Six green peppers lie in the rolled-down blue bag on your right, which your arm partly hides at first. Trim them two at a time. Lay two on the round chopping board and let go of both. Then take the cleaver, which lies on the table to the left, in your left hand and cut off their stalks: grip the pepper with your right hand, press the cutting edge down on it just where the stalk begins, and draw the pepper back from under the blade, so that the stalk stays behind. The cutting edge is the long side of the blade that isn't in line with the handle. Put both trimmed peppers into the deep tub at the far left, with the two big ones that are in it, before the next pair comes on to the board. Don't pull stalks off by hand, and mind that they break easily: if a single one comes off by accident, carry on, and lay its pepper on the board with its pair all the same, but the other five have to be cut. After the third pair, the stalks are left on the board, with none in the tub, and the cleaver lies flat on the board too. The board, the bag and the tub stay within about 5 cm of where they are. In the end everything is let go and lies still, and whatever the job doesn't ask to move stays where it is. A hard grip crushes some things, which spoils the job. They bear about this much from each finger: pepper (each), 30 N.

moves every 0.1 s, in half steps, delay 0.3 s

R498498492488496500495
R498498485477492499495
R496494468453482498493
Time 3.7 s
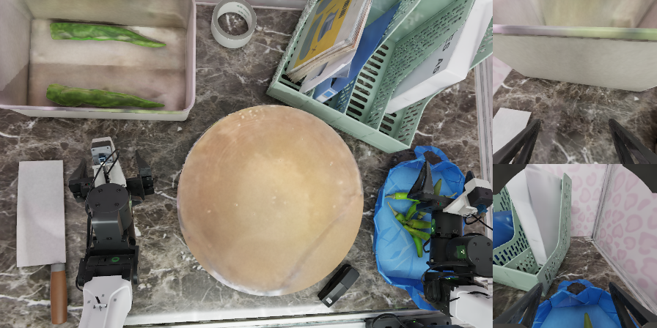C579 R635683267521516596598493480095 L463699270482560578598506518095

R492504456427474497493
R484528442402466497493
R476562424380460498493
R474580404365456500493
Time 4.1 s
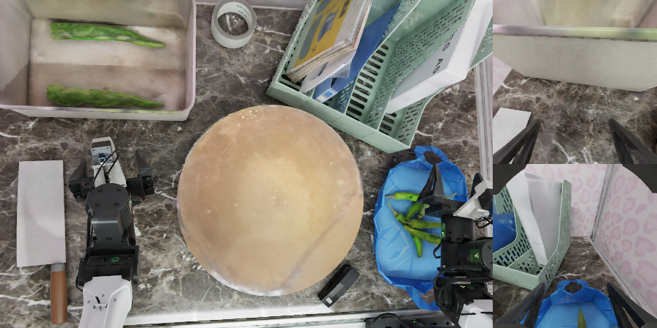C579 R637676265519520596598491482088 L463699270482560578598506518095

R472568388361454502493
R471550377364452502493
R468544369365452504493
R468544369377458504493
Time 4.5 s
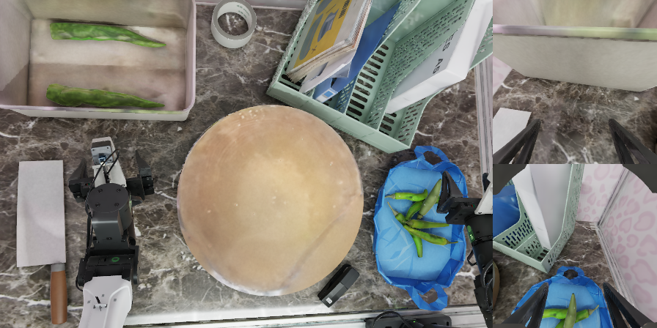C579 R637674262509552585599485498078 L463699270482560578598506518095

R468540372393464505493
R472532388421472505493
R479518409441480505493
R485508435463486503493
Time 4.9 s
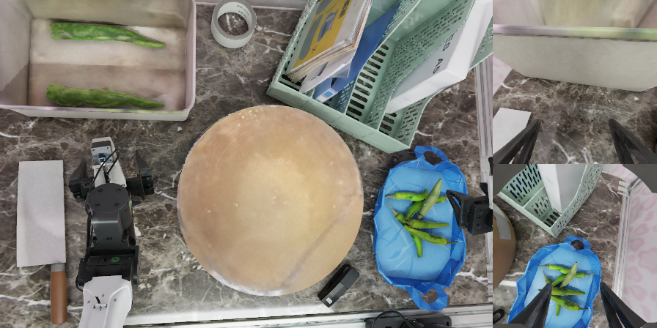C579 R636676253499588547597489523068 L463699270482560578598506518095

R488502454476492502493
R490500466483494503493
R493498474488496502493
R493498479489496501493
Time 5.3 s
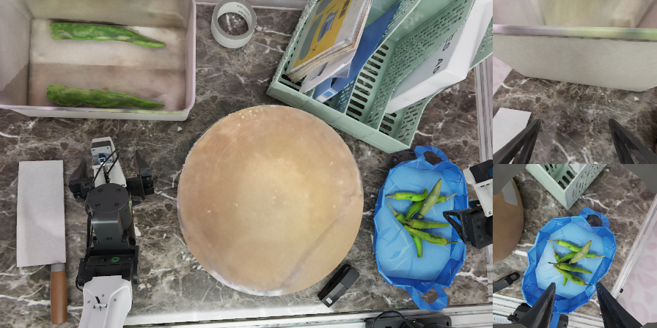C579 R634678244494597524594498533057 L463699270482560578598506518095

R493496483491498500493
R494498485492498502493
R496500489494498501493
R498502492496498500493
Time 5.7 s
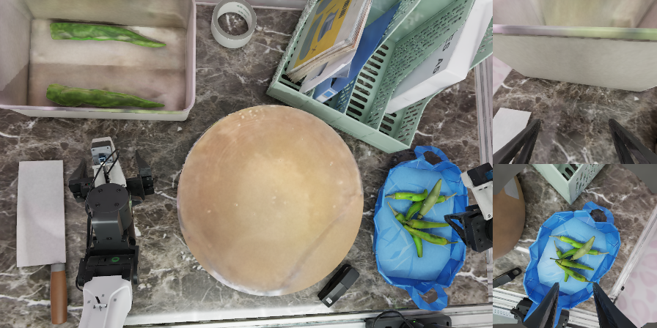C579 R634679242494598521594499534048 L463699270482560578598506518095

R498500497498500501494
hold
hold
hold
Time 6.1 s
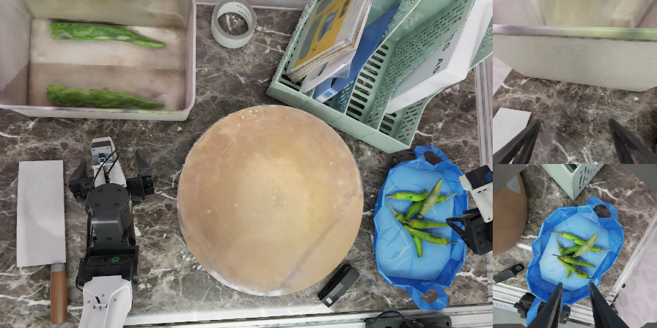C579 R633678240493598518594501535038 L463699270482560578598506518095

hold
R503500501500486500500
R504500500500474500500
R513502495501442502500
R517502490502414503500
R522508486503392505500
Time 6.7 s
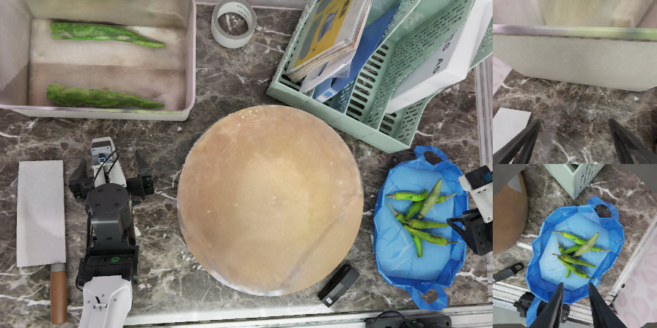C579 R633678240493598517593500538036 L463699270482560578598506518095

R516514484504378507500
R511526483502374508495
R510534481502374508495
R507550480500388509500
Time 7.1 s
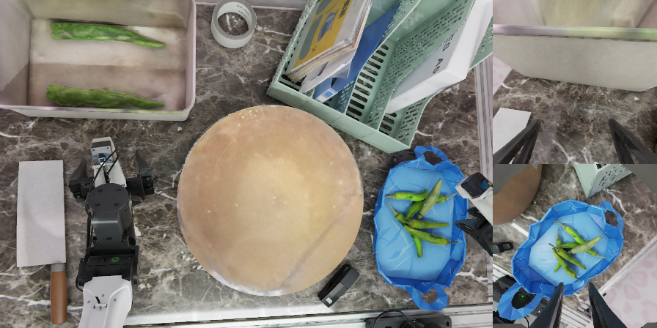C579 R638679240487598513573500569036 L463699270482560578598506518095

R507562480500404509500
R503556480500428509500
R499548482500448509500
R498530488502468508500
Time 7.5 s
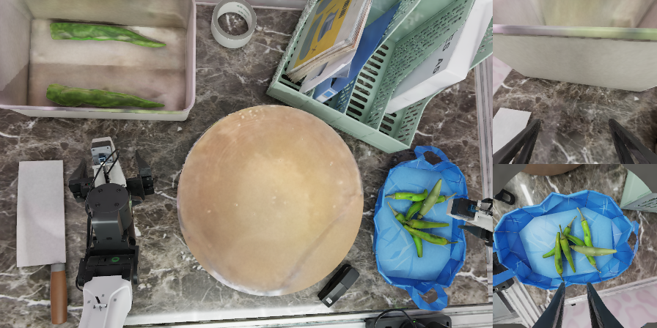C579 R641685238480598503524501597032 L463699270482560578598506518095

R497518490501484506500
R495512487498492505500
R494512485497498506500
R493512483495500507500
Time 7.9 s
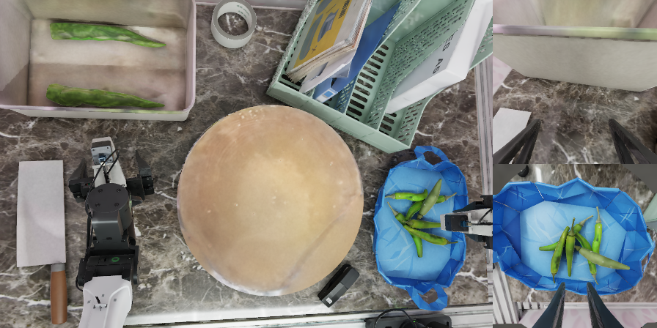C579 R642690237479598499498501600032 L463699270482560578598506518095

R493512483495500507500
R495508487497502506500
R495504491
R495502496
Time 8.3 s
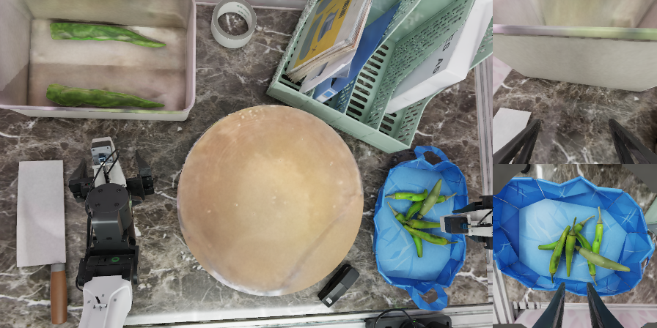C579 R642691237478598499495500600032 L463699270482560578598506518095

R496500497
hold
hold
hold
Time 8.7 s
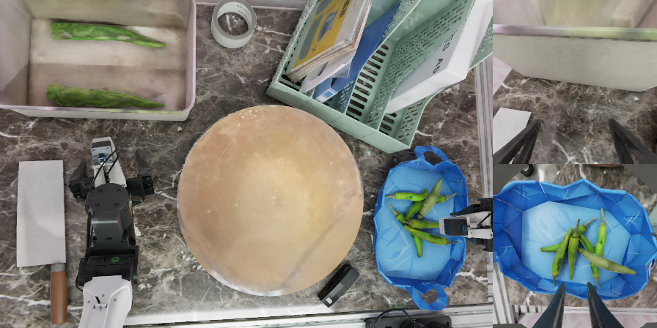C579 R642692236476597498496501600032 L463699270482560578598506518095

R495522496499504498500
R492544493499510498500
R490568494499516498500
R493576504505520497500
R497572515509516495500
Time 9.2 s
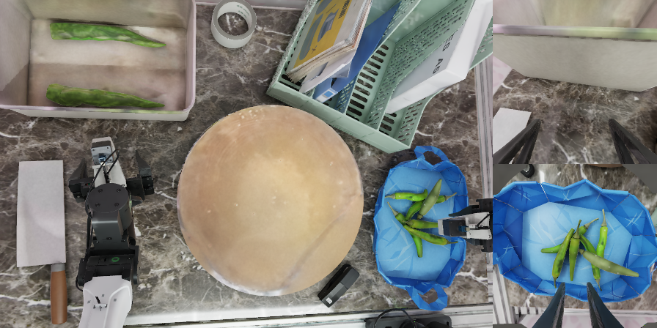C579 R641694234475597497496502600032 L463699270482560578598506518095

R501566522509510495500
R505552529509506495500
R507550528509504495500
R508552527509502495500
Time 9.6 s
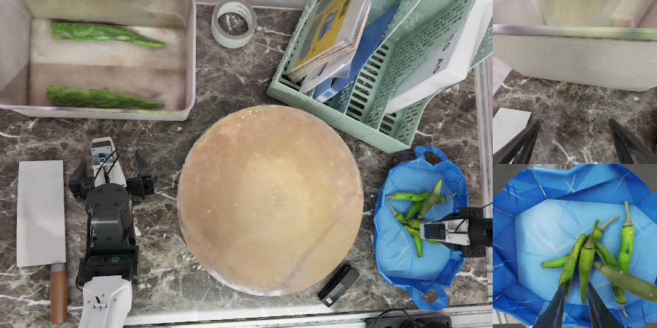C579 R639705230474596496504506600032 L463699270482560578598506518095

R507554526509500495500
R507552526508500493495
R508550527510500492495
R509546529510500492493
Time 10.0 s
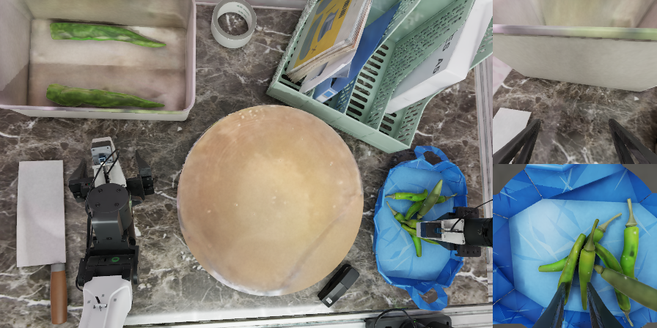C579 R638707230473596496506506600032 L463699270482560578598506518095

R508546523508500493493
R509546525508498493493
R509544525508498493493
R509526525508498493493
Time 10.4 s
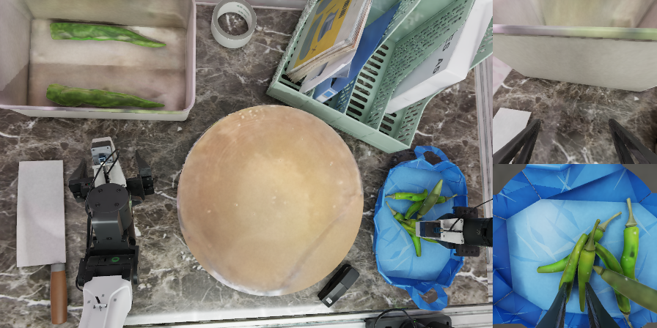C579 R638708230473596496506505600026 L463699270482560578598506518095

R510508526510498492493
R509480529510498492493
R509454529510498492493
R510410531511498491500
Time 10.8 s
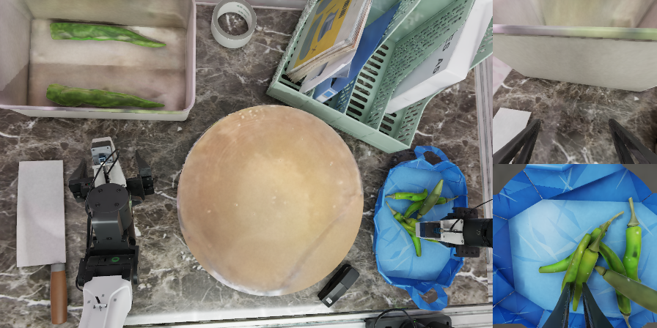C579 R638708230473596496507506600017 L463699270482560578598506518095

R507372521508498493500
R501364506504498495500
R494376490
R489414476491500500500
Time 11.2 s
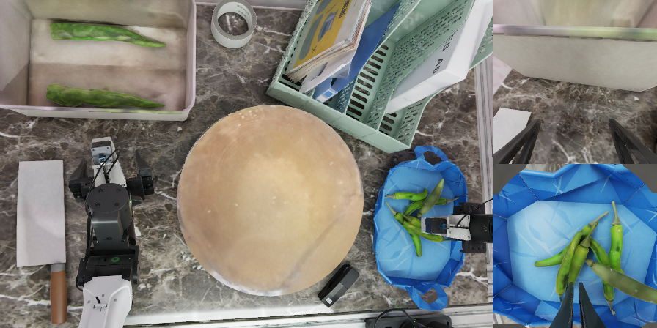C579 R639704233474597498506503600009 L463699270482560578598506518095

R489438476491500500500
R491462480493500499500
R495474487
R496480493
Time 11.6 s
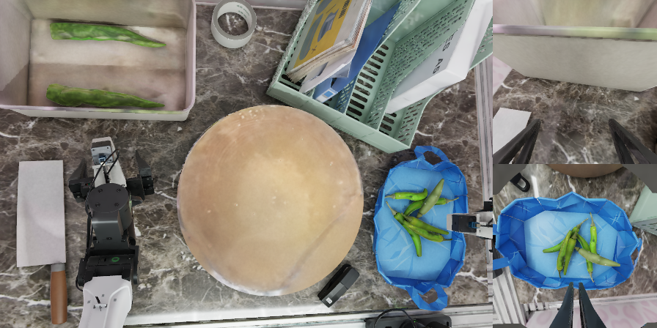C579 R640685236476597503506498600009 L463699270482560578598506518095

R499480498
R501482502
R501482502504498495500
R501484502
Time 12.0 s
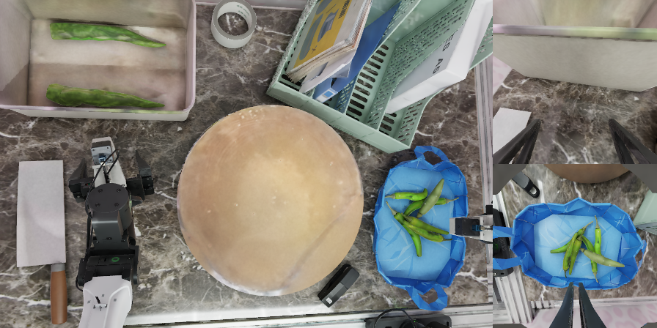C579 R639683234474597499506503600009 L463699270482560578598506518095

R503490501
R503496501
hold
hold
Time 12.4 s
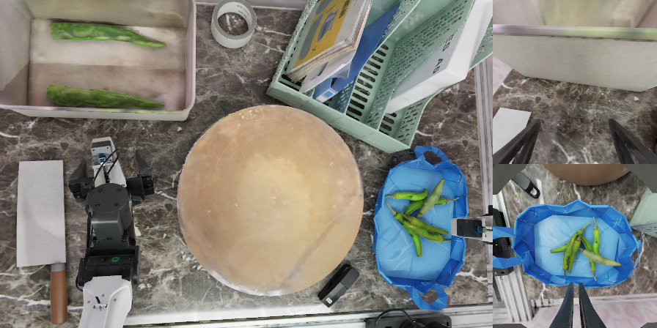C579 R639681234475597500506501600009 L463699270482560578598506518095

hold
R500502504500518500500
R498502508500536500500
R495502516500572500500
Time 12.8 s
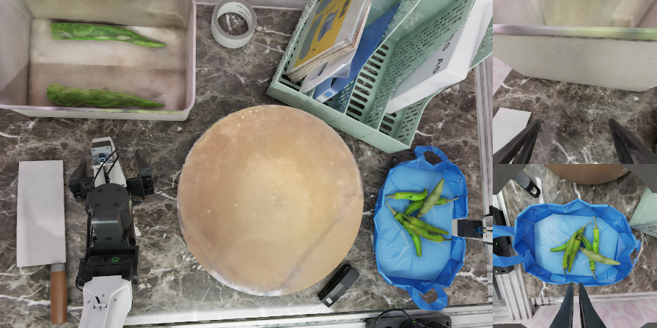C579 R639680234476597500505501600009 L463699270482560578598506518095

R492504523503602501500
R490508528503626501500
R493512536503640501500
R497518540503646501500
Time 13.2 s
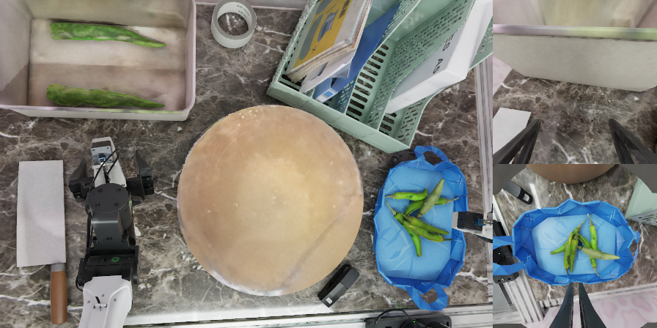C579 R639680235478597504525502597009 L463699270482560578598506518095

R502522545504652500500
R506530544506652499528
R507536546508652498528
R511546544510638497515
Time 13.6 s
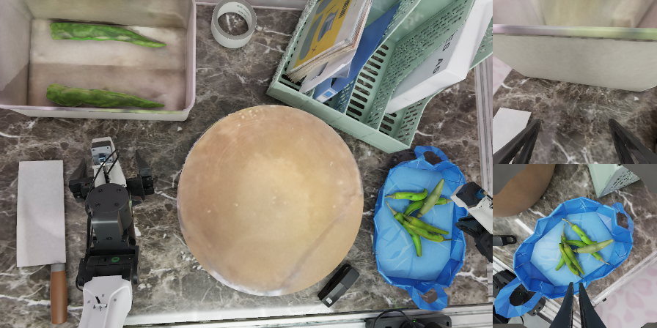C579 R636681237485598514577502564009 L463699270482560578598506518095

R514554542511624496500
R516546537512596498500
R517540534510574497500
R514526529510546497500
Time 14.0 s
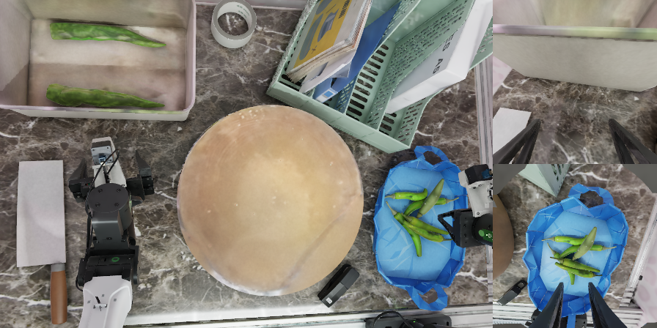C579 R634686241499598517600501503036 L463699270482560578598506518095

R512518525510528497500
R511514519508514498500
R509512516505508497500
R508512514505504497500
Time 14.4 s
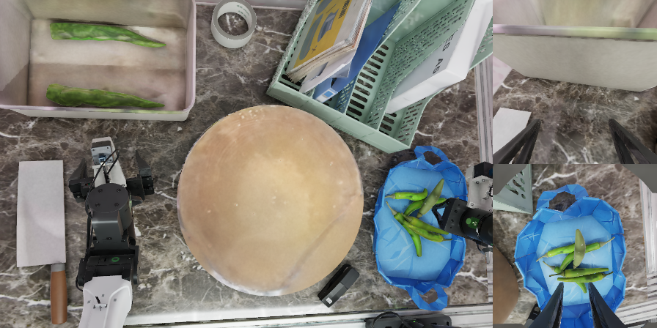C579 R635691243506598518595500470036 L463699270482560578598506518095

R508512514505504497500
R506512510
R505508509
R503502505
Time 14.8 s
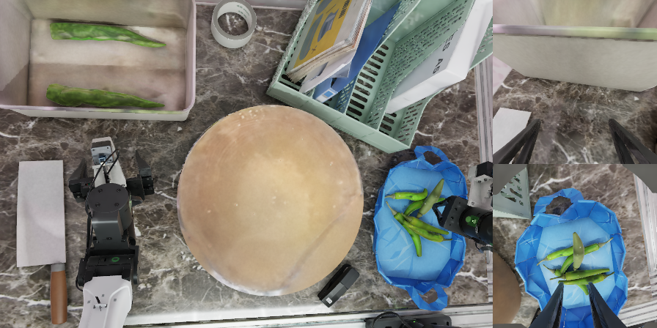C579 R635691244507598519594500465036 L463699270482560578598506518095

hold
hold
hold
hold
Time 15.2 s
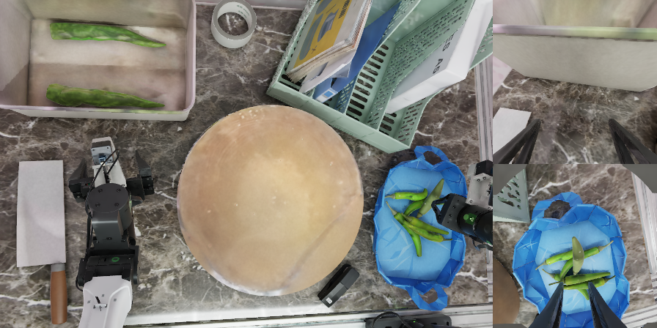C579 R636692246508597521594500465036 L463699270482560578598506518095

R507512508
R513524520
R516540525
R518546529
R512546521
R505546518504494500500
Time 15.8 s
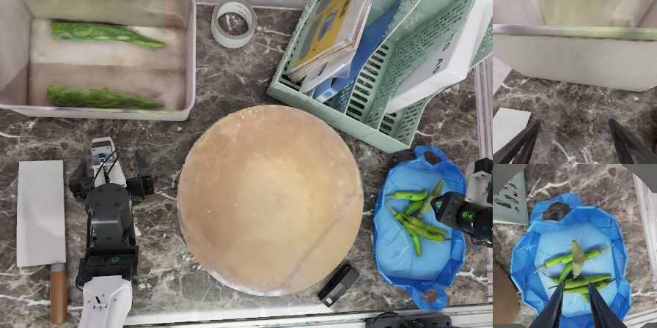C579 R636694247508597521593500464036 L463699270482560578598506518095

R502538512504494500500
R501530513504494500500
R501518513504496500500
R501512511504496500500
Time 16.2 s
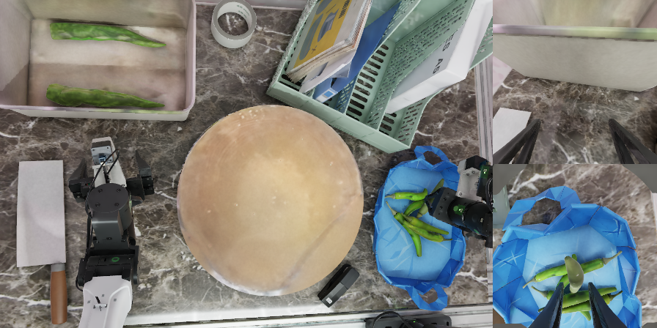C579 R638703248508598518593499463036 L463699270482560578598506518095

R500506509503496501495
R500504504503496501495
R500500504501496502493
R499496503501496502493
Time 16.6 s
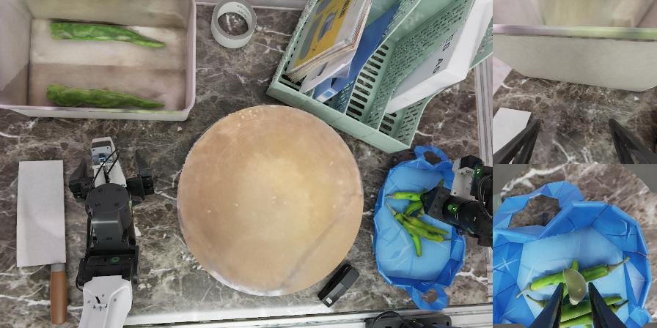C579 R638706249509598520593499464036 L463699270482560578598506518095

R499496503500496500493
R498496501501496502493
R498496501501496502493
R499496503501496502493
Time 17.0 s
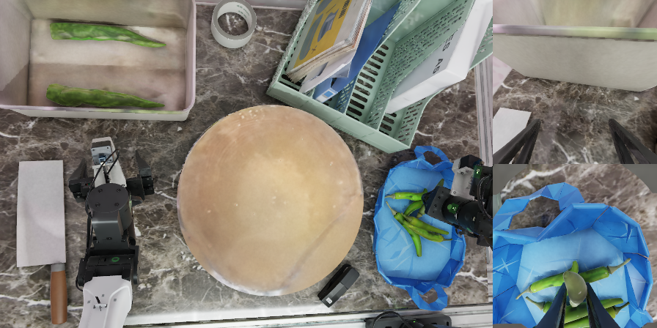C579 R638707250509597521593499464027 L463699270482560578598506518095

R504486516500496500493
R510476531500496500493
R517460552501496502493
R522450564501498502495
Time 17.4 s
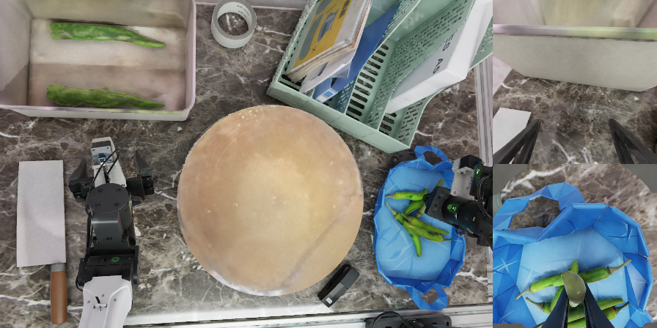C579 R638707250509597521593499464019 L463699270482560578598506518095

R518432554499496503495
R511418537497496502506
R503408514495496503500
R499406498493496504500
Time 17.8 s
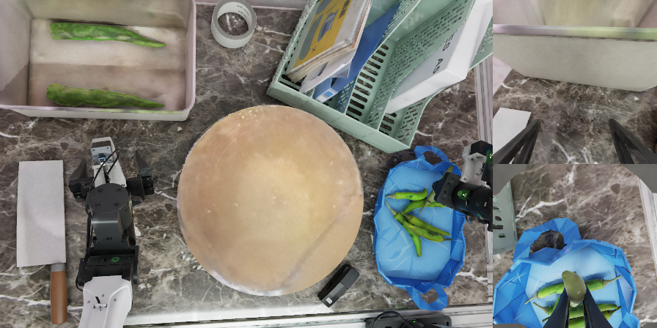C579 R641702257510597522593499464017 L463699270482560578598506518095

R496432484490496503500
R496450480490498503500
R494472481493498504500
R495480487
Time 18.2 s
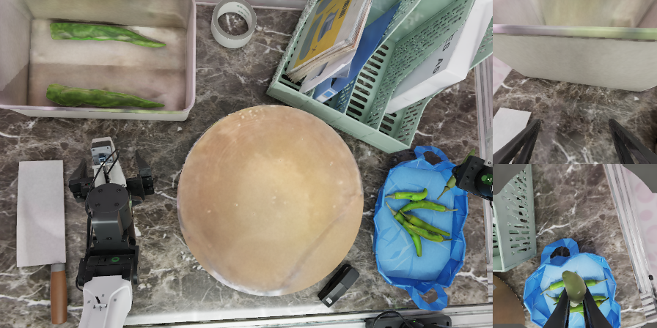C579 R644687265510597524593499464017 L463699270482560578598506518095

R494482494
R497480499
R497480502
R497482504
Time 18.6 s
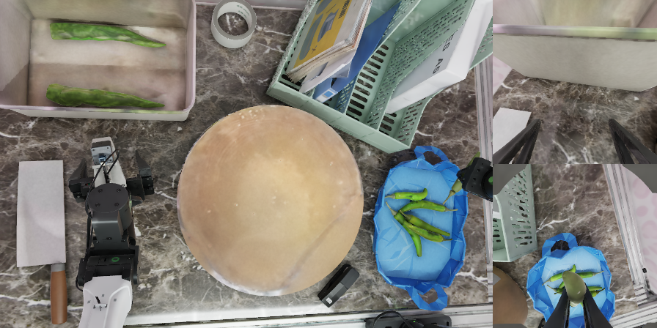C579 R643684262509598520593498464017 L463699270482560578598506518095

R499486503
R498490501
R498492501
R498494501
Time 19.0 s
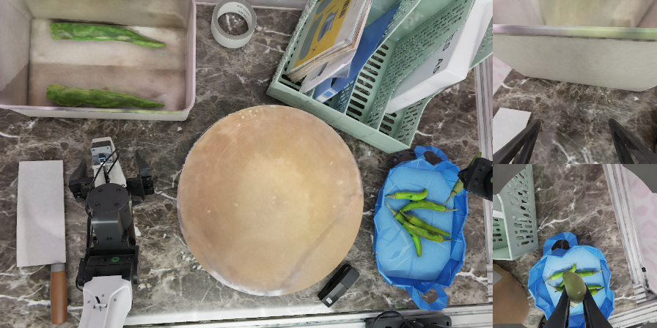C579 R643683262509598520594499465017 L463699270482560578598506518095

hold
hold
hold
hold
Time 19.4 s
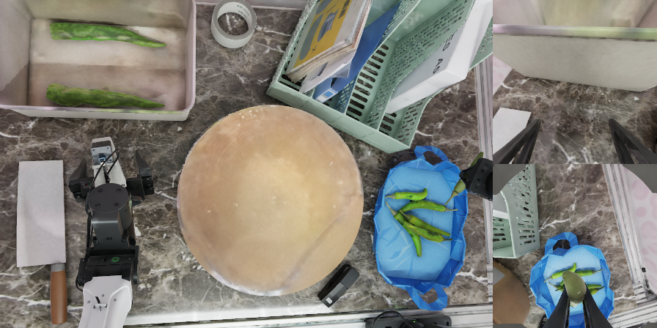C579 R643682262508597521594500465017 L463699270482560578598506518095

R480498493497506502500
R459494484493510504500
R411488463486524508500
R371482446480536509500
R349482430475546512500
R351484420469556510500
R357492415467562511500
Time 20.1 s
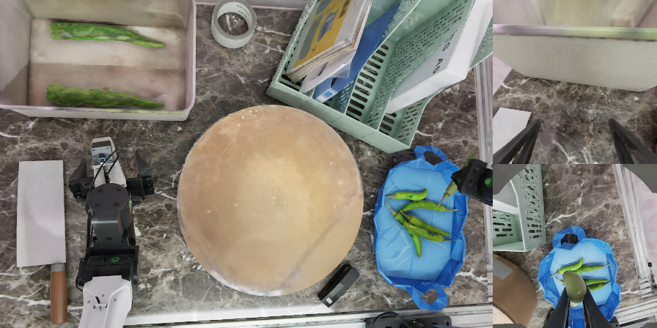C579 R634681260506598517593501462017 L463699270482560578598506518095

R356498413467566514500
R351510413464566518500
R349518414461566517500
R347524418464566518500
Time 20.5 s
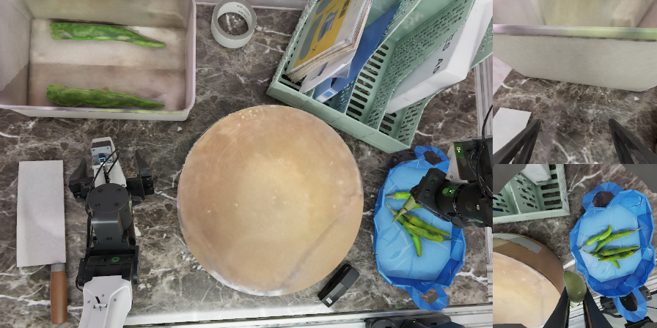C579 R611676253502600509587503450017 L463699270482560578598506518095

R346526421464566518500
R350528428469564517500
R351530438471562518500
R376538454476554515500
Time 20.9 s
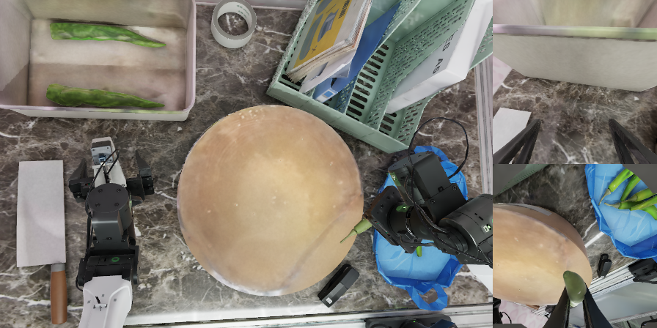C579 R582675239490599496570504429017 L463699270482560578598506518095

R399546467480546513500
R440564483485534506500
R466582489488524500500
R485584494490516494500
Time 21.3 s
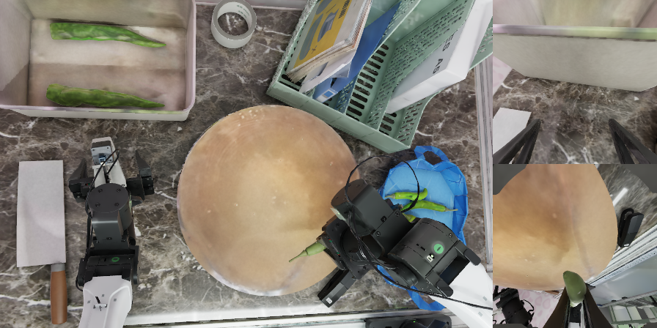C579 R560677229477597489552503415017 L463699270482560578598506518095

R491576496493510495500
R494556497494506497500
R496542493493504495500
R498534492494504494518
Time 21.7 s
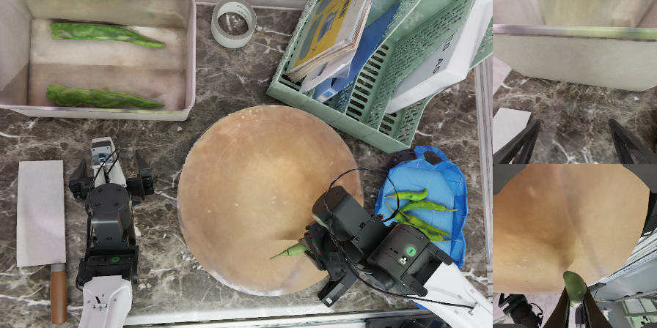C579 R555684228473596489543502410017 L463699270482560578598506518095

R501532490493502492518
R503512489492502490512
R507490487491502491500
R528462496496482489500
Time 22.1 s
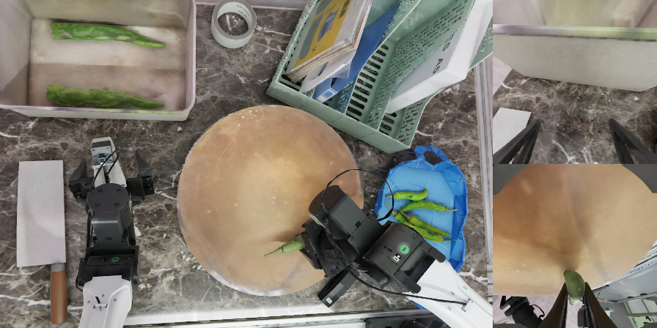C579 R554686228471595490542503409029 L463699270482560578598506518095

R549438502502460487500
R587454513508426482500
R622482517511400475500
R643506519513380470500
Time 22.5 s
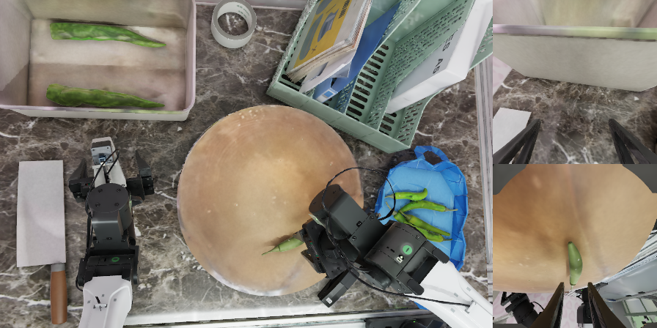C579 R553682229472595490545504411035 L463699270482560578598506518095

R648512519517368468500
R643510523519360473500
R641510527521356477500
R643510526524356485500
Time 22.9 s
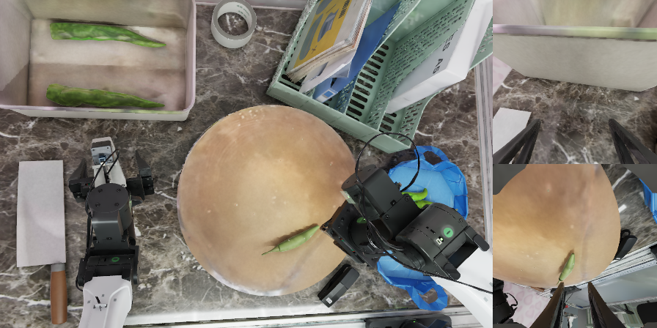C579 R568676234482598488577506437035 L463699270482560578598506518095

R641510527526354493500
R635514533528352501500
R624518541530350504500
R610526542531348506500
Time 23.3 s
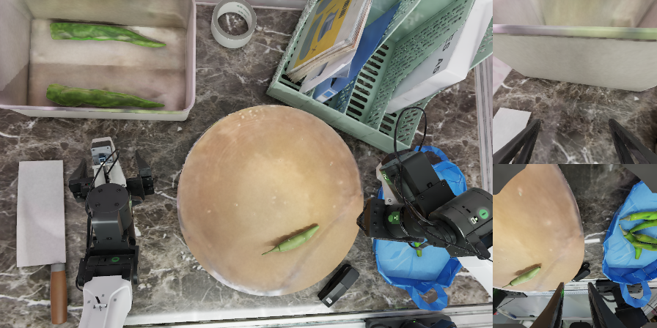C579 R585678238495599491599504488035 L463699270482560578598506518095

R603532541530346509500
R607548544526348513500
R609562545522350520500
R597570538516362521500
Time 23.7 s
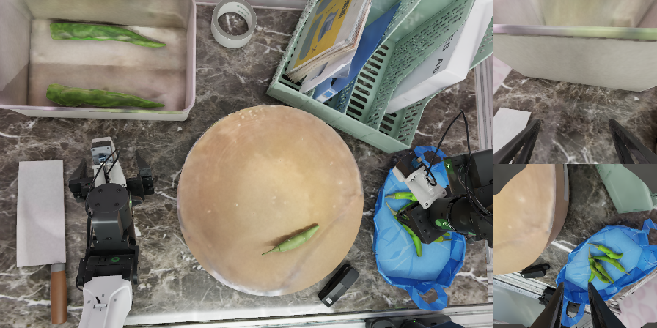C579 R608680243494600501584505555035 L463699270482560578598506518095

R578582530509374520500
R545566519506398519500
R519540514507424517500
R500512512510450513500
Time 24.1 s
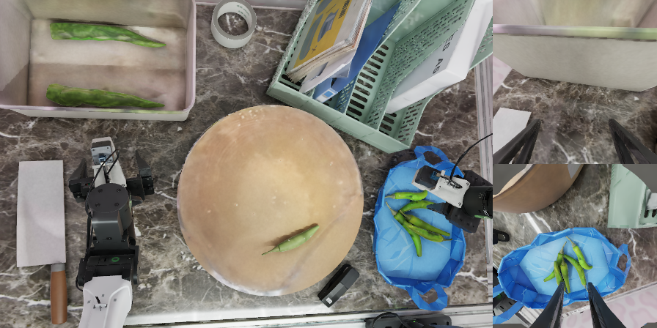C579 R627687249485599503540503592035 L463699270482560578598506518095

R495504507506472510500
R493506499499484507500
R494506497497492506500
R495508496497496506500
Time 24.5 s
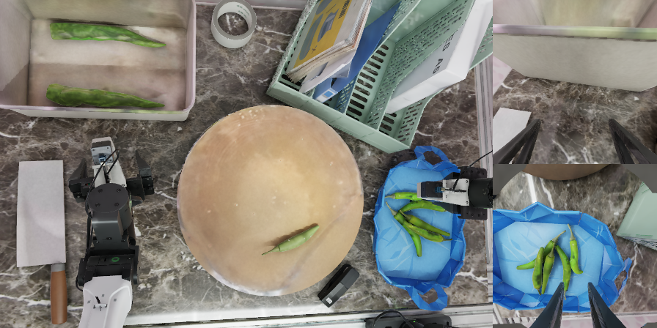C579 R633694251479598500505501600035 L463699270482560578598506518095

R494508494494498506500
R496508493496498505500
R496506493
R497502495
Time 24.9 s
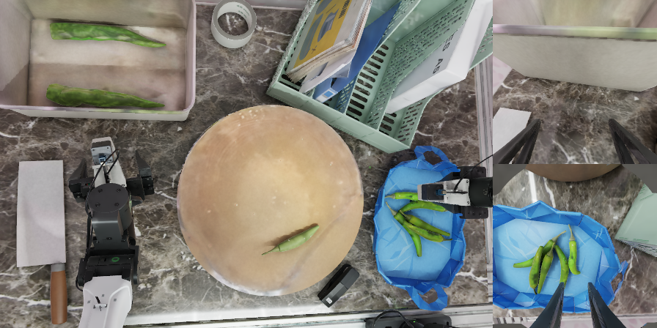C579 R632693251478598501500499600035 L463699270482560578598506518095

R499500494
R499502494
R499502494
R500502496
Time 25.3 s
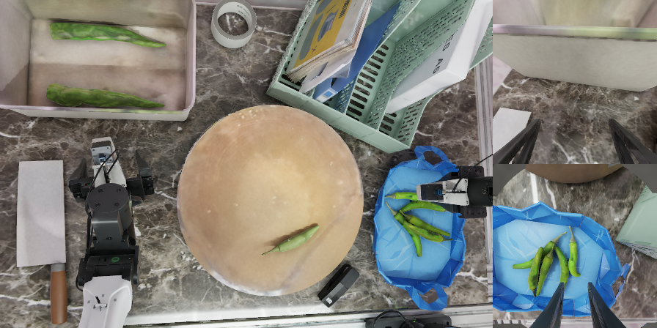C579 R632694251476597500499500600035 L463699270482560578598506518095

R500502496
R500502496
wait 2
R487520498498500501495
R474540498498500501495
R461562503500500500494
R453574515
R464572522506502499500
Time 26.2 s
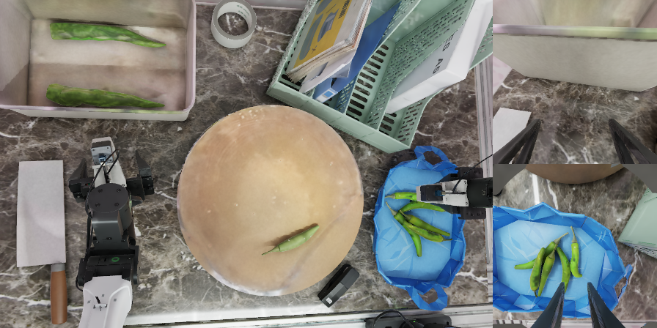C579 R631695250476597498499502600032 L463699270482560578598506518095

R482566529510504497500
R494554531511506499500
R497544527511504499500
R497538520508504498500
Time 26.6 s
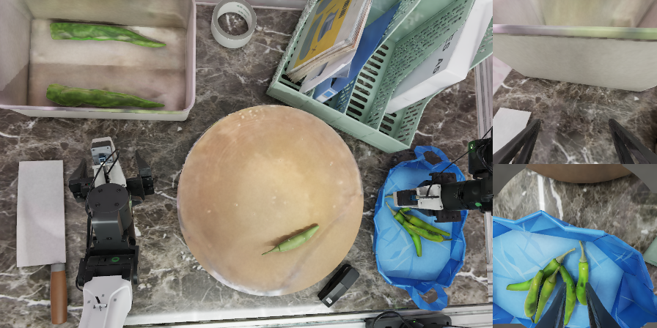C579 R625707247476597493498506600028 L463699270482560578598506518095

R499532514505502497500
R499522514505502497495
R499522514505502497495
R498522513505502497493
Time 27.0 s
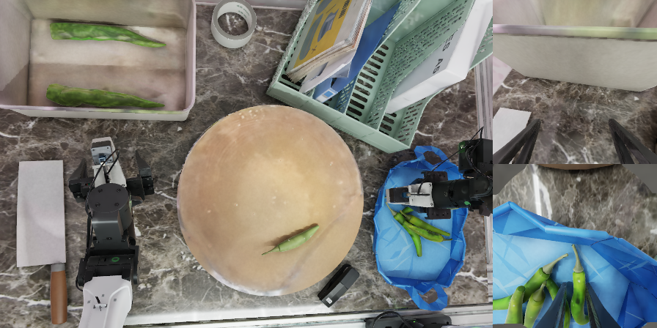C579 R625712249475597496499504600028 L463699270482560578598506518095

R499520510505502497493
R498520508503502496493
R498520505503502496493
R497502504501502497494
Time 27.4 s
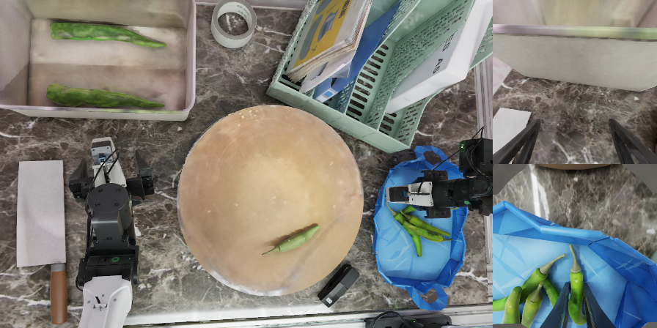C579 R625712250475597497499502600020 L463699270482560578598506518095

R499484503501502497495
R498456501
R498428501
R499384507
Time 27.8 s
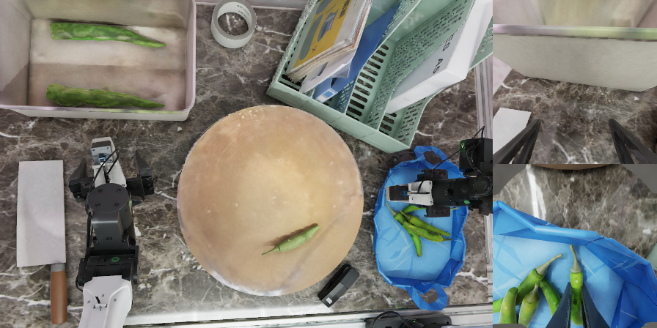C579 R625712251475597499499501600013 L463699270482560578598506518095

R500354509504502495500
R498354501
R498372488
R496410477494500497500
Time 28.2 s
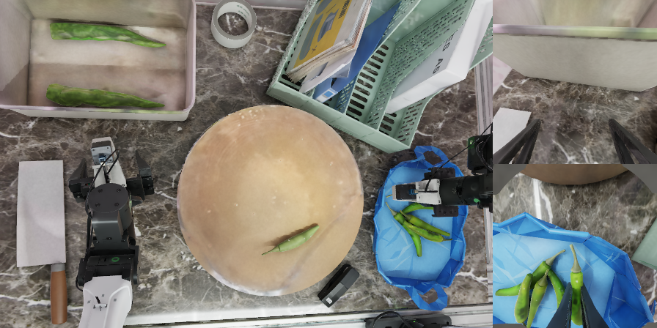C579 R625703252475597498499502600013 L463699270482560578598506518095

R496436477494500497500
R497460483
R497470490
R499476498504500495500
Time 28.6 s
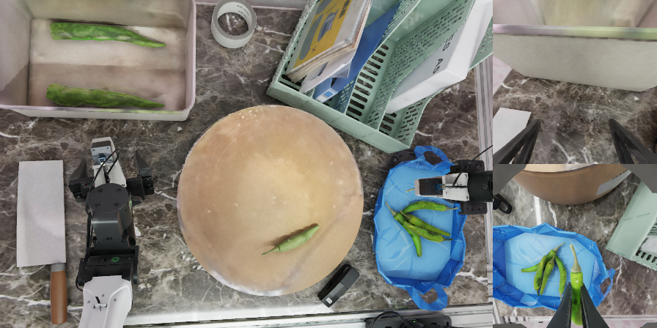C579 R625687254475597500500500600013 L463699270482560578598506518095

R499476503507500496500
R499476507509500495500
R499478507509500495500
R501480506509500495500
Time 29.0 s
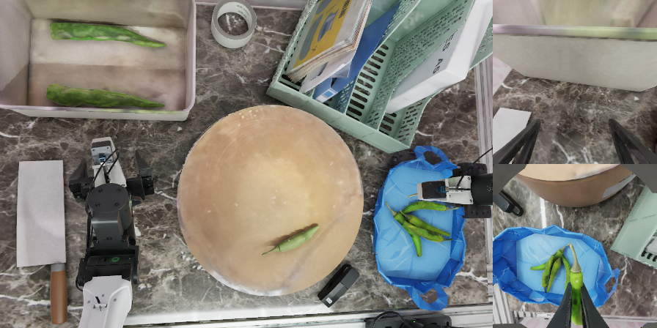C579 R625684251474596495500505600013 L463699270482560578598506518095

R502486503505502497500
R504494503
R501500502
hold
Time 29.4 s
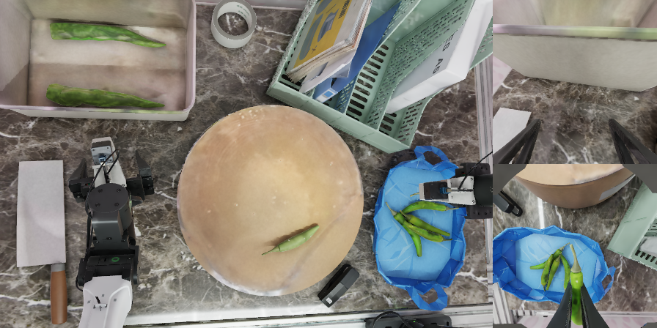C579 R625682251475597498499502600013 L463699270482560578598506518095

hold
hold
hold
hold
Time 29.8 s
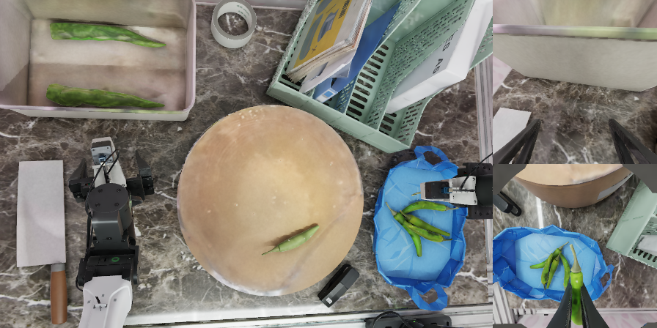C579 R625681251476597499500501600013 L463699270482560578598506518095

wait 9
R478498498
R457494496
R409482493499498503500
R373472490
R349466488503504505500
R341464490504508507500
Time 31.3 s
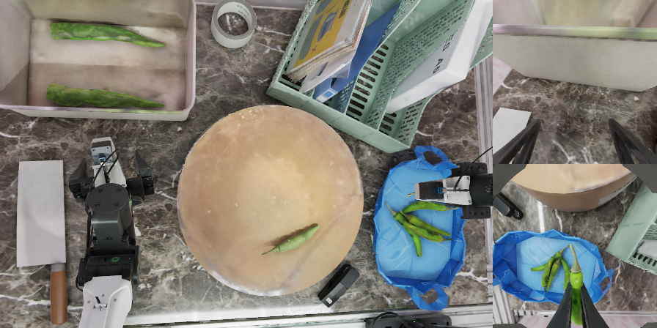C579 R620681251476597498498502600013 L463699270482560578598506518095

R341468499505512509500
R340474504505514509500
R335488504503514510500
R334506505500514509500
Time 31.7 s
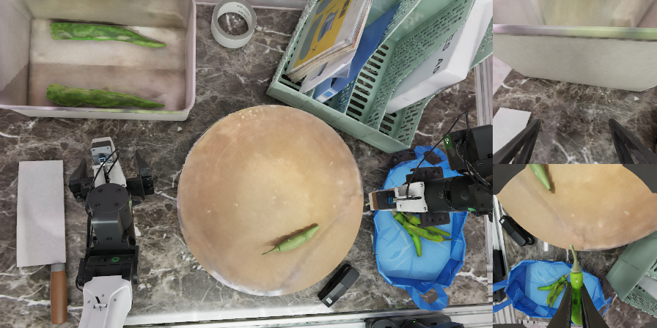C579 R599679248477597494492504600013 L463699270482560578598506518095

R341516506498514508500
R348516511499514507500
R378522515502514508500
R406530516504512507500
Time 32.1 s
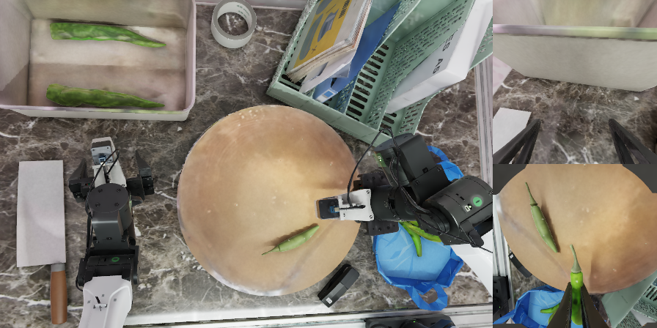C579 R569676245474597496491502600013 L463699270482560578598506518095

R446544518503512505500
R467554523505510504500
R483554523505508504500
R489554517504504503500
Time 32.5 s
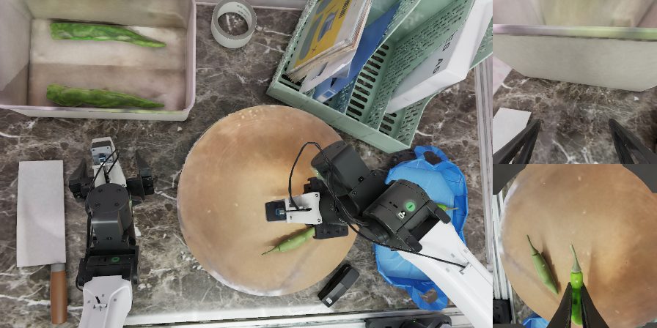C579 R550680244472596495494503600013 L463699270482560578598506518095

R489538517
R489524517
R491516517505502502523 L490498478
R493514513503502501523 L481496458499502498500
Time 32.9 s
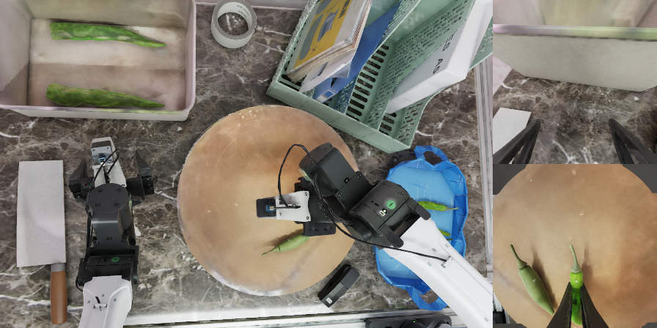C579 R548686244472596496497503600012 L463699270482560578598506518095

R495492512502502499514 L457490410496504497500
R496470509 L441480377498508497500
R505446509502502520500 L436484352495512496460
R516430505500500541500 L446500345490518494460
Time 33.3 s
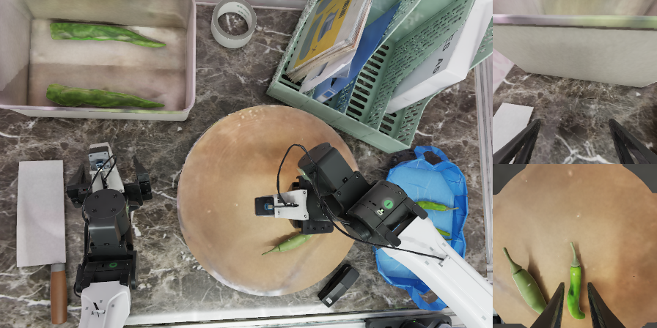C579 R548687245471596497497502600034 L462700268482561577598506518095

R527442499497500565500 L459522344486526492473
R529444507502500586500 L473540344483530489493
R512458509507496587500 L495548363483534486500
R492464511510490584500 L516544388487540484500
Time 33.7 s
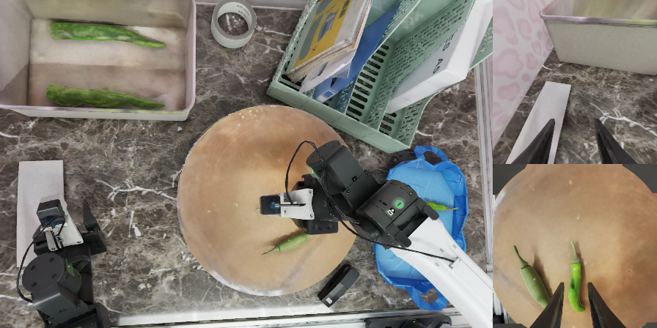C579 R550683245464593496499504600035 L443693243477558578597506525054

R478462514514488570500 L535530430495540487500
R477460513515488556500 L536508462502538492500
R479454512517490539500 L533492489507532496500
R483454510516492528500 L526484502509524500500
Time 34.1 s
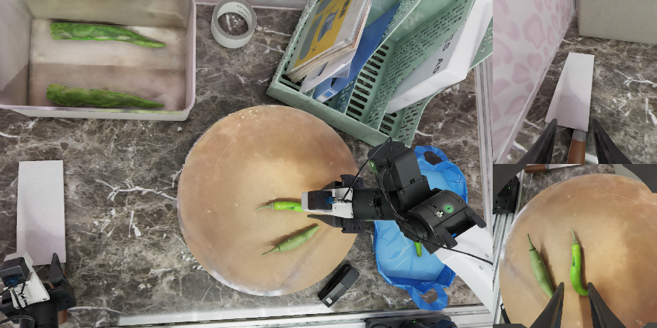C579 R557683245435576496503508600035 L433699220480566572597503524049

R488458507513492520500 L518484508509516500500
R493466504511494517500 L516486507508510498500
R495472503510496513500 L511486508507508496500
R497474502509496511500 L510486506507506496500
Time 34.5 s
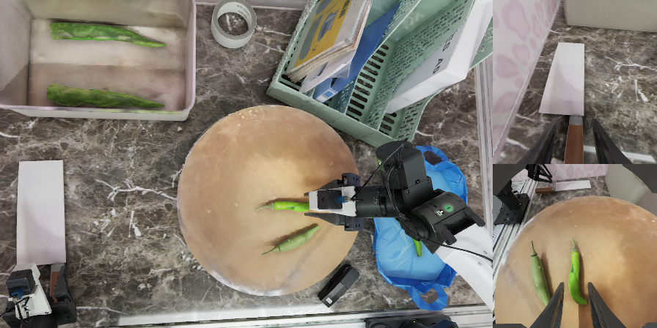C579 R555682246425566496500507600035 L436701216490567573599501513049

R497478502508496510500 L507488505505504497500
R499486503506498506500 L505492504
R501496502 L503496501
hold
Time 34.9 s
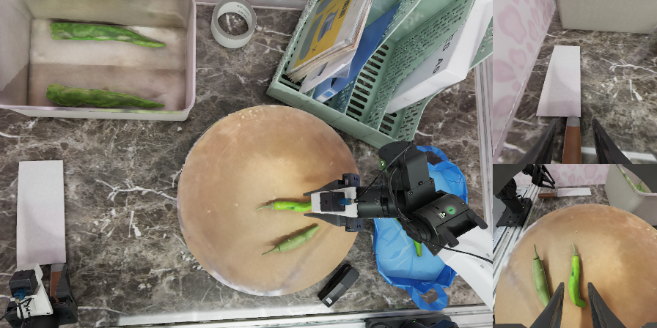C579 R554679246422563496498504600035 L437700217493566575600500509049

hold
hold
hold
L495514491
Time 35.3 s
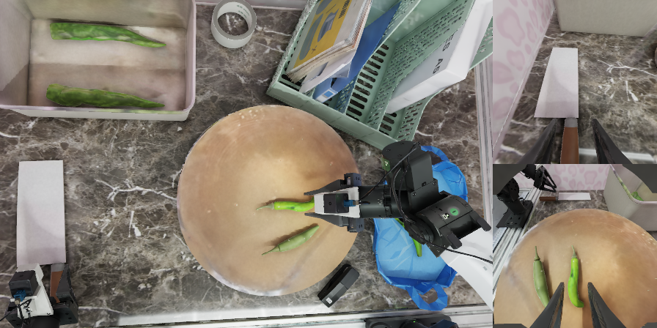C579 R554678246421561497497502600035 L438699217494565576600499508049

L493528483497500504500
L494546476
L499558478498504505500
L505564484499506503500
L505558493501506506500
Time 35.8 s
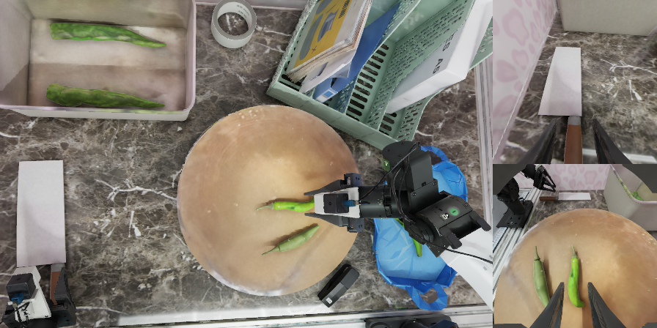C579 R554678246421561497497502600035 L437699216492565576600500510049

L500544500501506511500
L499536503503504510500
L499528503502502508500
L501526502
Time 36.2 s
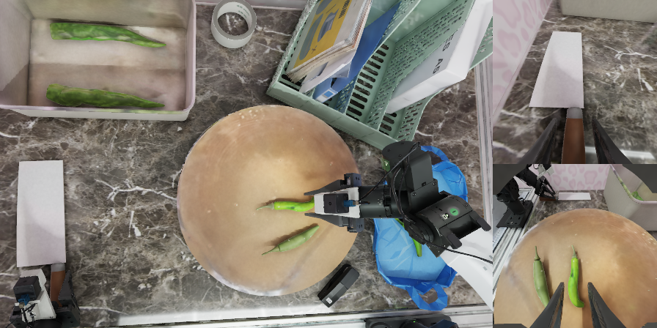C579 R554678246421561497497502600035 L437708212494566575600498510049

L505520502
L507516501
L509512500500502500460
L513510499499502498460
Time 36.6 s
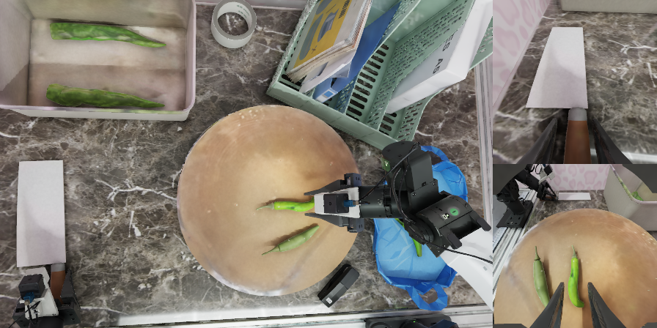C579 R554678246421561497497502600035 L436712213493565575600501509049

L513508499498502497471
L513506499500502496473
L512502498500500496472
L512498498498500497472
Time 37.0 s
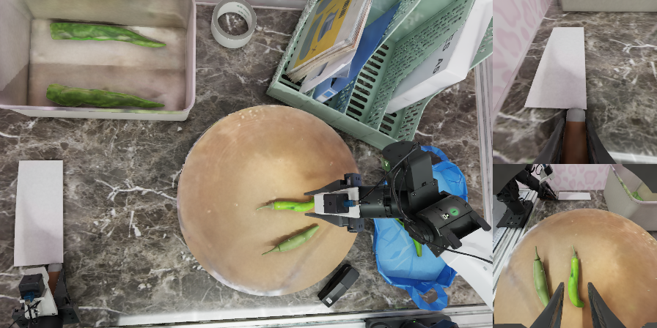C579 R554678246421561497497502600035 L435713213492565576600503508029

L513480499
L512464500
L508432502514502497490
L501404506530502497490
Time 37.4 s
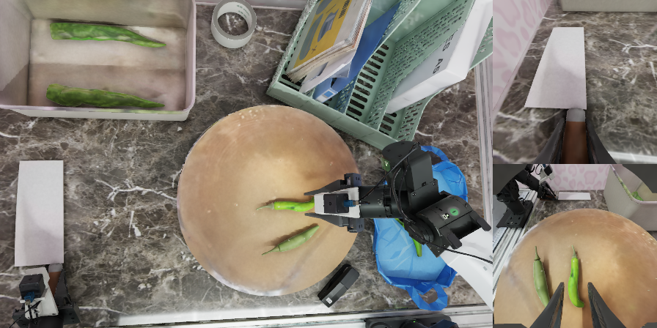C579 R554678246421561497497502600035 L436713213492565575600503508029

L500366512537504497490
L505334522538508499490
L513314532534516499490
L521314534530522497490
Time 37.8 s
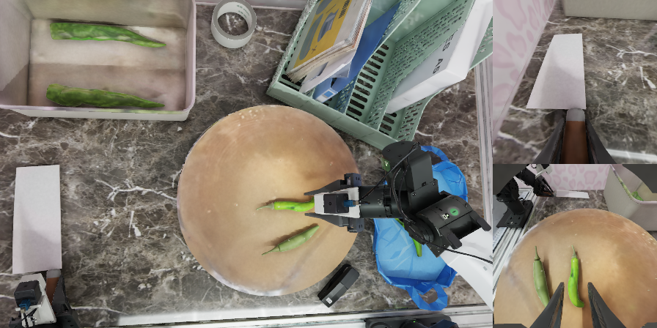C579 R554678246421561497497502600035 L436706210490565575599501512029

L527344528525522491490
L532370525521522488490
L532408521518518488490
L527428519517516490490
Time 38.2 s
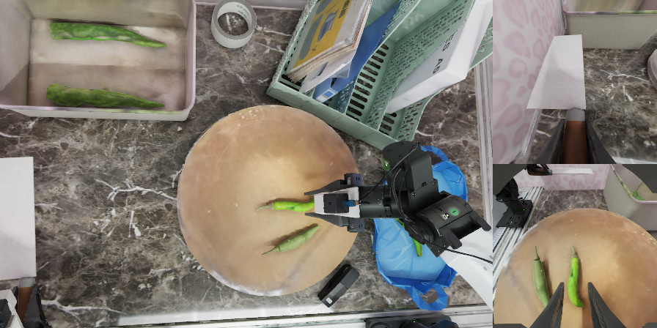C579 R554678246421561497497502600035 L432681212490559580599505509028

L522448520519512494490
L516458521520510498490
L512462521521508500490
L507460521520508503490
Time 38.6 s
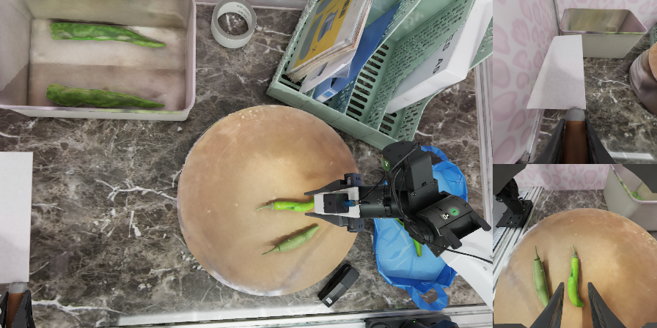C579 R554678246421561497497502600035 L434671212497559580600500504028

L507460521520508503490
L505460522521508504490
L504464520521508504490
L504470516517506502490
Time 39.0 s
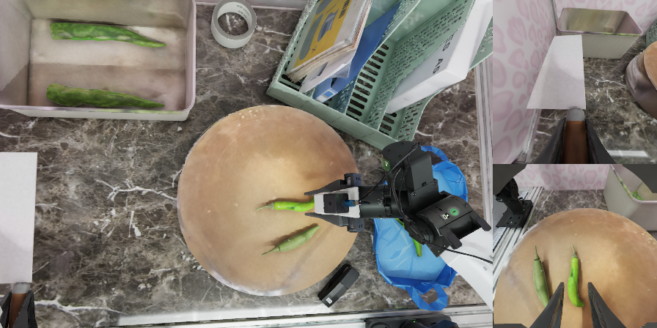C579 R554678246421561497497502600035 L435670212499560580600498504028

L502478512513504502490
L502484508510502501490
L502492503
hold
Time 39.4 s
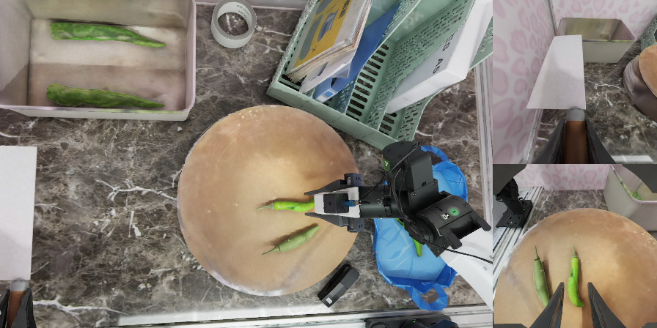C579 R554678246421561497497502600035 L436667214500556583600499501028

hold
hold
L499504498
hold
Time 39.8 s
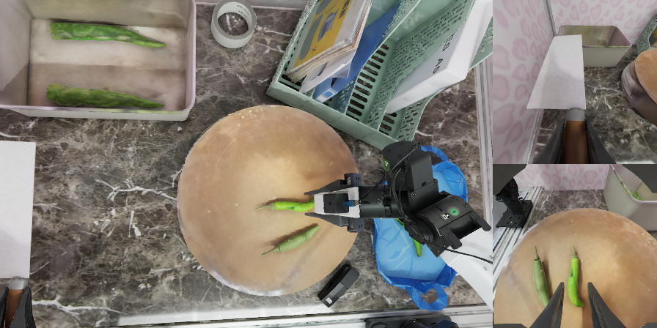C579 R554678246421561497497502600035 L436665215501552586600499500028

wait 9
L521498509500506496490
L540492519501512493490
L577480540500524488490
L608470554501532481490
L625466561501536477490
L623464560502532474490
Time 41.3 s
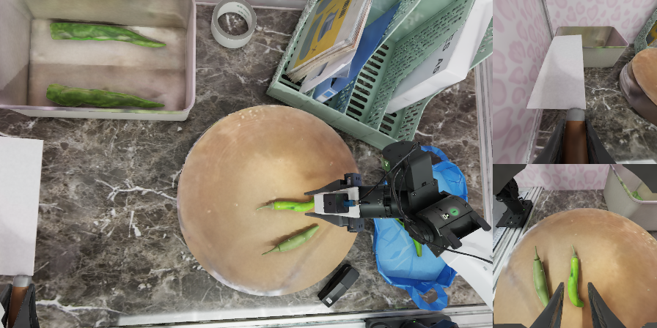C579 R554678246421561497497502600035 L439664217504551586600500495028

L616468557499524469490
L608470559495518466490
L603472557486504458490
L594470562479492450490
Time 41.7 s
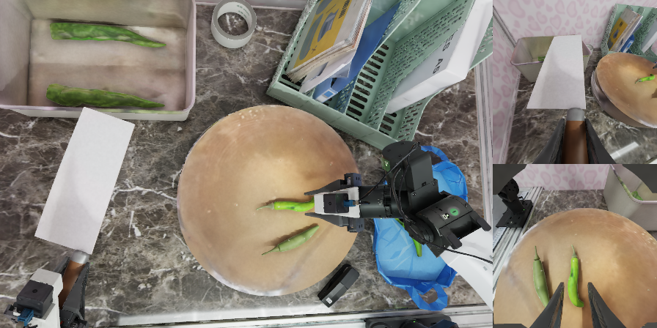C579 R554678246421561497497502600035 L463658227532547582594492468028

R494514497500510500500 L591468566474480446490
R489528492500522500500 L590464571476474445490
R488540495500524500500 L592458570479468438490
R481540503503520501500 L594450571484462434490
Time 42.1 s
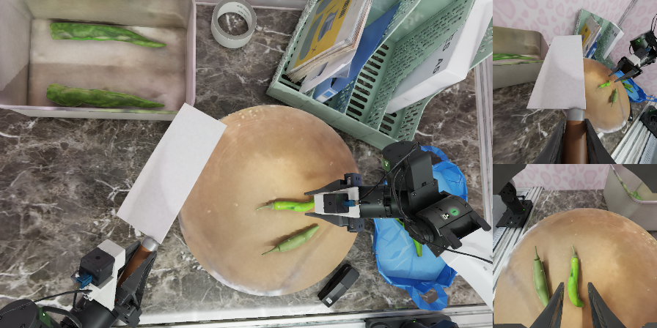C579 R554678246421561497498502600035 L488657231559544568581464453028

R482532517505514504500 L602444565488448417490
R486530519505510504500 L612434557492436404490
R486530517504504503495 L603422550498426394490
R488534511503502501495 L586398553503416386490
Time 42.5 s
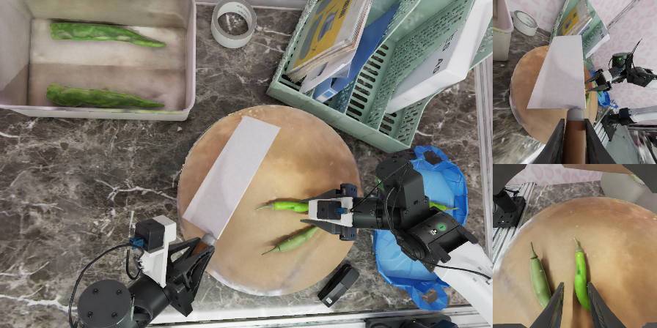C579 R555685243422563502506504600035 L508659231571542556567436463028

R490532508500502500493 L552384565513414396490
R492526502497502499493 L531386568516416404490
R492510502497500499493 L513402564521428422490
R493500499495500498493 L496416562522440437490
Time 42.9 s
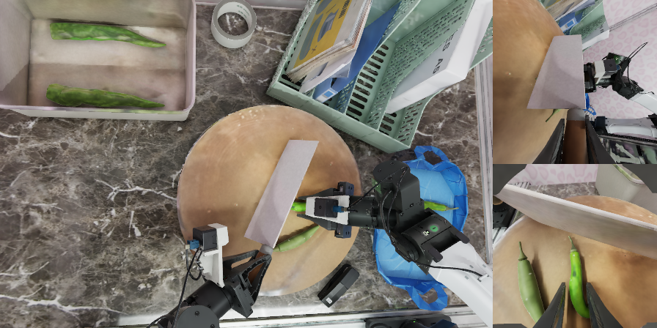C579 R554688245421561507509500600030 L535668226577532555546412487028

R493502499495500498493 L482424558525448450490
R493502499495500498493 L477432549523456460490
R493502499495500498493 L472430541522462465490
R493502499495500498493 L468430536519466469490
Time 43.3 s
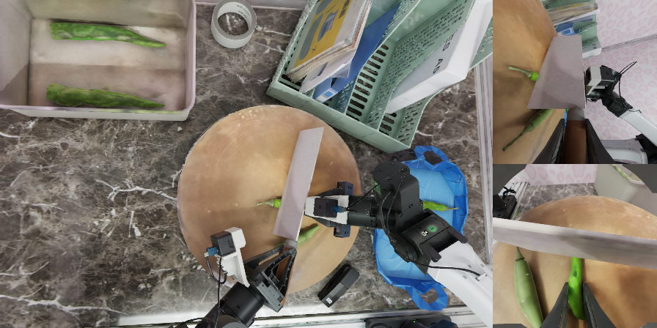C579 R554688245421561508510499600020 L545668228571518568529405494028

R493502499495500498494 L467430535518466471490
R493502499495500498495 L468430534518468474490
R493502499 L468430534518468474490
R494504501 L469432531516470475490
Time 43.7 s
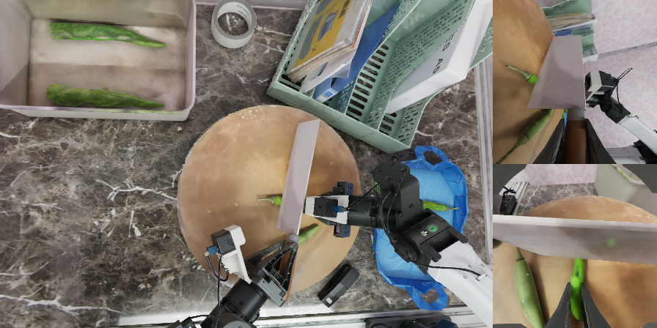C579 R554688245421561508510499600015 L546669230569513571525403493028

R495504503500500500506 L469434531517470477490
R497504502 L472440527513474479490
L477448524513478482490
L481456520510482485490
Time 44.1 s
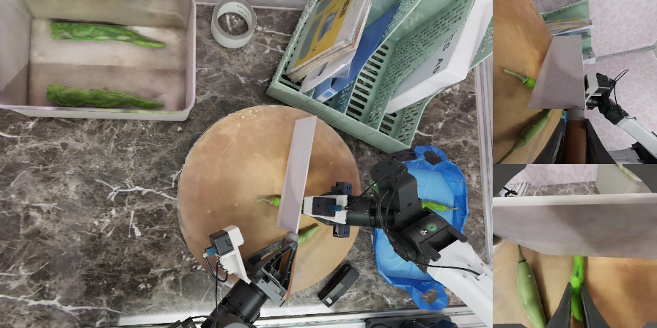C579 R553688245421562507510502599014 L545667231567510574523403492028

L485464515509486488490
L491474509505492493490
L497484506504496495490
L501492502
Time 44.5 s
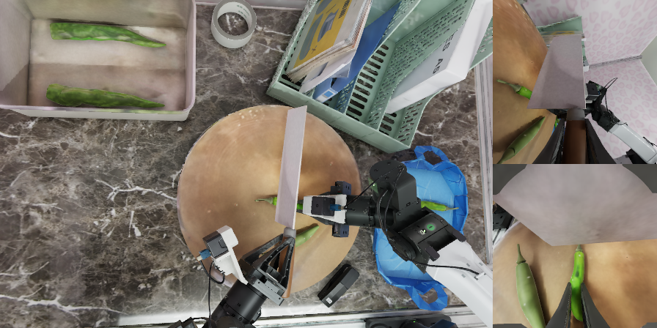C579 R553688245421561507510502600014 L543662233561503579518402490028

L503498501
L504502500
L503504498
L503504498
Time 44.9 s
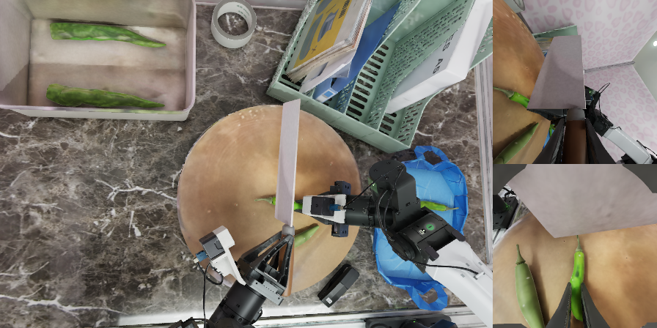C579 R553688245421561507510502600014 L542659235558499581515402488028

L502504499
L502506499
L502504499
L502504499
L502504499
L500504500
L500504500
L499522503
L498538505498502505490
L497546506
L493544504
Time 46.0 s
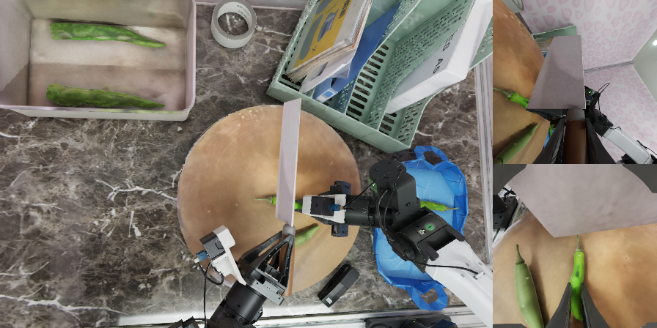C579 R552688245421561507510501600014 L542659235558499581515402488028

L488526502
L486510499
L486496496506500494490
L486492496506498494490
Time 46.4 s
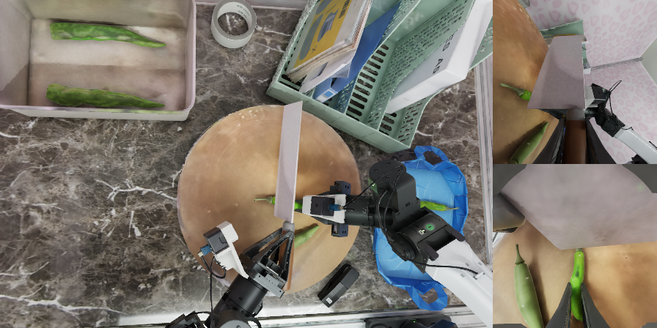C579 R552688245421561507510501600014 L543667236560503580519402490028

L486500496
L485506497
L488522500
L492530502
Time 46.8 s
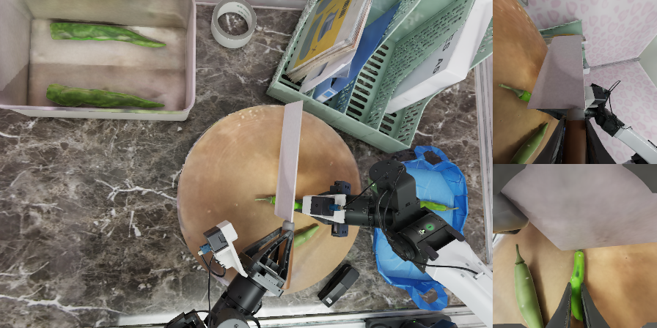C579 R552688245421561507510501600014 L543666236560501580517402488028

L494548501493498508490
L492558498487498514490
L484584493480498525490
L481618490470498537490
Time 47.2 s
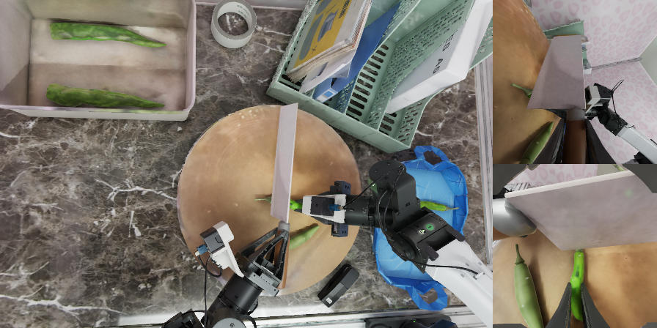C579 R552688245421561507510501600014 L542669235560501580518402488028

L473646485463498545490
L466674480455498555490
R521498500 L460690477452498561490
R538498499 L455708472446498567490
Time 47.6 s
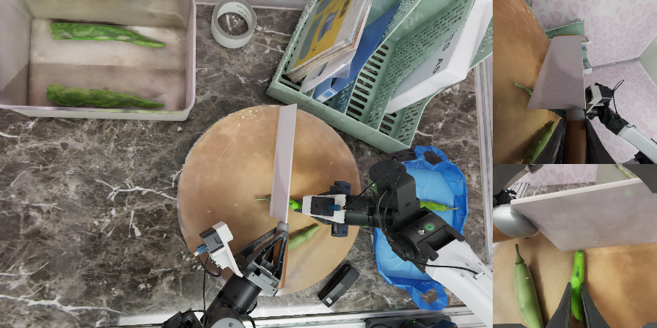C579 R552688245421561507510501600014 L542670235560501580518402488028

R548498496 L458694473450498562490
R556496494 L461686476451498559490
R545498495 L477610488471498534490
R523500492 L495536498490498510490
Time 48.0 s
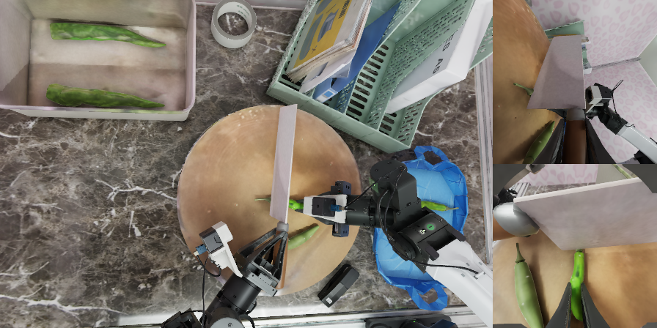C579 R553688245421560507509500600014 L542670235560500580517402487028

R510498490499496498522 L496520500490498510490
R508498489497498499522 L496502500491498509490
R507476492497498499513 L497468502494498506490
R505454497 L501434502498498501490
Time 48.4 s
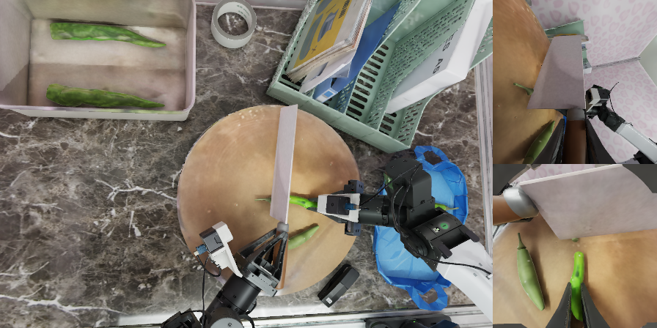C579 R559688246421561508510500599018 L542670235560500580517402487028

R502426492 L509430479500490496490
R494398490504494503500 L513444454500482496490
R481416465508462507500 L513488429494472501490
R470450441507428508500 L507518423490466508490
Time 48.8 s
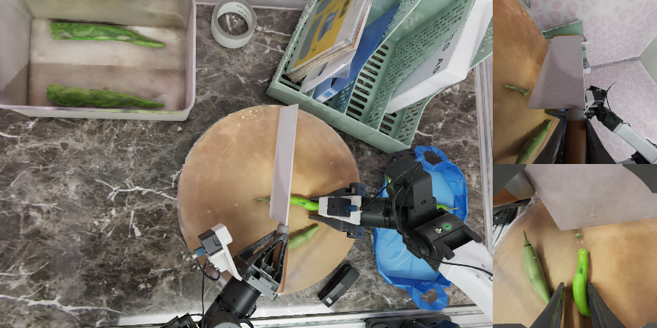C579 R560688244423563505510504599035 L541664234560501580517402488028

R465488416502414508500 L494524432490456508490
R464512403496410509500 L486522442492450507490
R475504413497428511500 L480510461495454503490
R478486436499446514500 L477502474498460501490
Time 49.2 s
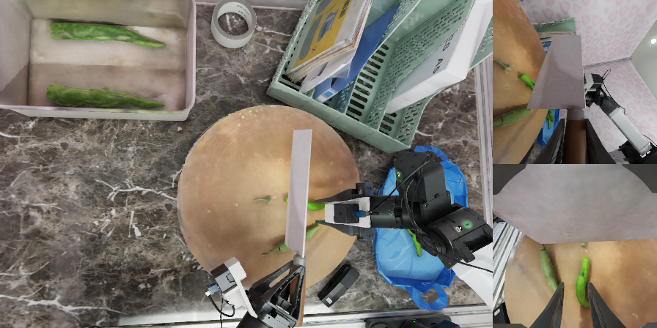C579 R559679241424565495494501600035 L547660220557499582515402488028

R483472461502466515500 L476500493498470501490
R485470476500480516500 L482504501498478505490
R484472488499488514500 L489508501499488510490
R484472493499494514500 L501510497499494514490
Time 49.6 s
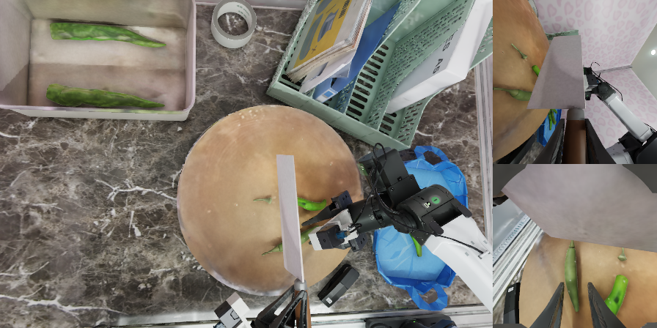C579 R557684231431566469462504592035 L547661212543499590516402492028

R482474496499496514500 L506514494500498516490
R482474496496496514500 L509514495500500516490
R485476497498496513500 L507518496500502516490
R487482498498498508500 L505520497501502518490
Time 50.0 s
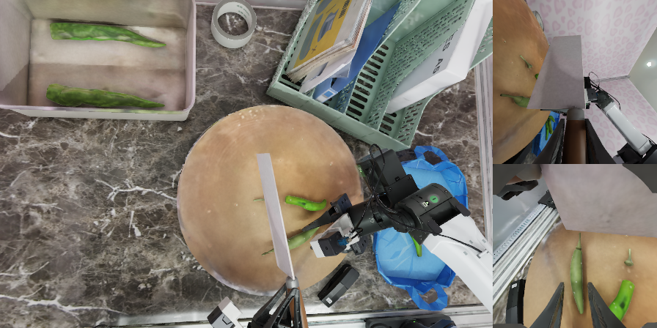C579 R557684229432565466458503590035 L544660213535499594513401494028

R494492497 L503520498500502516490
R498498497 L503516498501500513490
L502512499500500509490
L502506499
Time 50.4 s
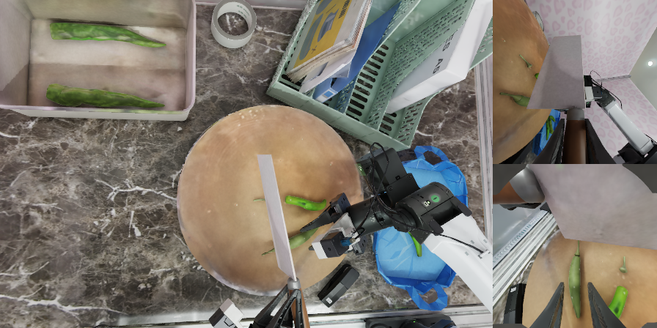C579 R555681229429561465456501590035 L544660213535499594515401494028

hold
hold
hold
hold
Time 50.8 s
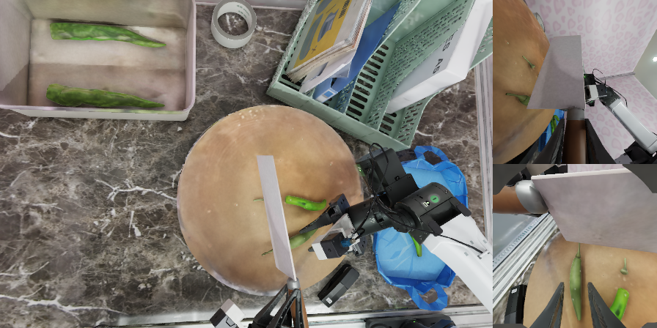C579 R555680228429561464456501590035 L544662212536501593519402494028

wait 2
R495512498 L505500502502496499490
R490524494 L512502505502492499490
R490540494 L514502504503492498490
R494554494 L509498504504490495490
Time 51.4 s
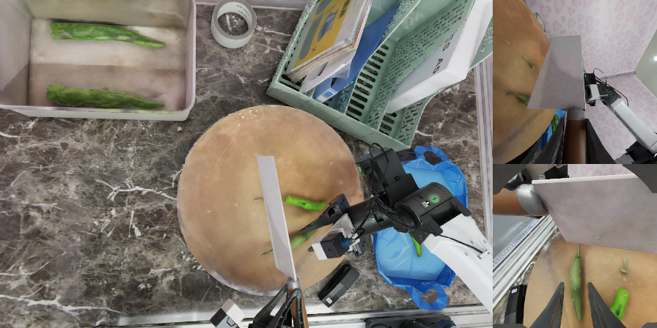C579 R555680228429561464456502590035 L545662212536501593520402493028

R498552501 L500492504503492494490
R497544504 L495490503502494495490
R497538504505500502495 L492486502502496495490
R499540503504500500495 L492490502
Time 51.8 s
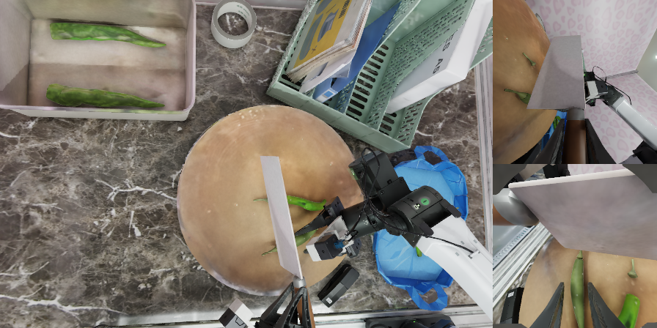C579 R554685227429561463456503590035 L548664213533501594523403493028

R500532500503500501493 L494492501
R500524500502500499493 L494494501
R502506499502500499493 L497496502
R503496496499500498493
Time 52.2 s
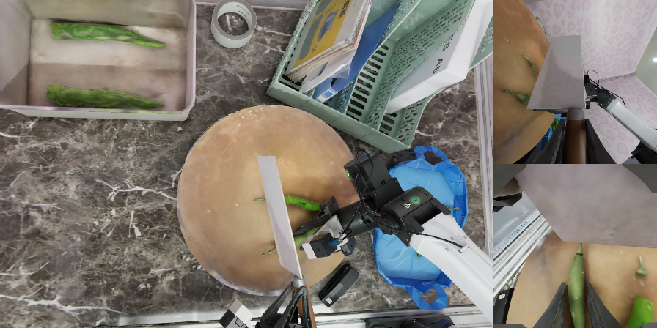C579 R554689227429560464456502590030 L547663213531500595522403492028

R503496496499500498493
R503496496501500497493
R502498499502500499493
R500498500502500499493
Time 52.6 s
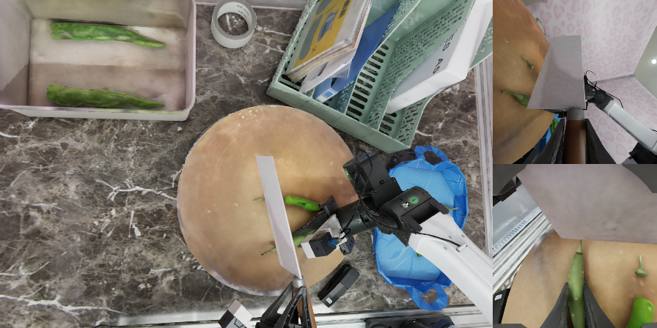C579 R553690227429560464456501590020 L547663213530499595521402492028

R500498500502500499493
R500498500502500499495
R501498502502500499495
R501496502502500499506
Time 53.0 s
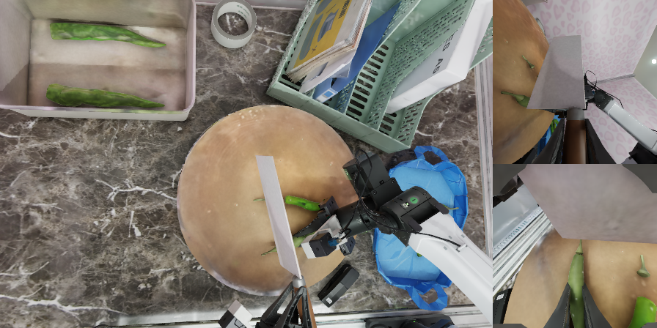C579 R553690227429560464456502590016 L547663213530499595521402492028

hold
L502510499
L504520500
L505526502
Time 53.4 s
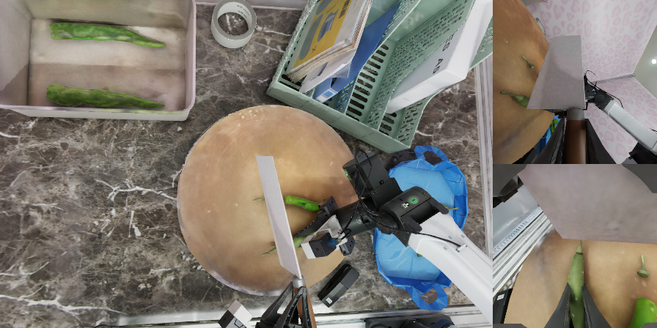C579 R553690227429560464456502590016 L547663213530499595521402492028

L507530501499500503490
L506524499
L506516499
L504512500
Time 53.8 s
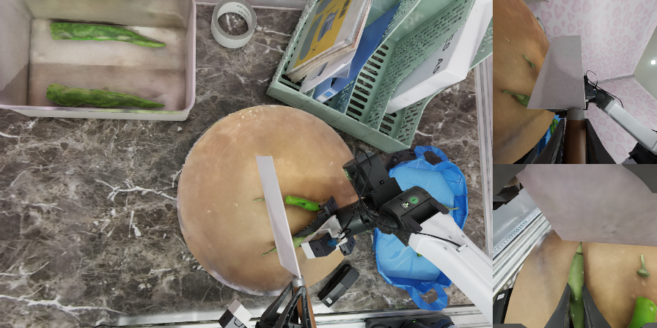C579 R554690227429561464456502590016 L547664213530499595520402492028

L504512500
L504512500
L504512500
L503522501
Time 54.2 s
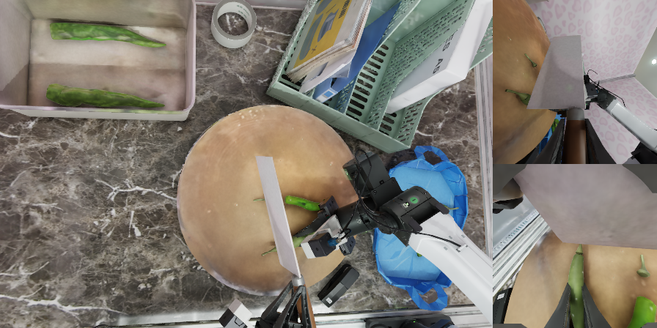C579 R554690227430561464456502590016 L547665213530499595520402492028

L502530499
L499532498499500503490
L496528500498498505490
L491526500499496510490
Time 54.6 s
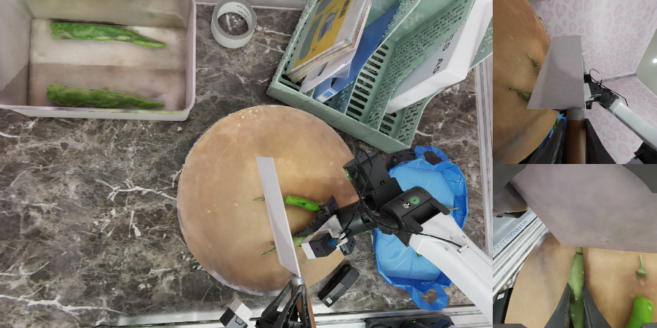C579 R554689227429561464456502590016 L548667213530499595521403492028

L488534502499496514490
L485542502497496520490
L481550503497494524490
R515496503 L481556503498494529490
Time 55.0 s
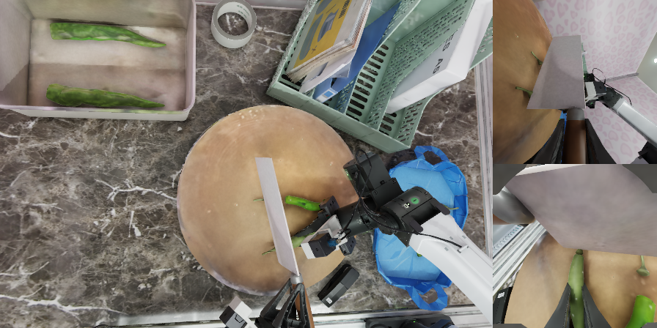C579 R554690227430562464456502590016 L548669213530499595521403493028

R534496508 L479558503500494532490
R544496510 L480556502500494532490
R551496513 L480552502499494530490
R538500506 L492518502501496513490
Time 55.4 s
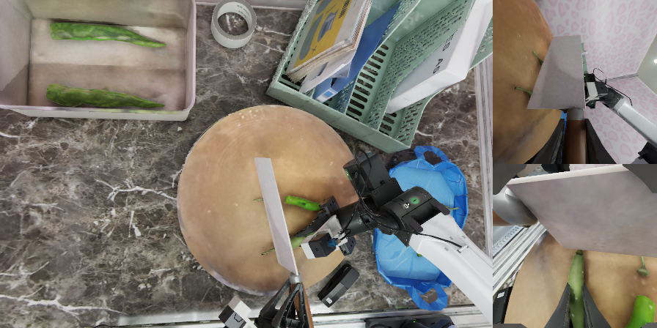C579 R554690227430562464456502590016 L548670213531500595521402493028

R521502500 L501482502501498493490
R509504495500496500520 L503452501500498488490
R506504494500498500520 L504432500500498488490
R504486495499498498512 L500402504501498490490
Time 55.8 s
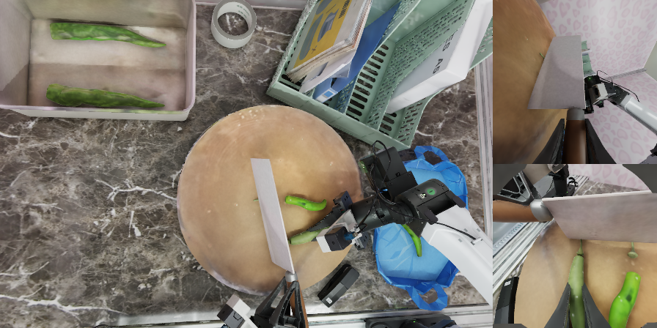C579 R560688230429561465457501590016 L547674213531502595528404493028

R505468497 L497386511501498493490
R505438497 L472416541502512536490
R509420495 L452448570502528577490
R553434500496526489500 L434500583499536613490
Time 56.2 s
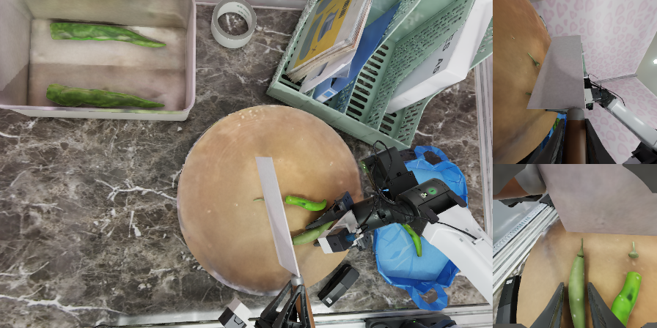C579 R560687230429561465456501590034 L547664213531500595519402493028

R598456503493552479500 L438544569494540634490
R644484512491578468500 L459588534486532647490
R662504520489592460500 L468606509479520647490
R665522525487596457500 L466604492480508641490
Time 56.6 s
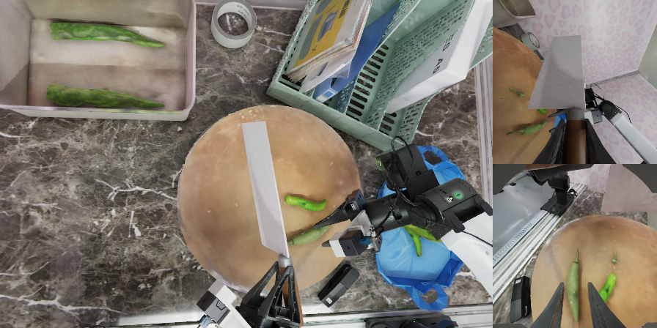C579 R562675231427561470460497592034 L536650226534505594539408491028

R665530530486600455500 L453590494487494633490
R669540532484594450500 L446582498494490613490
R671544531479588445500 L443578504501486596490
R674554529468576442500 L446548509509484570490
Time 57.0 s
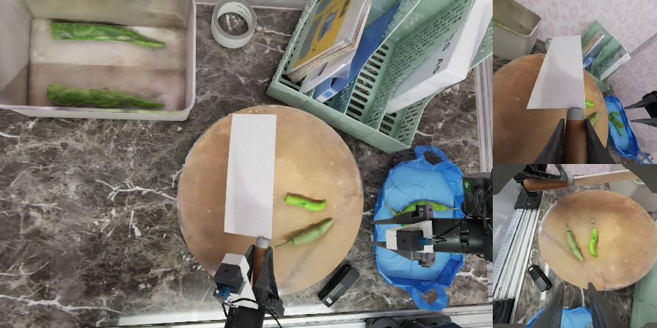C579 R586669233430571503505500600034 L531667229529541587589455492028

R675560522462568439500 L456516515516482550490
R658554520462556443500 L469484517519484526490
R639552512465548449500 L474474515518486515490
R607542503470536459500 L476470514517488511490
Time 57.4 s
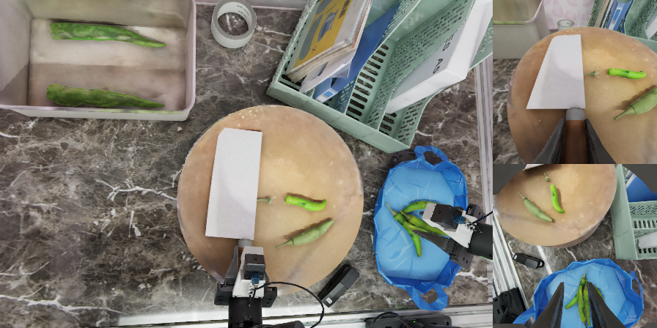C579 R611673238453586523547502588034 L527685226507558581600500491028

R582532500478526469500 L477470513517488509490
R555522499485516476500 L477470513517488509490
R538518499489512483500 L477470513517488509490
R527516499491508489500 L480470513517488506490
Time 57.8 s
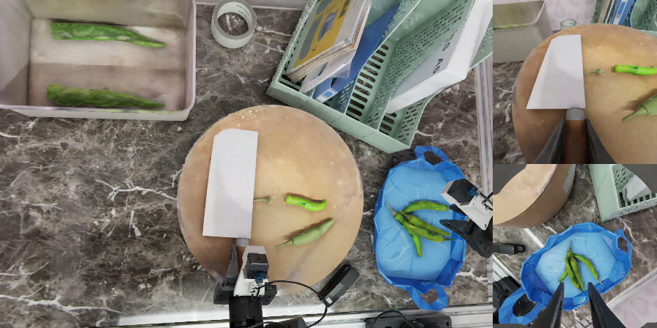C579 R628678241476596517565502576034 L526686227503557582600505492028

R522516499492506490500 L483470514516488505490
R521516500493506492500 L487470514517490502490
R521516500493506492500 L492474514515492503490
R517514502494506494500 L492480511513494502490
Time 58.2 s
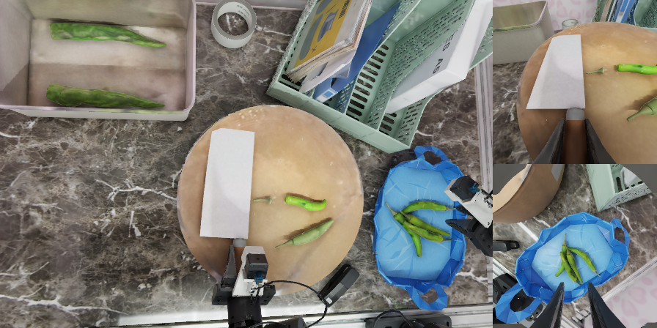C579 R631679241481597515568501574034 L525686227501557582599508493028

R513508502497504495500 L495486507510496501490
R506502503 L497492504507496501490
R502500503 L499496503
R500500504
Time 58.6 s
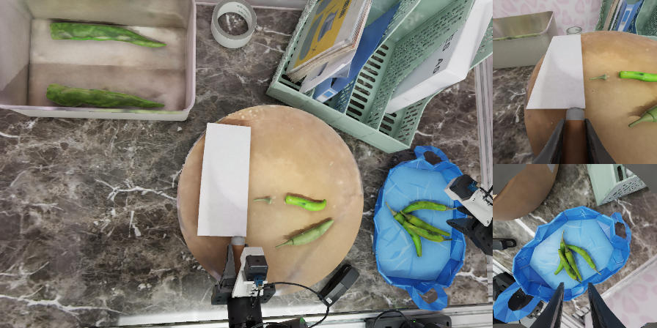C579 R633681240484598513569502572034 L523683228498553585599509497028

R500500504
hold
hold
hold
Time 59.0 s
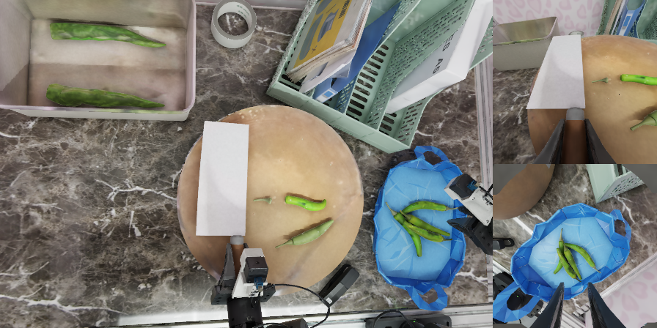C579 R634681240486598512570501572034 L523682228496551586599510498028

hold
hold
R477496496501490506500 L500482500
R458492494502480512500 L500462500
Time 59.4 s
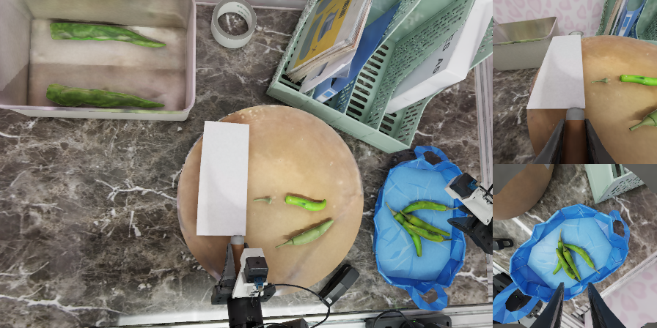C579 R634681241486598513570501572034 L523682228496551586599510498028

R408484487505456529500 L507416496498500497490
R363474480506434544500 L510382490499500494490
R330468471508420555500 L523392480504498461490
R320464465509414561500 L531424469508498432490
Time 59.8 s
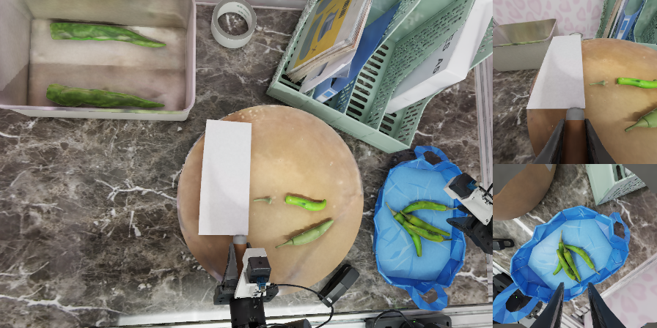C579 R632681241484598513567501574034 L525679229497550586600509499028

R317470462509412566500 L538464461509494413490
R316480465507412567500 L557478462512492397490
R320492465507414567500 L574474464513492388490
R327496468509416566500 L582466466515492379490
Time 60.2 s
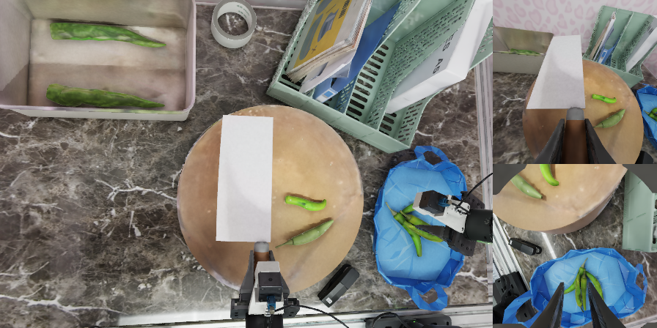C579 R609678239459591506534509594034 L531662227508546589599485499028

R351492475511428560500 L581456469515490375490
R373488481512438555500 L580452471515490375490
R408484487511456544500 L571456475514492389490
R432482489508468535500 L558456477511496400490
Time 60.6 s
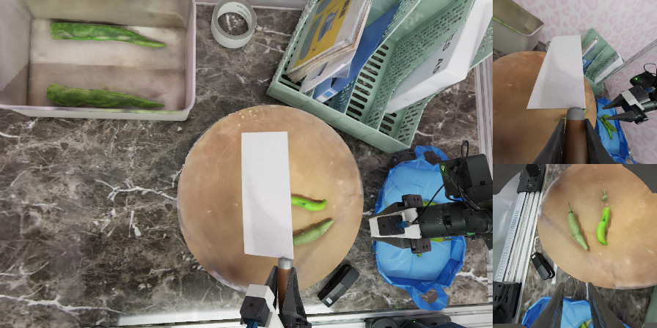C579 R583679233437576482487513598034 L542659220525530592579439499028

R460482490505482525500 L541456484509500422490
R476484493501490518500 L529460486506504442490
R483486491498494513500 L519470489506508465490
R488490491497496511500 L517482490505514484490
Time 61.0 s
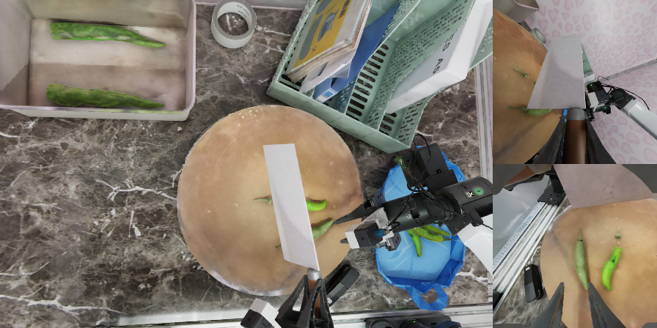C579 R571680232431566471464504593034 L552656217527508596541409496028

R488490491496496509500 L522494490504520495490
R488492491496496509500 L528502489505524504490
R491494491497496506500 L532506487505526509490
R493494492 L533508486504526511490
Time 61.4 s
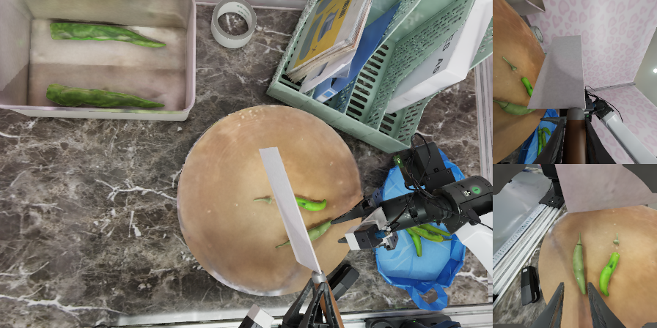C579 R569679232429564470462501593034 L552651217520501598519402497028

R497496495 L536508487504526511490
R500496496 L536504487505526509490
R502500495 L534502490503524505490
R503502496 L529502491502520503490
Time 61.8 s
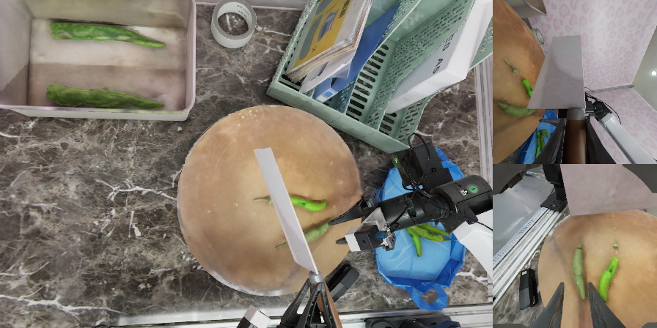C579 R568678232427561469461500592034 L551651217519500598518402497028

L524498494502516499490
L518498495502512499490
L510498497500508500490
L504498500
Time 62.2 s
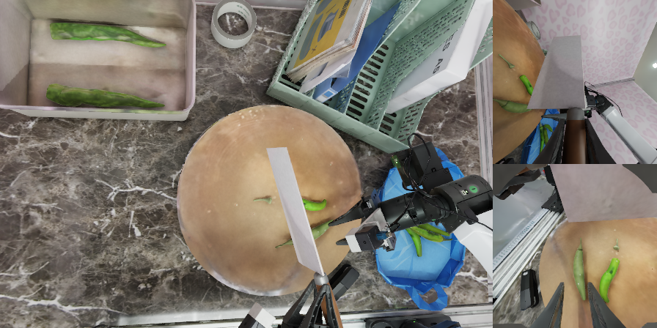C579 R568678231427561468461501592034 L553652216526500597521402494028

hold
L497496502
L495496503
L495496503
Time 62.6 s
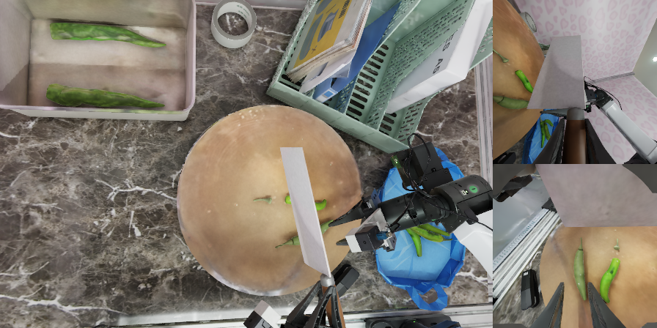C579 R568678231427561468461501592034 L556652215531500595522403493028

L495494503
L495496503
L497494502
L497494502
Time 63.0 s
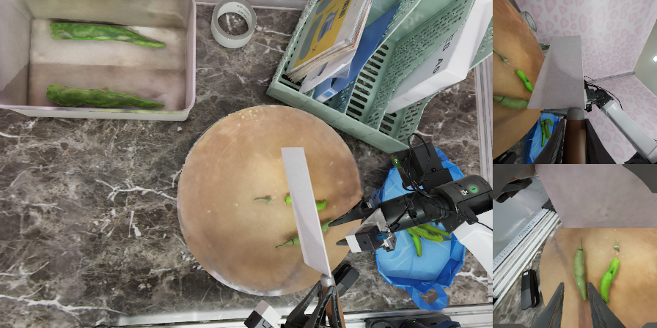C579 R568678231427561468461501592034 L556652215531500595522403493028

L496494500
L497496502
L497496502
hold
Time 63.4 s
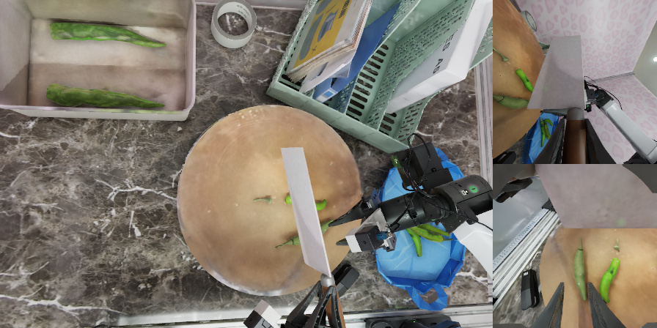C579 R568678231427561468461501592034 L556652215531500595522403493028

hold
R487510498499498498505 L502514499
R475518496499496498505 L503528501503498501490
R460530495 L505548504
R452538497500496500500 L506568506505500504490
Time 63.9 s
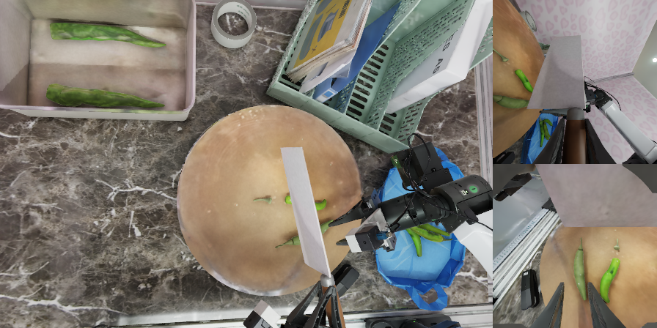C579 R568678231427561468460501592035 L555652215531500595521402493028

R465544503 L505562504505500504490
R476546511 L504546503
R489540513504504503500 L504520503
R492530514505504502500 L502510503
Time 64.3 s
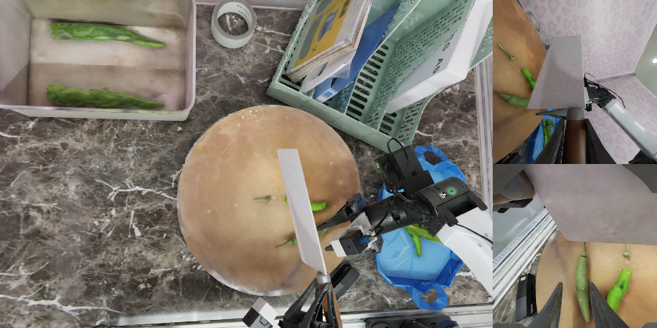C579 R563682228429561464456503590039 L556658215530500595522403493028

R493526513505502502495 L499510503
R494528510504502503495 L501514502
R495522507504502503493 L502516503501502506490
R497518506503502501493 L502518503502502508490
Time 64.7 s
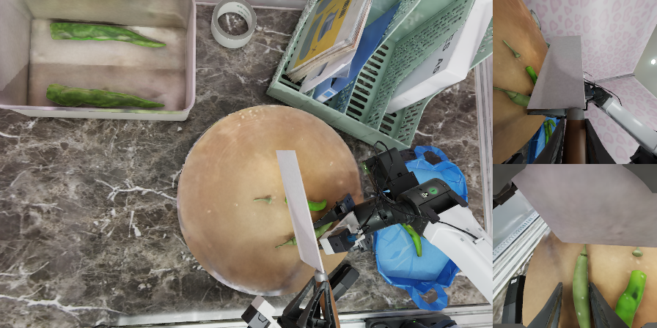C579 R561688229429561464457503590038 L556661215530498595519402492028

R499506507503502496493 L502516503502502508490
R502496503502502495493 L503512501501502506490
R502496503500502496493 L503504498
R504496503500502496493 L503498498
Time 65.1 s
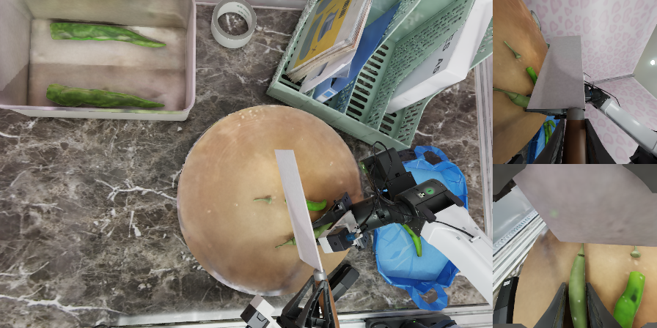C579 R560689229427559465457500590029 L556662216529498596520402492028

R501496502500502496493 L503498498
R502496503500502496493
R502496503500502496493
R502496503500502496493
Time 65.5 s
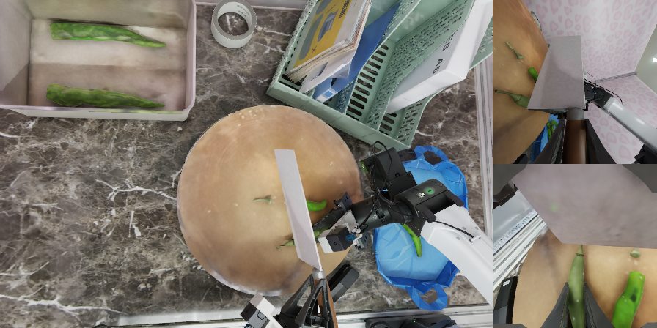C579 R560690229428559465457501590019 L556663216530498595522403491028

R500496504503502496493
R500496504502500499495
R500496504502500499506
R499496503
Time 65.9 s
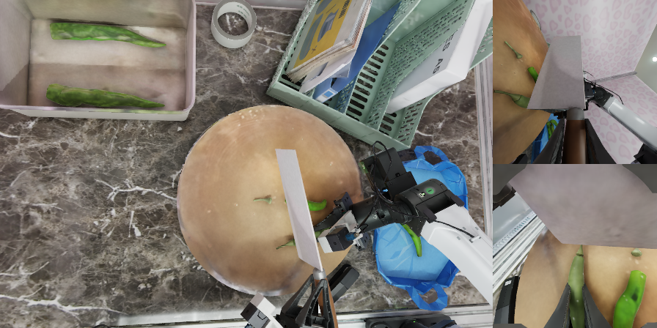C579 R561690229428560465457502590016 L556663216530498595522403491028

R499496503
hold
hold
hold
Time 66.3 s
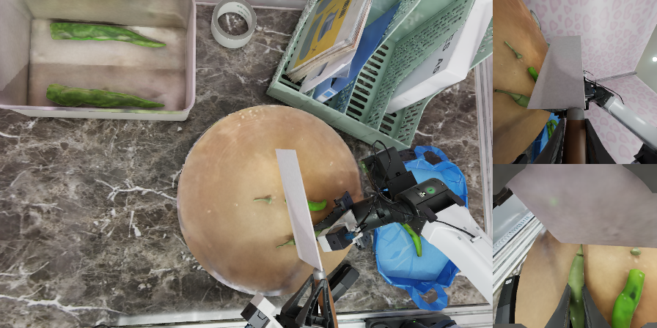C579 R561690230429561465457502590015 L556663216530498595522403491028

hold
L501510502497496499490
L503522505497492499490
L502526508495490498490
L502528508494488497490
L499514507494490494490
L498508505497492495490
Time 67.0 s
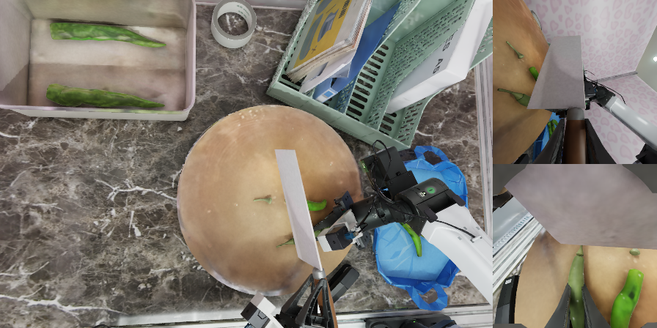C579 R561689230429561465457502590015 L556663216530499595522403491028

L498506505498492497490
L498506505499494498490
L498504505498494497490
L497502504498494497490
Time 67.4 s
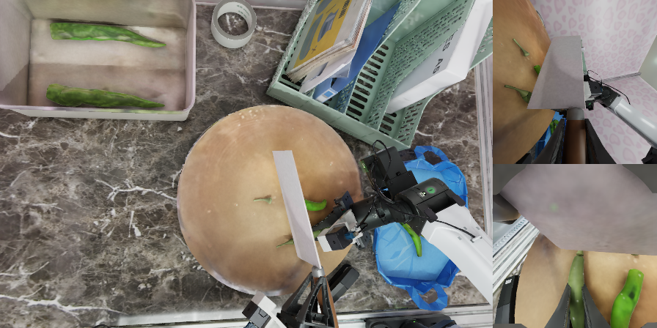C579 R561689230429561465457502590015 L557666216529500596523403494028

L497514504499494498490
L497526504
L495532503499496503490
L492526502500498504490
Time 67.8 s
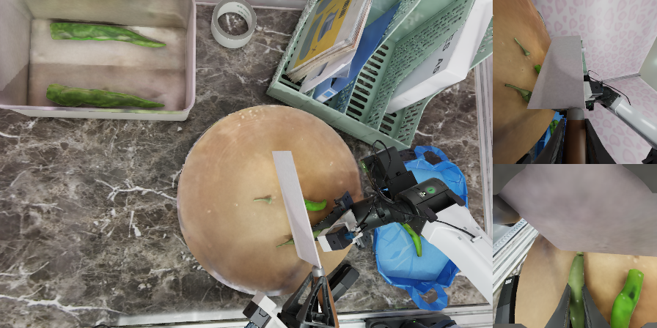C579 R561689230429561465457502590015 L557666216528500596522403494028

L488532502499498510490
L488542502498498517490
L485552502499498523490
L483564503498498526490
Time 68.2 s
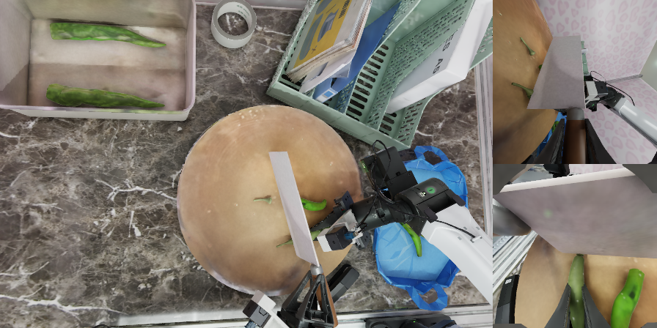C579 R561690230429562465457502590015 L557669217526501597522402495028

L480572502498498529490
L478580501498498533490
L476584502498498538490
L473586501497498540490
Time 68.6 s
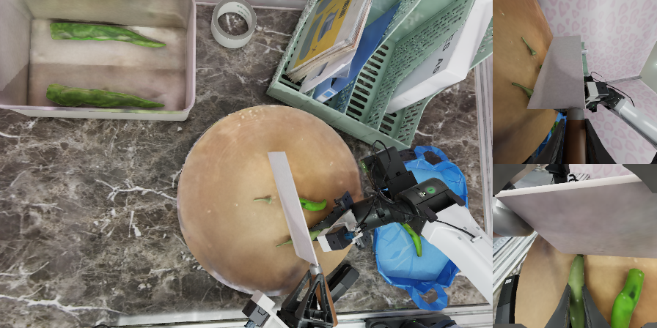C579 R561690230429562465457502590015 L557670217525500597521402495028

R515496506 L473584501496498543490
R531496510 L473586501497498545490
R539496513 L473586501496498546490
R544498514 L470586500497496548490
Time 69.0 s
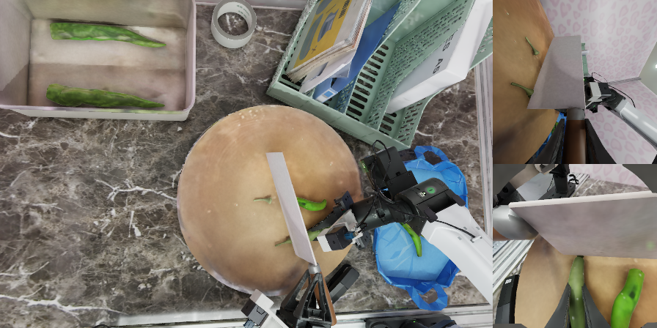C579 R561690230429562465457502590015 L557671217525500597519402495028

R535500513 L467582502497494545490
R522510502 L474554503499494530490
R510518490497496495500 L483524503500498516490
R507520492496496493500 L492494502501500502490
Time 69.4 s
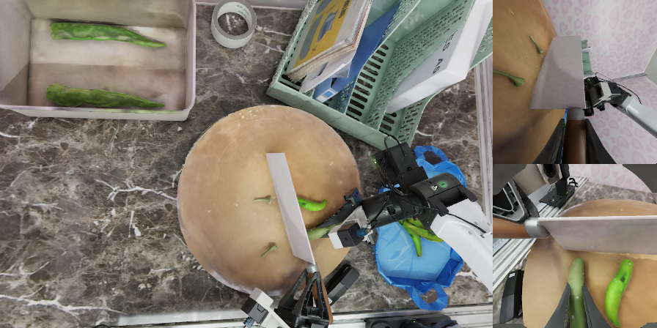C579 R565687233427560467458500591015 L557674216526502597524403496028

R508522493496498493500 L492476502501500502490
R508522493495498491500 L494456501
R508520493498498492500 L494426501502500499490
R507518496498498492500 L498402501502500495490
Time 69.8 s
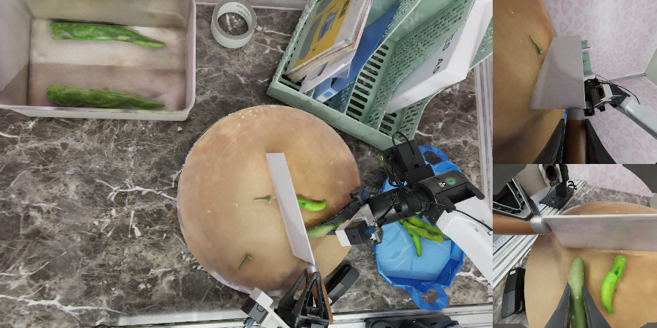C579 R566686233426559467458499591015 L557674216526502597524403496028

R507514496499498494500 L498414501
R507514496499500494500 L498438501
R505510497 L496474500500500509490
R503506498 L496492500501500511490
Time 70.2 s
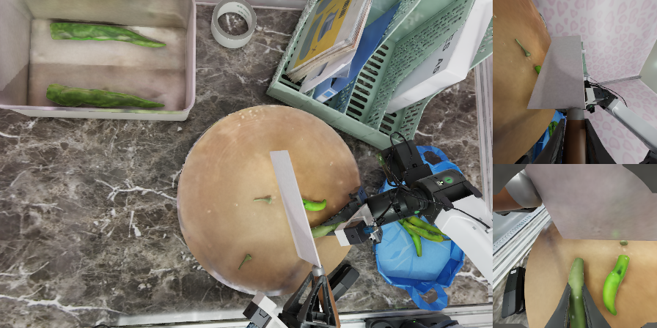C579 R567687233427559466458500591015 L557664217526501597519402495028

L496494500501500506490
L496490500
L496490500
L496490500
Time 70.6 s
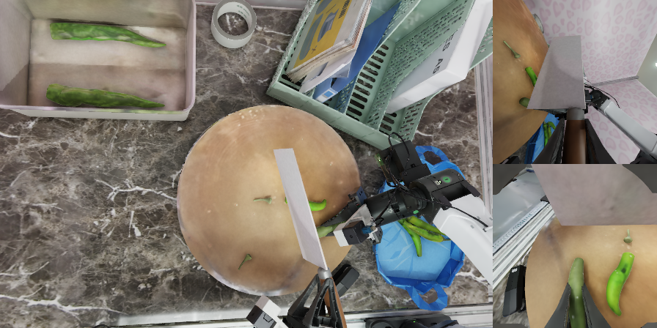C579 R567688232428560465457501590015 L557660217526501597521402495028

L496488500
L496490500
L498492501
hold
hold
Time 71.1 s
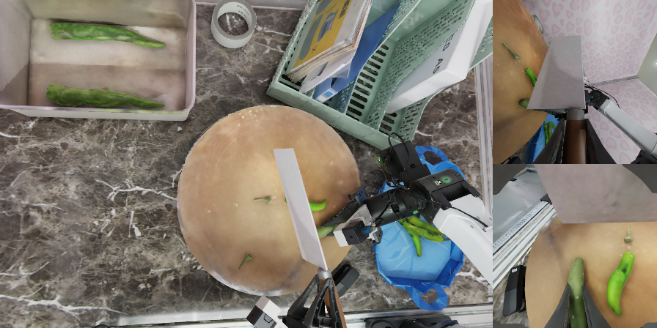C579 R567689232428560465457501590015 L557659217526501597522403495028

hold
R500498500502500499523 L488488507500502504490
R500498500502500499523 L475478512500506509490
R498476501500500500514 L432476533501524538490
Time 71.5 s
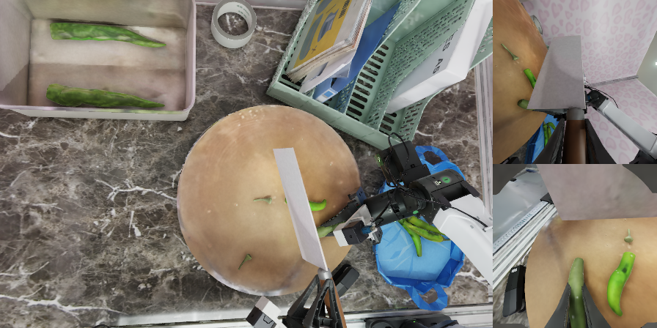C579 R567689232428560465458502591015 L557658217526501597522403495028

R497460504 L395488549501544568490
R497430504 L377522555500556598490
R497404502 L386552545496562617490
R534406504500522496500 L433602515486550636490
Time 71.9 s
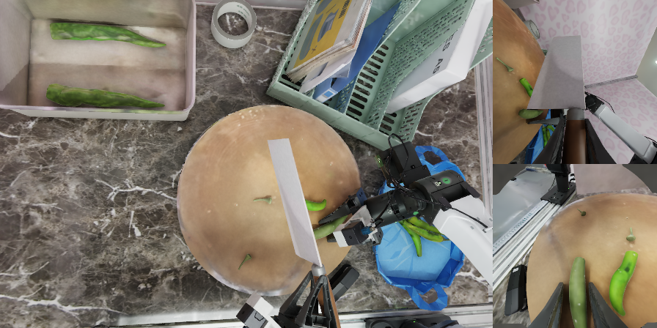C579 R568689232429561465458503591037 L552653219527501596524403494028

R573422503498546488500 L471642489477536648490
R615448505495572478500 L494646476478520645490
R635468512493588472500 L484624479484506637490
R637484520494592469500 L470606491494496613490
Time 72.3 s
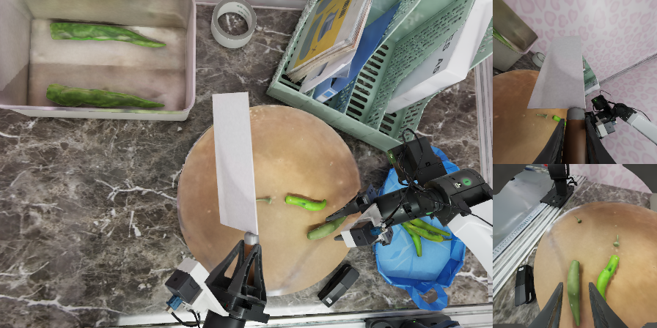C579 R570679234429564470461500592037 L524650232535517592566426489028

R636494527496594468500 L457586505504486594490
R638502531493590463500 L460556515511484565490
R643508531489586460500 L470532517516484546490
R647518530479574454500 L481500515520486523490
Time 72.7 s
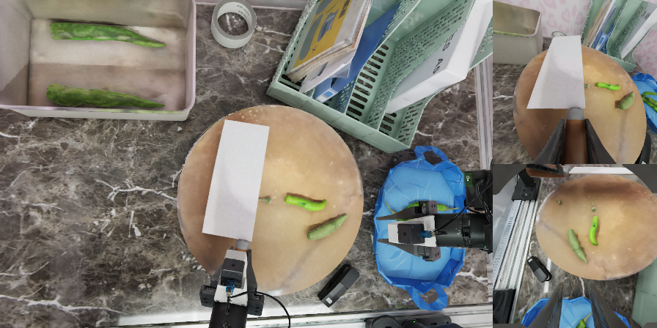C579 R588674234432573497499503600037 L524674227525551582596478484028

R652528526472566449500 L484486516520486512490
R635526521472554454500 L485480515519484505490
R619524516474546457500 L485480515518484504490
R587514509480532468500 L485480515518484504490
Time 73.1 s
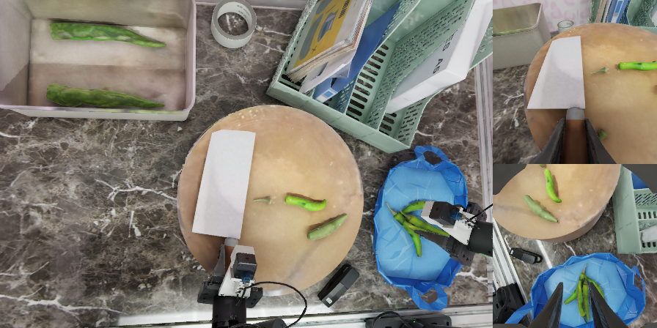C579 R611676237453586520543503590037 L521684227509558581598507484028

R562506509487524477500 L488480516517486502490
R537496509493514488500 L490480515516486500490
R518492508497508495500 L490480515515488498490
R509490511 L492480511514490497490
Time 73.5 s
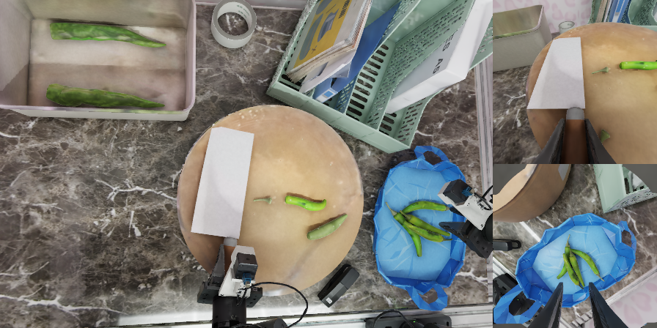C579 R630681240481597514566502575037 L520685227507557582598510485028

R503490510 L494482510510492497490
R503490510 L495488507508494498490
R501490511 L497494504
R500492509
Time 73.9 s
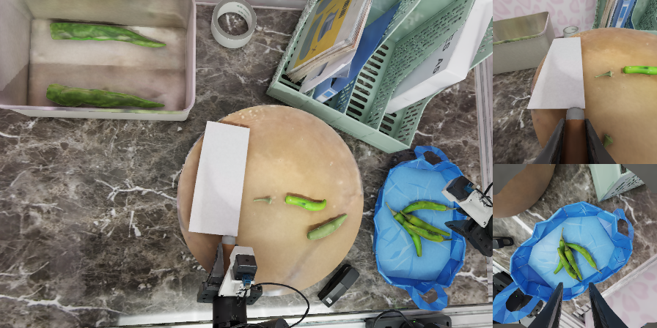C579 R634682240486598512569501572037 L519684228504554584599511488028

R498496505
hold
R497500502
R497498502
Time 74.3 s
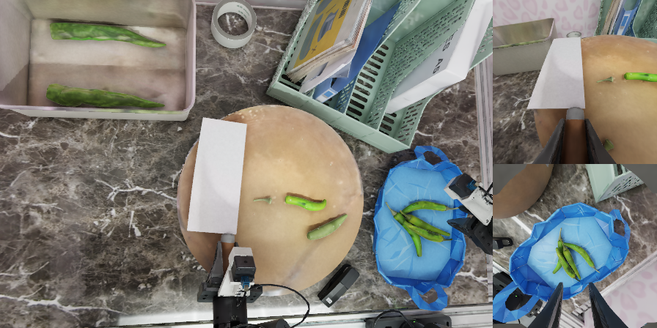C579 R634681241487598512570500572037 L519682229502551586599510491028

R497500502
hold
hold
hold
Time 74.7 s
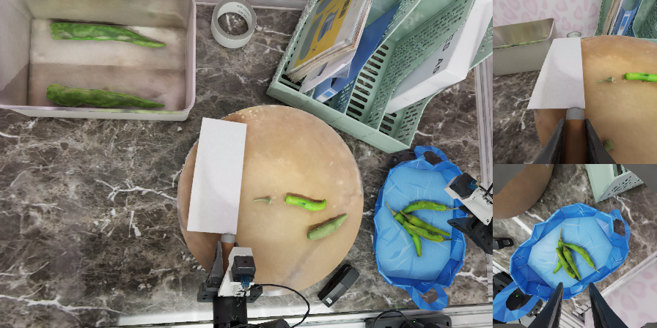C579 R634681241486598512570501572037 L519682229502551586599510492028

hold
hold
L501518497
L501532497503500501490
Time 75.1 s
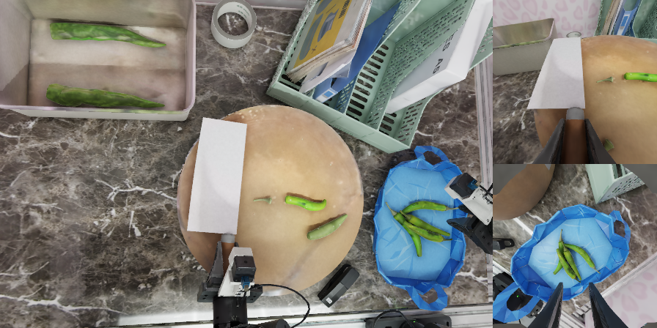C579 R634681241485598512570502572037 L519682229502551586599510491028

L501542497
L495548498
L494532501
L495514503
L495504503503498496519
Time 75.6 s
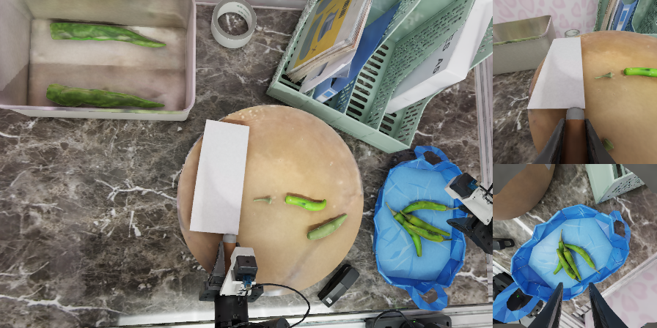C579 R634681241485598512570502572037 L520685229503551586599511490028

L491504500502498499519
L488486500501498502517
L489480492495502503500
L491458491491504505500
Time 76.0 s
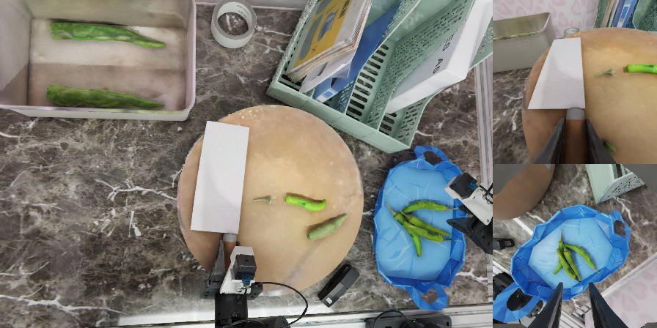C579 R634681241485598512570502572037 L520687229503549587599509492037

L492444490489506509500
L515458490477524520493
L537482489463542532493
L569520489446568543500
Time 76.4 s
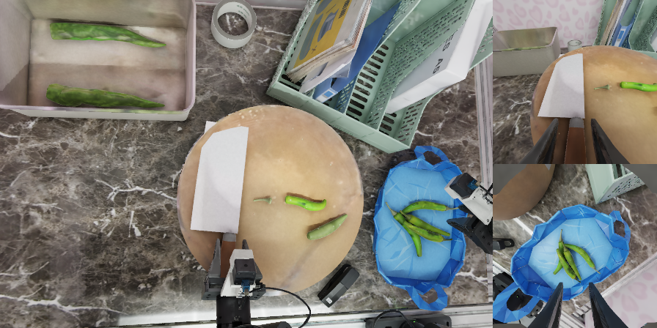C579 R634681241485598512570501572037 L521678231503544590600505495046

L593546487434586550500
L610568480426600552500
L619574468422608553500
L619570459420610549500
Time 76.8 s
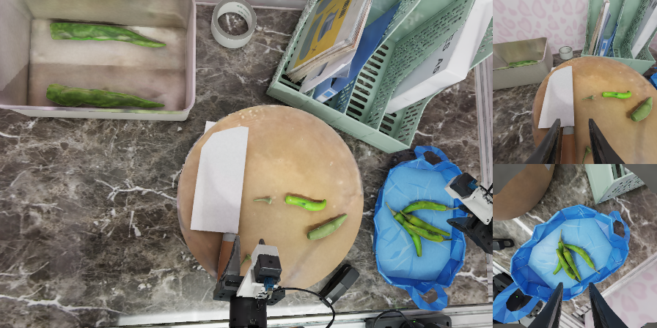C579 R634681241485598513570501572037 L526666233510548587599507485040

L615566452420610545500
L592562444426598539500
L570560436430588534500
L537554431439568527500
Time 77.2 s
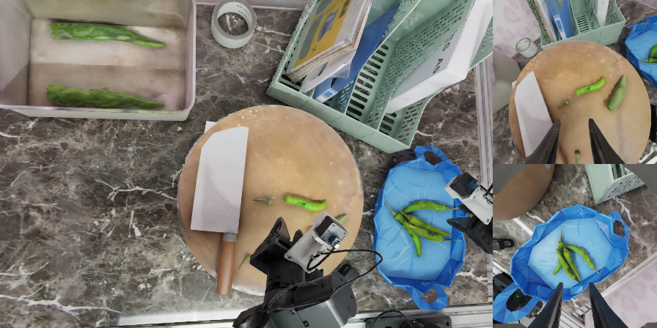C579 R634681241485598513570501572037 L545668238526573563582519445040

L519546435448552522500
L496540438456534515500
L488534445463524511500
L484532451468516509500
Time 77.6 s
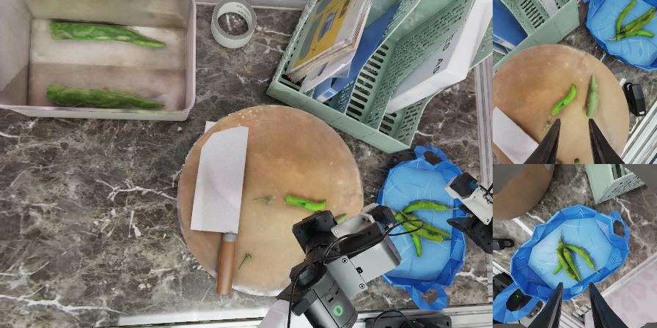C579 R634681241485598513570501572037 L562672238531590532550513414040

L487528457471512505500
L492526461472510504500
L493526463474508503500
L495524466476506502500
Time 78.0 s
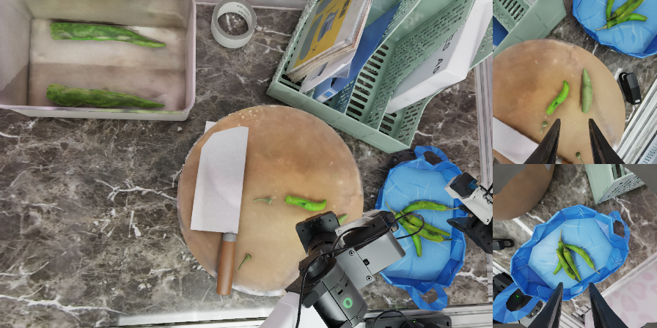C579 R634681241485598513570501572037 L562673236529593524542511410040

L499516473481506499500
L502508478487504498500
L503504485492504498500
L504504491
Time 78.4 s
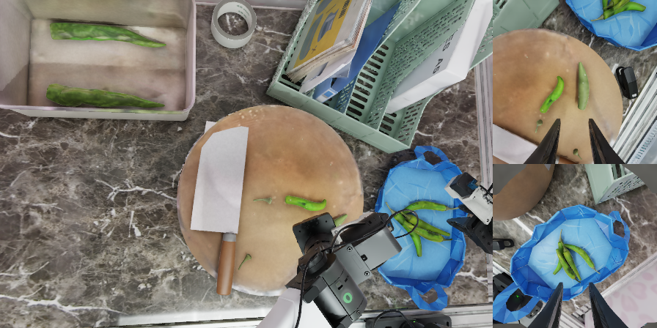C579 R634681241485598513570501572037 L560676233527595517540505408040

L503502496
hold
hold
hold
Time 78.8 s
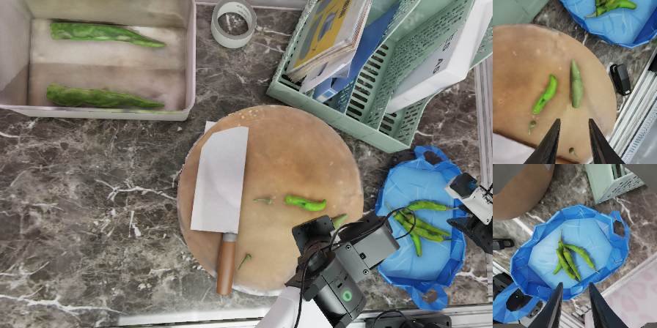C579 R634681241485598513570501572037 L561676231528595512538501408040

L511516503
L524530507
L535546510
L544552514
L542548513504498495500
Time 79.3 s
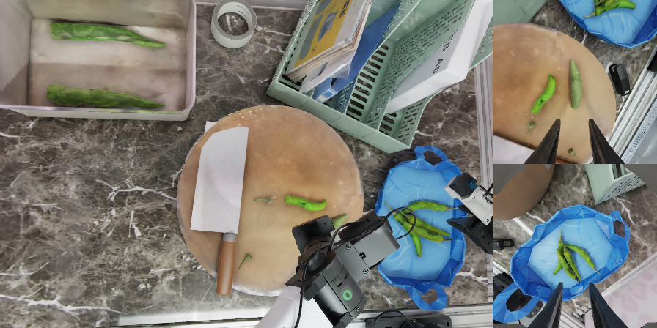C579 R634681241485598513570501572037 L561677231528595511538500407040

L538546511504498495500
L528538510504496495500
L524532510504496495500
L519528505504496495500
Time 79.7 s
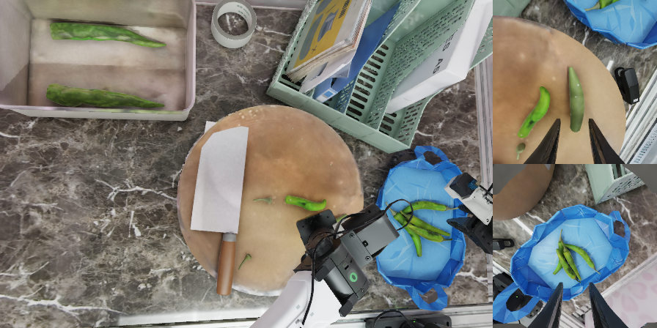C579 R634681241485598513570501572037 L565686233526596510537499407040

L515526503504496495500
L513522502503498498495
L509522500503498498495
L508522498502498499493
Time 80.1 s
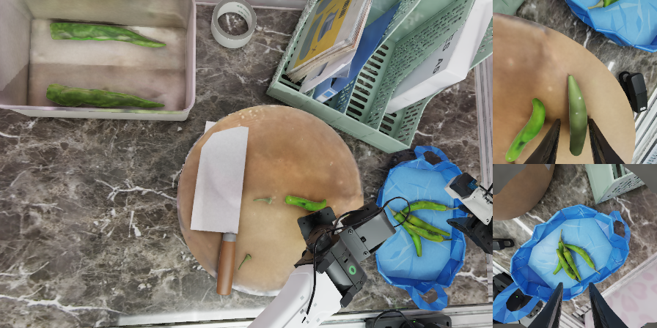C579 R634681241485598513570501572037 L567691234527596511538499407039

L507520496500498500493
L506520494500498500493
L505520493498498501493
L502520492498498501493
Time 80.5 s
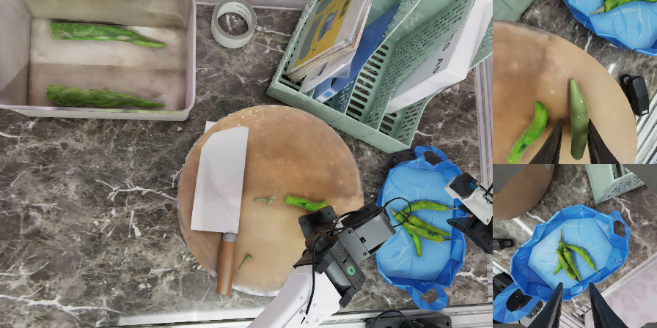C579 R634681241485598513570501572037 L568691235529595513538501408031

L501520490497500502493
L502520487497500502493
L500518488495500503493
L499500487495500503493
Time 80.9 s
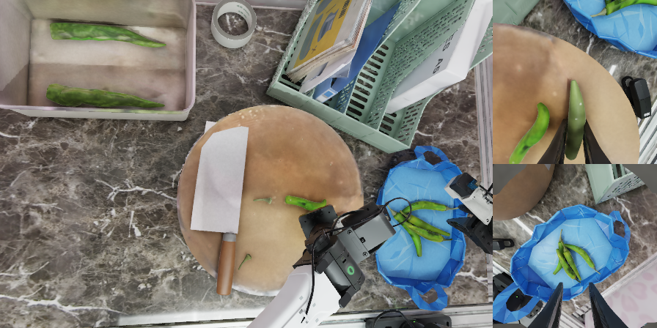C579 R634681241485598513570501572037 L568691235529595514539502408022

L499482487495500503493
L499454487495500503495
L500428488495500503506
L472406520505502502500
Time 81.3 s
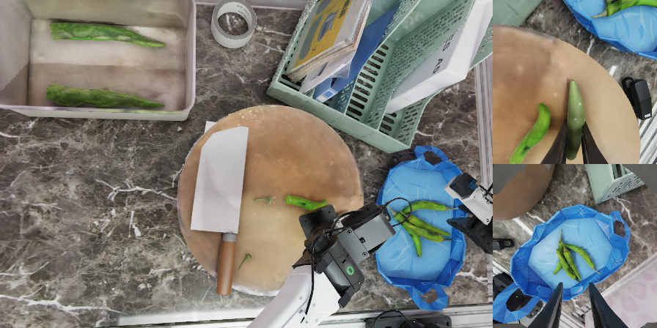C579 R634681241485598513570501572037 L569691236529594515539502408018

L442398548514504504500
L399416574523508508500
L369416602532508508500
R499498498500516500500 L360412614537512505500
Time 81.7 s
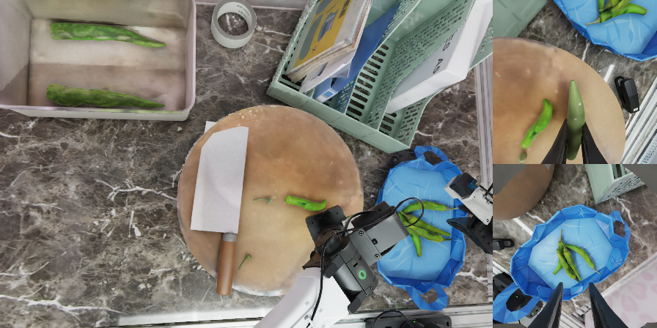C579 R634681241485598513570501572037 L569684235528595512538501407017

R496500497499530498500 L360418614541516507500
R494498494497566499500 L365430611542520509500
R493492495498598497500 L370440611543520511500
R491486496500620496500 L372440615544520510500
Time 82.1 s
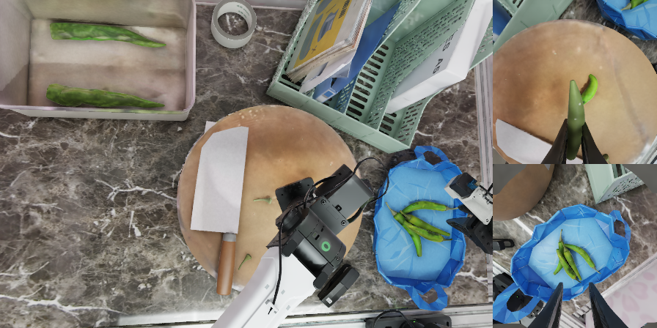C579 R634681241485598512570502571037 L553678248525595519537508408017

R492486498499634494500 L373436618545520507500
R495490496499642494500 L374438620545520507500
R497494495499648494500 L378438618542520506500
R499498494500650496500 L382446618540520505500
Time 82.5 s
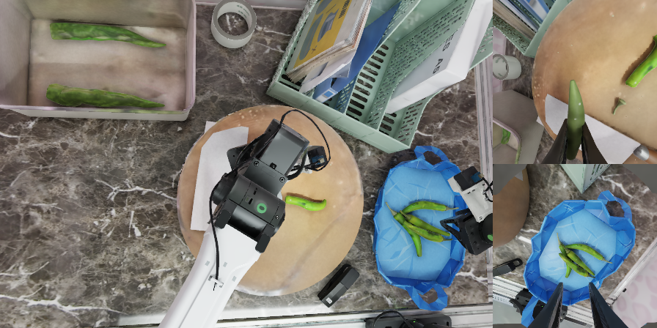C579 R632682239492599512593503535037 L529675268521593531531524408017

R501498493501652497500 L387452622539520504500
R499502489499652498500 L388460628537520505500
R497508486497652499500 L388464628535520506500
R497512486496652500500 L387460627537520505500
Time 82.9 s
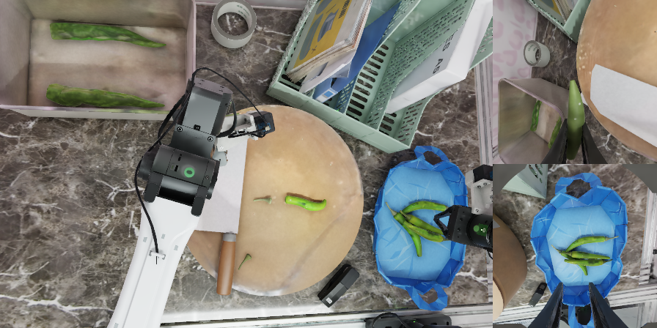C579 R630683239501599511598501479037 L509673283519589541527536411017

R498514488496650500500 L387458627537520505500
R498524488497648499495 L389456621538520506500
R493534488499644498495 L390458618536520507500
R493540488501628497494 L407460600531518506500
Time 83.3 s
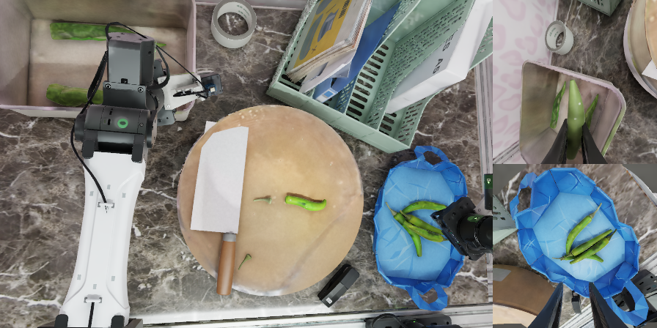C579 R629685237506600504554500416037 L486674304519584551522547415017

R492542490501612497500 L420460583528516505500
R495530498503584498500 L449464551518514504500
R496520505505562497500 L469468531513512502500
R496508505505540497500 L488470511507508501500
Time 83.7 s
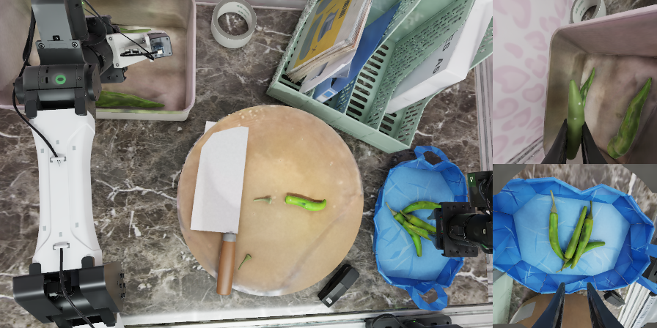C579 R628690235506600497498497400032 L469674321519577560516558420017

R496504505503524498500 L496472500506506499500
R497502502502512499500 L495472496504504500500
R497500499499508498500 L495472498506504499500
L495472498506502499500
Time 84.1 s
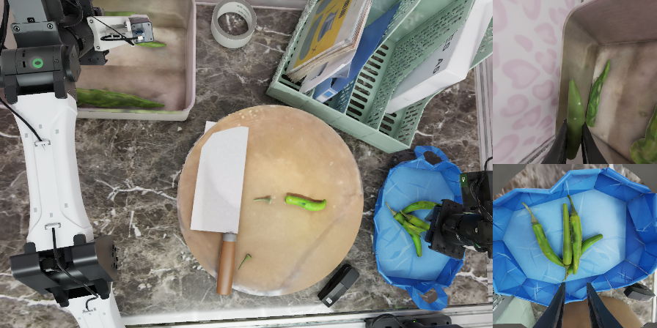C579 R628694234505600496463498407031 L462673329521574564512563423017

L493470499506502499500
L493472499507500501500
L493472499
L498476501
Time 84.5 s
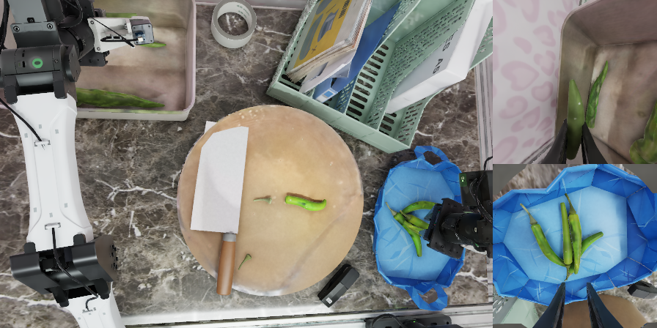C579 R628695235505600496460498408031 L463673329522574564511563423017

L501476502
L501478502
L501478502
L501478502
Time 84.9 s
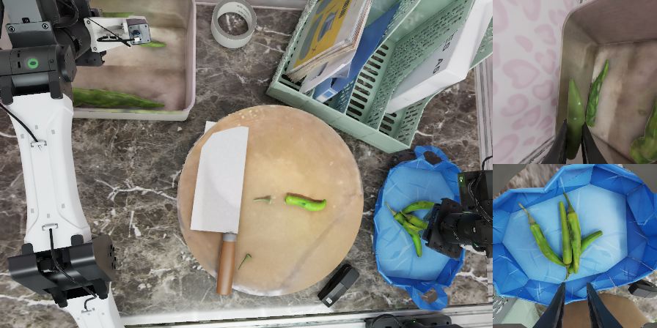C579 R627695235505600496458498409031 L461673328522574564511563423017

L502482499
L500490500
R502498503
R500498504 L500508500
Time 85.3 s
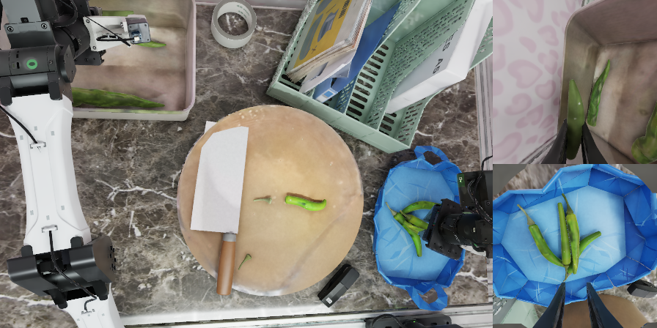C579 R627695234505600495458498409031 L461671329522572565511565425017

R500498504 L500512500
L502512499
L502510499
L500510500
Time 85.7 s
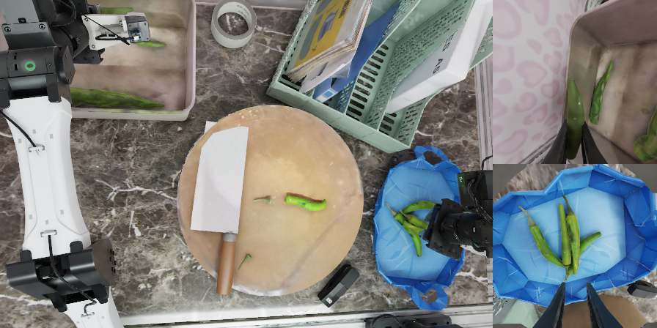C579 R627694234506600495458498409031 L461669329522571567511566426017

L500504500
L501504502
L501504502
L500504500
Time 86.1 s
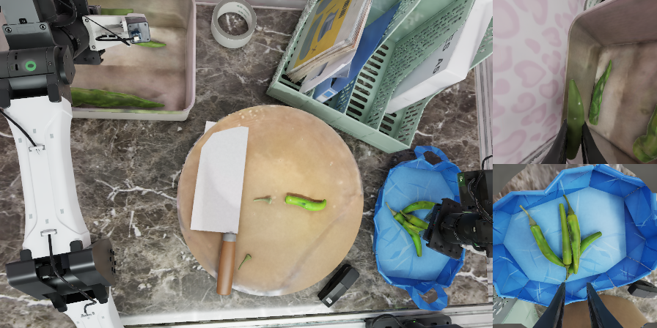C579 R627694234506600495458498409031 L461669328522572566511566425017

L514514501500514500500
L530526500503528501500
L534574499493532499500
L533624498478530498500
L524666498469522497500
L515684494464514497500
L510666485467508498500
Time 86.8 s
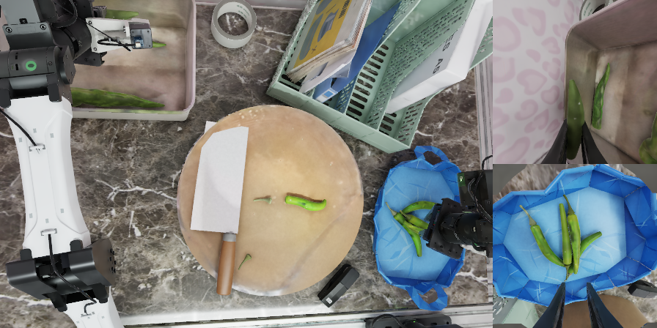C579 R627694234506600495459498409031 L464671329528571565503567426017

L508632486474504498500
L508612489481504499500
L507612492481502499500
L507604492483502498500
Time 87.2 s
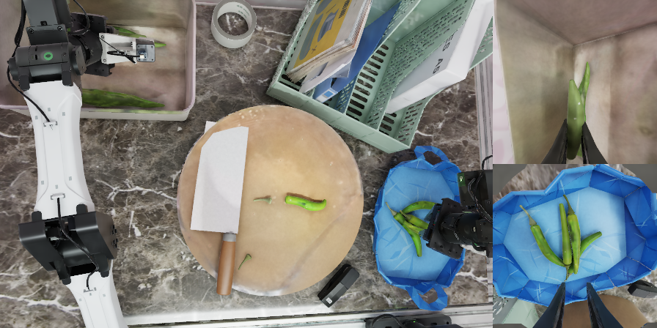C579 R627694234506600495459498409031 L465695328532579552499555417017

L507596492484502500500
L508564493489502501500
L506534499
L504520500497502502518
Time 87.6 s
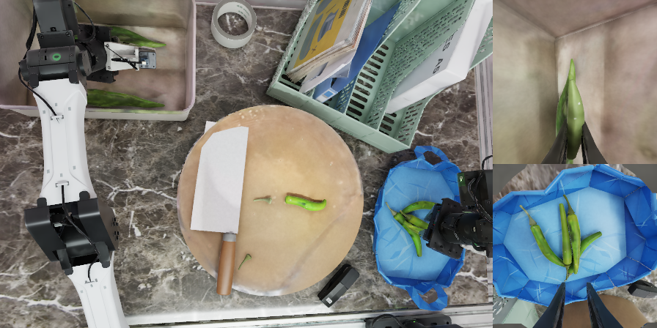C579 R627694234506600495459498409031 L465707327533582546499549413017

L506520499497502502518
L506506494498500501511
L507488492498500501500
L507432492507500501500
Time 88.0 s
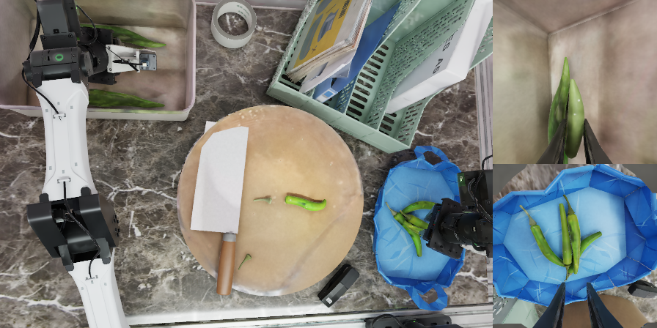C579 R627694234506600495459498409031 L465710328533583546499549413024

L505364497519500501500
L504310500528500501500
L505278504537500500500
L529300477528504501500
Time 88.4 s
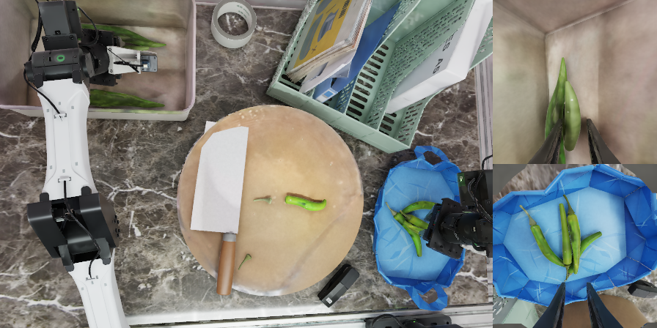C579 R627694234506600495459498409031 L465709327533583545499548413034

L553330452518506499500
L592394415495510498500
L624444390477512499500
L637482376464512502500
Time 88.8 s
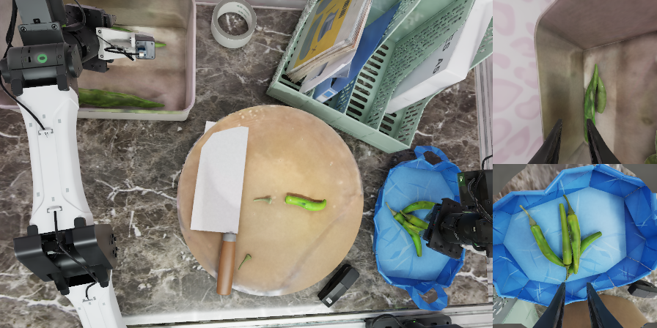C579 R627694234506600495459498409031 L466680328531574559497563422034

L630500368459510504500
L620504365458508507500
L610502364459504509500
L610500364460504511500
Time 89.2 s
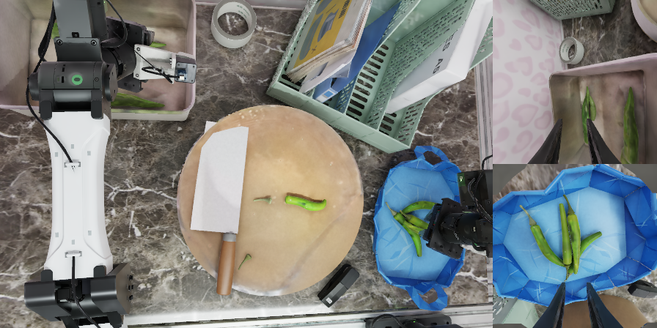C579 R627694234506600495459498409031 L487668314537578551489558419034

L609502362460504511500
L609508362460504511500
L605514359458502512500
R508514493 L601518361458502512500
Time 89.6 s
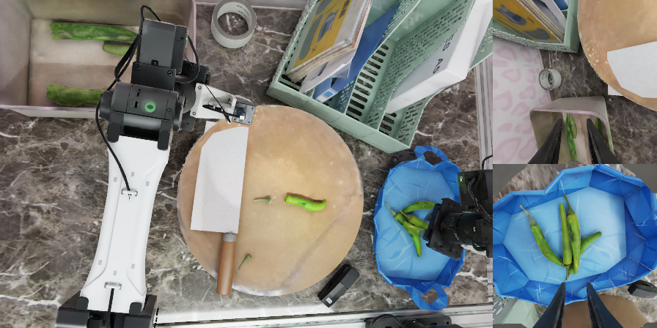C579 R627694234506600495459498409031 L509669295538587532479542412034

R515526485 L602520363458502512500
R521540479 L599520365459502513500
R525548475 L596522369459502513500
R517544486 L581522386464500513500
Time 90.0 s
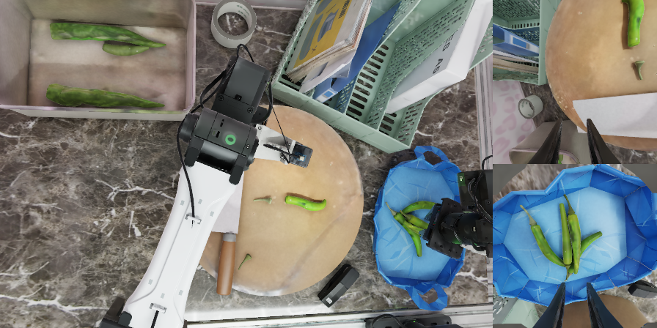C579 R628695234506600495459498409031 L531671275537592514470526408034

R511540496507498501500 L569526407467498514500
R506532503509498500500 L541528434470496512500
R505528504507498501500 L526524451475494509500
R504518503 L507516467482494508500
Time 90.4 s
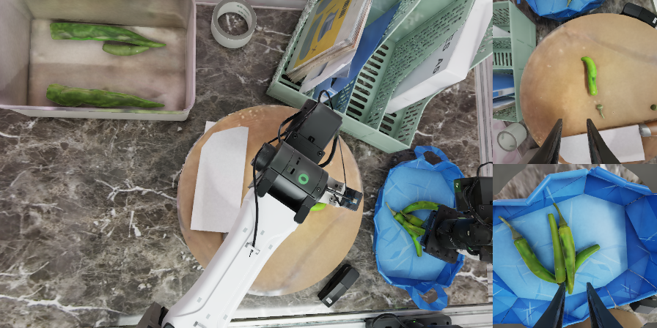C579 R630702230506600492458495409031 L549672256534594498463511408034

R503512501 L499510478485494506500
R503510496 L496508484487496505500
R502510492 L496510484489498504500
R502510492 L496512484490498506500
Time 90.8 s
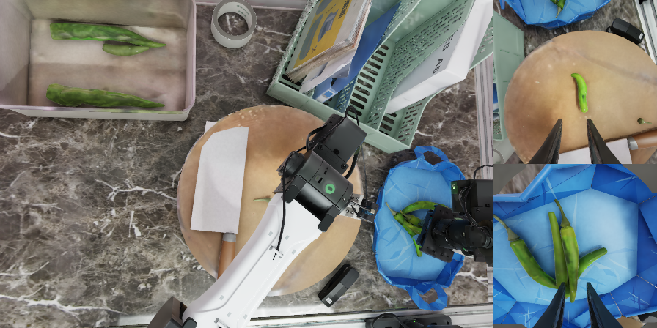C579 R631705231506600496459498409031 L555674251532595492464504407034

R501510490 L496512484490498506500
R501506493 L497512486491498505500
R500504496 L500508491495500503500
L500502496
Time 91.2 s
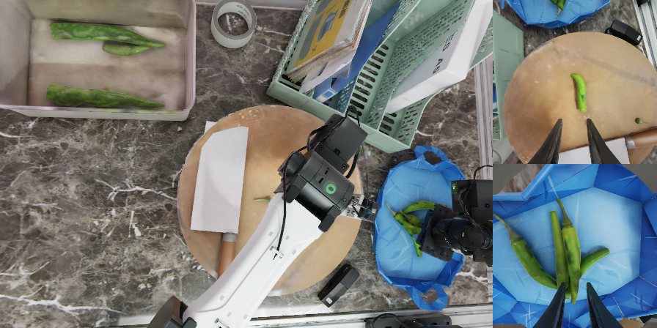C579 R631705231506600496459499409031 L554674251531595491464503407034

hold
hold
hold
hold
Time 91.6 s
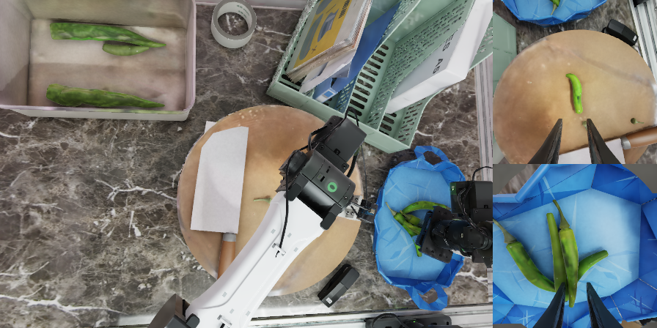C579 R631706231506600496459498409031 L554675249529595488465499406034

R497502495500492500500 L507516496
R494506490500484500500 L511530491
R493508488500478500500 L517548486
R493508488503474501500 L521550488
R492510493504480500500 L524540498506498494500
R492516498504486500500 L525532504510498492500
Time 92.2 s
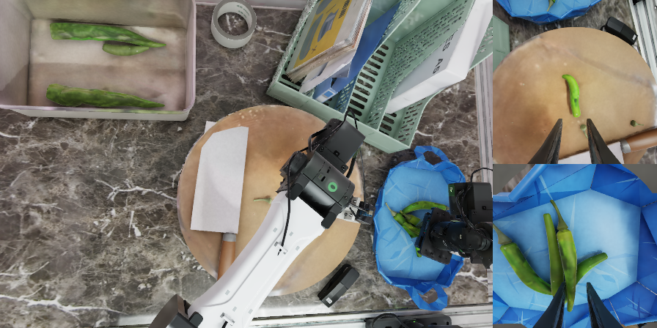C579 R631708229506600495462497407031 L554679247527595485464496407034

R493514504504492500500 L522518511511498491500
R495516503503494501500 L518514508510498492500
R495512503502494499495 L514514508508498493500
R495510503502496499495 L511524508508500493500
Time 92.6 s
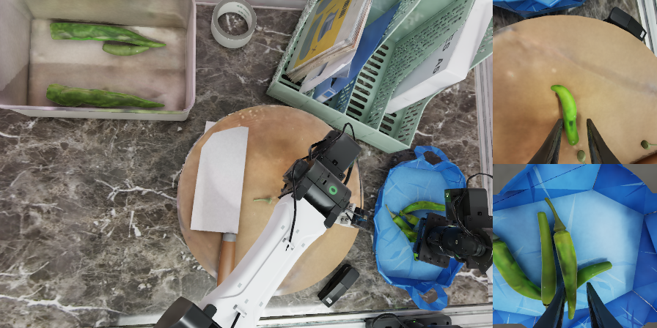C579 R631710227506600495469497405031 L556688244526595483464493407034

R495510503502496499493 L511522508507500496500
R495510503502496499493 L511522508505500497500
R494506501502496499493 L511520508503500498495
R494502501502496499493 L507520505504500500495
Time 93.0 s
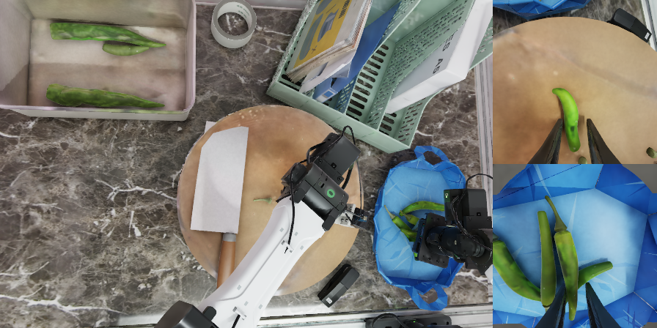C579 R631710227506600496470498405028 L557689245528595485465496406034

R494502501500496500493 L505520504503500501493
R496504500500496500493 L501520502501500502493
R492488502500496500493 L500520500501500502493
R489472504500496500493 L496518497499500503493
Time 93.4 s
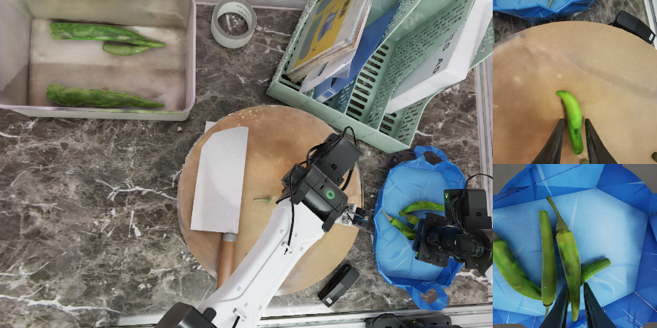C579 R631710228506600496470498405022 L559690245530594487465498406030

R488446502500496500493 L495518496498500505493
R486426503500498500495 L494518494498500505493
R489392501 L493498492497500506493
R492372498 L492478493497500506494
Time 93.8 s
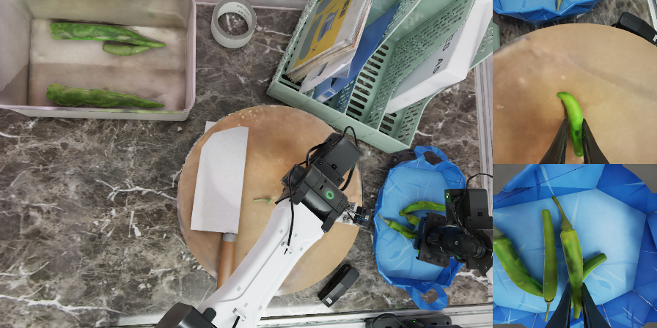C579 R630709228506600496471498404014 L560690246532594489465500406019

R493378488 L492448493497502506495
R495392478491502500500 L494420497
R495426471488502500500 L455406525511492503500
R495446471489502501500 L412410551519484505506
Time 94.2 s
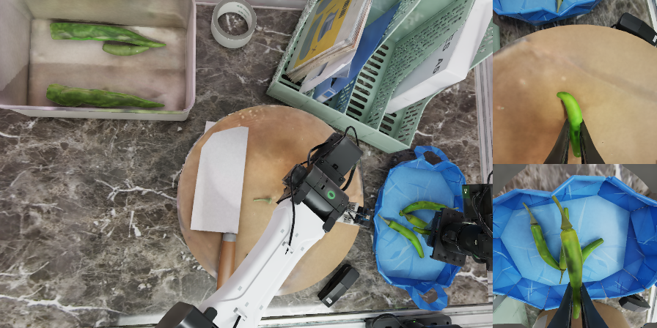C579 R629693232506600501473502404012 L560689246531594488465499406014

R495468475493502499500 L366430576525476509500
R496476484 L337428602536472507500
R495480491 L330428610544472505500
R495480496 L341430613550474504500
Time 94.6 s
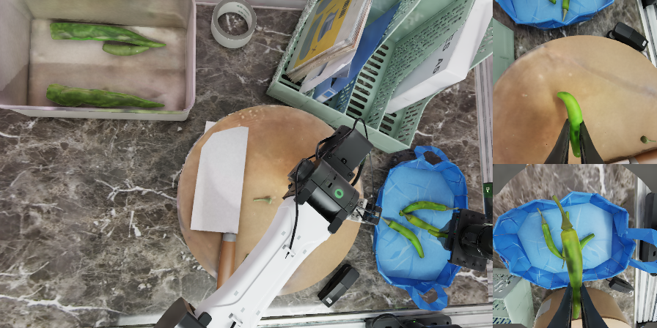C579 R629683230506600498473499404012 L557681250530595491468501405013

R495482498 L352436616553476505500
R496482500 L353442623554476507500
R496484500 L350446625551478506500
R499490498 L348446626550480507500
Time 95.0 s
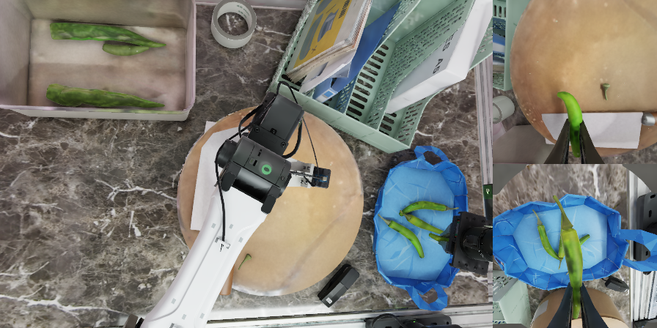C579 R629682229506600495473497404012 L531675265527596508485513402013

L347448624547484506500
L349450623545486507500
L351458624543486508500
L353466630543486508500
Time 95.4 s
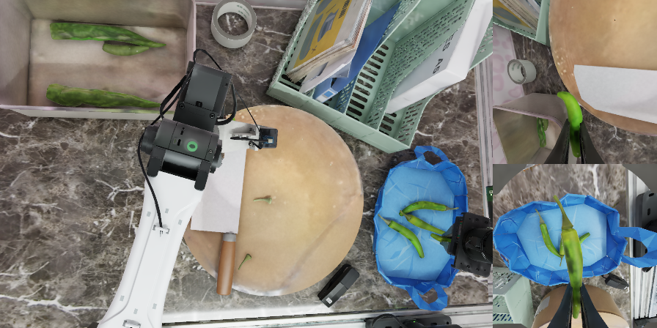C579 R628680229506600497472499404012 L508673282522593528498529404013

L353472627541486507500
L353470627541486507500
L355464626541486507500
L356460623541486507500
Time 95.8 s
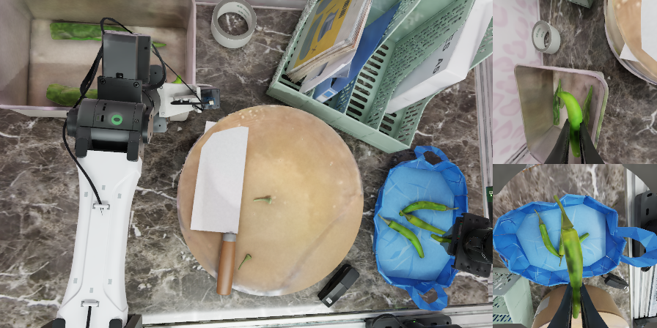C579 R628680228506600497472498404012 L484673299516589544508543410013

L373460609538488506500
L388462592533490507500
L420462565526494506500
L445458549524496505500
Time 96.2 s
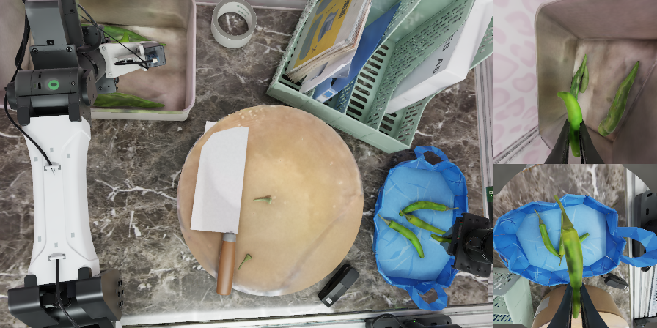C579 R628680228506600497472498404012 L461674317509582556515555418013

L468458529518498504500
L477460517514500504500
L480462513514500504500
L481466511511500503500
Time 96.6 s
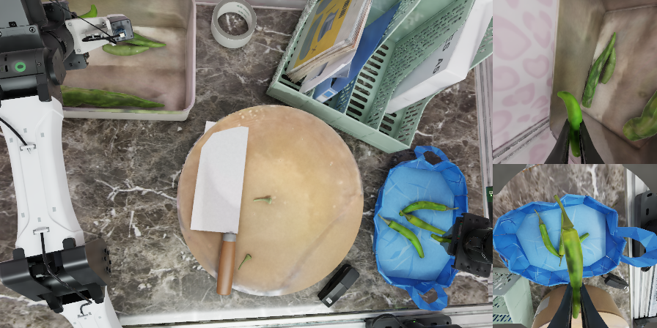C579 R628680228506600497472498404012 L450675327505577563518561423013

L482470508509500504500
L479470507509500504500
L481474503508500502500
L488484502
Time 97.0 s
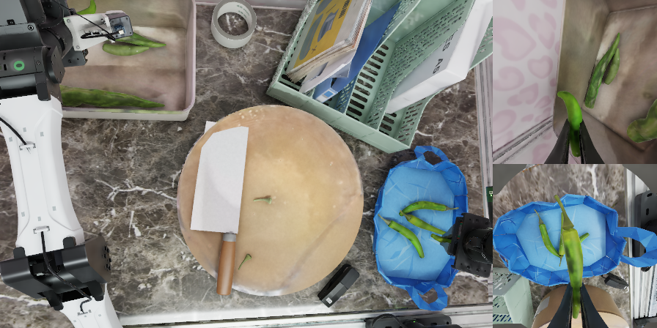C579 R628680228506600497472498404012 L450673328505576565518563424013

L495488503
L502488503
L504488503
L502490503
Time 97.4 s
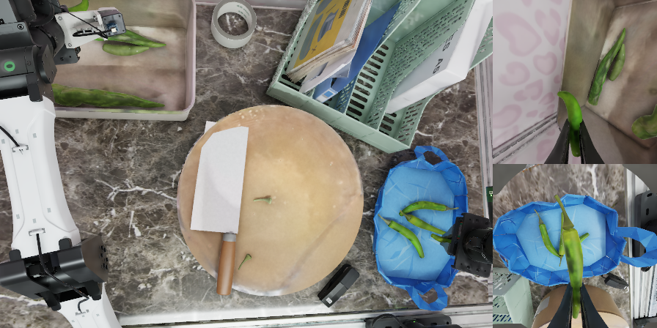C579 R628680228506600497472498404012 L447671328505575566518565426013

L502490503
L503490501
L503492501
L503492501
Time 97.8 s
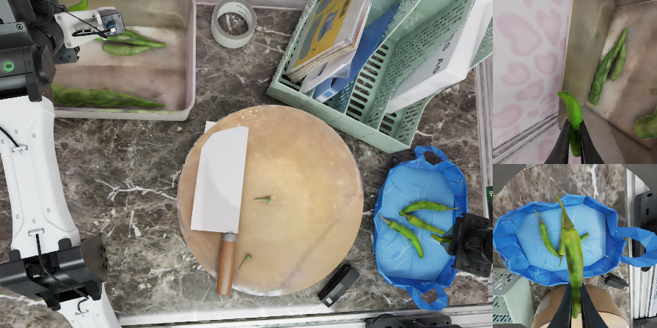C579 R629680228506600497472498404012 L447671328505574567517565426013

L502494499
L502494499
L500494500
L502496499
L501496497
L501496497
L499496498
L499496498
L501496497
R489500501500484500500 L501516497496498500500
R480498502499466498500 L501536497493498499500
R458494503500430496500 L498580497482498496500
R442490503502400495500 L498620497475498496500
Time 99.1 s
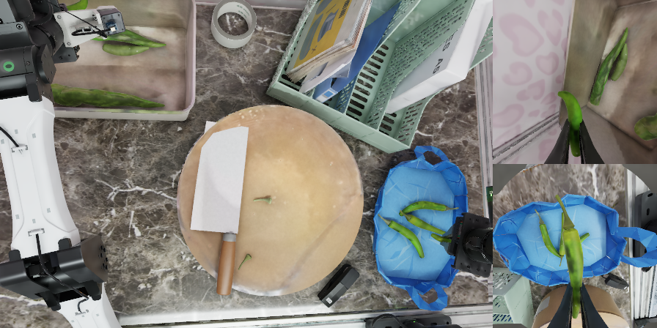C579 R629680229506600497472499404012 L447671329505574567517566427013

R431486504502378492500 L496646497471498493500
R430484507504368491500 L498678497466498492500
R430486509506364490500 L497674495467498493500
R429486512507364492500 L501656493471498493500
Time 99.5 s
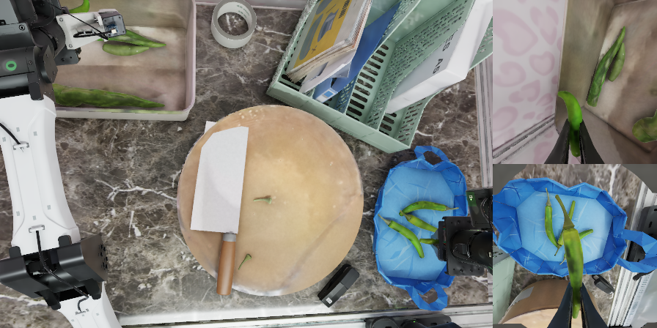C579 R621680229509600499507499400012 L447676329505576565518563425013

R428486515510362494500 L501632493476498495500
R426486516511362496500 L499616494481498495500
R425488517513360499500 L498600497484498495500
R422492516513360499500 L498588497486498496500
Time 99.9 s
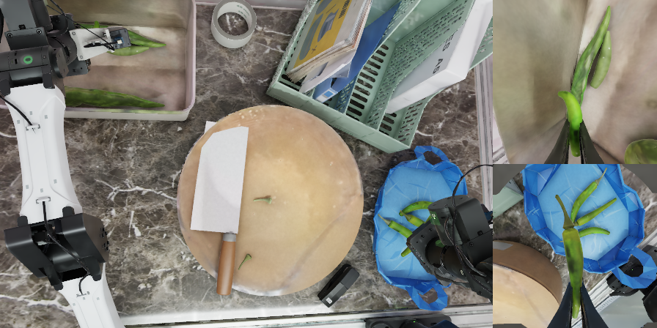C579 R610679228510599505561498421012 L447695328507583555519553418013

R419494515514358501500 L501568497489498497500
R415498511514356504500 L502552495492498498500
R409502509511356508500 L500546496492498498522
R404506505508356510500 L500546496492498498522
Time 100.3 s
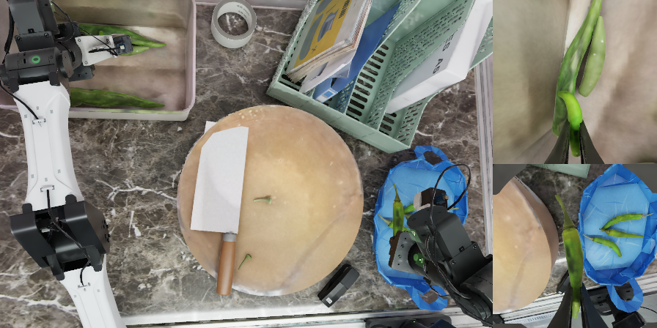C579 R598677229504599516599498486012 L447706328508586550520548415013

R401510502506354510500 L500524491492498498513
R396512503503354514500 L501502493496498497500
R399510503504358516500 L502446492504498500500
R403504503504364520500 L502394492513500502500
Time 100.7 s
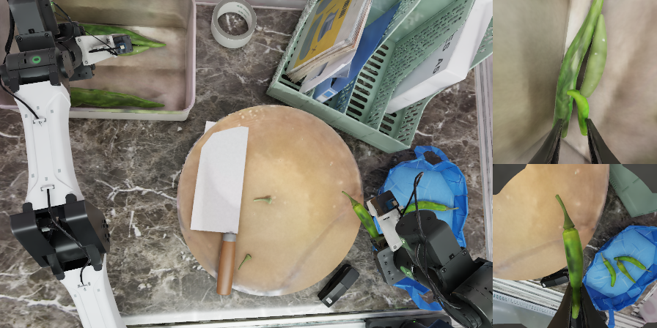C579 R587677230492598519586497551012 L447706328508586551520549415034

R418510500503386519500 L502340492522500506500
R431516495502408520500 L500300496532498508500
R446534493500440516500 L507312459529490498514
R455546493500462516500 L512346422520482487514
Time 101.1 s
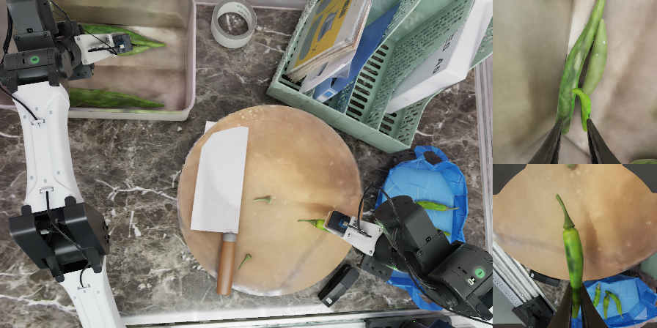C579 R578680230482598510545499590012 L447704328508585552520549415034

R466550492498478513500 L519406382505470468507
R472550490495486512500 L524432370501462456500
R472532495495490512500 L517456378497460454500
R474518494495492512500 L512466393498462455500
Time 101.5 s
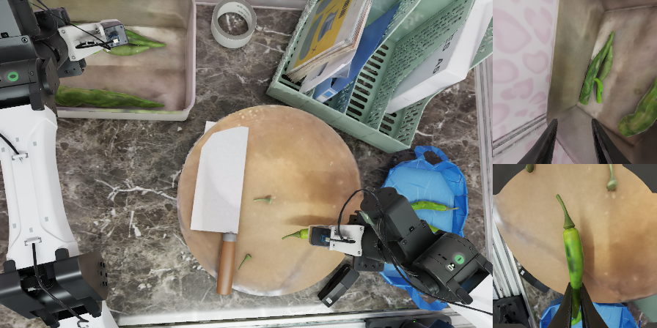C579 R572684231476597505512498599012 L448675323506577564522561424048

R476510493494494510524 L505474431499470466500
R480510488491494509524 L505486451499478473500
R482488487491494509514 L502492478500486484500
R482464487491494509500 L499500487499490489500
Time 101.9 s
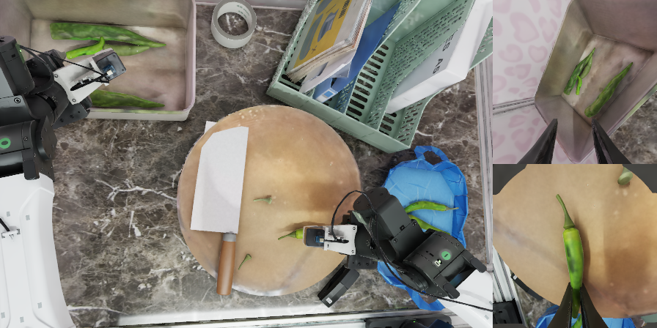C579 R571689231475597505509497600012 L453665302509576564545554429048

R523438492492500507500 L496500493499494494500
R563418495493506504500 L494498494500496496500
R619436491494514501500 L494498494
R652454489494516501500 L494498494
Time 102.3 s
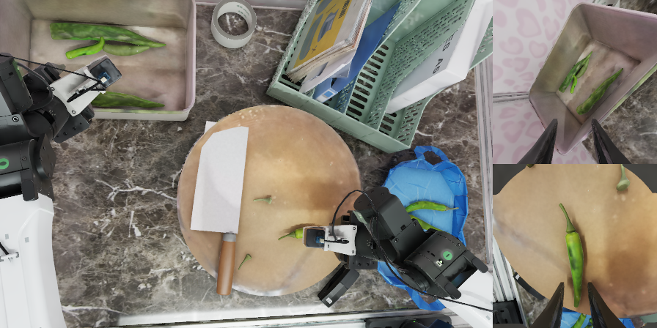C579 R570687231474596504508498600035 L454664297511576564556548433048

R662484483493514499500 L497498495
R663508476488512500500 L500498496
R656526475488508500500 L501496497
R649532479491508500500
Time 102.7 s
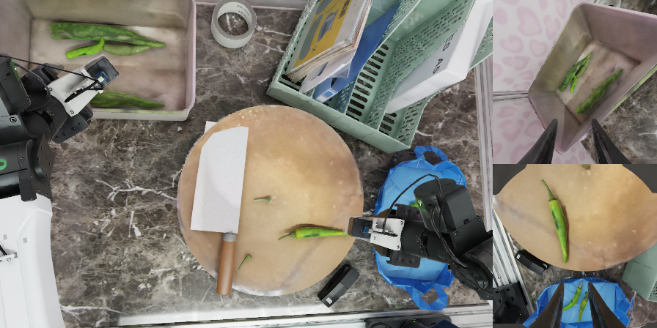C579 R589677235474596509520496598035 L453664297511576564558547434048

R637546483495504503500
R628556488496502505500
R599568493497498506500
R577572503498496505500
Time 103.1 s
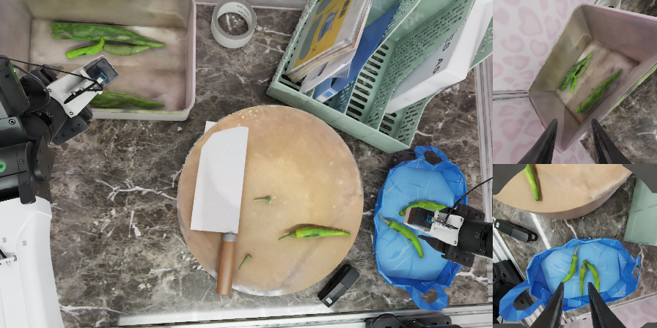C579 R618681234479597509535499594035 L453663296512576564558547434048

R544556505503492505500
R530538509505494504500
R513520507505494504500
R502512503503496505500
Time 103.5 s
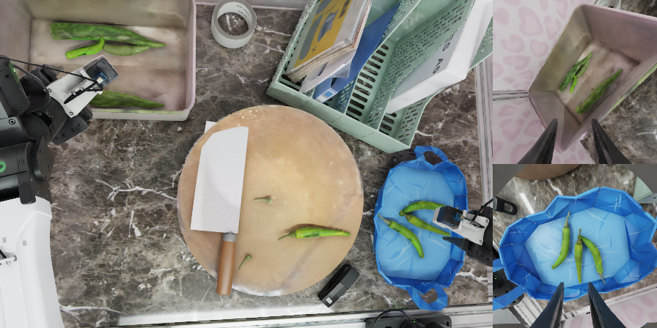C579 R637691232480598506540503592035 L453663296512576564558547434048

R495510498499498507500
R493508495498500508500
R492508493498500508500
R492508493498500508500
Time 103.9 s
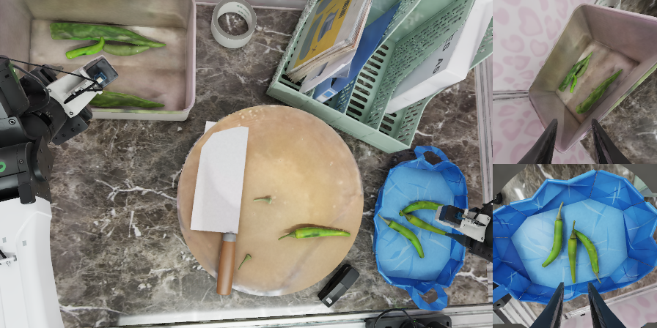C579 R640693234481598508538499593035 L453663296512576564558547434048

R490506494498500508500
R492504498498500505500
R495500498
R496500497
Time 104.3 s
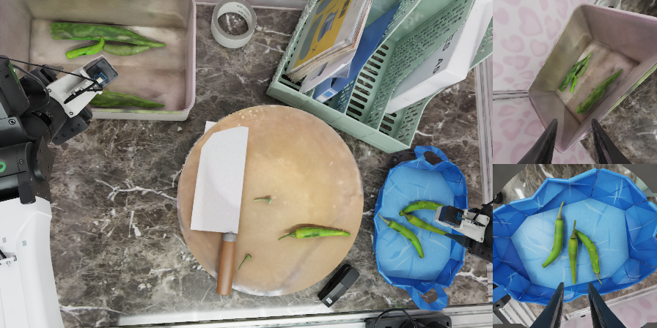C579 R640694233480598508537500593035 L453663296512576564558547434048

hold
hold
hold
hold
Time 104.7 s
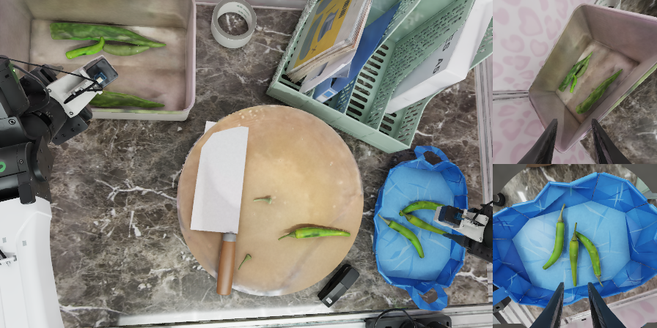C579 R640694233478597508537501593035 L453663296512576564558547434048

R489520501
R480540504500502500500
R472562511
R469570522503506498500
R482568529506506499500
R494560531510506497500
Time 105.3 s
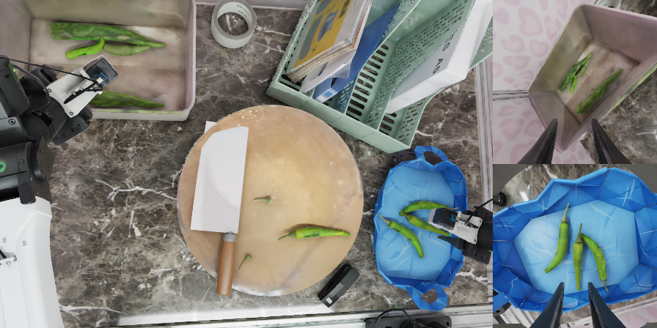C579 R637698231477597505537504593035 L453663296512576564558547434048

R503548530511506496500
R505544525509504495500
R503534517505504497500
R504522520507504496500
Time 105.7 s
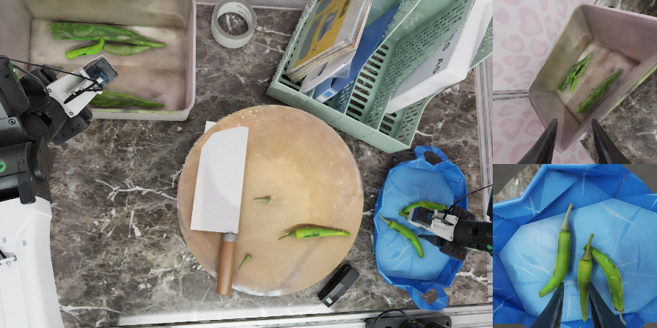C579 R634709232476597505537505593035 L453663296512576564558547434048

R503522519507502496495
R503520519505502497495
R502520515505502497493
R502520515505502497493
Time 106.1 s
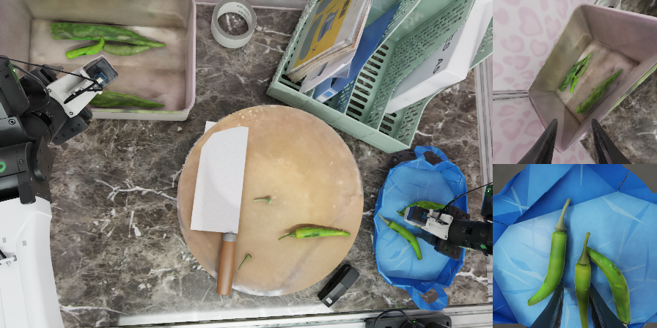C579 R634712232476597505538504592034 L453663296512576564558547434048

R501520513503502498493
R501520511503502496493
R500514509501502497493
R498510505499502498493
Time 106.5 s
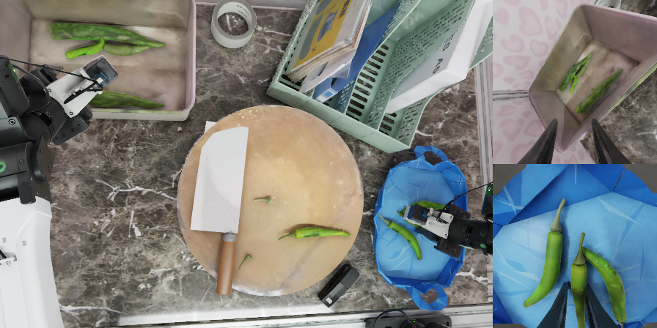C579 R634712233477597507538503592025 L453663296512576564558547434048

R497492504499502498493
R497474504499502498493
R498446501497502499494
R498418505499502498495
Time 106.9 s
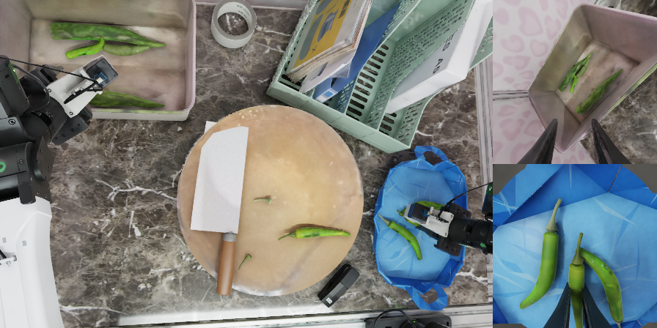C579 R634712234477597509538501592016 L453663296512576564558547434048

R500380509
R499358503503502498506
R496364493
R493382483
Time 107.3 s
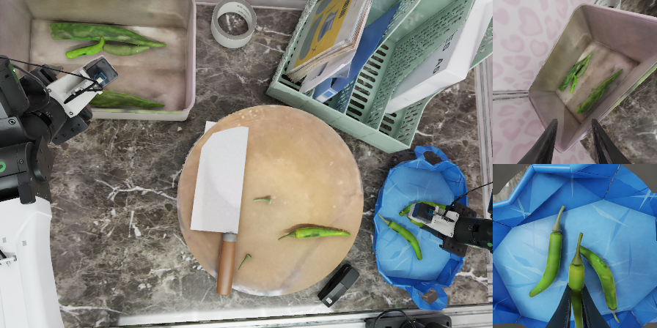C579 R635706235477597508538502592014 L453663296512576564558547434048

R490418478491502500500
R491442480491502500500
R493462483494502501500
R495474491
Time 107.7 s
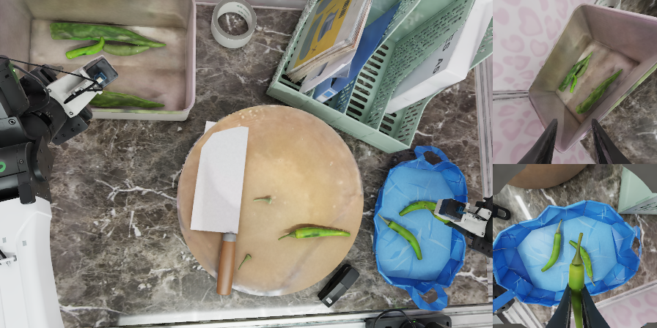C579 R635686237478597511538498592014 L453663296512576564558547434048

R498480497
R499482503
R500482504
R501482506505502497500
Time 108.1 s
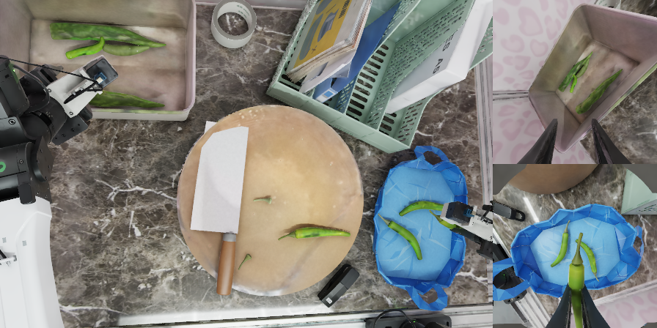C579 R634682234477597506538503592014 L453663296512576564558547434048

R501484506
R500488504
R499494503
hold
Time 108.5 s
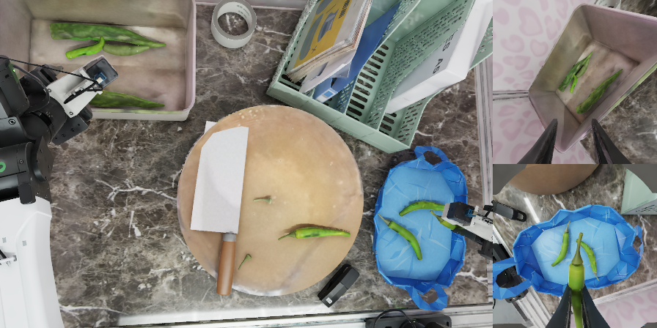C579 R634681235477597507539503592014 L453663296512576564558547434048

hold
hold
hold
R480496504499496498500
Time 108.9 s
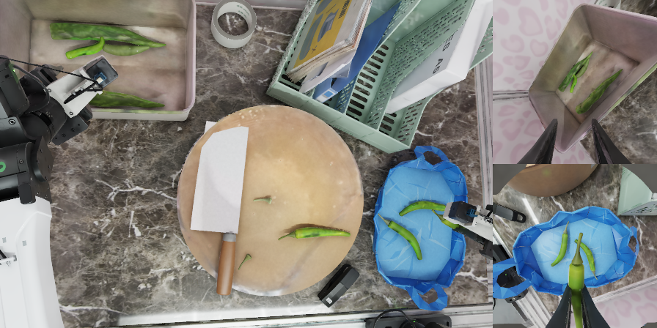C579 R634680235477597508539502592014 L453663296512576564558547434048

R457492510499492498500
R409482521501484497500
R375476530500480496500
R353476536500480496500
R349482538497484495500
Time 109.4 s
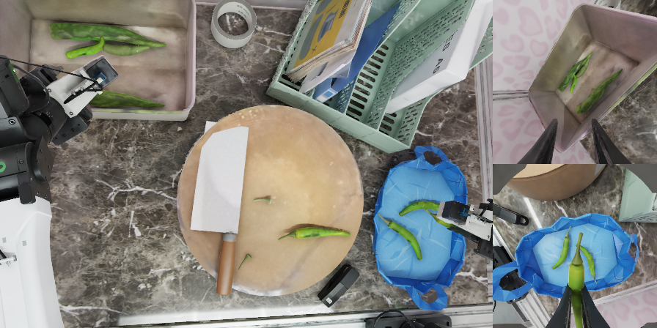C579 R631680236477597507537502593014 L453663296512576564558547434048

R353500540493488495500
R352510543492488493500
R352516546494486494500
R348518548496484493500
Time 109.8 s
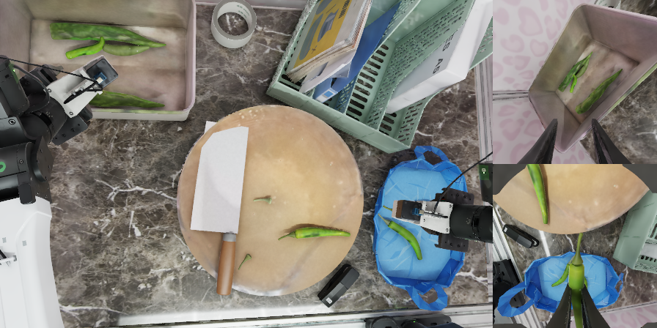C579 R603674241477597505517498599014 L453663296512576564558547434048

R353524545496484493500
R361528543498484492500
R392540532496488493500
R419548527496490493500
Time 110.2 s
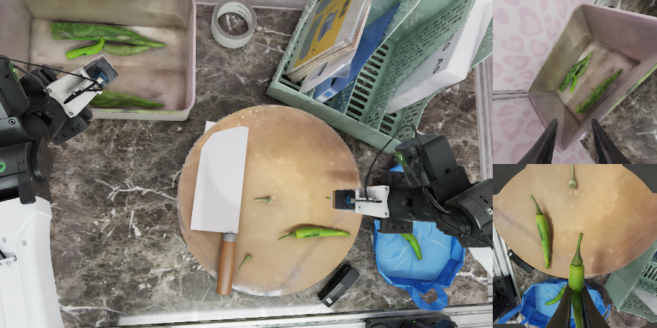C579 R576674248478598501503500600014 L453663296512576564558547434048

R459562516496496493500
R483572514499500494500
R495572512 L516500484503496496500
R498570513 L531500469502492492500
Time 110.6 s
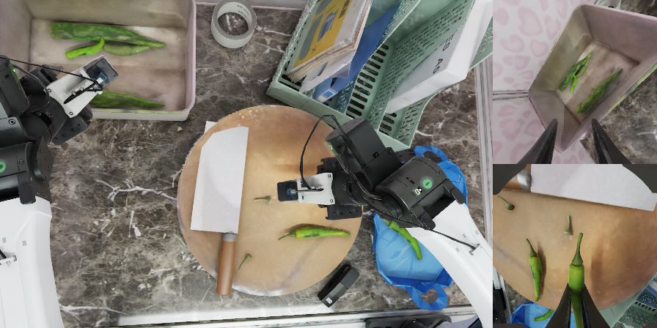C579 R556677252479598498493501600014 L453663296512576564558547434048

R495548516 L566496434505482484500
R494534517 L592480415511472475500
R494524515502500499522 L617474401516466471500
R497522511501500497522 L618470403519462469500
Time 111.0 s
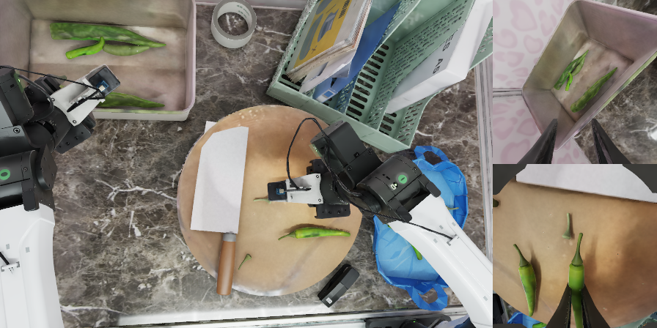C579 R556685252481598496493503600014 L454666293512577563560545433048

R499504510501500497513 L609482408518456467500
R499486510 L603496409515452464500
R500460509500500512500 L597512407514450463500
R507444505497500527500 L593518407514448463500
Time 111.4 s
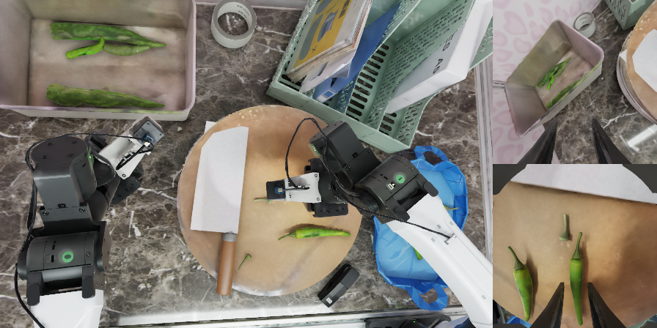C579 R555686253480598497494501600035 L475665272514574566572538442048

R515456498493500550500 L589528409514446463500
R521458500493500570500 L584532412514444463500
R513466499496496583500 L576536419514440463500
R495472507502494590500 L570538420514438463500
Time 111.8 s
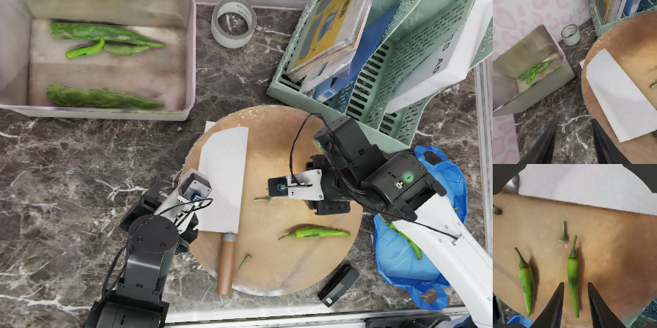C579 R555681254475597497495501600035 L496669252516569570584527453048

R481478511505490584500 L554530436515440464500
R476478511509490575500 L540526448517442468500
R474470515513490561500 L516518471514448476500
R481466511513490548500 L500512484514456483500
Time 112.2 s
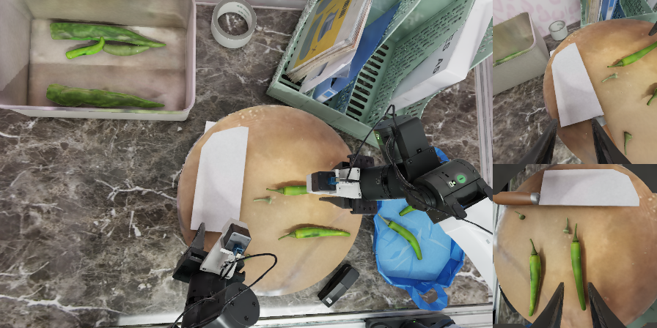C579 R562680253445583494500508600035 L515676234516566573592515465048

R483466511514492533500 L487502498512468489500
R488470507511494524500 L484496504510478494500
R492478502510494517500 L485494506511484499500
R498482501508496514500 L487496505508488502500
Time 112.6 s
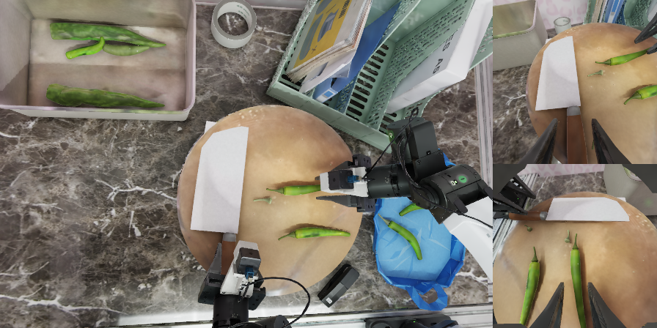C579 R560680253427568493497507600035 L521680227510563577598506482048

R500484500507496512500 L489498504506492503500
R500486500505498509500 L490500503507494505500
R498490501505498504500 L492500502506496506500
L494502501505496504500
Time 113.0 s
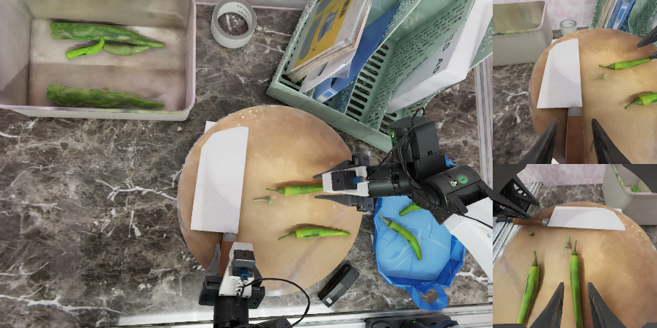C579 R559678254423563493495504600035 L520680227508561579599502488048

L496504500
L497504499
hold
hold
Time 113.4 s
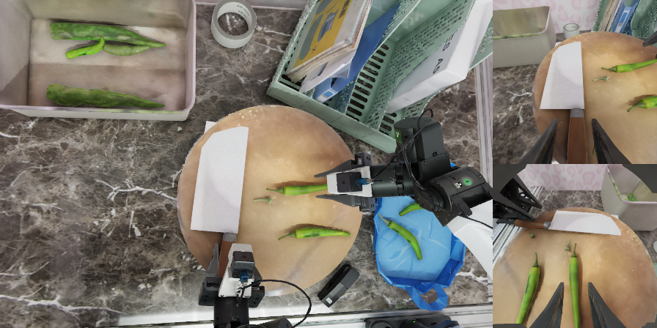C579 R559676254421561494494501600035 L520679228506559581599504490048

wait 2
L505518502497502499500
L509534504
L512546505
L516546507
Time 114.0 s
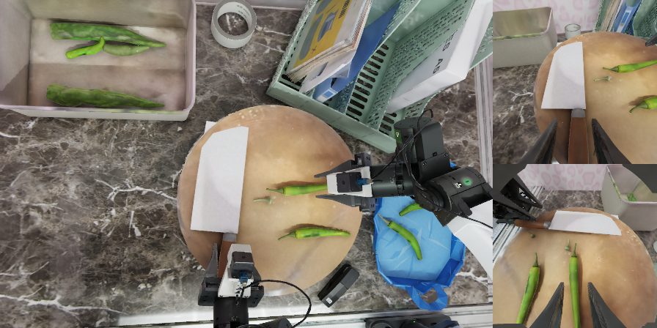C579 R559676254421561494494501600035 L519680228504558581599505491048

L517536509500502491500
L517526511500502488500
L518518508500504488500
L518514508501504490500
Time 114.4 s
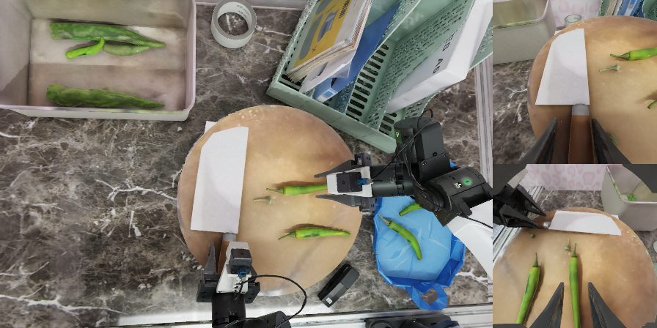C579 R559676254421561494494501600035 L518687227502560580599509491048

L514514504499504494500
L508512502
L504512500494504501460
L503512498494504501460
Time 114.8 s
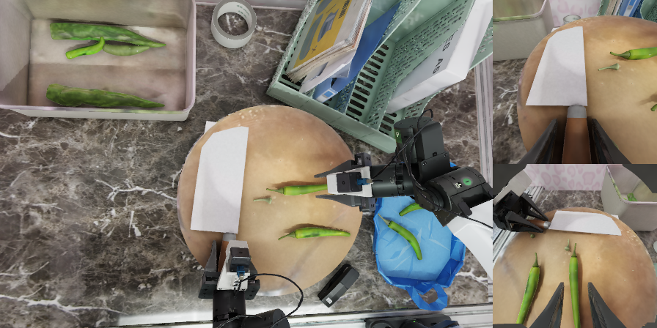C579 R559676254421561494494501600035 L520690228504558582600504492048

L503508498494504501472
L503506498494504501473
L503502498494504501473
L503498498494504501490
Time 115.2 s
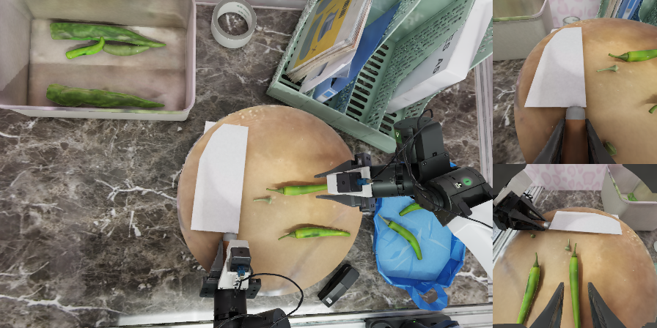C579 R559676254421561494494501600035 L520690229505557582600504492028

L503480498494504501490
L503460498494504501490
L504424500501506490490
L508392502511506475490
L518354513525504450490
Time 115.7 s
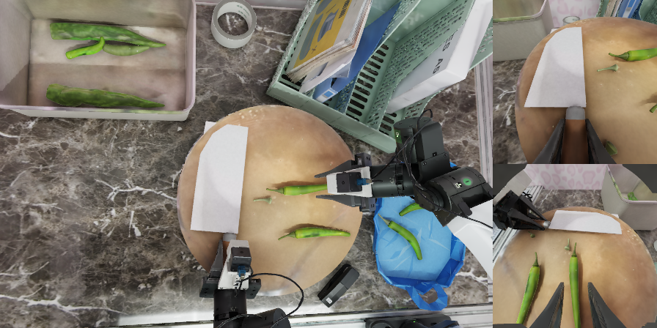C579 R559676254421561494494501600035 L520690228504558581599506491028

L532322525536502429490
L552326540532498402490
L567338547524496382490
L582352553517496365490
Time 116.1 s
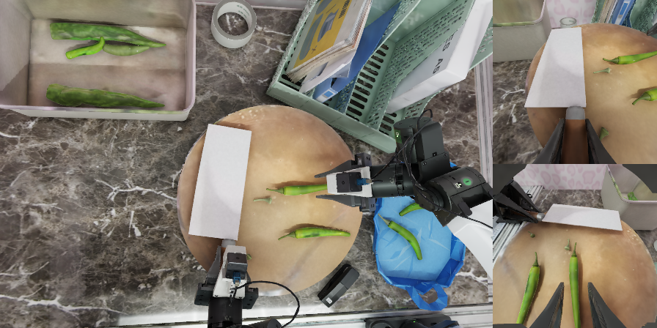C579 R559676254421561494494501600035 L519684226510560580599501487028

L591360548512500356490
L594360546512502352490
L595350543514504348490
L584342540517504358490
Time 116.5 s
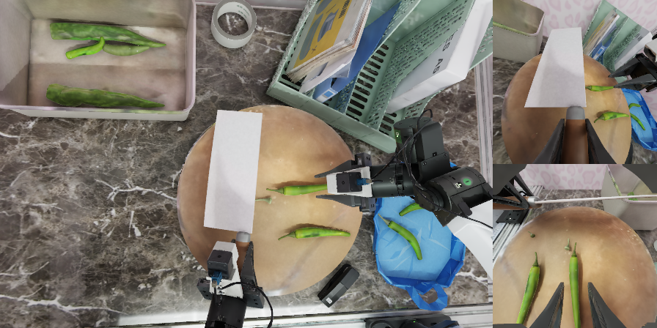C579 R559676254421561494494501600035 L526671231531546583589456491028

L572332535522502367490
L552330528525500388490
L535338522527500405490
L518352513528500427490
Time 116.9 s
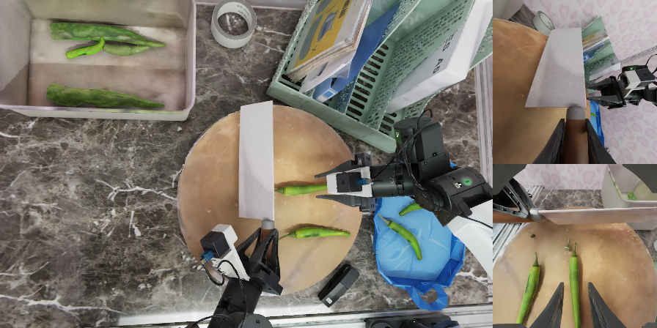C579 R559676254421561494494501600035 L536670236546533582561421498028

L511366508528502443490
L506378503526502456490
L504388503525502463490
L504394503524502466490
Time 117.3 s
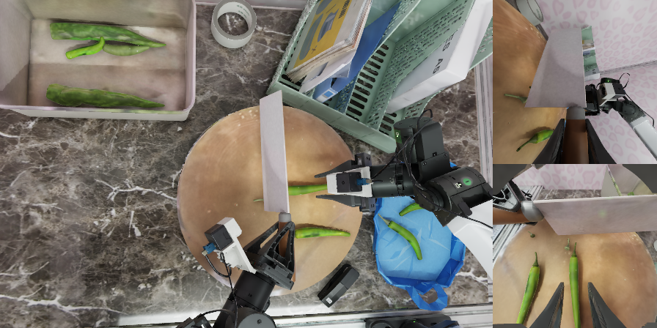C579 R559676254421561494494501600035 L542663239552517584532405499028

L504394503525502468490
L504396503525502468490
L502402503522502470490
L501412502520502475490
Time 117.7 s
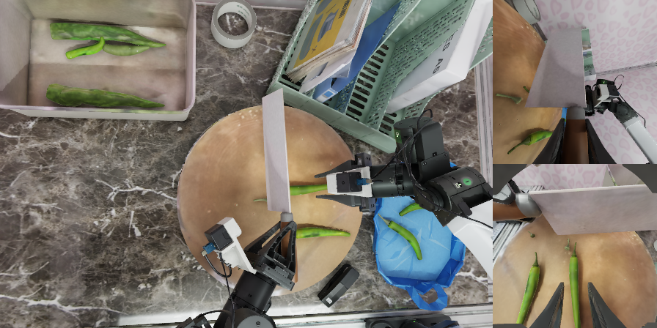C579 R559676254421561494494501600035 L543661240552514584528404499028

L501428502518500479490
L503448501515500485490
L500474500509500491490
L502490499
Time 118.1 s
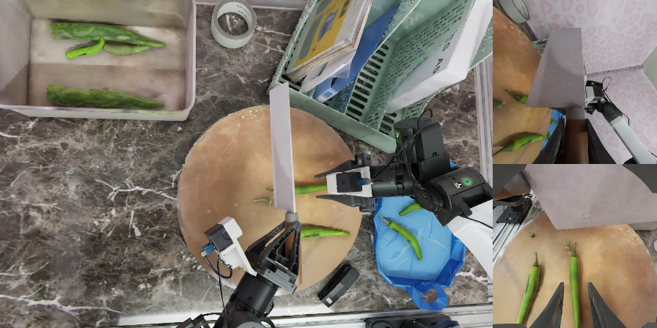C579 R559676254421561494494501600035 L543655240553506584521402494028

hold
L503506501
L503508501
L503508501
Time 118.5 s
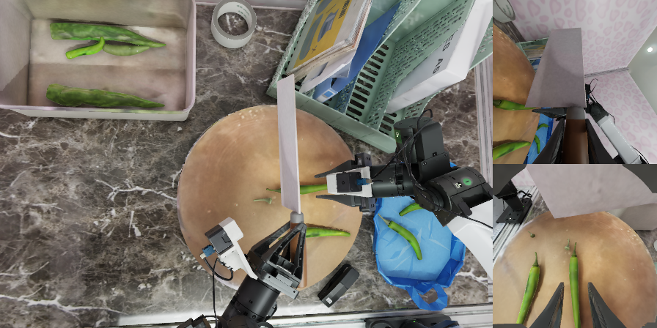C579 R559676254421561494494501600035 L543647240553497585513402488028

L503508501
L503508501
L503508501
L502508499
L500506500
L500504500
hold
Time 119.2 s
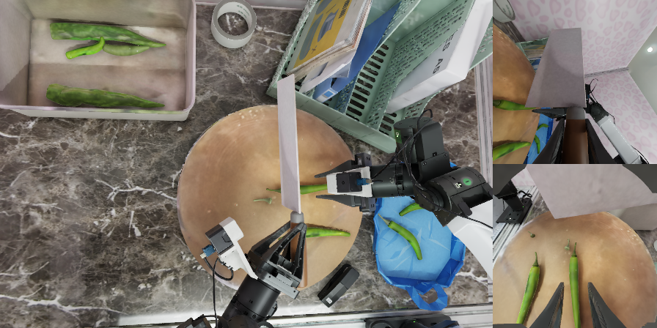C579 R559676254421561494494501600035 L543647240553497585514402488028

hold
R491516496500494500500 L506516499
R483532494500488500500 L512528500499502503490
R483550494498488501500 L516542500
R480566493498490501500 L516550500499502503490
R484562493498492501500 L517554497
R486552496501494502500 L518554492499504503490
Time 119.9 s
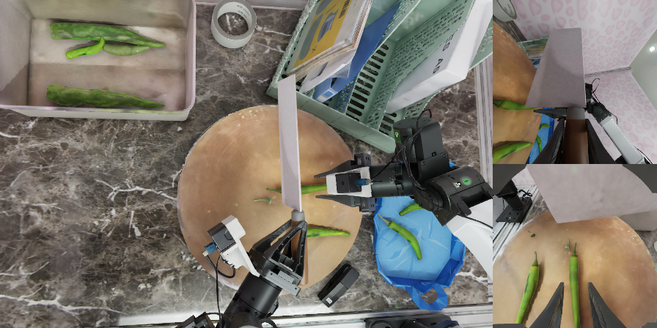C579 R559677254421561494493501600035 L544649241553498585514402488028

R488542502502494503495 L514544492
R489542501502496503495 L509530491
R490534499502496503493 L502514492
R489524497499496503493 L497508490
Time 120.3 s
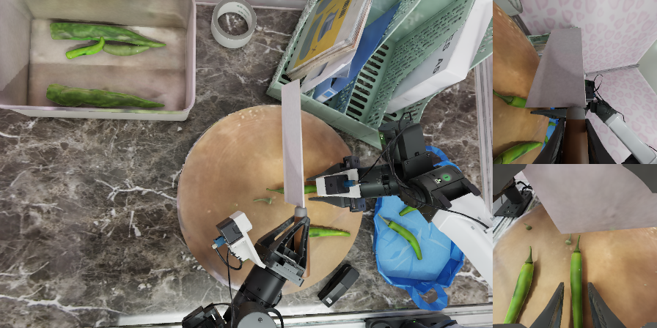C579 R558685253422562491490503600034 L548659242554501584518402490028

R491510496498496501493 L494504490
R493500495497496499493 L492508490
R493500495497496499493 L493512492
R493500495498496501493 L493514492
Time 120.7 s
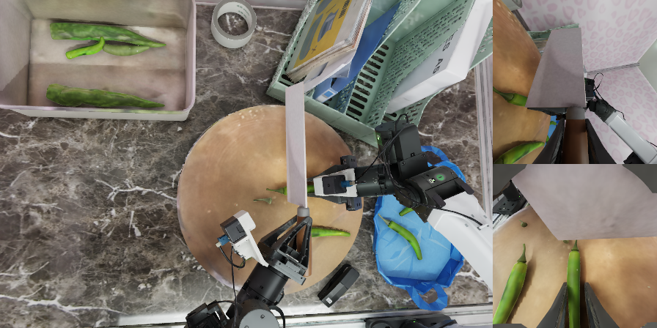C579 R558688254421561492490500599026 L550660242555500583517402490028

R492500498498496501493 L494512494
R492500498498496501493 L497506495
R492500498498496501495
R490500499
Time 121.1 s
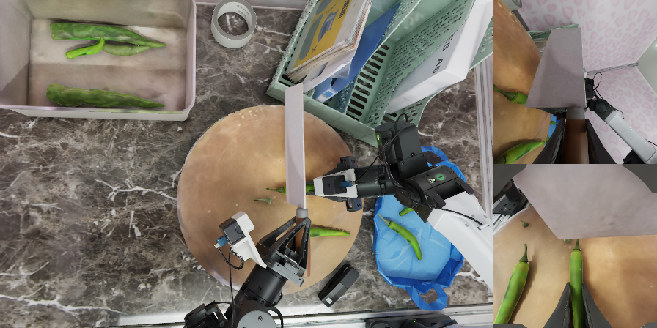C579 R558688253422562491490501599016 L549661241555500583516402489028

R491502500
R495504498
R496502497
hold
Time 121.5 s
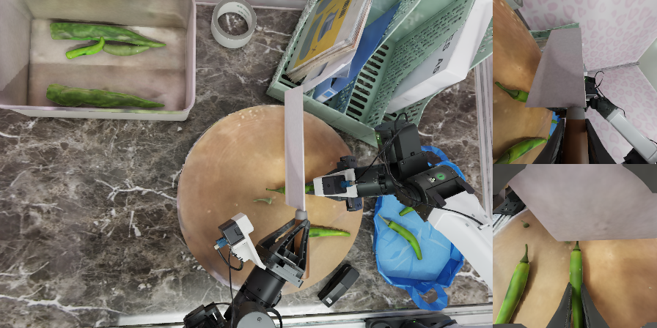C579 R558687253422562490489501599013 L549662241556500583517402489028

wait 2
L497512499
L496524497
L495532496502500499490
L498534497
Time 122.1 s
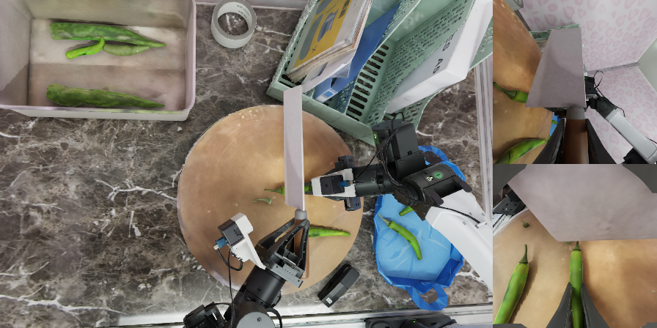C579 R557688253422562490488502599013 L549662241555500583517402489028

L499520498
hold
L503492501503500494490
L503494501
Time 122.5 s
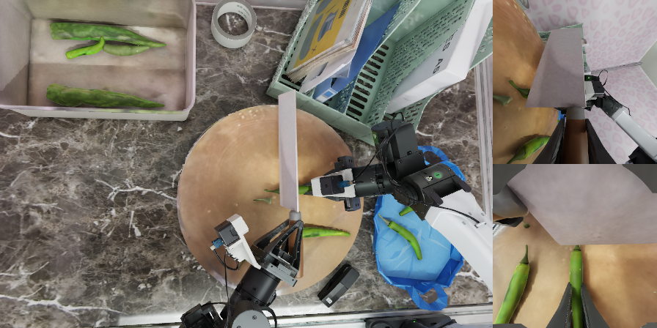C579 R557688253422561489488502599013 L548667240555501583518402489028

hold
L504504500
L504516500
L503528501
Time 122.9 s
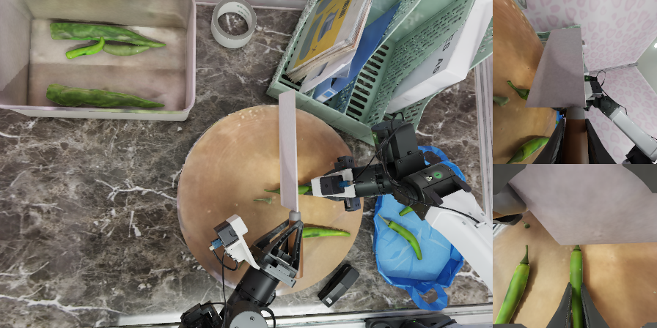C579 R557688253422561489488502599013 L548666240555498584515402488028

L500548500493500508490
L494560497488500516490
L489584492481500527490
L483616491472500536490
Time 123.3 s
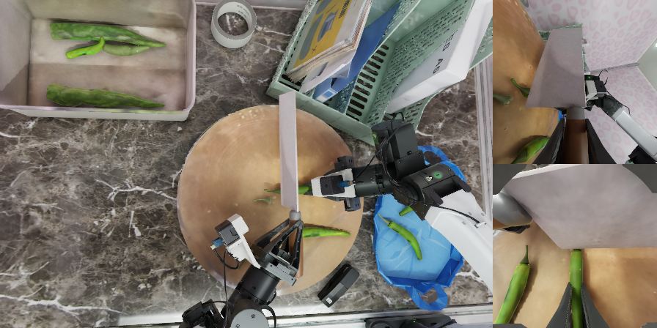C579 R557688253422561489488502599013 L548668240555498584515402488028

L477642488466498546490
L472666486459498555490
R518500504 L467678482457498558490
R534500504 L462694477453498563490
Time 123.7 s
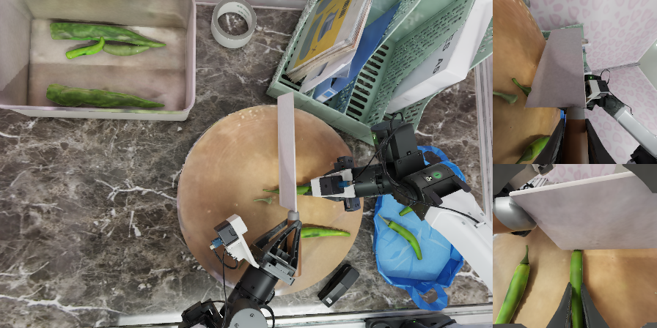C579 R557688253422561489488502599013 L548670240555499584516402488028

R553500505 L462690480453498563490
R574500505 L463686479454498562490
R574502505 L467670482458498556490
R557504496 L472656486462498551490
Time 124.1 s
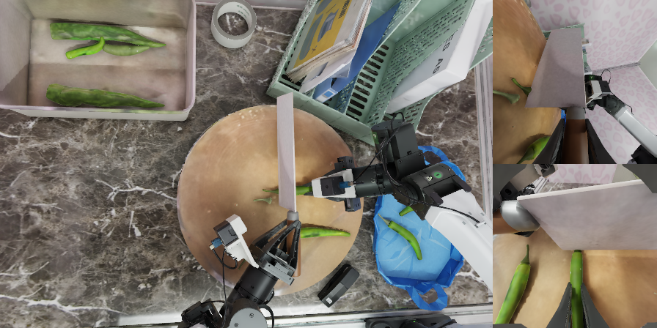C579 R558687253421560488487502599013 L548670240555499584516402488028

R533504489 L484592493476500531490
R516504487 L497530499491500509490
R510504490500498496522 L497516499492500511490
R510502492498500497522 L498500501493500508490
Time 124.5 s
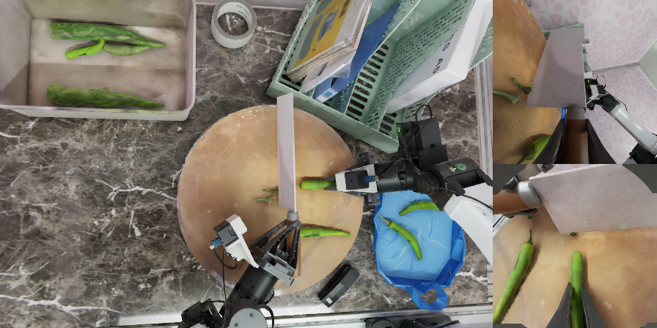C579 R567687255420560491490501599013 L548670240555499584516402488028

R510484494498502497514 L500468500494500506490
R510466494 L501436502498500501490
R508436493 L510426481
R506412494 L520430462502498495490
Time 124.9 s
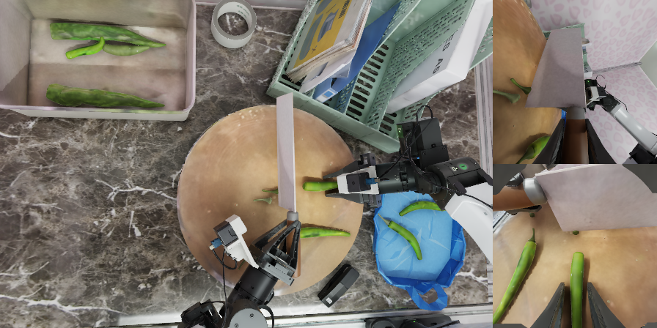C579 R568687254421560489488501599034 L548670240555500583517402489028

R498436444503508498500 L527472437497496499490
R494472394501516497500 L525508429494492506490
R488508372495520496500 L518522433492488507490
R483520400500520496500 L511524441492484507490
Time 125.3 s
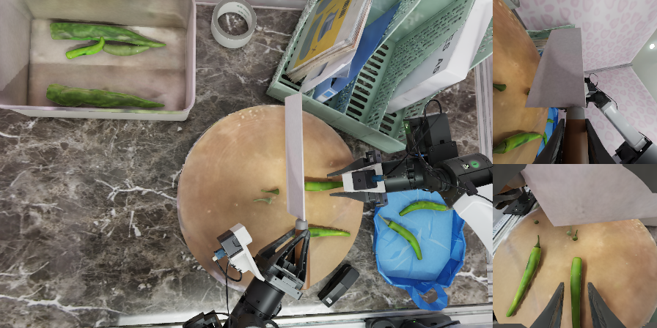C579 R568679255420560490488501599035 L550659235556496583513402487028

R486520455505520497500 L502524462495482507490
R494522481504520495500 L499516478496484505490
R497512502505516497500 L494506497497486502490
R500506509507512496500 L493500504498490501490
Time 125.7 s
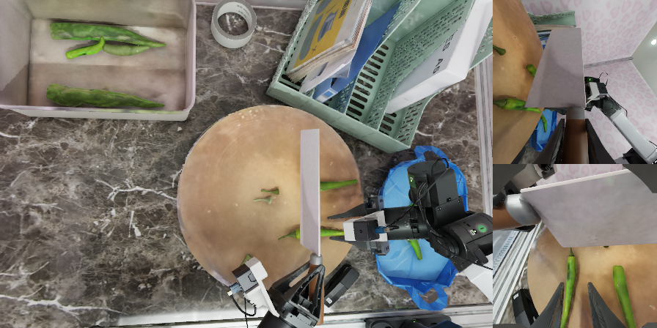C579 R566678234420559491491503600035 L555660222557498582513402488028

R502504512507510496500 L498500505499492503490
R504504507504508495500 L502500503
R504506503504506495500 L505504502
R505506502504506495500 L508504502498500505490
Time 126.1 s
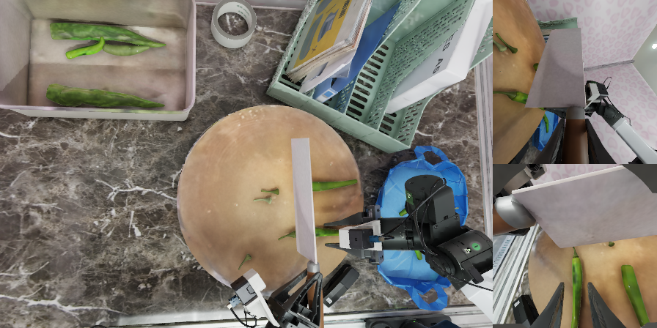C579 R565680231420559496497503600035 L554661219552499586514402490028

R504504503504504495500 L508506502498502505490
R502502503 L505510502498502508490
L503512501498500508490
L503510501
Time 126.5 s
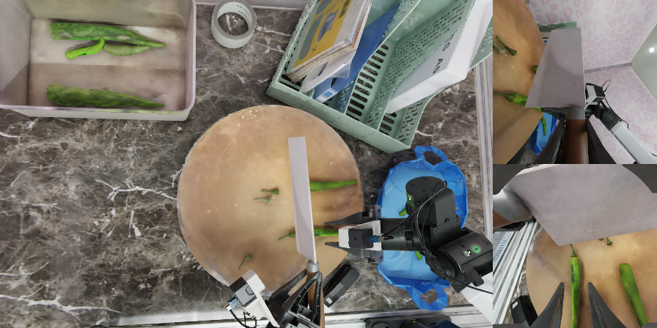C579 R565680232420560498499502600035 L554660219550498587513401490028

hold
hold
hold
hold
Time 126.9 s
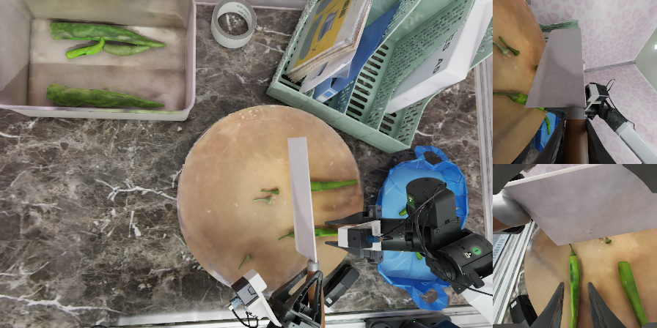C579 R565680232421562499500501600035 L554662219550500587517402491028

hold
hold
R490510499 L500500500502504499490
R480520497498502501500 L501502502503508498490
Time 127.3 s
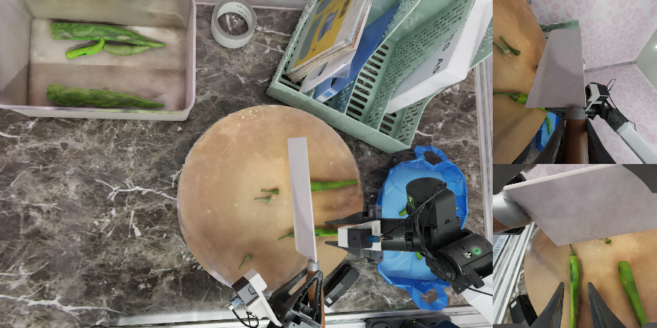C579 R565680232421562499500501600035 L554662219550501587517402491028

R481536499 L502504499506510499490
R489546504 L500506500506510499490
R495546512 L496510500505508502490
R498542513 L493510499504504503490
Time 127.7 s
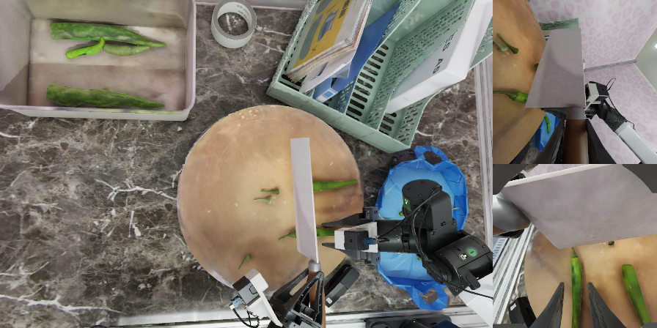C579 R563682231421561499499501600035 L555661219552500586516402490028

R497536511502502499495 L495506498
R499536510502502499495 L493506499
R498528508500502500493 L493508499
R499520507500502500493 L493506499
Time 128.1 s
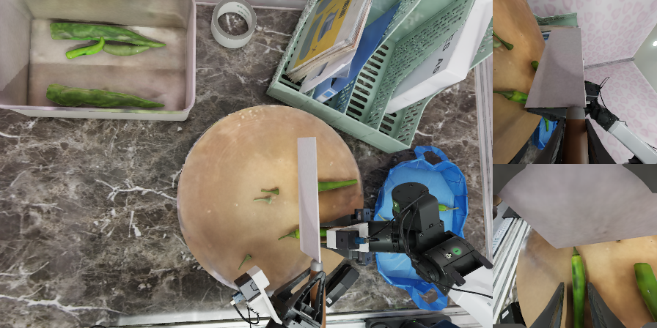C579 R563687231421561499501502600035 L556662219554499584515402489028

R500508504496502497493 L496504500
R501498502496502497493
R503498501495502496493
R501498502496502497493
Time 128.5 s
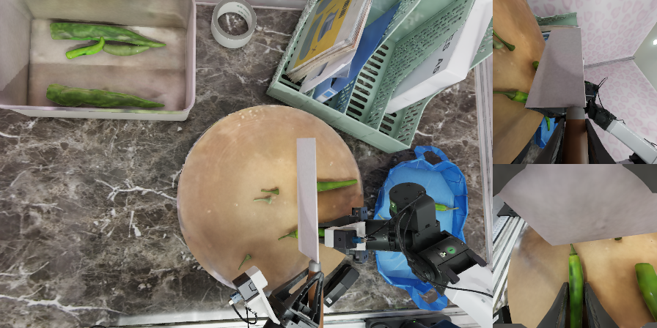C579 R562689232420560501501500600026 L555663219555499584515402488028

R501498502496502497493
R500498504496502497493
R500498504496500497493
R500498504499500498494
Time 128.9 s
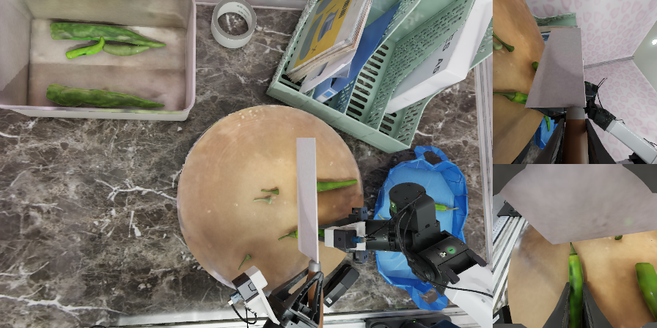C579 R562689232420560501501500600017 L555662219555498584515402488028

R500498504499500498495
R499500503500500500506
hold
R497500504
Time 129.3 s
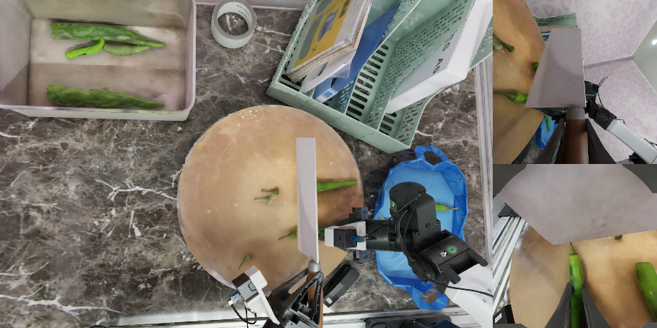C579 R563689231421561500501501600015 L555662219555498584515402488028

hold
hold
hold
hold
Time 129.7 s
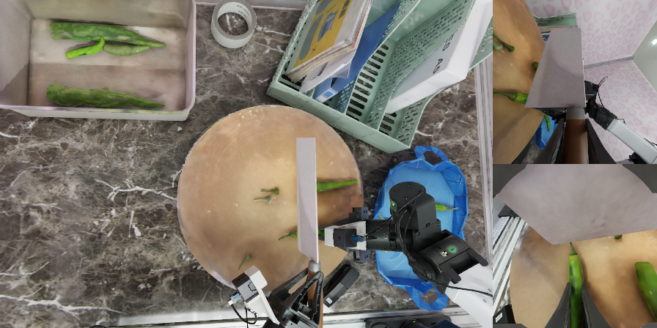C579 R563689232421561500501502600015 L555662219555498584515402488028

hold
L501516502
L503528501
L503532501
L502522499
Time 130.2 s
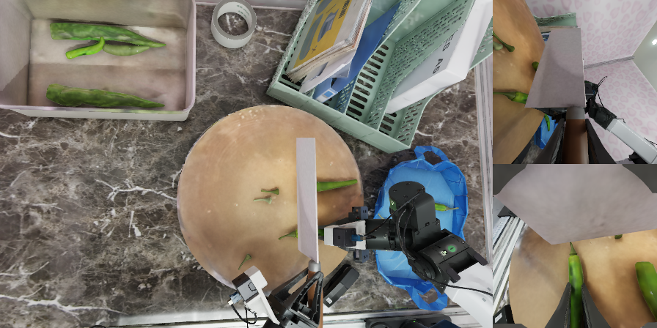C579 R563689232421562500501502600015 L555662219555498584515402488028

L500500500502500492490
L500488500503500489490
L498484501502500492490
L498486501503500494490
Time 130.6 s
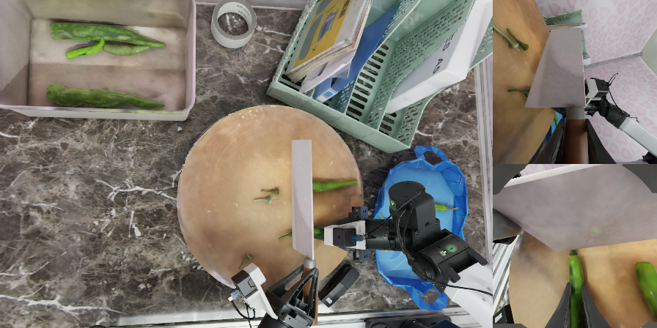C579 R563689232421562500501502600015 L555669219555502584520403488028

L498490501
L500490500
L500504500
L500520500
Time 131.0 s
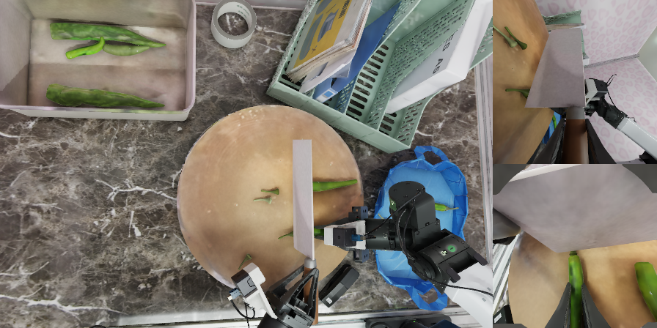C579 R562689232421561500501502600015 L555669219555500583518402488028

L499538498497500506490
L497544499495500512490
L493556499493498520490
L488576500490498531490
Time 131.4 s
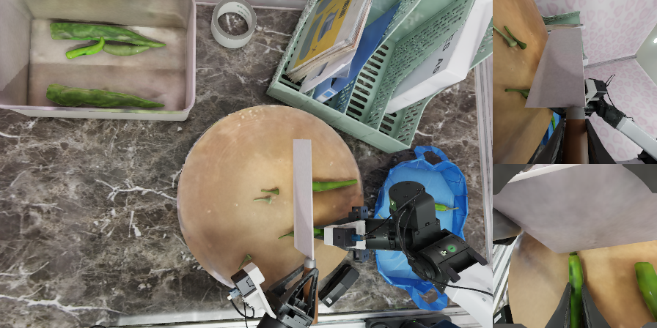C579 R562689232421561500501502600015 L555670219555498584516402487028

L484594500487498539490
L478612498485496547490
R519498501 L477618499484496550490
R538498502 L474626498483496553490
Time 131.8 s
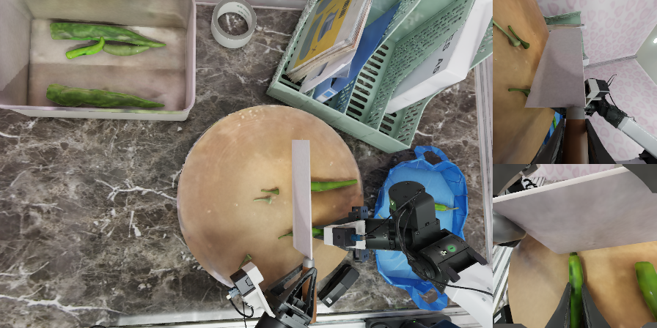C579 R563689232421562500501502600015 L555671219555498584516402487028

R546496500 L478616498486496549490
R553498500 L481604499486496544490
R538498499 L493550499491498521490
R525500495 L503504501498500501490
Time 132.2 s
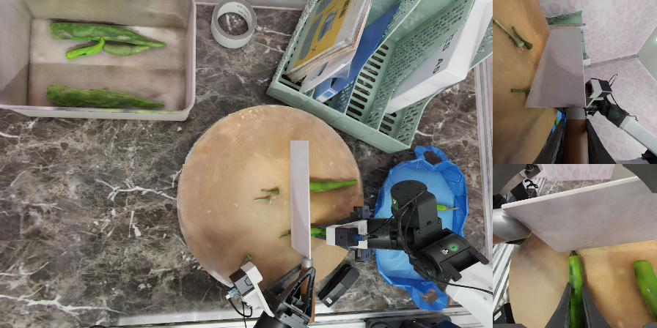C579 R564689232420561500501502600015 L555673219555500584519403487028

R514500492502498495521 L504484500
R510498492500500496521 L503466501497500499490
R510480494500500496512 L504432500498500497490
R510460497 L507402501501500493490
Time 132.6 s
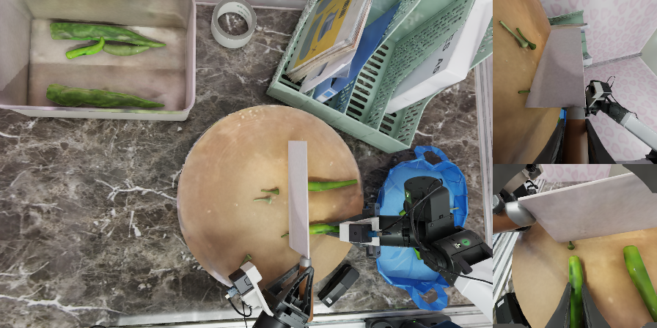C579 R569689233420560500502502600019 L555673219555500584520403488028

R509432500 L483404511502502508490
R511416499 L457424522503504530490
R564432501497518483500 L412470540504508569490
R617456504491534471500 L383506549506512597490
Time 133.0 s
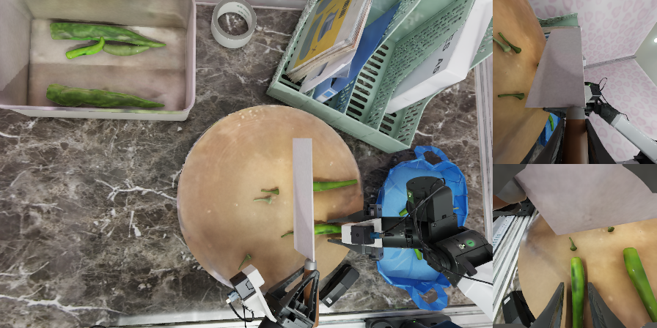C579 R569685233420560499501502600035 L554663219555498583516402487028

R662486504484548459500 L392550537501512621490
R674502500481552453500 L413582516496512633490
R675516494476552449500 L444610494487510638490
R676524492473552444500 L455618484485506634490
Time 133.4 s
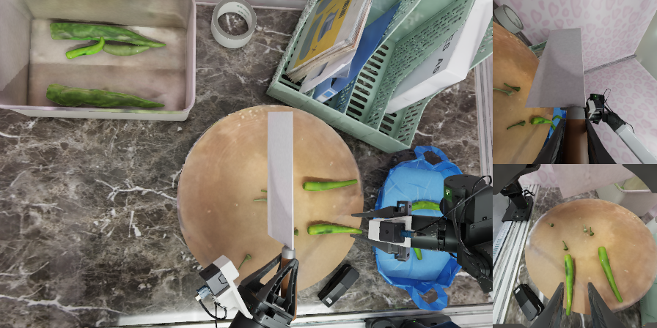C579 R579673237423563510512499599035 L537650228552504585536408482028

R672532492466552439500 L447608486489496625490
R670542493458552436500 L442590494499488617490
R650550490455548440500 L441574501504484598490
R633552488457546446500 L441564510508480585490
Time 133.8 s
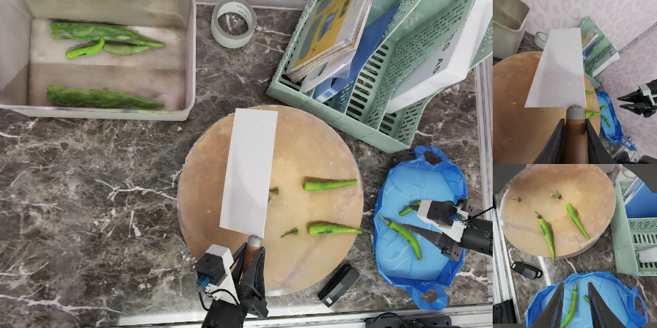C579 R606672241445579525542501591035 L528666229543540581582446483028

R599540481465536458500 L450536514512480562490
R575524483474528469500 L459512516515480544490
R549514484481518478500 L467486514516482525490
R531508485488512486500 L468480513514484517490
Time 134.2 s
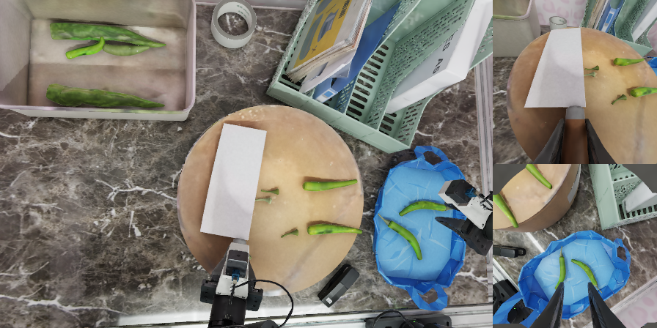C579 R626678243472594520562501579035 L523684226520560577598490483028

R519508485490508490500 L472476511514484513490
R515506485492508493500 L472474511513486511490
R513506486490506494500 L472474511513486511490
R511506487491506496500 L474474510513486511490
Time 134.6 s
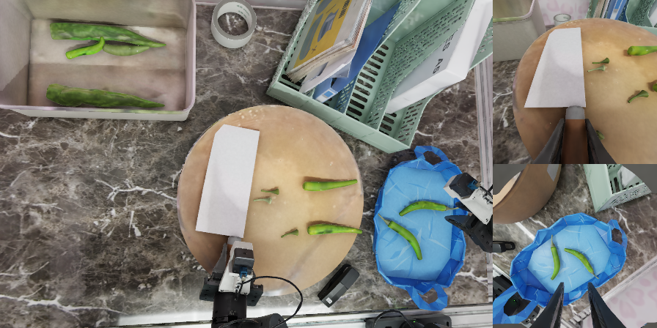C579 R632680243482597516567500574035 L522687227513561578599500484028

R509504488494504497500 L474476510513486511490
R507502492496504497500 L476476511513486507490
R504502495 L481482511512488505490
L484488509509490504490
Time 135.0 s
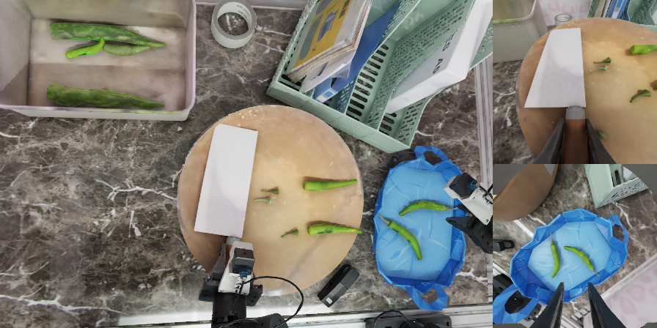C579 R633681241484598514569501573035 L521686227511561579599503484028

L490490506508492502490
L495492503504496500490
L498496501
hold
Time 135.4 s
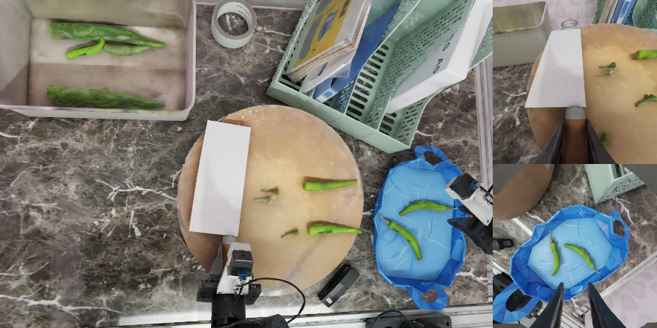C579 R634681241486598513570501572035 L519684228506558581599506488028

hold
hold
L500516500
L500532500
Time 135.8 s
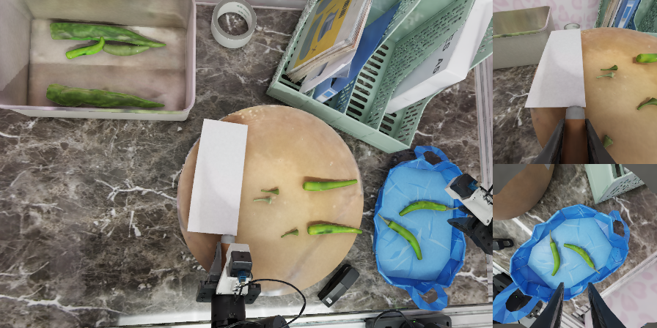C579 R634681241486598513570501572035 L519684228505556582599507490028

L500544500
L497556499
L497546499
L500528500
L501514502501500497519
L500512500499500498519
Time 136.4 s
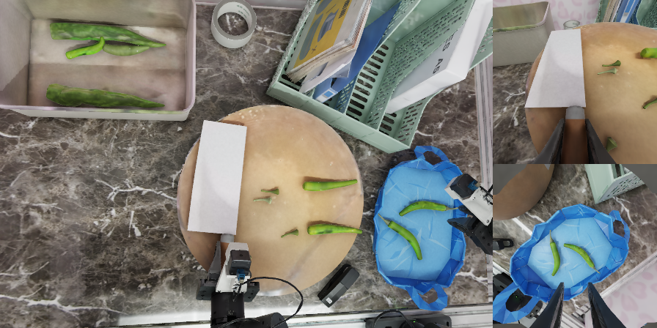C579 R634681241486598513570501572035 L519687228505557582599507490028

L496496497498500501517
L497490490491506505500
L498468488490506506500
L495452487488508507500
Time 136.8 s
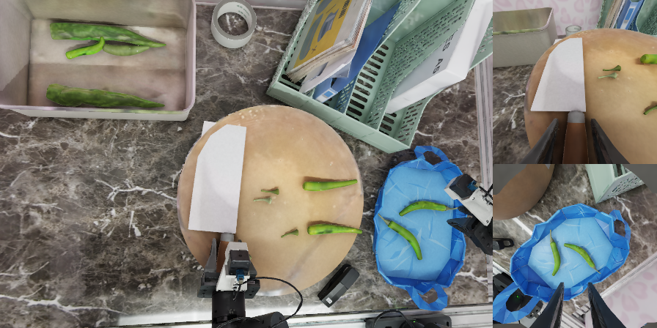C579 R634681241485598513570501572035 L519687230504553585600505493046

L514464488478526519489
L532482487470544528489
L561516487459574541494
L584540486450596550500
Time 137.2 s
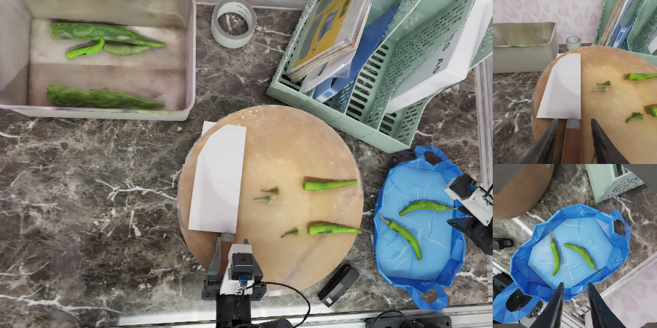C579 R634681241485598513570501572035 L521675231506549587600500493044

L605558483446612555500
L619564475443622554500
L623562466441626551500
L619558459441628546500
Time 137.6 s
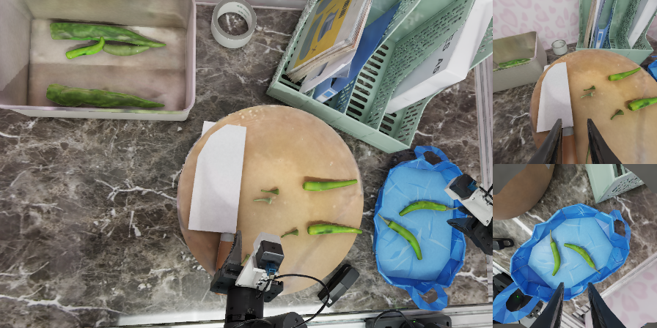C579 R634681240486598513570501572035 L528667235518558579595511470036

L611556452439626543500
L601556446438624541500
L579554440441610537500
L559550433443596534500
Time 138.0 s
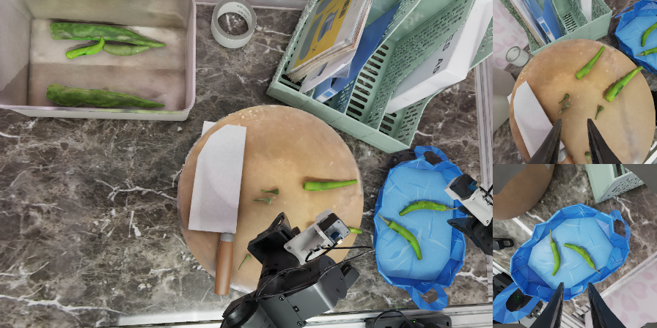C579 R634681241486598513570501572035 L547669240534578553564522427036

L528548427448574526500
L510542428452556520500
L493540430458538514500
L491536439464526509500
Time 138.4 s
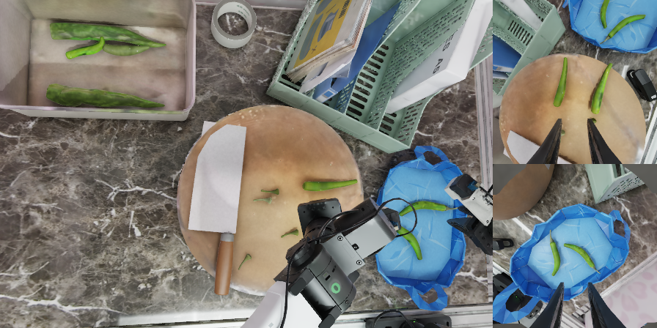C579 R634681241486598513570501572035 L563671242535590525521518404036

L490534444466518505500
L493532451467512502500
L497530454469510501500
L498530455470510500500
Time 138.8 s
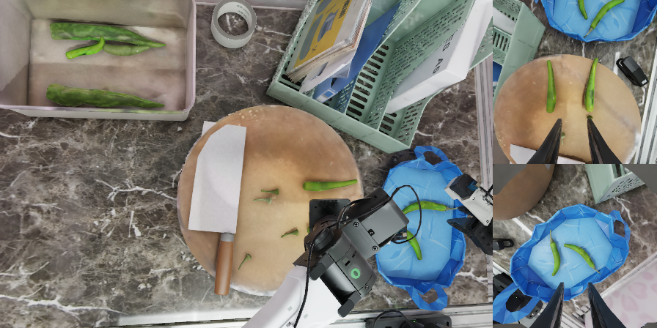C579 R634681241485598513570501572035 L564673239531594514506513401036

L501526461472508499500
L502516467477506496500
L506510474484504495500
L507502480488504495500
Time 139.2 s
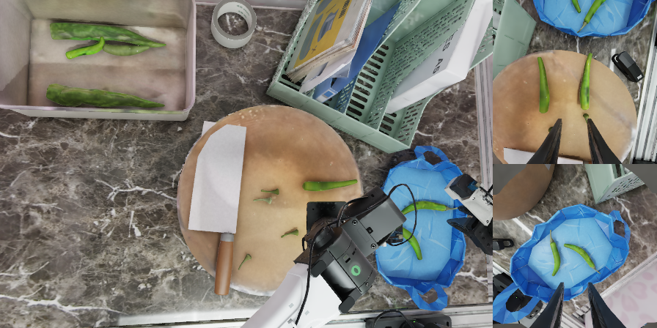C579 R634681241485598513570501572035 L563674237529595510503509400036

L506502485491502496500
L502504492
L501504497
hold
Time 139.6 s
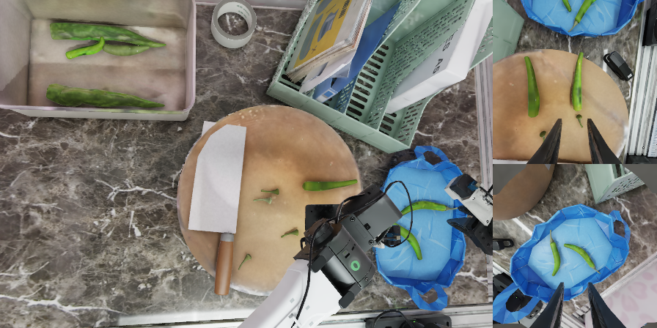C579 R634681241485598513570501572035 L563676234530595501501501400036

L498504501
hold
hold
hold
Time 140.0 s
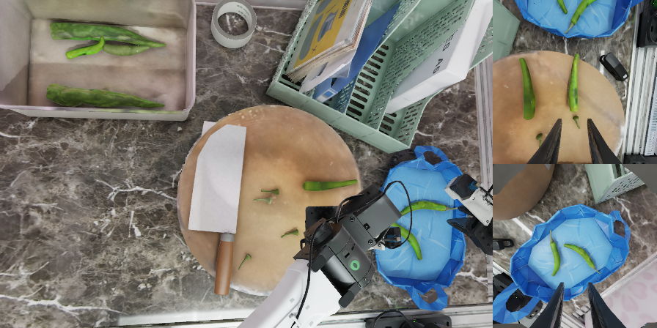C579 R634681241485598513570501572035 L564676233531595499501498400036

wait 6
L510514506
L520530507
L529546507
L533554507
L533550507
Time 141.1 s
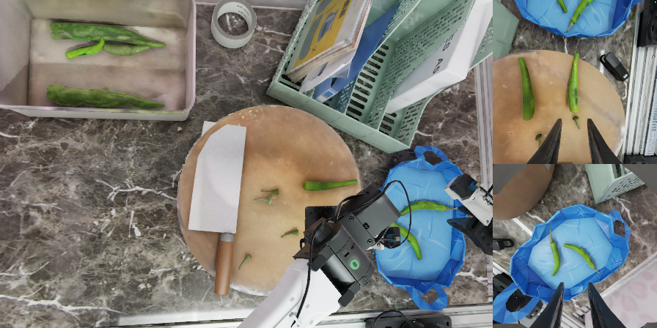C579 R634681241485598513570501572035 L564677233531595498501498400036

L532544505505500497500
L530534500505502497500
L527526499504502495500
L522522499504502495500
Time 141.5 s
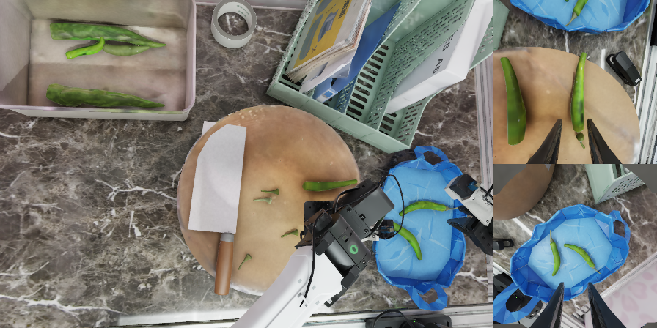C579 R634681241485598513570501572035 L566687235529596497502497400036

L517522497
L514522497503500498495
L513522495502500499495
L512520493500500500493
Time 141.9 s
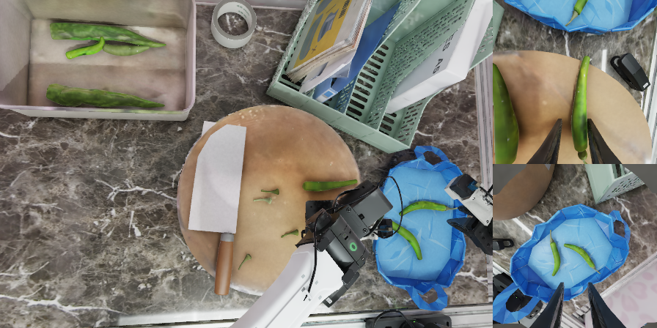C579 R634681241485598513570501572035 L568690235530595498501498400036

L509520491499502503493
L508520489499502503493
L507520487497502504493
L504518486497502504493
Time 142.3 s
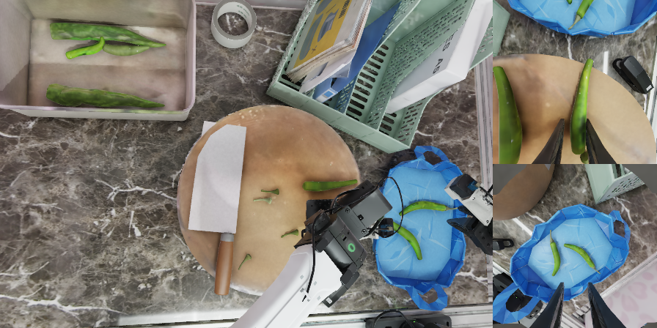C579 R634681241485598513570501572035 L569690236532595500502500400027

L503518485496502505493
L503518485496502505493
L500518484496502505493
L500498484496502505493
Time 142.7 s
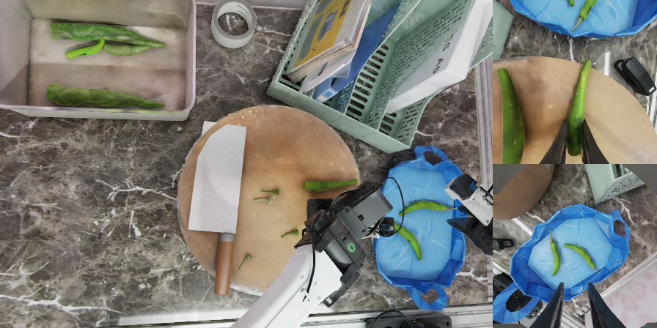C579 R634681241485598513570501572035 L570690237533594502502501400019

L500478484496502505495
L500448484496502505495
L498420485495502503506
L463400520505500502500
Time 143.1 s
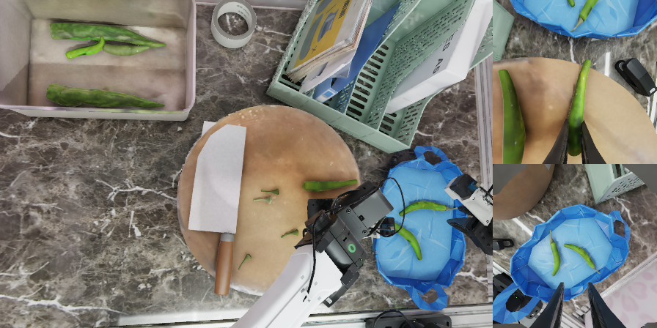C579 R634681241485598513570501572035 L570690237533594502502502400015

L427396554514500501500
L385412582524500505500
L357410609534500504500
L353404618544502501500
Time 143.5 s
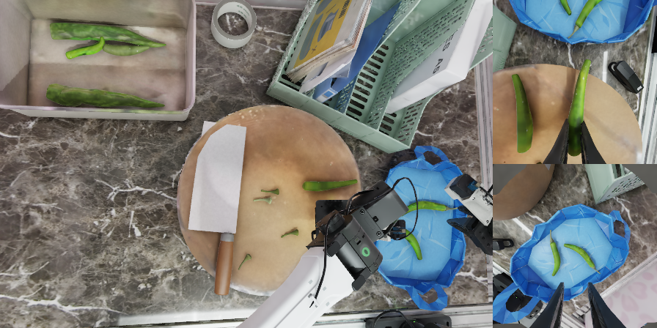C579 R634681241485598513570501572035 L570684236530595500500500400015

L356410612545506503500
L363422612545510503500
L368432617546512504500
L366438618545510503500
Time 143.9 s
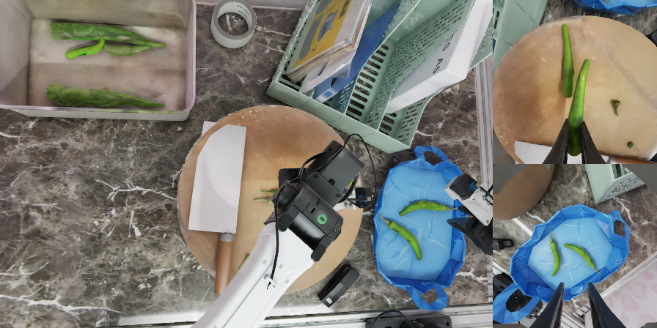C579 R634681241485598513570501572035 L549678253526596511505510401015

L367436619545510503500
L370436620544512501500
L373438621542512502500
L378442623541514500500
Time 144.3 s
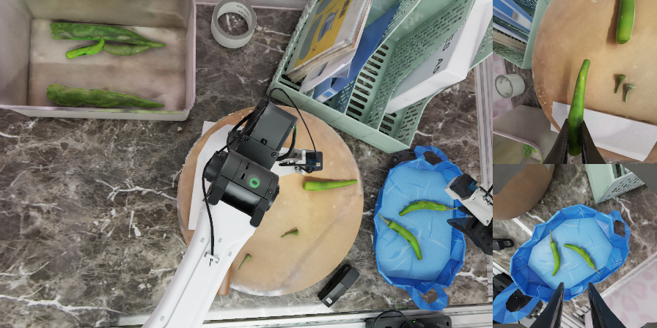C579 R634681241485598513570501572035 L527675271523594524504524403015

L384452629539514501500
L384462629537514500500
L383464627538514502500
L384460624538512502500
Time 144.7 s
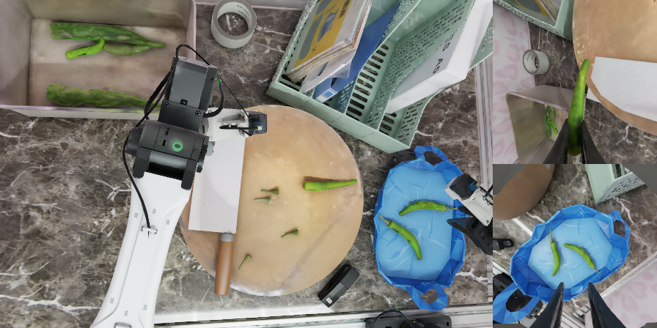C579 R634681241485598513570501572035 L503673289521590538504538408015

L384456621538512502500
L402452607535512501500
L415454590530512501500
L446456560523512501500
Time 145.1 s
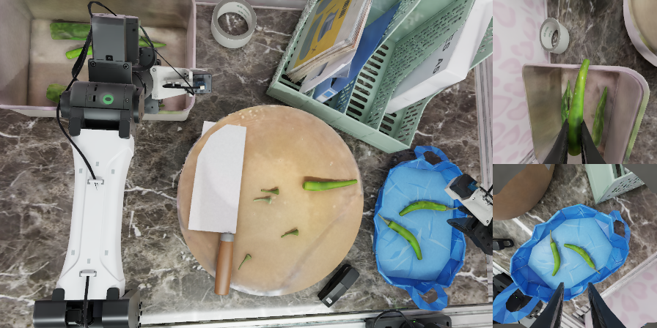C579 R634681241485598513570501572035 L484675306519586546503547412015

L468458536518512499500
L488462511511510499500
L499462503508508498500
L499464498508506498500
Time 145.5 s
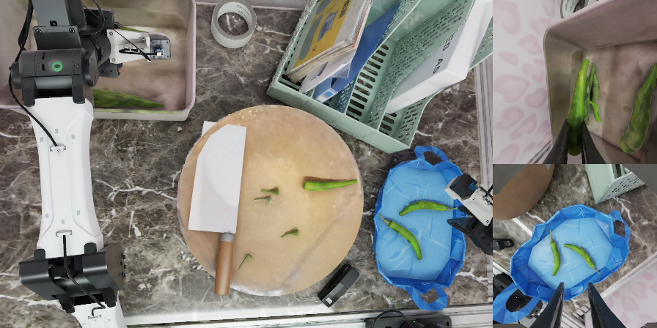C579 R634681241485598513570501572035 L467674324519579558501559419015

L497464499508504498500
L497466499508504498500
L497466499508504498500
L497466499506502499500
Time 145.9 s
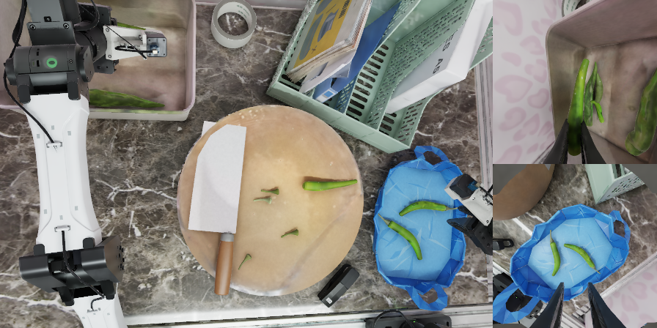C579 R634681241485598513570501572035 L467674325520579558499560420015

L497468499506502499500
L498472501506500499500
L499488498
L501492497
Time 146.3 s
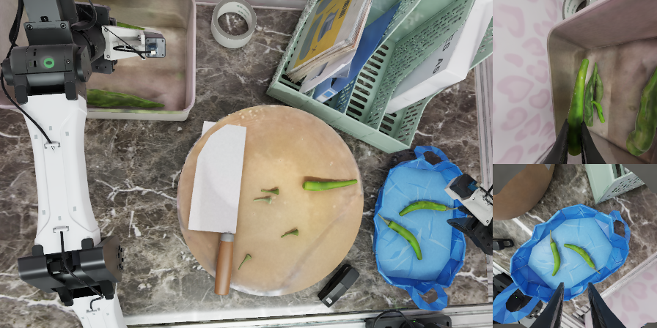C579 R634681241485598513570501572035 L467673325521578558498560420015

L501492497
L499492498
L499490498
L500486500
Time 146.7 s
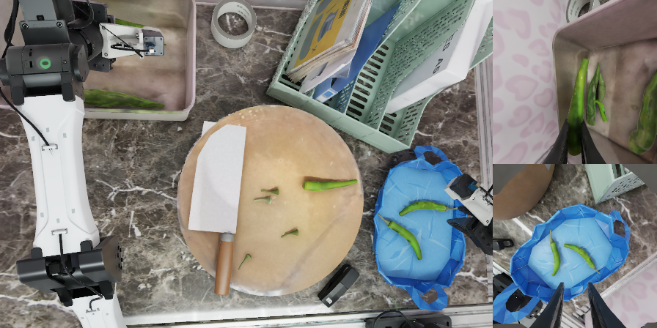C579 R634681241485598513570501572035 L467671325522577560498561421015

L500488500
L499488503
L499492503
L499498503
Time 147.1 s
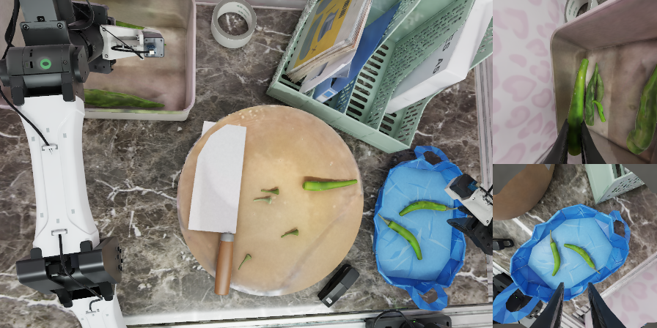C579 R634681241485598513570501572035 L467671324522578559498561421015

hold
hold
hold
hold
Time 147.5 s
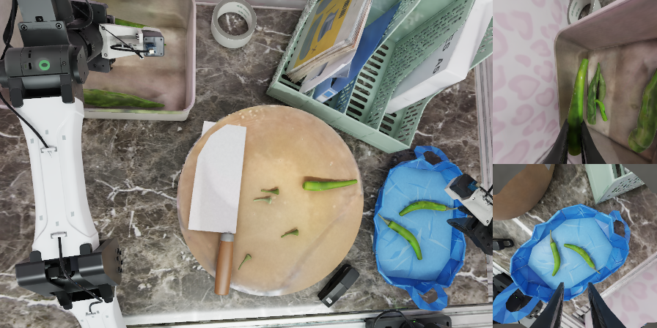C579 R634681241485598513570501572035 L467670325522577560498562422015

L500520500494500501500
L500540500489500501500
L499582498480500502500
L499628498471500502500
L499666498464500502500
L500686496462500501500
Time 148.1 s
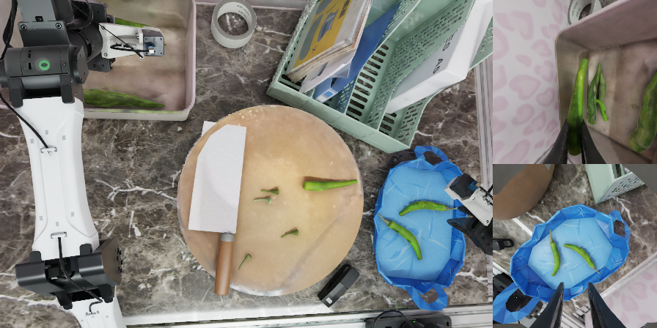C579 R634681241485598513570501572035 L467669325522576561498562422015

L501672493464500502500
L501646490470500503500
L501630490475502505500
L501624490477502504500
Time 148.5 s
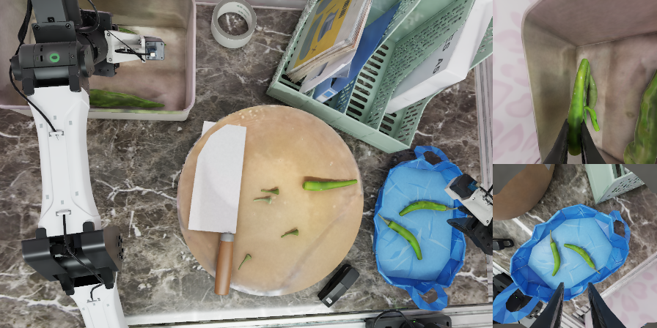C579 R634681241485598513570501572035 L466686325523583552499553415015

L502608492481502503500
L502598492484502504500
L502576495489502504500
L502562495489502504500
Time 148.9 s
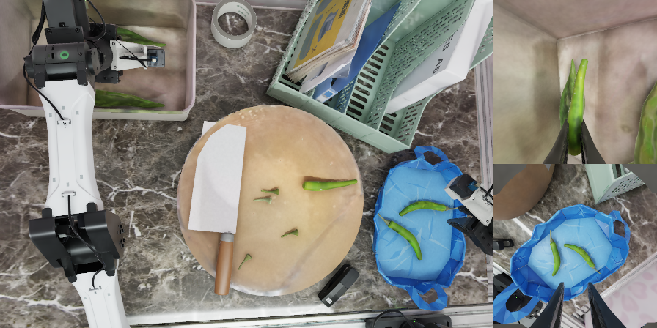C579 R634681241485598513570501572035 L466700324523587544500545411015

L502558492489502504520
L502556492489502504520
L502532492492502502512
L502510492495502503500
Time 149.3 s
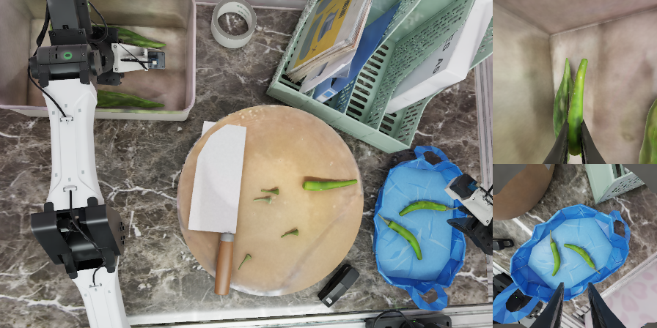C579 R634681241485598513570501572035 L466704325522587543500544410019

L502452492504502503500
L503400494513502502500
L503346494523502504500
L504304495533502502500
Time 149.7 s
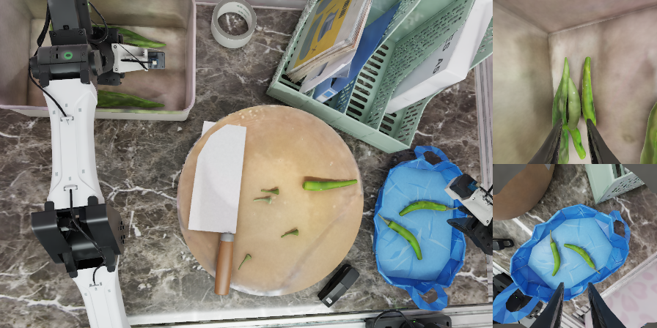C579 R634681241485598513570501572035 L466704325522588543500544410034

L536314473528502501500
L569348450515504498500
L604416424494504497500
L639466412479504496500
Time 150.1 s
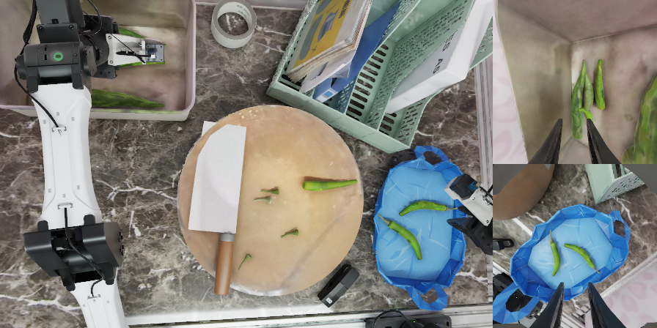C579 R634681241485598513570501572035 L466684325521582553499554416034

L650502396465502494500
L644510388461500496500
L629506387462496498500
L623500384462494498500
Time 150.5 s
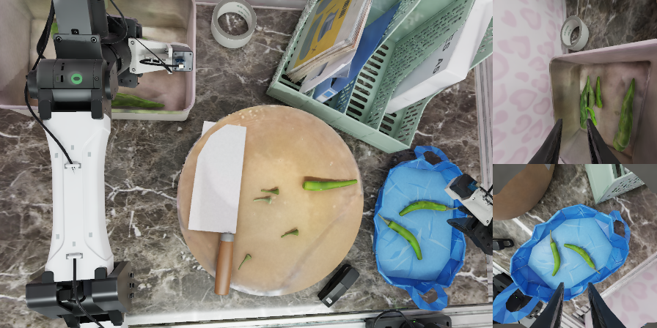C579 R634681241485598513570501572035 L482668315524581554497556417034

L623500384464494497505
L625504383462494498505
L624512381461494499500
L624514381462494501500
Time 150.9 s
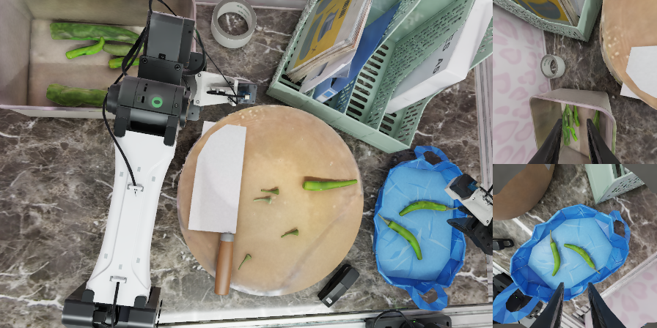C579 R634681241485598513570501572035 L506668300528588539495541409035

R490500487500496500500 L621516385463494500500
R482500471501492502500 L622516386463494500500
R469522444502488503500 L619518393465492499500
R457544428503482505500 L621526396463494500500
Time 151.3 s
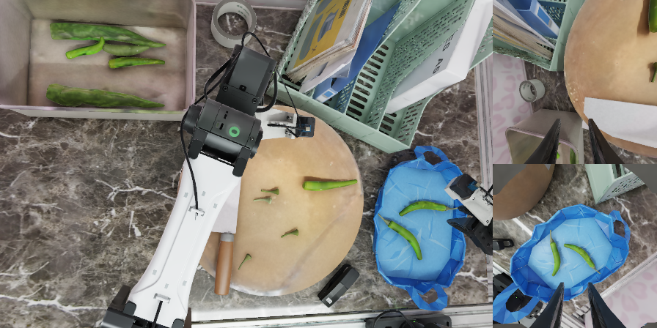C579 R634681241485598513570501572035 L529670283530593523494526403039

R458562441503482505500 L605538410463494503500
R468568467505484504500 L591544420463494504500
R481552495506490503500 L559538437470494503500
R489538504507492501500 L536528450475494505500
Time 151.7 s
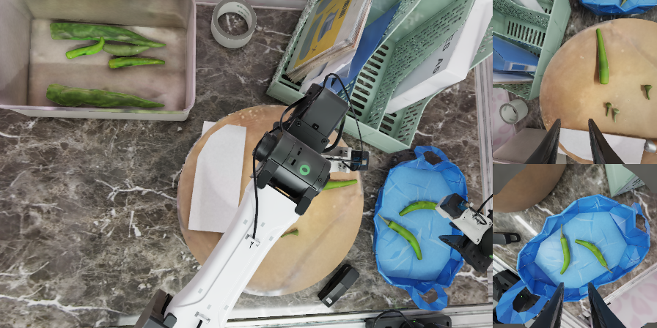C579 R630685230484598512567502574035 L550669267533594512494514401039

R492516514509494500500 L517520468481496503500
R493506513507494501500 L507518480486498503500
R494502510505494502500 L504522482487500505500
R493502504503494501500 L502522483490502506500
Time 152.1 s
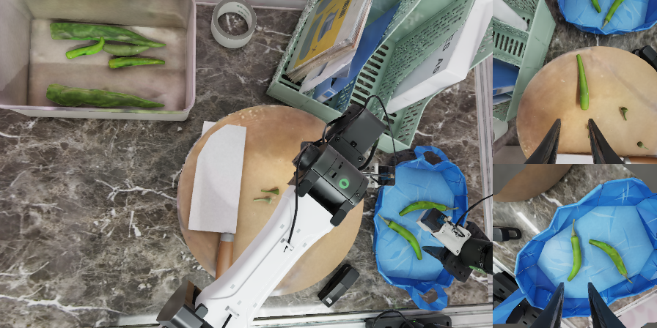C579 R627694226482598511565503576035 L561672260533594503496504400039

R494502501 L503522485490502506500
R493502499 L503520485491502505500
R493502499 L504518486491502505500
R496502500 L501512490495502503500
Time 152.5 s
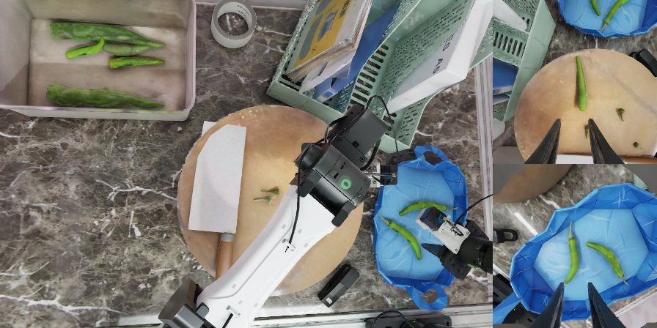C579 R627694228483598514564501577035 L561672259533594502497503400039

L502504495
hold
hold
hold
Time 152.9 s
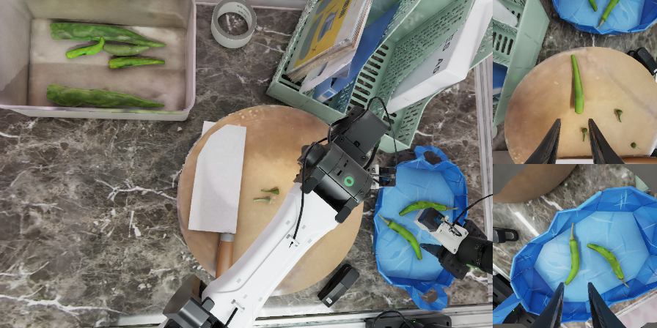C579 R627694228482597514562501578035 L561675257531595498497499400039

hold
R493522504 L508514498502496499500
R487542510 L515530494502494499500
R481564515 L520548491502492499500
R483574523 L527536494507490496500
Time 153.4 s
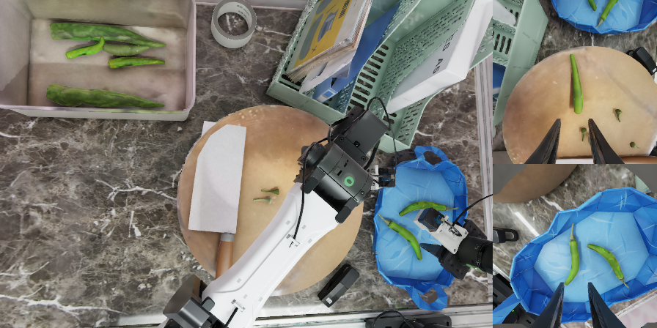C579 R627694228482597514562500578035 L561675257531595497497498400039

R491570525503506501500 L527518508513490490500
R498562526506508499500 L528506517517492489500
R500500500500500500500 L500500500500500500500
R500500500 L500500500
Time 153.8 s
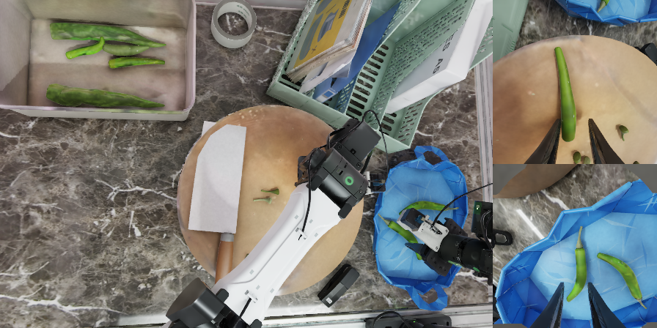C579 R623705227481598510559504580035 L563688253526596491499491400039

R500492500
hold
L495506496
L496506497
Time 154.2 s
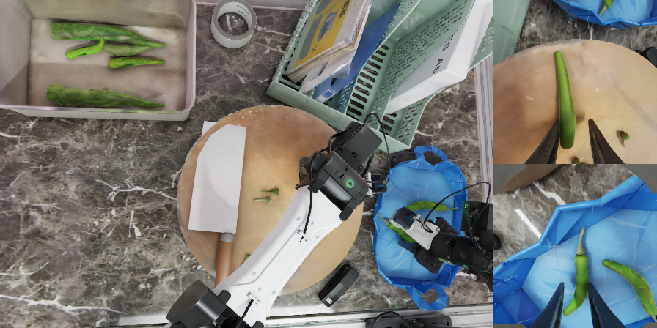C579 R623709227481598510560504580035 L564688253527596492500492400039

L497504499
hold
hold
hold
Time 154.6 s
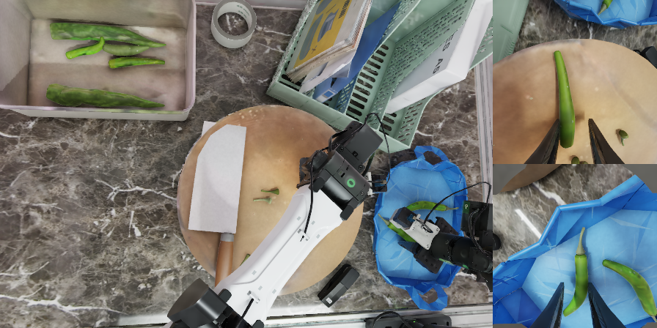C579 R623709227480598510560504580035 L564688253527596492500491400039

hold
hold
hold
hold
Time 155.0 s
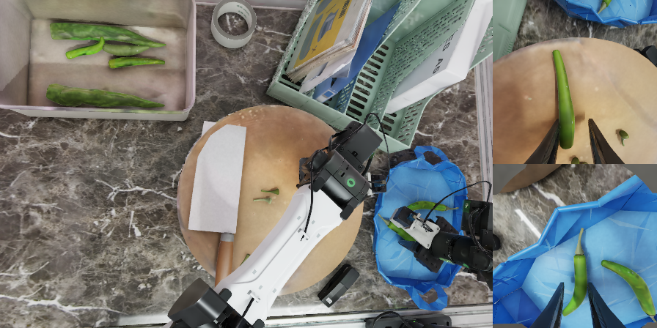C579 R623709228480598510560504580035 L564688252526596491500491400039

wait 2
R505508509504506500500 L501500506507498496500
R509514516508510498500 L500500512510496492500
R507526517506508499500 L504500516515494490500
R505536513504508500500 L509502520517494490500
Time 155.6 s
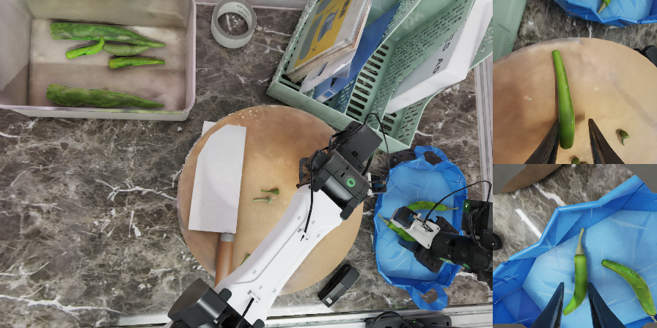C579 R623709227480598510560504580035 L564689252526596491499491400039

R503538505502508499500 L518504520514494492500
R502530503503508498500 L523508521510494494500
R502520503503506498495 L522516520510494497500
R503520501503506498495 L514526513506494499500
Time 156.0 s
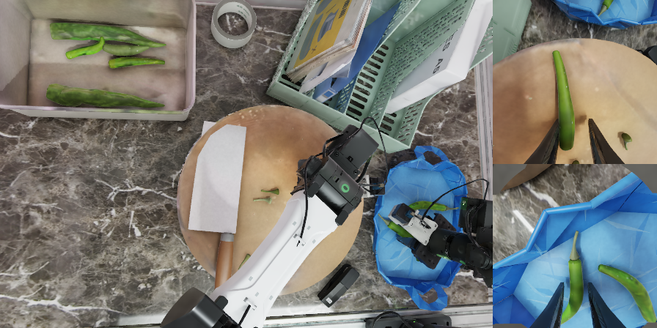C579 R623711229481597511560503580035 L564689253530595495499495400039

R502520499502504499493 L510526510505496502500
R503518496502504499493 L505524509505496502500
R502518495500504500493 L504524507504496503495
R502518492497504499493 L504524507504496503495
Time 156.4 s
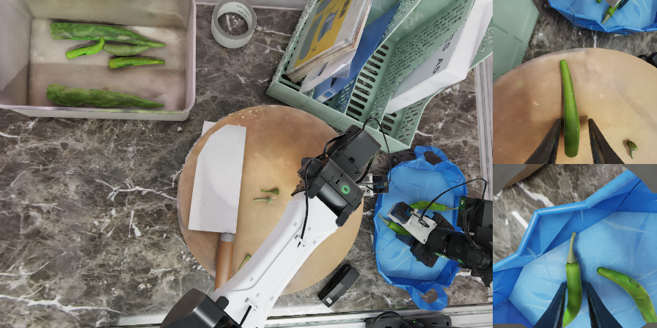C579 R623712230481597513561502579029 L566689254532595498500498400039

R500512488497504499493 L503524505504496503493
R499508487496504500493 L502524503502496503493
R504492482496504500493 L501522502500496504493
R508474477494504501493 L499522498500496504493
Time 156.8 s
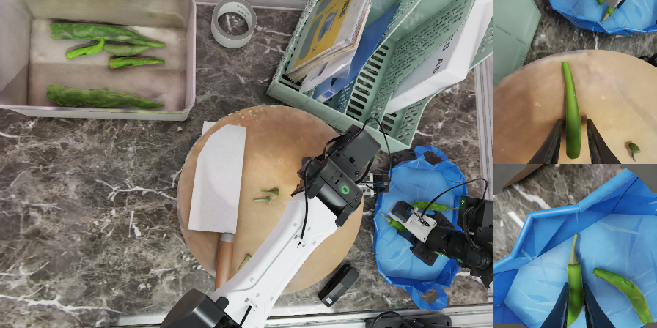C579 R623712232482597515561499579020 L567689255533594499500499400033

R510446476494504501493 L498522497498496505493
R513418482498502501494 L498522497497496504493
R510382492502502499506 L496502493496498505493
R506364490 L495482491496498505493
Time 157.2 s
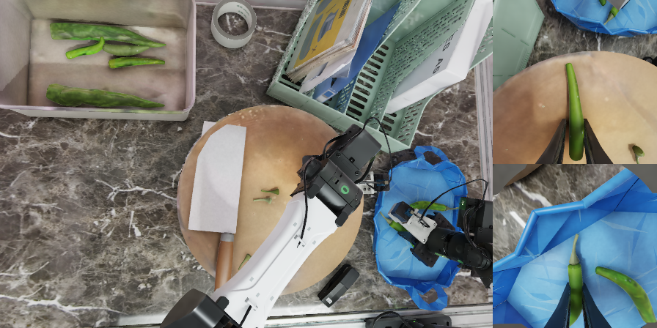C579 R623712231482597514561500579016 L567689256534594501500501400024

R501370481 L495452491496498505493
R502388474492500502500 L495424491497498504494
R499424466489500501500 L459408521510498501495
R498448467489500501500 L417412544520498503495
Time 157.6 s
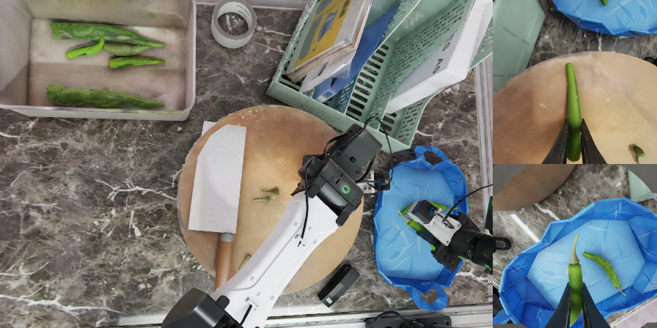C579 R625697232482597517563498578015 L567689256533594501501501400016

R499470473492500502500 L371432569528498505500
R501478481 L343426596540498503506
R502484487 L338420613549500498500
R503486494 L351418619557506496500
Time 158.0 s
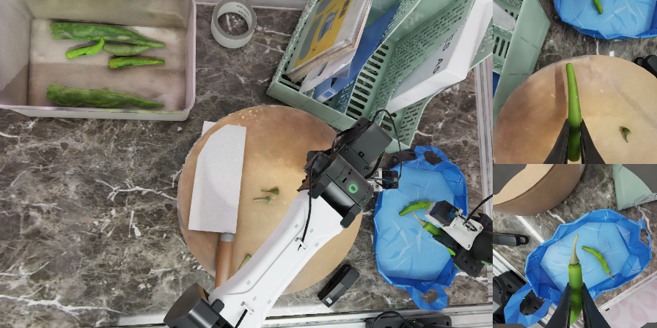C579 R625683231482597515562500578015 L566681257533595501500502400014

R503486498 L362428618557510496500
R503484498 L364438617556510498500
R502486499 L362444618554510498500
R500490500 L362442618552510499500
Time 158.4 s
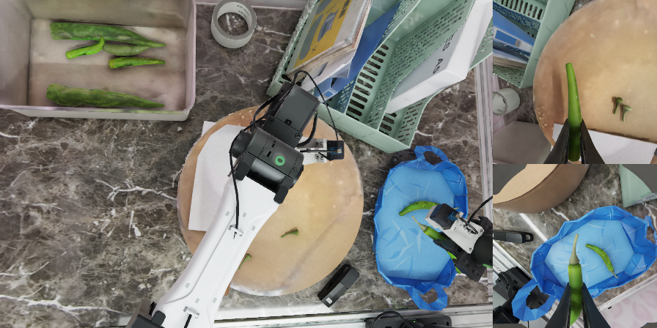C579 R625682229481598511562503578015 L540676271530594514504514401014

R500496500 L363442615551510497500
L368448612548512496500
L371456613546512497500
L372466619545514498500
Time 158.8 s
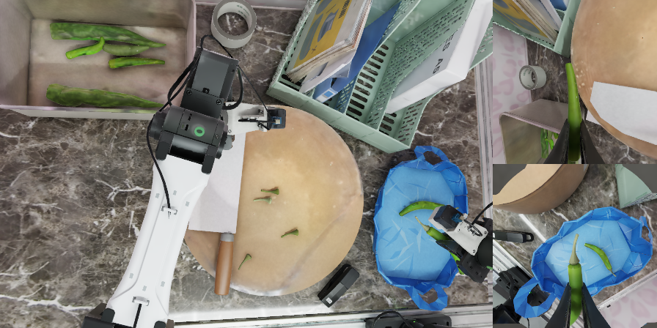C579 R625680229481597513562501578015 L513674291529590533503534406014

L373472618543512499500
L374472616543512499500
L391468600538512499500
L406462586536512498500
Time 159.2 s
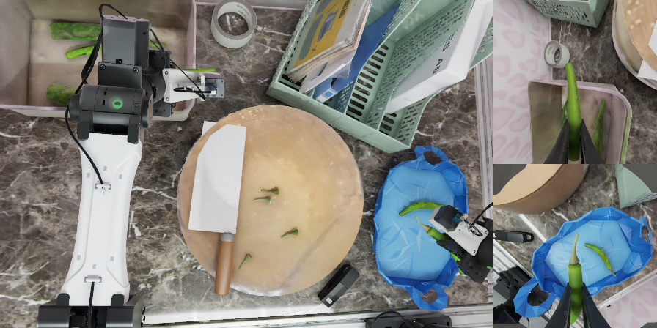C579 R625680229481597513562502578015 L489673307530583547502549413014

L438462562529510498500
L462466539522510499500
L486470519515508498500
L496472509511506499500
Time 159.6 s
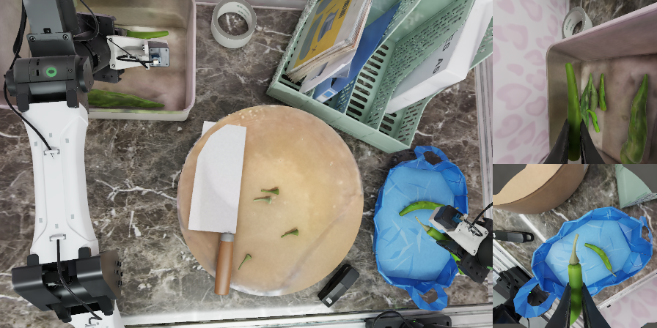C579 R625680229481597513562502578015 L470674323531575558501561421014

L498474505508504498500
L496474505508502498500
L496476505508502498500
L496476505506502499500
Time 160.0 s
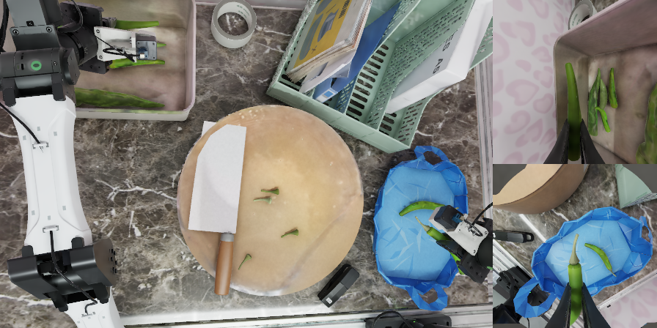C579 R625680229481597513562502578015 L467673326533572561499565424014

L496478505506500499500
L493482504
L494494501
L496496500
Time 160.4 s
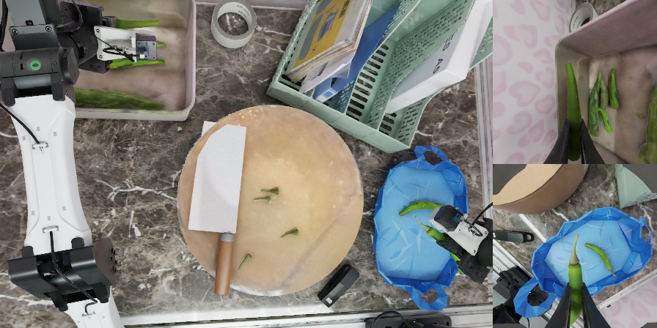C579 R625680229481597513562502578015 L468671326534571561498566425014

L498496501
L501496502
L503496501
L503496501
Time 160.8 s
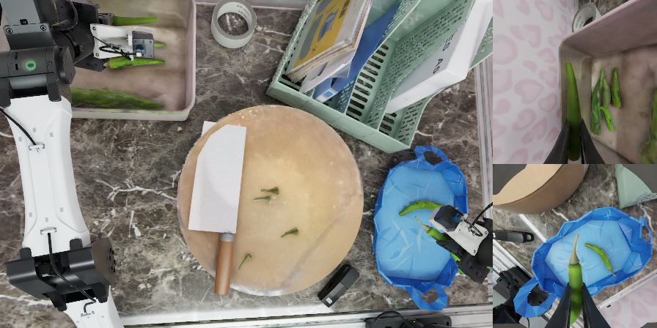C579 R625680229481597513562502578015 L467670326534571562498567425014

L503496501
L503496501
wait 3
L502516499497500499500
L500534500493500499500
L501576497482500501500
L501614497475500500500
L499646498468500500500
L497656495466500501500
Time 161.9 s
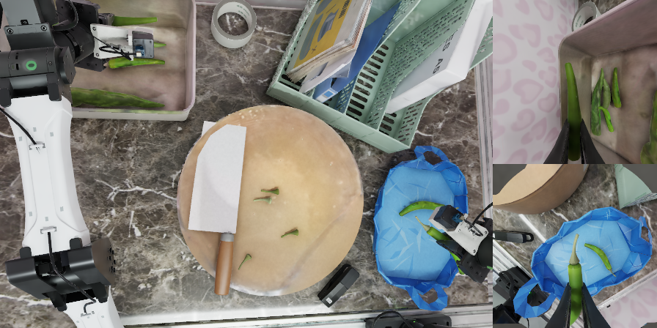C579 R625680229481597513562501578015 L467671326534571562499566425014

L496636493471500502500
L497612490477500504500
R476496497500494500500 L496592493482500505500
R452494497501488502500 L497590495482500505500
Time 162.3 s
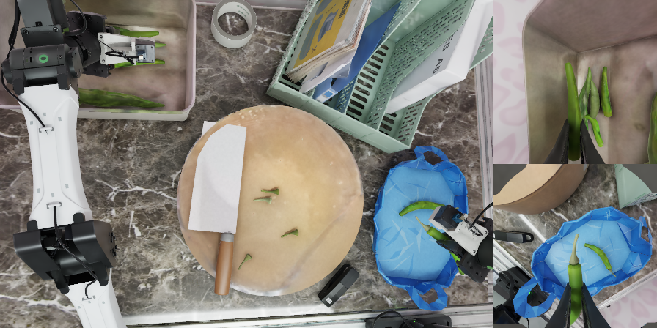C579 R625680229481597513562501578015 L466687327535576554500558419014

R399488492501474502500 L498578497485502506500
R362482490504466503500 L501566493487502505500
R336480488505462504500 L500546488490502506500
R336480493505466504500 L502530487491502505500
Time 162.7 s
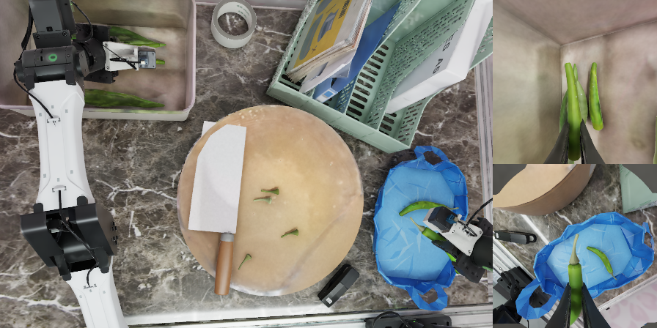C579 R620680229480597512558502582015 L466703327535581547501550414014

R338490496505468504500 L502526487491502505522
R337500499504468503500 L503526489491502505522
R342508501504470503500 L503504489496502505513
R344510504506470503500 L503482489498502505500
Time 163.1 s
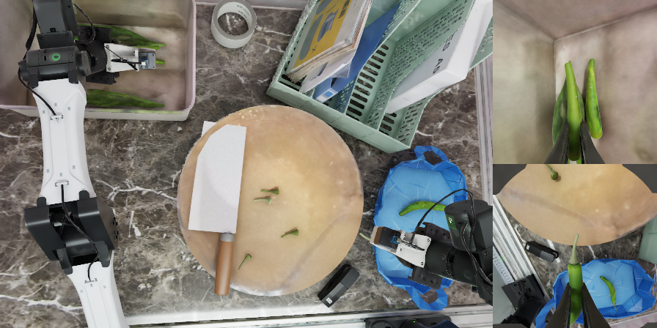C579 R593677225475597506531502595015 L466706327535582546501549413018

R373518506507476505500 L503428489507502505500
R398524506507480505500 L501374490516502505500
R440538508506490503500 L501320493530502504500
R464550509506498503500 L500286496539502504500
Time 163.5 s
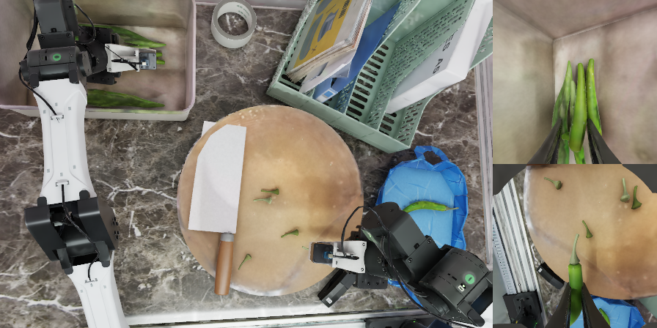C579 R567679223472596499509504600015 L466707327535582545501548412035

R482550508 L506306458530488492513
R492552502 L515340423522476481513
R494534501 L522394383502460467507
R494520501 L523412377498448460500
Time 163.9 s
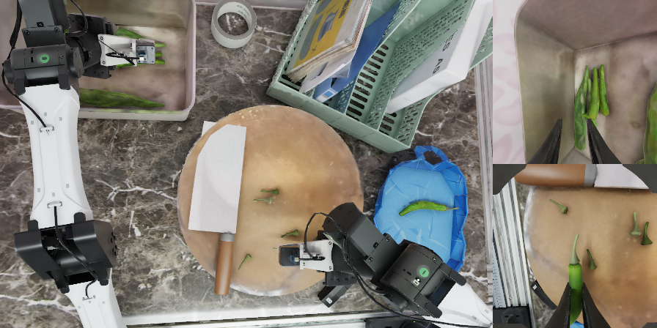C579 R557684224471596499502502600015 L466689326533578553500556417035

R496512500502500499521 L519428394498446460500
R498510497501500497521 L514444410497450463500
R504484495500504496512 L507456443499460473500
R507456496500506496500 L503470464498470480500
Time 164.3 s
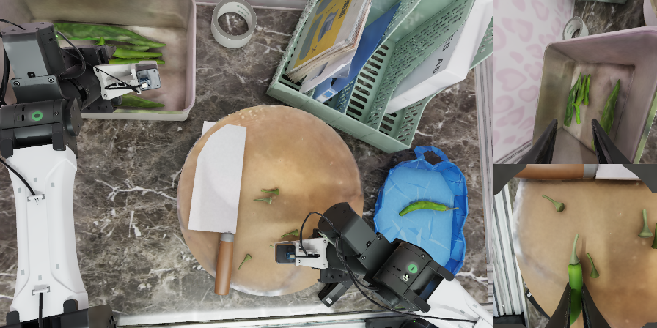C579 R556689225469595500503501600019 L470670305532574559523555420048

R536436507500540496500 L501480486500480488500
R566424516500572496500 L499486494502488495500
R607444523499610494500 L498486497503492498500
R632462532498636492500 L499484498504494500500
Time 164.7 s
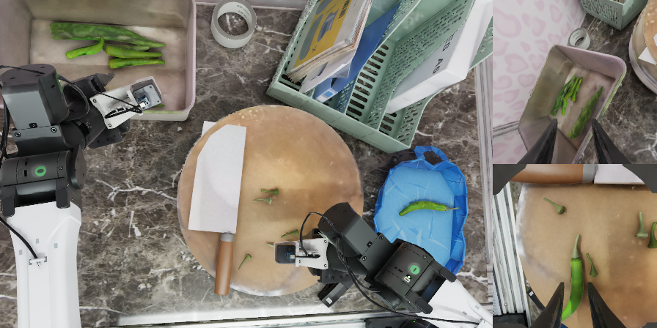C579 R556686225470595500505502600035 L472665295531571563544548424048

R644488532495650491500 L499484498504496503500
R645504531492658490500 L498482497504496503500
R645510534493660492500 L499484498504498503500
R645510534496662493500 L499488498
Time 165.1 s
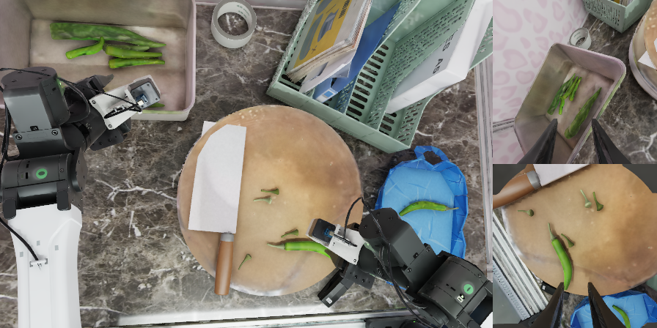C579 R568677229473595514551502586035 L472665294531571563548546425048

R646512533499664494500 L500496500
R645514531499664494500
R643518526499664494500
R639524524496662493500
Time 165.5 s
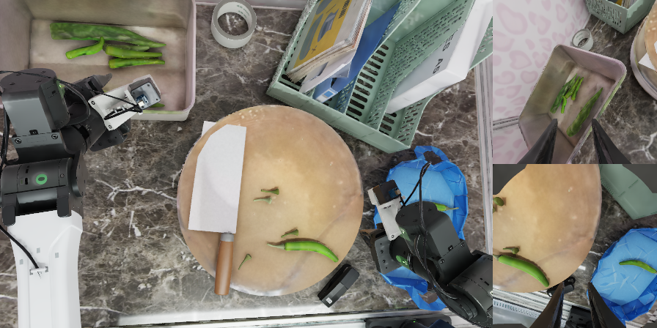C579 R586678235489597523594503534035 L471663294530570565548548427048

R639540524496660493500
R643548526498658492500
R633550525501644490500
R618552526504630491500
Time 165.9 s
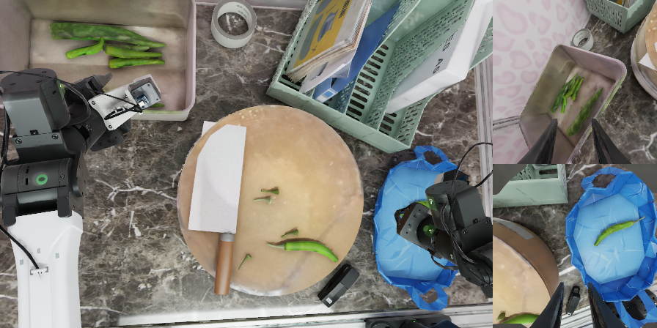C579 R610682241510598518584501446035 L471663294529570565548548427048

R584538524506598490500
R562524521508572489500
R538506515508542489500
R525496509506524490500
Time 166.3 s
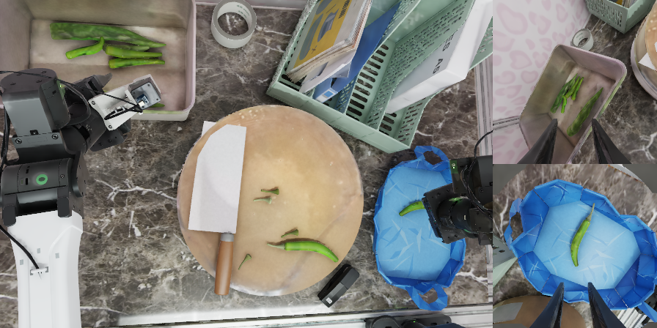C579 R630692244519598501527495404035 L471663294529570565548548427048

R521494504503512489500
R519494501503508489500
R519494501501506490500
R520494498500504488500
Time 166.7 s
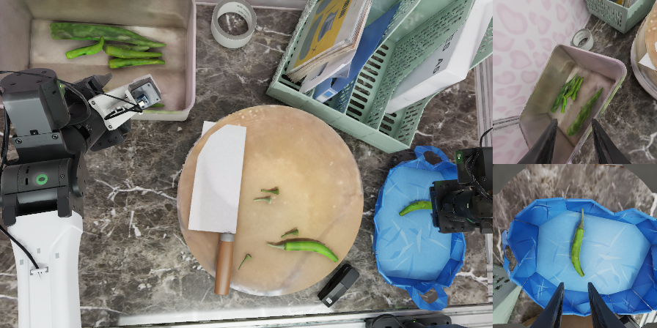C579 R633695246519598499506498400035 L471663294529570565548548427048

R517496497500504491500
R512496498499502494500
R508498498
R503498498
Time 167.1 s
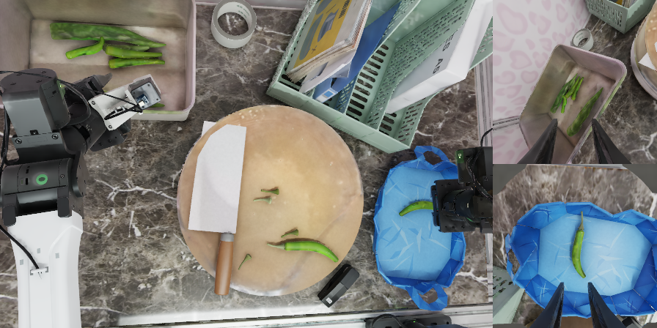C579 R634695247520598499504498400035 L471663294529570565548548427048

hold
hold
R498500497
R498502497
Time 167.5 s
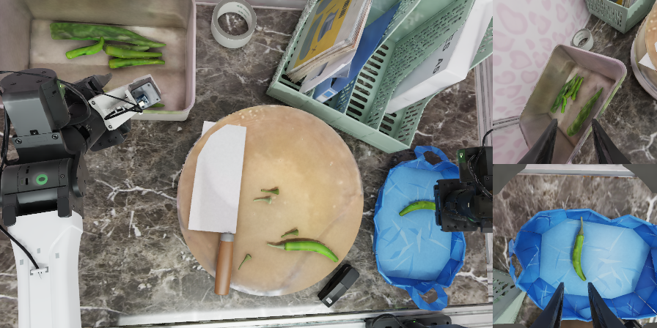C579 R636694247523597500503499400035 L471663294529570565548548427048

hold
hold
hold
hold
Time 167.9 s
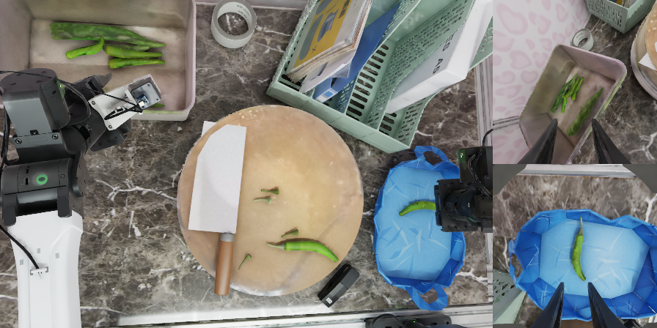C579 R636694247524597499503498400035 L471663294529570565548548427048

hold
R511518499500504500500
R523534496500508500500
R538556495500516500500
R547572494500518500500
R535568501504514500500
R523558508507508501500
R508548514509502500500
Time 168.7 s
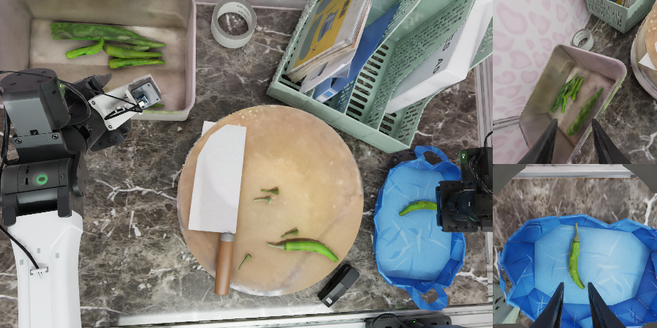C579 R639697245523597496499497400035 L471663294529570565548548427048

R502546515509500500500
R499544510506500499500
R499540507
R499532507
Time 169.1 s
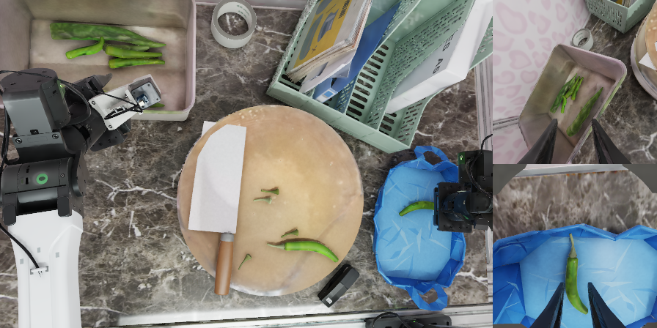C579 R644707244523597494492495400035 L471663294529570565548548427048

R501526506
R500522504504500500495
R500522504504500500495
R500520504504500500493
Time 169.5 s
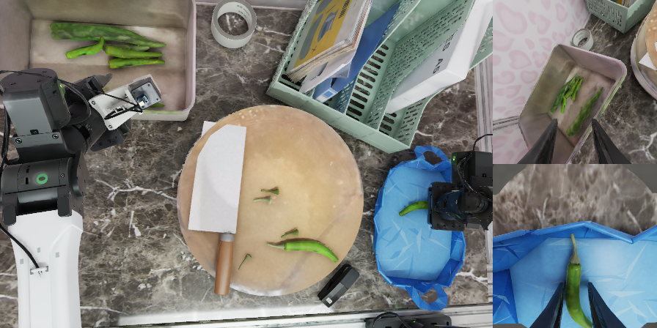C579 R644712244523597494492496400035 L471663294529570565548548427048

R500520500503500501493
R500520500503500501493
R500520496500500500493
R497516495500500500493
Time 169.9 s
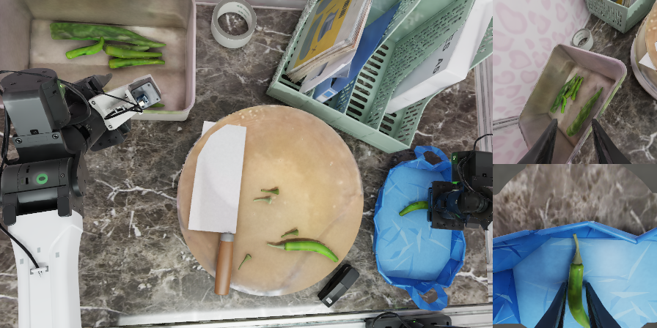C579 R644712245523597496492498400027 L471663294529570565548548427048

R498510492498500501493
R492494490498500501493
R488476491498500501493
R483448491498500501494
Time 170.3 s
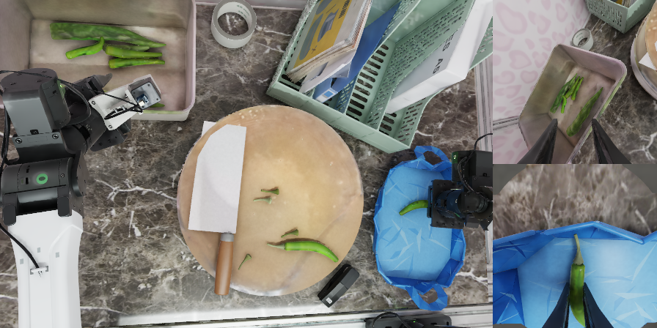C579 R644712246524597497492499400018 L471663294529570565548548427048

R480420493498500501495
R485376502503500501495
R489350501504502500506
R492354490
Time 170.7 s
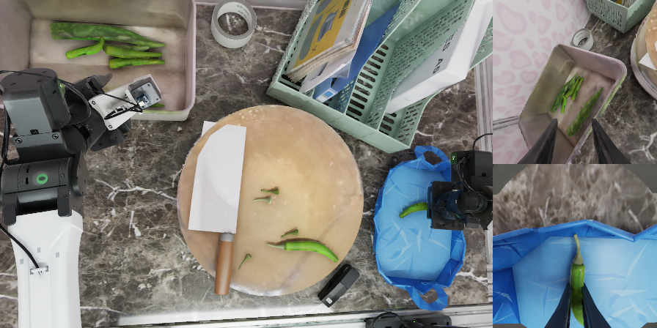C579 R643710245523597495492497400015 L471663294529570565548548427048

R493372479
R492410470491500500500
R492436470491500500500
R493458474
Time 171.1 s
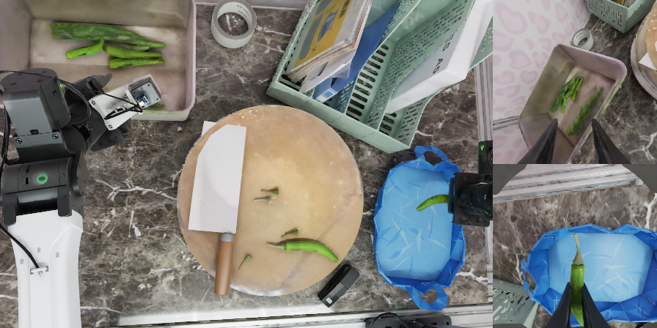C579 R643691249524597500491502400015 L471663294529570565548548427048

R492470482
R494476490
R494478494
R495478498
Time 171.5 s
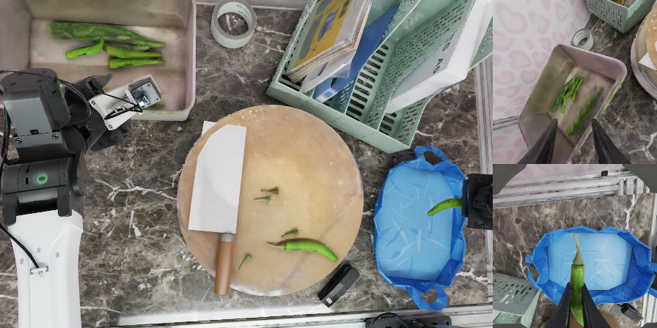C579 R643683247523597495491497400015 L471663294529570565548548427048

R495478498507500501500
R496478500507500501500
R497482499
R498492501
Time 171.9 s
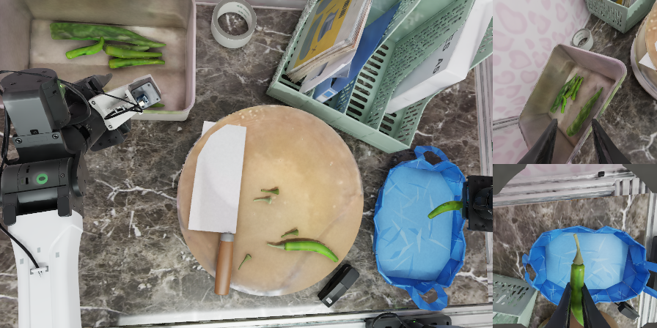C579 R642683246523597493491495401015 L471663294529570565548548427048

hold
hold
hold
hold
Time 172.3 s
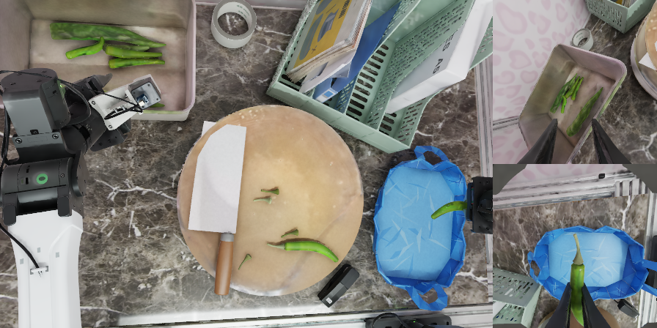C579 R642680246524597497491499400015 L471663294529570565548548427048

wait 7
R487500501500484500500
R474498503499468498500
R446492505499430498500
R427486504501400497500
R414478506503380498500
R412474510505370497500
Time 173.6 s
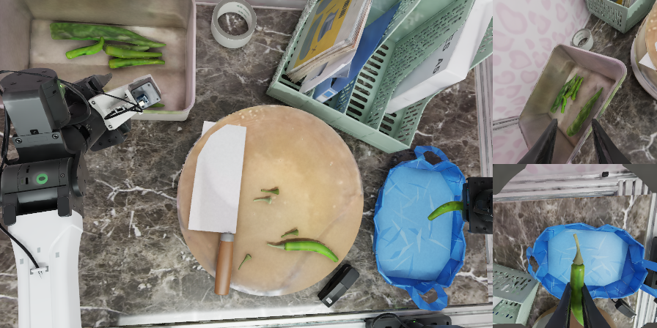C579 R639680246523597497500497400015 L471663294529570565548548427048

R410480516505366497500
R408486515503362498500
R406490516503362498500
R402488518507360501500
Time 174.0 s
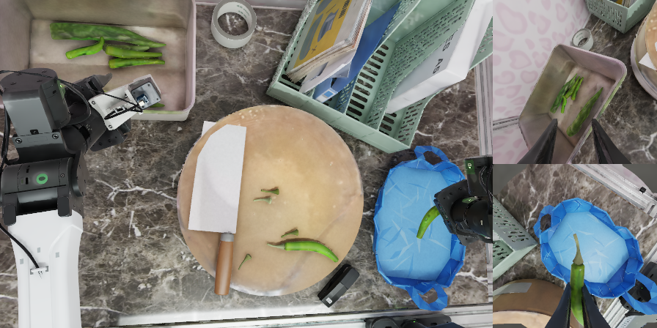C579 R626678246522597509547498412015 L471663294529570565548548427048

R400490517508360502500
R397490516508358502500
R396492514509358504500
R394494515509358504500
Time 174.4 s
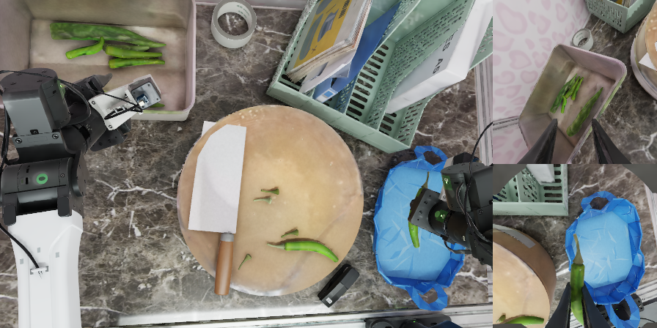C579 R609677247509597521595498468015 L471663294529570565548548427048

R389496518510356506500
R384498521509356509500
R383498519509354511500
R382498518509356511500
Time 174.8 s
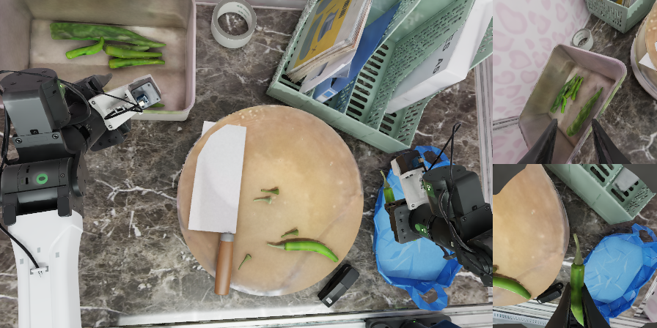C579 R596677246495598522597499526015 L471663294529570565548548427048

R390500508507360512500
R399504499504364511500
R423512493501390511500
R441518489500412509500
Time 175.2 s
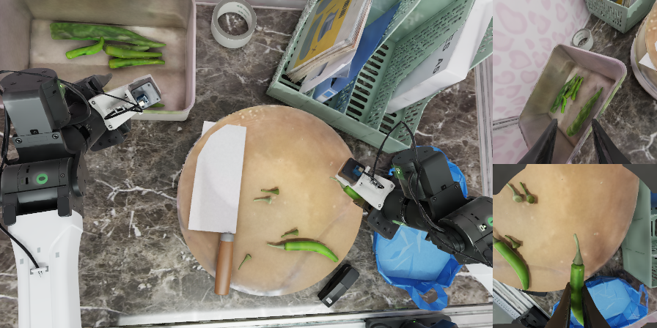C579 R578678249479597512552501586015 L471663294529570565548548427048

R463534486499442507500
R474546490499464507500
R481548495499480507500 L513500482502494495500
R485548497498488508500 L525500463501488490500
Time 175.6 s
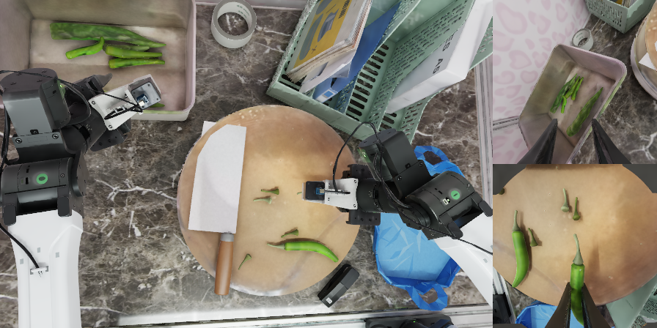C579 R568680250474597501506501600015 L471663294529570565548548427048

R483532503499492507500 L556498419501472481500
R483518503500492509500 L574482390506458474500
R485510502500494509521 L584468376510446469500
R486508499498494508521 L578466381513438465500
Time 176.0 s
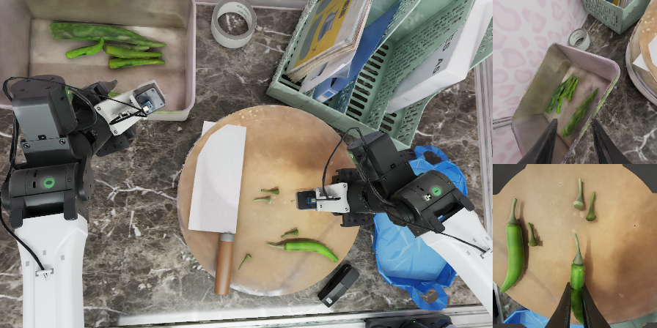C579 R567686248474597497494502600015 L473666292530571564550545426048

R487484498497494506512 L569488389511432462500
R489462497497494506500 L561510391505428460500
R495438498496496525500 L554530392504426459500
R501426497493496545500 L552536396504422459500
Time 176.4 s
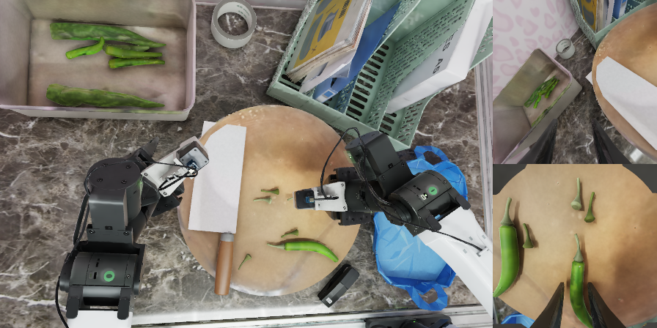C579 R566688249473596498493500600035 L493665267529568568567536435048

R510440494489498568500 L541544402507420459500
R516448496491498583500 L536548409507416459500
R503464494496494583500 L517542427509420463500
R488470500501492580500 L503534443511422466500
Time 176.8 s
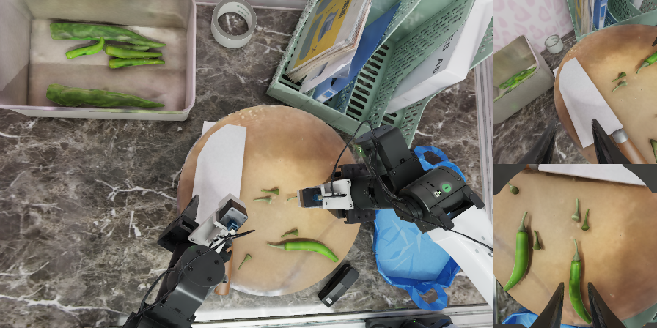C579 R565682250463593495492502600035 L511672244526566571583522449048

R479470503506490565500 L483526469511434475500
R480464504509492552500 L472518483514444483500
R482462505510494538500 L465504499514458488500
R486468503509494525500 L464498506513470495500
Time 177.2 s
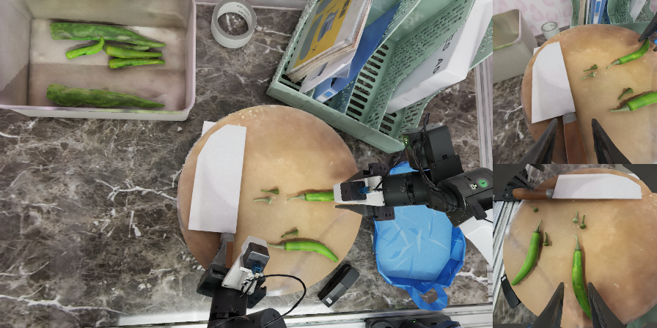C579 R570681249434575491495507600035 L523679228518564575595509469048

R491474500507496517500 L465494510511478499500
R496476500505498513500 L469496510510482501500
R498480501504498511500 L473498508509486504500
R497482499504498507500 L473496508509488504500
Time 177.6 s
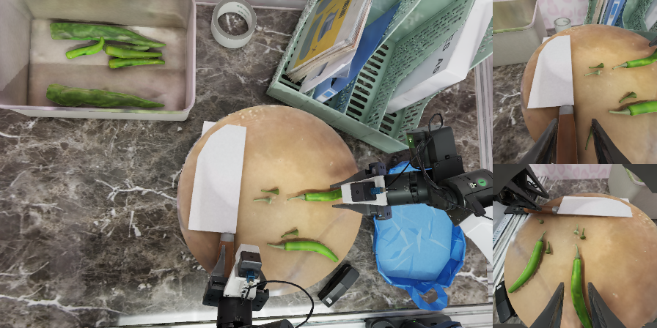C579 R568679249425565491492505600035 L523681226512562578599503483048

R499488498 L476498506507490505500
R499492498 L480500504506492506500
L486500503505496504500
L492500502
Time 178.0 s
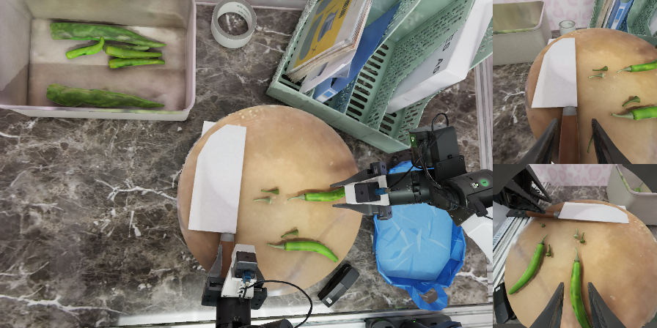C579 R568677250422562491490502600035 L521681227508560580599502488048

hold
L503496501
L504496500
L504496500
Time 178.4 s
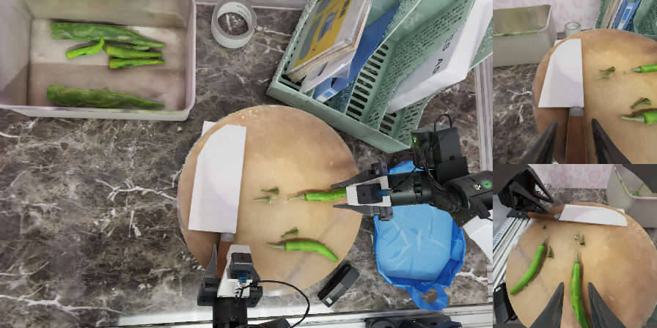C579 R567676249421561491490501599035 L519681227504558581599505491048

L504498500
L503498501
hold
hold
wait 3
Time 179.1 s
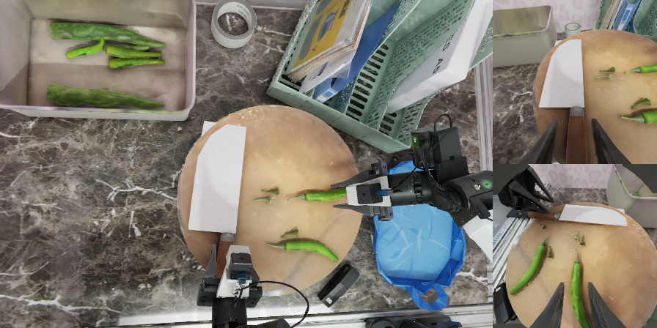C579 R567676249421561491490501599035 L519681227505558581599505491048

hold
hold
hold
L502516503499500498500
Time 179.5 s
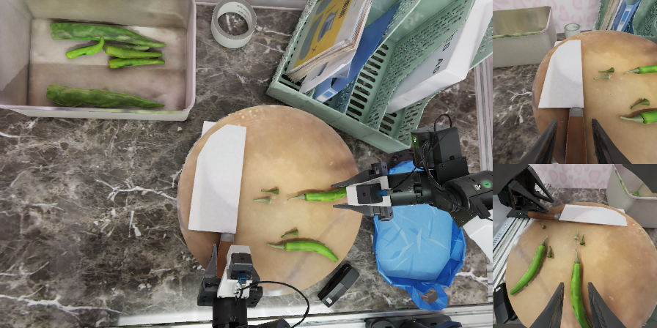C579 R567676249421561491490501599035 L519681227505558581599505491048

L502532508500500496500
L504548507
L504556507
L508548507
L511540508
L512530505
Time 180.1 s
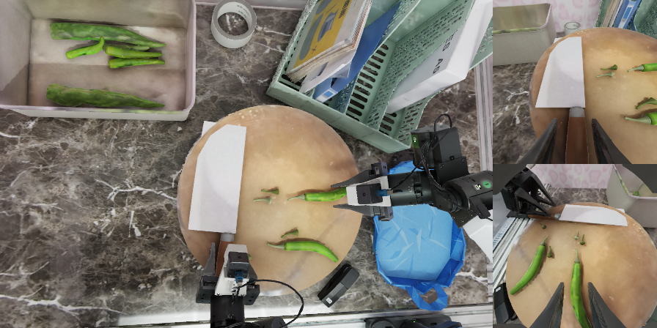C579 R567676249421561491490502599035 L519685228505557582599504491048

L509526504
L505520502
L503520501
L499520498495502503460
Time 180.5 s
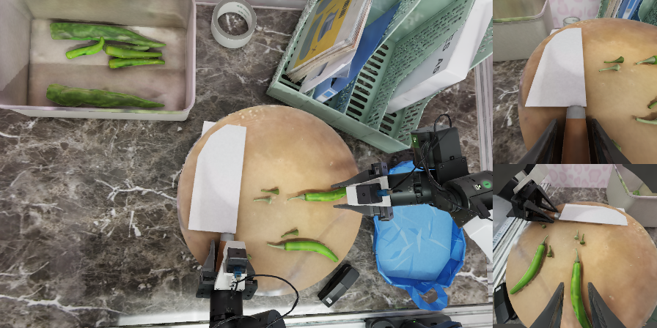C579 R568676249421561491490502599035 L519690229506557582600503491048

L496520497493502504460
L495518496493502504472
L495516496493502504473
L495512496493502504473
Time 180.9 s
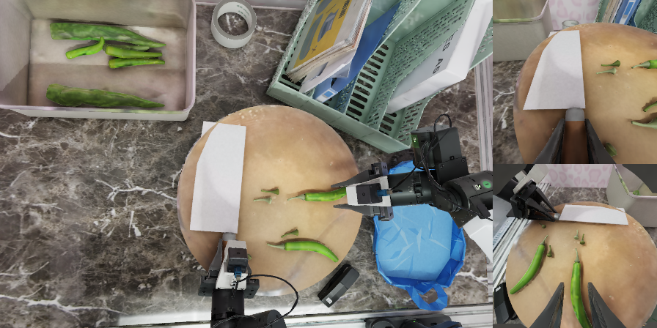C579 R568676249421561491490502600035 L520690229507555583600501491028

L495508496493502504490
L495490496493502504490
L495470496493502504490
L498434497501502493490
L502402499511502478490
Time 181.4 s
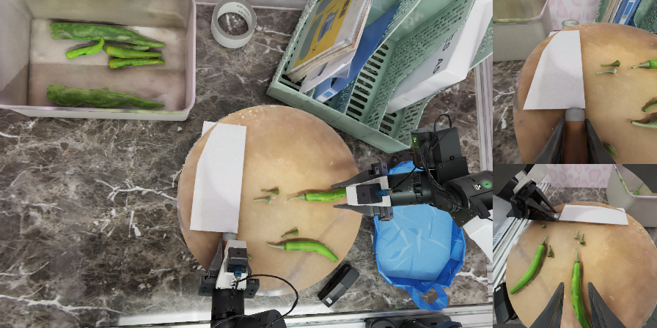C579 R568676249421561491490502600035 L520690229507555583600501490028

L516364507524502452490
L533328518535500430490
L564334529528500407490
L593346535518500387490
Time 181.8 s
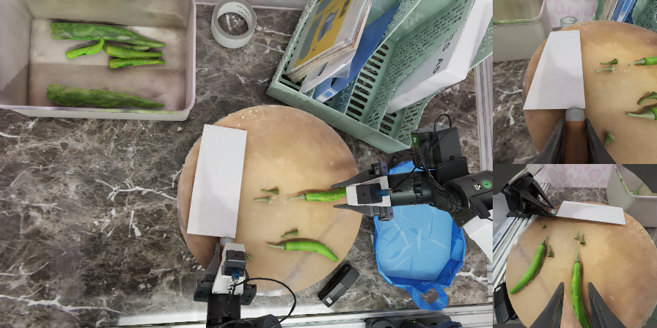C579 R568676249421561491490502600035 L519686227511558581599499487028

L615360542508502370490
L628360541505504357490
L633352538504506351490
L631344535507506348490
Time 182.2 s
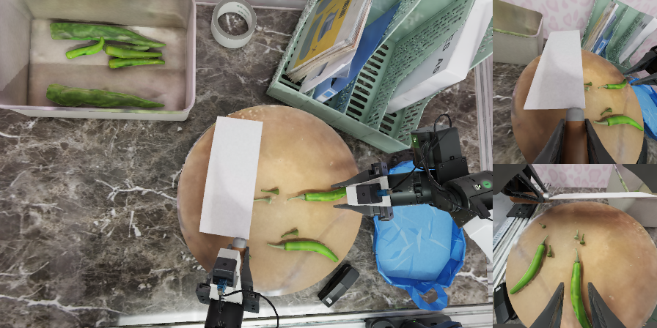C579 R568676249421561491490502600035 L525673229529547584593467486028

L611346530508506358490
L592346526510504369490
L565350519512504390490
L548354512516502409490
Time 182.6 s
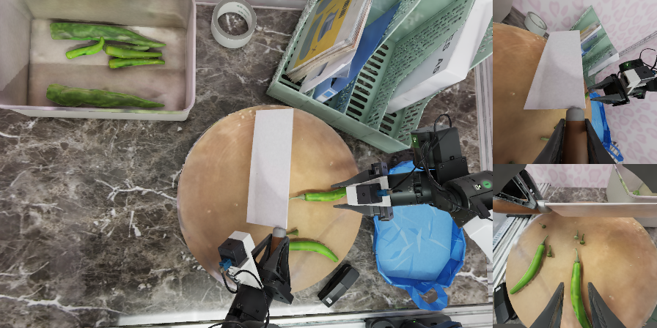C579 R568676249421561491490502600035 L543668234549532581564424491028

L530362509519502428490
L521372504521502443490
L514382504519500453490
L513390502519502460490
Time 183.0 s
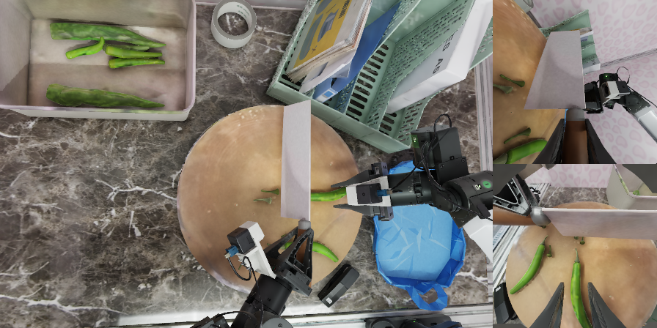C579 R568676249421561491490502600035 L551664236556518581537407495028

L511398503519502464490
L511400503517502465490
L511404503518502467490
L509416500516502471490
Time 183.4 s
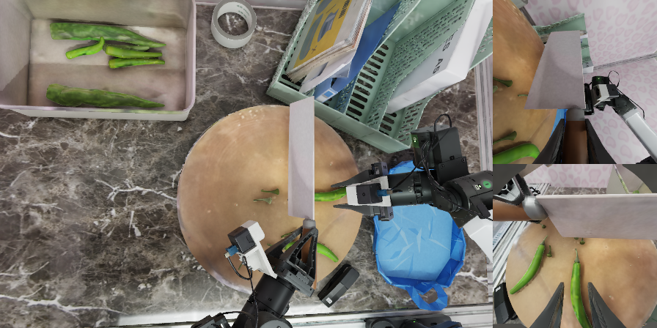C579 R568676249421561491490501600035 L552661237557511582527404494028

L503438498512502477490
L501462497508500486490
L499476498505500493490
L499484498
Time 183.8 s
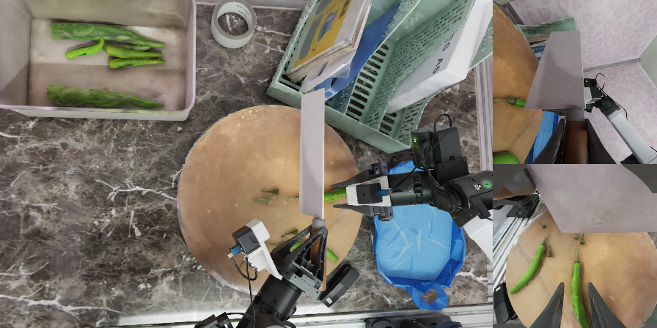C579 R568676249421561491490501600035 L554652238557502582518402490028

L499490498
L499494498
L499496498
L499496498
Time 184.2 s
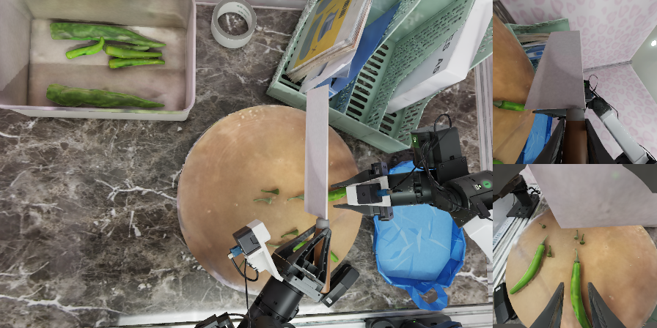C579 R568676250421561491490502600035 L554649238557497582514402487028

hold
hold
hold
L502504499
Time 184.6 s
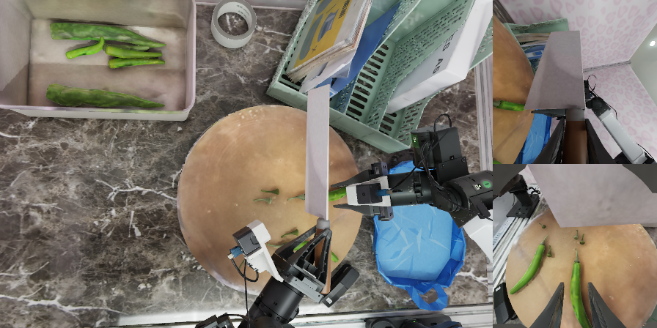C579 R568676250421561491490502600035 L554649238557497582513402487028

L502504499
L500504500
L500504500
L500504500
L498504501
R503514501500508500500 L505518502
R505526502500516500500 L513530502
R507538501500520500500 L520546503
R506534503503518501500 L526560502502500503490
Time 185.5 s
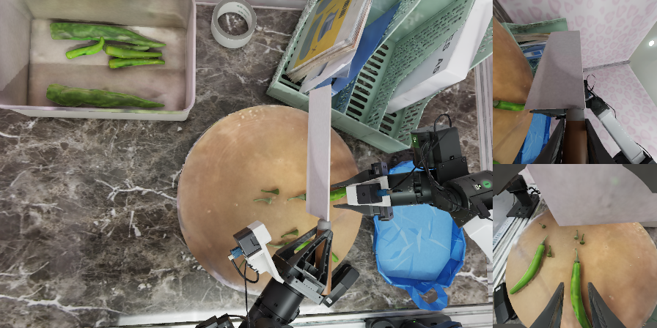C579 R568676250421561491490501600035 L554648237558496582513402486028

R504520511508514502500 L526568502
R501518513511510503500 L523566501
R501516511510506501500 L513554499503500501490
R502516508510504501500 L506546499
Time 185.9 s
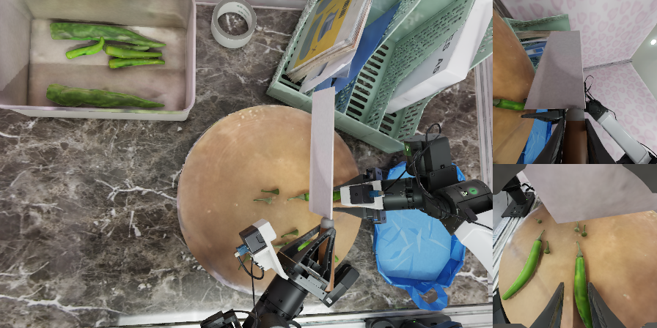C579 R568684248422562493496506600035 L557652238558497582514402486028

R501518506507504501495 L496530497
R502528503504504500495 L494526497
R503522501502504499493 L492526498
R503520496499502498493 L494530497
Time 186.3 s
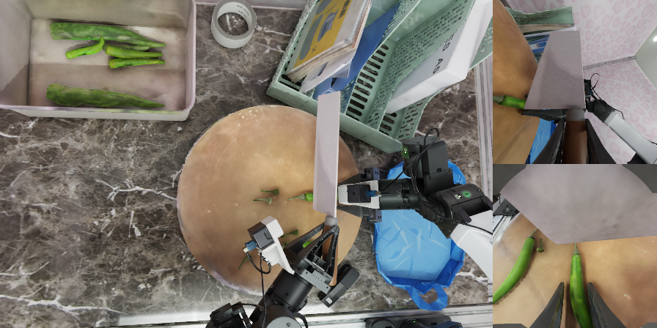C579 R568687249421561497499503600034 L561659238558496581514402485028

R505508493496502497493 L494536497497498506490
R505500493496502497493 L494538497496498509490
R505500493496502497493 L495534498495500507490
R505500493496502497493 L497522499
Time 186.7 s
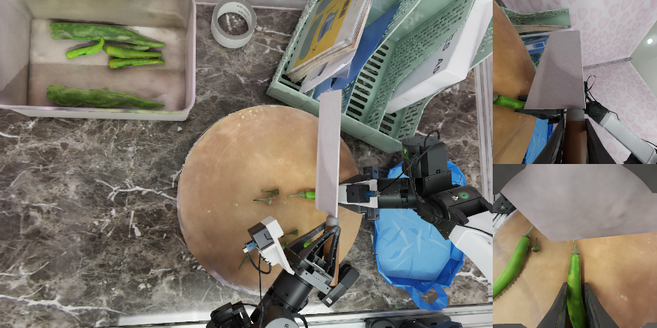C579 R568688251420560500499499600026 L561657238558493581512402483028

R503498494496502497493 L500510500
R504498495496502497493 L498504501
R504498495497502499493
R503498496499502498495
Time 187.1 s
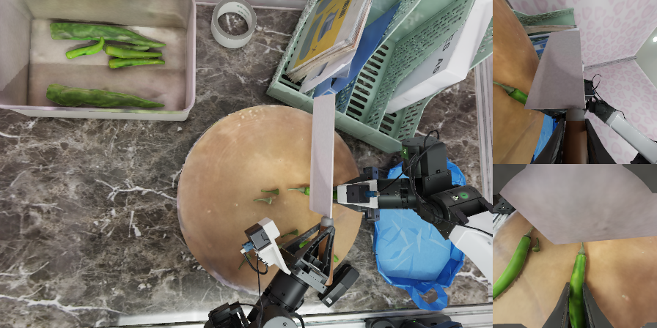C579 R568688250420560499499500600018 L560661238558496582515402485028

R503498498499502498495
R503498498499502498506
hold
hold
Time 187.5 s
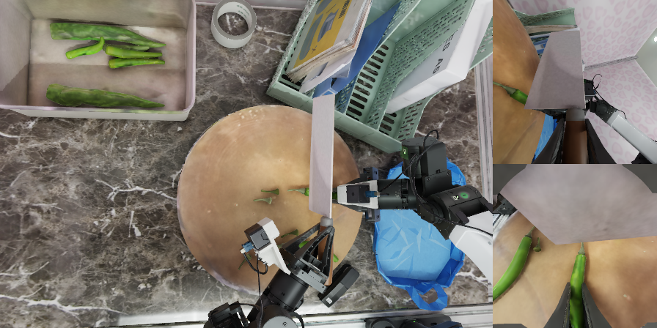C579 R568688250420561499499502600016 L560662238558497582515402485028

hold
hold
hold
hold
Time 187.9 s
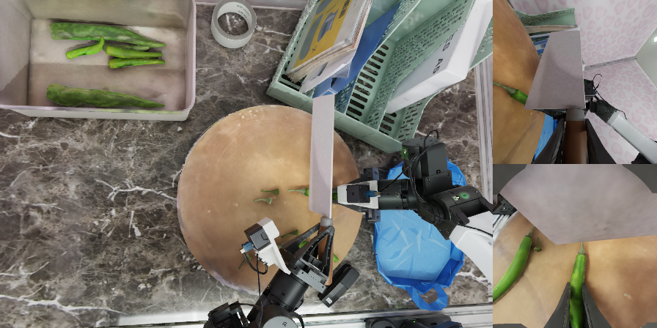C579 R568688250421561498500502600016 L560662238558497582515402485028

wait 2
L500514500
L498530501499500498490
L499538503
L499538503
L501516502501500493490
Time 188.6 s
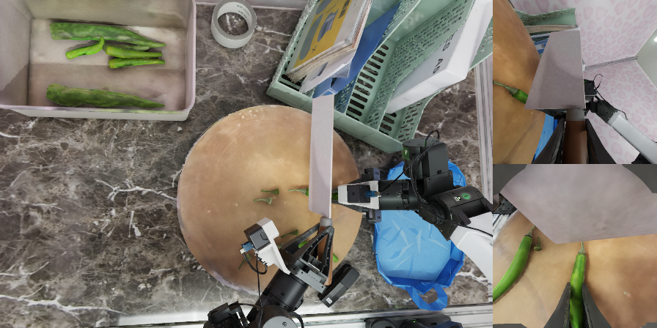C579 R569688250421562499500502600016 L560662238558497582515402486028

L500492500503500489490
L501484502503500489490
L501488502502500492490
L501492502503500494490
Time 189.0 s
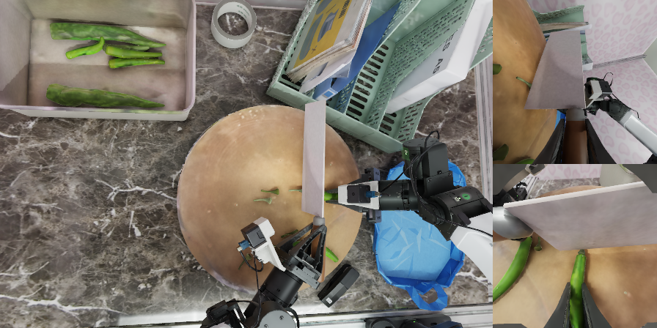C579 R569688249421562499500502600016 L560670238558500582518402488028

L501492502
L501506502
L501520502
L498544501495500507490
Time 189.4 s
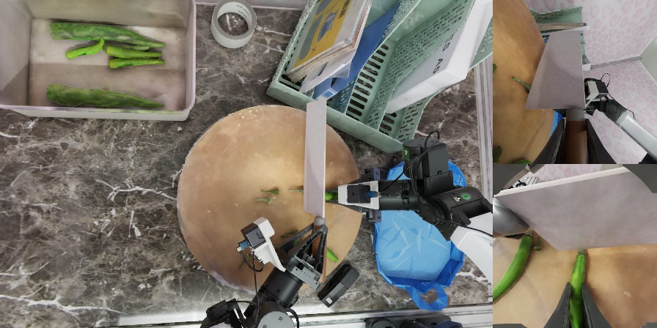C579 R569688250421562499500502600016 L560669238558498582515402487028

L495560498491500517490
L489590497483500530490
L486622496475500541490
L480648493469498551490
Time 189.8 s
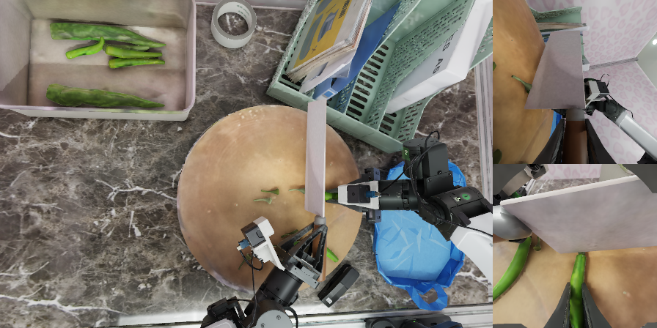C579 R569688250421562499500502600016 L560670238558496582512402486028

L472674490464498559490
R516498500 L468686488462498564490
R535498501 L465698487458498569490
R546498500 L471680489462498564490
R553498500 L473666492466498558490
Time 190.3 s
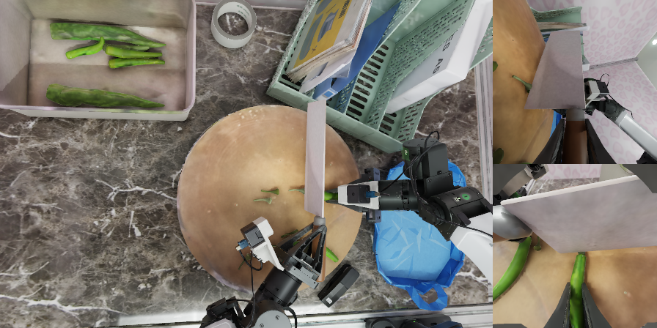C579 R569688250421562499500502600016 L560670238558495581512402486028

R543498504 L481602499480496538490
R521498497 L496514505498496508490
R503498494501496497519 L496498505498498508490
R500498496501496497519 L496476505499498507490
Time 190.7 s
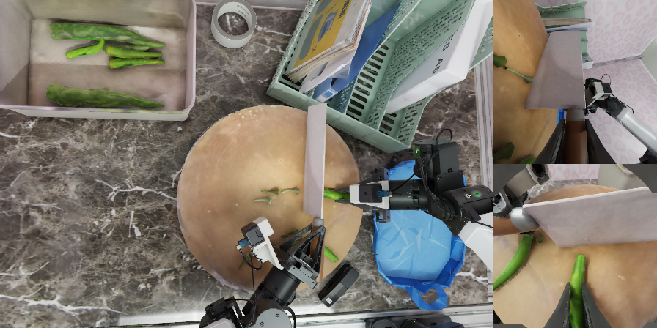C579 R574688250420560500501502600016 L560673237560498580514402488028

R500476496501498497512 L497440502500498504490
R501456497 L497404502503498498490
R494428490 L485412474504498495490
R488412482 L476438449
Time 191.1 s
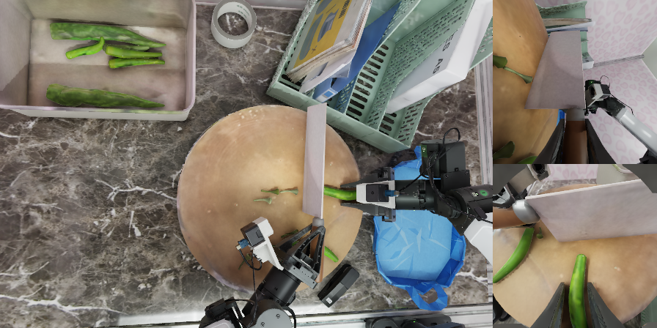C579 R577688250420560500502502600034 L560673237560499580515402488028

R459450431496504497500 L464486426498496505490
R433496388494508497500 L459524410495498512490
R427534373490512494500 L457538414494496515490
R434538406493518495500 L454532421498494513490
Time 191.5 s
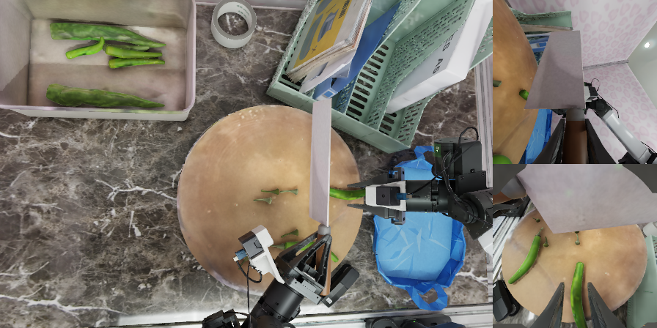C579 R575676249420559502501498600034 L557657233558492581507401485028

R455526463498524497500 L459520443499492510490
R467518493501524497500 L464512460500490509490
R483510514503520498500 L473504485501490506490
R490506519503516498500 L484506495502492508490
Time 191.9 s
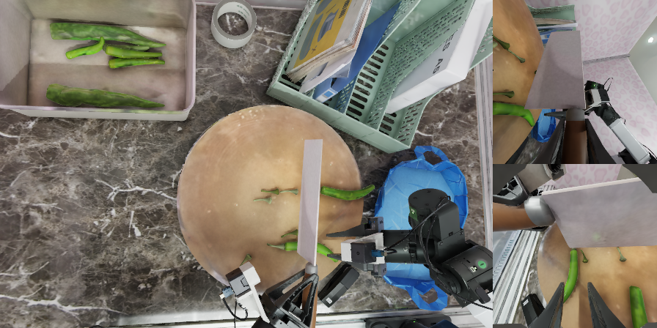C579 R564679225421561497498503600034 L552661217562496579510401487028

R497506520503512498500 L489506501502494508490
R497506515503508498500 L495506498502498508490
R498506513503506498500 L496508497503500510490
R499508510503504496500 L498508497503500510490
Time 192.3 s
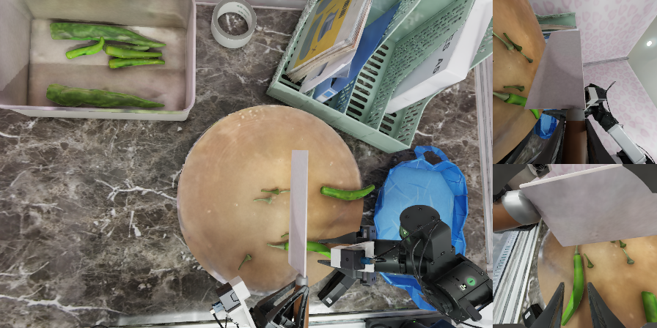C579 R561680224421561502505503600034 L549661214559496581510401488028

R499506507 L500508496502500508490
R500506504 L501506497501500506490
R499504503 L501504497
R498504501 L500504500
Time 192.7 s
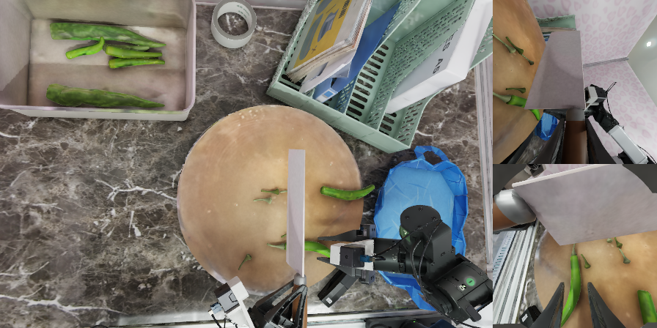C579 R561680225421561504507502600034 L548661214557496582511401487028

L500506500
L502506499
L502506499
L503504501
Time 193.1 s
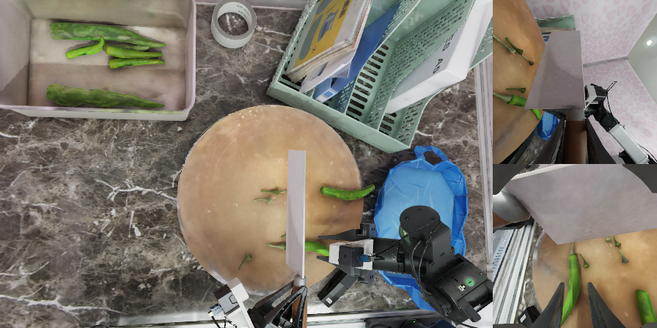C579 R561680226421562506508501600034 L548661214557496582512402487028

hold
hold
hold
R488510500 L504504500
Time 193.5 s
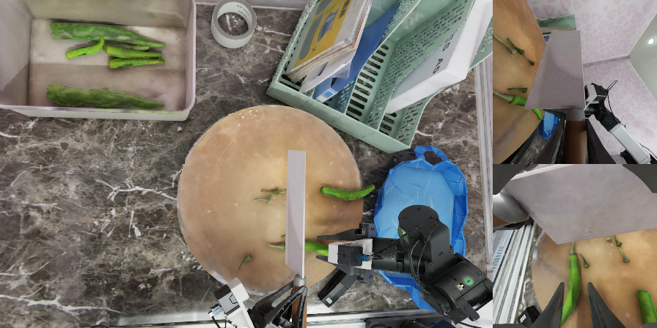C579 R561681226422562505508502600034 L548662213558497582513402487028

R478522498 L507508501
R479534500 L507506501
R490540503 L505498502
R498536508 L503490501
R498530508 L503488501501500493490
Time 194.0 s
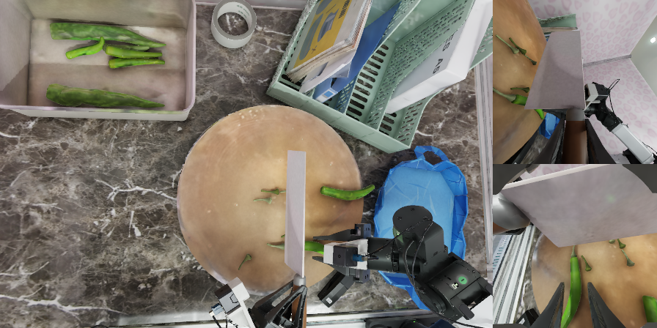C579 R559683225422562504506502600034 L548663213558498582515402487028

R498526508504502503495 L501488502501500493490
R497528506504500503495 L501488502501500493490
R498518505504500503493 L503490501
R503518501500502500493 L503492501
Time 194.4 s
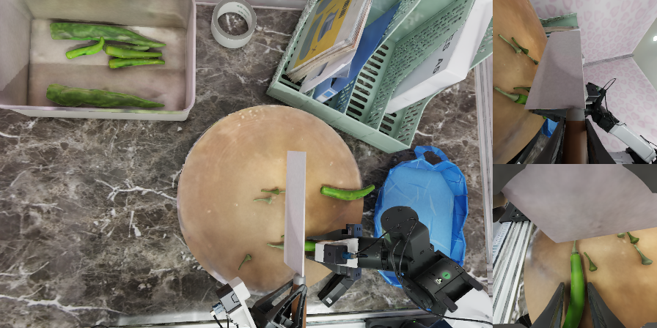C579 R558689225422563503507503600034 L549664214558499582516402487028

R507506496498502497493 L503494501
R508496493495502496493 L501494502
R508496493495502496493 L501494502
R507496496496502497493 L502496499
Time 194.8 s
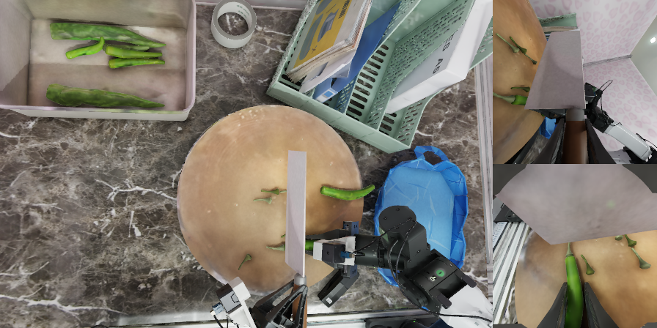C579 R557690226420560505507500600024 L549663214558498582514402487028

R505496497498502497493 L502496499
R505496497498502497493 L502496499
R505496497498502497493
R505496497498502497506
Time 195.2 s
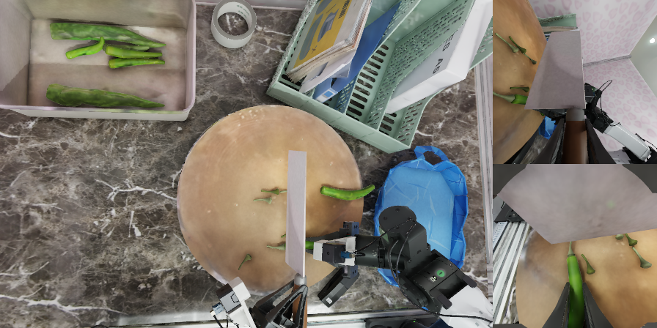C579 R557690226420560505507500600018 L549663214558497582514402487028

R504496500
R501496502
R499496503
R499496503
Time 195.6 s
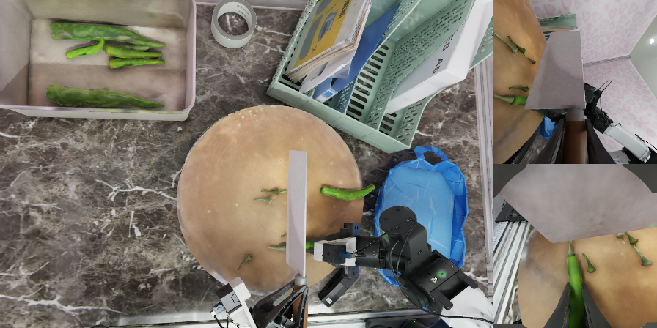C579 R558690225421561505507501600016 L549663214558497582513402487028

R499496503
R499496503
R499496503
R499496503
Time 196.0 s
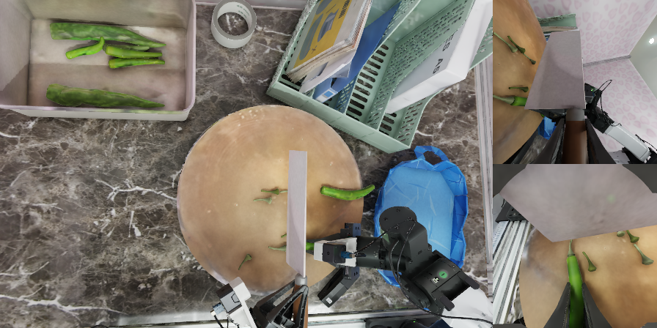C579 R558690225422562505508502600016 L549663214558497582513402487028

R499496503
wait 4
L503516498
L505532497
L505542497499502503490
L503544496
L496528497
L492518498
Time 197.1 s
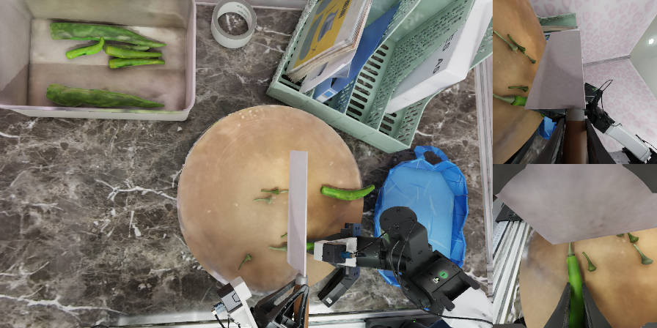C579 R558690225422562505508502600016 L550664214558497582514402487028

L491514496
L489514497
L490518499
L490520499
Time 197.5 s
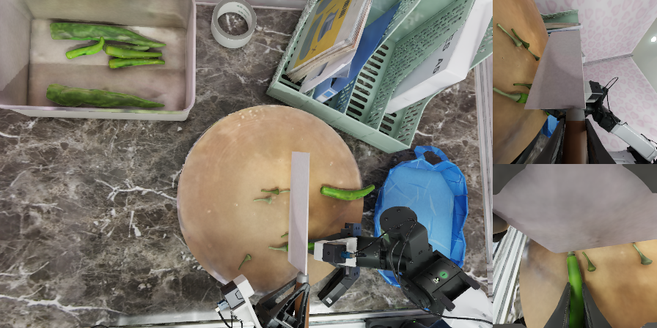C579 R558690225422562505508502600016 L551667214558497581513402487028

L492530498
L496536497
L497540499497498506490
L496538500496498509490
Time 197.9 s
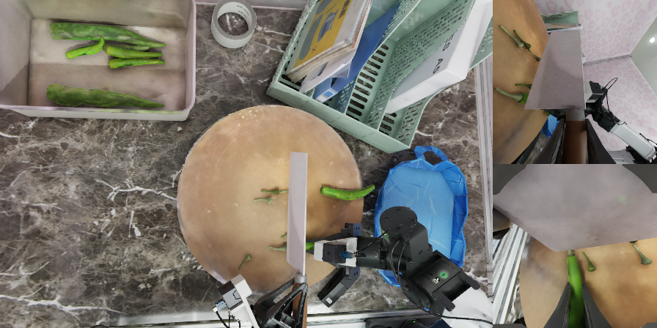C579 R558690225422562505508502600016 L550668213558497581513402487028

L490550499495498519490
L487570498493498529490
L483586498491498537490
L478602498490498544490
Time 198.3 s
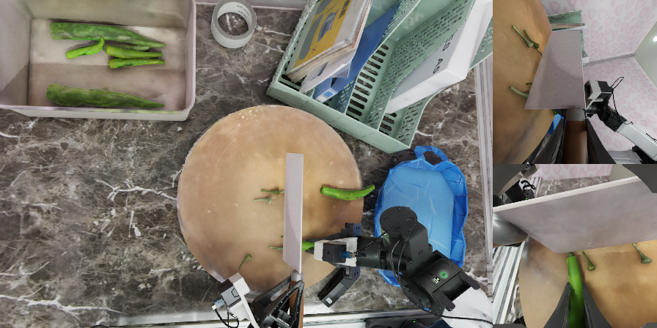C579 R558690225422563505508502600016 L550672213558498581515402487028

R514496501 L477608499489496550490
R534496499 L474616498489496554490
R543496499 L478604498490496549490
R545498495 L483590498491498542490
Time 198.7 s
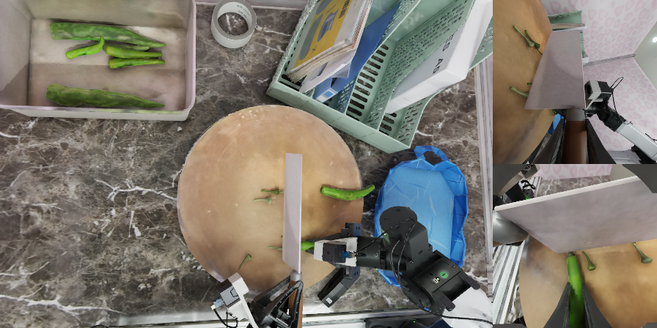C579 R559690225422563505508502600016 L549672213558498581514402487028

R529504486 L492548498496500523490
R517516477492494498500 L501508497500500504490
R510522472489494497519 L501490497
R509522475489496497519 L501470497499500503490
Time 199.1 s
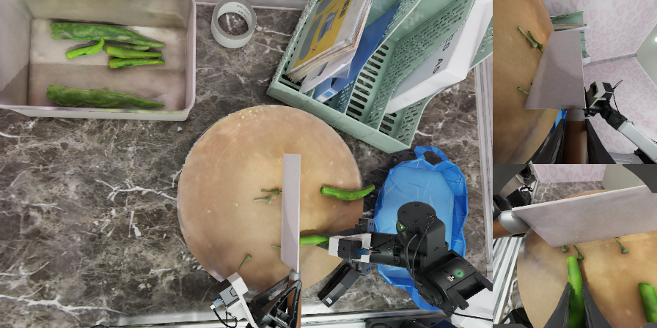C579 R564687229421560509510498599016 L549673213558499582515402488028

R510502476490496494512 L501438497
R510482476490496494500 L504410500501500497490
R516446484491498496500 L487414518504504516490
R519416494494500497500 L470436537507506537490
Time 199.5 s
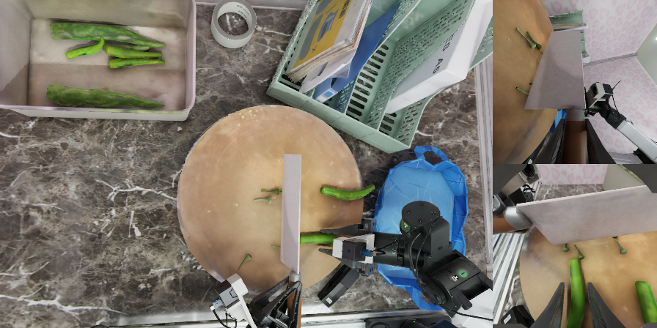C579 R564686228420559508508498600034 L549672213558500581516402488028

R573420503489516483500 L435480568513512577490
R625440506481530469500 L414514591516516608490
R664464507475540459500 L420556574512518628490
R675480499469540453500 L440584540505520637490
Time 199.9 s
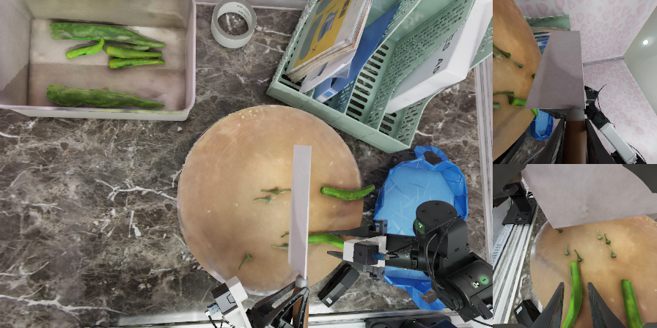C579 R566675229420559509509496600035 L545653217559495581512402485028

R656494489469532456500 L464610502496518637490
R636500482469526460500 L467610486496512633490
R596514474469516469500 L456596490503500624490
R565518473472510474500 L445580501511490615490
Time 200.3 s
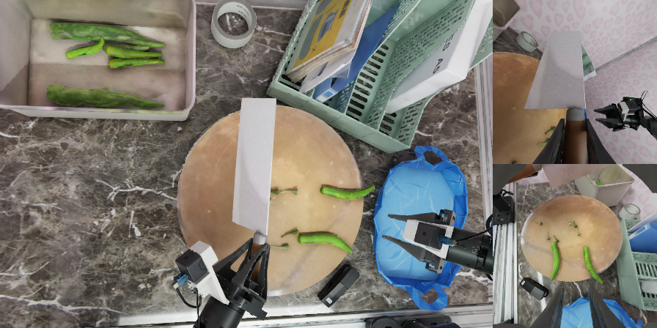C579 R590662237433569527532495595035 L529655232553520583560422480028

R536522473477504483500 L442568511516484599490
R521522477480500488500 L444560519518480586490
R514522481483500491500 L452534524519480563490
R512520484484500493500 L458514523520480544490
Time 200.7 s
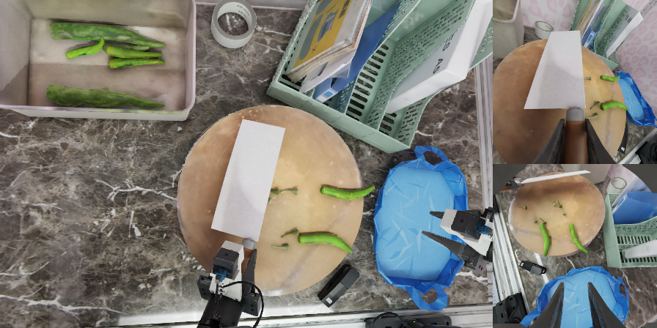C579 R604659238444578529542496591035 L527674227542550576589463475028

R508518486487502493500 L464490522519482526490
R509516488488502495500 L469484519516482516490
R508514489488502495500 L471480518516484512490
R505510493492500498500 L473478517515484510490
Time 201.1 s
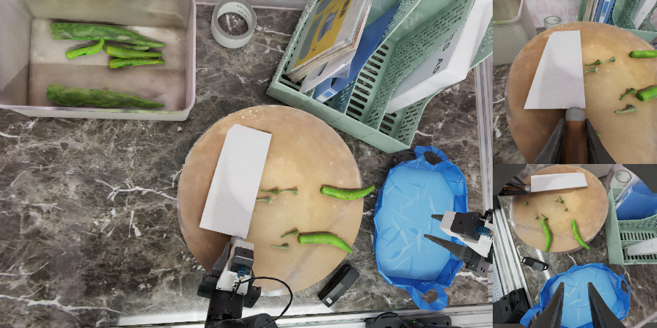C579 R605660237446580526541498591035 L523686228522560577597498475028

R503504496 L475478516514484508490
L475478516514484508490
L475478516514484508490
L478480514511486508490
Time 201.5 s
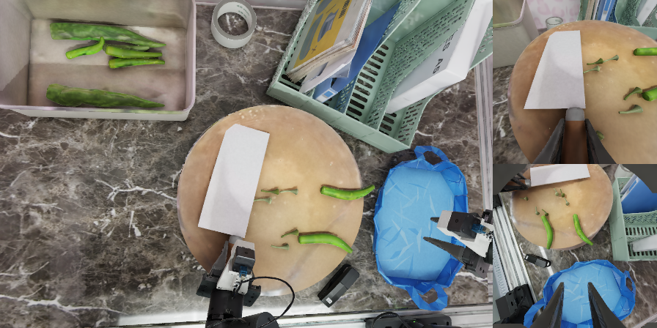C579 R606662235448583522541502591035 L523686228520560578597501475028

L483482511509488504490
L489486509506492503490
L491492505505494502490
L494498501
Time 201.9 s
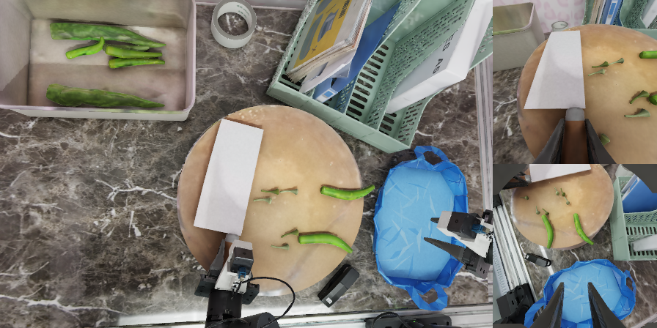C579 R606662235448583522541502591035 L521685229515557581598504479028

hold
hold
hold
hold
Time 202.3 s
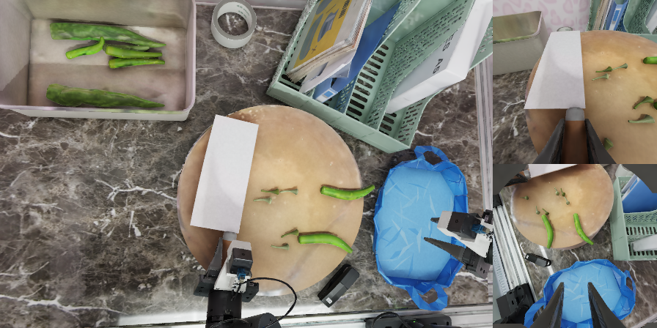C579 R606662235448583522541502591035 L519683230512555583598506482028

L502518499
L502534499
L502546499
L499552498
L499534498
L503516501
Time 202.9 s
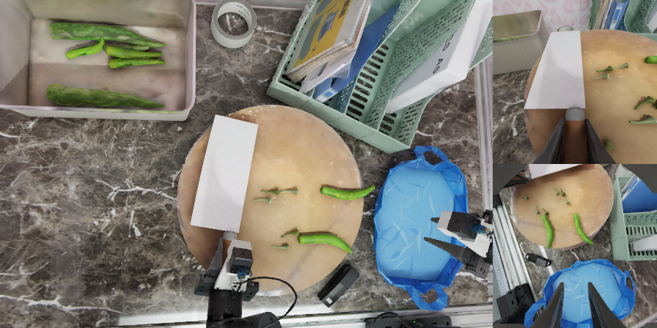C579 R606662235448583522541502591035 L520685230511555583598507482028

L503506501502502495519
L502506499500502496519
L499492498499502498516
L497488490492506502500
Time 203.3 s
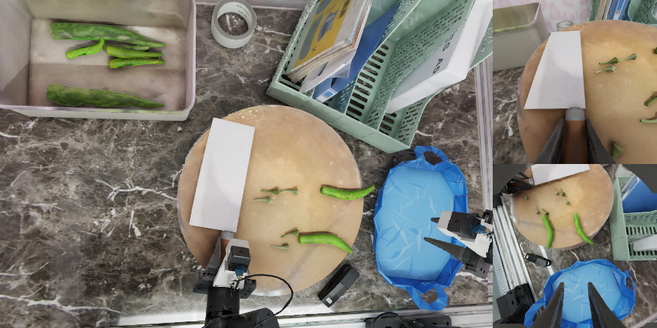C579 R606662235448583522541502591035 L519689230511555583598507482029

L496466489490506506500
L495452487489506509500
L511462483481524520489
L525484479472542532489
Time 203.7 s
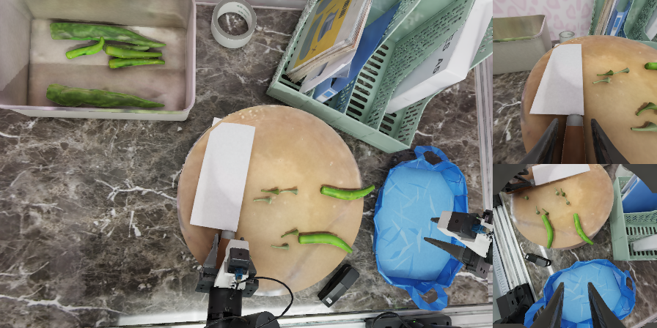C579 R606662235448583522541502591035 L520683232512550586599502485046

L550518475462570546494
L570542470455590555500
L585560464451606559500
L597568456446616560500
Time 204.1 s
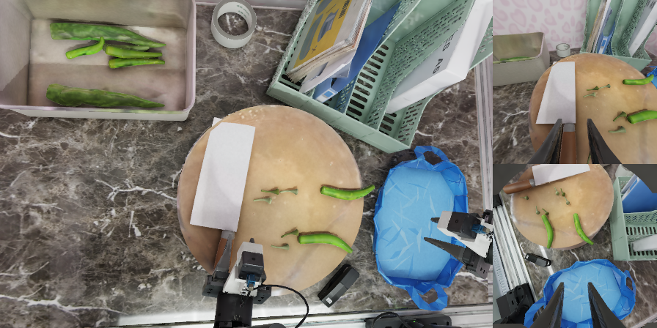C579 R606662235448583522541502591035 L523670233516548586598501481035

L599564447446620555500
L598558441445622553500
L590556436445620549500
L581554432443618550500
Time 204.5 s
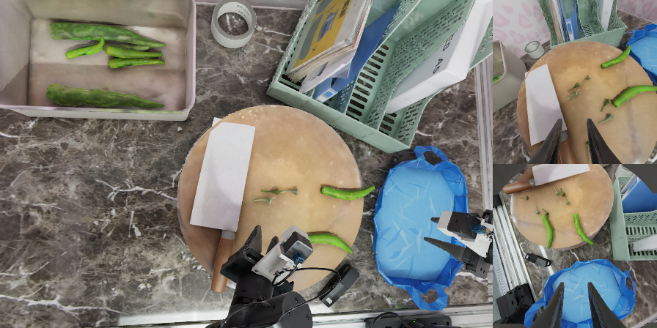C579 R606662235448583522541502591035 L537669235533568566579518441035

L560552430446604543500
L542550427448592538500
L513548424453570531500
L500540429456552524500
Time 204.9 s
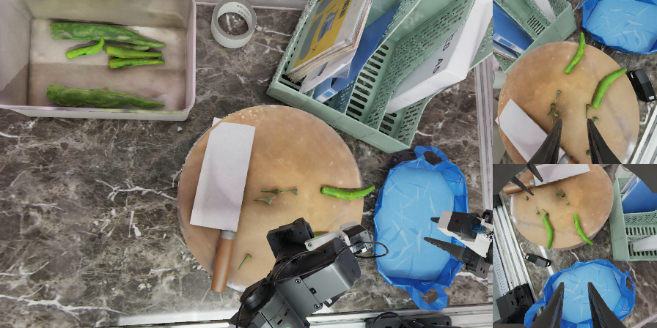C579 R606662235448583522541502591035 L554671236540585535536521409035

L486536434461536517500
L485532440466524512500
L483530445468516509500
L487528452469512506500
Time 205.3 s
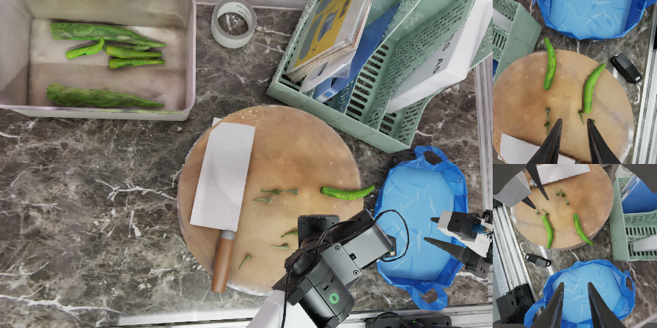C579 R606662235448583522541502591035 L561673234536592517507515401035

L491526455471510505500
L492526456472510504500
L494522460474508503500
L496514468479506500500
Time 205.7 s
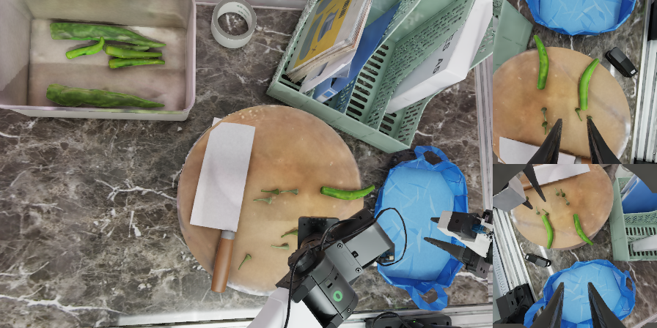C579 R606662235448583522541502591035 L560674232533594512500513401035

L498508476483504498500
L501504486489502497500
L501504490495500498500
L501502497
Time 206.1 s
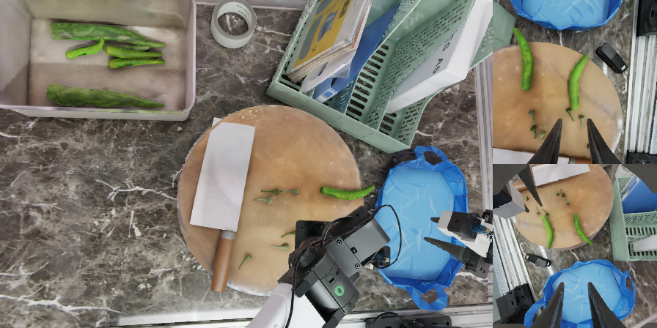C579 R606662235448583522541502591035 L559676228531595502497504400035

L499502498
hold
hold
hold
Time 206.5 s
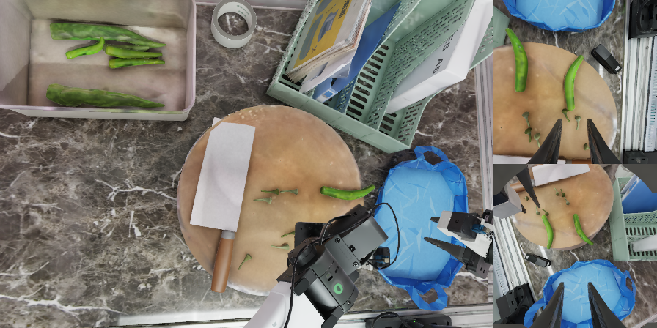C579 R606662235448583522541502591035 L559676226532595499496500400035

L510514506
L522524511500496500500
L535540517500494500500
L543546524502490499500
L542540522505492497500
L537530518507494496500
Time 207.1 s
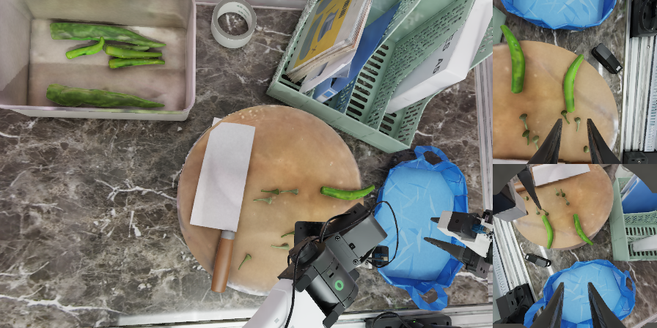C579 R606662235448583522541502591035 L560679226531595498497499400035

L532526512509496495500
L526530510507496496500
L521532509506498499500
L521528509506498499500
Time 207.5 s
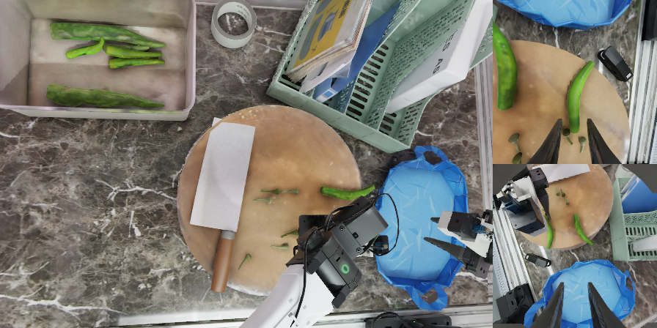C579 R606662235448583522541502591035 L564686229531595497500497400035

L517526509506498499500
L514526508506498499500
L511522508506498499500
L510522506
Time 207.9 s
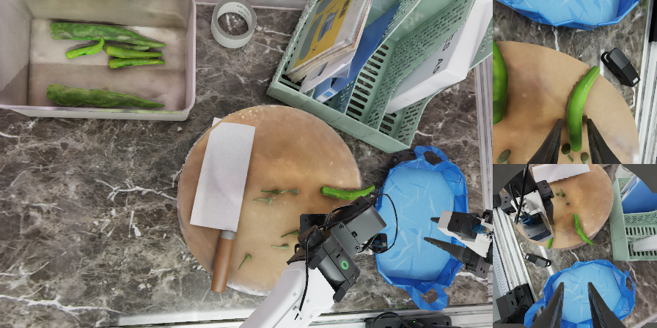C579 R606662235448582522541502591035 L566690229531595498500498400035

L507520505504498500495
L507520505504498503495
L506520503504498503493
L503520501502498503493
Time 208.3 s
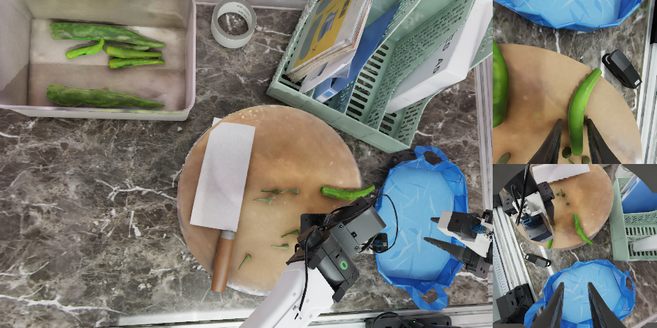C579 R606662235448582522541502591035 L566691229532595499500498400035

L502520499502500503493
L503518496499500503493
L502518495497500504493
L500518491497502504493
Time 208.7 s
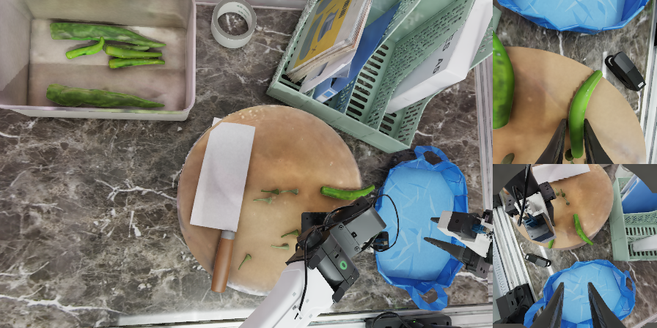C579 R606662235448582522541502591035 L567691231533594501501501400024

L500494491497502504493
L497472490496502505493
L487442498498500505494
L478412505501500506495
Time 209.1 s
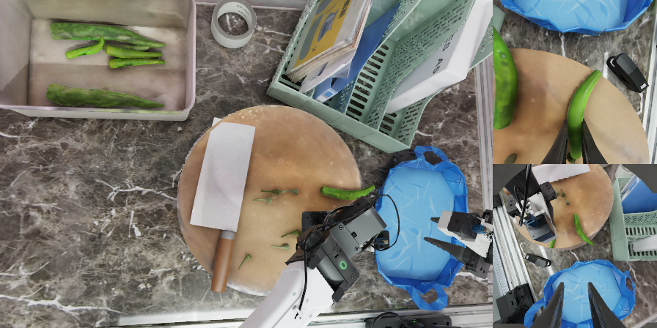C579 R606662235448582522541502591035 L568691231534594502502502400017

L438394541512496505495
L400392576523492504506
L356406603532490508500
L334406622541490507500
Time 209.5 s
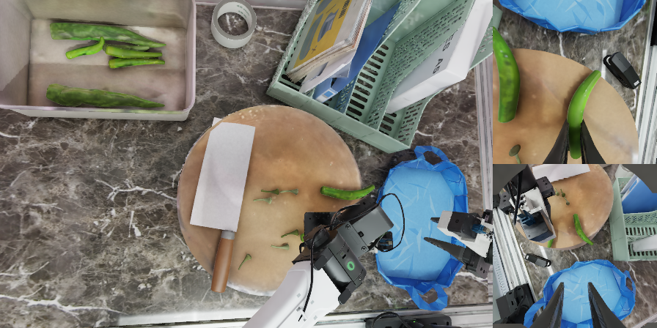C579 R606662235448582522541502591035 L567687231531595500501500400015

L332414621543492508500
L335424619544496510500
L339432619544498510500
L342434624547498511500
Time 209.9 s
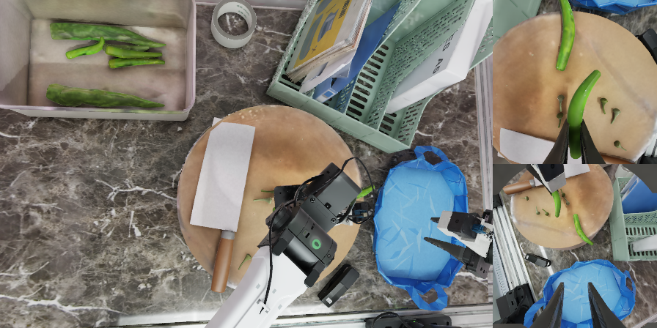C579 R606662235448582522541502591035 L547678247526596513510511401015

L346434627546500509500
L349434627545502507500
L350438629543502508500
L353442634543504508500
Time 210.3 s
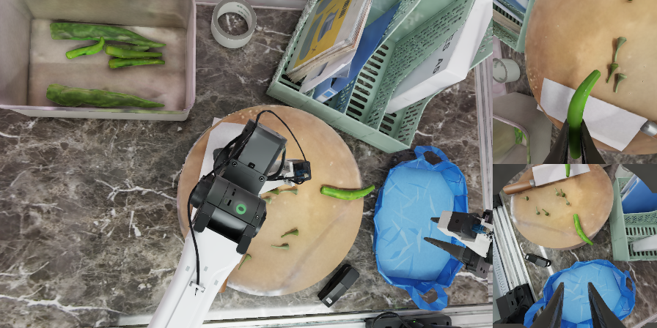C579 R606662235448582522541502591035 L521675265519594528515525404015

L360448639542504506500
L361454641540506505500
L358454640540506505500
L358450640542506506500
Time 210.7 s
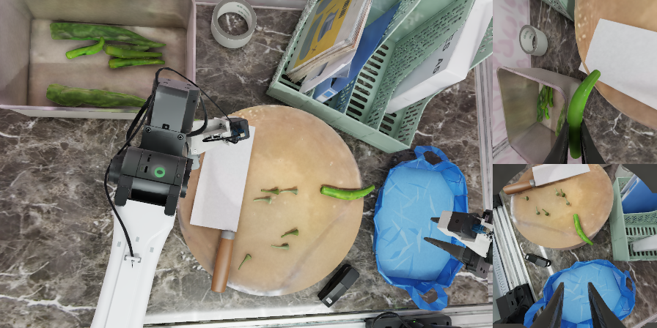C579 R606662235448582522541502591035 L497673281513591540518538409015

L356448637542504509500
L360448635542504509500
L375444622539504508500
L388446608536504507500
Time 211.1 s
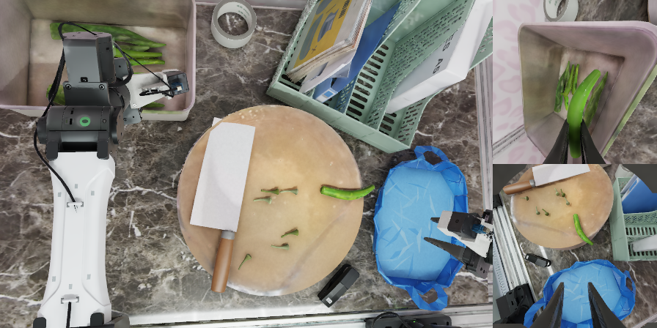C579 R606662235448582522541502591035 L470676304508585552520550416015

L419444577528504505500
L444444556524506505500
L473448526515506503500
L490452508512506500500
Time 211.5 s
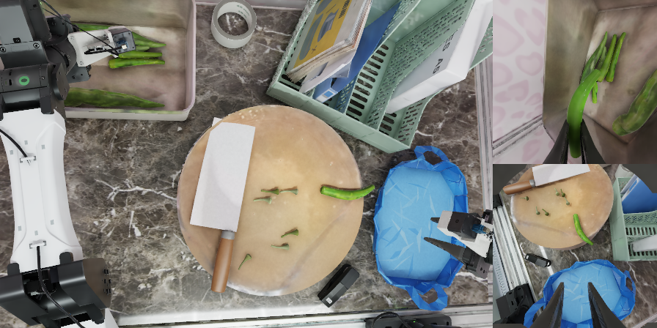C579 R606662235448582522541502591035 L449676323503577563520561424015

L496456500509506500500
L495458498509504500500
L493456499509504500500
L491456500510502501500
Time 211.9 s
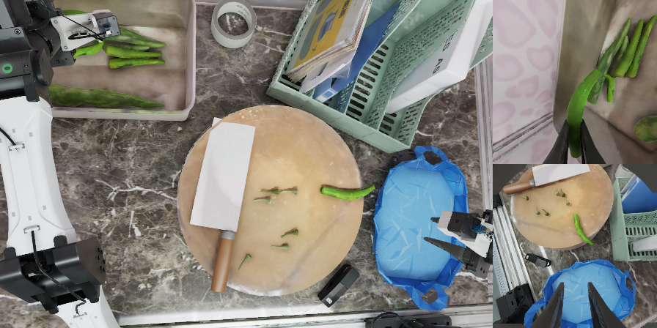C579 R606662235448582522541502591035 L444675328503574567519565427015

L491458500508502502500
L493462499508500502500
L496466500507500501500
L500478500
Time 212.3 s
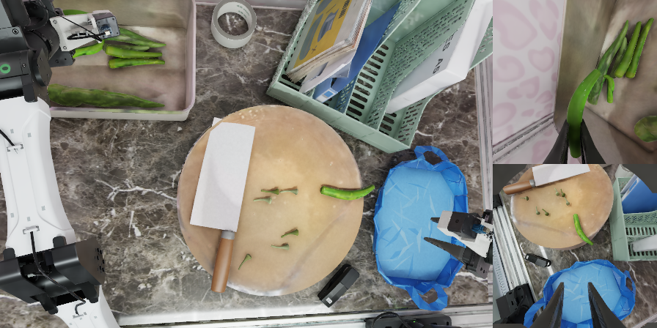C579 R606662235448582522541502591035 L444674328504574567518565427015

L502480499
L502480499
L500480500
L500482500
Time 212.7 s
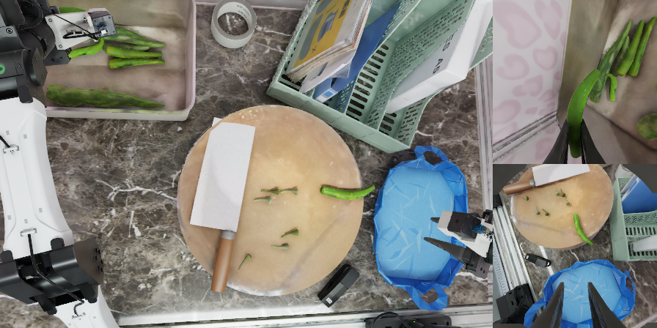C579 R606662235448582522541502591035 L443673328505573568518566427015

L500488500
L500492500
hold
hold
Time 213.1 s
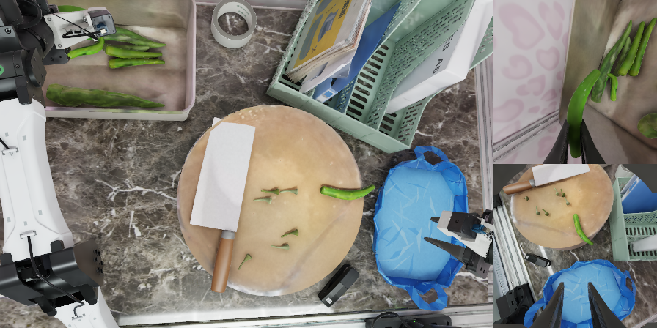C579 R606662235448582522541502591035 L443671328504572569518567428015

hold
hold
hold
hold
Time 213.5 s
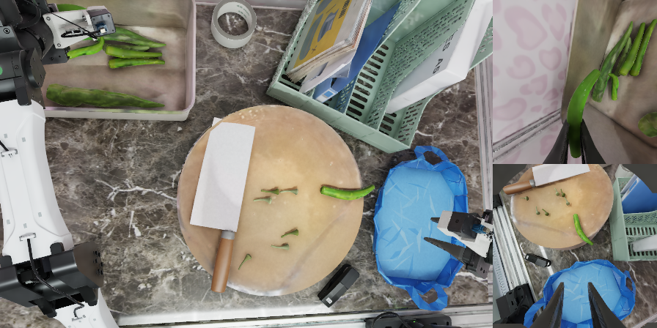C579 R606662235448582522541502591035 L443670328504572569518568429015

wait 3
L500526500495500498500
L500550500489500497500
L501598502479500496500
L500644500471500493500
L502680499463500491500
L504696495460500490500
L504678491463500491500
L506650490468500492500
L506614490476502495500
L506594490479502496500
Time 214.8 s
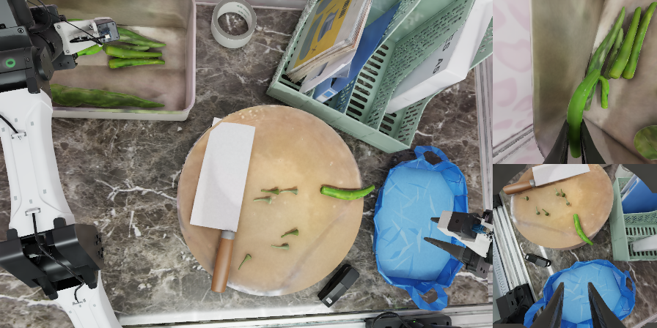C579 R606662235448582522541502591035 L443689329507579560520558421015

L507576484482502496500
L507564487484500495500
L508562482484500495521
L506560483485500497521
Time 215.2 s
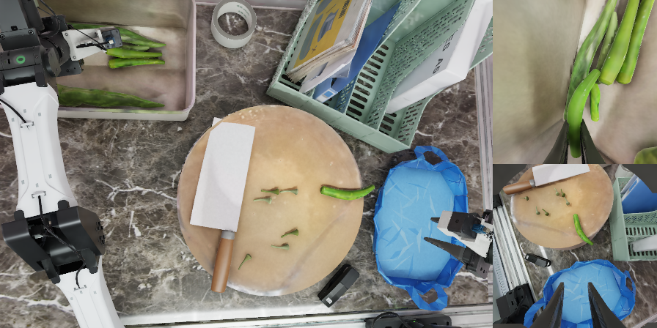C579 R606662235448582522541502591035 L443699329508583555521553418015

L507538484489502497512
L506516483492502498500
L506460485503502501500
L505400488514500504500
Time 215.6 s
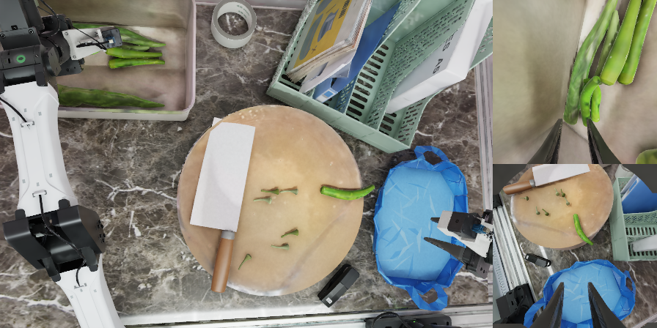C579 R606662235448582522541502591035 L443700330508583555521553418035

L504338495529500507500
L502292503541500512500
L544322480529506507500
L585378455513510502500
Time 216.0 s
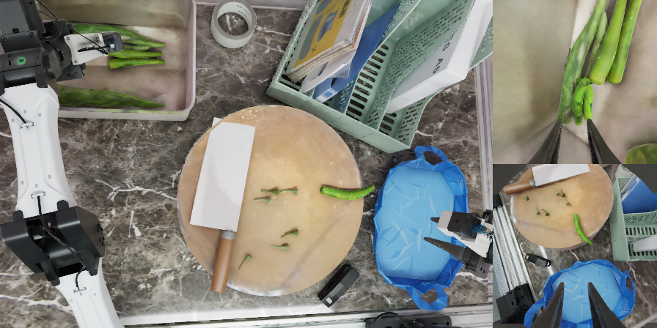C579 R606662235448582522541502591035 L444701327509585552521550416035

L623452429490514494500
L653492422477518492500
L659506416472518490500
L652508407469516490500
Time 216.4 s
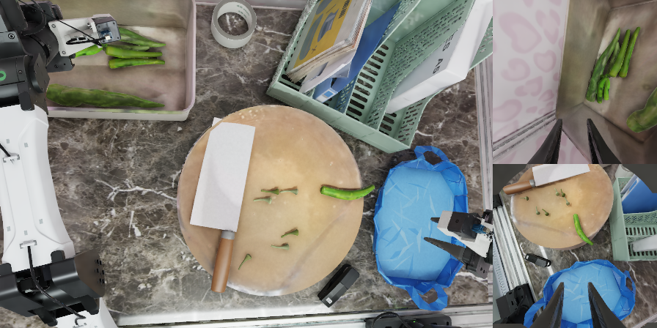C579 R606662235448582522541502591035 L449669323507575566518564426035

L643504400468512492500
L640500397468512492500
L640504395468512492500
L640510393466512492500
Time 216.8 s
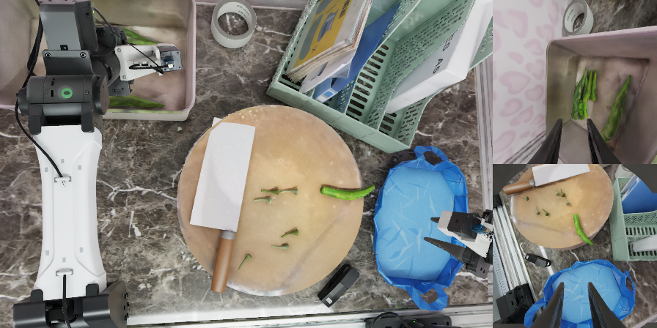C579 R606662235448582522541502591035 L475668312518581556511555417035

L637516392464512493500
L637518392464512493500
L638520389464512493500
L638520389464512493500
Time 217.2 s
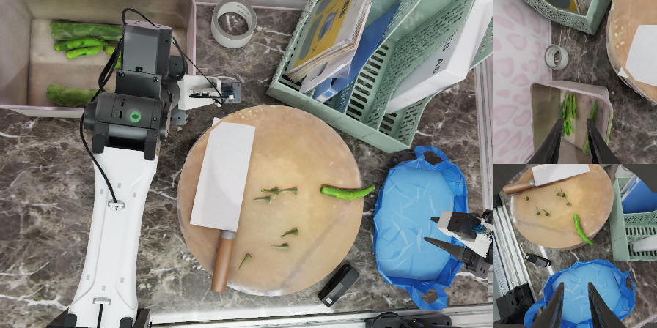C579 R606662235448582522541502591035 L500667299527586543505544410035

L638520389464512493500
L639522391464512493500
L639524396465512490500
L642528401463512491500
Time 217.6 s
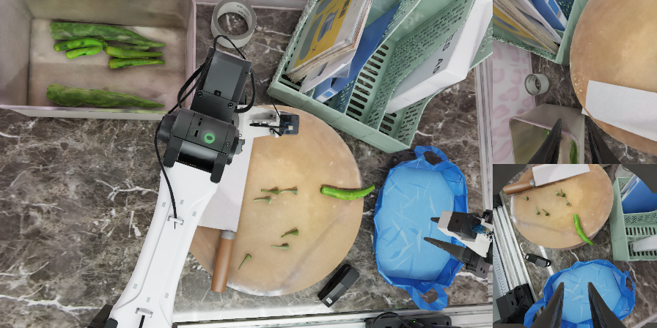C579 R606662235448582522541502591035 L524669284533590528498531405035

L639542404462512494500
L636548406460512495500
L614546414464512497500
L597538423467510498500
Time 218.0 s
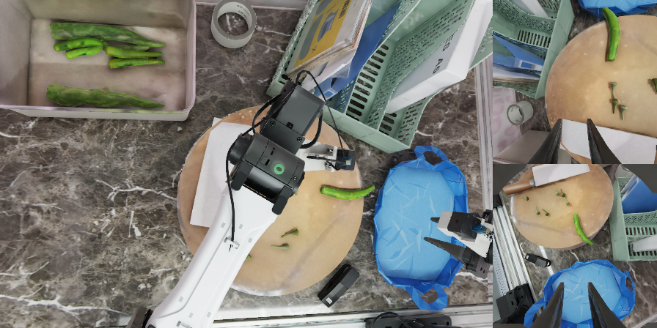C579 R606662235448582522541502591035 L547669270541590515491520402035

L565530443472506499500
L542528456478504501500
L517528470482502505500
L506526478485502506500
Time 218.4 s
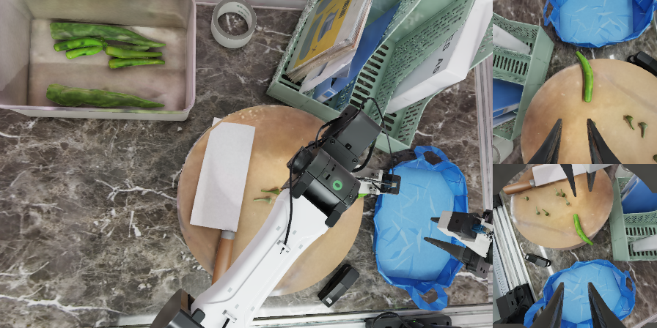C579 R606662235448582522541502591035 L567673258545589501484509402035

L505526484488502507500
L502526483490502506500
L502528483490502506500
L502528483490504506500
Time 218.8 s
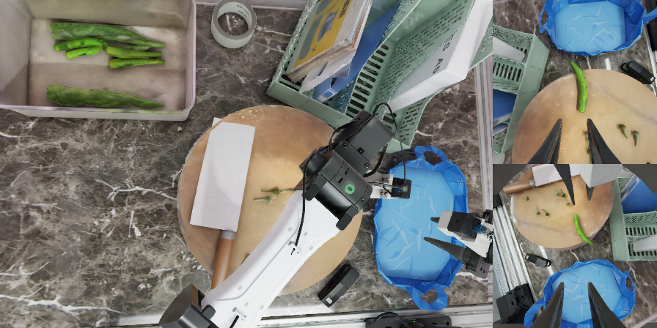C579 R606662235448582522541502591035 L570673256546589497484505401035

L502528483490504506500
L500524488491502505500
L501510493
hold
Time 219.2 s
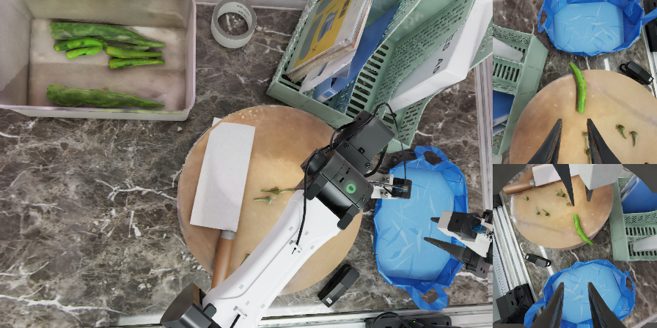C579 R606662235448582522541502591035 L571674255546589495484502401035

L500494500
L500494500
L500496500
L498496501
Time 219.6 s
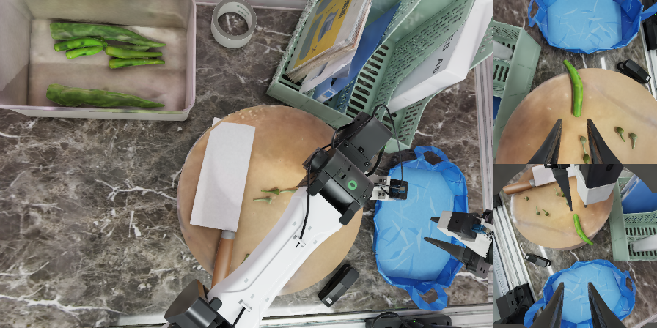C579 R606662235448582522541502591035 L571677254544590492483499401035

L500496500
L500494500
L500496500
L498496501
L500496500
L500494500
L501494502
L500494500
L500494500
L501494502
L501492502
L501492502
L506504499502502499500
L511516496502504499500
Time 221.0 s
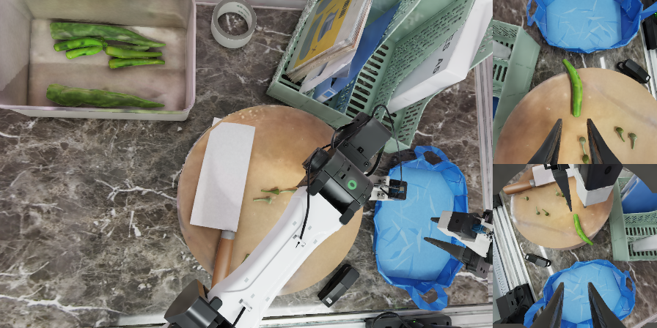C579 R606662235448582522541502591035 L571677254543590491483498401035

L518532492502508499500
L524544489502510499500
L526542493503508498500
L526538497503506498500
L524536503503504498500
L523538504
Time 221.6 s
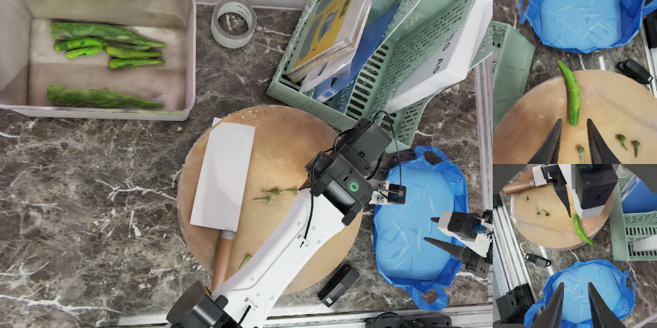C579 R606662235448582522541502591035 L572681252543590490482498402035

L518544504
L515548503
L512548505
L507556505
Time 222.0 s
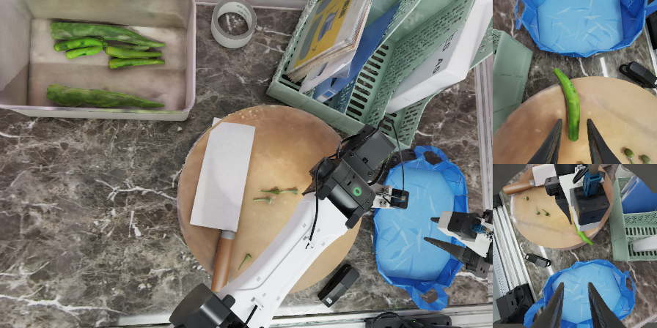C579 R606662235448582522541502591035 L576685251544589490479500402035

L502554503
L500544504
L501534506499500503495
L500530504499500503495
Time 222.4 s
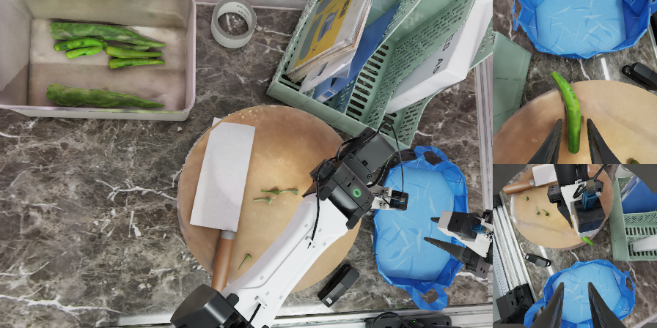C579 R606662235448582522541502591035 L578687251545589491478501402035

L499530503497500504493
L499526503497500504493
L499524503497500504493
L499524503497500504493
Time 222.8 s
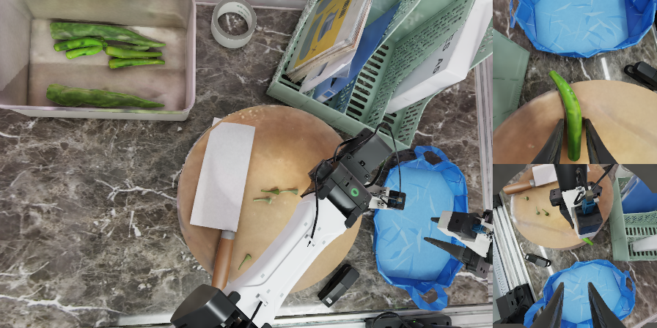C579 R606662235448582522541502591035 L578689251545589491478501402029

L498522501497500504493
L496522500496500505493
L495502498497500506493
L495484498497500506493
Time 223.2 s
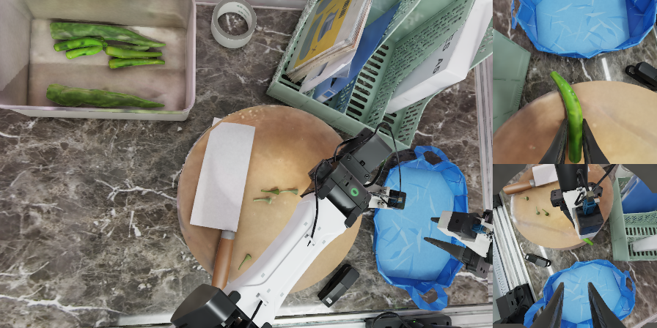C579 R606662235448582522541502591035 L578689251546589491478502402019

L494456497497500506494
L493428495497500504495
L459408516508496502495
L422398536517494502506
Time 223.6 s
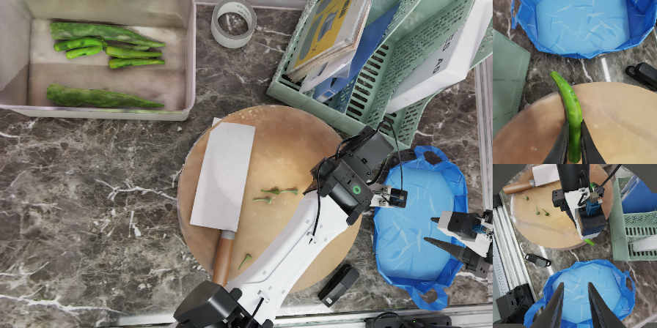C579 R606662235448582522541502591035 L579689252545589490478500402015

L380412560525492504500
L351406590538488502500
L340404600547488499500
L351404606553492496500
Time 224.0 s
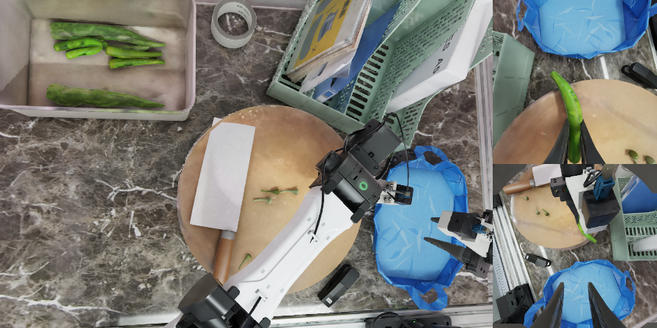C579 R606662235448582522541502591035 L578684253543590490478499402015

L362412606556496494500
L366420609557496496500
L363428608554496498500
L364428610552498499500
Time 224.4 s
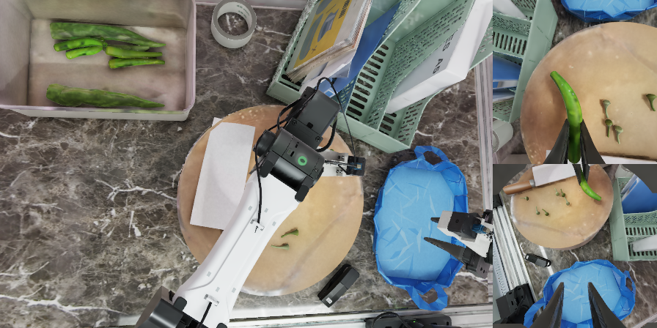C579 R606662235448582522541502591035 L550678268540591506488512401015

L364428610550498500500
L364432605548500501500
L365438603546500500500
L369444602545502498500
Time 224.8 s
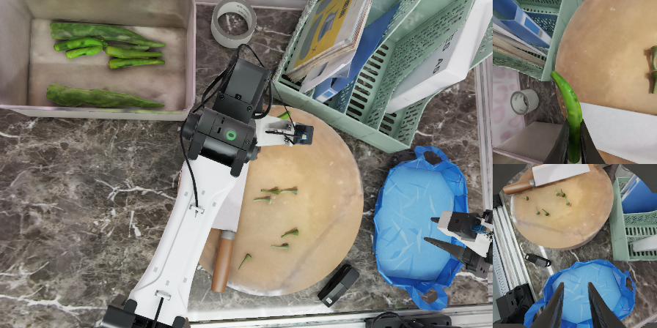C579 R606662235448582522541502591035 L527676285539589523493528404015

L372450608545502498500
L373458609543504499500
L377460607541504500500
L379456604539502501500
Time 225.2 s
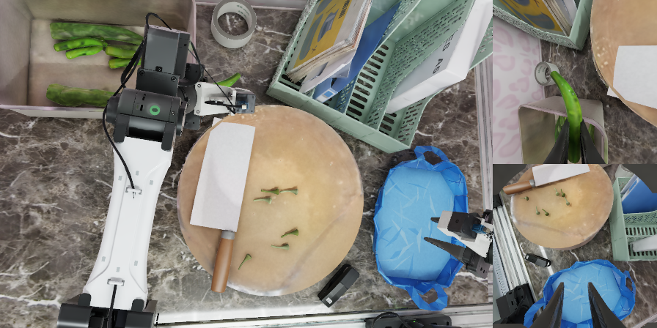C579 R606662235448582522541502591035 L503674301536585539497543410015

L398452589537504500500
L414450575532504500500
L444452552527506499500
L465454531521506500500
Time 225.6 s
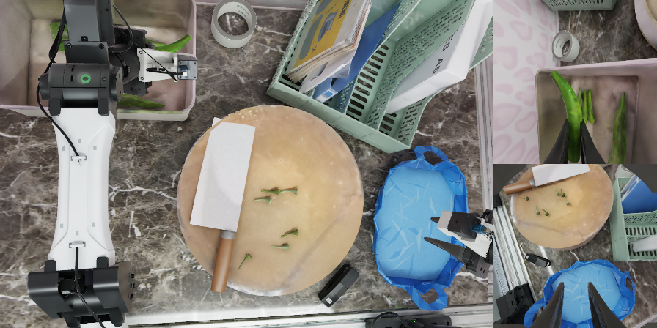C579 R606662235448582522541502591035 L481676317534579551500554416015

L487458510513506499500
L497456504511504499500
L500458500511504499500
L498460501510502497500
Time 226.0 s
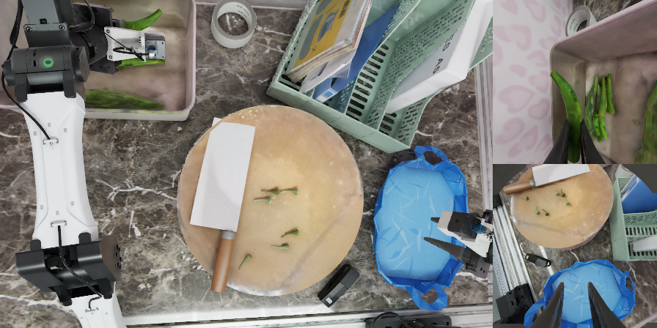C579 R606662235448582522541502591035 L471675326534574558499562422015

L498460501509502500500
L498460501509502500500
L496462500509502500500
L497470499506500499500
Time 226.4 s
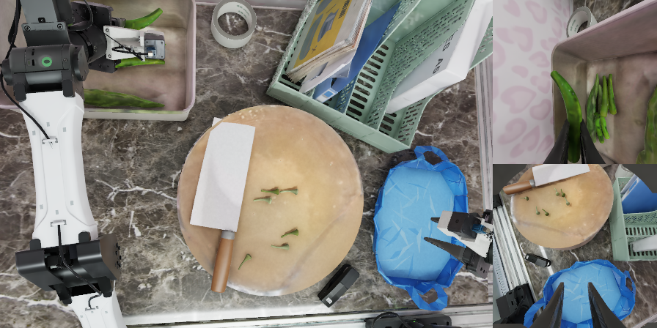C579 R606662235448582522541502591035 L471675326535573558499563422015

L495476498
L497478499
L502478499
L502484499
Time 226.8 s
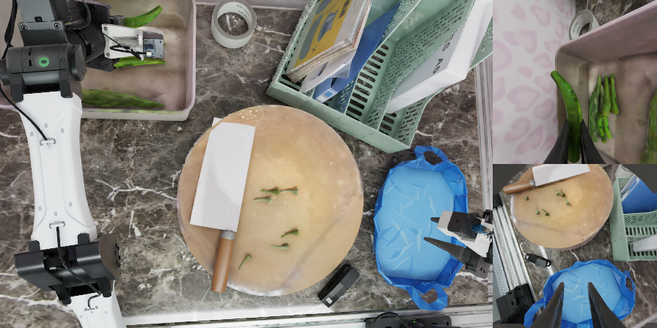C579 R606662235448582522541502591035 L471673327536572560499564423015

L501486497
L501486497
L501486497
L502488499
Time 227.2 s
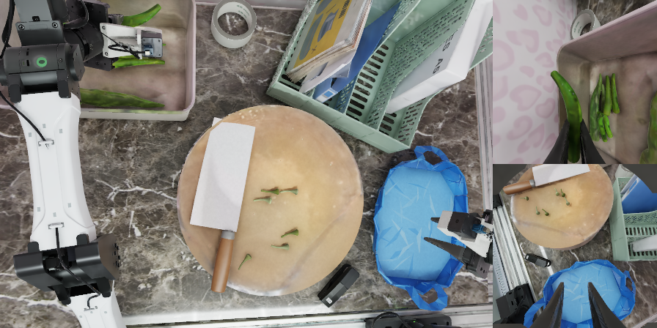C579 R606662235448582522541502591035 L470672327535572560499565424015

L502492499
hold
hold
hold
L500524500496500500500
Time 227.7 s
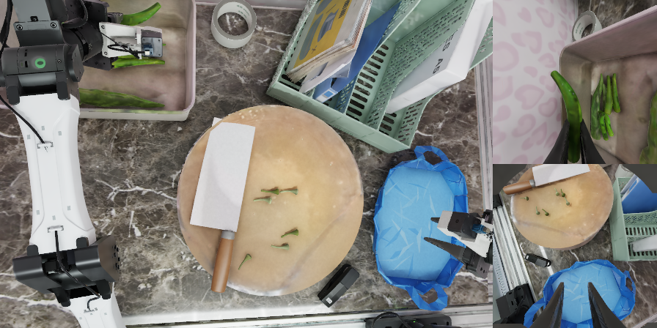C579 R606662235448582522541502591035 L470670326535571561499566424015

L500546500491500500500
L500592500482500501500
L502638499473500501500
L502672499468500500500
L498696501463500500500
L498696501464500502500
L497676499468500504500
L496632497477500504500
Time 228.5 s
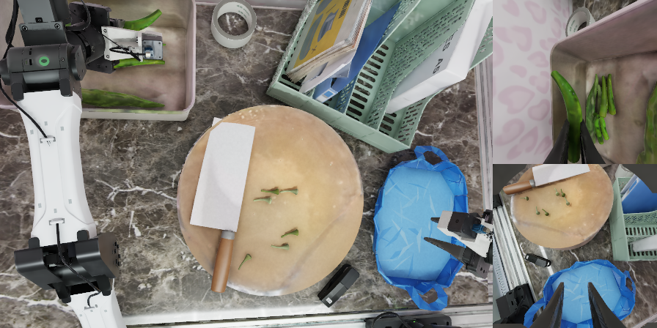C579 R606662235448582522541502591035 L470675326536573558499562422015

L496598497482500505500
L497574495487500505500
L499566494489500504500
L500566491487502505521
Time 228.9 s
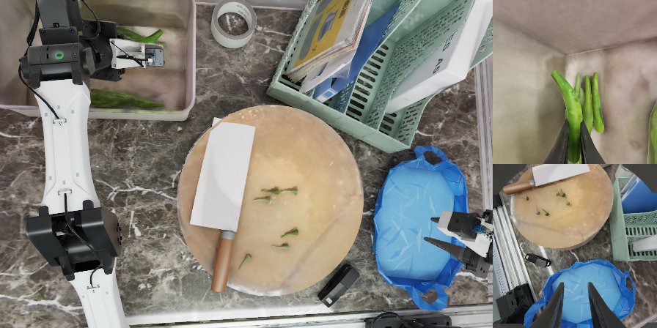C579 R606662235448582522541502591035 L470698326537580547500550414015

L500566491487502505521
L500544491491502505513
L499528489493502504500
L500478488504500503500
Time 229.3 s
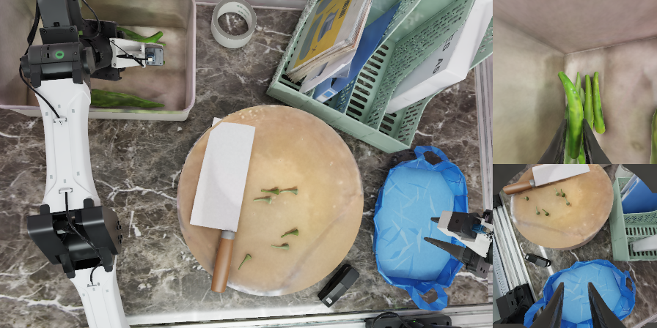C579 R606662235448582522541502591035 L470698327536580547500551414028

L500422491514500504500
L500364496527500503500
L498312508540500503500
L504328466530484492513
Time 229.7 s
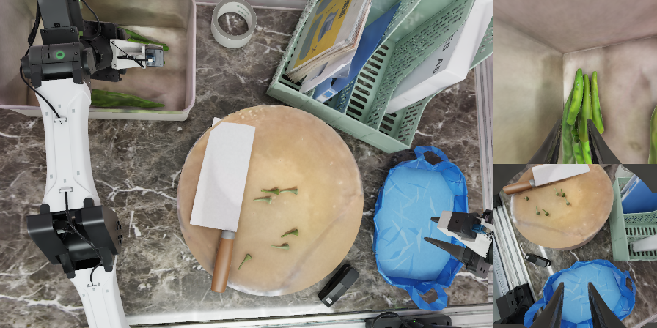C579 R606662235448582522541502591035 L470699325536581546500549413035

L514368422515470478513
L524422382497456465507
L523440384494446460500
L518454405495448462500
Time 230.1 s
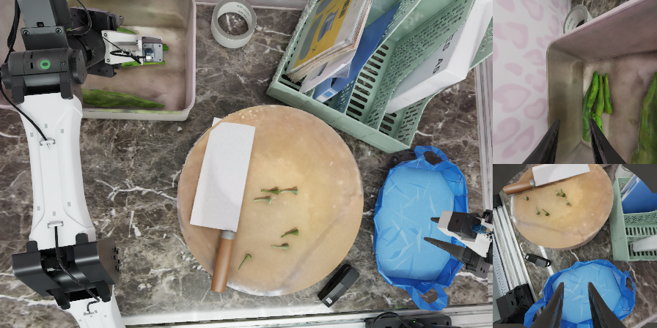C579 R606662235448582522541502591035 L471675321535574557503560420044

L515466423495450466500
L509478454496462477500
L505490472497472483500
L501498493500482491500
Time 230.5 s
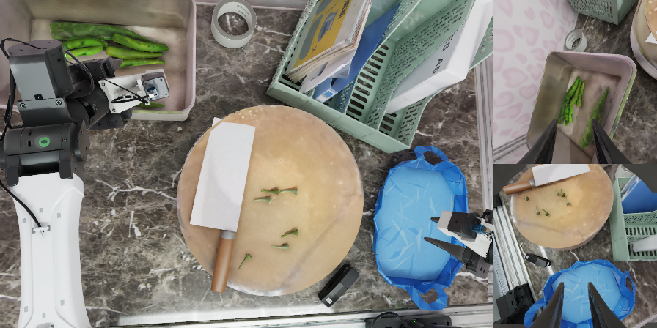C579 R606662235448582522541502591035 L474665299534572561532552421048

L497506499500488496500
L497504504502492499500
L498502505503494501500
L500500504
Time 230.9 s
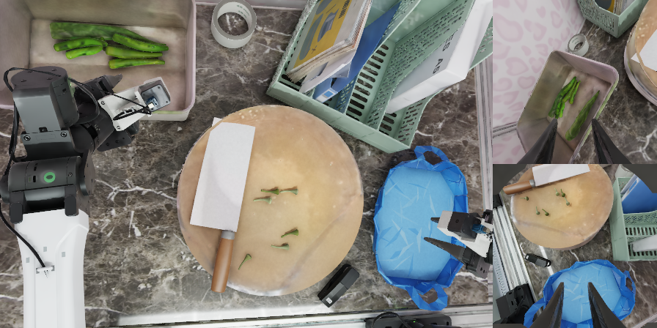C579 R606662235448582522541502591035 L475663293532571563546546424048

hold
hold
hold
hold
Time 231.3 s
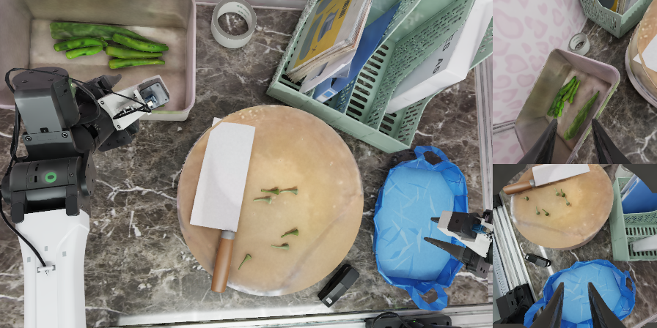C579 R606662235448582522541502591035 L475663294531571563548546425048

hold
hold
hold
hold
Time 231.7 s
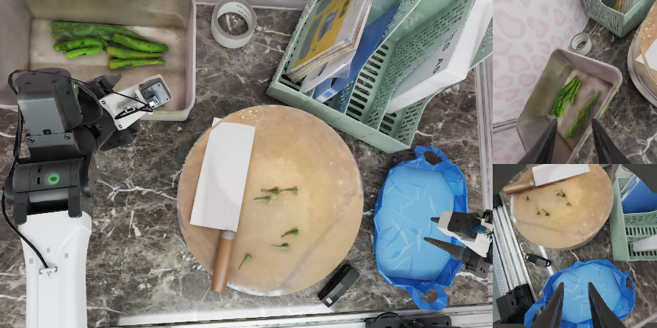C579 R606662235448582522541502591035 L475663294530570565548547426048

hold
hold
hold
hold
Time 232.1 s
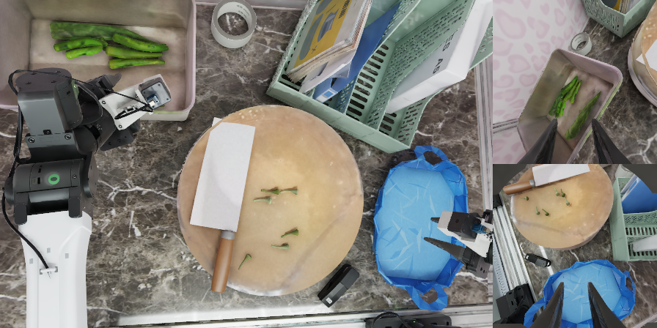C579 R606662235448582522541502591035 L475663294530570565548547426048

hold
hold
hold
hold
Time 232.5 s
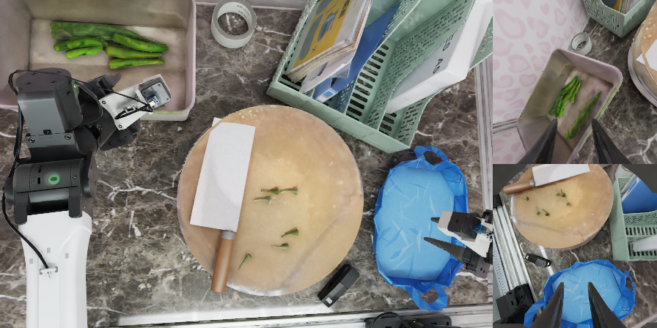C579 R606662235448582522541502591035 L475663294530570565548547426048

hold
hold
hold
hold
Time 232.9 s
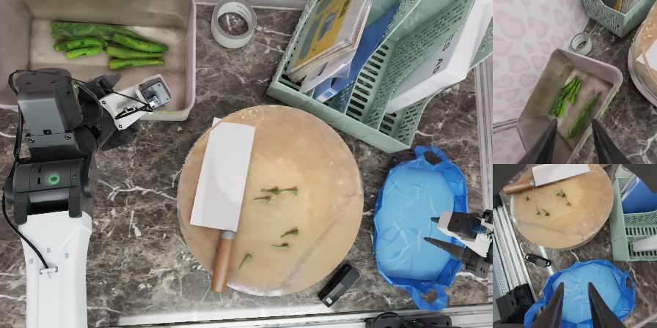C579 R606662235448582522541502591035 L475663294530570565548547426048

done
